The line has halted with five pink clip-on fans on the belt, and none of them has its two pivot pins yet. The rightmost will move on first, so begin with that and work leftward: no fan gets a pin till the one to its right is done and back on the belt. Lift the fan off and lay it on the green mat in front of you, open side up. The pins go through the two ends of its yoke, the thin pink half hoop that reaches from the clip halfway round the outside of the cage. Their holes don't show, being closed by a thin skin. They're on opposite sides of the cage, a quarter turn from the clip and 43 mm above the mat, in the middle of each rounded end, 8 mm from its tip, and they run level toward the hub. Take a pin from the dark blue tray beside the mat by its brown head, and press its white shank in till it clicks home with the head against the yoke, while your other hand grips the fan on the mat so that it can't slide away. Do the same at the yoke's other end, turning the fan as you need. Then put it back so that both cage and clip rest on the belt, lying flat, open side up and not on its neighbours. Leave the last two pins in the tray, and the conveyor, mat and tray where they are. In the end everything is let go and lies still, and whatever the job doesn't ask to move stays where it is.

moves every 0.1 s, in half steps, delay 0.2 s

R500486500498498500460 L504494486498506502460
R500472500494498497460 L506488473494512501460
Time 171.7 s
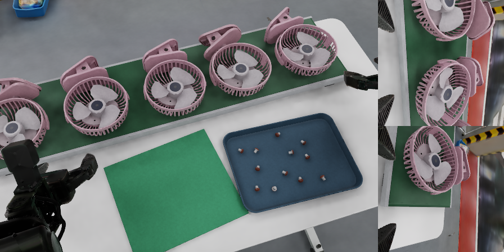C560 R610684404464556574591502542095e607642275 L431691341498562579598484515095e463649214

R483450504491494493460 L508478453489522505460
R463438503485490490466 L510472441487528506460e421476457
R467444508489492490483 L507476452491522507462e432478463
R455468508491492493492 L505480450491522507473
R435492501489492492500 L516478444489526507484
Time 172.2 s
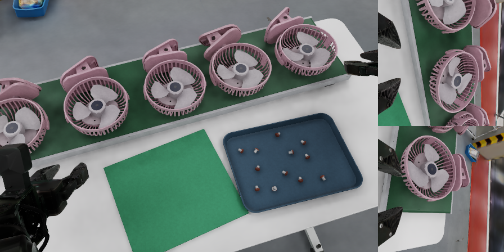C560 R607678403464564568589503545052e609639278 L434687333508567574599486502051e454647209

R431494503489492492500 L507476446491524509494
R431496505491492493500 L509476447491526507500
R429498504489492492500 L512478439489528509500
R431502503489494492500 L508478445488524511500
R429500504491494493500 L512478443491524509500
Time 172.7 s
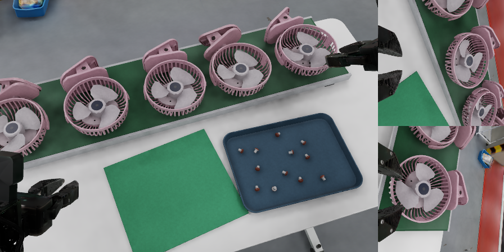C560 R591675404465573558586502550044e606635286 L437680318520574565598491480024e439639201

R427504502489492492500 L512474439491528509500
R435502501491492493500 L508478445491524509500
R463502503495496495500 L504480454493520509500
R482508502 L508484459495518509500
R492510501496498497500 L505486464495514507500
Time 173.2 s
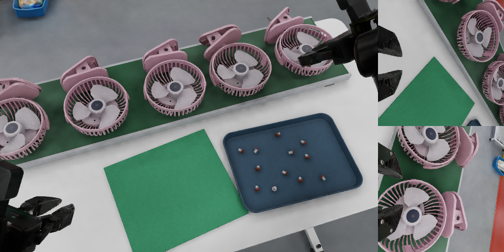C560 R575676404467580549584501555044e600632294 L440675305527580553591495460024e427628193

R492508501 L506488471495512505500
R494504501 L503490476497510504500e478468485
R496504501 L502494484497508504500e483474490
R498502500 L498496486497504504500
L504494486498506502500
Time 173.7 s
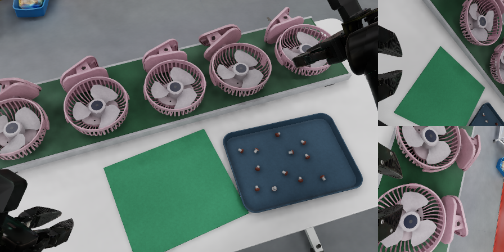C560 R573677404467582547583501556044e599631295 L442671298529583547587498450024e421621190

L504494484498506502500
L502494486499506504500
L504494486499506504500
L501496490
L501498496e492488497
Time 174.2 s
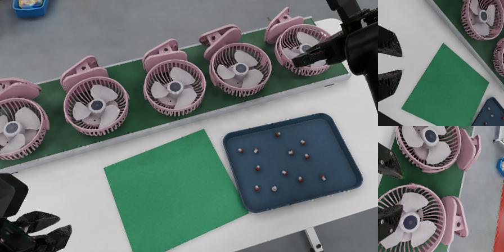C560 R573678404467582547583501556044e599631295 L442670295529585545584499446024e419617188

Le494490499
hold
hold
hold
R498510500
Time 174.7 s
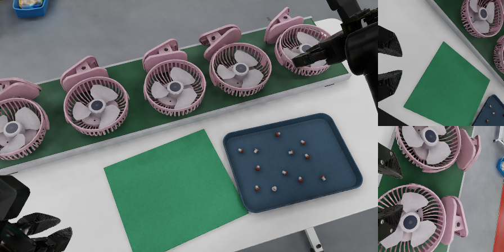C560 R573677404467582547583501556044e598631295 L442669294529585544583500445024e418615187

R498520500498502500500
R499538496
R498548498
R499544496
R499534496
R490518503500506500492
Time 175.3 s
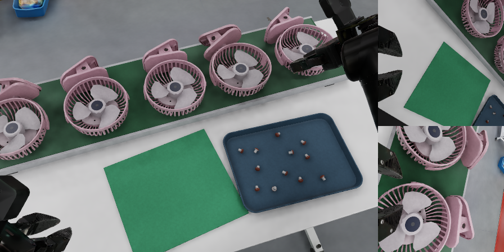C560 R573684404468582547583500555044e597632294 L442670294529585544584500445024e418615187

R481510507500508500492
R470502514500508502486
R473500523500510502490
R473500523500508502488
R475500519500506502492
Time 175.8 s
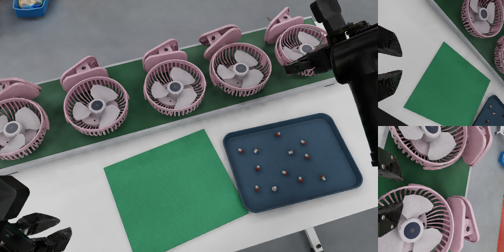C560 R570688406471582549586500551034e592632295 L442670294529585544584500445024e418615187

R486498510500504500494
R494498503
R500500502500500500476e507496505
R498500502500500500477e508496503
R502500500498500500484
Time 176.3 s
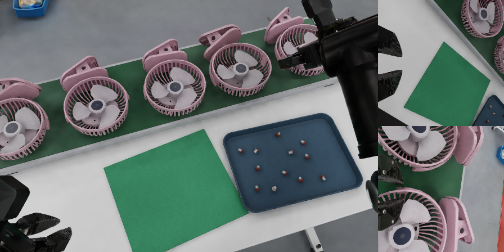C560 R566688409472582550588501547020e587631297 L442670294529585544584500445024e418615187

R500500500500500500486
R500500500500500500486
R500500500500500500486
hold
hold
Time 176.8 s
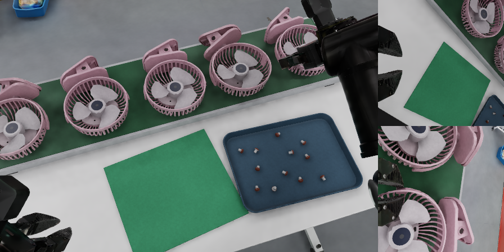C560 R566688409473582550588501547015e588630298 L442670294529585544584500445024e418615187

R500494500
R500488500
R500472502
R497456504
R499462508
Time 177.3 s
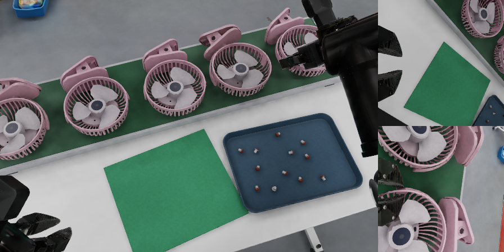C560 R567687409473583549588501547015e588630298 L442670294529585544584500445024e418615187

R499480508
R500494502
R500494502
R499494504
R499496504
R500496502
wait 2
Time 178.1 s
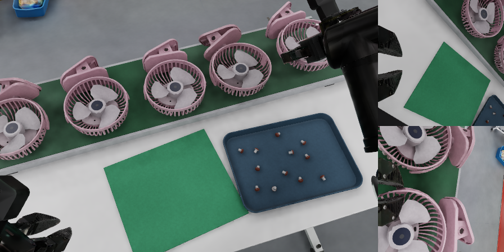C560 R566682409472582550588501547015e589629299 L442670294529585544584500445024e418615187

hold
hold
Re528492504
Re555482510
R506498501e567474511
R508500501e569468513
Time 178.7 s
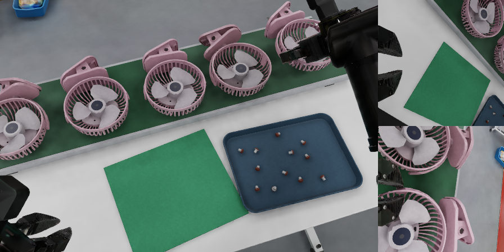C560 R565682409472582550588502547015e592628299 L442670294529585544584500445024e418615187

R518498502e573458516
R532502500499504490490e576450517
R540504503501506490490e580440517
R536504503501506490490e586428520
R524504499501506496490e593408525
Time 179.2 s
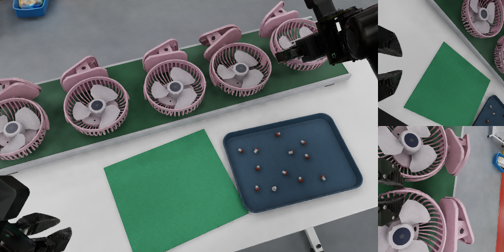C560 R563681409469581549587504549015e603623302 L442670294529585544584500445024e418615187

R525504497499506496490e603388530
R531506498499508496490e612364536
R535508497499510496490e615342542
R541510494497512495490e617318546
R549514493497514495490e616294552
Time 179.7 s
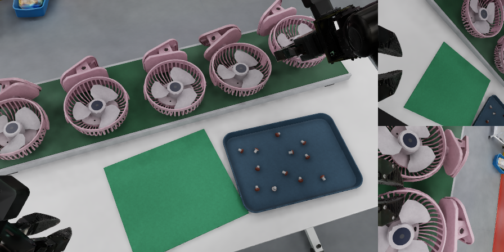C560 R561680410468581549585502552015e606620303 L442670294529585544584500445024e418615187

R558516492495516495490e611272558
R566520491492518497490e604250563
R574524490492522497490e601256560
R582526489490524497490e597262556
R590530488490526497490e596268553
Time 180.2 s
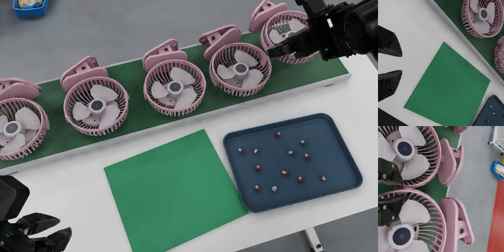C560 R556678411466580550582500557015e608616305 L442670294529585544584500445024e418615187

R599532487490528497490e592274549
R605534488488530496490e591280547
R613536487488534496490e587286544
R619538488488536496490e585292540
R621540488486536498490e582300537
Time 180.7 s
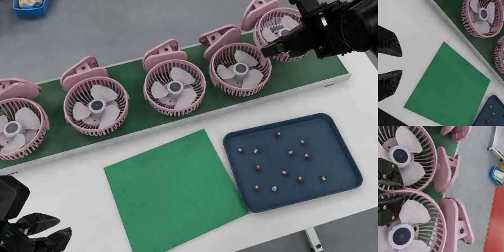C560 R551677411464579549580499560015e610612307 L442670294529585544584500445024e418615187

R623540487486538498490e580304535
R625542487486538498490e578310533
R629544485486540498490e577314531
R631546486484540498490e575318530
R633546484484540500490e573322528
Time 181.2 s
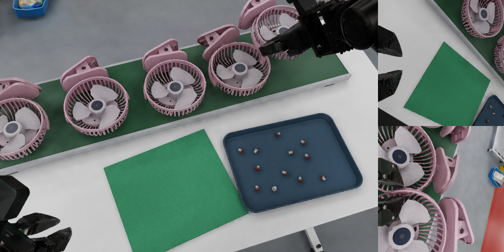C560 R550676411464579550579497562015e611609308 L442670294529585544584500445024e418615187

R635548484484542500490e573326526
R637548484484542500490e571328526
R637548484484542500490e571332524
R500500500500500500490
hold
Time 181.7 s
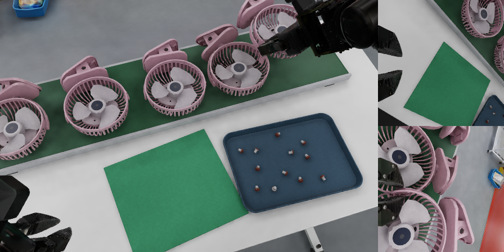C560 R549675411463579550578497563015e611607309 L442670294529585544584500445024e418615187

R513506496498508502490
R536522489494514499490
R538524489492514499490
R538522489492512499490e511508491
R538522489492512499490e511508491
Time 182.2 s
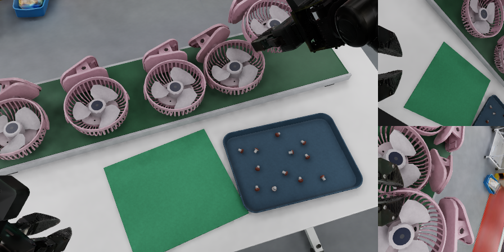C560 R544672413460577550574495567015e610606310 L442670294529585544584500445024e418615187

R523514493496512501490
R509504495495510505490
R497502490495506505490
R493502489495504505490
R495502493
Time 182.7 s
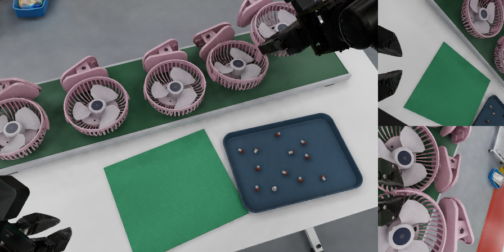C560 R550675412464578551577494564015e611607309 L442670294529585544584500445024e418615187

R499502496
R498502498
hold
hold
hold
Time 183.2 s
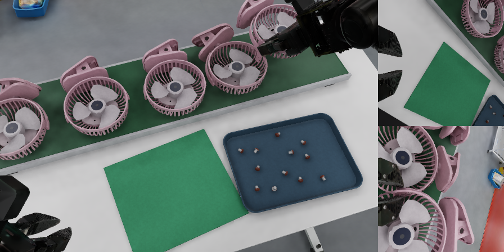C560 R549675411463579550578497563015e611607309 L442670294529585544584500445024e418615187

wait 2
R500482498500496500490
R500464498500494500490
R497438504502494500490
R493424505502494500490
R489420507502494500490
R487418506502494500490
R487420504
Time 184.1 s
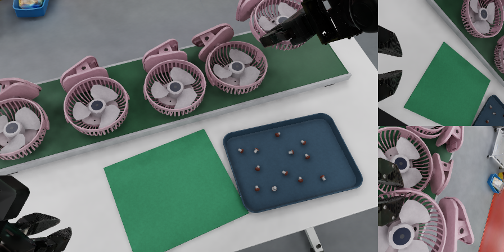C560 R548667410461579547575498566015e613603311 L442670294529585544584500445024e418615187

R485418504502496500490
R489446505
R482452485502488502490
R477454463498482502490 Le494488499
R479444465500482500490 Le492488499
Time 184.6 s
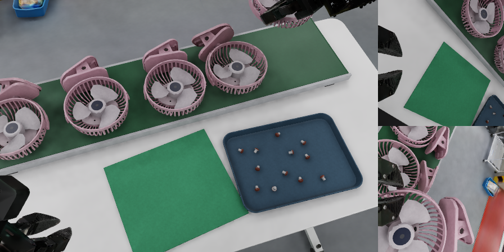C560 R545649410459579546572498569015e612595314 L442670294529585544584500445024e418615187

R480470453502478500490e531472492
R480498439500474500490e543482484
R489516436498474498490
R488518438500474498490
R489524436500474498490
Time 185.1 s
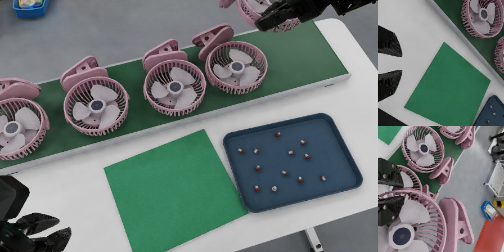C560 R539642397450579535557500582015e619591312 L442670294529585544583500445024e417614187

R489530434498476498490
R489530434498474498490
R487530432498472500490
R490530438500476500490
R490530438500476498490
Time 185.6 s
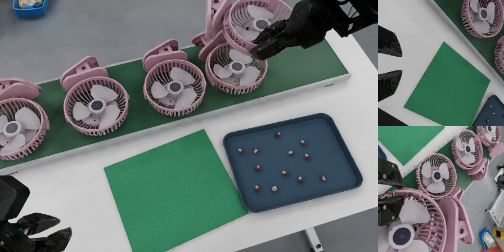C560 R535647383444579524539500592015e625591308 L442670294529585544584500445024e417613187

R489530434498472498490
R486528438498474500490 Le494490499
R488530440498474498490 Le494488499
R487534436498472498490
R488530442498476500490
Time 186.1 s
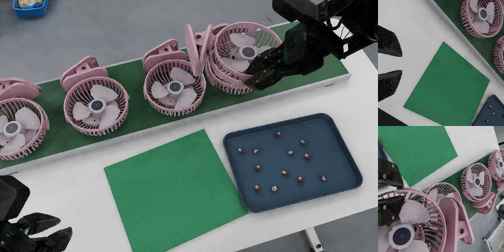C560 R531654365440579508514501599015e630592304 L442670294529585544584500445024e417613187

R488530442498476500490
R486532438500472498490
R486530444498474498490
R486530444498474500490
R480532441500470500490
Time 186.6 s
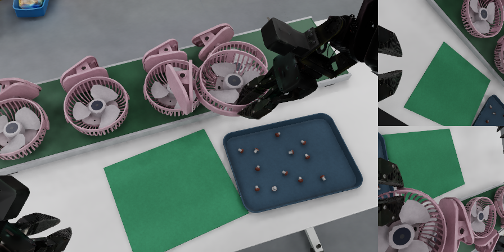C560 R527661350440580494491501600015e631593303 L442670294529585544584500445024e417612187

R485530447498476498490
R481530447498474498490
R478534442498470500490
R481530449498476500490
R482532453498476498490e480506511
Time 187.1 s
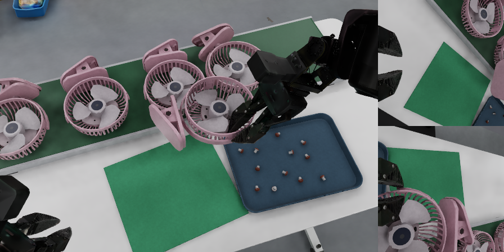C560 R522668337444580479468502595015e629596304 L442670294529585544584500445024e416612187

R479534447500470498490e474508515
R480526455500476500490 Le494490501
R480528457498476500490 Le494488501
R478534451498470498490
R480530455498474498490
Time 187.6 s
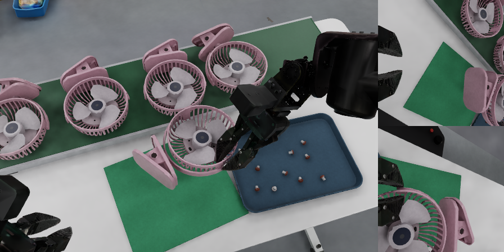C560 R517676325450580467447502585015e623599307 L442669294529585544584500445024e416611187

R479530459500476500490
R479534459500474500490
R481530459498476498490
R489532476498482498490
R496534487500486500490
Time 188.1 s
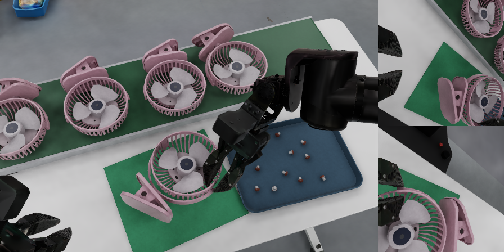C560 R512683314460581456429503570015e615604309 L442670294529585544584500445024e416611187

R499532490500488500490
R501528492498492498490
R500522498500494498490
R502518498500494500490
R505516497
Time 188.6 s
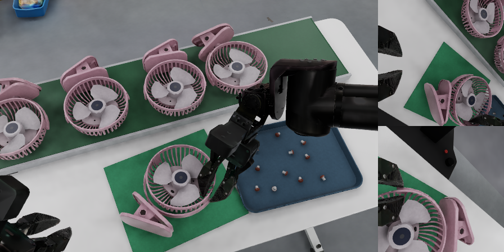C560 R511690312465581453422503562015e609607310 L442670294529585544584500445024e416611187

R504514499
R503514496
R501514496
R501512496
R500508498
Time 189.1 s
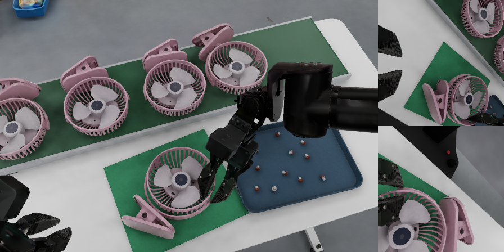C560 R511693312466581452421502561015e608608310 L442670294529585544584500445024e416611187

R500506498
R502506498
R502504498
R502504500
R502504500
R502504500
R502504500
R502504500
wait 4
R502504500500498498514 L508498515500502500500
R502504500500498498509 L516496530
R502488500500500498508 L527494552500506500500
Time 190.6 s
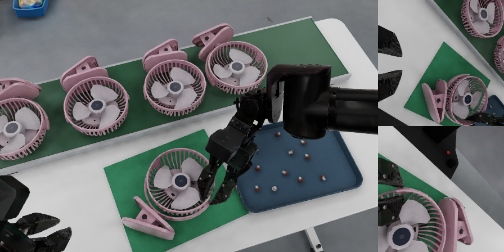C560 R511694311466581452420503560015e607609310 L442670294529585544583500445024e416611188

R502472500 L540492564500508498500
R500464500 L541490566502506498500
R504452503502502500500 L546494565502506500500
R507440505502504498500 L550500563502508500500
R509432507505506497500 L554502562502508500500
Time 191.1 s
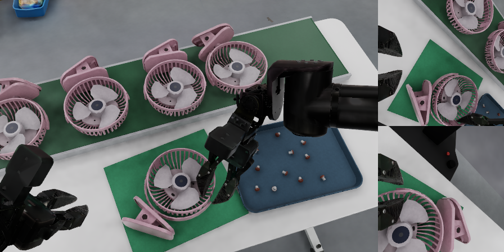C560 R511690311467581452421503561023e609607310 L450669306531585542581499442024e415615203

R505454505 L533502537
R516478504507508495500 L538506535500504498500e506502543
R527494506509516491500 L544512544500506500500e511504552
R532492504512518489500 L558514550500508500500
R522494501507510493500 L538508533
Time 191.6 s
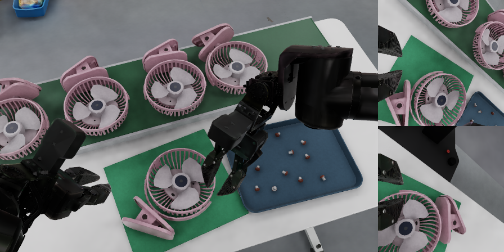C560 R514680313466585459426503567023e614601311 L459671317533585541579499438024e419619217

R522494501500510498500 L538510531502504498500
R531496506498520500500 L545516540502506500500
R539496507498524502500 L562520545500508500500
R526496502498514502500 L540510530
R528498502501514496500 L540510530500504500500
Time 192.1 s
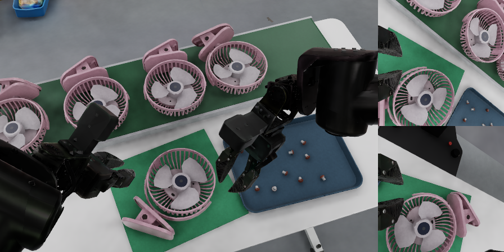C560 R521679316463587467438503578023e622598308 L471676327535585539576500435024e424621228

R532496504503520492500 L545516540500504500500e522498545
R538494505503524492500 L561520545500508498500e527496552
R545494508503528490500 L542520534500506500500
R553494509504534488500 L529524524500506500500
R555492510504536488500 L514514512
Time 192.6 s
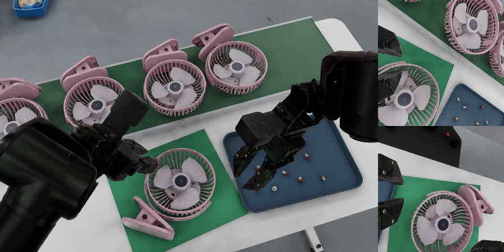C560 R529679318462590477454503589023e629596304 L482680336537585538573499431024e429622239

R555492508502536488500 L505504505
R557492510502536486500e520480489 L504496503
R555492510502536486500e515482492 L504498503
R555490514502534486500 L504498503
R555490514500536488500 L504498503
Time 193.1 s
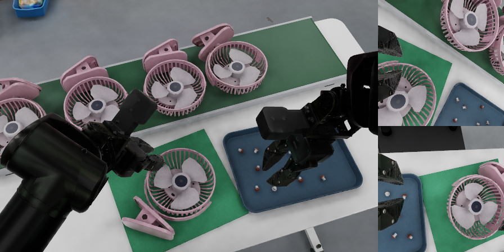C560 R542679321467594491484504599023e635592300 L484683338537585537571499430024e431622241

R555492512498536488500 L504498501
R555492514498536488500
R553492513498538488500
R555494514496538487500
R553494513493536489500e504480503 Le492490501
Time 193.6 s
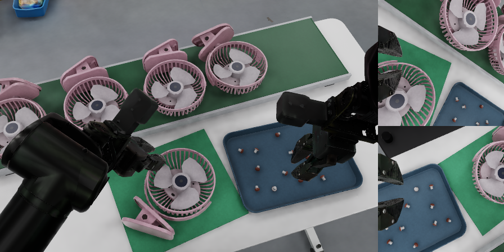C560 R559677326479598502520503598023e637591298 L484683338538585537571499430024e431622241

R545494512493534491500e506472503 Le492490501
R535494513497524492500 L492500501
R527496510497518494500 L494502499
R524498505495518495500 L498502500
R524498505496516497500
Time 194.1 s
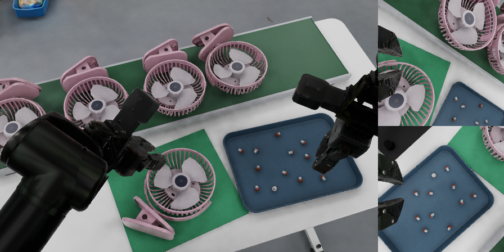C560 R571676329489599503546502589023e638588298 L485682338538585537571499430024e431621242

R518498504498514498500e506482499
R514498504498510498500e502482500
R512496504496508497500
R512496504498510498500
R512498504498510498500
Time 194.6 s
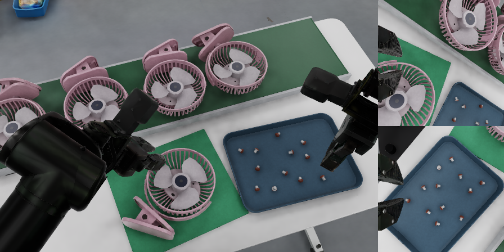C560 R576676330493600502556502583023e639585298 L484683338538585537571499430024e431621242

R510498501496510499500
R506498503498506500500
Le494492501
Le494492501
R496498497
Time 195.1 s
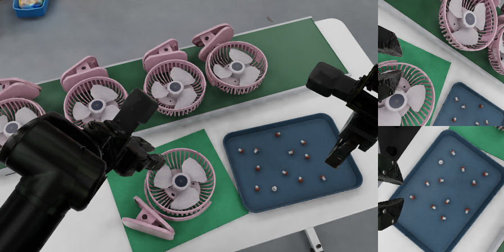C560 R579676331495600501561502579023e639585298 L485683338538585537571499430024e430621242

R496498497
hold
hold
hold
hold
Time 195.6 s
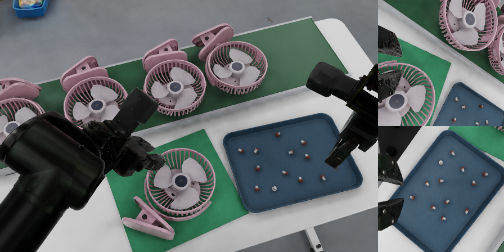C560 R579676331495600501562502579023e639585298 L484683338538585537571499430024e430620242

hold
hold
R485506506 L502504502500504500500
R470514514 L505510505500510500500
R451522522 L503524505500512502500
R440528524502502500500 L501534504500510502500
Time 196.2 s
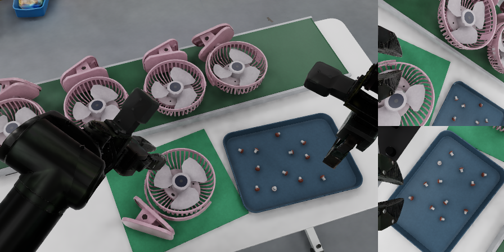C560 R578676331495600501562503579023e639585298 L485683338538585537570499429024e430620242

R436530526 L502540502500510500500
R438530524e446508539 L502534500
R438530526e444504539 L500530498
R439528530502502500500 L502528498
R461518519 L504518499
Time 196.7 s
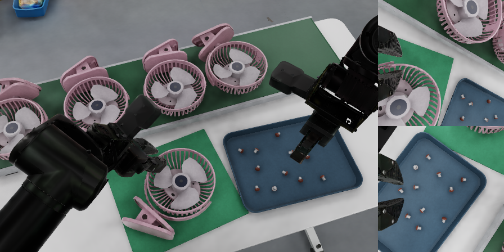C560 R562683337494600501563503578023e626590308 L485690339541585534564500423024e430619243

R461520517 L505508497500496500500
R450526523 L503502496500494500500
R434532523500500500500 L503502494500492500500
R460520515 L505500497
R466522512500502498500e460498515 L503500494500492498500
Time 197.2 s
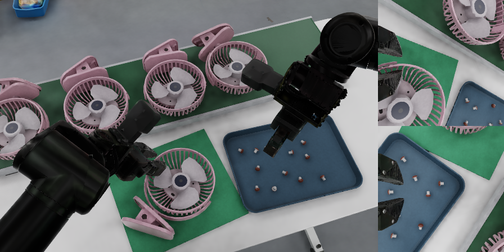C560 R549688343494600502564502577023e614592313 L484694339539585535567500425024e431621242

R463526517e456498514 L499500492498486498500
R461526517 L499500490498486498500
R470520516 L501500492500490498500
R476518511 L503500494500492498500
R485512504502500500500 L503500494
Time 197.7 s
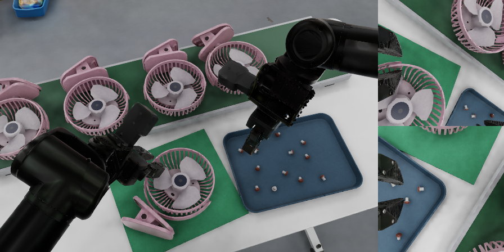C560 R540694347494600503564502577023e603594317 L483694338536585539574500432024e432624240

R494514501 L505500497500496500500
R498518500 L505500497500496500500
R498518500 L505500495500496500500
R498518500 L505500495500496498500
R498518500 L505500495498496498500
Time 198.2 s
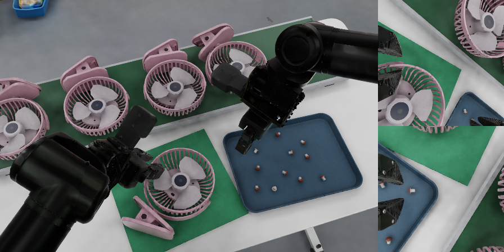C560 R537697349494600504564501577023e600595317 L482694337533585541577500436024e432626238

R500514500 L505500497
R500508498 L504496499
L506494499
L506494499
L504496501
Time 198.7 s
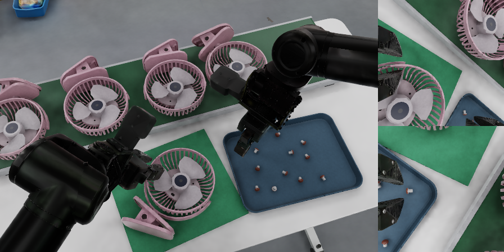C560 R536700349494600504564501577023e599597317 L482694337533585541578499438024e433626237

L504496501502500500477
L504496501502500500477
L504498501500500500484
L502498502500500500486
L502498502500500500486
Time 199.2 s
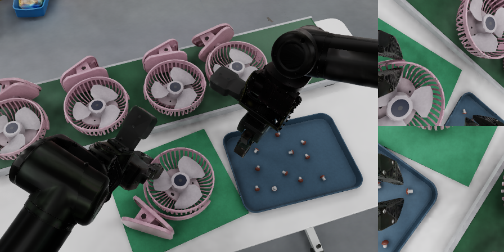C560 R536700348494600503564501577023e599597317 L482693336533585541578500438015e433626237

L502498502500500500486
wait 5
R498508502
R498514502500496500500
R498510498
R500510498
R500512498
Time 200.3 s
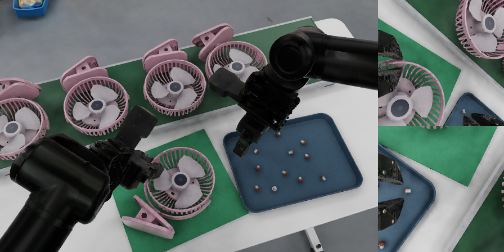C560 R536702349494600504563501577023e598597317 L483693336533585541578500438015e433626238

R500514498500498500500
R500514498
R500516498
R501512496
R500504498
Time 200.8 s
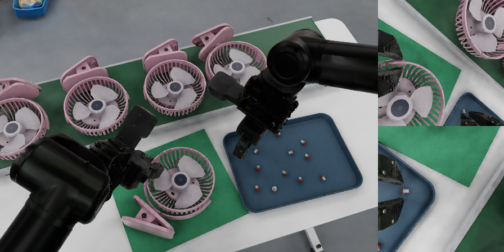C560 R536704349494600504562501578023e597598317 L483693336533585541578500438015e433626238

hold
R500500500500500500477
R500500498500500500477
R500500498500500500484
R500500500500500500491
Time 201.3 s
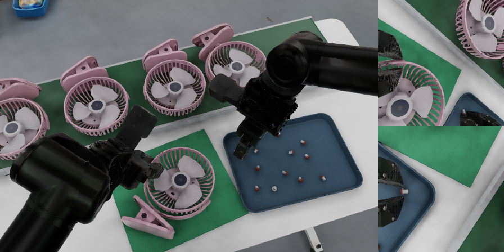C560 R536706349494600504562501578014e597599317 L483693336533585541578500438015e433626238

R500500500500500500491
R500500500500500500490
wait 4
R500480498
R498462498
R489460474503500506490
R481470449507500511490
R482480427507498511490
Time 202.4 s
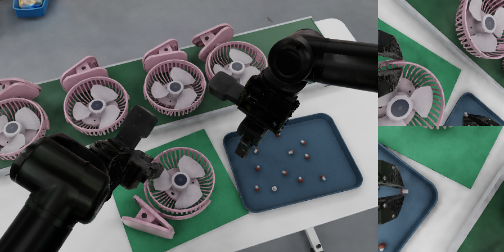C560 R536702347494600504563500578010e599598317 L483693336533585541578500438015e433626238

R488490452503498506490
R486492454503498506490
R481492445507500509490
R478492422507498511490
R487496444505500509490
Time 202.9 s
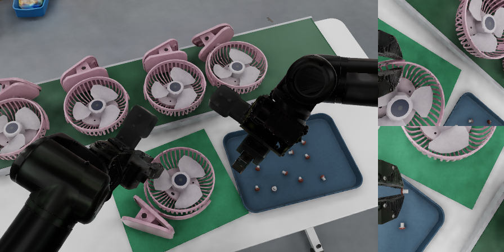C560 R532698337488599510562500578010e608599314 L483693336533585541578500438015e433626238

R487494446503500508490
R484492441507500509490
R478490426507498511490
R486494444505498507490
R486498454505498507490
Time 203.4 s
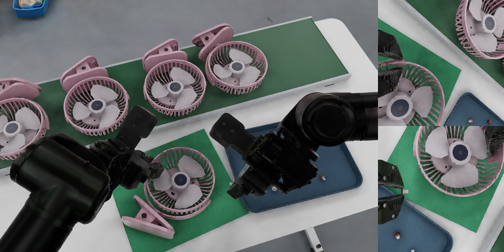C560 R527695320478596516562501578010e616603309 L483693336533585541578500438015e433626238

R483498459505500509490
R484500457503500506490
R487500466503500505490
R488498472503498505490
R493498481
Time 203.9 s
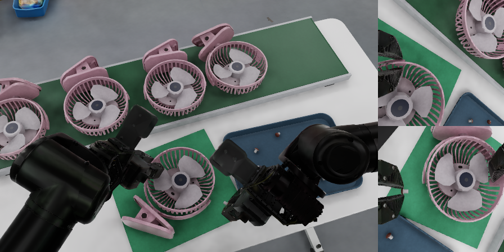C560 R523694310473594521562501578010e618607306 L483693336533585541578500438015e433626238

R491502495502500502490
R485504504
R485506506502500502490
R487504506501500504490
R487506506
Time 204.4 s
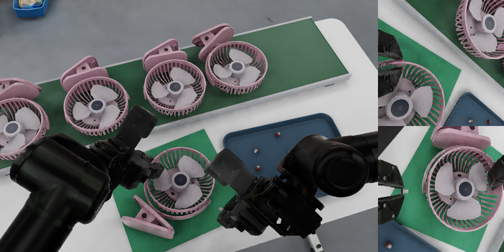C560 R520695307470593523562501579010e618609305 L483693336533585541578500438015e433626238

R491504505502500502490
R494502503
hold
hold
hold
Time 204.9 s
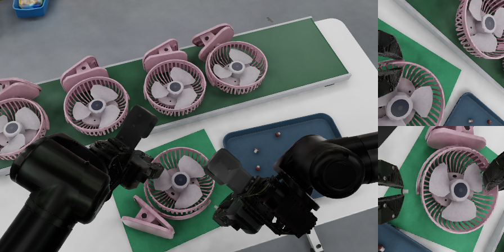C560 R518696308468592524562501579010e616609306 L483693336533585541578500438015e433626238

R494496499497502495490
R490492499493506491490
R485490508497504495490
R486494512
R490498511
R491498509
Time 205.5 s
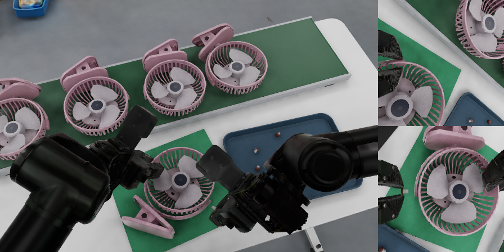C560 R516695308472594521564501577010e613610307 L483693336533585541578500438015e433626238

R488496511
R488496513
R494496511
R498494512
R497492508
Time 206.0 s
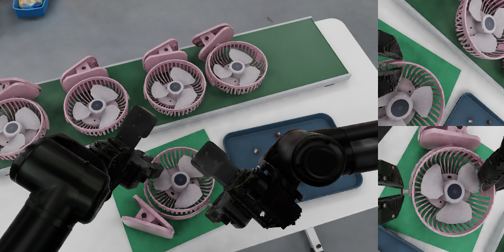C560 R515695310472594521563501577010e611610308 L483693337533585541578500438015e433626238

R495492505
R494494503
R490496501
R492500503
R495502503 L503502496
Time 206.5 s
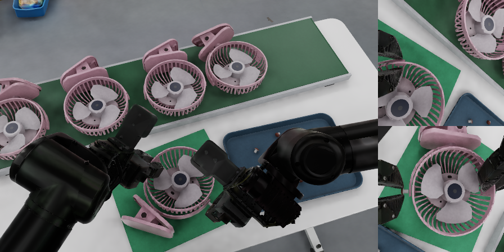C560 R515695310473594521563501577010e611610308 L482693337533585541579500438015e433626238

R499500508 L503502496
R501498508 L503502496e492494499
R494494511 L507502493e494494499
R488492514 L511502491
R483488520 L516500488
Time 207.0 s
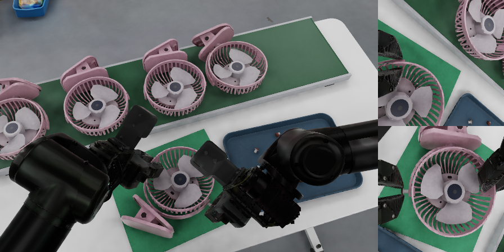C560 R514695310472594520563502578010e610610308 L482693337532585541579500438015e433626238

R480484526 L525502483
R480482526 L528502484
R478482525505502505490 L533504482497502494490
R480482526505502505490 L533504482497504494490
R483482524505502505490 L533504482497506494490
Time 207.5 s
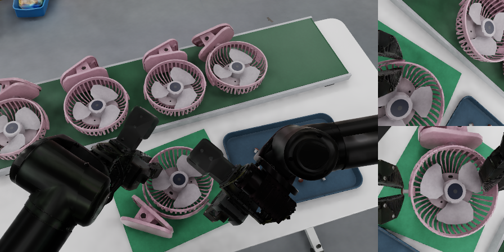C560 R514696310474595519563502578010e609610309 L481692337529585543580503440015e433626237

R485484520505504505490 L528504486497506494490
R488486516505504505490 L524504489497506494490
R490488513505502505490 L519506491495506493490
R492490511505502505490 L513504494495504495490
R495492509 L509504495
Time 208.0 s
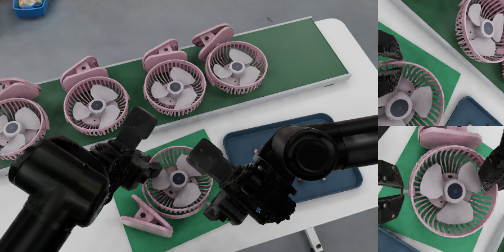C560 R514695310474595520563501578010e609610309 L481692337530585543580503440015e432626237

R497494508 L506504497
R497494508 L508502497e492490503
R497494510 L506502497
R495494509 L505500497
R495494509 L505500497
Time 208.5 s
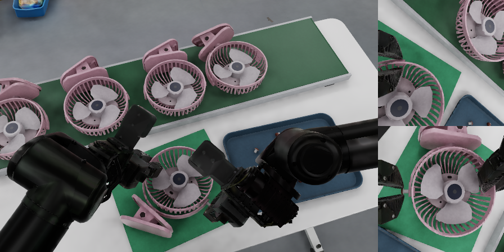C560 R514695310473594521563501578010e610610308 L482693337532585542579500439015e432625238

R495494509 L505502497
R497494510 L507502495
R497496508 L507502495
R497496508 L505502495
R495496507 L505502495
R497496508 L507502495
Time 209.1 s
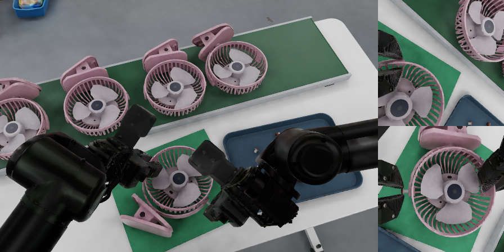C560 R514695310473594521563501577010e610610308 L482693337532585542579500439015e431624238

R497496508 L507502495
R497496508 L506502497
R497496506 L506502497
R497496506 L507502495
R497496506 L507502495
R497496508 L507502495
R499494504 L507502495
R504494503 L507502495
R499494508 L505502497
R492494511 L503502496
R491494509 L503502496
R489492505 L505502497
R493490509 L505502497
R494490511 L505502497
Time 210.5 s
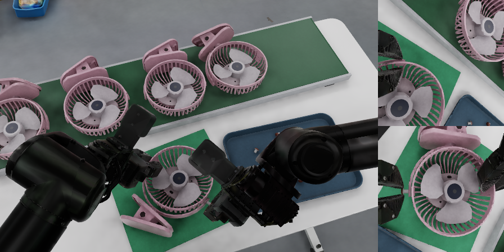C560 R514695311473594521563501577010e610610308 L482692337532585542579500439015e431624238

R496492514 L505502495
R500496516 L507504495
R498498514 L507504495
R496500512 L507504495
R495500507 L507504495
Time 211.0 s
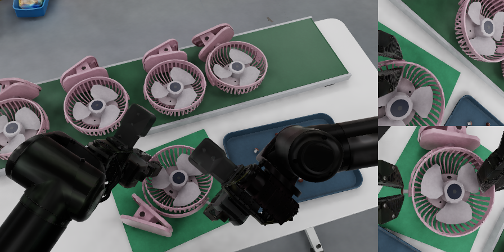C560 R514694311472594520563502578010e610609309 L482692337532585542579501439015e431624238

R492500503 L507504493
R489496509 L514504490
R488492514 L520504487
R485488520 L526502483
R482486526 L533504478
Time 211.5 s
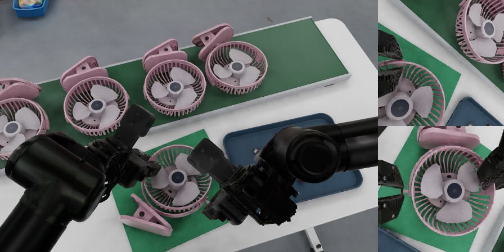C560 R513695311473594521563501577010e609610309 L481692337531585542579501439015e431624238

R480484526 L537504479497504494490
R479482523503502505490 L542506475497506494490
R481482524505502505490 L541506477495506493490
R483482524505502505490 L541506477495506493490
R485484520505502505490 L535506481495506491490
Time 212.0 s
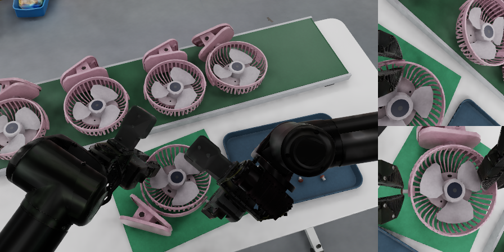C560 R513695312474595519563501578010e608609310 L480692337528585545580504441015e431625237

R488486516505502505491 L530506486495506491490
R490488513505502505491 L526508487495506491490e495490507
R493492509503504505490 L522508489495506493490e495490507
R495494505 L515506490495506495490
R495494505 L513506492495504495490
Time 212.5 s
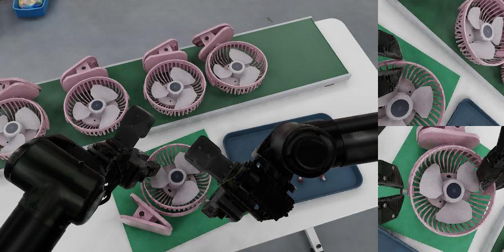C560 R513695312473594520563501578010e608609309 L480692338530585544580503440015e431624238

R495494507 L513504494
R495494509 L513504494
R497496508 L515504492
R497496508 L515502492
R497496508 L515502492
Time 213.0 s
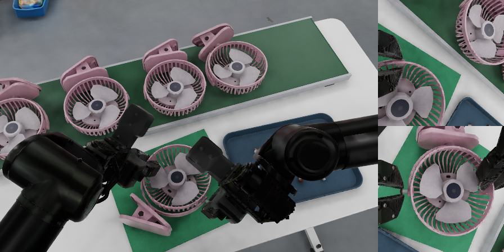C560 R513694312473594521563501577010e609609309 L480692338531585543579501439015e430623238

R497496508 L515502492
R497496510 L515502492
R495496509 L515502494
R497496510 L515502494
R497496510 L515502494
R497496510 L515502494
R497496510 L515502494
R497496510 L515502494
R499494504 L515502494
R502490500500500500490 L515502494
R495490503 L513502494
R488490511 L509502493
R490492515 L509502495
R494490517 L509502495
R492488513 L511502495
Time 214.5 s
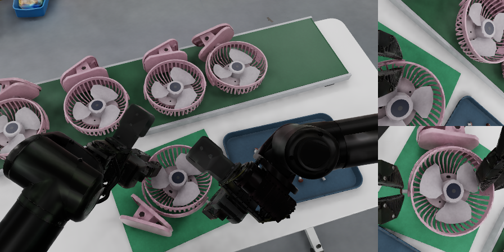C560 R513694311473594520563501578010e609609309 L481692337532585542579501439015e430623238

R491488509 L511504493
R487490506 L511504493
R485494504 L511504491
R487496504 L511504491
R491500507 L513504492
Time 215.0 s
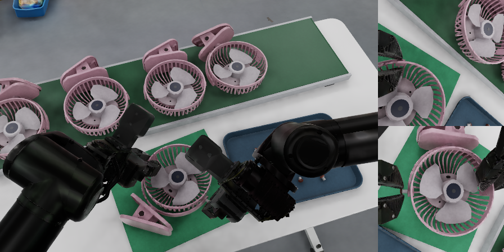C560 R513693312474594520563501578010e608609309 L481692338532585543579501439015e430623238

R495498509 L513504492
R496496512 L515504492
R492494515 L520504489
R486492516 L524502485
R483488522 L531502480
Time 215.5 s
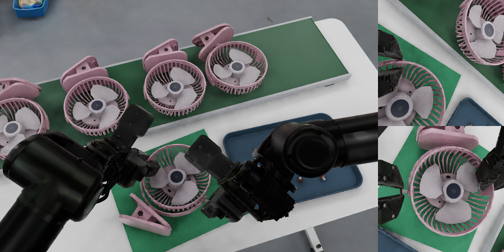C560 R512694312473594520563502578010e608609309 L480692338531585543580501439015e430623238

R480484526 L539504477497504495490
R478482525 L544504476497506494490
R476482525506502503490 L548506474495506493490
R478482525505502505490 L548506474495506491490
R483482524505504505490 L550506475493508491490
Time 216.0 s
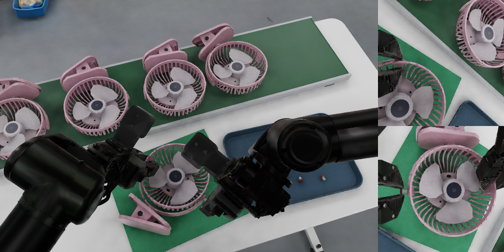C560 R512694312475595519562501578010e606609310 L479692338528585545581505441015e430624238

R487484520505504505490 L546508476493508489490
R488486516505504505490 L541508481493508489490
R490488513503502506490 L535508483493508491490
R490490511503502505490 L528508484493508493490
R493492509503504505490 L524506487495506493490
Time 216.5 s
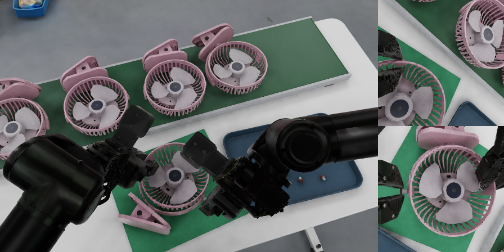C560 R512694313475595519562501578010e606609310 L479692338528585545581504441015e431624238

R497496506 L513506494497504495490
R495496505 L513506492497504495490
R495494507 L511504491
R495494507 L511504491
R495494507 L511504491
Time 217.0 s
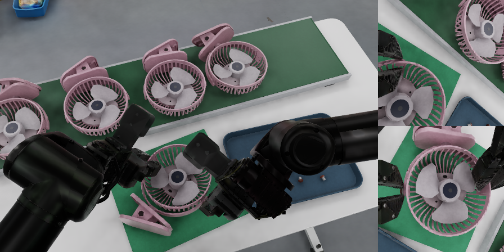C560 R512694313473594520563501577011e607609310 L481692338531585543579501439015e430623238

R493494507 L511504491
R493494507 L511504491
R493494507 L511504491
R493494507 L511504491
R493494507 L511504491
R493494507 L511504491
R493494507 L511504491
R493494507 L511504491
R493494507 L511504491
R493494507502500500514 L511504491
R493494507502500500511 L511504491
R495494507502500502510 L511504491
R497494510 L511504491
R497494510 L511504491
R497496510 L511504491
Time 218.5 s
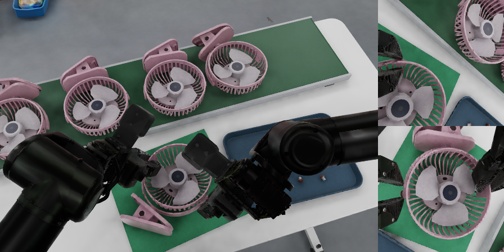C560 R511693312473594520563502578020e607609310 L481692338532585543579501439015e430623238

R497496510 L511504491
R510490499 L511504491498502498514
R524486489 L511504491498502498509
R544490506500492498500 L509494493498502500507
R557500524497482495500 L498480500
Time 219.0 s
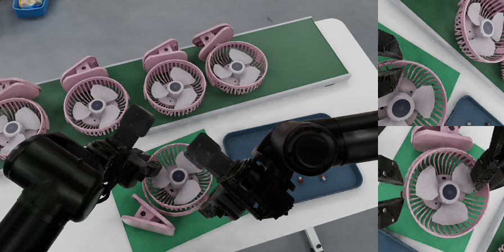C560 R512692313472594521563501577021e609608310 L482692337533585542579500438019e430623238

R559502538499482496500 L491472509
R552506547499482496500 L490454513
R550510551497480494500 L490438513
R550510561499480494500 L490426517506496503500
R535506539499488496500 L490450515506496501500
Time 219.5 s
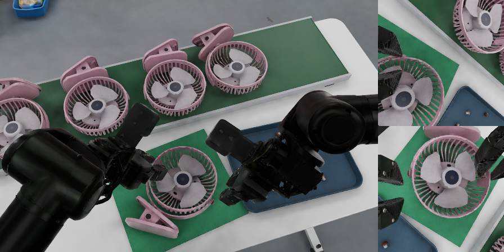C560 R523691320470594516551502586021e617601309 L484687334534586539578498437024e430623239

R537508537499488494500 L513472506504488501517
R541510542497480494500 L535488493502482502517e541536508
R553510558497480494500 L562486488502482498513e562550506
R538508535499488494500 L533490496502486500505
R536510531499486494500 L539492493502484498500
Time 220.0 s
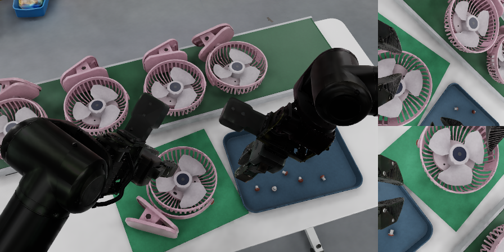C560 R531692333470595510536501593021e619596310 L490679333530585542583499444037e435626241

R536512529495478493500 L546496490502478502500e552534501
R545510542497480492500 L561498484500480498500
R533510527499478492500 L555502485500476500500
R525510511499474492500 L561502482500476500500
R518508502497476494500 L555506481498480498500e550526489
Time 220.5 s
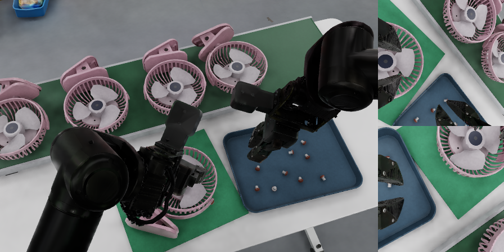C560 R538693344473596505520500598021e619591312 L503678329523585548590500456039e449635242

R516508504497472492500 L534514488498484498500e510510489
R518508504499466492500 L511522493499486504500
R516508504499462490500 L498516498499492504500
R520510503499464490500 L496506501e473490502
R516508504501464490500 L489502507e460482509
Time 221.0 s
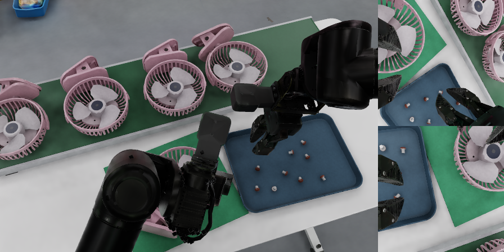C560 R540693347477597498492500600021e617587313 L515680325518585550595498469039e459641240

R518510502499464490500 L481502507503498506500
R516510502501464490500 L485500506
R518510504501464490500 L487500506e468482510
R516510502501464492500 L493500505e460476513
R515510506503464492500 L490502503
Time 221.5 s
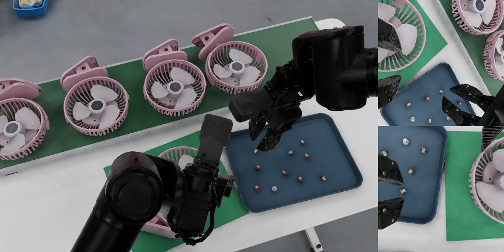C560 R542694348485599493458500591021e614583315 L515680325518585550595498469039e455639240

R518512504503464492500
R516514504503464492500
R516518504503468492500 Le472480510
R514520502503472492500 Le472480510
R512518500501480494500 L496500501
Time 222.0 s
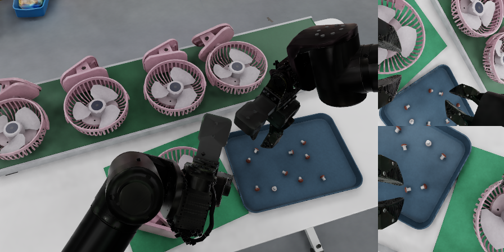C560 R544695350492599493430499571021e611582317 L514680326517585550595499470039e451636241

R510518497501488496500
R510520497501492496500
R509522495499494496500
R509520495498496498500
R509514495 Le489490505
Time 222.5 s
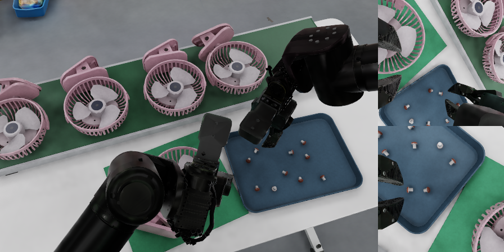C560 R544698351495600495419499559021e609582318 L514680326516585550595500470039e448634243

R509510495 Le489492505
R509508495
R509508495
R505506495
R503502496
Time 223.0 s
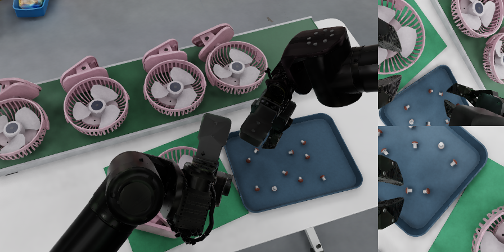C560 R545700351496600495418500558021e608583318 L514680326516585550595500470039e447633243

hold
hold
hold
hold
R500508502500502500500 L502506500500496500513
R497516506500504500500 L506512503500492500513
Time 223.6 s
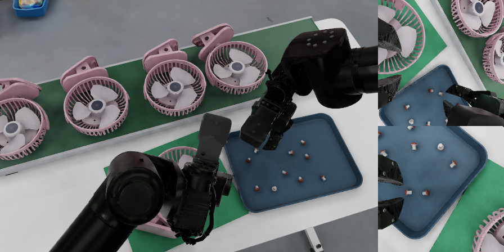C560 R545700350496600494419500558021e608583318 L514680326516585550595500470039e447634243

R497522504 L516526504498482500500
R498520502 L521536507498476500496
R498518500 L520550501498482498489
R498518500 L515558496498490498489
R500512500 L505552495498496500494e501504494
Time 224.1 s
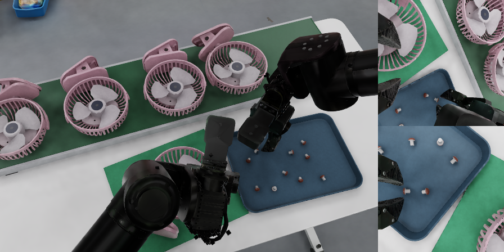C560 R545704351496600494420500560021e606585318 L516685328510584553598500482048e452636242

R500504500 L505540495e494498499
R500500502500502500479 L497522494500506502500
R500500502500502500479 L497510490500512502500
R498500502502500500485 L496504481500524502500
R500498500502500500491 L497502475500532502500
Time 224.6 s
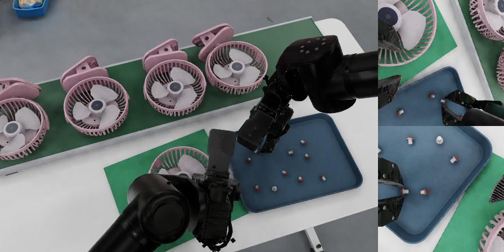C560 R545706350496600494420501560013e605586318 L517694327510585552598499483040e451637240

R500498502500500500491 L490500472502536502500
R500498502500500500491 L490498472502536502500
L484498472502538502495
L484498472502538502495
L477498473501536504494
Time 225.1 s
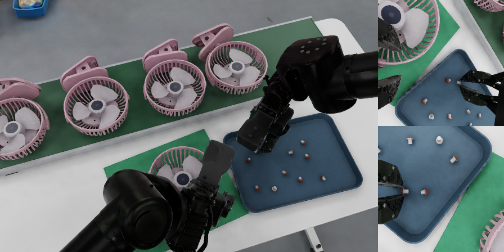C560 R545706350496600494420501560010e606586318 L517695320524585547590498457040e442632240

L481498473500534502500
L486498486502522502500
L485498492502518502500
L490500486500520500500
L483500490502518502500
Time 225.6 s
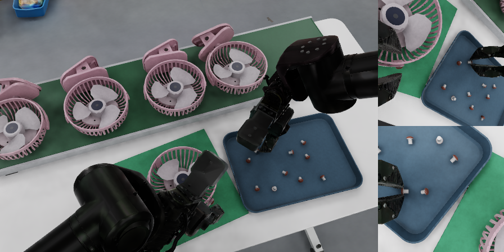C560 R545706350496600494420501560010e606586318 L515694314537585538573499431034e431623240

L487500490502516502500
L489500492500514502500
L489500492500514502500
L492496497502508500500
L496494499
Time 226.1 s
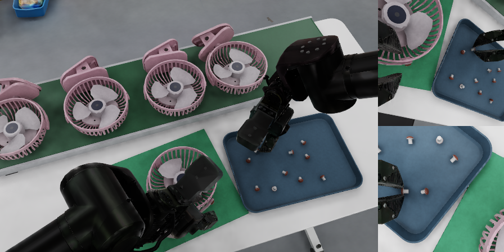C560 R545706350496600494420501560010e606586318 L512694311542585532561499421034e427618240

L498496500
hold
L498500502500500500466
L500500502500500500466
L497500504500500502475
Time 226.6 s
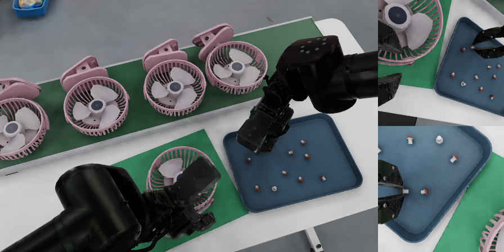C560 R545706350496600494420501560010e606586318 L512693310543585531560499420030e425616240

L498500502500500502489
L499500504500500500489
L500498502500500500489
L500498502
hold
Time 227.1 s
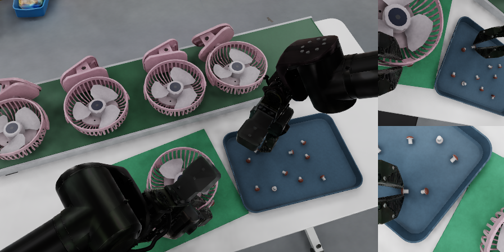C560 R545706350496600494420500560010e606586318 L512693310543585531559499420012e425616240

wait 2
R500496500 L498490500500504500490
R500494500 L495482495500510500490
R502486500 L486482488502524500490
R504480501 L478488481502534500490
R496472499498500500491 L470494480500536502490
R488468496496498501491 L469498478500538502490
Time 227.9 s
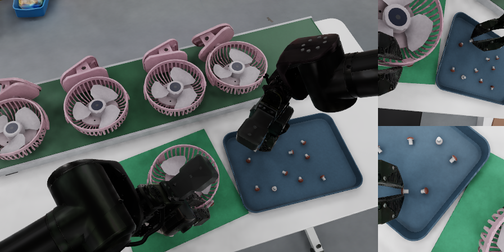C560 R545704350496600494420500560010e606585318 L510690309547585526549499413012e423612241

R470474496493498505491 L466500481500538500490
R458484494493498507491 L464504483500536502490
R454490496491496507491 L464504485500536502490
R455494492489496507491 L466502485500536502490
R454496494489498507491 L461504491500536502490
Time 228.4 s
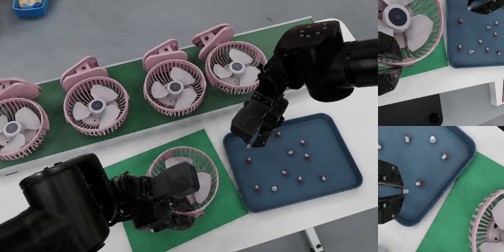C560 R538697349493599490419500558010e604583319 L504689304553585509517500401012e417603240

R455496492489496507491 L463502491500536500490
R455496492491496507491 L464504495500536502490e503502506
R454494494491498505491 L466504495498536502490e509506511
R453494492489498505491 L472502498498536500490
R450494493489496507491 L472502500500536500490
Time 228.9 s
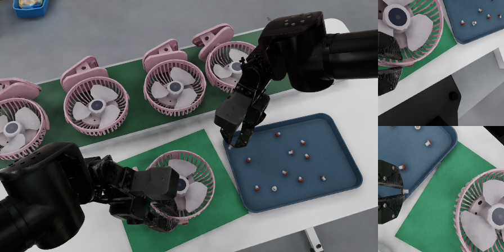C560 R526695348488597481417500555010e596585320 L496690301551585491483500402012e417599242

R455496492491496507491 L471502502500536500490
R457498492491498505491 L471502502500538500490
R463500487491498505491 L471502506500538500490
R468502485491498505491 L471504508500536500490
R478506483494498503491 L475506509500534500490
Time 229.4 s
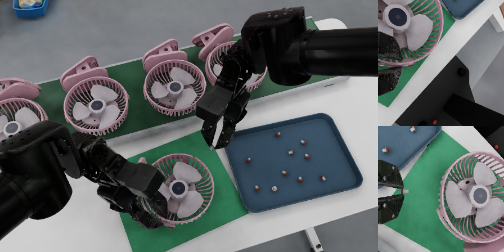C560 R514693345483595472415500553010e587589320 L489690301546585474450500413012e422600248

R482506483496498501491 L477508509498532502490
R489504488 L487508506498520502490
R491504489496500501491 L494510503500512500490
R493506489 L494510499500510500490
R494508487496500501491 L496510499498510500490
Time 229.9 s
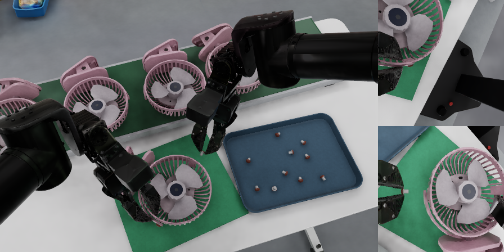C560 R509694342482593468414500551010e583591320 L483690303537585463430500429012e430603257

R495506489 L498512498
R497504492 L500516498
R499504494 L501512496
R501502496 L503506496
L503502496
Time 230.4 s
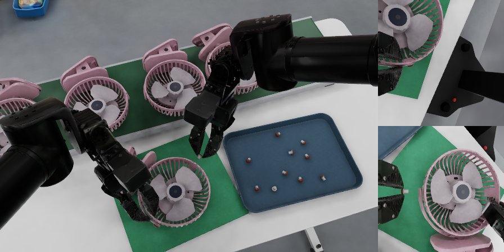C560 R508695340481592467414500551010e583592320 L482693303535585461426500432012e434604259

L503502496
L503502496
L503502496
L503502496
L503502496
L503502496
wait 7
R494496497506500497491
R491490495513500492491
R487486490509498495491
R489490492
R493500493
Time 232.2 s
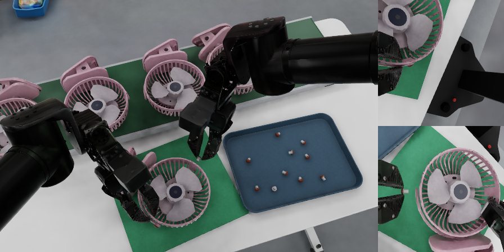C560 R507694339484594471414501552010e583590320 L482693303535585461426499432012e434605259

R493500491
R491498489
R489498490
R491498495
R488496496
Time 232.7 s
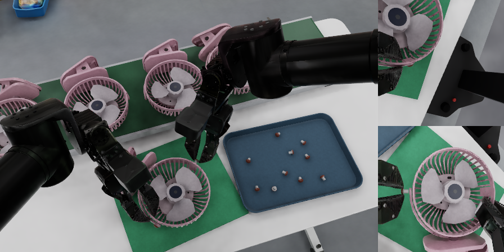C560 R506694337484594471414501552010e583589321 L482693303535585461426499432012e434605259

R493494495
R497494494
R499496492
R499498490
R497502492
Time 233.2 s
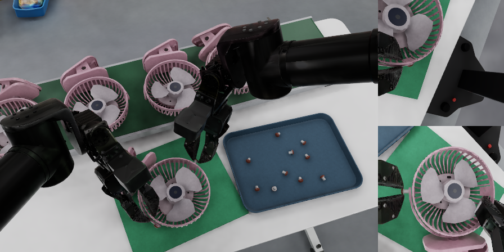C560 R506694337484595472414501552010e583588321 L482693303535585461426499432012e434605259

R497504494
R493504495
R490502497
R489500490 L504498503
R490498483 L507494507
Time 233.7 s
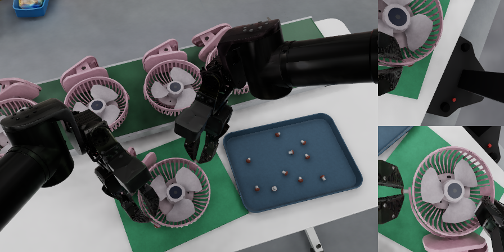C560 R505694337484595472414501552010e583588321 L482693303535585461426499432012e434605260

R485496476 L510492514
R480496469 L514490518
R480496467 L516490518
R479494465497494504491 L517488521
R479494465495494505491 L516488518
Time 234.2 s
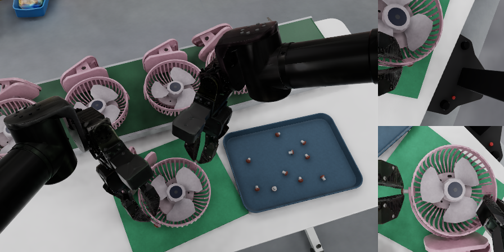C560 R506695337485595474416502554010e583588321 L483693303534585459426497433012e435605261

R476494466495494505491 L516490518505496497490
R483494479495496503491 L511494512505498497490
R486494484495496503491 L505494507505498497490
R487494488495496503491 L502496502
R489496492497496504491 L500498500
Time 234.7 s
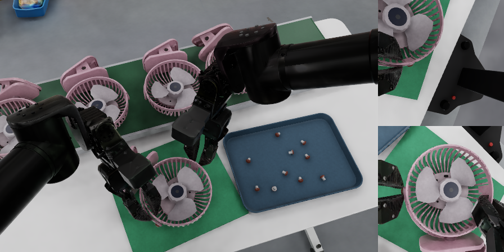C560 R505695335485595473415501553010e583588321 L483693304533585459426497433012e436605261

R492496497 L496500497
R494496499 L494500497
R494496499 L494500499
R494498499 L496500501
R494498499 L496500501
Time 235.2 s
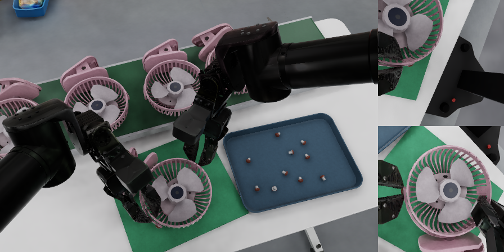C560 R505694335484595472414501551010e583588321 L483694303535585461426499432012e434605259

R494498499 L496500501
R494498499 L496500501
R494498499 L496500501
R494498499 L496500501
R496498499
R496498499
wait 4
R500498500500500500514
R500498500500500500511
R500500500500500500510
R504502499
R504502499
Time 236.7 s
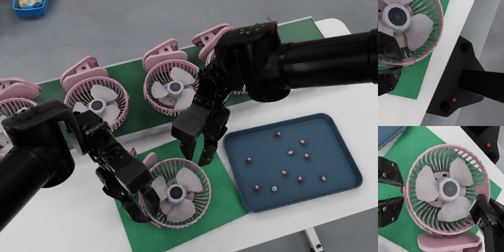C560 R504694335483595472414500551019e582588321 L483694303535585461426499433012e434605259

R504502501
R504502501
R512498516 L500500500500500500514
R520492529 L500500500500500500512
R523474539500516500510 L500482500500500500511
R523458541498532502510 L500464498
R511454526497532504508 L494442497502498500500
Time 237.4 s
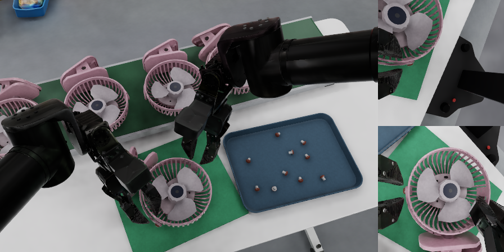C560 R506692337483594471415501552022e584587321 L483693303535585461426499432021e433604259

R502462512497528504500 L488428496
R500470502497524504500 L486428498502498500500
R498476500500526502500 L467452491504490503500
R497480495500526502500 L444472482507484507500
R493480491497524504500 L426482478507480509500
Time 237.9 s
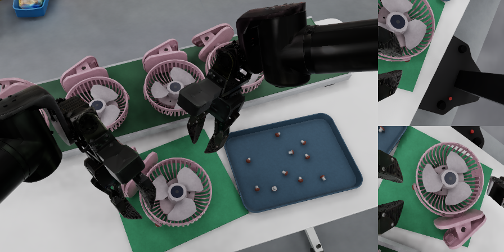C560 R507684341474593474431501572031e592582321 L480679302536586463429499430023e425597254

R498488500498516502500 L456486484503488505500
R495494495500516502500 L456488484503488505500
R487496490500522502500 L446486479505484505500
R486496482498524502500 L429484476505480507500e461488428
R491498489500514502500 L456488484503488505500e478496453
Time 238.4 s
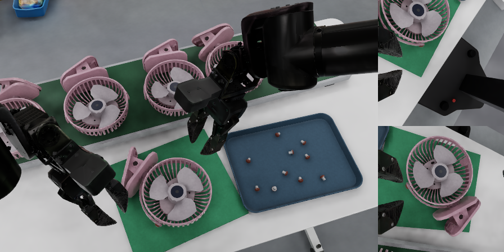C560 R505681339468592477443501582031e596580321 L468676299536589471438499421023e416592243

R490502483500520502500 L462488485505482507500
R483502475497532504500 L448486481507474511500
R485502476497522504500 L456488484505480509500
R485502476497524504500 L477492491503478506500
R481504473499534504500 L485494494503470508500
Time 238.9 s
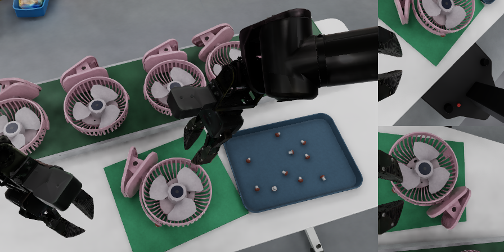C560 R500680333461591484463501593031e598582320 L452672295534593483456499410023e408588227

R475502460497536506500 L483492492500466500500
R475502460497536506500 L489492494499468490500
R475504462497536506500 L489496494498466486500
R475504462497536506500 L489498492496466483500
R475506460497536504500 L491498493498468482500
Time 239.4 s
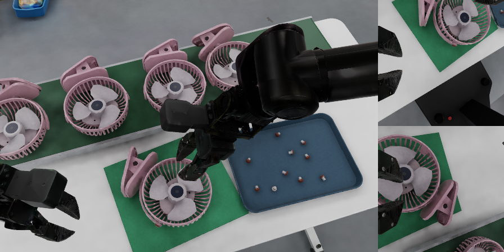C560 R494680326454589497493500600031e598588319 L448671294538592493483500401023e405586217

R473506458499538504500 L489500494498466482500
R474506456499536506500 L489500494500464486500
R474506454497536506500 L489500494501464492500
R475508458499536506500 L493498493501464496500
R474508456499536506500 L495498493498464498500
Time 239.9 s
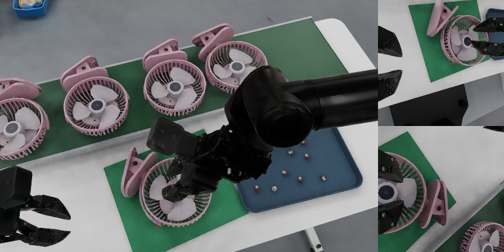C560 R488681318451586514527500596031e596600317 L445670294551586508515500401023e405585207

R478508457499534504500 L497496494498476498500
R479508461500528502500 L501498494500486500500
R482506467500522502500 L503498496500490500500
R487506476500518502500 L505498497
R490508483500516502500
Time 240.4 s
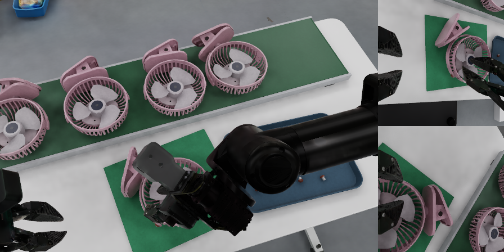C560 R482681310454584530555500584031e591612312 L443670293549585520538500407023e405583200

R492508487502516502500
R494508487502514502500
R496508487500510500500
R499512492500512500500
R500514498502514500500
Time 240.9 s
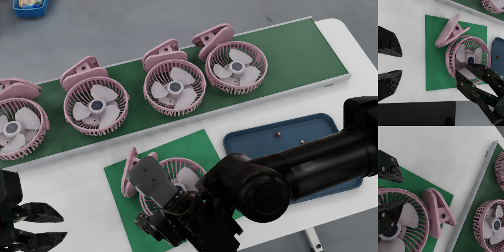C560 R479682306457582537566501575031e587618308 L443670293549585520539499408023e405583199

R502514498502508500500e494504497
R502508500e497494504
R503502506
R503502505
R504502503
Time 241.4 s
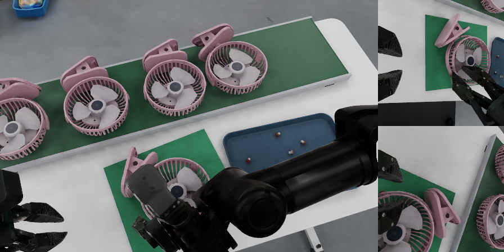C560 R479684305459582540571501571031e585620307 L443670293549585520539499408023e405583199

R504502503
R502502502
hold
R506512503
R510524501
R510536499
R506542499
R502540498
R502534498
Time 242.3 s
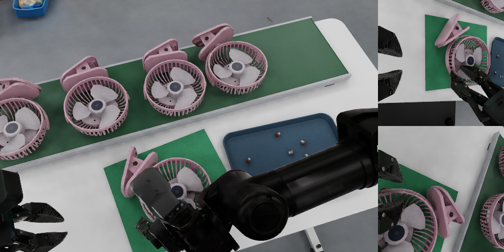C560 R480688305459582540571501571031e586621306 L443670293549585520539499408023e405583199

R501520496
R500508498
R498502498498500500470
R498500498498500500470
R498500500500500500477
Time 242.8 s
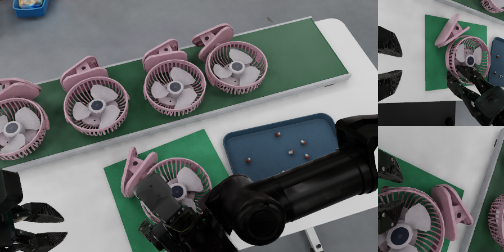C560 R481694305459582540571501570027e587623305 L443670293549585520539499408023e405583199

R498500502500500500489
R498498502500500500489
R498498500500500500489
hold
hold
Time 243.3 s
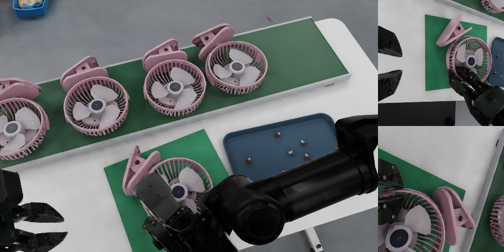C560 R481694305460582540571501570012e587623305 L443670293549585520539499408023e405583199

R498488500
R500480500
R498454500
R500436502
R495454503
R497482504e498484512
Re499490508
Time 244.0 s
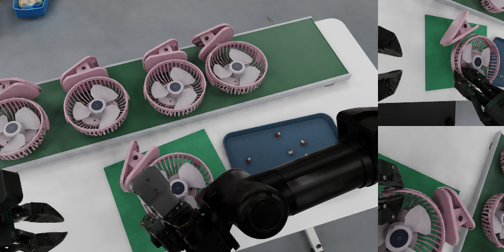C560 R480685305460582540571501570012e586621306 L443670293549585520539499408023e405583199

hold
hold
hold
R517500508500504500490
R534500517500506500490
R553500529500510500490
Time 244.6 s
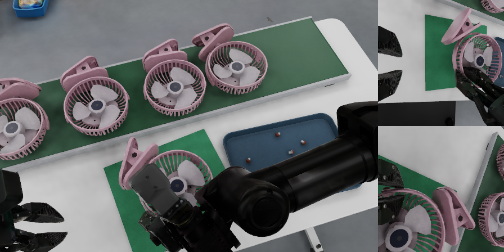C560 R481684305459582540571501570012e587619308 L443670293549585520539499408023e405583199

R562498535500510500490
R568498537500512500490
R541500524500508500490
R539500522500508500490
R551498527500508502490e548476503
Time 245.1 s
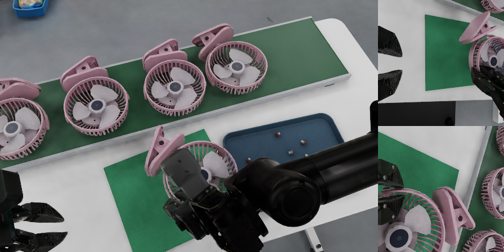C560 R494684313463582543577501564012e599616308 L443670293549585520539499408023e405583199

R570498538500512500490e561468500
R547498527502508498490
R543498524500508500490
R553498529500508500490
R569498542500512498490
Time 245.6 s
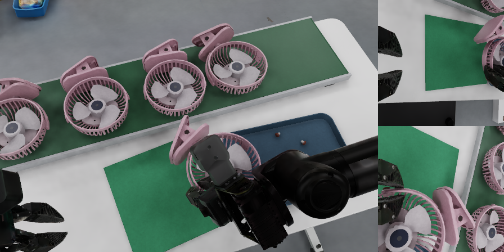C560 R506684319466582545581501559012e610612307 L443670293549585520539499408023e405583199

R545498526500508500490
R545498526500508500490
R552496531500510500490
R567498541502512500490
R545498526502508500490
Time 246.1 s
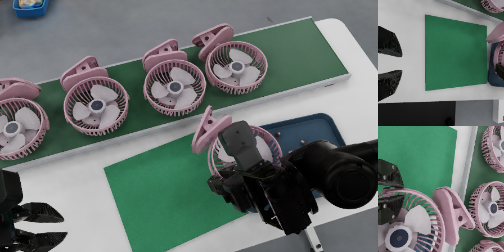C560 R518683326469582548585501553012e620607305 L443670293549585520539499408023e405583199

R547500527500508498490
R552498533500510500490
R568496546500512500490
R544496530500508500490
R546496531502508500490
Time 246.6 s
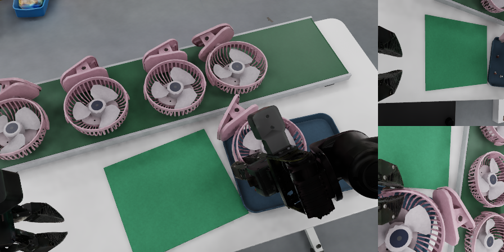C560 R532683334473582550589501546012e630602301 L443670293549585520539499408023e405583199

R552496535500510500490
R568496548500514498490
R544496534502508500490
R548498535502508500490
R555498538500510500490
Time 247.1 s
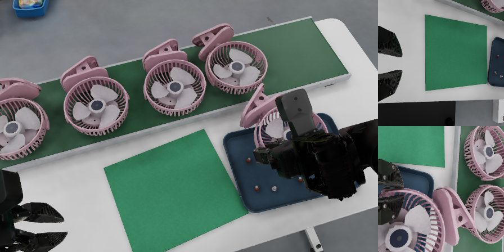C560 R543683341477583551592502540012e637596296 L443670293549585520539499408023e405583199

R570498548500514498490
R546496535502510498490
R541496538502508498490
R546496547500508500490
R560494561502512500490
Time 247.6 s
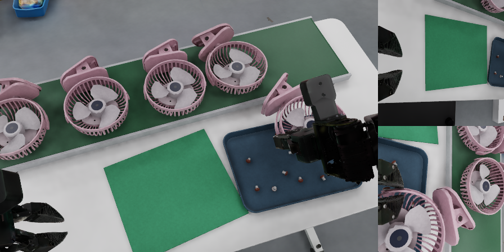C560 R556683349481583553595501532012e643591292 L443670293549585520539499408023e405583199

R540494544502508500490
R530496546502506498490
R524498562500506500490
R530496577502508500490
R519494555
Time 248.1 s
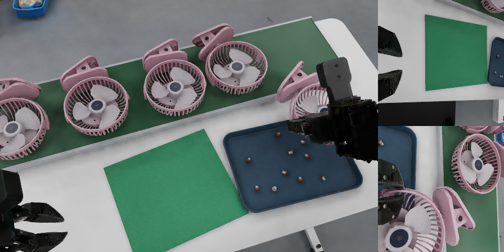C560 R565682358484583554596501528012e644589291 L443670293549585520539499408023e405583199

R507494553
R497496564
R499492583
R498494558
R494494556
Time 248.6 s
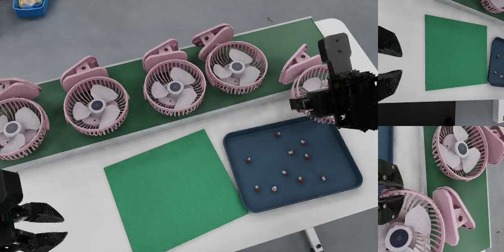C560 R569682375485583554597501525012e640590295 L443670293549585520539499408023e405583199

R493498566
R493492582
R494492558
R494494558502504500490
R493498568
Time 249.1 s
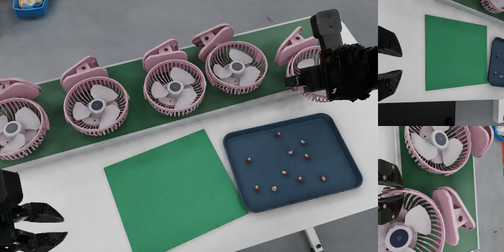C560 R568682390485582555597501525012e632592302 L443670293549585520539499408023e405583199

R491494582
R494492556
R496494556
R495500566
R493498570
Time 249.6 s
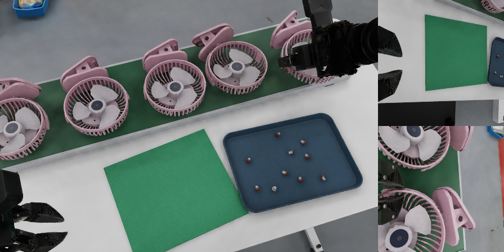C560 R566682404486582555597501524012e623593309 L443670293549585520539499408023e405583199

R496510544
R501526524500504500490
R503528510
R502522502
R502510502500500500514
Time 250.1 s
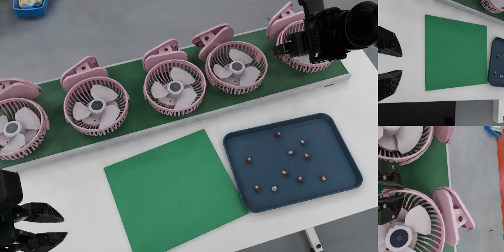C560 R565685415486582555597501523012e612595314 L443670293549585520539499408023e405583199

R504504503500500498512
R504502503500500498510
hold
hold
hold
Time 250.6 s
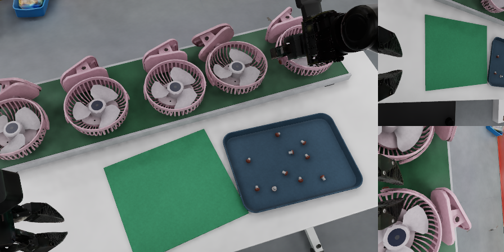C560 R564687416487582555597501523022e611595314 L443670293549585520539499408023e405583199

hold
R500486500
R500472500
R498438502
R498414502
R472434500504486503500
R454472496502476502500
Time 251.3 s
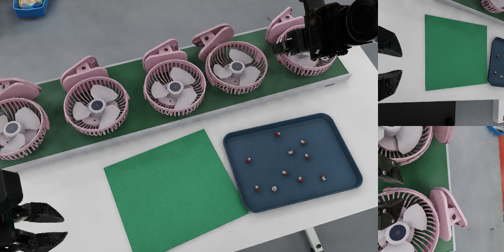C560 R565680415487583554597500523023e612593314 L443670293549585520539499408023e405583199

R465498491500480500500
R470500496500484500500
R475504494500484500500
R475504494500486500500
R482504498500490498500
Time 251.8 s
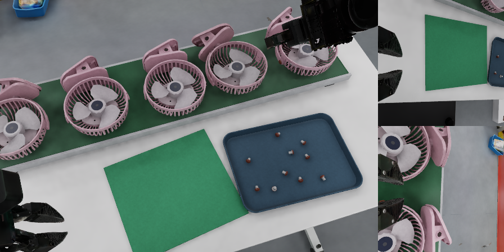C560 R556674414477582552593501538023e613589315 L443670293549585520539499408023e405583199

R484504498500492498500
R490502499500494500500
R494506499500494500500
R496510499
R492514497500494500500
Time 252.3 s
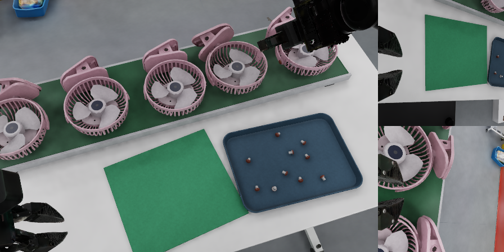C560 R552675413473582550589501546023e611589316 L443670293549585520539499408023e405583199

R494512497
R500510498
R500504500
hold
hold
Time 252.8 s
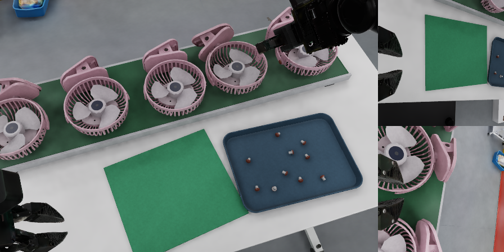C560 R550677413472582549588501548023e609590316 L443670293549585520539499408023e405583199

R500514500500494500500
R498524502500488500500
R500538502500492498500
R500544502
R499546496
R503540496
R502524498
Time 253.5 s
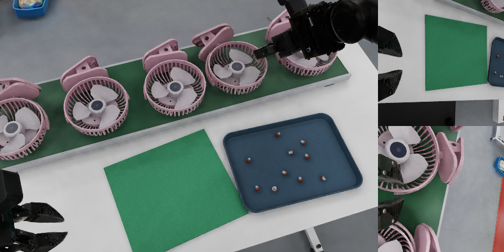C560 R550684413469582548585501553023e607592316 L443670293549585520539499408023e405583199

R502510500
hold
R500500500500498500478
R500500500500498500478
R502500500500500500484
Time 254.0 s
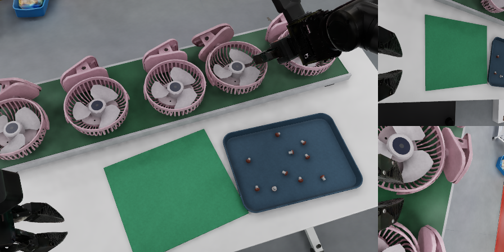C560 R550688413469582548585501553020e605594316 L443670293549585520539499408023e405583199

R500498500500500500486
R500498500500500500486
R500498500500500500486
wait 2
R500492502
R498486502
R498470502
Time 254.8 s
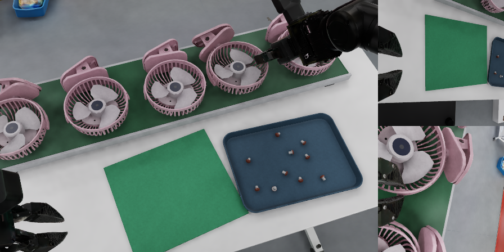C560 R550688413469582547584501554015e606594316 L443670293549585520539499408023e405583199

R496456501
R495466505
R495482505
R496496501
R498496502
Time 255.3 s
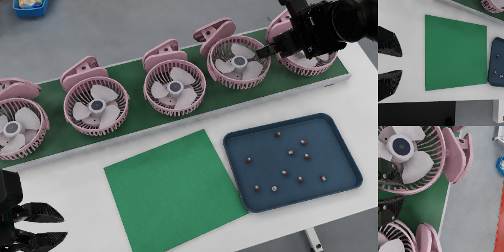C560 R550682413470583548584500553015e607591317 L443670293549585520539499408023e405583199

R498496502
R498496502
R498496502
R498498502
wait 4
R503484494500496500490
R506468487500490500490
R511448481500484500490
R515438476500482500490
R515436478502482500490
R506440471502476500490
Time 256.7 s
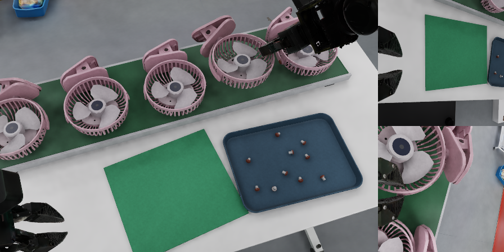C560 R551675409465583544580502560015e613587315 L443670293549585520539499408023e405583199

R497444459500470498490
R498458467500478498490
R487472466502476500490
R477482450500468500490
R461492442500464498490
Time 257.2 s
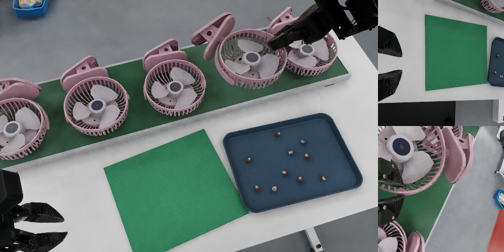C560 R550662401456582536565501576015e621580312 L443670293549585520539499408023e405583199

R457500446502464498490
R471506464500476500490
R473512464500478500490
R462516456500472498490
R463516459498476498490
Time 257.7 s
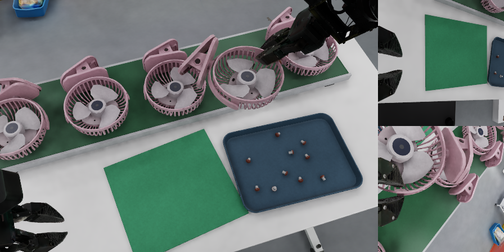C560 R541660389447582523542501591015e623578311 L443670293549585520539499408023e405583199

R463516461500478498490
R458516454500472500490
R460516454498474500490
R462520456500476498490
R456522454500472498490
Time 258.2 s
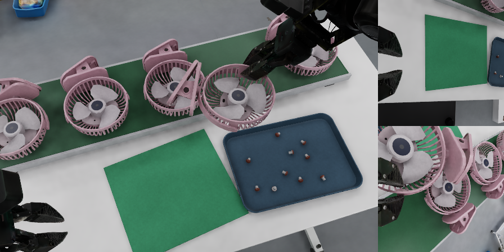C560 R531663379444582511520501598015e621579313 L443670293549585520539499408023e405583199

R458522454498474500490
R459524458498476500490
R458528456500474498490
R458526456500476498490
R455526458498476500490
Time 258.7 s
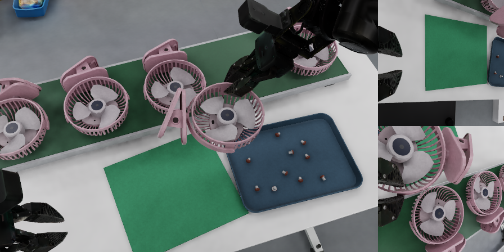C560 R520667368443582498497500600015e616581315 L443670293549585520539499408023e405583199

R453528457498474500490
R455530458500476498490
R455530458500476498490
R451532457498474498490
R453532459498474498490
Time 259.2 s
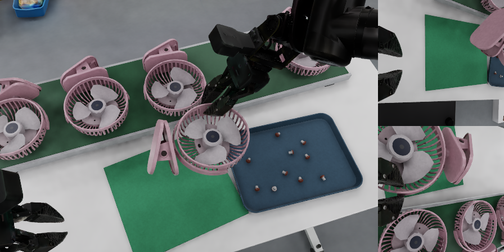C560 R508672358444582486475500597015e606583318 L443670293549585520539499408023e405583199

R453532459500476498490
R453534457500474500490
R454532455498474500490
R455536458498476498490
R455536460500476498490
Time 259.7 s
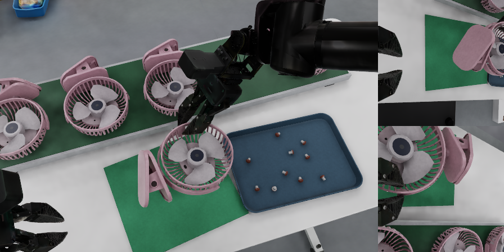C560 R495678347449582473453500588015e594588320 L443670293549585520539499408023e405583199

R461534462500478498490
R477524477500486498490
R486526484500490500490
R490528486498490500490
R490532483498490498490
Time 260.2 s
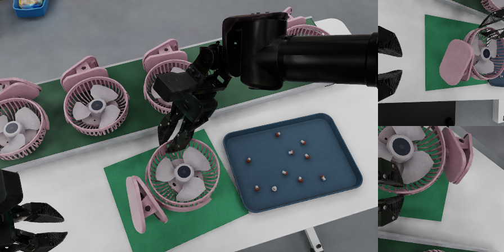C560 R486684339455582465439500579015e582592320 L443670293549585520539499408023e405583199

R490526486500492498490
R495518491
R499518496500496498490
R501518496
R499520494498496500490
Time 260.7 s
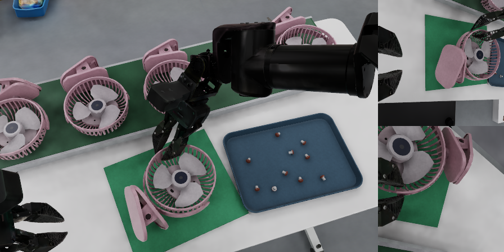C560 R483689337458582462433500574015e576596318 L443670293549585520539499408023e405583199

R501520494
R501522496500498498490
R501514496
R501508496
R502504498
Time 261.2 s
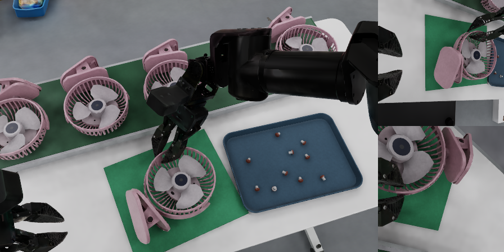C560 R483692336459582460431500572015e573599317 L443670293549585520539499408023e405583199

R502504498
R502504498
R502504498
R502504498
hold
R500510498
R500516500
R500512498500498500514 L513498512500498500500
R500504500500500500509 L525494526500494500500
R500488500500500500507 L543486542502492500500
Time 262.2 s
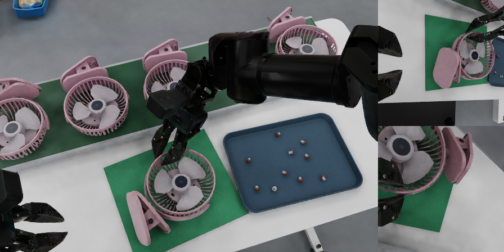C560 R483694336459582460431501572015e572600316 L443670293549585520539499408023e405583199

R502476500 L550482551502490500500
R502466502 L555480556502490500500
R507454505502504498500 L553484556502490500500
R511442506503506496500 L555490556502490500500
R513436506505506497500 L555492556500490500500
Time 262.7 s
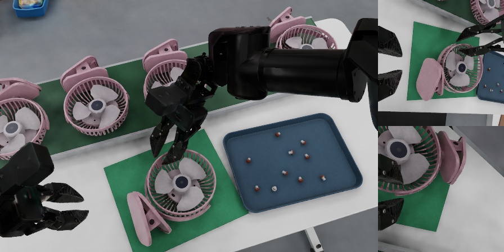C560 R483690335460582460431501572023e574597318 L453667304546585525548499412023e405584209

R509458505 L537494537
R522482505502510498500 L533502539502492500500
R537498507502520498500 L536512547500486500500
R546498506503524496500 L553514552500488498500
R530498502500514498500 L534508535500494500500e515526538
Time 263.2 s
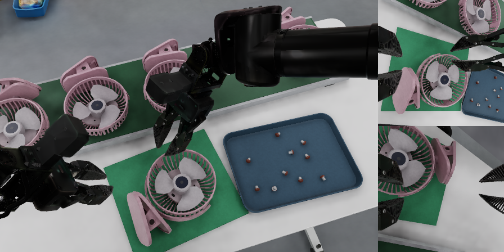C560 R487680337458584465437501578023e582588321 L463667316544585529556500417023e407586222

R530496502502514498500 L532516531500494500500e517532537
R540498505503522496500 L538526544500488500500
R550498507503524494500 L552534546498488498500
R532498504503514496500 L532522531500492498500
R532498502503516496500 L528524530500492500500
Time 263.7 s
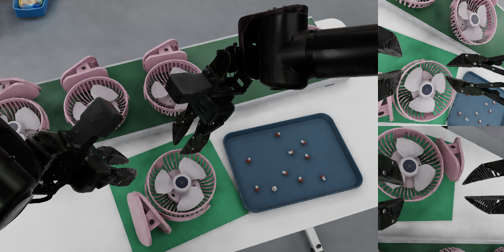C560 R496680338455586475452501588023e594584321 L473672326541585533564500423023e412593234

R540498505503524494500 L535530541500488500500
R550496507501526494500 L552536546498490498500
R555494508503530492500 L536536533498490500500
R567496511503536490500 L523534521500490500500
R570494507501538490500e555500481 L509522509500494500500
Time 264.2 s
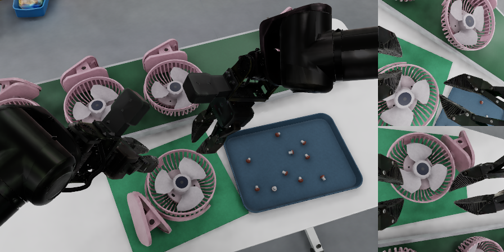C560 R506680340456589486471501596023e604581319 L482679336538585537570500429023e418600244

R571494510501538490500e551502481 L506510501
R568494505499538492500
R570496507499538490500
R572500508499538490500
R570502506497538492500
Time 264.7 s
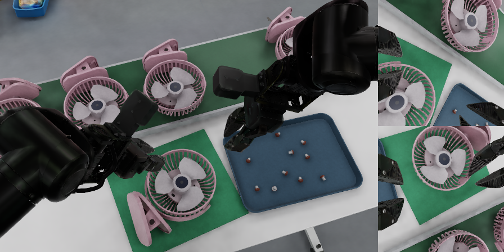C560 R524679343462592501505501600023e616580315 L484683337536585538573500431023e421603246

R570506504497540492500
R570508506497540490500
R570514502495538489500
R570518504495538491500
R570522502493540491500
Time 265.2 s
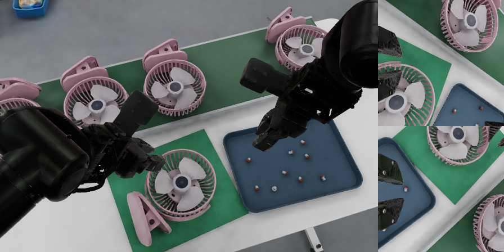C560 R541680345472595511539500592023e624581311 L484683337536585538573500431023e421603246

R571524500493540491500
R569528499493540491500
R571532496493540491500
R571534496491540493500
R572536494491540493500
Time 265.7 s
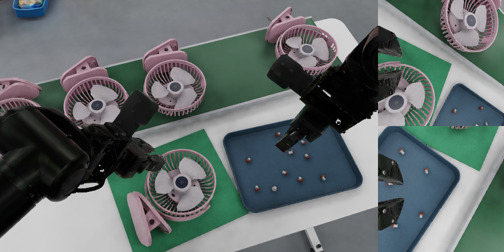C560 R558685345484598514569500572023e630583306 L484683337536585538573500431023e421603246

R567534495491538493500
R559528494491532495500
R547522496495524495500
R535524497495522495500
R525526495494520497500
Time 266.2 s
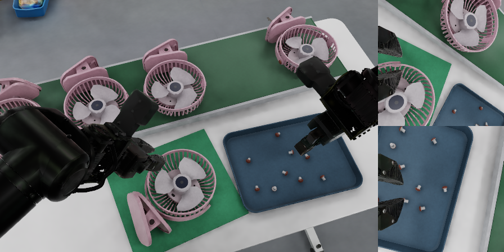C560 R572692345492599511587501549023e634585302 L484683337536585538573500431023e421603246

R521524497496516497500
R517518496496514497500
R515516496496512497500
R510510497498506498500
R505512497498506498500
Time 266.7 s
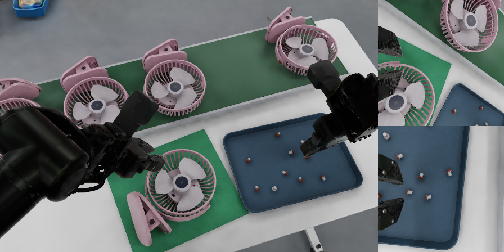C560 R577697344496600508594501533023e635586301 L484683337536585538573500431023e421603246

R502514498496508497500
R505518497496510499500
R506514499498508500500
R506508497
R504502499
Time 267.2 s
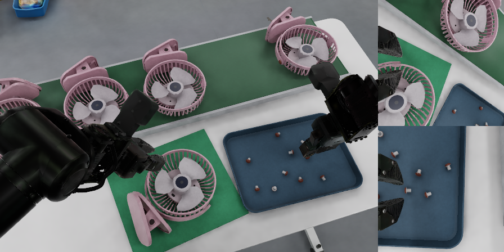C560 R578700344497600507596501527023e634587302 L484683337536585538573500431023e421603246

R502502498
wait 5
R496508497 L500512498
R494514497 L503524496500498500500
R496518497 L501534494
R498514500 L501532494
R498512500 L501526496
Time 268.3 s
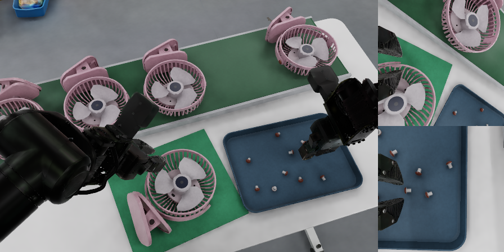C560 R578702344497600506597501526023e634588302 L484685337536585539573500432023e422604246

R498508500 L502520498
R500508498 L500518498
R500508500 L500518498
R500508500 L501518496
R500508500 L501518496
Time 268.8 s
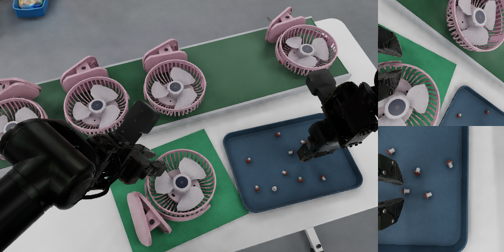C560 R578704344498600506597501526023e633589303 L484690337536585539573500432023e423606246

R500506500 L500512498
L500506498
hold
R500500500500498500477 L500500498500500500477
R500500500500498500477 L500500498500500500477
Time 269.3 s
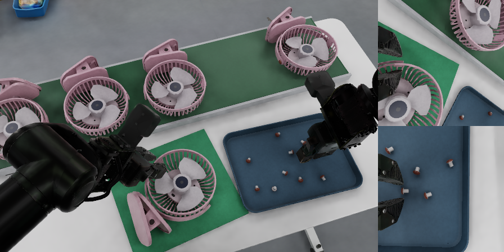C560 R578706344498600506597501526023e632590303 L484693337536585539573500432023e423607246

R500500500500500498484 L500500498500500500484
R504500501500500498491 L498500500500500500486
R502500500500500500491 L498500500500500500486
R502500500500500500491 L498500500500500500486
hold
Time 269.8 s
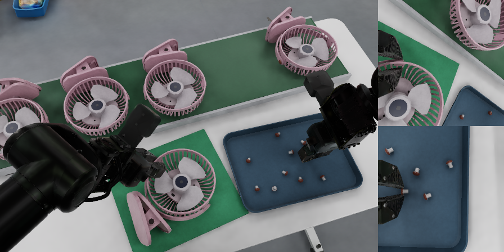C560 R577706344498600506596501526010e632590303 L485693337536585539573500432015e423607246

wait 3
R500484500
R500468500
R470464484504494503491
R446466470507488505491
R442474464505486507491
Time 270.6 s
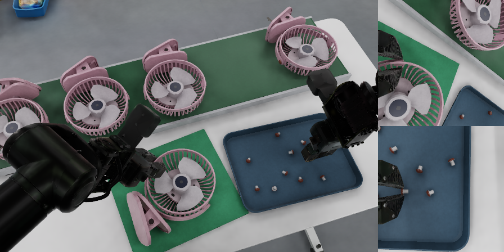C560 R578703343499600506596499526010e633589302 L485693337536585539573499432015e423607246

R444482464507488505491
R441488462509486505491
R434492451507484505491
R436494451507484505491
R432494448505484507491
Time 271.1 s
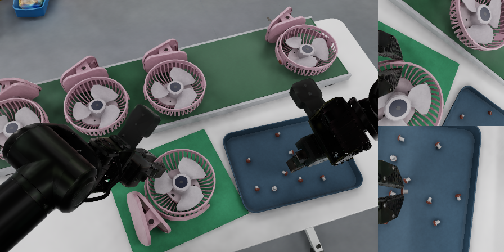C560 R566698335495599513593500536010e634589302 L485693337536585539573499432015e423607246

R434492449505484505491
R434492451507484505491
R432492448507484507491
R436494449505484507491
R434494449505484507491
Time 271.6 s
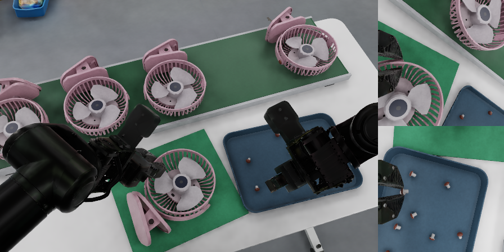C560 R551697324490598519588499548010e631592304 L485693337536585538573499432015e423607246

R434492449505484507491
R435492447505484507491
R434492449505484507491
R434492449505484507491
R440492451505486507491
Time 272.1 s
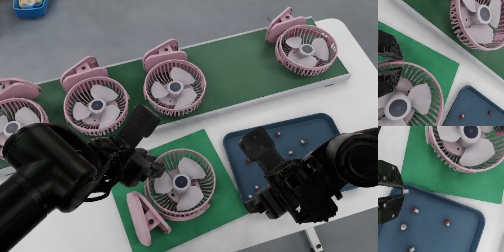C560 R538696314484596523582500557010e625597307 L485693337536585538573499432015e423607246

R460494466501490504491
R463498477501490504491
R461500487503490505491
R461500487503490506491
R469500490503492505491
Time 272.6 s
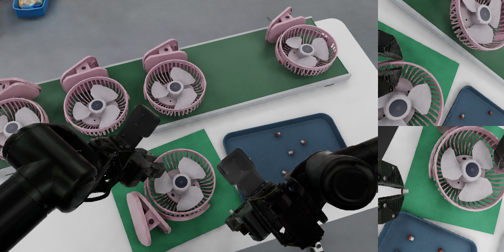C560 R525695305478594525575500566010e616601310 L485693337536585538573499432015e423607246

R475498491501494504491
R478500497
R483502504502496502491
R483502506
R483502506501496504491
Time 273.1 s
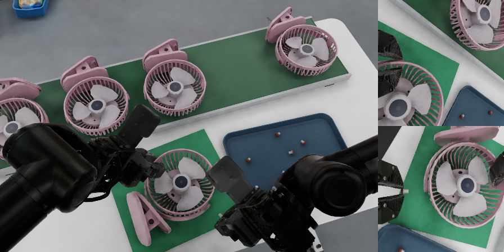C560 R520695304474593526572500570010e612603311 L485693337536585538573499432015e423607246

R483500508501494504491
R489498505
R492496501
R492496499
R492496499
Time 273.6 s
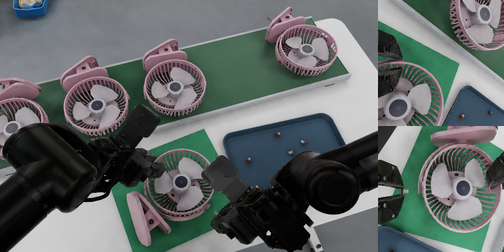C560 R518696305473592526570500572010e611603311 L485693337536585538573499432015e423607246

R494496499
R494496499
R494496499
R496498499
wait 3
R495496503496500497491
R493494505495498493491
R490494513
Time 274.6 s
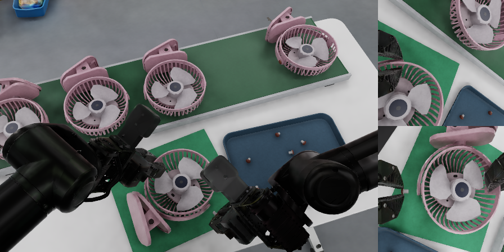C560 R517696305472593526569501572010e610603311 L485693337536585538573499432015e423607246

R490498513
R493502509
R493502509
R493500509
R492498511
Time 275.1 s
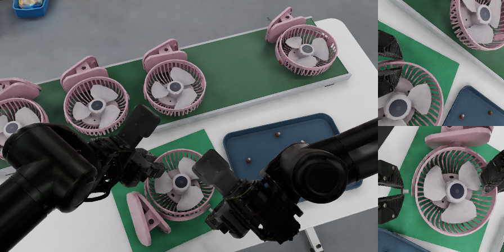C560 R515695307474594524569500573010e607602313 L485693337536585538573499432015e423607246

R497498510
R500498512
R497496510
R495494507
R493496505
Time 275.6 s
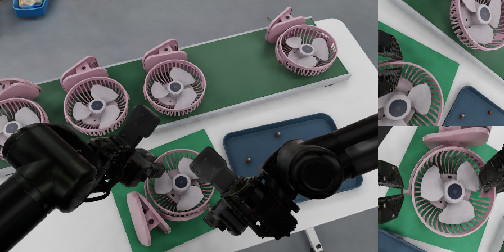C560 R514695307474594523568501573010e606602314 L485693337536585538573499432015e423607246

R492498503
R493502505
R497504506 L504500499
R501502508
R503502510
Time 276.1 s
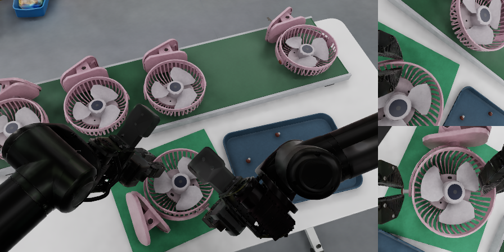C560 R514695307475594523568500573010e606602314 L484693337536585539573500432015e423607246

R496498514 L509500495
R492496517 L511500491
R487494522 L518502488
R484490528 L523502483
R480488528 L525502481
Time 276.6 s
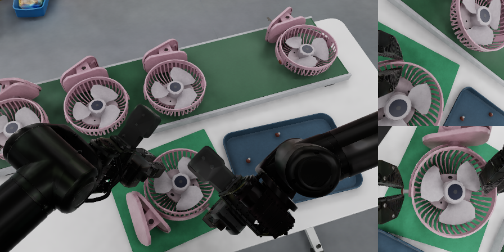C560 R514696307475594522568500573010e605602314 L484693337535585540574501433015e423607246

R478488529503504505491 L527502481
R480486528503504505491 L527504481497504495490
R482486528505502507491 L527504481495504495490
R485488524505502507491 L522504485495504495490
R485490520505504507491 L517504490495504493490
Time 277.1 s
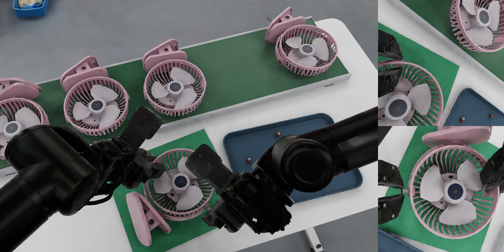C560 R514696308477595520568501574010e604601314 L484692337533585541575503433015e423608245

R492490517505504505491 L517504492497504494490
R494492511506502503491 L515504494497504495490
R497494508 L509504495497504495490
R497496508 L506504497
R499498508 L506502497
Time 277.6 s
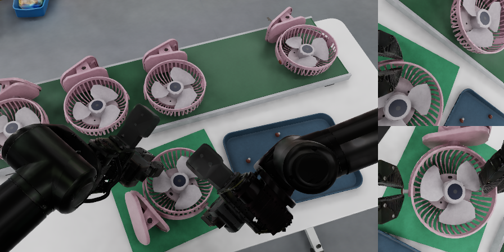C560 R513696308475594522568501574010e605601314 L483693337535585540574501433015e423607245

R499498510 L508500497
R499498510 L508500497
R499498508 L509502495
R499498508 L509502495
R499498508 L509502495
R499498508 L509502495
R499498506 L509502495
R499498506 L507502495
R499498506 L507502495
R499498506 L507502495
R499498506 L507502495
R497498506 L507502495
R497498504 L507502495
R497498504 L507502495
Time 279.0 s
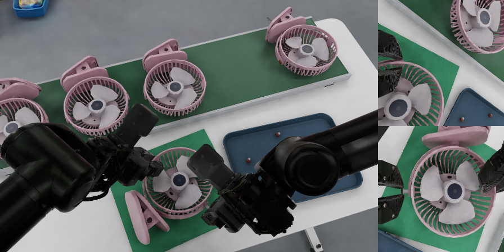C560 R513696308474594523568501573010e605602314 L483693338536585539574500433015e423607246

R497498504 L507502495
R497498504 L507502495
L504500499
L504500499
L504500499
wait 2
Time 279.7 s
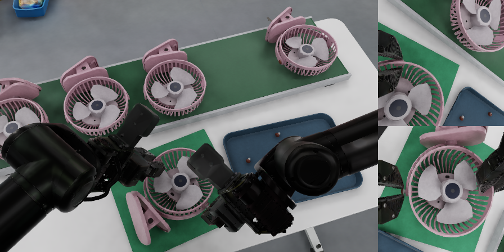C560 R513695309474594523568501573010e605602314 L484693337536585539573499432015e423607246

hold
R500500500500500500514
R500500500500500500512
R500500500500500500510
hold
R497500495
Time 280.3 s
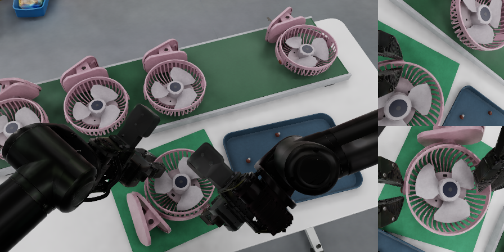C560 R513695310475594524569500573018e606601314 L484693337537585538573499432015e423607246

R497500495
R497500495
R510494483 L498500502500500500514
R524490471 L498500502500500500509
R553492481496490497500 L498488502500500500507
R574498494495482495500 L495476503
R579496513497482495500 L495468507
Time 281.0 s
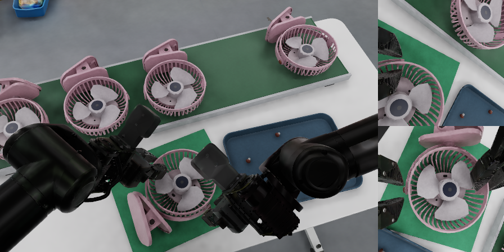C560 R515693308473593524568501574021e609600313 L485693336537585538573498432022e423607246

R574498516497480495500 L495452507
R575500524497478495500 L497438506502496502500
R575500530499478494500 L499428508504494503500
R554502521499488494500 L499448508
R552502519499486496500 L518476498502490500517
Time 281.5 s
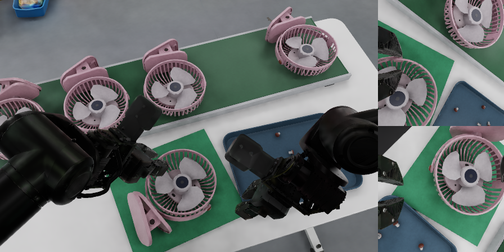C560 R532692313471594516552501585021e623591309 L486684335536585537574498433023e422605246

R562502519497480495500 L540494485502480500517
R577500531497480494500 L564496476500478498514
R552502519497486495500 L545498484500486498506
R552502519499484496500 L546498486500484498500e529548498
R562502519497478494500 L553500481500476500500e541560497
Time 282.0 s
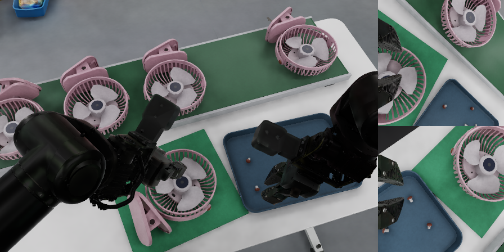C560 R544691319471595511539501592021e631585305 L493679333530585543582500442038e424608247

R569502526499478494500 L575500472499478496500
R543504514499476494500 L568502473501478496500
R525508497497474494500 L568502475500476498500
R511506491497474494500 L564504474498478498500
R509508491497470492500 L547510480498484498500
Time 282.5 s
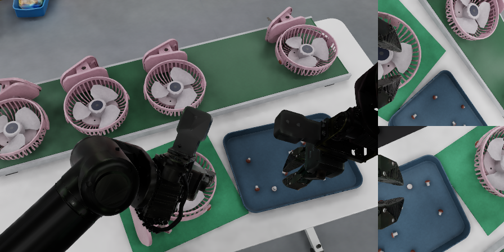C560 R556690326473596505519500598021e636581301 L507679327520585549592501461040e434621247

R504510488497464492500 L528520488500486498500
R502510488499462492500 L513514494500492500500
R502510488499462492500 L505506497
R500510486499460492500 L497500504
R500512488499460492500 L495500505
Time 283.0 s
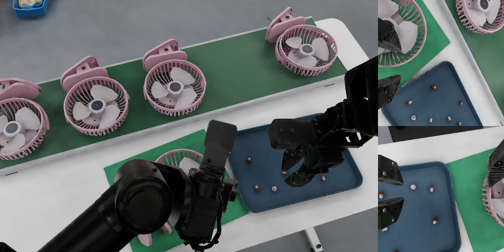C560 R556691326478598498489499599021e633580304 L516682323516585550596499471040e442628246

R500512488499462492500 L495500505
R501512490499462492500 L495500503
R502512488501462492500 L495500503
R501512490501462492500 L495500503
R502514488501462492500 L498500502
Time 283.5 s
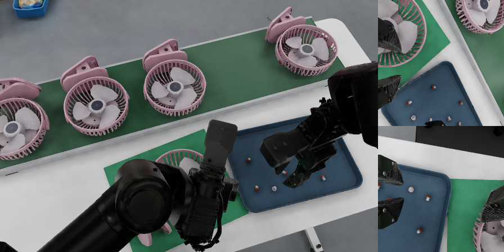C560 R554692325485599493454499589021e628578308 L516682324516585550596499471040e442628246

R503514492503462492500
R503516490501460492500
R501518490501462494500
R503520492503466494500
R505522491503470494500
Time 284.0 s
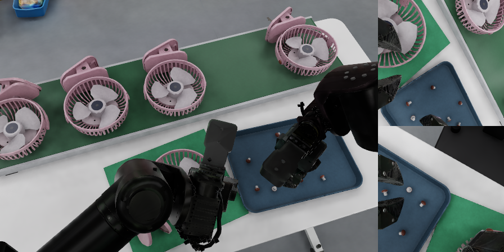C560 R552694324492599492426499567021e623576311 L516682324515585550596499471040e442628246

R505520493501478494500
R507520493501486496500
R509520493500490498500
R510522489498490498500
R510518489498494498500
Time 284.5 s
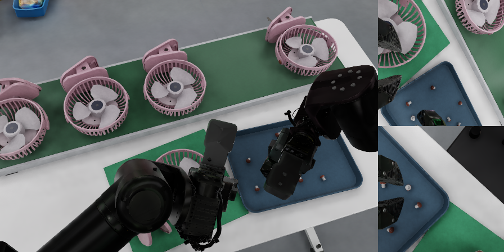C560 R551698325496600495413499549021e618575314 L516682324515585550596499472040e442628246

R507512491
R507508491
R507508491
R507508491
R507508491
R505504493
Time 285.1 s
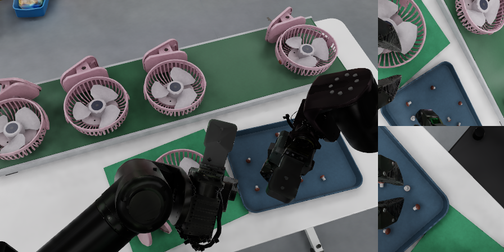C560 R552699324497600495411499546021e618576314 L516682324515585550596499472040e442628246

R503502496
R503502496
hold
hold
hold
hold
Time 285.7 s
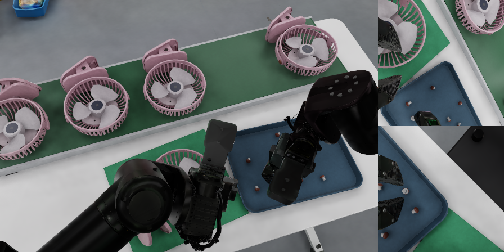C560 R553700323497600494411500546021e618576314 L516682324515585550596499472040e442628246

R514498504500494500500 L500512500500498500500
R527494508500490500500 L502524498500494500500
R552490517500482498500 L505542495
R567486523502474498500 L509550493
R558488522502480498500 L507540493
R546490518502478500500 L507532495
R542490516502468500500 L506530497
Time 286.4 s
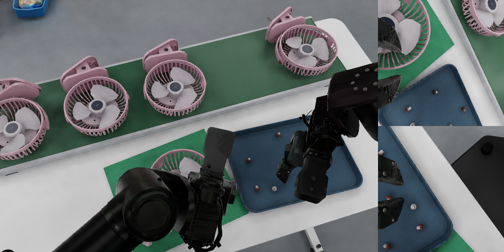C560 R563699325499600493405501531021e624573311 L516689324514585551597500475040e443630244

R544492518502466498500 L505522491500506498500
R536492517504466499500 L504510484498512498500
R530492516510468499500 L497504477500522500500
R526494514514468500500 L498500473500532502500
R521494507514466502500 L492500469500538502500
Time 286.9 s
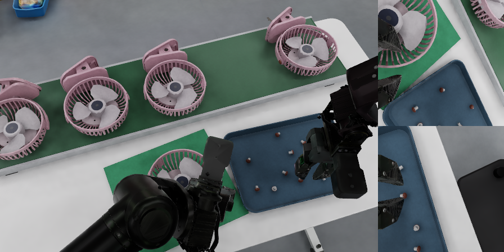C560 R573697327501600495400501503021e628570308 L517694322518585550595498469040e441630242

R519494507512466502500 L490498470502538502500
R521494507508466501500 L482498471502538502495
R521494507506466503500 L484498470500540500495
R521496509498466500500 L477498473500538502494e463466493
R523498509491468495500 L477498473502538502500e467466493
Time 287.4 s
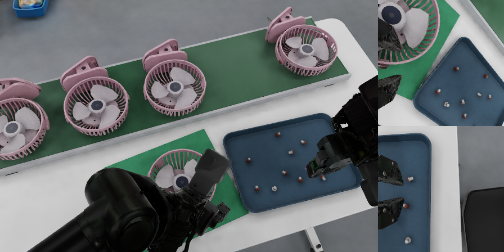C560 R578696329500600505403501475021e632568305 L516694315532585543581498442039e433624242

R514498514495482495500 L488498482502522502500
R510504514497484495500 L486500486500518502500
R509510505493480495500 L490500483498524500500
R511512508493480493500 L482500487500522502500
R507506507497488495500 L489500492502512502500
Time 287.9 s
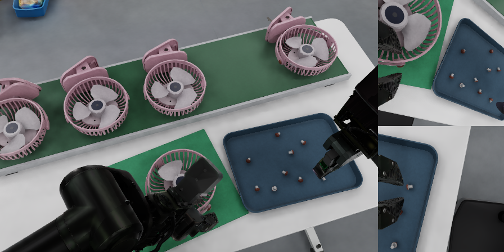C560 R582696329500600499412500453021e628566308 L513694310542585533563499422034e426616241

R503508505498494498500 L495500493500508500500
R502512502498494498500 L497500492500508500500
R502514502498492498500 L493500495500508500500
R502512502498494498500 L495500493500508500500
R501506504 L496496497
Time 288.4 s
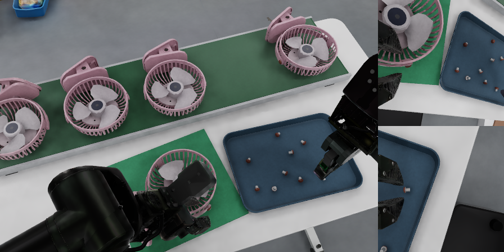C560 R583699330504600495418500443021e621566312 L510694308545585527553499415034e422612240

L500494498
L503496496
hold
L500498498500500500467
L500498498500500500467
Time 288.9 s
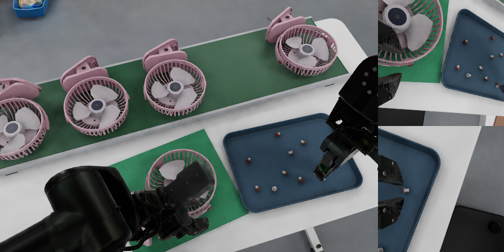C560 R583700330505600495419501442021e619566313 L509693308546585527550500414034e422611240

L500500498498500500475
L500500500500500500490
L500498502500500500490
L502498502500500500490
hold
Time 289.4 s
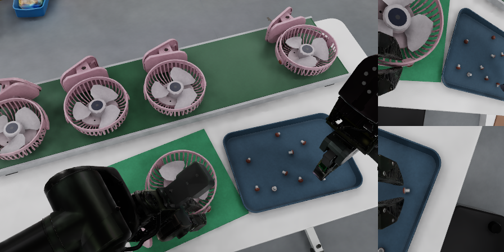C560 R583700330505600495419501442021e619566313 L509693307546585526551499414012e421610240

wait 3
R499506504 L496490499500506500490
R497514506 L493482495500512500490
R497520506 L481484491502524500490
R500522502 L474490484502532500490
R500520502 L466496483500536502490
R500518500 L466498483500536502490
R500510500 L461502489502536502490
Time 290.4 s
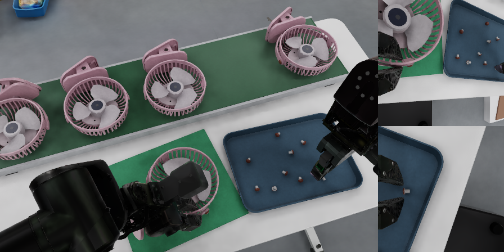C560 R583704331505600495419501442021e617568314 L507690305551584517532499405012e418605240

L461504489500536502490
R500500500502502500479 L461504491500536502490
R500500502502502500479 L462504495500536502490
R500500498500500500486 L462504497500536502490
L464504497500538502490
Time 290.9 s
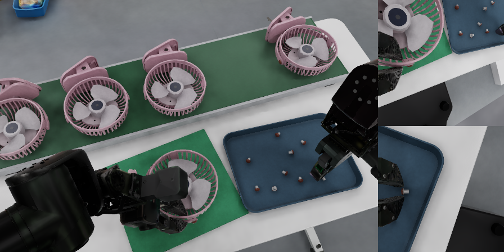C560 R583706331505600495419501442008e616570315 L500689301553584499498500400012e416599241

L466504499500538502490
L466504501500536502490e516510518
L467504504500536500490e519514523
L473504506500536498490
L471504508500536500490
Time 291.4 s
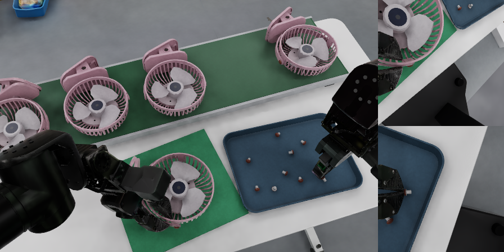C560 R583706332505600496419501442000e617569315 L492689300549585481464499407012e419598245

L471504508500536502490
L472506510500534502490
L478508511500530500490
L485508510500522500490
L489512507498516502490
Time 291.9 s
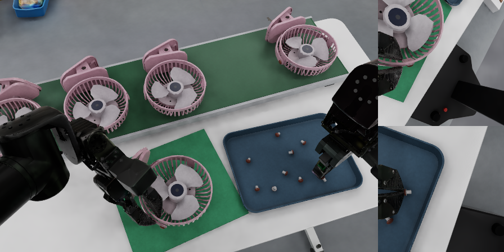C560 R583706332505600496419501442000e617569315 L485689302540585466436500423012e426601254

L491512505498514502490
L496514501500508500490
L496518497
L499514496
L501508496
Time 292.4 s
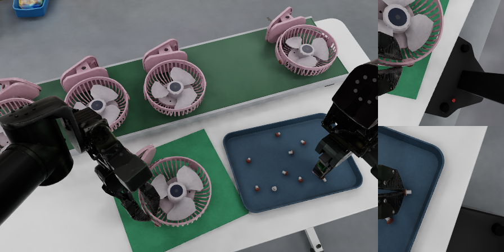C560 R583706332505600496419501442000e617569315 L483692303535585462427500432012e433603259

L500504498
hold
hold
L501502496
hold
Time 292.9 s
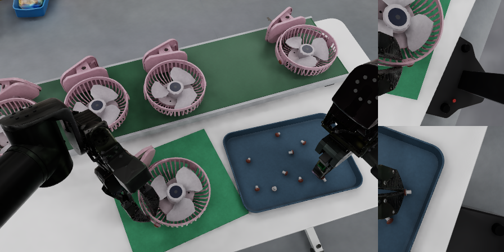C560 R583706332505600496419501442000e617569315 L483693303535585461427500432012e433604259

hold
hold
hold
R500500498500500500521
R500500498500500500521
R500500498500500500519
R500500502500500500508
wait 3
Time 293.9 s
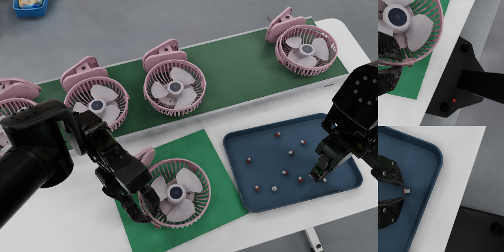C560 R583706331505600495419501442021e617569314 L483693303535585461427500432012e433604259

hold
R500484502
R500470500
R498460502
R500460500
R500482502
R500504502
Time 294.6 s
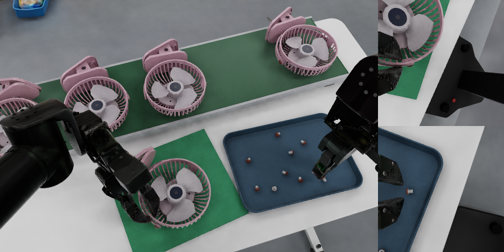C560 R583700331505600495419501442021e618567313 L483693303535585461427500432012e433604259

R500514498
R500508500
hold
hold
hold
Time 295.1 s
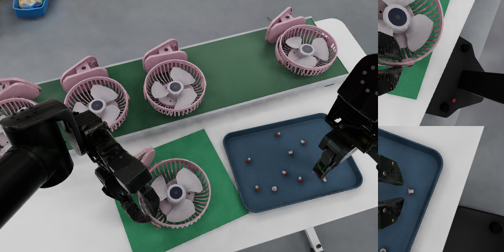C560 R583700331505600495419501442021e619566313 L483693303535585461427500432012e433604259

hold
R500506498502496502500
R503510496502492502500
R503514490500492500500
R503516492498494498500
R501516492496494499500
R502516498
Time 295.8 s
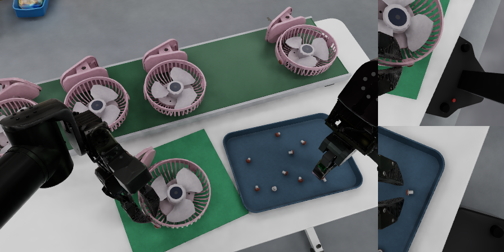C560 R583702331504600496421501438021e619567313 L483693303535585461427500432012e433604259

R502516500
R500514500
R500508500
hold
R500500500500500500479
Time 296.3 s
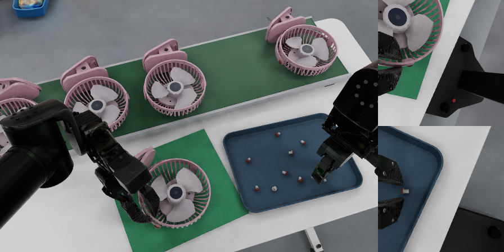C560 R583706330504600495423500437021e617569315 L483693303535585461427500432012e433604259

R500500500500500500479
R498500500500500500486
R497500495500502500491
R497500495500502500491
R499500496500500500491
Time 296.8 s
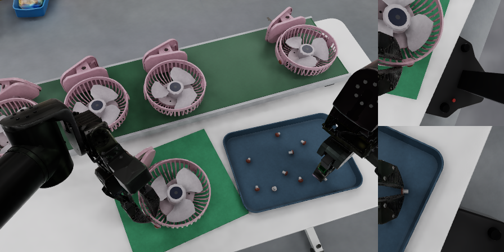C560 R584706331505600495423501437010e616569315 L483693303535585461427500432012e433604259

hold
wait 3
R498482500
R498462500
R470462512504514503491
R443472520506526503491
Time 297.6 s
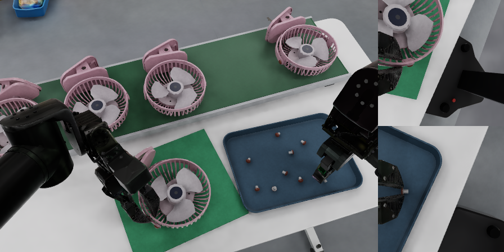C560 R583704329505600495422501437010e617568314 L483693303535585461427500432012e433604259

R445484517504522503491
R443490518504522503491
R439496518506528501491
R441496516506522503491
R442496512504522503491
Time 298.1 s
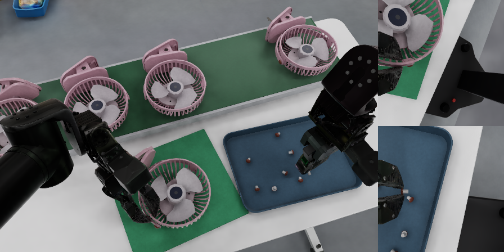C560 R572699332502600496412500452010e615566315 L483693303535585461427500432012e433604259

R435496515504528501491
R439496516506524501491
R442496514504524501491
R436496511500528500491
R440496514502522500491
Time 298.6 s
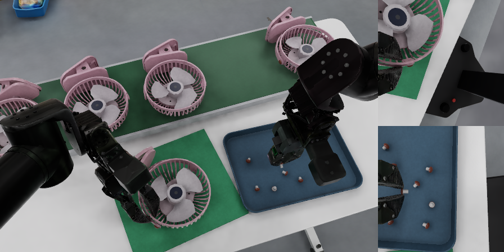C560 R555697336500600501403501476010e608568318 L483693303535585461427500432012e433604259

R439498516496522499491
R436498513488528498491
R445496517492522499491
R445496515490520501491
R437496516486526500491
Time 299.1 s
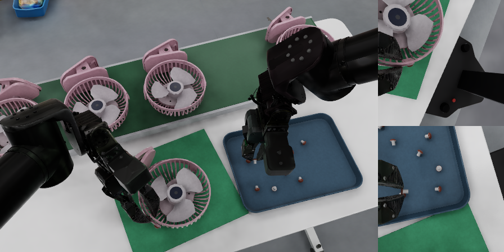C560 R540696339501600496400501499010e598572321 L483693303535585461427500432012e433604259

R445496517492520501491
R446498513488522502491
R438498514481528504491
R451498516489518505491
R456500510489516505491
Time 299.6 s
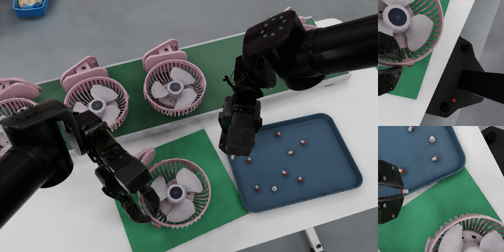C560 R526695342498599484402501520010e588577322 L483693303535585461427500432012e433604259

R456498508485520504491
R452498510487520504491
R473502506494512501491
R478504497494510503491
R479504491491514505491
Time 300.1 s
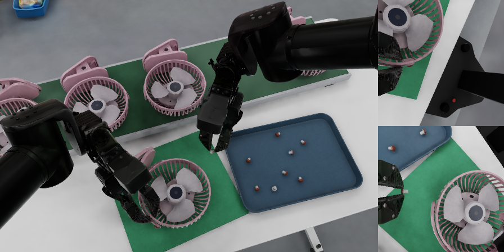C560 R515695344491596474407501536010e580585321 L483693303535585461427500432012e433604259

R481504491492514503491
R485504492492510503491
R485504494494510503491
R489504492496510501491
R489504490496508501491
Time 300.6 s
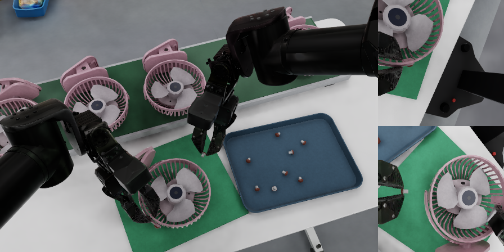C560 R510695342485594469411501545010e579588320 L483693303535585461427500432012e433604259

R491504489494508503491
R495504493495506503491
hold
hold
hold
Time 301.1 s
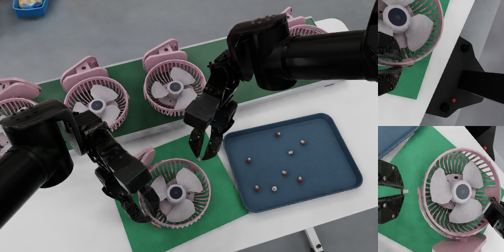C560 R508696340481592466414501551010e579589320 L483693303535585461427500432012e433604259

hold
R497494495506500497491
R495488491511502493491
R493486489509500495491
R495492493
R497500494
R497500492
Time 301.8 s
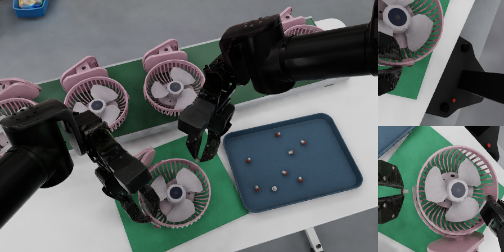C560 R506695338483594471415501552010e580585321 L483693303535585461427500432012e433604259

R495500489
R493498489
R493498495
R492498499
R494496497
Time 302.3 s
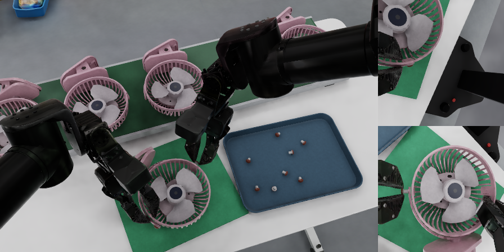C560 R506695336483594472415501552010e580584321 L483693303535585461427499432012e433604259

R499496496
R503498494
R505500495
R503502496
R500504498
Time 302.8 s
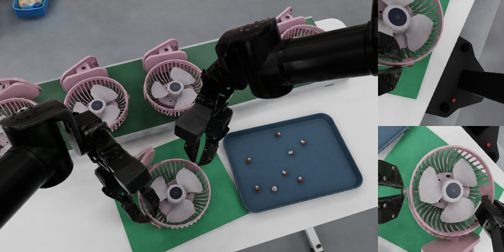C560 R505695336483594472415500552010e580584321 L483693303535585461427500432012e433604259

R496504499
R494502501
R493500493 L503496505
R494498487 L507494509
R491498481 L510492514
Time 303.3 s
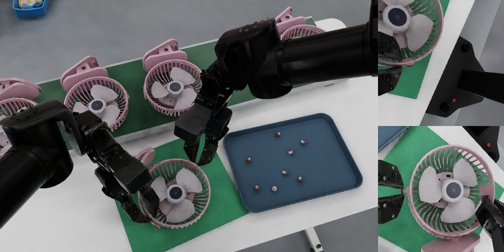C560 R505695336483594471415501552010e580585321 L483693303535585461427499432012e433604259

R487498476 L516488518
R487496476 L516488518
R487496474 L518488519
R485496474495496503491 L516488516
R483496474495494503491 L516488516
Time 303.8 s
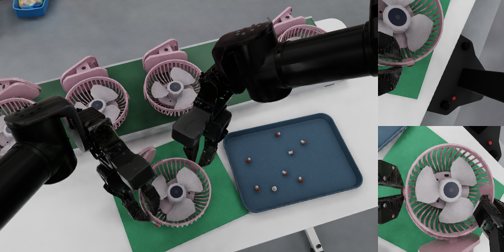C560 R505696335484595474416501554010e580584321 L483693304533585460426497433012e435604261

R487494478495494503491 L513492510
R488494482495494503491 L509494505
R490496486495496503491 L506496503
R493498491 L502500500
R497498495 L501502496
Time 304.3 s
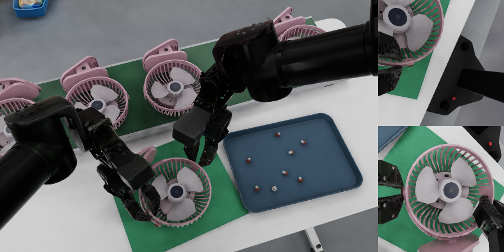C560 R505695335484595473415501553010e580584321 L483693304534585460426498433012e435604260

R499498496 L499502494
R498498498
hold
hold
hold
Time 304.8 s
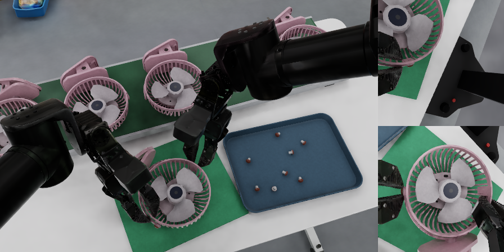C560 R505695335483594472415500552010e580584321 L483693303535585461427500432012e433604259

R498500498500500500514
R498500498500500500512
R498500498500500500510
hold
hold
hold
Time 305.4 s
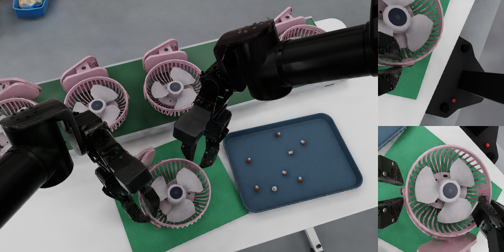C560 R505695334483594471415501552021e580584321 L483693303536585461427500432012e433604259

hold
R510496515 L500500500500500500514
R518490531 L500500500500500500513
R523472539498514500510 L500482500500500500511
R519456535498530502510 L500464500
R509454521497532504508 L492442501500498500500
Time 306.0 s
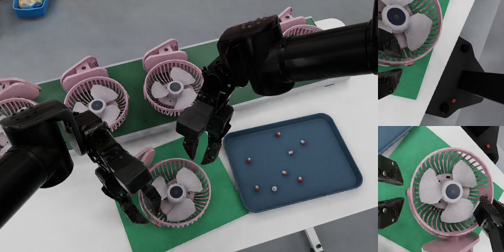C560 R506694337483594471415501553022e581583321 L483693303536585461427500432021e432603259

R501460506497528504500 L488430500502496502500
R500468500497524504500 L484430500
R496472497497522504500 L465452493506490503500
R495476495498524502500 L441474486507482507500
R493478491498524502500 L424484480505478509500
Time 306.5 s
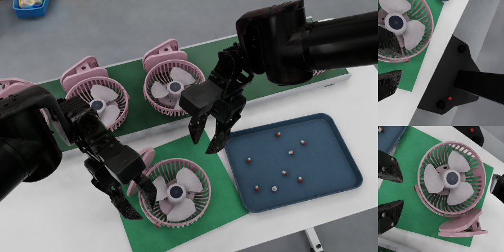C560 R508685341473593474432501573030e590578322 L481679302536586463429500430023e425596254

R497484494500514502500 L456488486503486505500
R493490491499514504500 L454490486503486505500e470494452
R488492486497520504500 L444488482505482507500e466492441
R486492482497524504500 L428486480505478509500
R491492489500514502500 L456490486503486505500
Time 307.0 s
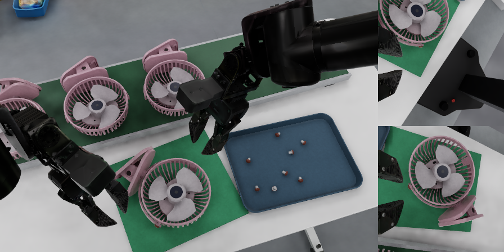C560 R506681339467592478446501584030e594575321 L467675298536589472440499420023e415591242

R487496480498520502500 L455488490505482507500
R477498475497532504500 L441486486507472511500
R483500474497520504500 L453488488505480509500
R484502472497520504500 L475492493503478508500
R478502469497532504500 L482494496505470509500
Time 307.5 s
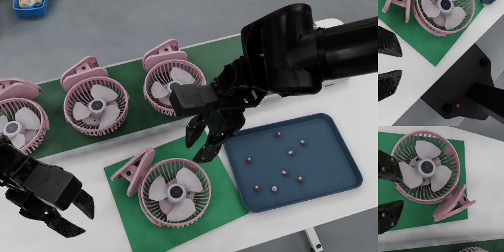C560 R501680334461591485465500593030e596575321 L453673294534592483457499410023e408587227

R472502456497536506500 L481494493502464500500
R471502458497536506500 L485494494497466490500
R474504456497536506500 L486496496496466483500
R471504458497536506500 L484498496496464483500
R472504456497536506500 L482500496498464484500
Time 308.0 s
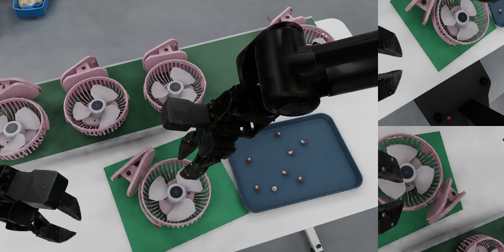C560 R495681327454589498494500600030e596580321 L449671294539592493482500402023e405585217

R472504456499536506500 L484500496500464484500
R470504452499536506500 L486500496500464488500
R470506452497536506500 L489500494499462492500
R470506452499534506500 L491498495501462496500
R472506454499536506500 L489500494498464498500
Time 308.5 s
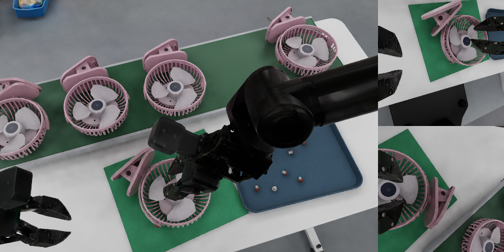C560 R488681319452586515529499596030e595590319 L445670294551586508515500401023e405584207

R472506454499532506500 L493498495498476500500
R477506459499526504500 L497500495500486500500
R481504465499522504500 L498500498500490500500
R483506474499520504500 L498500498
R487506478500516502500
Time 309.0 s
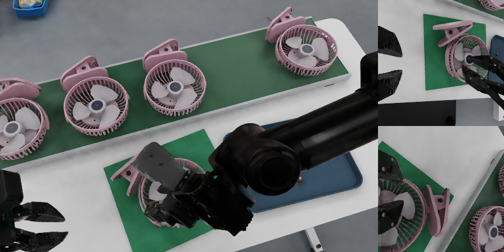C560 R482681310454584531555500583030e589602317 L443670293549585520538499407023e405583200

R490506483500514502500
R490504485500514502500
R494506487500512502500
R495510491500512502500
R498514498502514502500e485510494
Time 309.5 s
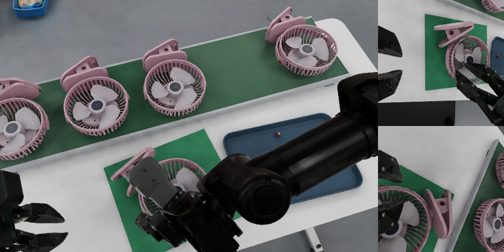C560 R480682306458583537567501575030e584609314 L443670293549585520539499408023e405582199

R498510498500508500500e488502498
R502506500
R501500506
R499500504
hold
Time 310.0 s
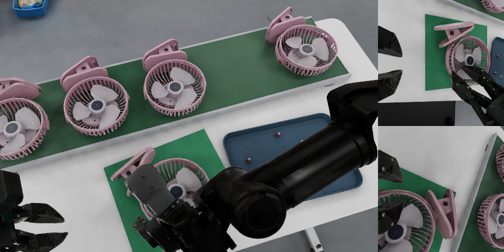C560 R479684305460582540571501570030e582611313 L443670293549585520539499408023e405582199

hold
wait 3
R504512499
R506522497500496500500
R509536495
R506544499
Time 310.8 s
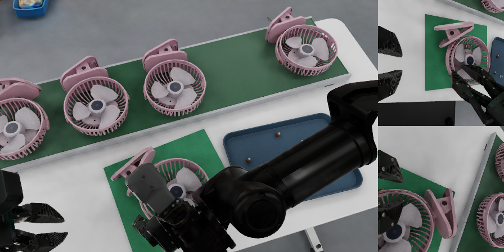C560 R479685305459582540571501570030e582611312 L443670293549585520539499408023e405582199

R504542499
R503536496
R503520496
R503508496
R500502498500500500470
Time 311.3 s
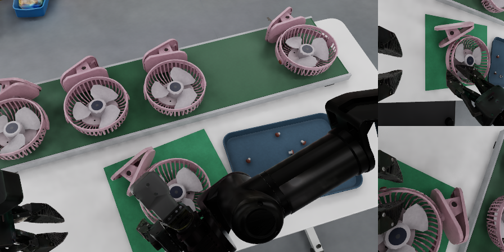C560 R480693305459582540570501571030e582614311 L443670293549585520539499408023e405582199

R500502498500500500470
R500502498500500500478
R500500500500500500489
R500500500500500500489
R500500500500500500489
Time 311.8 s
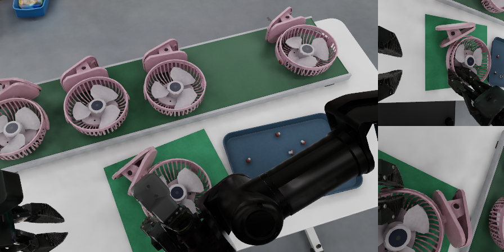C560 R480694305459582539570501571012e582614311 L443670293549585520539499408023e405582199

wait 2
R500490500
R500480500
R498454500
R495432503
R494450503
R495478505
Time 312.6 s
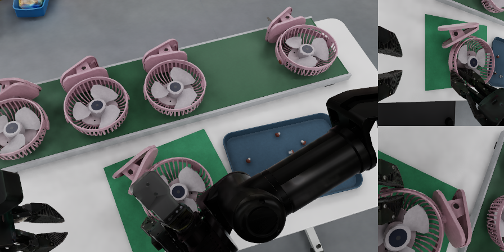C560 R481689304460583539570500571012e582613312 L443670293549585520539499408023e405582199

hold
hold
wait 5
R513500510500504500490
R528498520500508500490
R548498533502512500490
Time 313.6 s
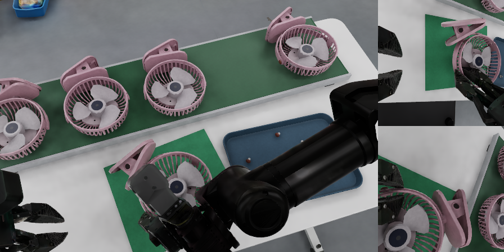C560 R480684305459582539571501571012e584610313 L443670293549585520539499408023e405582199

R557498538502514502490
R561500541500514500490
R561502541498514500490
R561498541500516500490
R562498545500516500490
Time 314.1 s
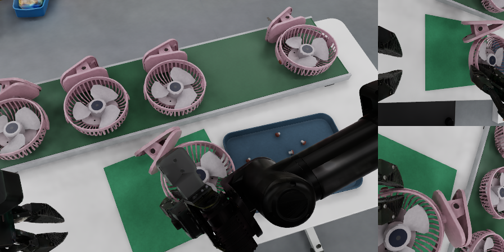C560 R493684314463582544577501563012e594609313 L443670293549585520539499408023e405582199

R537500525500510500490e528482502
R539500527500510500490e528480502
R548496533500512500490
R564498547500516498490
R538500529500510500490
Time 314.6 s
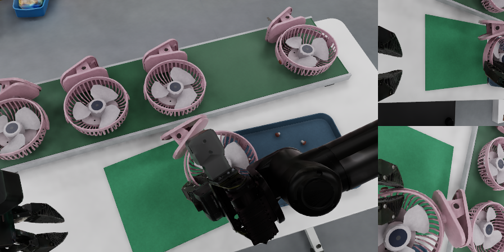C560 R505683322468582548584501554012e605605313 L443670293549585520539499408023e405582199

R536498531500510500490
R545496538500512500490
R560496551500516500490
R536496531500510502490
R533498537502508500490
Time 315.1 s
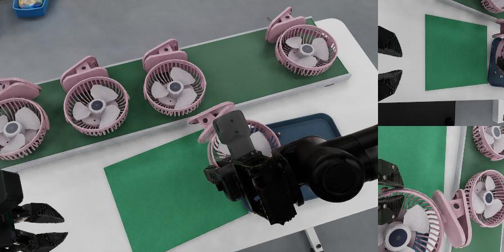C560 R517683332474582550589501545012e614602311 L443670293549585520539499408023e405582199

R536498547500510500490
R550496563500514500490
R531496543502508500490
R520498549502506498490
R512500560500506500490
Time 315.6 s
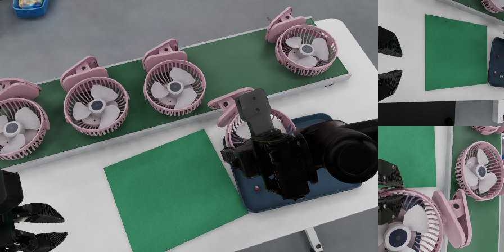C560 R526682341477583552593502538012e621598308 L443670293549585520539499408023e405582199

R515494581502508500490
R511496552
R501496551
R492500561
R489494581
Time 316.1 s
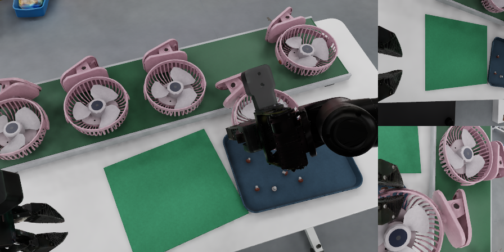C560 R530682355480582553594501534012e621595309 L443670293549585520539499408023e405582199

R493494554
R491496549
R488500561
R485496579
R491494553
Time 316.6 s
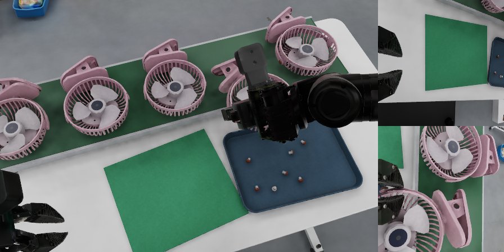C560 R527683368480583553594501534012e616594312 L443670293549585520539499408023e405582199

R491496549
R488500561
R485496579
R491494551
R491498551502504500490
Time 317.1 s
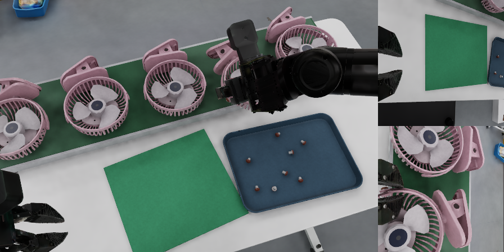C560 R525682384480582553594501534012e608593316 L443670293549585520539499408023e405582199

R488504561
R490502561
R497512538
R499526520
R501530506
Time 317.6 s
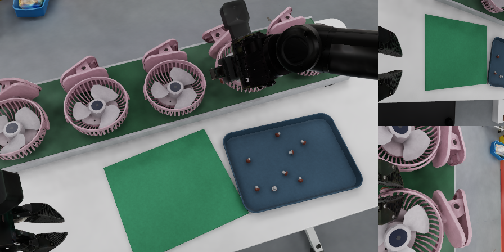C560 R522683397480582554595501533012e598593318 L443670293549585520539499408023e405582199

R502526500
R502514500500502500514
R502506502500502500512
R502504502500502500510
R502504498
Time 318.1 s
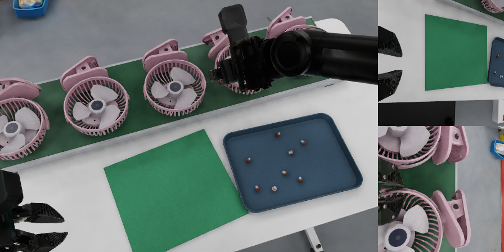C560 R522687398481582554595501532016e596594318 L443670293549585520539499408023e405582199

R500504498
R501506496
R500506498
R502490498
R502472500
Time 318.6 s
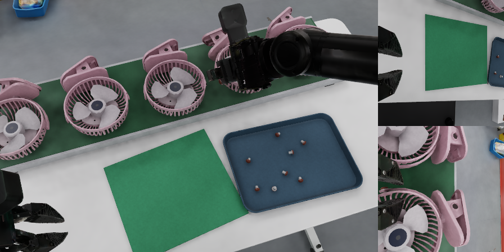C560 R522687399481582554595501531023e595595318 L443670293549585520539499408023e405582199

R498436502
R496408501
R477434493502502500500
R468474485502504500500
R461502473500502500500
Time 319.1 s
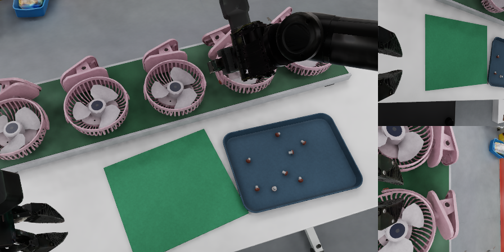C560 R521676398482582554595501530023e598590319 L443670293549585520539499408023e405582199

R471504478500504502500
R476502483
R482502487
R487500492
R491506493498502500500
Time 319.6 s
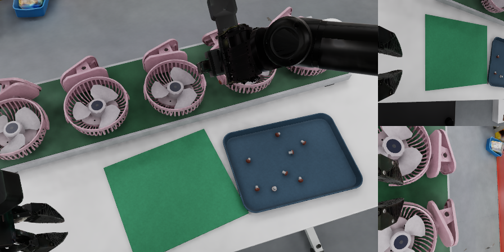C560 R515674394483582555596501527023e595591319 L443670293549585520539499408023e405582199

R491510493
R489512494
R493512495
R496508497500502498500
R498506498
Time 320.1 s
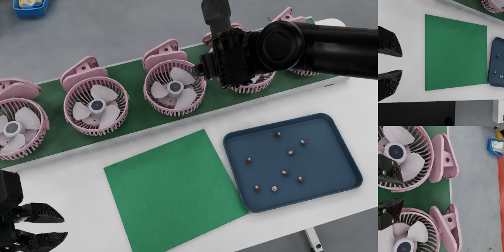C560 R512676392484582554596501527023e593592319 L443670293549585520539499408023e405582199

hold
hold
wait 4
R498512498502502500500
R497524495
R497540492
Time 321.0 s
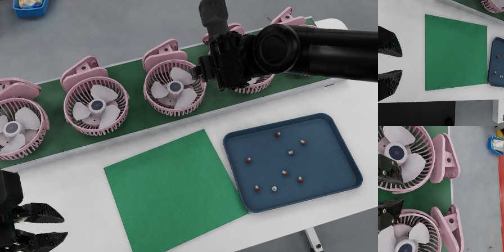C560 R512677392485582555597501525023e592593319 L443670293549585520539499408023e405582199

R499542496498500500500
R502540498
R500534500
R500518500
R500506500
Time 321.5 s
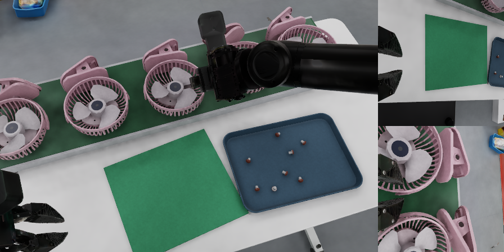C560 R511686391485582555597501525023e590596319 L443670293549585520539499408023e405582199

hold
R500498502502500500478
R498498500502500500478
R498500498500500500484
R500500498500500502486
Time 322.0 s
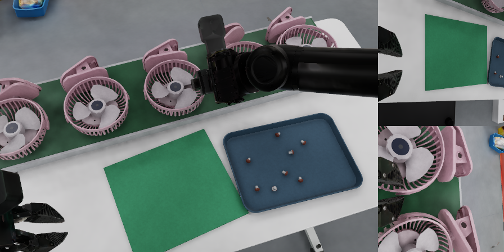C560 R511687391486582555597500524016e589597318 L443670293549585520539499408023e405582199

R500500500500500500486
R500500500500500500486
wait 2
R500494500
R498488500
R498472500
R497454504
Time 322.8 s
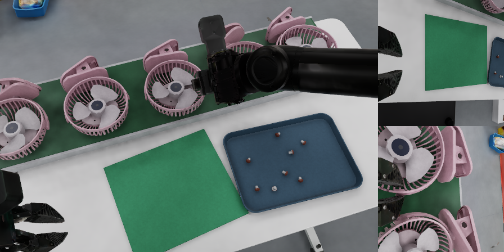C560 R512687391486582555597500524015e590597318 L443670293549585520539499408023e405582199

R497462510
R497478510
R499492504
R499492504
R499492504
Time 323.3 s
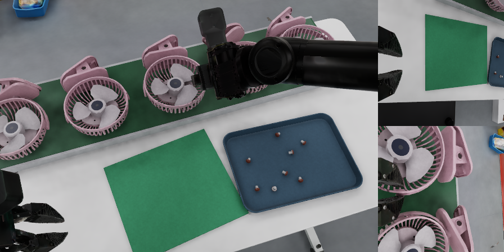C560 R511682390486582555597500525015e591595319 L443670293549585520539499408023e405582199

R499494506
R499494504
R499496504
R500496502
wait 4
R502500482500496500490
R505502462500494500490
R510504441500490500490
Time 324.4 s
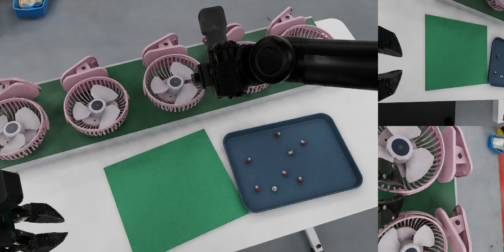C560 R511681390485582555597501525015e592595319 L443670293549585520539499408023e405582199

R512508427498488500490
R514508425498488500490
R512506427500486500490
R512506425500486498490
R512508427498486498490
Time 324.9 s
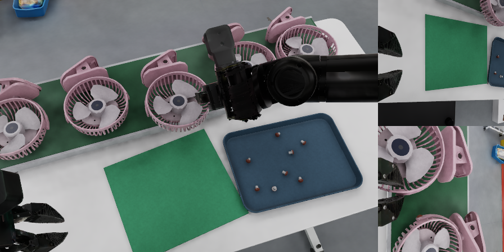C560 R513681376480582554594501533015e602595317 L443670293549585520539499408023e405582199

R508508428498474500490
R507508432500466500490
R507504461500478500490
R500502472500476500490
R496502469500466498490
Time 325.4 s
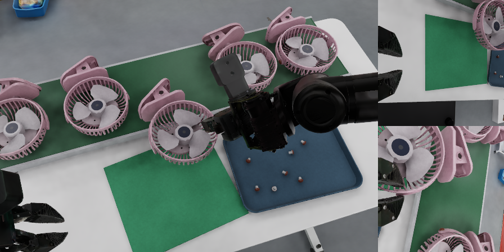C560 R515682359470582549586501551015e612594314 L443670293549585520539499408023e405582199

R495504465500460498490
R494502473500462500490
R498502488500478498490
R497502490500480498490
R492502485500474500490
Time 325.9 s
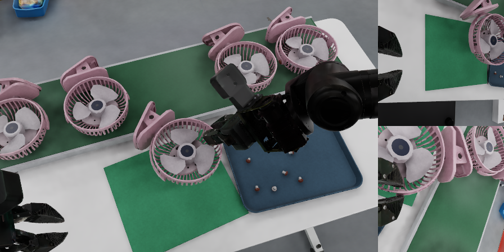C560 R513682352457582538568501574015e615590314 L443670293549585520539499408023e405582199

R494502485500476500490
R497504492500480498490
R495504489500478498490
R493502489500478498490
R493502489500482500490
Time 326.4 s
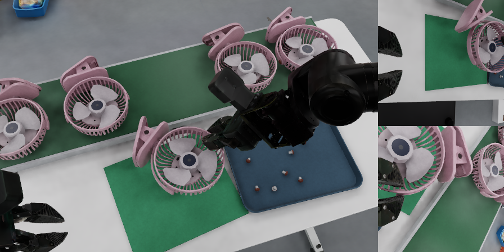C560 R511682348450582528551501586015e616588314 L443670293549585520539499408023e405582199

R497504495500490500490
R500504498
hold
hold
hold
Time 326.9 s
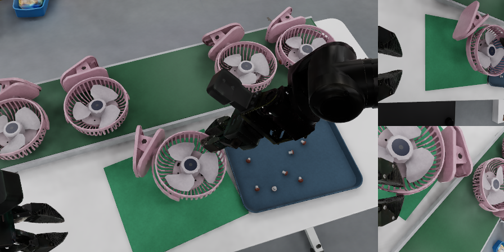C560 R509682347448582523542501591015e615587315 L443670293549585520539499408023e405582199

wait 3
R493502489500484500490
R485502480500466500490
R481502477502460500490
R481500477502462498490
R479502473500462498490
R477500473502460500490
R475502478502462500490
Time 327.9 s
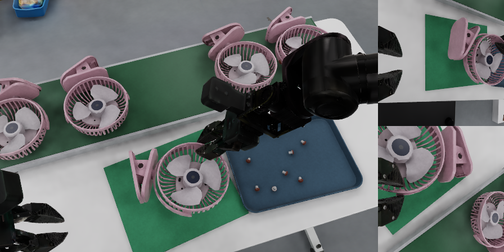C560 R505683340444582506513501599015e612585316 L443670293549585520539499408023e405582199

R472502482500462500490
R467502491500460500490
R466504497502460500490
R461504505502462500490
R458504508502462500490
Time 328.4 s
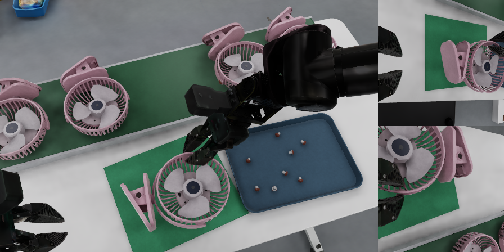C560 R498683334445582485476501597015e602584319 L443670293549585520539499408023e405582199

R456508514502462500490
R456516512500460498490
R460528509500462498490
R463536507500464500490
R478542501500476500490
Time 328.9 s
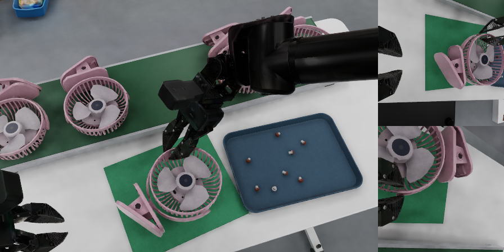C560 R488684336452582468446501584015e586587321 L443670293549585520539499408023e405582199

R486544498500486500490
R495534495500492500490
R498526498
R500512498500500500514 L503484505
R502506498498502498509 L507468509500496500500
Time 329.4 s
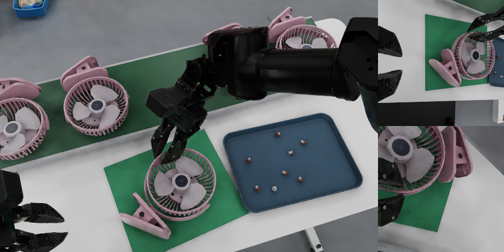C560 R483693336460582460430500571015e570597317 L443670293549585520539499408023e405582199

R500492498498502498508 L516446518502494500500
R500478500 L519434523502494500500
R502470502 L521428525502494500500
R508444503502504498500e544460518 L535424539502490500500
R512420502505510497500e560438522 L553418556502488500500
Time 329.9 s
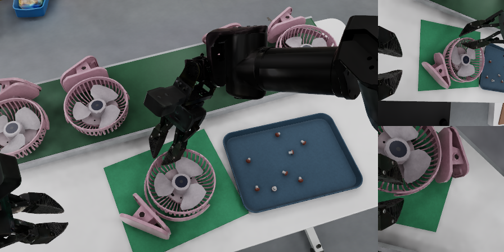C560 R482691335460582459430501571023e571595318 L445660296548585522544498410023e405580200

R516436502506516499500 L560438563504492501500
R524474501505520497500 L554462560504494503500
R531498496503522494500 L553478554500494500500
R518500498501514496500 L534484535
R520498499500514498500 L534492535502498500500
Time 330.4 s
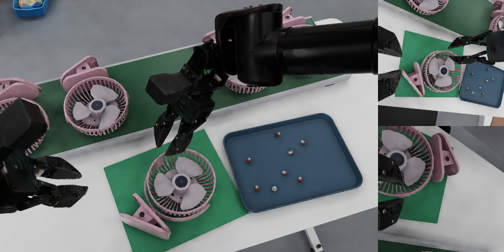C560 R486679336458585468440500580023e583585321 L457646308545585527553499415023e404578212

R526502500500522498500 L540498546502494500500
R531500498501526496500 L557498554500494500500e518522575
R518498498500514498500 L534500533e514520548
R518498498502514498500 L540508534500496498500
R526500502503522496500 L540518544500492500500
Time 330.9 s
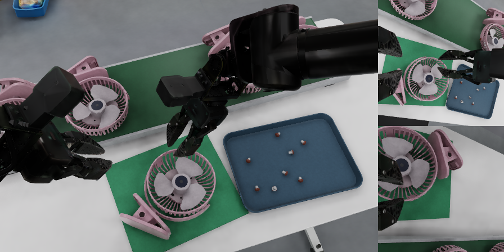C560 R491679336455586476455501589023e591582321 L466645319543585530557500418023e407580226

R531500496501526494500 L558522548498494498500
R516498498501514496500 L534514529
R517498496501514496500 L527528524500496500500
R524500501501522494500 L526546530500492500500
R531500498501526494500 L540560530498492498500
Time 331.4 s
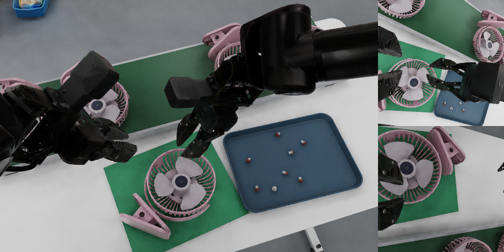C560 R496679337454588485470500595023e596580321 L475649328542585532561500421023e411584238

R528498500501526494500 L531568522498492498500
R529498498499524494500 L526572516498492498500
R529500498501524494500 L519578511498492500500
R519502496501514496500 L514550504e515538508
R519502493499514496500 L514550502498496500500e517540506
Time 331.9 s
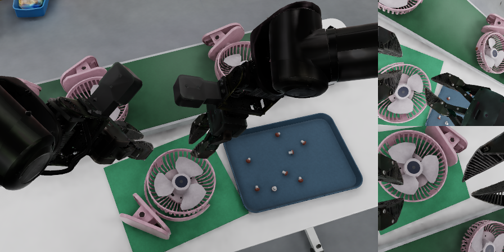C560 R502678338457590495490500599023e600579320 L480661335540585536567500426023e416592244

R527502498499524496500 L514558512500494498500
R531502496499526494500 L519574509498494498500
R537502497497530492500 L514566504498494500500
R541502497497536492500 L512554500498494500500
R545502498497538492500 L506530499
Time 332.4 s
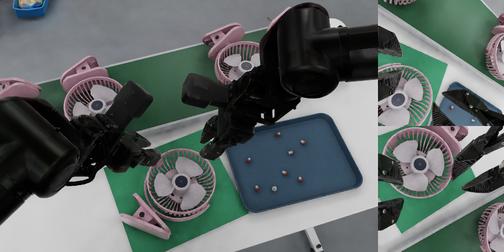C560 R509678338461592505512500599023e604580319 L483677338537585538571500430023e420601245

R545502494495538491500 L505512497
R545502496495538491500
R547504496495538491500
R549506495493538493500
R551508493493538493500
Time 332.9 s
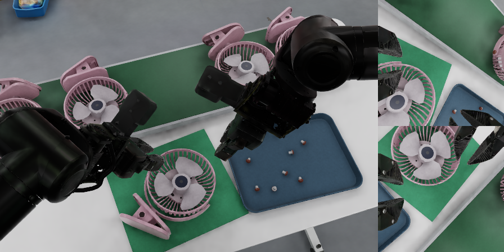C560 R519678339472595515545500589023e609582317 L484682337537585538573500431023e421604246

R555512493493538491500
R556514489493538493500
R560516488493538493500
R565518485491538493500
R569524481491538495500
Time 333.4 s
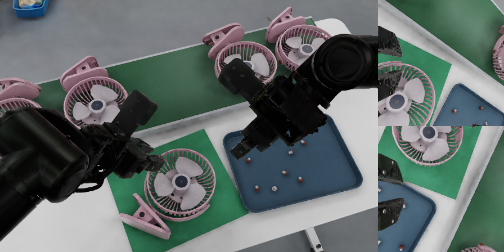C560 R530678339482597518571500571023e616583315 L484682337537585538573500431023e422604246

R573528480491536495500
R553522483493522495500
R549524482494518497500
R559528480494522497500
R574536476493526495500
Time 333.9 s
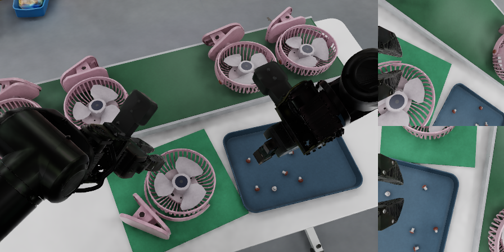C560 R546683336491598516589501545023e626585308 L484682337537585538573500431023e422604246

R572536476492526497500
R568534475492524497500
R562532476492522497500
R549526478494516497500
R537526483494516499500
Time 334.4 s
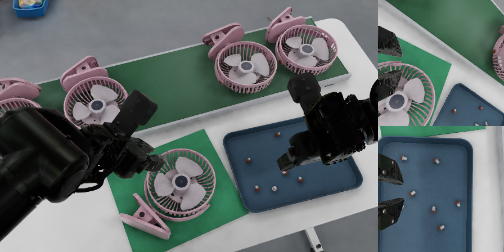C560 R562690332496599513597501524023e635586301 L484682337537585538573500431023e422604246

R526526487494518499500
R522526489494516497500
R519522491496512497500
R515518490496510499500
R513516492496508499500
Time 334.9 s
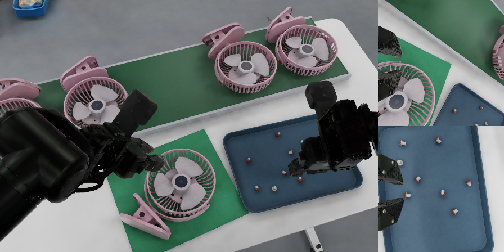C560 R569696330498600510599501510023e638587298 L484682337537585538573500431023e422604246

R511516493496510497500
R507518493496510497500
R505518493496510499500
R505514493498506500500
R505508495
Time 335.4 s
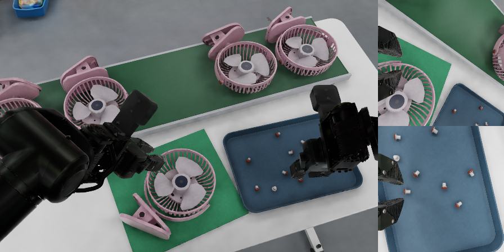C560 R571699329499600508600501502023e638588298 L484682337537585538573500431023e422604246

R503504494
R501502494
R501502494
R501502494
R503502496
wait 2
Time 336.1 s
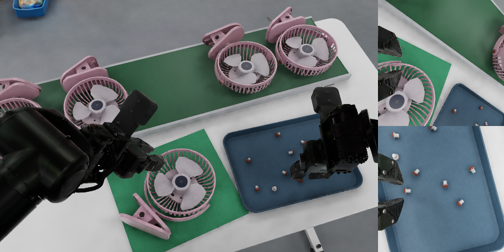C560 R571700329499600507600501500023e638589298 L484682337537585538573500431023e422604246

hold
R500508498500504500500 L500514500
R498514498500506500500 L502526500500498500500
R496516497 L501534496
R498514500498504500500 L501532496
R500512502 L499526496
R500510500 L499522496
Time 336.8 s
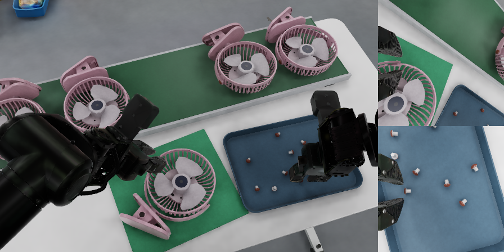C560 R571703328500600507600501497023e638590298 L484686338537585539573500432023e422606245

R500510500 L498520498
R500510502 L498518498
R500510502 L501518496
R500508502 L499518496
R502506502 L499512496
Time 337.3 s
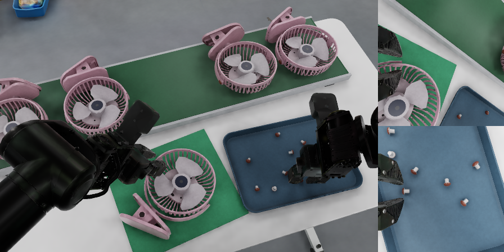C560 R571705328500600506600501496023e637591299 L484691338536585539573500432023e423608245

L498508498
R500500502502500500477 L500504498498500500477
R500500502502500500477 L500502498498500500477
R502500500500500500484 L498502498500500500484
R504502501500502500491 L498502500500500500486
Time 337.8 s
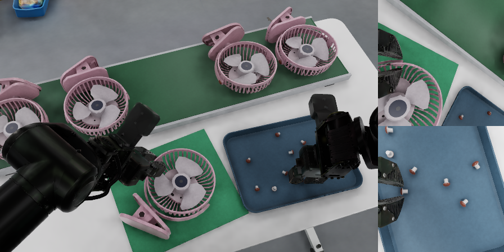C560 R570706328499600507600501496014e636591299 L484693338537585539573499432016e424609245

R504502501500502500490 L498502500500500500486
R502500500500500500490 L498502500500500500486
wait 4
R502482500
R500464500
R465462487506488501490
R437468477510476503490
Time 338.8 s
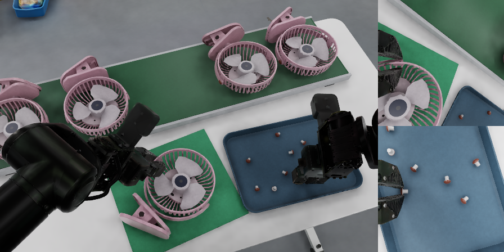C560 R572704328500600506600500496010e637591299 L484693337537585538573499432015e424609245

R434478469508476503490
R438484469510476503490
R430488464510474503490
R434492463508474503490
R434492463509474505490
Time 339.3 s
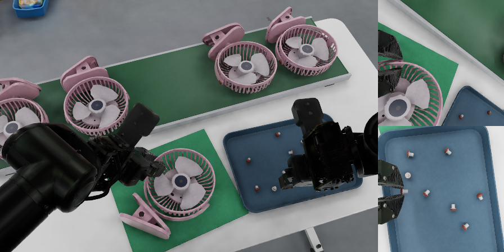C560 R560699323499599514599500513010e634591301 L484693337537585539573499432015e424609245

R430492462509472505490
R435492461507474505490
R434492463507474505490
R431492460509474505490
R435492461507474505490
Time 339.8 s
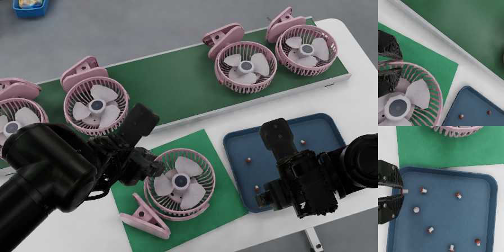C560 R545697315492597521594500535010e627595306 L484693338537585539573499432015e424609245

R435492461507474507490
R432490463507474507490
R437490461507474507490
R461494476503484505490
R468498485501486504490
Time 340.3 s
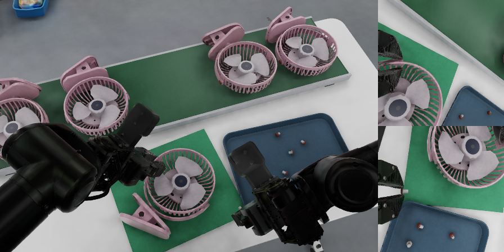C560 R530696307483595526584500554010e617599310 L484693338537585539573499432015e424609245

R461498491503484505490
R459496492505484505490
R464496495505488505490
R472498496503490505490
R478500499501492504490
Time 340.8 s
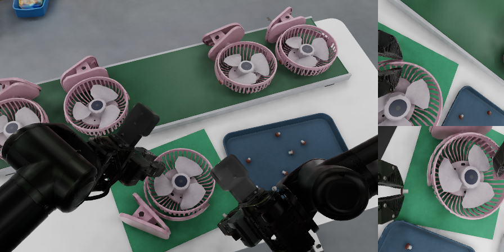C560 R522696304477593527576500565010e611600312 L484693338537585539573499432015e424609245

R481500505502492502490
R483498510502492502490
R481498509501494504490
R483500508501494504490
R488498502
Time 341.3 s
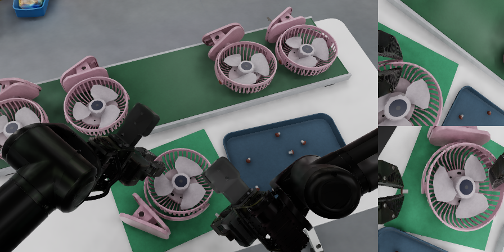C560 R518697305473593527572501569010e608600313 L484693338537585539573499432015e424609245

R492496501
R494494499
R494496499
R494496499
R494496499
R496496499
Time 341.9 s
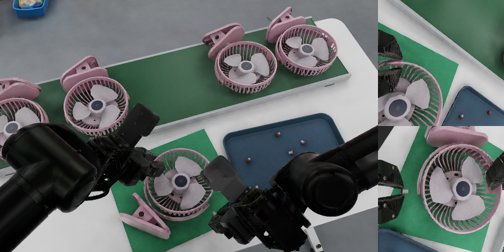C560 R517697305472592527571501571010e608600314 L484693338537585539573499432015e424609245

hold
hold
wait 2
R497496504499498496490
R495490505495496493490
R490490513
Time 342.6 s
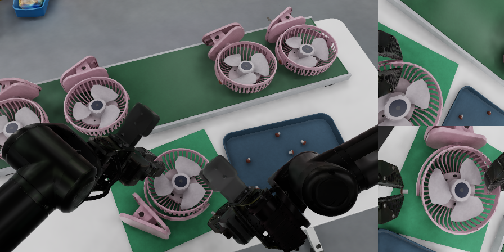C560 R516697305471592527570501571010e608600314 L484693338537585539573499432015e424609245

R490496515
R493502509
R493502509
R492500511
R492498513
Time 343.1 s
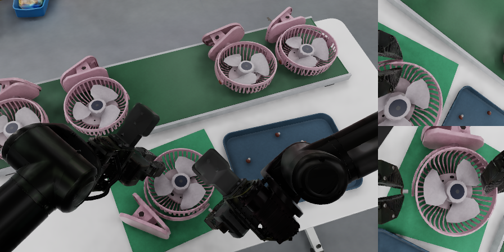C560 R514696307474593524569501572010e605598315 L484693338537585539573499432015e424609245

R496498512
R501498510
R499496506
R495496503
R494498503
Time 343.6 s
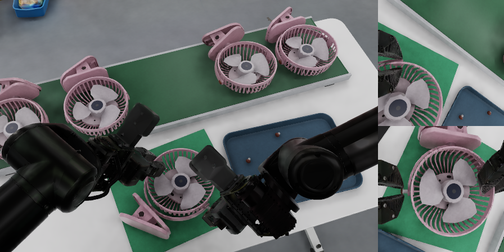C560 R514695308474594523569501573010e604597316 L484693338537585539573499432015e424609245

R492500501
R495502503
R498504502
R499504504
R503502506
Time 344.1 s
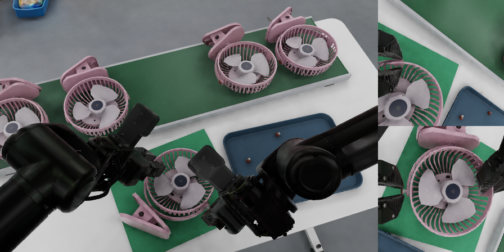C560 R513695308474594524569500572010e603597316 L484693338537585539573499432015e424609245

R499500510 L505498495
R492496511 L509498491
R487494518 L516500488
R485492524 L520500485
R485492520 L523500483
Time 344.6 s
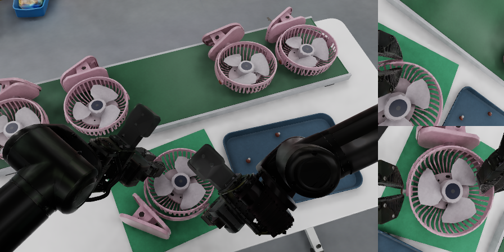C560 R513696309474594523569501573010e603597316 L484693337536585540574501432015e424609245

R485490520 L525502483
R487490520 L525502483497502495490
R487490520 L525502483495504495490
R490492517 L520502489495504495490
R492492513 L515502492495504495490
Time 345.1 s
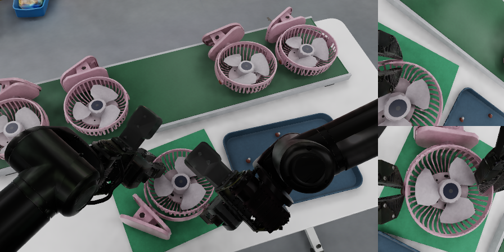C560 R512696309475594522568501573010e602597317 L484692337534585541574503433015e423609244

R497494510 L511500495497504495490
R499496508 L508500499
R501498504 L506500503
R501500504 L503498505
R503500505 L504498503
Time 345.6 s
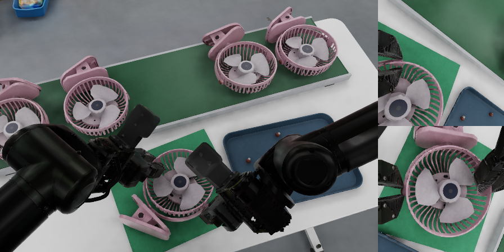C560 R512695309474594523568501573010e602597316 L484693337536585539574500432015e423609245

R503500505 L504498503
R503502505 L504498503
R503502505 L506498503
R503502505 L506498503
R501502504 L504498503
R501502504 L504498503
R501500504 L504498503
L504498503
L504498503
L504498503
L504498503
L504498503
R502502502500500500514 L504498503
R502502502500500500511 L504498503
R500500500500500500510 L504498503
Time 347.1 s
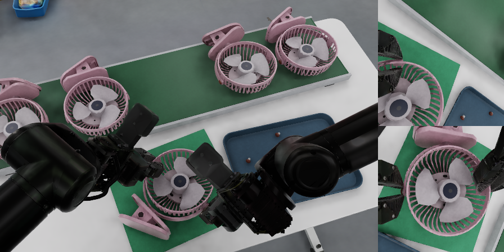C560 R512695309473593524569501573011e603597316 L484693337536585538573499432015e424609245

R496498497 L504498503
R497498495 L504498503
R497498495 L504498503
R497498495 L504498503
R510494483 L504498503500500500514
R524490473 L504498503500500500509
R548492488497490495500 L504484501502500500507
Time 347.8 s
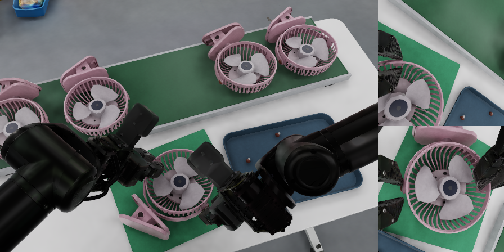C560 R513695310474593524569501572021e604596316 L484693337536585538573499432015e424608245

R565496511495482493500 L502470502
R564494531497482494500 L501462504
R559498538497482494500 L503450505500496498500
R558500548495480493500 L508438499500494498500
R559500556497478492500 L512428502502494500500
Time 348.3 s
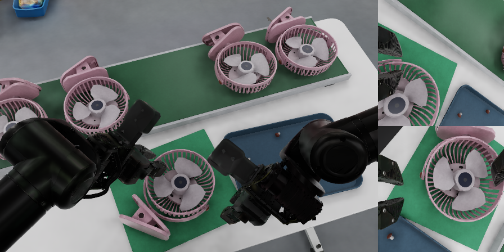C560 R524694310474595518559501580021e613590315 L484689337536585538574499432023e423607246

R539498540499488494500 L510450503
R538498535499488494500 L524476501502488498517
R549502537497480494500 L540494491502478498517
R559500555499478492500 L557500482501478496513
R540500536499488494500 L540498487499488496505
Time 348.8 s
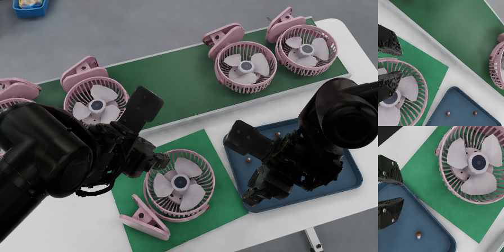C560 R536694320477597510545501589021e618583314 L487679337531585542580501440030e423607246

R538500535499486494500 L538498489498486498500e528542500
R549502537497480492500 L538498491502478500500e537550497
R559500553499478490500 L559502482499476496500
R538500533499486494500 L540500487499486496500
R538500531499488494500 L538498491501486496500
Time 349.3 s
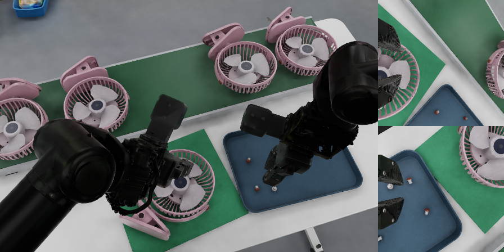C560 R546694329481598505530501595021e620579313 L495679334523585547588501453039e430616246

R549502537499480492500 L536498491502478498500
R560502551501478490500 L557502482499478496500
R538502529499488494500 L540502487498486498500
R533504525499490496500 L536500489500486498500
R535508527499484494500 L532500490500484498500
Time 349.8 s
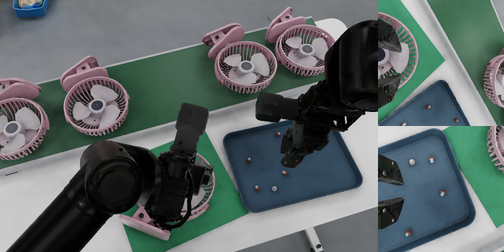C560 R558694340487599501512500599021e621575312 L505680331515585550596500471039e439626246

R538508529501486494500 L542500486499486496500
R530508520501488494500 L532500490500488498500
R524506515499492496500 L528500490500492498500
R515504510498494498500 L517500492500494498500
R509508507500496498500 L513500496500494498500
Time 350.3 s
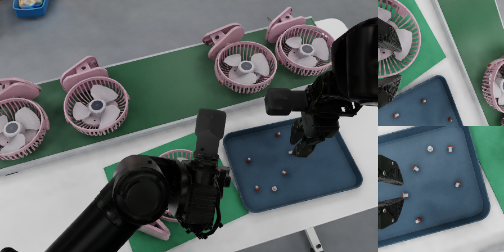C560 R566696346491600500501500600021e622574312 L512681329508585552599500484039e445631245

R504514501500496498500 L508504497
R505518497500494498500 L510506497500496500500e499498504
R505518495498494498500 L508506499500494500500e499496506
R505518497499496496500 L506506499500494500500
R504516499 L502504498
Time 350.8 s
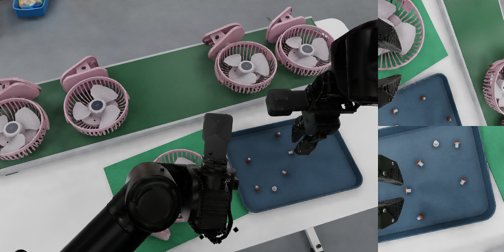C560 R567698348492600500496500600021e621574313 L514682328506585553599499489039e447633245

R503510496 L504502499
R503506494
R501502496
R501502496
R501502496
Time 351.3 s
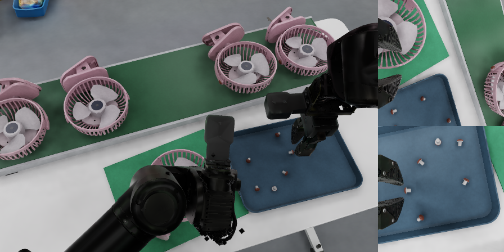C560 R568700349494600500495500600021e619575314 L515683327505585553600500491039e448633245

R501502494
R501502496
R501502496
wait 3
R502508500 L502510500500496500500
R504516501 L502522498500494500500
R504520503 L503542494498494500500
R502520502 L503556494
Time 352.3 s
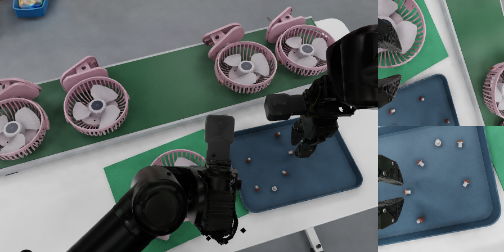C560 R568701348494600499495500600021e619576314 L515683328504585553600499493039e448633244

R500520502 L501550494
R500518502 L499538496
R499508504 L499520494500506500500
R499502504 L499510490500510502500
R499498506500500500479 L496504481500520502500
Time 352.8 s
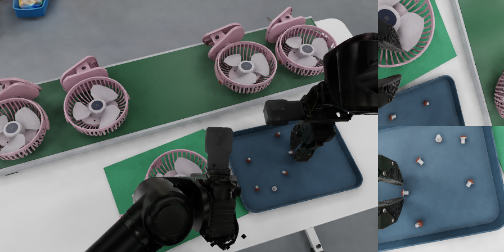C560 R568706348494600499495501600021e618578314 L516693327504585553600498494039e449635242

R497498504500500500479 L499500476500530502500
R499500506502500500485 L492500473502534502500
R501500508 L491500475502536502500
R501500506 L488500472502536502500
R501500504 L485498474502536502500
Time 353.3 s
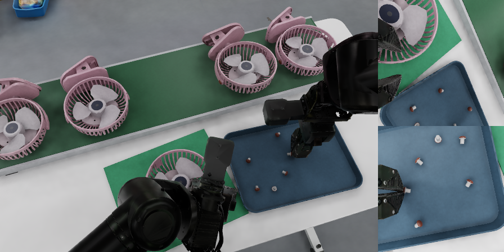C560 R568706348494600498495501600000e617578314 L517694322517585550596498472039e443632241

R501500504 L483498474501536504500
L481498473501536504500
L479498475502536502496
L475500474502536502500
L473500476501536504495
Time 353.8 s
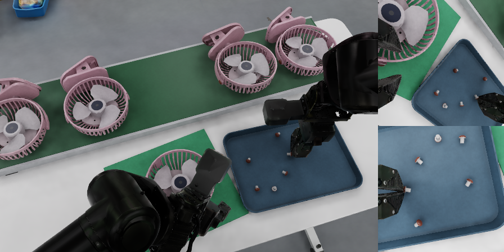C560 R568706348494600499495501600000e617578314 L516694315531585543583498445039e434625241

L475500476499532504500
L480500487500520502500
L483500492502516502500
L485500490502518502500
L484500488500518502500
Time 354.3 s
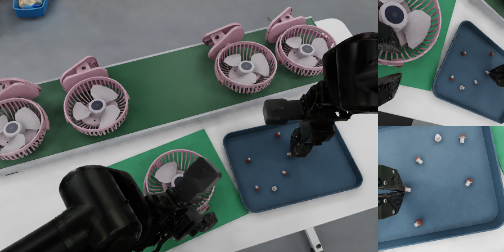C560 R568706348494600499495501600000e617578314 L512694310541585533565499424034e425616241

L483500492500514502500
L485500494500512502500
L487500492500512500500
L491498495502508500500
L492496497
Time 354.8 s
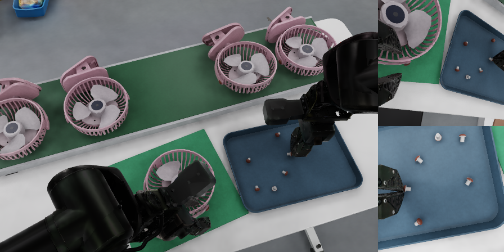C560 R568706348494600499495500600000e617578314 L510694308546585527552499415034e422611241

L496496499
L496498501
L494500499500498502466
L494502499500498502466
L498500500500500500475
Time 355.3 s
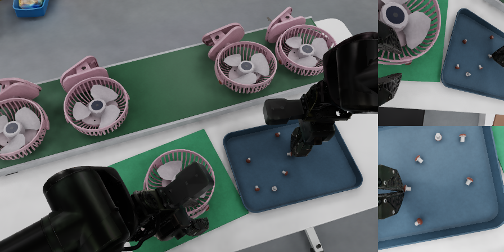C560 R568706348494600499495500600000e617578314 L509693307546585526550499413030e421610240

L498500500500500500490
L498500502500500500489
L498500502500500500489
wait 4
R500500500500500500521
R500500500500500500521
R500500498500500502519
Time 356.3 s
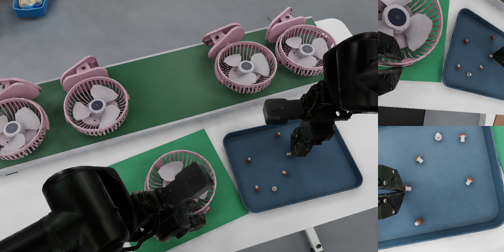C560 R568706348494600499495500600001e617578314 L509693307546585526550499414012e421610240

R498500500500500502508
hold
R496500499
hold
hold
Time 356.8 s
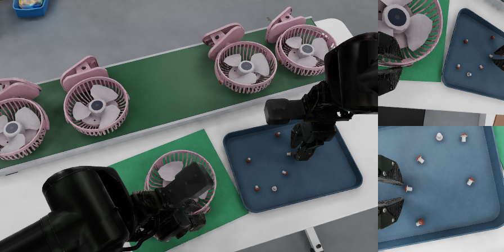C560 R569706348494600499495500600021e618578314 L509693307546585526550499413012e421610240

R498484500
R498470500
R499460504
R499460504
R500482502
R500502500
R502512498
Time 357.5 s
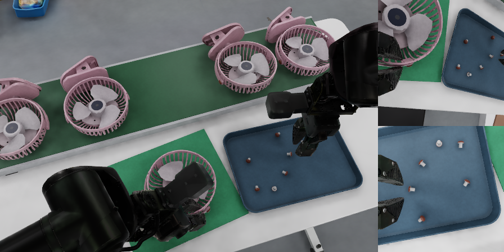C560 R568699348493600499495500600021e620575313 L509693307546585526550499413012e421610240

R502508500
hold
hold
hold
R500502498500504500500 L496492497500506500490
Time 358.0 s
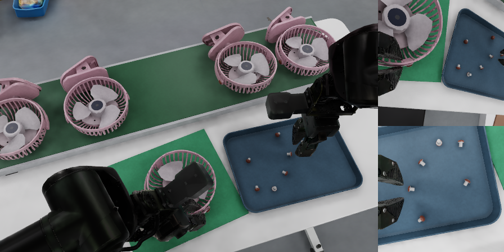C560 R568700348493600499495500600021e620575313 L509693307546585526550499414012e421609240

R498504498500508500500 L493482495500512500490
R495508495500516500500 L489480490500524500490
R493512495500524500500 L486484484500534500490
R495516493498520500500 L476492483500538500490
R497518495500514500500 L474496484500538500490
R498518498500508500500 L472498486500536500490
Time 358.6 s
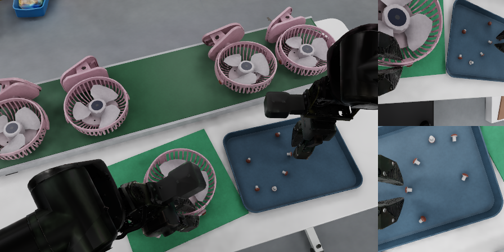C560 R567702347493600500507500600021e619577314 L506690305550585516532499405012e418604240

R499520496 L471498488500538500490
R500512498 L471500492500538500490
R500504498 L471500494500536500490
R500500502500500500479 L473500494500538500490e505502509
R500500502500500500479 L476500495500538500490e508506513
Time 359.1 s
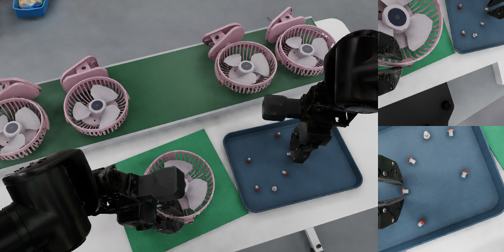C560 R567706347493600500512501599021e618580314 L499690302553585500502499400012e416598240

R500500502502500498486 L480500499500536498490
R502500502502500498491 L480498501500538498490
R500500502500500500491 L477500505500538500490
R502500500500500500491 L477500507500538500490
L479500507500538500490
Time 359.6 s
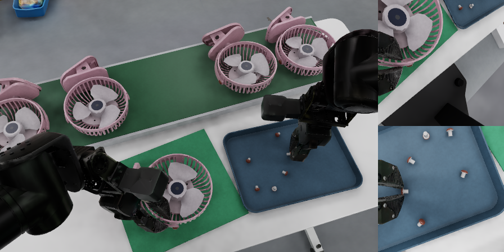C560 R567706347493600500512501599010e617580314 L491690300549585481464499407012e418598245

L481500509500538500490
L484502512498536498490
L488504513498530498490
L493506509500520498490
L499506506500516498490
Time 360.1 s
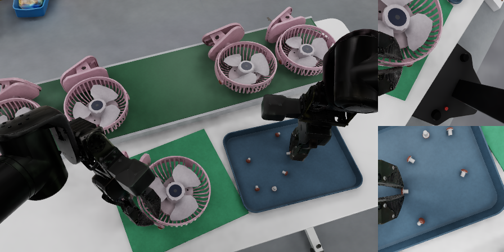C560 R567706347493600501512500599010e617580314 L484690301540585466436499424012e426600254

L499508504500516500490
L506512503500510500490
L508512501
L508510497
L510504497
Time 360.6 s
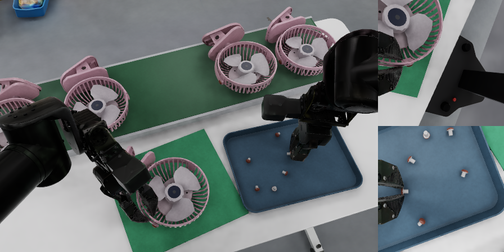C560 R567706347493600500512500599010e617580314 L482692303535586462427499432012e432602259

L510502497
L510502497
L510500497
L510500497
L510502497
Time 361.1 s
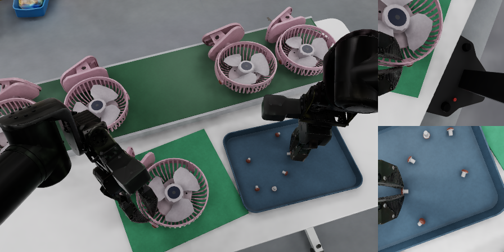C560 R567706347493600500512500599010e617580314 L482693303535586462427499432012e433603259

L510502497
L510500497
L510500497
L510500497
L510500497
L510500497e504510499
L510500497e504510499
L510502497
L510502497
L510502497
R498482502 L510500497
R496462501 L510500497
R465460507501484506490 L510502497
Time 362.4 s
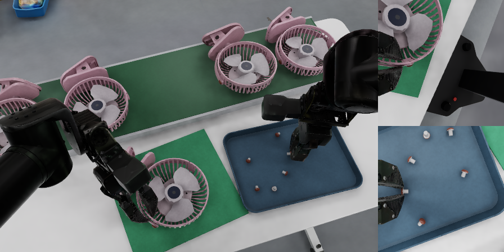C560 R567705347494600500512501599010e617579314 L482693303534586461427498432012e433604259

R434468507503468510490 L510502497
R453482504503476506490 L510500497
R451490503501476508490 L510500497
R437494503501468510490 L510502497
R455494506501478506490 L510502497
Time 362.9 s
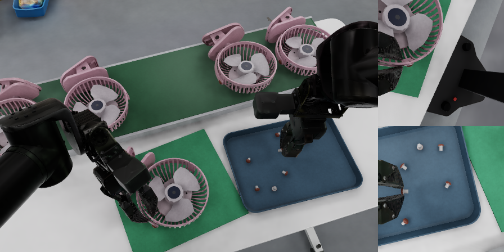C560 R559699346489599498496501600010e616576315 L482693303534586461427499432012e433604259

R455494506501476506490 L510500497
R438494508501468510490 L510500497
R451494505501478506490 L510502497
R455496504499478506490 L510502497
R437494502497466508490 L510500497
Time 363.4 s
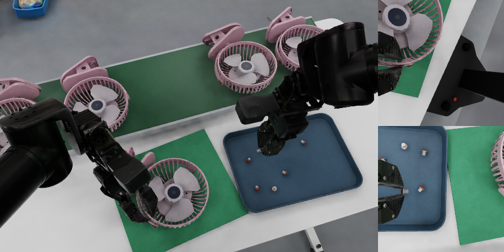C560 R546698346483598494473501596010e611575317 L482693303534586461427499432012e433604259

R455496504499478506490 L510500497
R453498504499478506490 L510500497
R437496503497468510490 L510502497
R451496503499476506490 L510502497
R453496506497478506490 L510500497
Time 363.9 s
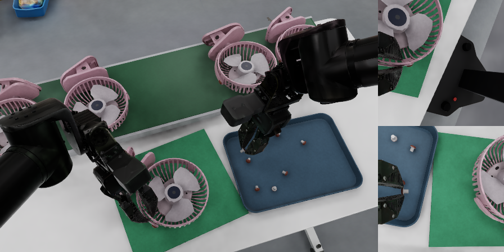C560 R533696345479597487451502587010e604577319 L482693303534586461427498432012e433604259

R437494502495468507490 L510500497
R451496505499478506490 L510500497
R455498504497480506490 L510500497
R451498501495474505490 L510500497
R447496503497476506490 L510502497
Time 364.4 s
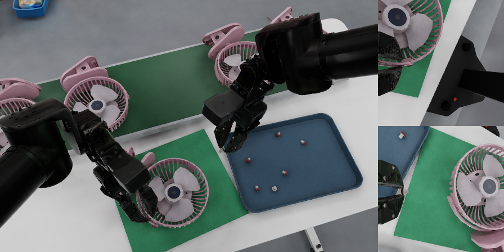C560 R521695345478595479433501574010e594580321 L482693303534586461427498432012e433604259

R460502495497480504490 L510500497
R469504490500482502490 L510500497
R473504488500484502490 L510500497
R477502491500488502490 L510500497
R481504493500490502490 L510500497
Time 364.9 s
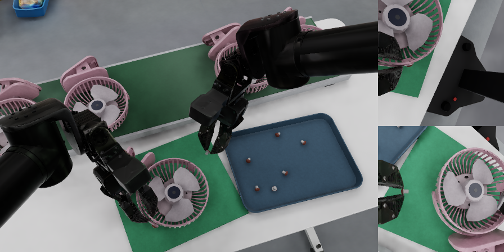C560 R512695343481594472420502560010e584585321 L482693303534586461427498432012e433604259

R485502494500492502490 L510500497
R489502494498494502490 L510500497
R489502492495492503490 L510500497
R487504490495492505490 L510500497
R489504492497494504490 L510500497
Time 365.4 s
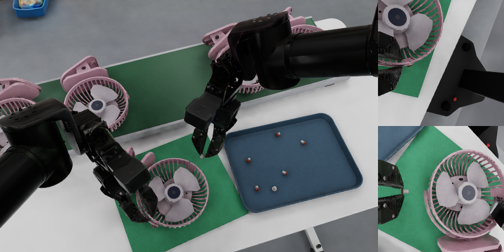C560 R509696341482593469416502554010e580587321 L482693303534586461427498432012e433604259

R494502497 L510500497
R494500499 L510500497
R496498499 L510500497
R496498499 L510500497
R496498501 L510500497
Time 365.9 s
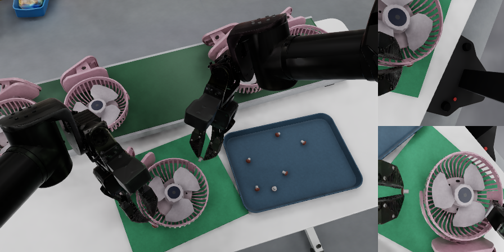C560 R508697340481592466414501551010e579589320 L482693303534586461427498432012e433604259

R495498503 L510500497
L510500497
L510500497
L510500497
L510500497
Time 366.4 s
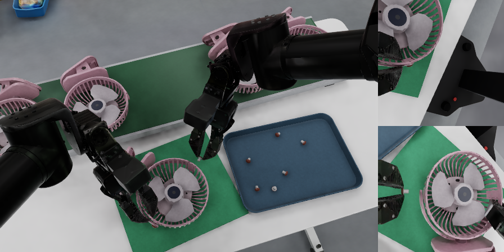C560 R508697340481592466414501551010e579589320 L482693303534586461427498432012e433604259

L510500497
L510500497
L510500497
R493494495506502497490 L510500497
R485490492511504493490 L510500497
R486488488507500495490 L510500497
R491494491 L510500497
R495500491 L510500497
R495500491 L510500497
R495500489 L510500497
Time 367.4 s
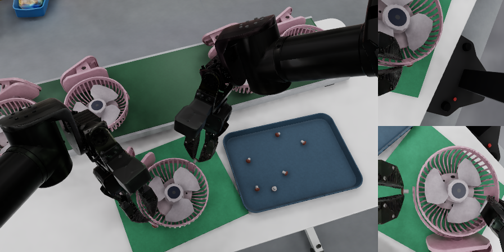C560 R505695338484594471415501552010e578585321 L482693303534586461427498432012e433604259

R494498487 L510500497
R493498491 L510500497
R493500495 L510500497
R497498494 L510500497
R499496490 L510500497
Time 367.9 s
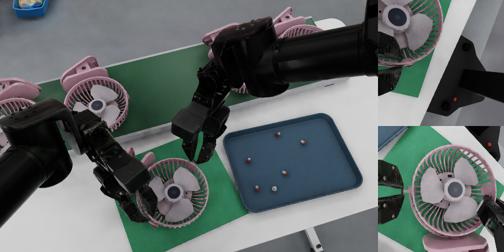C560 R504695337484595472415501552010e578585321 L482693303534586461427498432012e433604259

R502498488 L510500497
R504502488 L510500497
R501504490 L510500497
R501506492 L510500497
R497506494 L510500497
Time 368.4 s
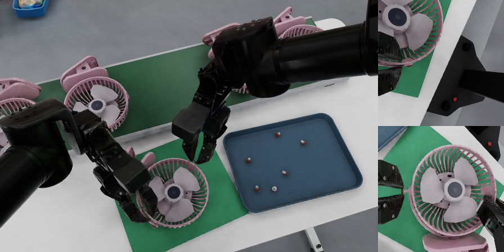C560 R504695337483595472415500553010e578584321 L482693303534586461427498432012e433604259

R495506493 L510500497
R494502485 L514498502
R493500477 L515496506
R488500470 L519494511
R485500466 L522490515
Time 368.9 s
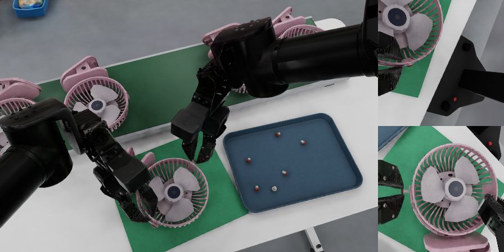C560 R504696337484595472415501553010e578585321 L482693303534586461427498432012e433604259

R483498463495496503490e504506501 L524490517
R483498461495496503490 L526490518
R483498461493496505490 L526490518503498494490
R481498463493494505490 L526490516503498492490
R484498468494494503490 L521494511503498492490
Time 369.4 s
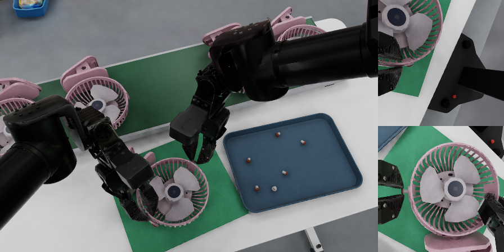C560 R504696337485596475416501554010e579584321 L482693303532585459426496433012e435604260

R486498472494494503490 L519496507505498493490
R489498474494494503490 L516498504505498495490
R491498479494496503490 L512500500503498494490
R492500483494496503490 L511502495
R494500485495496503490 L509502495
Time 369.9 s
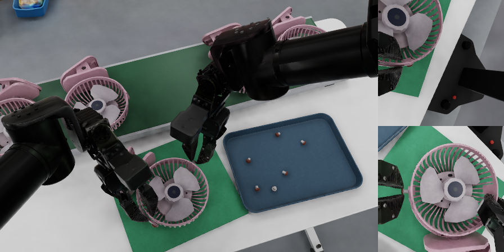C560 R504696337484595474415501553010e579585321 L482693303533585460426497433012e434604260

R494500485 L511502495
R494500483 L511502495
R494502483 L511500495
R494502485 L510500497
R494502483 L510500497
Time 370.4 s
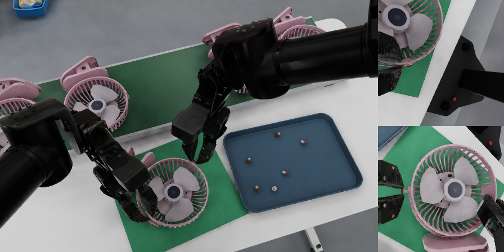C560 R504695337483595473415500553010e579585321 L481693303535585461427498432012e433604259

R496502483 L510502497
R496502483 L510502497
R494502483 L510500497
R494500483 L510500497
R496500483 L510500497
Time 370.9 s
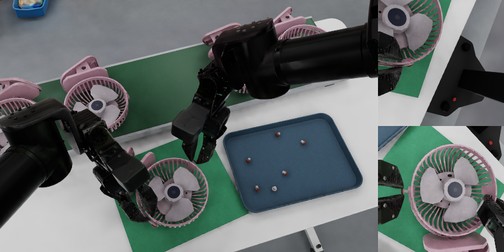C560 R504695337483595473415500553010e579585321 L481693303535585461427499432012e433604259

R496502483 L511500495
R494502483 L511502495
R496500483 L510500497
R501500492 L510500497
R506500501496498501490 L510502497
R503502496 L510500497
R499502490 L510500497
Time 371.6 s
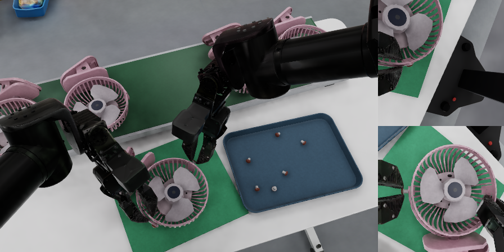C560 R504695337483595472415500552010e579585321 L481693303535585461427499432012e433604259

R501500492 L510500497
R505498493 L510500497
R503498496 L510500497
R498496498 L510500497
R496500499 L510500497
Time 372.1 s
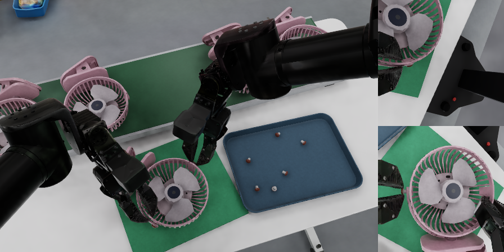C560 R504695336482594472415500552010e580585321 L481693303535585461427499432012e433604259

R492502501 L510500497
R494504499 L508500497
R498506498 L508500497
R501506496 L508500497
R505504493 L508500497
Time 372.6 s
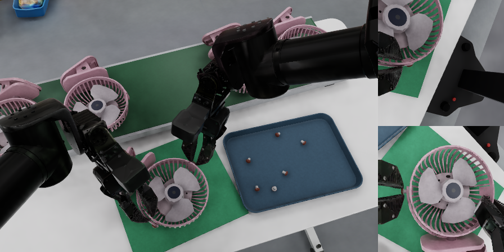C560 R504695336483594471414501552010e579586321 L482693303535585461427499432012e433604259

R500502488 L512498502
R494500483 L515496506
R489500478 L519492511
R485500474 L522490515
R487500476 L524490517
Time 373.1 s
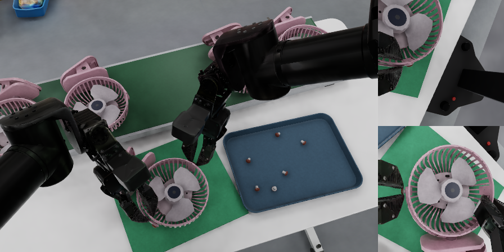C560 R504696335483594472415500553010e580585321 L482693303534585460427498432012e434604260

R488498472 L524490517
R487498474 L524490517505498495490
R485498474496496501491 L524490517505498495490
R489498478494496501491 L521492511505498495490
R490498483494496503491 L517496506505498495490
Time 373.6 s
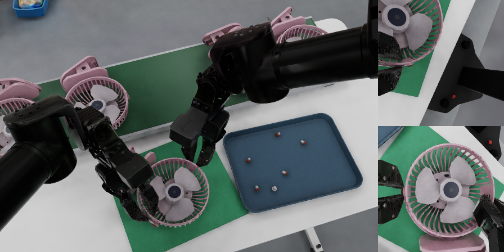C560 R504696335484595474416500554010e579585321 L482693303533585459426496433012e435604261

R492498487495496503491 L514498504503498494490
R495498491 L512500500503498494490
R497498494 L509502495503498494490
R499498496 L507502495
R499500496 L509502495
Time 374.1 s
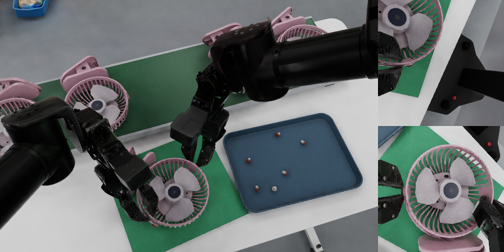C560 R504696335484595472415501552010e579585321 L482693303534585460426498432012e434604260

R499500496 L508500497
R499500496 L508500497
R499502496 L508500497
R499502496 L508500497
R499500496 L508500497
R499500496 L508500497
R499500496 L508500497
R499500496 L508500497
L508500497
L508500497
L508500497
L508500497
R501500496500500500514 L508500497
R501500496500500500512 L508500497
R500500498498500500510 L508500497
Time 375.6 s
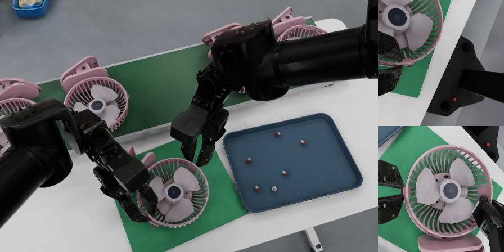C560 R504695335483594471415501552011e579585321 L482693303535585461427499432012e433604259

L508500497
L508500497
L508500497
L508500497
L508500497
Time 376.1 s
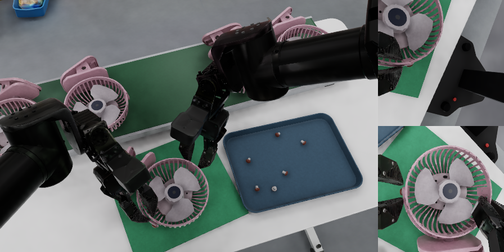C560 R504696334483594471415501552021e579585321 L482693303534585461427499432012e433604259

R508496513 L508500497500500498514
R516490528 L508500497500500498512
R511466536500514502519 L506482497498500498511
R503442541497528504519 L498464498
R486434526495534505515 L486430500502498502500
R478438513495538507506 L478404499504494503500
R479460503497532506500 L454426494507488505500
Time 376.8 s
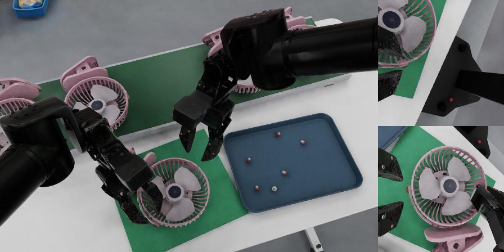C560 R504688338478593469421502561037e583583321 L484689302536584460427499432023e431602258

R483474506499526504500 L435462487507482507500
R485484504497524504500 L422482479507480509500
R493488507499516504500 L450488485505486505500
R493494509499518504500 L452486485503486505500e468492451
R489496509499524504500 L440486482505482507500
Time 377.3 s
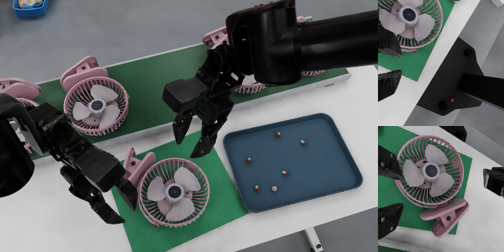C560 R498681337467590472437502578040e588578322 L472677300537588469436499423023e417593246

R485496504497524504500 L424482480505478509500
R494498503500516502500 L450486485503486506500
R489500505499520504500 L451486489505482509500
R483502504497530506500 L443486486507476511500
R488502502497524504500 L449486487505480509500
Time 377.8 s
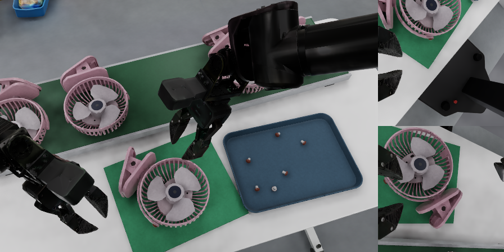C560 R494680336460588475449501586040e589579322 L460674296536590476447499415023e411590234

R486502500499524504500 L469490492505476509500
R480504501499532508500 L476492495505468511500
R478508495497536510500 L477490491502464500500
R482510498499536508500 L485490494499468490500
R492506499499520504500 L484496496497480492500
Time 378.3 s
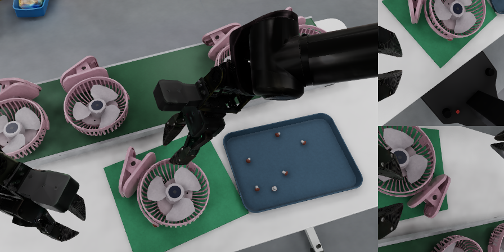C560 R487680335448584486475501597040e592582321 L450672294533594489471499404023e406586221

R500510502500512502500 L486498496497478490500
R502516512502514502500 L486496498498470486500
R505514509500510500500 L480498495498464486500
R507506507 L482498496498464484500
R507500511 L485498494500464488500
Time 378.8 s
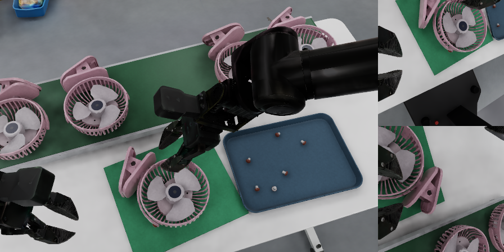C560 R484682334443582494490501600040e594586320 L448671294544590496492500400023e405585215

R506500513 L483498494501462492500
R506500513 L487496492501462496500
R506502513 L487496492500462500500
R505500511 L493496495500474500500
R505500509 L495496495500484500500
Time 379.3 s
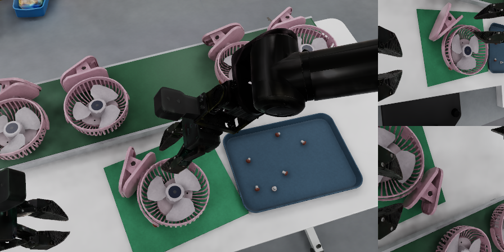C560 R485683333443582494492501600040e594587320 L444670294551585515529500404023e405584203

R503500505 L496498497500492500500
L496498497
L496498497
L496498497
hold
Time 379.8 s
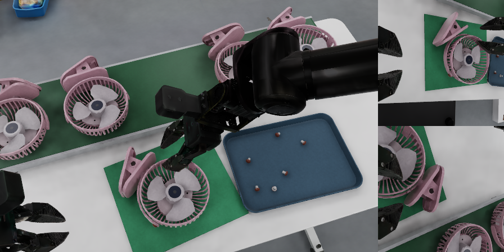C560 R485683335443582495492501600040e594587320 L443670293549585520539499408023e405583200

hold
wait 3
R500512500500496500500
R502524500500494500500
R502544498
R503556496498496500500
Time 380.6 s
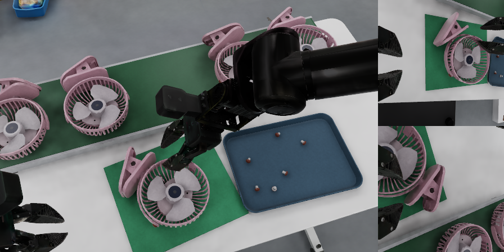C560 R485683335443582495491500600040e594587320 L443670293549585520539499408023e405583199

R503552494
R503540496
R503522496500504500500
R506510499500508500500
R516504500498518500500
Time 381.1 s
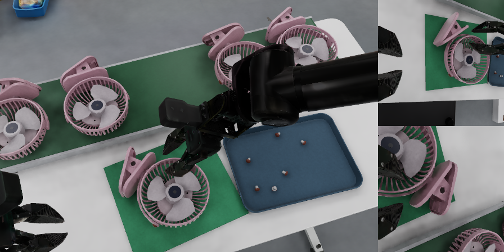C560 R486693336443582493489500599040e592592320 L443670293549585520539499408023e405583199

R524502503498526500500
R529502498498530500494
R531500496498530502494
R531500494498528502493
R531500494498528500500
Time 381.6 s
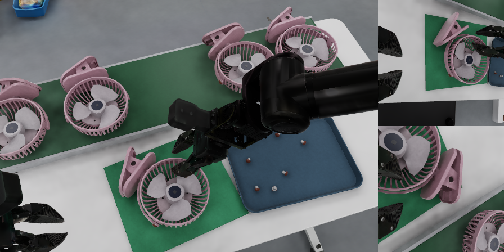C560 R491695337444582506510500600038e598594318 L443670293549585520539499408023e405583199

R521500491498520500500
R511500491498514502500
R505498495498506502500
R501494494
R498494498
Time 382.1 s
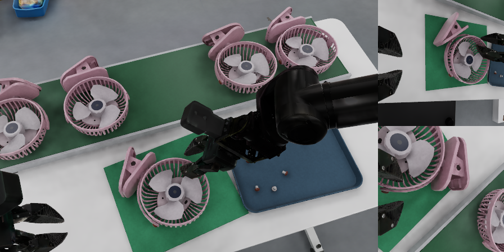C560 R497695337445582516528500596033e604596316 L443670293549585520539499408023e405583199

R498496500
R498498498500500500468
R498498498500500500468
R496498497500500500476
R496498499500500502489
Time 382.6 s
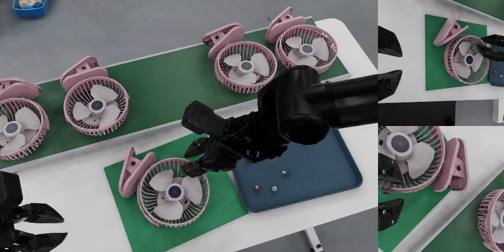C560 R498694337445582516528500596024e605595316 L443670293549585520539499408023e405583199

R496498499500500502489
R498498500500500500489
hold
hold
R498488502
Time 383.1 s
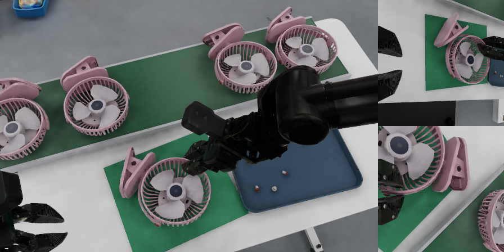C560 R498694337445582515528501596012e605595316 L443670293549585520539499408023e405583199

R498480502
R498454502
R500436502
R497452504
R499482504
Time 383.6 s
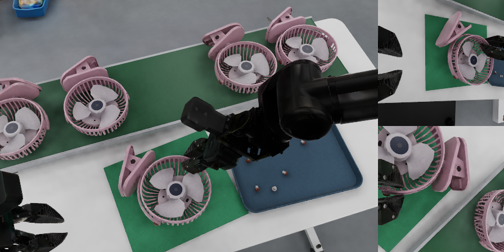C560 R498691336446583515528501596012e605594317 L443670293549585520539499408023e405583199

R504502499
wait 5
R510498515500506500490 L504500515500492500500
R520496529500512500490 L508502529500484500500
R529494550500522500490 L514500542500482498500
R533492565500526502490 L516500549500480498500
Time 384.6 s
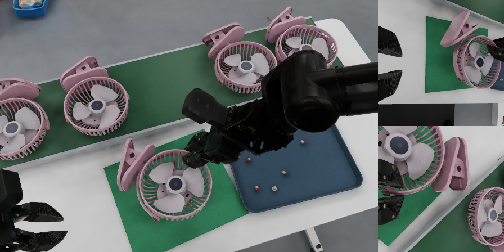C560 R499685338446583517530501595012e607591317 L443670295548585522543499410023e405583200

R532492563502524502490 L512502546502480498500
R530494565502526500490 L514502548502478498500
R525494566500528500490 L513504554500474498500
R524494564500526500490 L515504551500478498500
R519494567500526502490 L515504551500476498500
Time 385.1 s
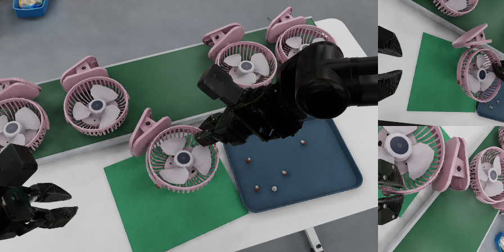C560 R507683353451582528550500587012e611590315 L445670306544584533560500420023e405584207

R515494571500528502490 L514504556500472498500
R511494564502524500490 L515504551500478498500
R503494563500524500490 L513504550500478500500
R503496569500528500490 L513506556502472500500
R500494563502524502490 L516502549502476498500
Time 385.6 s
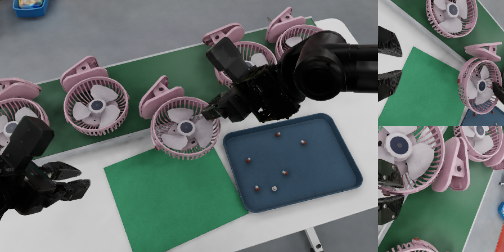C560 R512682368458582538567500574012e610591316 L448671319538583541575499434023e405586216

R494496560500522502490 L516504547500476498500
R491498567500526500490 L514506556500472498500e518532545
R490496561502522500490 L518504549500478498500e517532539
R488500557502522502490 L519506553501476496500
R489504563500526500490 L517506565502468498500
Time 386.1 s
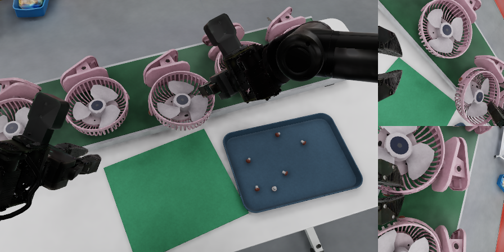C560 R512682384467582546582500557012e601592318 L450671332526582551589500454023e408590226

R490502545500518500490 L516506547502478498500
R491510519500508502490 L518506545500480498500
R497524508500506500490 L512508560500470498500
R499522504 L522504547502478498500
R498516500 L516506547502478498500
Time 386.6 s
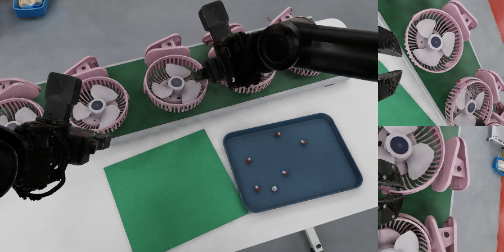C560 R511683395475582551590501543012e591594319 L453672346513581557598500478023e414597237

R500514502 L514508558500470498500
R500512502 L520506545500478498500
R498506502500500500514 L520506545502478498500
R500500502500500500512 L512508558502468500500
R500500502500500500510 L522508545500480498500
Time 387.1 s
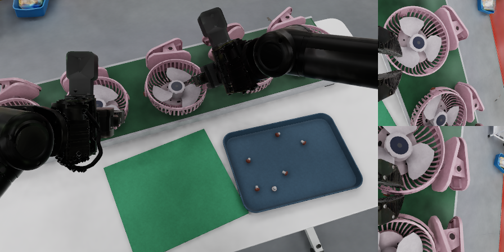C560 R511687395476582551591501542012e590596319 L456672359500580560600500500023e423602248

R502482500 L522508545500480498500
R502466500 L510506560502468500500e568526550
R499470504 L522504545500478498500e557522538
R502458500500496500500 L519510535501480496500
R509440493500492500500 L507510539500474500500
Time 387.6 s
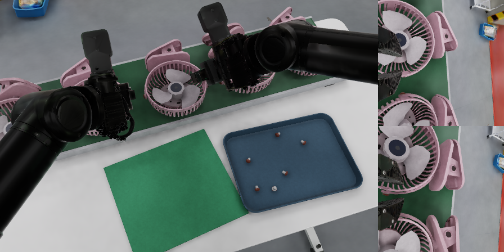C560 R510684395476582551591501542023e590595319 L457673371486578561598501522023e434607258

R508432499502492500500 L519512537500478500500
R519462491500480500500 L513512522500484500500
R529486478496466497500 L501514508500484500500
R547496478497462495500 L500512500500490500500
R543494480499462496500 L506510497
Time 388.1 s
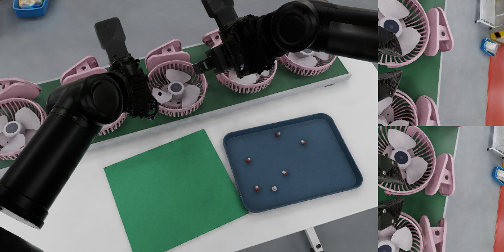C560 R512672392469583547584502554023e597588320 L460675380475578558592499540023e446609266

R543498478499462496500 L502504498
R542498475497462495500 L502502498
R543498478497462494500 L504502499
R541498479499462494500 L504502499
R537500481499464494500
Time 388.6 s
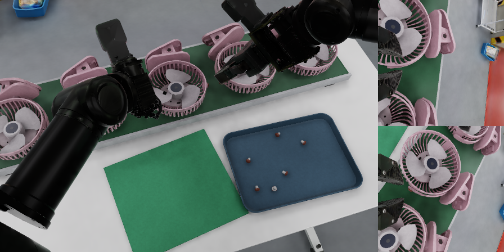C560 R521671386457585531560502580023e607581318 L460676380474578557590499543023e448610266

R535502483499464494500
R528504484501462496500 Le494490501
R528506486501462496500 Le494490503
R528508486499462494500 L494498501
R528506490499462494500 L496500501
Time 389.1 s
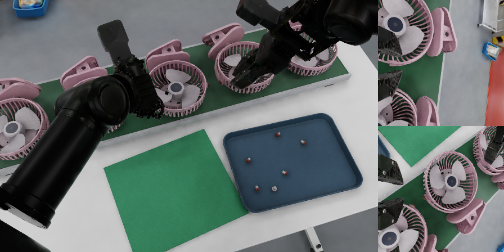C560 R527671381452586515532501595023e612577317 L462676380474578557590499543023e448609267

R525508491501462494500
R523510491501464494500
R521510491501464494500
R519510493501462494500
R519510493501462494500
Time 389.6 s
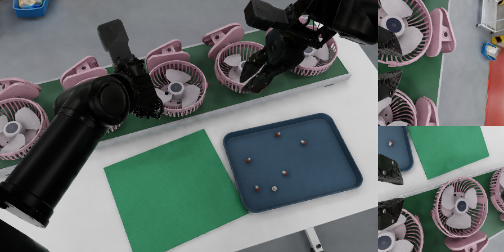C560 R533672376454588496493501600023e611577317 L461676380474578557590499543023e448609267

R519514491503462494500
R519514491503462494500
R519514491501462494500
R519514493501462494500
R517516494503462494500
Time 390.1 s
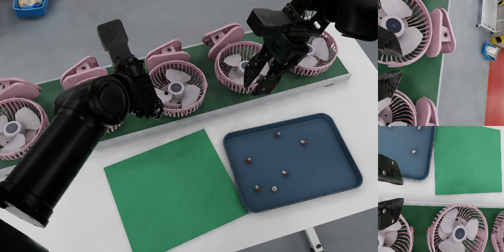C560 R537674373461590482458500591023e606579318 L461676380474578557590499543023e447608267

R517516494503464494500 Le494490501
R515516492503464494500 Le492490501
R515514494503462494500
R513512494503462496500
R506510497502480498500
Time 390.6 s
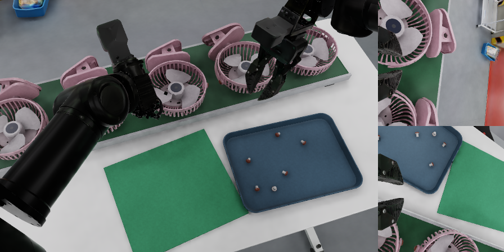C560 R540676370473592472429501571023e598584320 L461676380473578557590500543023e447607267

R508512499507480495500
R511512495514470490500
R511512495515466490500
R509508493515466490500
R506504499511480493500
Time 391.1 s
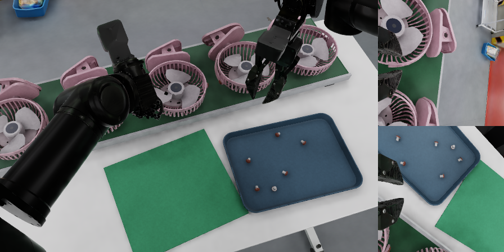C560 R543678369485595473413500550023e590587321 L461676380474578557590499543023e447607267

R502500498502492498500
R506500501
hold
hold
hold
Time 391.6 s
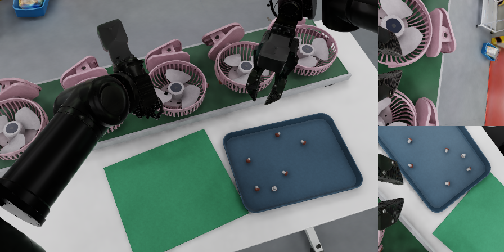C560 R544679368491597477408501539023e590585321 L461676380474578557590499543023e447607267

R504504499508486497500
R508508497515472494500
R509504493517464494500
R509504495517464496500
R511504495517464496500
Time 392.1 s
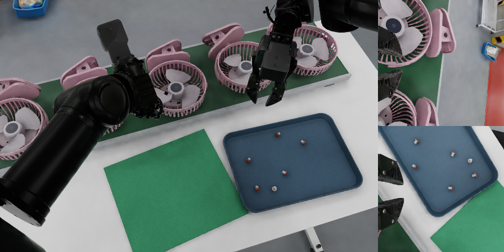C560 R545681368496598483404501527023e592582321 L461676380474578557590499543023e447607267

R511506495518466498500
R509506495518464500500
R509504493516464500500
R507504493514464500500
R509506493512462502500
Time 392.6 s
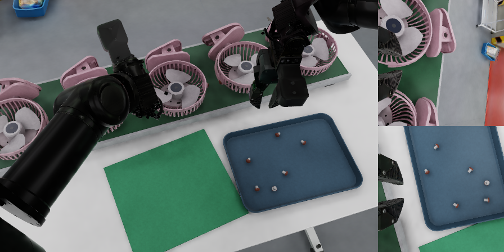C560 R547683367500600499400500495023e597576321 L461676380474578557590499543023e447607267

R509508493506462501500
R509508493502462500500
R509506495496462497500
R508506497493462495500
R508506501489464492500 Le494490501
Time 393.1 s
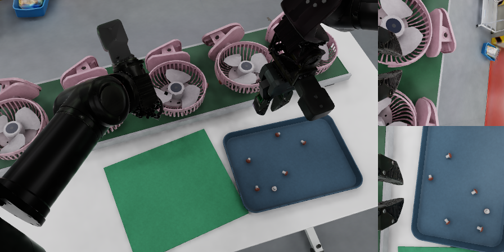C560 R550685365498600504408500461023e597574321 L461676380474578557590499543023e447607267

R508510497487464488500 Le494490501
R508510497488466486500 L496498499
R507510495488466486500
R510508497490466486500
R511510495490464485500
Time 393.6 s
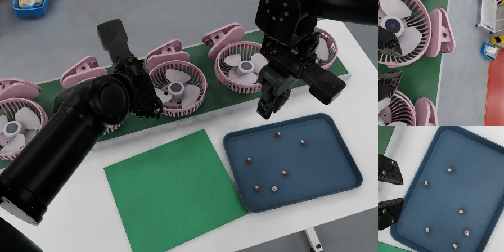C560 R552687363505600494425500433023e582575322 L461676380474578557590499543023e446606268

R511510495494462487500
R511510495497462492500
R511508493500462498500
R511508495502460502500
R513506494502460502500
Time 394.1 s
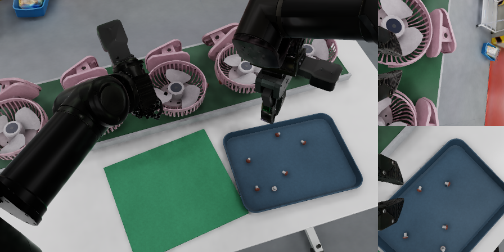C560 R554689362517598492451501413023e573575321 L461676380474578557590499543023e446606267

R513506494502460502500
R511506493499460504500
R513508494499462504500
R513508494499462504500
R511508491499462504500
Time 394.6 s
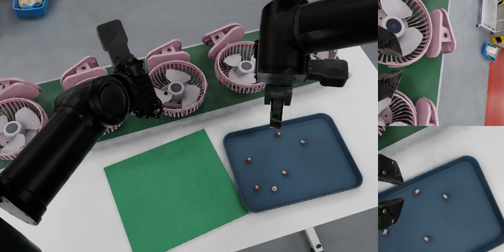C560 R557691362515599499485501401023e581568321 L461676380474578557590499543023e446606267

R511508493500460502500
R511510493500460502500
R511512495499462504500
R513512494499462504500
R513514496499462504500
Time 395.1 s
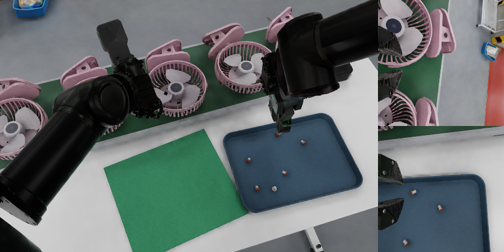C560 R558694361512599503518501402023e586564321 L461676380474578557590499543023e446606267

R509516495498464502500 Le495490503
R508510497498478500500 Le495490503
R506508499498482502500
R502510500500478502500
R506514501500476502500
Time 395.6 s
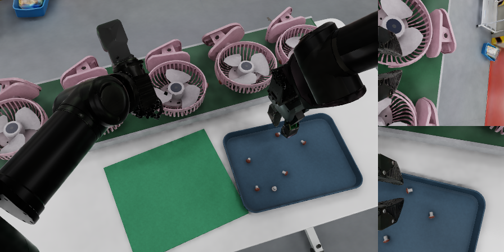C560 R560697360507600505548501412023e590563321 L461676380473578557590500543023e446605268

R504512501500480502500
R504512503500484500500
R504508503500492500500
hold
hold
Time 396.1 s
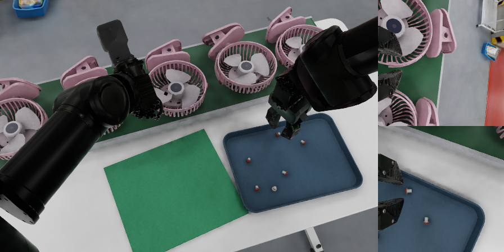C560 R560700360505600505562501421023e591564321 L461676380474578557590499543023e446605268

hold
R500512502500498500500 L502512498500502500500
R498524502500496500500 L507524495
R498528498 L503538494
R500528498 L503546494
R500516500 L503544496
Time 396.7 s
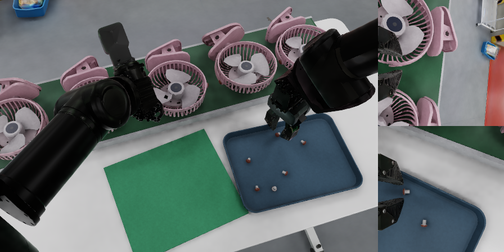C560 R560703360504600505564501423023e590566321 L461678380474578558591499542023e446605268

R500506500 L503538496
R498500500500498500477 L502522498
R498500500500498500477 L502510498
R500500500500500500484
R500500500500500500491
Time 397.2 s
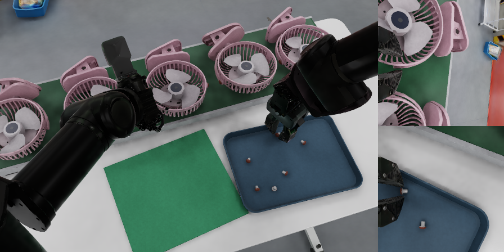C560 R560706360505600505564501423013e589568321 L461686379474578557591499542023e449608267

R500500500500500500491
R500500500500500500491
L500500500500502500477
L500500500500502500477
L498500500500500500484
L498498500500500500486
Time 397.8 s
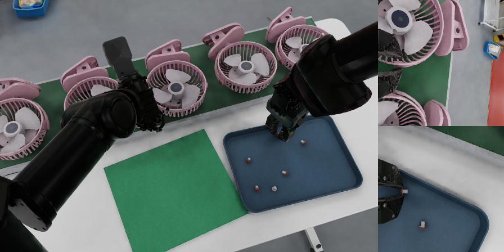C560 R560706360505600505564501424010e589568321 L462686379475578557591499541016e449608268

L498498500500500500486
L498500500500500500486
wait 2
L498494500
L498488500
L500480502
L503476505
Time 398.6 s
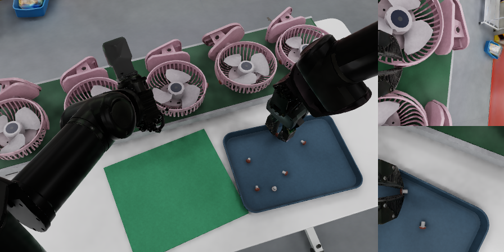C560 R560706360505600505564501424010e589568321 L461686379475578557591499541015e448608267

L503478505
L501480504
L501480504
L501480504
L501486504
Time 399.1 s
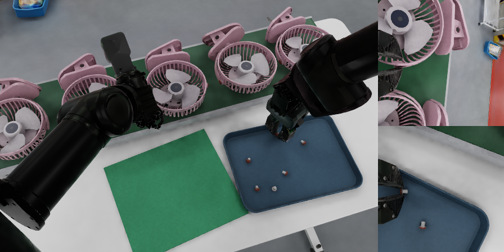C560 R560706360505600505564501424010e589568321 L461683379475578557591500541015e447607267

L501490504
L501494504
L501494504
L502496502
L502496502
L502496502
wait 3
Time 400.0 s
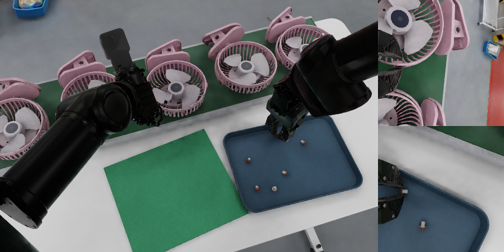C560 R560706360505600505564501424010e589568321 L461681379475578557591499541015e446606267

hold
R500482500500502500490 L506500483500508500490
R498464500500504500490 L513500465500514500490
R494466501500514498490 L516506444500520500490
R492478501503522496490 L522508430500524502490
R486486496502524498490 L525508423498526502490
R488492496500514500490 L517506452498516500490
R490496497500514498490 L514506454498516500490
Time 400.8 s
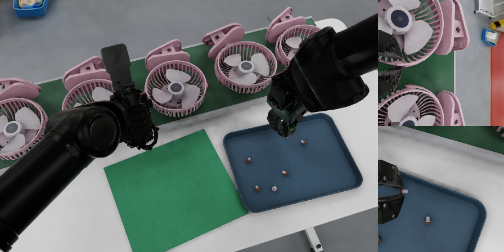C560 R559700360507600505555501416010e588564321 L465680368483578561596499527015e435607259

R490496499502522498490 L518504440500524500490
R484498496502524498490 L520508424500528500490e455508443
R490498497500514498490 L513506447498516500490e473510460
R490500497500514498490 L515504450498516498490
R492500499500522498490 L518500440500522500490
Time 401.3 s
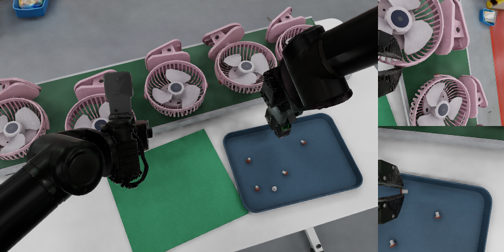C560 R557699359509599505540501408010e585564321 L469680355494578563600500509015e425607249

R486500496500526498490 L515506423498526502490
R490500499500516498490 L513508447498516500490
R490500499500514498490 L511504449500516500490
R492500497500522498490 L515504435500522500490
R486500496500526498490 L515506421498526500490
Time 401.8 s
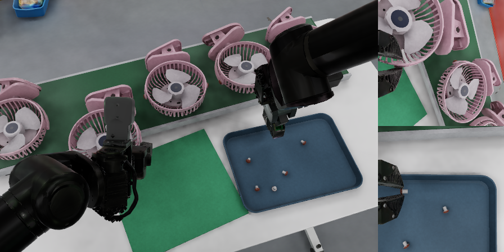C560 R555699359512599504523501403010e581566321 L473680342505578563600500493015e419606239

R490500499500516498490 L509506449498516500490
R488500498500520498490 L511506449498522500490e485496464
R486500496501532496490 L519504436500534500490
R486500496500522498490 L509504451498522500490
R484500496500522498490e490524501 L509504465498522500490
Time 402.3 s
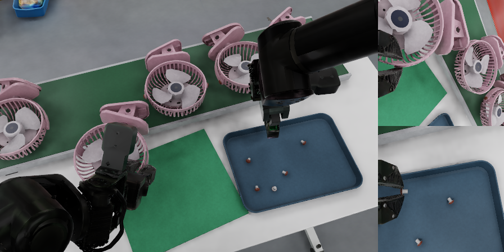C560 R553698358515599501502501400010e578569321 L477680327519577560596499471015e413603230

R488500496499534496490e484532500 L517504464500534500490
R479502493498540498490 L513506465500538502490
R478502495499540496491 L512506471500538502490
R478500495499540496491 L511504479500540500490
R478500497499540496491 L509504481498540500490
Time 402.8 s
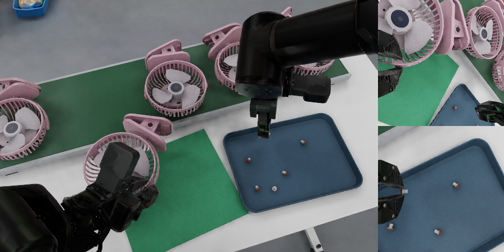C560 R550698357518598496474501404010e572575321 L481681318535578552584499445015e410599224

R480500495500540500491 L502506486500536502490
R478502495501538504491 L502504488500536502490
R480500495505538509491 L504506486500538500490
R482500498509538511491 L504506488500538500490e503504506
R482498496508538515491 L504506484500538500490
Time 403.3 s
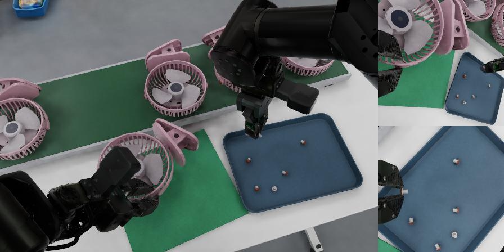C560 R545698356517598491445501417010e566582319 L484682314550578538562499421015e409596225

R481500491510536515491 L504504484500538500490
R481500491512536514491 L504506484498538500490
R480498487511536512491 L502506486498538500490
R478498487509536509491 L500506488500538500490
R475498489509536509491 L500506488500538500490
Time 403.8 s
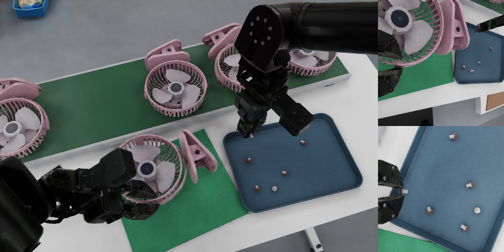C560 R539697356503600500418502443010e583582321 L486682309561578516526499403015e410597228

R474498486507538507491e543516496 L500506488500538500490
R472498484503538505491e527518496 L502506488500538500490
R464500483492536501491 L499506492500538500490
R464498485482534498491 L501506494498540500490
R453496492480534497491 L500510498498538502490
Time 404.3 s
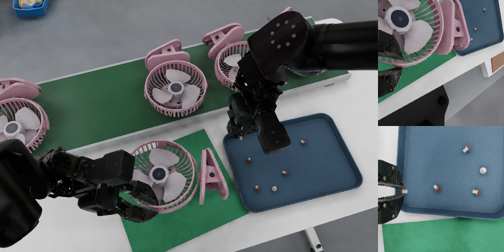C560 R533697354500600505403501474010e593584321 L486683305563578494491500400015e414598236

R447496491482534498491 L500514500500538500490e536528545
R439498488482534500491 L498524502500538500490e544536546
R437498485480534501491 L499534504500536498490
R441498486481534504491 L499538504498526500490
R451500487483532504491 L497536506498514500490
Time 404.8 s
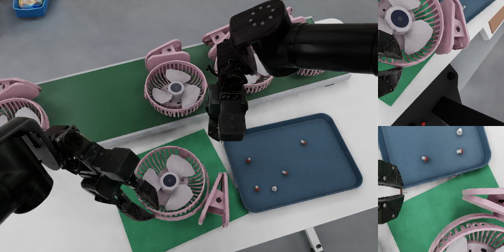C560 R520695351501599488400501505010e581590320 L485686304556578472455500410015e422603247

R469500490488520502491 L496524501498506500490
R476502487487520504491 L498518498
R478504485487524504491 L502516498
R484506486490522503491 L505514497
R488504486489518505491 L505508497
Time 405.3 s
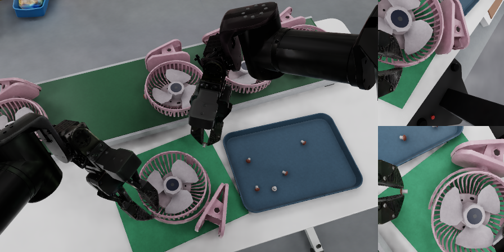C560 R510695348493597475404501529010e575595318 L484692305552578467447500415015e430608254

R490504486489516505491 L503504496
R492506487489518505491 L503504496
R493504489491516505490 L503504496
R493504489493514505490 L502504498
R493504489494514503490 L502504498
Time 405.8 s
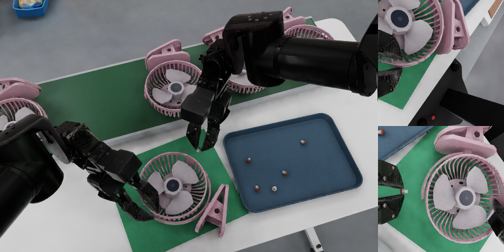C560 R507696345486594469410501544010e576597318 L484693305553578466446500416015e430608254

R497502492496508501490 L502504498
L502504498
L503504496
L503504496
L502504498
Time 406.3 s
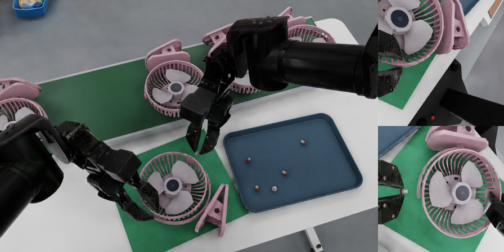C560 R506696343482592467414501551010e579598318 L484693305553578466446500416015e431608254

L502504498
L502504498
L502504498
L502504498
L502504498
L502504498
L502504498
L502504498
R494496497504500499490 L502504498
R489492494509500495490 L502504498
R489490492506500497490 L502504498
R493494491 L502504498
R499500494 L502504498
R495500491 L502504498
R493500491 L502504498
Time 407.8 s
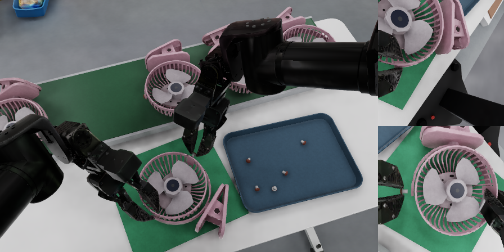C560 R504696342483594470414501551010e580595319 L484693305553578466446500416015e431608254

R493500489 L502504498
R495500493 L502504498
R493500495 L502504498
R495498493 L502504498
R499496492 L502504498
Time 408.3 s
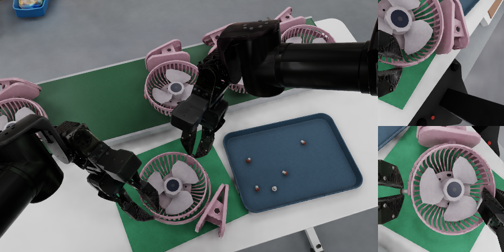C560 R503695341483594471415501552010e581595319 L484693305553578466446500416015e431608254

R501498490 L502504498
R501502490 L502504498
R501504492 L502504498
R499506492 L502504498
R497506494 L502504498
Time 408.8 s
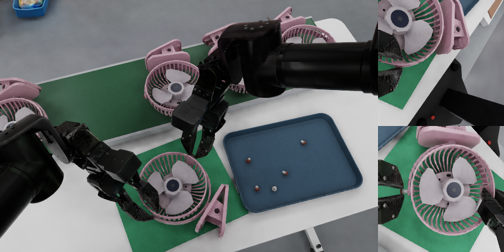C560 R503695340482594471415500552010e581595319 L484693305553578466446500416015e431608254

R493504495 L502504498
R492502487 L506500503
R491500479 L509498507
R486500472 L513496512
R480500469 L516492516
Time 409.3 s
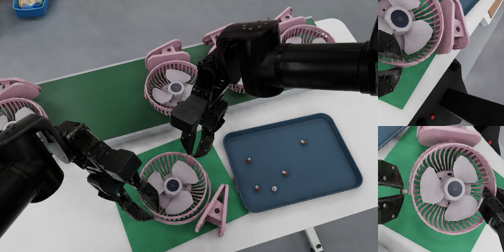C560 R503696341483594471415501553010e580595319 L484693305553578466446499416015e431608254

R480500467495494503490 L516492516
R481498463495494503490 L518492519
R481498463495494503490 L516492518
R479498465494494503490 L516492518
R482498469494492503490 L513496512505498497490
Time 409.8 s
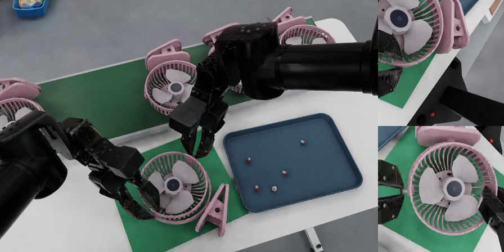C560 R504696341484595473416501554010e581594319 L485693305551578464446497416015e432608255

R483498474493492505490 L511498508505498497490
R487498476493494505490 L507500505505496497490
R489500480495496503490 L504502501
R492500485496496501490 L502504498
R494500485496496501490 L501506496
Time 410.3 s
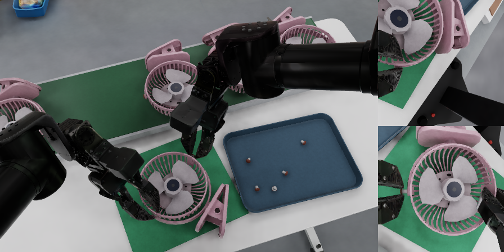C560 R503696341483595472415501553010e581595319 L485693305551578465446498416015e431608255

R492502485 L501504496
R494502485 L503504496
R494502485 L502504498
R494502485 L500504498
R494502485 L500504498
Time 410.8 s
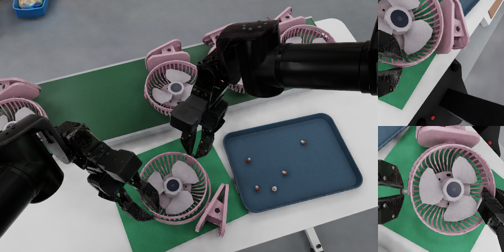C560 R503695341483594471415501552010e580595319 L485693305553578466447500415015e430608254

R494502485 L502504498
R494502485 L502504498
R494502485 L502504498
R494502485 L502504498
R494502485 L502504498
R494502485 L502504498
R494502485 L500504498
R494502485 L500504498
R499502494 L502504498
R504502503 L502504498
R501502496 L502504498
R495500491 L502504498
R498498488 L500504498
R502498488 L502504498
R501500494 L502504498
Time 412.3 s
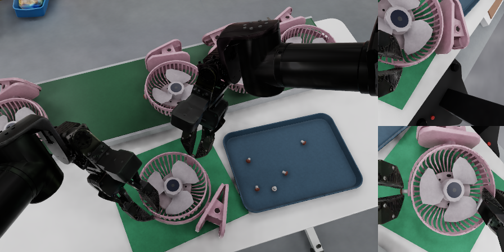C560 R503695340483594470414501552011e580595319 L485693305553578466447500415015e430608254

R496498497 L502504498
R494500499 L502504498
R492502499 L502504498
R494504497 L502504498
R497506495 L500504498
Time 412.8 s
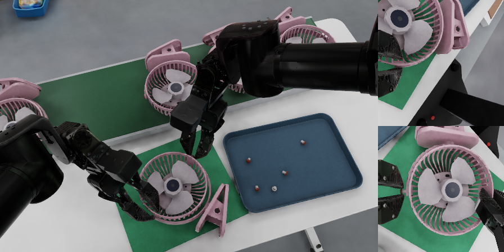C560 R503695340483594470414501551011e580595319 L485693305553578466447500415015e430608254

R501506494 L500504498
R503504492 L500504498
R498502488 L504500503
R492500483 L507498507
R489500476 L511496512
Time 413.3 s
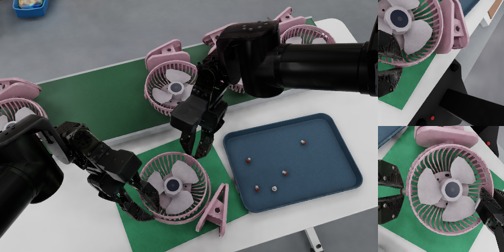C560 R503696340482594470414501552011e580595319 L485693305553578466447500415015e430608254

R484500472 L514492516
R487500474 L514492518
R488500472498494502490 L516490518
R486498472495494503490 L516492518
R483498474495494503490 L514492518
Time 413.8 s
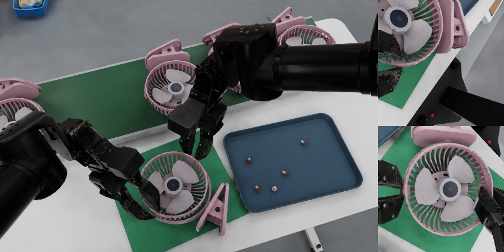C560 R503696339484595472415501553011e581595319 L485693305551578464446497416015e432608255

R487498478495494503490 L510494514
R490500483495494503490 L509498509
R492500485496494501490 L505500505
R495500489 L502502500
R497500492 L500504498
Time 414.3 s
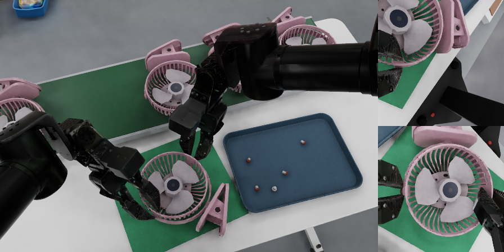C560 R503696339483594471414501552011e581595319 L485693305551578464446497416015e432608255

R499500494 L499504496
R499502494 L501504496
R499502494 L500504498
R499502494 L500504498
R499502494 L500504498
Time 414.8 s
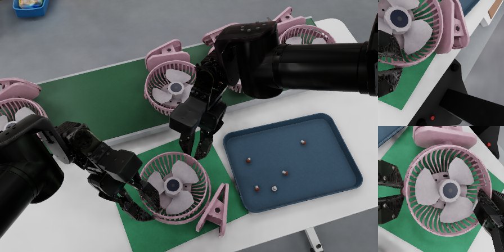C560 R502695339483594470414501551011e580595319 L485693305553578466447500415015e430608254

R499502494 L500504498
R499502494 L500504498
R499502494 L500504498
R499502494
R499502494
R499502494
R499502494
R499502494
R499502494
R499502494500500500514
R499502494500500500511
R499502494500500502510 L500504498
R496498497 L500504498
R498498498 L500504498
R499498496 L500504498
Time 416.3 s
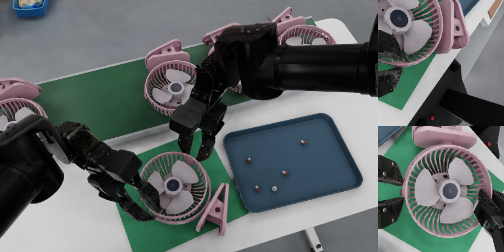C560 R503696339483594471414501551020e580595319 L485693305553578467447500415015e430608254

L500504498
R508494513 L500504498
R516490528 L500504498
R543490538500508498500 L503492492
R563492541504518499500 L506482487500496500490
R575492541504520499500 L506472483
R577492531505522497500 L506464483500490500490
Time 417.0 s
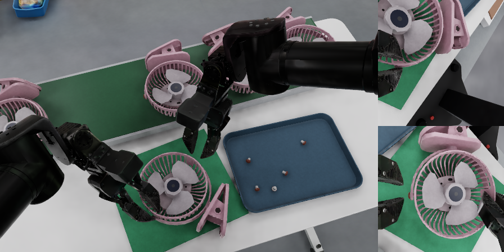C560 R506695341483593469414501551021e582595319 L485693305553578467447499415015e430608253

R577496525505524497500 L513462482500484500490
R578496519504524499500 L513462478500484498490
R556496518504516499500 L510472483500490498490
R556496518505520497500 L510484489500484500490
R564496519506526497500 L515490492502474500490
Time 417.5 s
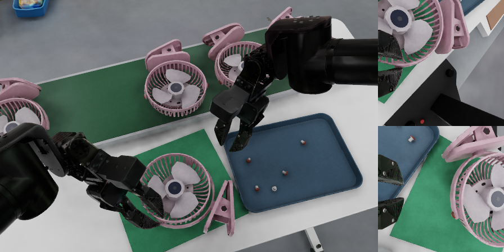C560 R525695346479594474426502567021e601591318 L488686300556578472457499410015e420603244

R570498520505526497500 L514490488500476500490
R564496517505532497500 L518490486500472498490
R562496519507538495500 L521492491500466498490
R560496516505540495500 L522492489500462498490
R554494516505540495500 L523492491500462498490
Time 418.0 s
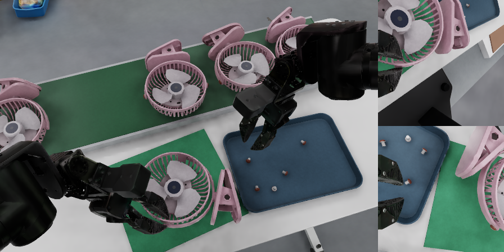C560 R539695348477596482443502582021e614588315 L491685299561578487480500402015e415600236

R550494517505540495500 L525492491500464500490
R546494516505540495500 L525494493500464500490
R542496516505540495500 L527492496500462498490e496516469
R541496512503540494500 L524494499498462498490e500520472
R541496512503540494500 L526492502500462498490
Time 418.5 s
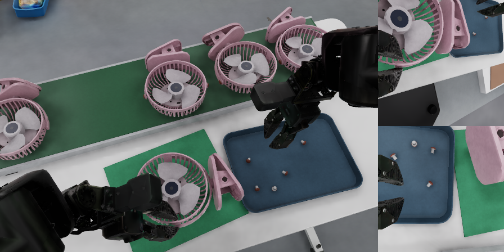C560 R551695350477597493475501597021e623586310 L497684298561578510516500401015e411600227

R539496513503540494500 L525492506500464498490
R539496513501540494500e506494497 L524494505500464498490
R537496513501540494500e504494499 L525496509500462498490
R540494518503542492500 L527494512500464498490
R538494517501542492500 L526494514500464498490
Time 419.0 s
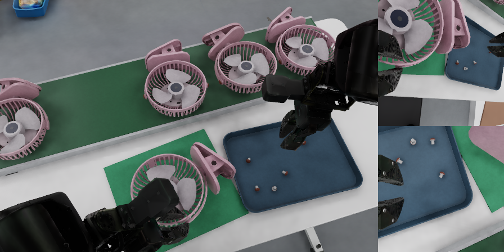C560 R559695351481598500510502599021e626586309 L501685300554578531551500414015e412605223

R539496513499540494500 L522496519502464498490
R538498515501540494500 L522500519500464498490
R541498514499542492500 L513514522500474498490
R541498512499542494500 L506528527500484498490
R537500513499540494500 L498534530500488498490e522530501
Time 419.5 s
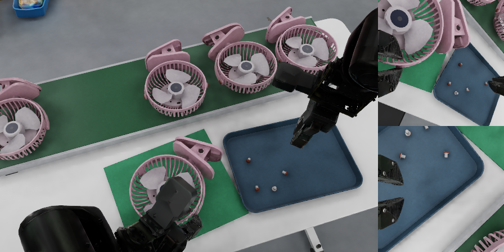C560 R566695352486599505541501591021e627587308 L504685304541578546575500434015e417613224

R539502511497540494500 L498532526500492498490e520528501
R535512511497540494500 L500524514
R529520510497540495500 L501516508
R521524507499530496500 L503506505500500500514
R515522506499520496500 L504500503500500500509
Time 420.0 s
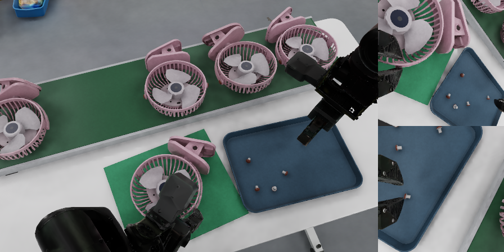C560 R574697354493600505573501568021e626590307 L504693309537578550581499441015e421620225

R510512503498510498500 L502484500500500500507
R509502505 L498470500
R509498507 L495444503
R509498507 L491430505
R509498507 L490430511
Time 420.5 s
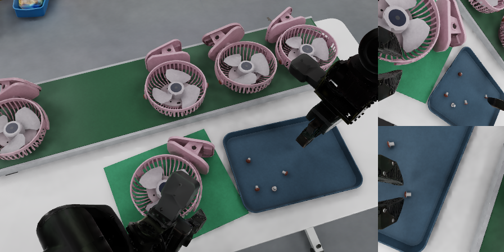C560 R576701354495600504581502559021e625593308 L505689309537578550581499441023e421619225

R509498507 L465460521502496500528
R507498505 L440488528500490502528
R506498503 L425500530497488504522
R504498503 L427502528496488501509
L425504530497488504500e491490489
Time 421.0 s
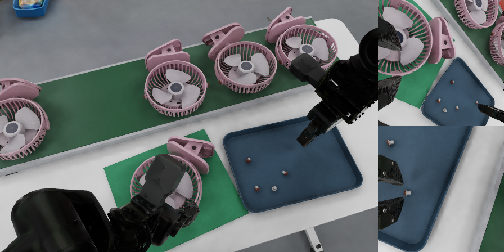C560 R577701354496600504581501559021e625593308 L498680312535579551583499444046e418615226

L427504530497488504500e493494489
L438504526496490501500
L445504521498490502500
L453502518498492502500
L464502513
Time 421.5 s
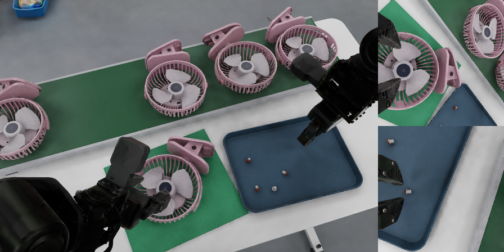C560 R577700354496600505581501559021e625593307 L482681319529581551588499452051e416612224

L470500512500496500500
L474500511500496502500
L483500506
L487504504500498500500
L487508504498496500500
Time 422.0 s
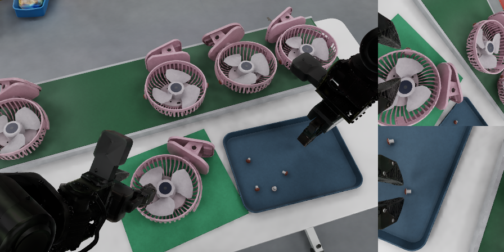C560 R577700354496600505581501559021e625593307 L475681322526582552589500455051e415611223

L485512504
L487510504
L492506503
L496504501
L496502499
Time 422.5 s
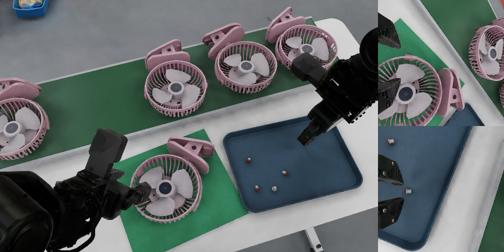C560 R577700354496600505581501559021e625593307 L472683323525582551590500457051e415611223

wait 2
R500512500 L497510495500494500500
R502522500500502500500 L493518493500492500500
R501530496 L497536490498494500500
R501530494 L497548494
R499520496 L501546492
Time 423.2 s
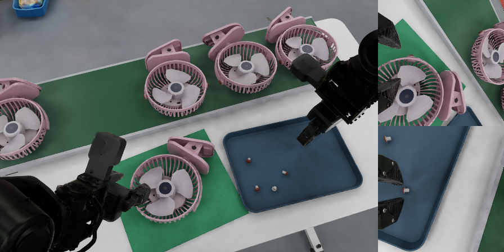C560 R577703355496600505581500558021e625593308 L471685323523582553592500460051e415612223

R499510496 L505534493
R498504498500500500479 L503516505500504498500
R501504496500500500479 L505508511500510498500
R499502496500500500485 L503502523500520500493
R499502496500500500490 L506498533500528500493
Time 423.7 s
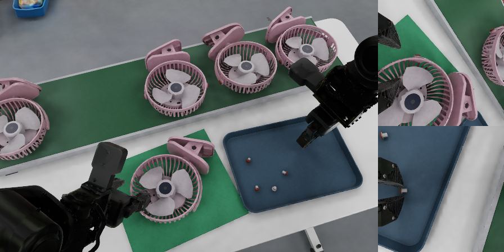C560 R577705355496600505582500558013e624595308 L471693322524582552591499459051e416614222

R501502496500500500490 L507496537500530502489
R501502496498500500490 L509496536500526502492
R501502496 L509496525502516500495
L507498519502512500493
L508502515500514500494
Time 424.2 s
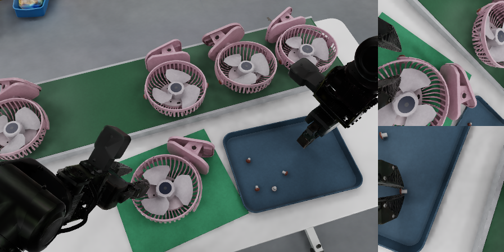C560 R577705355496600506582500558010e624595308 L473693329535582545580499439040e417611230

L510498517500514500500
L508498515500512500500
L507498511500506500500
L507500511500506500500
L509500511500510500500
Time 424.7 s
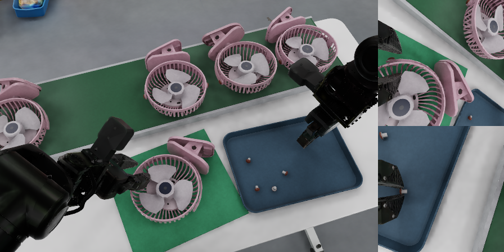C560 R577705355496600505582500558010e624595308 L475693333540582541573499431034e419610234

L509498511500510500500
L505498507
L501498504
L502500500500500500466
L502500500500500500466
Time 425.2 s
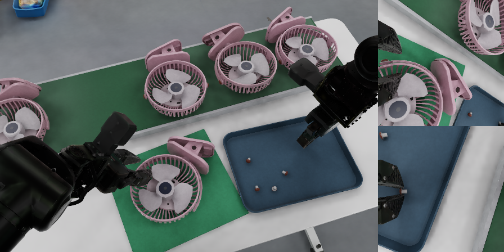C560 R577705355496600505582500558010e624595308 L476693335542582539569499427034e419610237

L502500500500500500475
L504500501500500500489
L504498501500500500489
L504498501500500500489
L504498501
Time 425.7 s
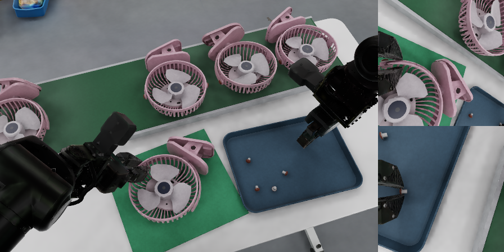C560 R577705355496600505582500558010e624595308 L476693335541582539569500428012e420610237

L504498501
L504498501
hold
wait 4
L494502501
L494502501
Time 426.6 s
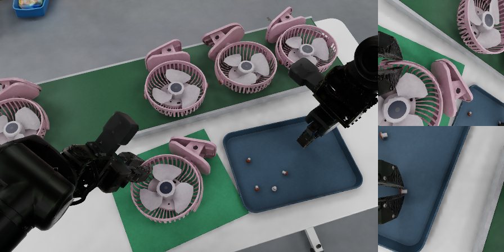C560 R577705355496600505582500558010e624595308 L477693335542582539569499427012e420610238

L494502499
L496500499
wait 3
R499484496
R499464496
R475462489506496503490
R453468475509492505490
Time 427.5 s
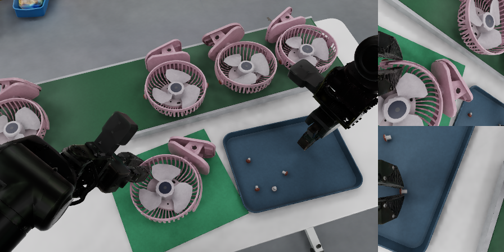C560 R577704353497600504581501558010e625594307 L476693335541582539569500427012e420610237

R441478458507490507490
R443486458507490507490
R443490458507490507490
R444492454507490505490
R462494471505494505490
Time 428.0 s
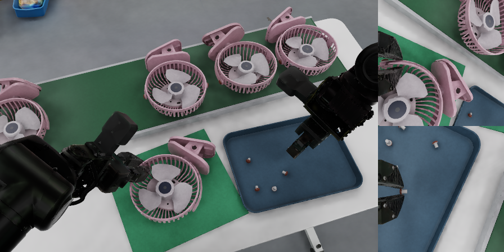C560 R567699346493599508578500563010e628593306 L476693335541582539569500427012e420610237

R460494468503494505490
R452492465505494505490
R440492453505490507490
R460494468503492505490
R460494468505492505490
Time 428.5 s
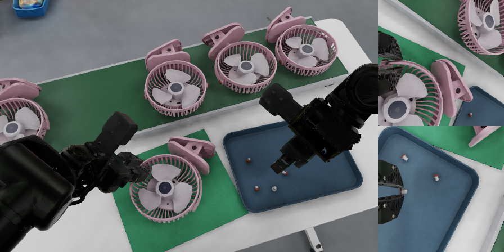C560 R554697335488598512573501568011e628595305 L476693335541582539569500427012e420610237

R450494465507492505490
R438494451505490507490
R458494468503494505490
R458494468503494505490
R450494465505492505490
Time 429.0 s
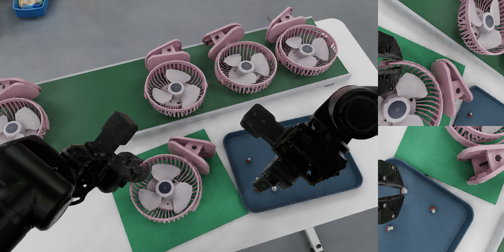C560 R542697325483597515568501574011e625598305 L476693335541582539569500427012e420610237

R438492451505488507490
R458494468505492505490
R458494468505494507490
R450492465505492507490
R442492454503490506490
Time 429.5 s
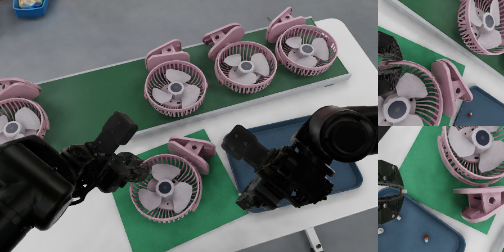C560 R532696316478596517563501578011e621602307 L476693335541582539569500427012e420610237

R458494470503494505490
R463496479503494505490
R462498485505494505490
R461498487505494507490
R469498488503494505490
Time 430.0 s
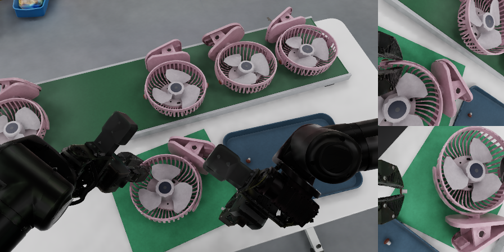C560 R522695308474595518558501581011e615606308 L476693335541582539569500427012e420610237

R475498493
R484498500
R487500506502498502490
R486500510503498505490
R486502512
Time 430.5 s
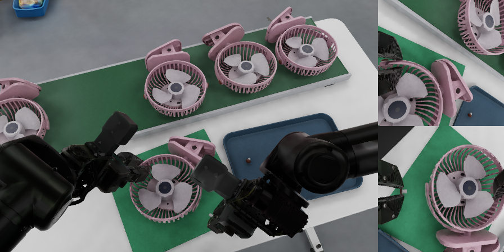C560 R514695304470594518554501584011e611609309 L476693335541582539569500427012e420610237

R486502510502498502490
R484502512
R486500512504498503490
R490498511
R497496508
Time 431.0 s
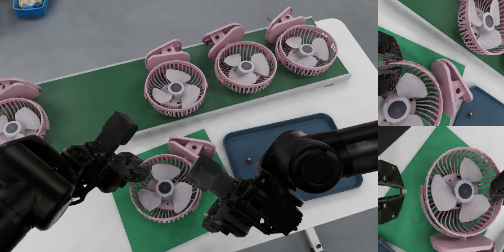C560 R511696305468593518552501585011e609609309 L476693335541582539569500427012e420610237

R497496506
R497496508
R497496508
R497496506
R499496504
R499498504
hold
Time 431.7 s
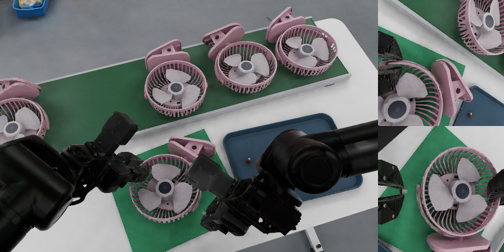C560 R511696306467593519552501586011e609609309 L476693335541582539569500427012e420610237

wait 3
R494490499495508493490
R486482498492514487490
R478484501495506493490
R483494504
R491502505
R490502503
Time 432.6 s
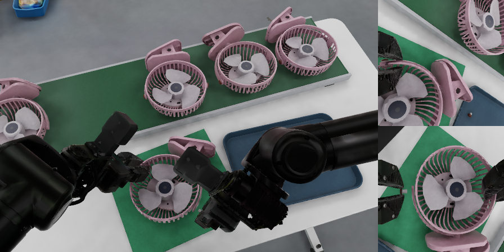C560 R509694306473595518557501582011e603609311 L476693335541582539569500427012e420610237

R489500505
R489498507
R495496509
R499496510
R497496506 L503502496
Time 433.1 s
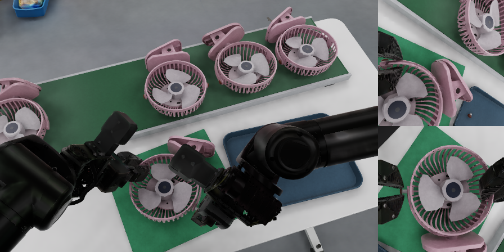C560 R507694308473595517556501583011e601609312 L476693335541582539569500428012e420610237

R496494501 L503504496
R494496499 L503504496
R492500499 L503504496
R494502499 L502504498
R496504501 L502502498
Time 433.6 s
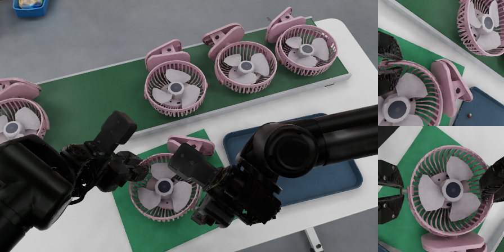C560 R507694308474595517556501583011e601609312 L476693335541582539569500428012e420610237

R497502506
R501500508
R494496511 L508498497
R488494513 L515498494
R483492518 L519498491
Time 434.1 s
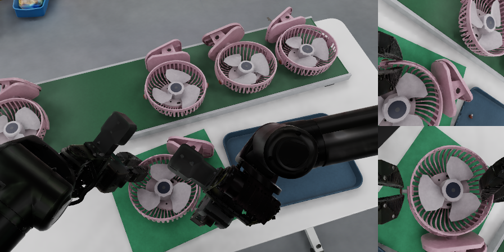C560 R506694308473595516556501583011e601609312 L476693335541582539569500428012e420610237

R479488523 L526498487
R476484525 L528498486
R475482523505504505490 L530498484499504494490
R477484519503504505490 L533502480497506494490
R479484519503502505490 L533504480495506493490
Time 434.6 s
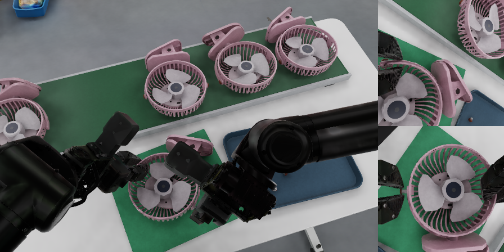C560 R506695308475596515555501583011e599608313 L475692335538583542571503429012e419610237

R486486516505502505490 L526504485495506493490
R490490513505502505490 L517504492497504495490
R492492511503504505490 L511504493
R495494507 L507504495
R497496504 L502504498
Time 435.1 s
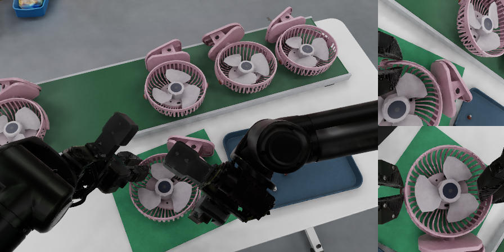C560 R505694309475595516555501583011e599608313 L476692335540582541570502428012e419610237

R499498506 L500504500
R499498506
R497496506
R497496508
R497498508
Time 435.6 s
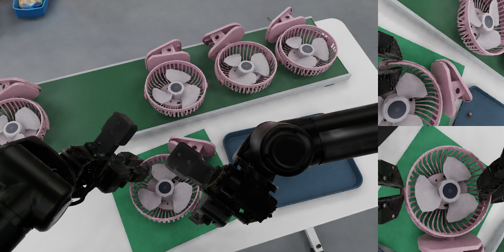C560 R506694308474595516556501583011e600609312 L476693335542582539569500428012e420610237

R497498508
R497498506
R497498506
R499498504
R499498504
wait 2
R500498502502500500514
R500500502502500500511
R498500502500500500509
R496500497
R497498495
R497498495
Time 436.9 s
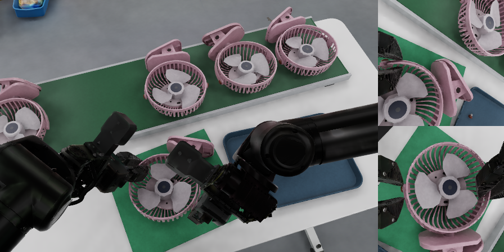C560 R506694310474595518557500582020e600609312 L476693335541582539569500428012e420610237

R497498495
R512494486
R526488475
R550492487498506500500 L500486500
R571504498495512495500 L495472503502496500490
R576508502493514495500 L491464509
R572508506491520495500 L464452515504484501490
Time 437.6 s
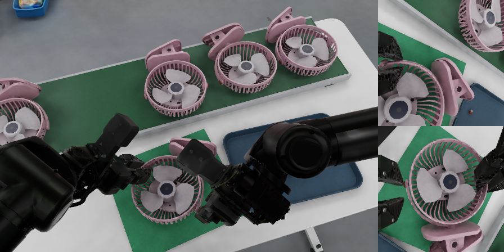C560 R512691310474594520560500580020e606607311 L478693333542582538568498427012e419610237

R571512514489526492500 L442444514504472503490
R553512509491520493500 L443452516504476503490
R542512506491522495500 L442468514504476501490
R540512501489530494500 L425480514504468501490
R531510496491522495500 L434488511504474503490
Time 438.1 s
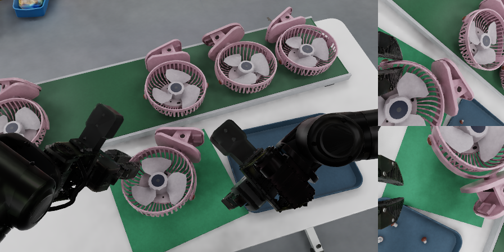C560 R527692317482596521575500566020e617604308 L470684334536582543578498438012e416607233

R525510493491520495500 L436486511504474503490
R529510496489528494500 L426486510502466502490
R523510493490520497500 L436486509502474502490
R521510493488520496500 L439486520504474503490e503512490
R525510493486528496500 L427488528504466503490e507516495
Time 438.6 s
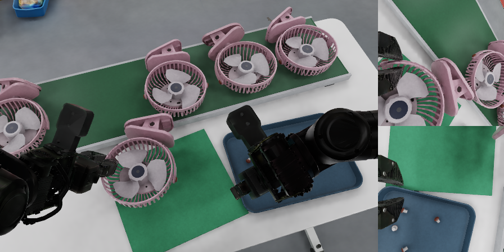C560 R534693320490598519589500546020e620604306 L456683334525583551591498458012e415607228

R519508493490520497500 L442488524502474500490
R517510490490518497500 L454490538502480500490
R519510493488522498500e506490501 L453490560502478500490
R519510493490522499500e506486503 L451486564504478503490
R521514495490522497500 L451484564504476503490
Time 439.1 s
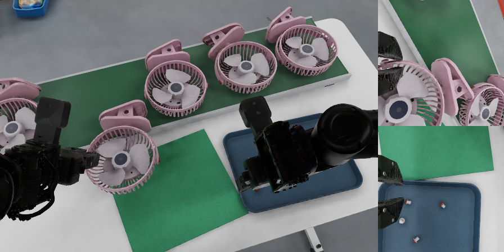C560 R538693322495599515597501526020e622605305 L445683339514583554597498477012e416610229

R517520490488522498500 L448486568504474501490
R517522492490520499500 L453486562504478501490
R512526487492514499500 L453486562504478503490
R506530485492510499500 L450486568502476502490
R503528480492506501500 L455484562502478500490
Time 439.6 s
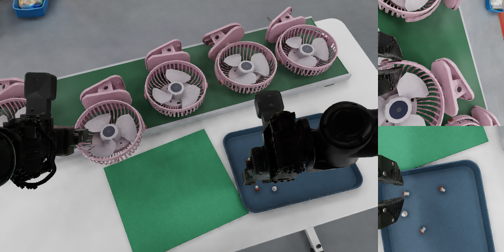C560 R542696325499599510600500506020e623604305 L436682353504583556600499495012e422612240

R501518480494502501500 L453486562504476503490e537498552
R501510480e495490507 L448492568504474503490e546496559
R500508482e495488509 L467492548502482500490
R500504484 L481500524502488500490
R500506484 L481514509502490500490
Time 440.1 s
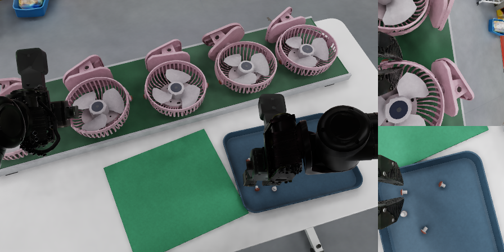C560 R543700325499600509600501500020e622604305 L427683367493583556599499513012e431611252

R498506482 L483520506502492500490
R500504486 L488516502
R499502490 L490506503502498502514
R501502496 L490498503500498502512
L488494502500498502510
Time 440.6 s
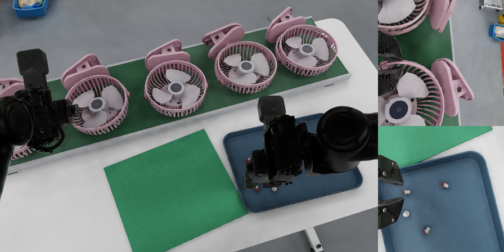C560 R543700323499600507600501501020e622603306 L426687368491582556598499518012e434612255

L486496500
L486498500
L486498500
L490498501
L492480499
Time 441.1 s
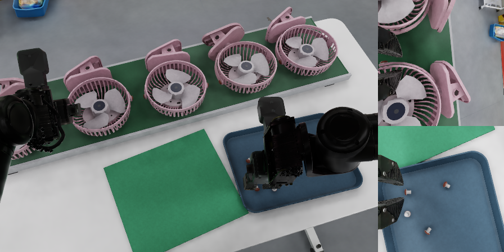C560 R543700323499600507600501501020e622603306 L426686369491582556598499518023e434612255

L494464499
L492440499
L488428496
Re495490507 L486430496
Re495488509 L472462484
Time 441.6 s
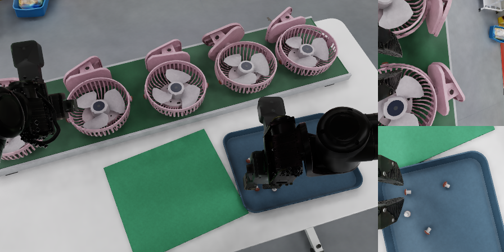C560 R543700323499600507600501501020e622603306 L425679368490583555598499518023e432610254

L465492473502502500500
L460508466
L469508474
L476506481500502500500
L482504483
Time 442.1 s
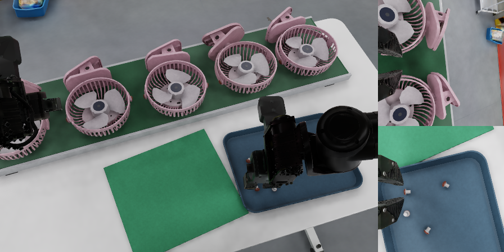C560 R543700323499600507600501501020e622602306 L418673363491582556598499518023e427608250

L487504488
L493506491
L493510493
L489512490
Re495490507 L489512488500502500500
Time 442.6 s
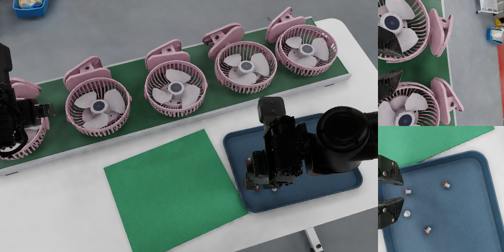C560 R543700323499600507600501501020e622602307 L415674360491582557599499517023e424608246

Re495490507 L489512488
L493508493
L496506497
hold
hold
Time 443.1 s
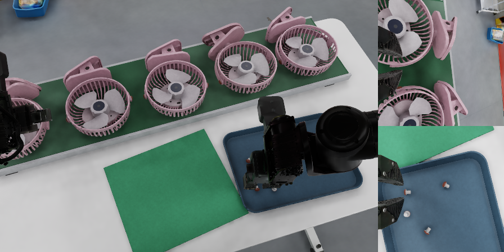C560 R543700323499600507600501501020e621600307 L413676359492582557599499516023e423609245

hold
hold
hold
hold
R500512498 L501512496500502500500
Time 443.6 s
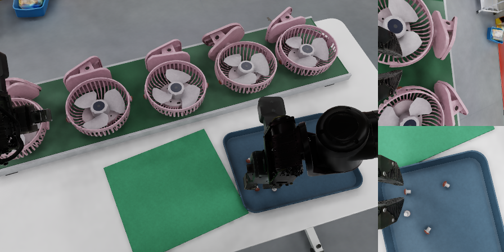C560 R543700323499600507600501501020e621600307 L413676359492582557599499516023e423609244

R500524498 L503526494500504500500
R504530499 L503540492
R504530499 L503544494
R504518499 L503542496
R504508499 L506538499
L504522499
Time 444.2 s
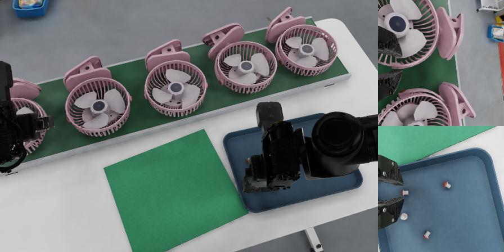C560 R543705323499600507600501501020e620602307 L413683358492582557599499514023e424611244

R502502502500500498480 L504510499
R502502502500500498480
R500502500500500500486
R502500500500500500491
R502500500500500500491
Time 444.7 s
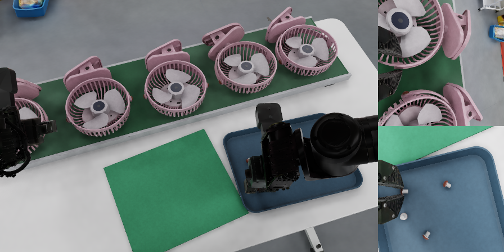C560 R543706323499600507600501502010e620602307 L413686358492582557599499514023e425612244

R502500500500500500491
L502500500500500500477
L500500498500500500477
L500500500500500500484
L498500500500500500486
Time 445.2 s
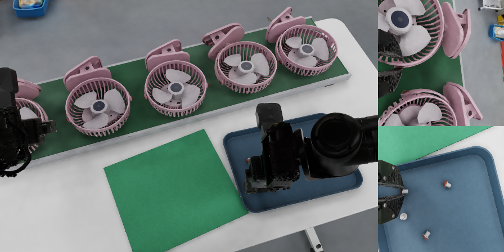C560 R543706323499600507600501501010e620602307 L414687358493582557599499514017e425612244

L498500500500500500486
L498500500500500500486
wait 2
L500494500
L500488500
L498482500
L498476502
L497474506
L497474508
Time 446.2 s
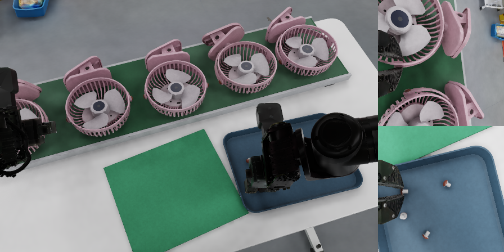C560 R543706323499600507600501501010e620602307 L414686357493583556599499514015e425612244

L497474506
L497474506
L497480506
L497486506
L497490506
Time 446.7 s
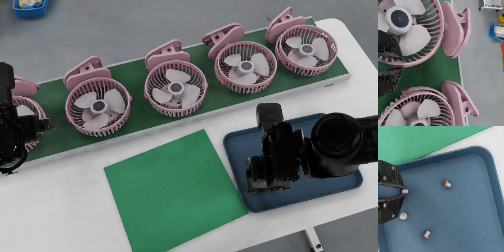C560 R543706323499600507600501501010e620602307 L414682357493583556599499514015e424611243

L497490506
L499490506
L499494504
L500496502
hold
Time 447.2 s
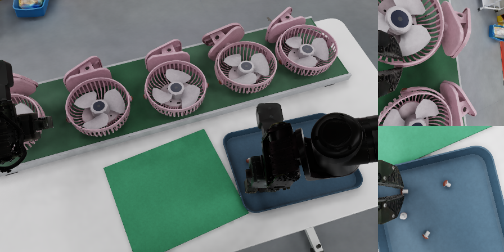C560 R543706323499600507600501501010e620602307 L414681358493582556599499514015e423610243

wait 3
R500484500 L507486493500504500490
R498466500 L514470484500508500490
R484464516502490500491 L522454475500512502490
R472472528504480501491 L526446469500516502490
R467476536504478501491 L529442468500518500490
R479484523504488503491 L515462480500510500490
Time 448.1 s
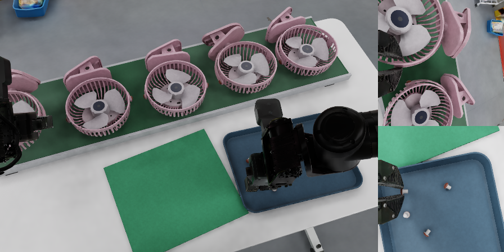C560 R543702322500600506600500505010e620601308 L416675355495582557600499509015e421609241

R476490527504486503491 L519466478502514500490
R472494530504478501491 L535464464500522500490
R464490540506478501491 L538460459500524502490
R465490538506474501491 L544466456500530502490
R464492540506468503491 L549474452500534500490
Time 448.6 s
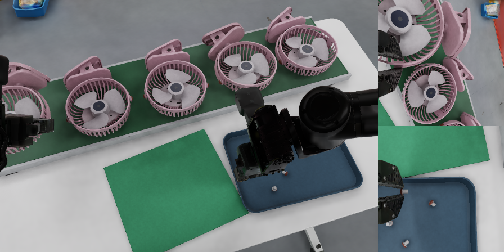C560 R537699329498600508598500522010e615599311 L424664348504582557600499494015e416605234

R474494531504478503491 L531488466500524502490
R480494526504478501491 L531498468500524502490
R477494523504468501491 L544500460500534502490
R474492529506464503491 L549506452498540502490
R476492529506464503491 L547512454500540502490
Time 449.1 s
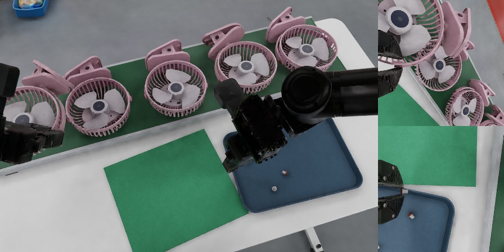C560 R529698336493599510588501547010e606596316 L435658337520582554594499467015e411599226

R481494524506464503491 L544516456500538500490
R481494522506464503491 L542518455498538500490
R483494520506464503491 L540520457498538502490
R483492520505462505491 L540520461500540502490
R483492520503462505491 L539522463500540500490
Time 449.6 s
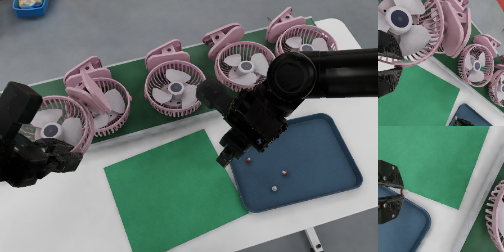C560 R524697340487599511568501574010e600592318 L447660327537582544577499436015e408595220

R485494520503464505491 L537522463498538500490
R483494518503464505491 L535524464498538502490
R486494514503464505491 L532524470498538502490
R486494514503464505491 L532524474498538500490
R488494514503464505491 L534524476500538498490
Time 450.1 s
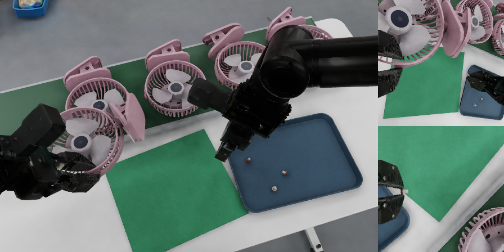C560 R520696344479598507539502592010e597588320 L457664318550582528549500413015e408595219

R486494512503462505491 L531526478500538500490
R486494512503462505491 L533530480498538500490
R488496513501462504491 L534528485498538500490e518530533
R488496513501464504491 L532528486498538500490
R490496515501464504491 L534528488498538498490
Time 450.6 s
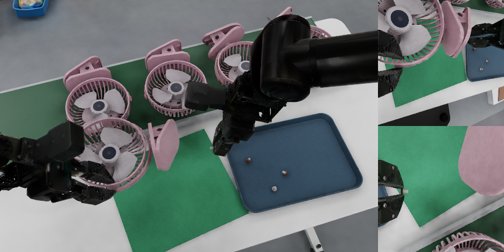C560 R516695346473596500506502600010e595584321 L465670312556582509516500401015e410598224

R490496515501464504491 L532532490498538500490
R490496515501464504491 L531532494498538500490
R490496513501464504491 L533530496498538500490
R490498513499464504491 L533530498500538500490
R488500513499464504490 L532530500500538500490
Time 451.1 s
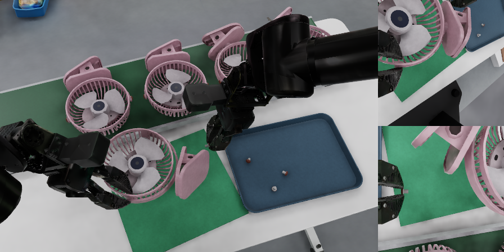C560 R513695348471595491473501596010e593582321 L473676309556582488480500402015e416604234

R488500511499464504490 L530534502498538500490
R489502505497462504490 L530536504498538500490
R489504505497466504490 L521540507498530500490
R490506503499472504490 L511538508498522500490
R490504499500478502490 L503534505498514500490
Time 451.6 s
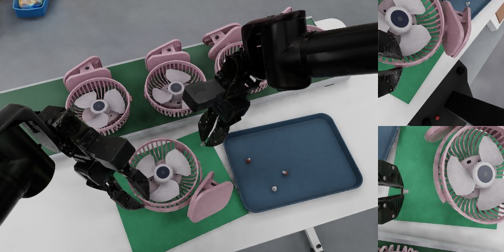C560 R510694349472594479442501582010e588584321 L480684309548582471448500415015e426609249

R490504497498480502490 L504528503498510500490
R491504495498482502490 L502524500498508502490
R493504495500484502490 L502520498498506502490
R491502495500484502490 L500518500498504500490
R492502497500490500490 L500514500
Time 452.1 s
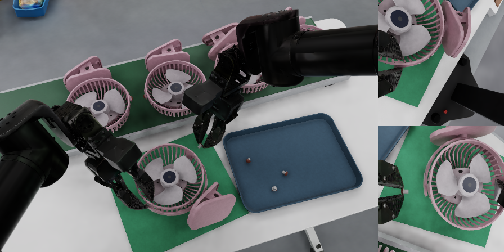C560 R509696348475593472428501569010e583588321 L481690310544583465438500421015e436612257

R492502497500492500490 L502516498e508492513
R493500495500490502490 L505516497e509492511
R495502495500492502490 L499514496
R496500497 L500508498
L501508496
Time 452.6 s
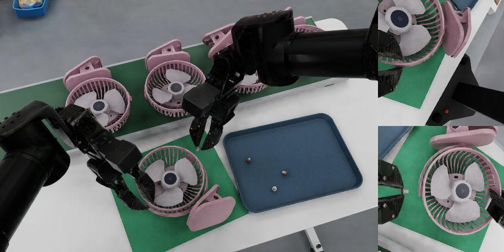C560 R507696346476592469421501562010e579590320 L481693311544582464437500422015e439611259

R496498501 L501508496
R496498501 L500508498
L500508498
L501508496
L501508496
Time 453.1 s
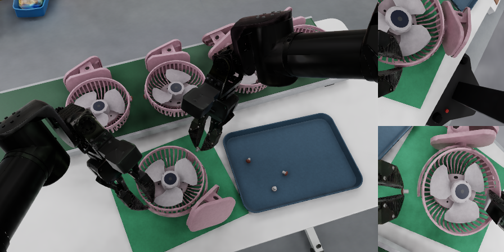C560 R507696346477592469421500561010e579590320 L481693311544582464437500423015e439611260

L500508498
L500508498
L501508496
L501508496
L501508496
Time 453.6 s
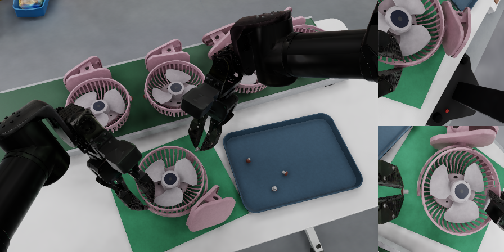C560 R507696346477592469421500561010e579590320 L481693311544582464437500423015e439611260

L501508496
R497498494502500498490 L500508498
R492498487503502496490 L500508498
R490498485 L501508496
R493500489 L501508496
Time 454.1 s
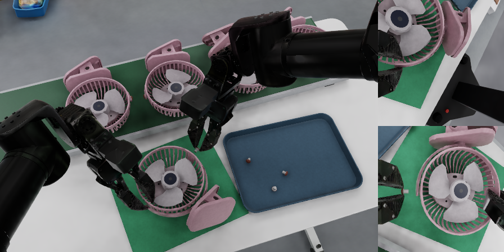C560 R506696346477592470421500561010e579590320 L481693311544582464437500423015e439611260

R493500491 L501508496
R491500489 L501508496
R493500493 L500508498
R494500499 L500508498
R498498500 L501508496e501492506
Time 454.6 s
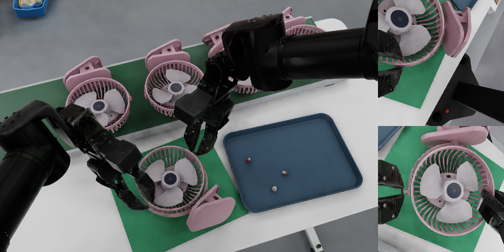C560 R504696343478593470421501562010e579588320 L481693311544582464437500423015e439611260

R501496496 L501508496e499490506
R503498494 L499508496
R505502493 L500508498
R503504494 L500508498
R501506496 L501508496
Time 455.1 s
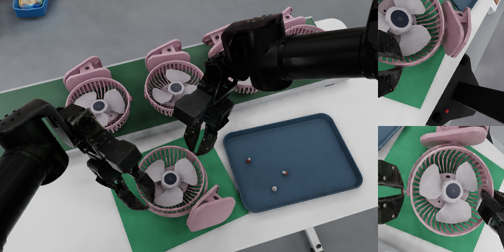C560 R504696343478593471421501562010e579588320 L481693311544582464437500423015e439610260

R498506500 L501508496
R494504499 L500508498
R493502493 L504506501
R492500487 L507502505
R487498480 L513500510
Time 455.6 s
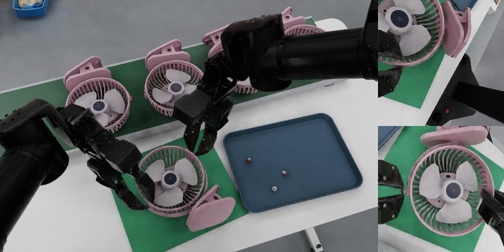C560 R504696343478593470421501562010e578588320 L481693311544582464437500423015e439610261

R481498475 L516498512
R481498473 L518498515
R482498471 L520496517
R485500476 L520496515
R485500480 L520496515
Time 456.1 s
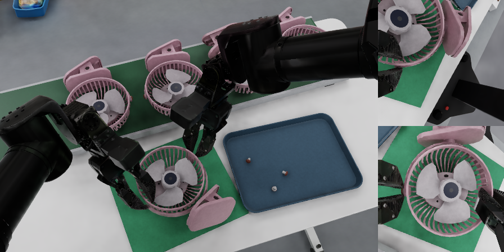C560 R503696342479594472422501563010e578587321 L481693311542582462436497423015e440610262

R488500484 L515498510
R492500487 L511502508505498497490
R493500491 L508504503e496492501
R497500494 L504506501e494492501
R500500498 L501508496
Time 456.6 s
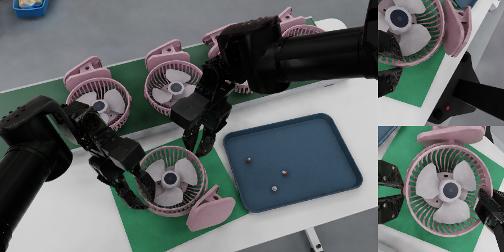C560 R503696342478593472422501562010e578587321 L481693311542582462436498423015e440609262

R500500500 L501508496
L501508496
Re508508499 L501506496
Re508508499 L501506496
L500506498
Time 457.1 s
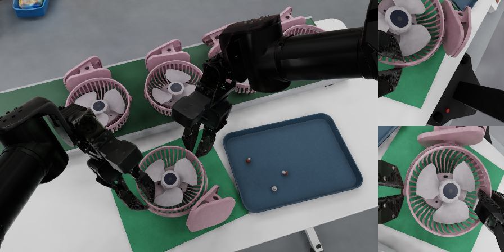C560 R503696342478593470421501562010e578588320 L481693311543582464436500423015e439608261

L500506498
L501506496
L501506496
L501506496
L500506498
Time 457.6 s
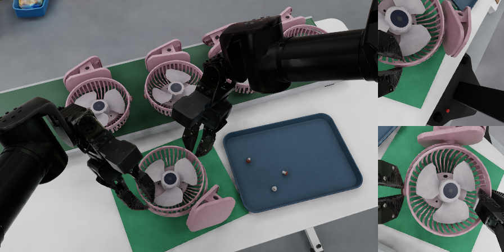C560 R503696342478593470421501562010e579589320 L481693311544582464436500423015e438608261

L500506498
L501506496
L501506496
L500506498
R500500498500500500514 L500506498
R500500498500500500512 L501506496
R500500498500500500510 L501506496
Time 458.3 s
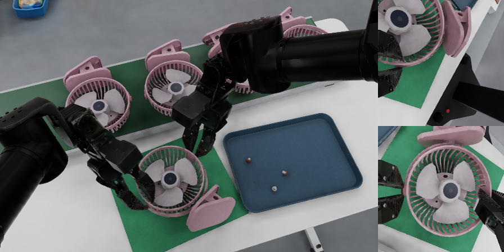C560 R503696342478593470421501562011e579589320 L481693311544582464436500423015e438608261

L500506498
L500506498
L501506496
L501506496
R512496516 L500506498
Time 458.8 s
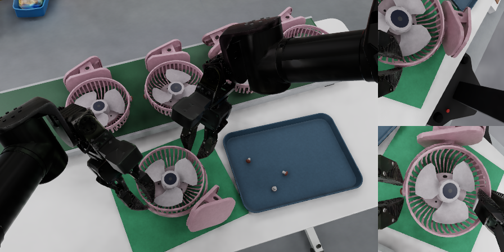C560 R503696341478593470421501562021e579589320 L481693311544582464436500423015e438608261

R524490530 L500506498
R549492527504510499500 L503494496498496500490
R567494513505518497500 L505482495498492500490
R574492502503518496500 L505472495500492500490
R573494496505520497500 L509472493500488500490
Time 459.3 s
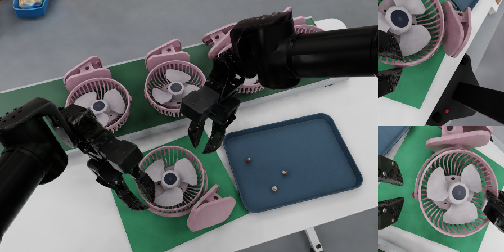C560 R509695344477593472424501565021e584587321 L481693310544582464438499421015e437608260

R573498486505522497500 L514478490500480498490
R574498478503522496500 L514482484500478498490
R548496488500514498500 L508488487500486500490
R546496490503520496500 L516490486500480500490
R554498489505532495500 L522494485500468498490
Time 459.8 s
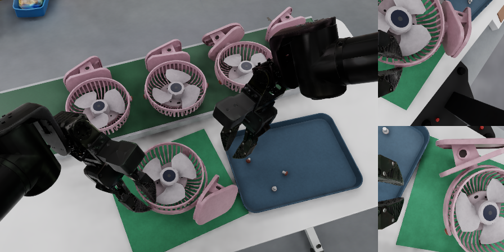C560 R527695342476595479437501577021e603580319 L483688309549583472451499413015e426603252

R561498482505538495500 L523494479498464498490
R553498485505540495500 L525496479498462498490
R544496488503538492500 L529494482498462498490
R538496491503538492500 L529496482498464500490
R533496492503538494500 L530496484500464500490
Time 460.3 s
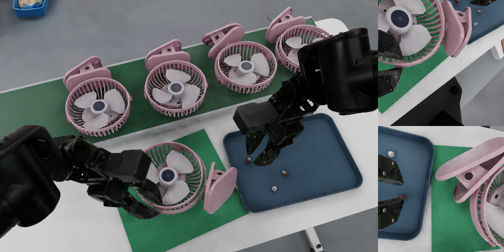C560 R540695338476596489463501593021e615577316 L488687307555582488480500402015e417601241

R534498490501538494500 L530496486500464498490
R531500492501538492500 L530496488500464498490
R529498492501538492500 L529496492498462498490e496520471
R527498492499538494500 L531496492498464498490e501524476
R529500494499538494500 L531496496500464498490
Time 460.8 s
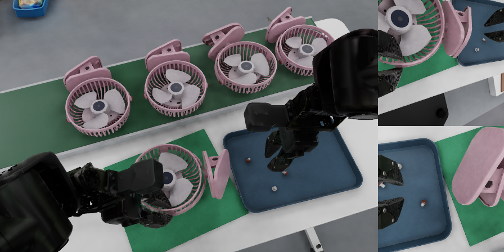C560 R549695336480598499497500600021e620577313 L493687305556583508515500401015e414601233

R529500496499538492500 L531496498500464498490
R531500496499540492500 L528496500500462498490
R529502496499540494500 L530496502500462498490
R531504494497540494500 L532496504498464498490
R529514496495538491500 L529498508498464498490
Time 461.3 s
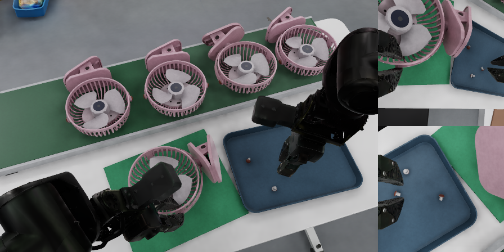C560 R556694334487599504532500595021e623580312 L498687306549583528549500413015e415608229

R524522499497538492500 L529498512501464496490
R514528500499528496500 L527504510501466496490
R508528499496518497500 L523510509500468498490e540558489
R506518501498510498500 L517524506500478498490e534550488
R504508503 L516532504499486496490
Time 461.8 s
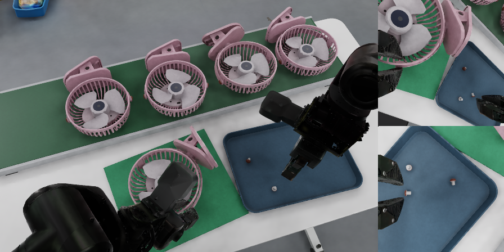C560 R561699333493600504558501581021e624583311 L503688309537582543575501434015e421618228

L508530501498492498490
L506522501
L504512499500500500514
L505506497498500500509
L505504497498500500507
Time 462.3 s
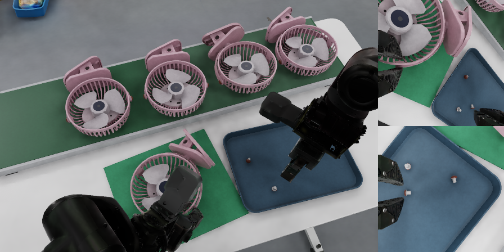C560 R562700333494600504561501580021e623584311 L504693310534582546581500441015e426625227

L503504496
L502502498
L502502498
L502502498
L502486498
L502470498
L499444504
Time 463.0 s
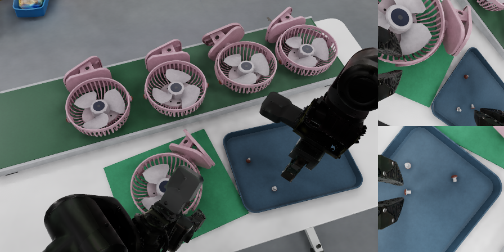C560 R562700333494600504561501579021e623584311 L504693310534582546581500441023e426625227

L495426509
L492428513
L468458526504502501528
L445486535502504500528
L426500540502502502523
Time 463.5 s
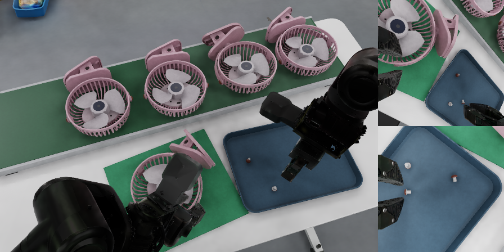C560 R562700333494600504561501579021e623584311 L504681310535582545580499440026e424622229

L428502541502502502509
L430506537
L430506537500502502500
L455504522
L459502519e495494495
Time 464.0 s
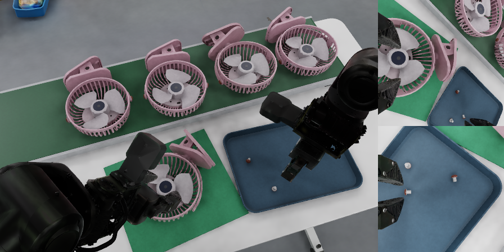C560 R562700333494600504561501579021e623584311 L489681319536582544578499438051e419614228

L463504519e495494495
L457504522500500500500
L465504517
L470504514
L477502509
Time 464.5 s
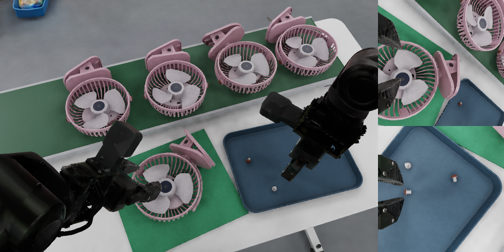C560 R562700333494600504561501579021e623584311 L480681324537582544577499437051e417612228

L483500506500502502500
L487504504
L487508506
L487512506
L485512506
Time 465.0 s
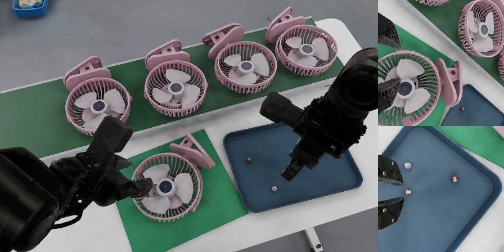C560 R562700333494600504561501579021e623584311 L476682326537582543577499436051e416610228

L489508505
L494504501
hold
hold
hold
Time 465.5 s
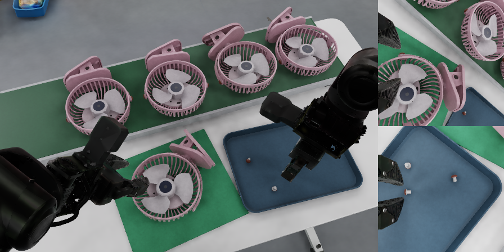C560 R562700333494600504561500579021e623584311 L474684327537582543577499436051e416610228

R502512500 L496510501500502500500
R504522501 L494518503
R502528498 L494534503
R500526498 L498546502500502500500
R498516498 L505544497
R499506496 L503534494
R498500498500498500479 L507516507500506500494
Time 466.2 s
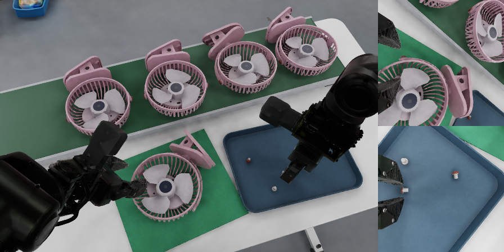C560 R563705334494600504561500579021e622586311 L472690329537582543576500435051e417612229

R498500498500498500479 L510508517500510500494
R498500498498500500486 L513500526500512500487
R500500500500500500491 L511498524500510500489
R500500500500500500491 L511498522500508500492
R500500500500500500491 L508498515500506500500
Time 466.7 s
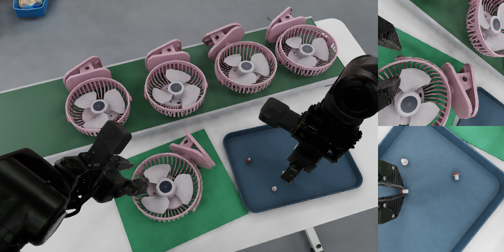C560 R562706333494600504561501580010e622586311 L474694331540582540571500430042e419613232

L508498513500506500493
L508500513500506500494
L510500515500506500495
L510498514
L507498509
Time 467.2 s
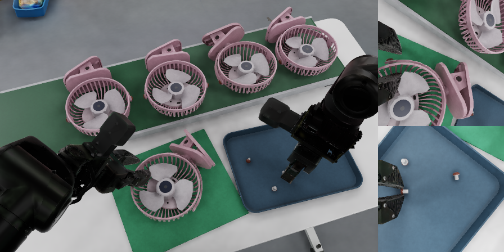C560 R562706333494600504561501580010e622586311 L476693335543582538567499426032e420612236

L503500505
L502500502500502500469
L504500501500502500469
L504500501500500500477
L502498502502500500489
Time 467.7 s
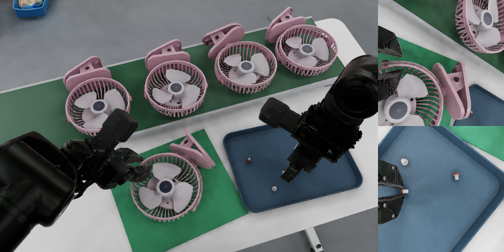C560 R562706333494600504561501579010e622586311 L477693336543582537566499425018e421612238

L502498502502500500489
L502498500500500498489
hold
hold
hold
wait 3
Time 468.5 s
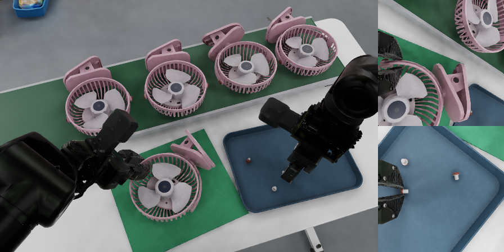C560 R562706333494600504561501579010e622586311 L477693336543582537566499425012e421612238

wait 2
R500484500
R500470500
R474464486503500505491
R449466473507498509491
R450474467503498508491
R450484467503498506491
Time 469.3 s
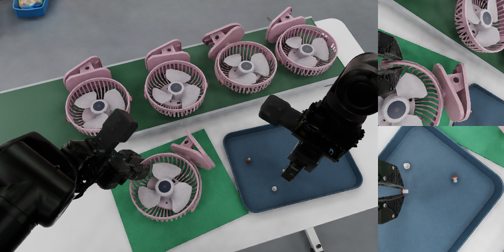C560 R560701332494600505561500579010e623585311 L477693336544582537566499425012e421612238

R442490466507498509491
R436492455505498511491
R440494453505498509491
R436492455505498509491
R438494453503496510491
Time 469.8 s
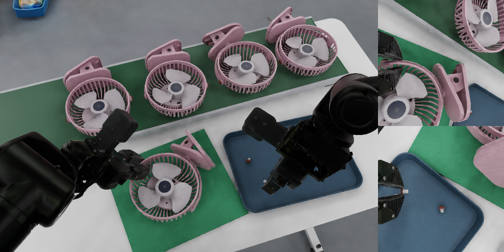C560 R547698324487599510560500580010e621586311 L477693336544582537566499425012e421612238

R438494453505496511491
R438492455507498509491
R438492453505498509491
R440492453503498510491
R440494453505496511491
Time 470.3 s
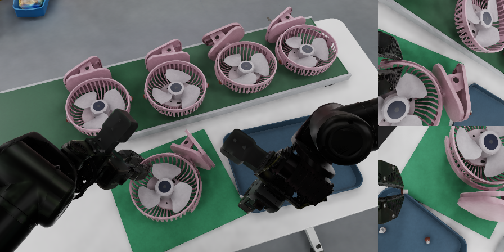C560 R532696314479597516559499580010e616590313 L477693336544582537566499425012e421612238

R445494458505496509491
R462496469
R466498483501500504491
R465498489503500506491e482522500
R467500489503498506491e484522498
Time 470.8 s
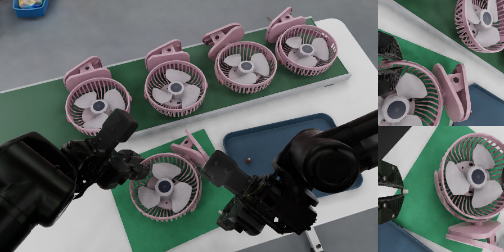C560 R520695305473594519558500581010e609595315 L477693336544582537566499425012e421612238

R473502492
R478500497
R482500502502500502491
R483502504
R485504506501500504491
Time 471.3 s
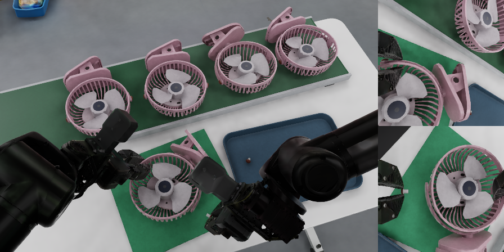C560 R513696304470593520557500582010e605598315 L477693336544582537566499425012e421612238

R485502508
R489502507
R492500503
R496498499
R496498499
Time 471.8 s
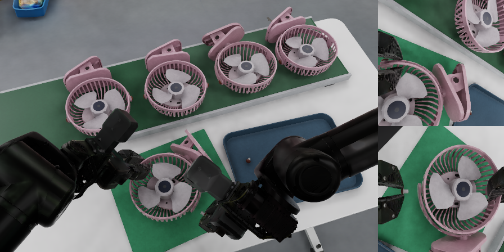C560 R510697306469592522557500582010e603599315 L477693336544582537566499425012e421612238

hold
hold
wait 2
R494492497497502495491
R490484497493506489491
R483484506497504494491
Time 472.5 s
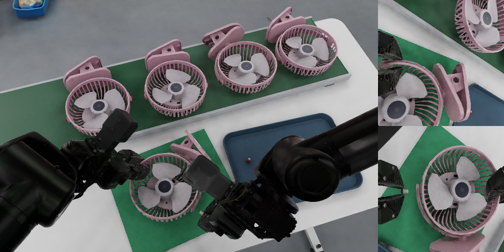C560 R510696306468592521557501582010e603599315 L477693336544582537566499425012e421612238

R484492512
R490500511
R491500509
R490498511
R490496513
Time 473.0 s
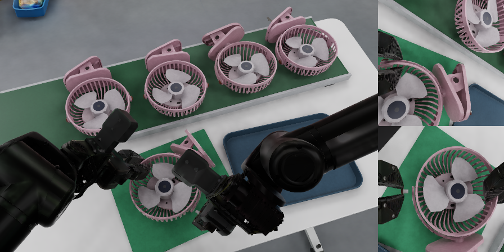C560 R508695306473594519560501580010e598598317 L477693336544582537566499425012e421612238

R494494511
R499496510
R497494506
R495494503
R494496501
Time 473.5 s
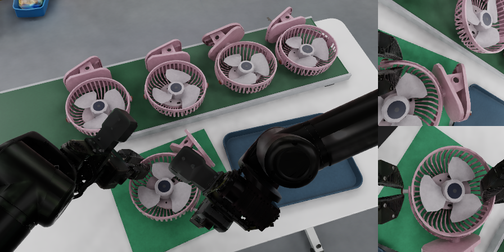C560 R506695307473595518559501581010e597598317 L477693336543582537566499425012e421612238

R492498499
R494500501
R495502503
R497502506
R501500508
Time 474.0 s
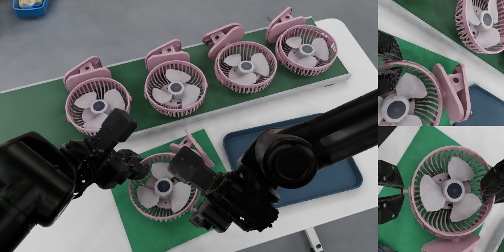C560 R506695307474595519560501580010e597598317 L476693336543582537566499425012e421612238

R496496512 L508500497
R490494513 L515500494
R485492518 L519498491
R481488524 L526498485
R479486523 L526498485
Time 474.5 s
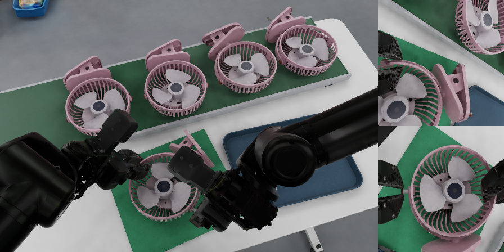C560 R506695307474595518559501581010e596598317 L476693336542582538567500425013e421612238

R477484521503502505491 L531500482
R477484521505502505491 L531502482497504495490
R479482523505502507491 L530502484497506495490
R483484520505502507491 L526502487497506494490
R486484516505502507491 L519504491497506494490
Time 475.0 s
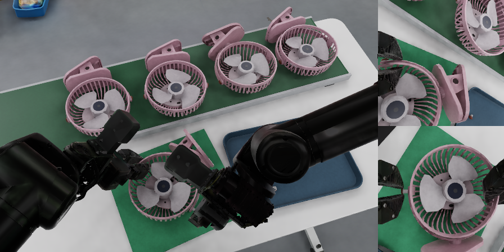C560 R506696307476596517559501581010e595598318 L476693336540583540568503426013e421612237

R490488513505502505491 L509506493
R493490509503502505491 L503506496
R497494506 L498506500
R499496506 L496504501
R499496506 L496504501
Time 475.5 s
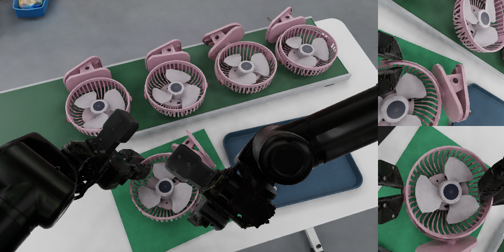C560 R505695307474595518559501581010e596598318 L477693336544582538566500425012e421612237

R499496506 L496504499
R499498506 L496504499
R497498506 L494504499
R497496506 L494504499
R499496506 L496504499
R499498504 L496502499
hold
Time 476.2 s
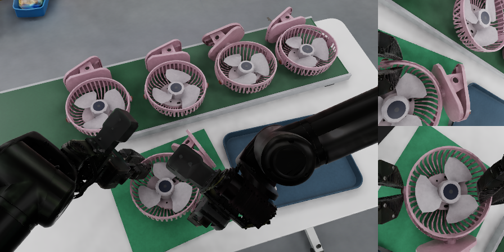C560 R505695308473595518559501580010e596598317 L477693336544582537565499424013e421612238

hold
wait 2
R500500502502500500514
R500500500500500500512
R500500498500500498510
hold
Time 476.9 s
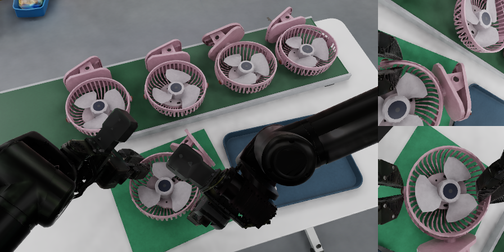C560 R505694308473594519559501580014e596598317 L477693336543582537566500424012e421612238

hold
hold
hold
R514496490
R529492480
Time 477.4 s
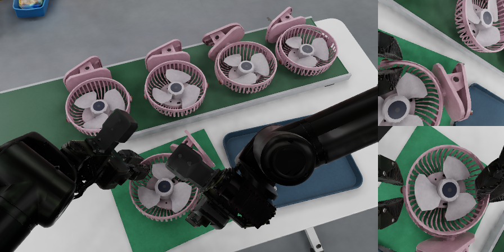C560 R505694308473594519559500580021e597597317 L477693336544582537565499424012e421612238

R549488493 L498486500500496500490
R565484509 L498474500
R566482519 L496470501502496500490
R561482527 L477466491502488502490
R560484536 L459464478500480502490
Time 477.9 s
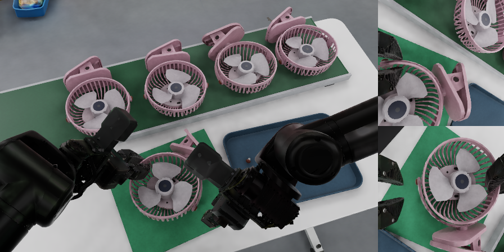C560 R514691308473594519559501580021e606595316 L477691335543582537567499426012e420611237

R562484547 L449462473500478500490
R540490530 L468476484502486500490
R541488528 L463490479502486500490
R550486531 L452496465500480500490
R562482545 L433498459500474502490
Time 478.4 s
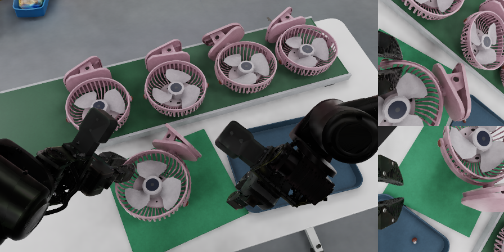C560 R527687316473594519559501580021e619588312 L468684331537582544577499436012e416609229

R541490528 L459498474500484500490
R538488529 L461500474500486500490
R550486533 L451496471500480500490
R562482547 L434498463500474502490e488492442
R540488532 L459498478500484500490e495498463
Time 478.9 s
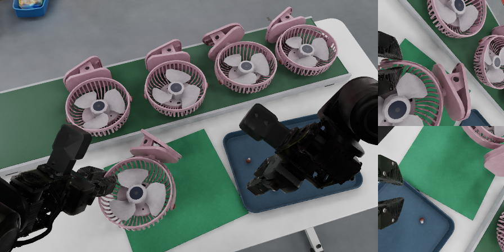C560 R537685322473594518559501581021e627584308 L458683324530582549586499448012e412607219

R540488532 L463500479500484500490
R550486535 L451498475500478500490
R562482549 L433498471500474502490
R538488531 L458500482500486500490
R540488530 L460500484500486500490
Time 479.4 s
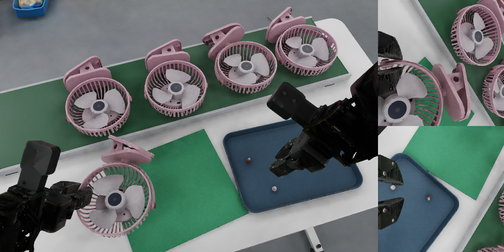C560 R549681331473595518559501581021e635580302 L445683317520582553594499465012e410604209

R550486533 L446498483500478500490
R560482547 L430498478500474502490
R545486536 L430498482500472502490
R535490527 L424500483500470502490
R524492515 L435500489500474502490
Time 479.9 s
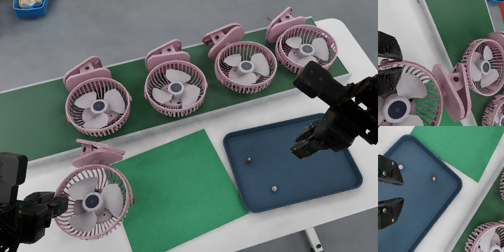C560 R560678339473594519559501581021e641578296 L433682313511582556598499483012e408599201

R515496510 L434500499500476502490
R506500503 L430498509500476500490
L426496512500476502490
L434496527500482500490
L440496540502486500490
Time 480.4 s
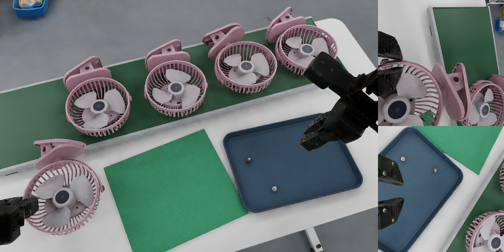C560 R565676343473594519559500581021e643577294 L414682311496582557600499508012e408597199

L441492544502486500490
L447492551502490500490e512536544
L449494560502494500490e515538555
L453492564502494500490
L451492564502494500490
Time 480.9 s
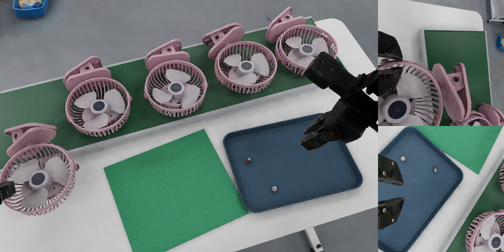C560 R565676343473594519559500580021e643577294 L400682320490583556598499518012e409602207

L451492564502494500490
L451494560500494500490
L453494560
L453494562500494500490
L453494562500494500490
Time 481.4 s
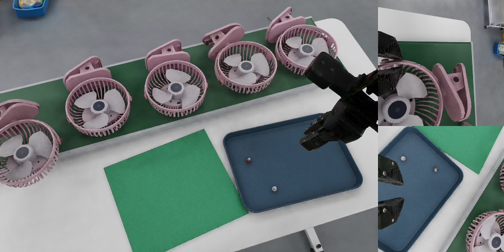C560 R565676343473594519560500580021e643577294 L389682334488582556597499522012e413606223

L455496562502494500490
L451498562502494502490
L464500545
L483510524500494500490
L491522509500492500490
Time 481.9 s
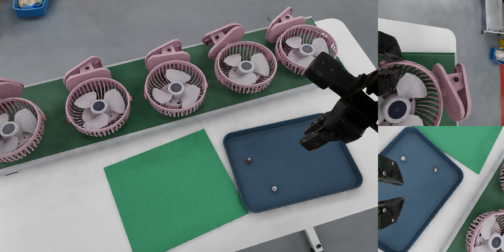C560 R565676343473594519559500580021e643577294 L378682347486582555597499526012e418604240

L496528501
L498522500
L500512500500500502514
L500506500498500502512
L502502500498500500510
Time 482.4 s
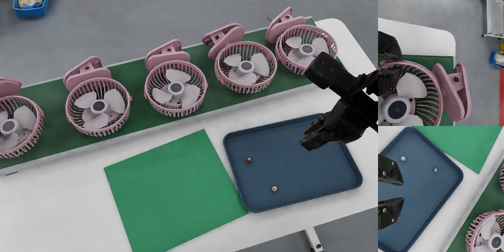C560 R565676343473594519559500580021e643577294 L375686351484582555595499530013e422604247

hold
L499504496
L501504496
L500504498
L500486498
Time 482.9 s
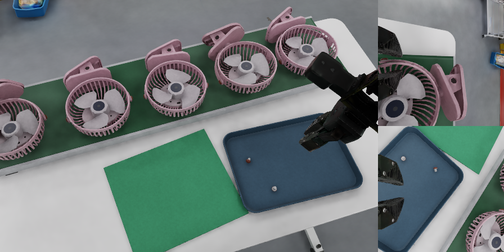C560 R565676343473594519559500580021e643577294 L375686351484582555595499530023e422604247

L500468500
L496440499
L496424497
L496422497
L502436486
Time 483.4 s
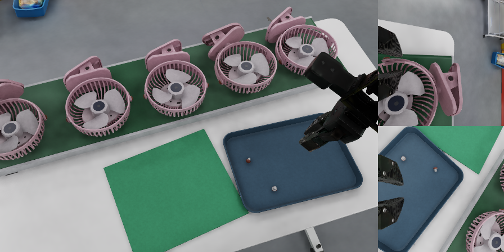C560 R565676343473594519559500580021e643577294 L376680350484583554595499530023e420602245

L507452475e480508457
L506466469e484514457
L507474475
L505478478
L502484484
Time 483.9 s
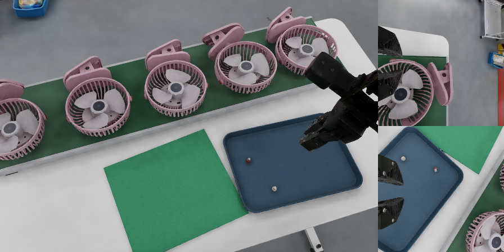C560 R565676343473594519559500580021e643577294 L378667346484582554595499530023e416601239

L502488488
L500490488
L500490488
L500488486
L502488486
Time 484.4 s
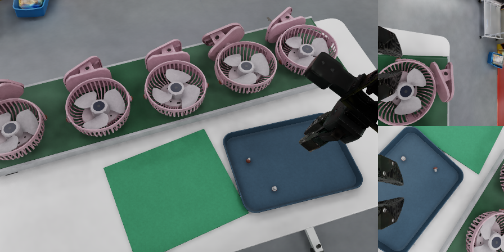C560 R565676343473594519559500580021e643577294 L379664343484582555595499530023e414601234

L499492490
L499496496
L497498495
L496498497
L496500497
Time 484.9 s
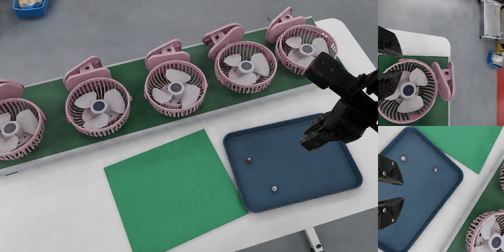C560 R565676343473594519559500580021e643577294 L380662341484582555595499530023e413601232

hold
hold
hold
hold
hold
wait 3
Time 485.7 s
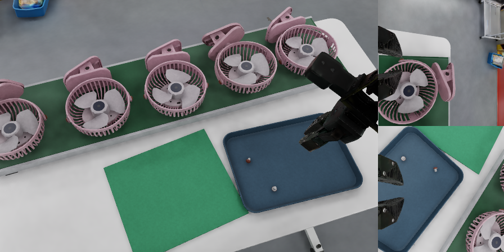C560 R565676343473594519559500580021e643577294 L380662340484582554595499530023e413601232

hold
hold
hold
hold
hold
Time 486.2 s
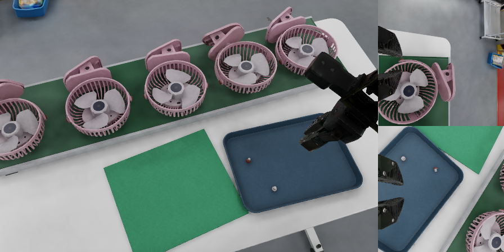C560 R565676343473594519559500580021e643577294 L380662340484582554595499530023e413601232

hold
hold
hold
hold
hold
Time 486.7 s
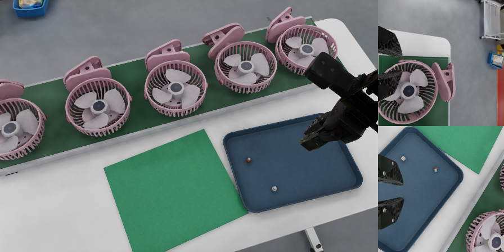C560 R565676343473594519559500580021e643577294 L380662340484582554595499530023e413601232

done
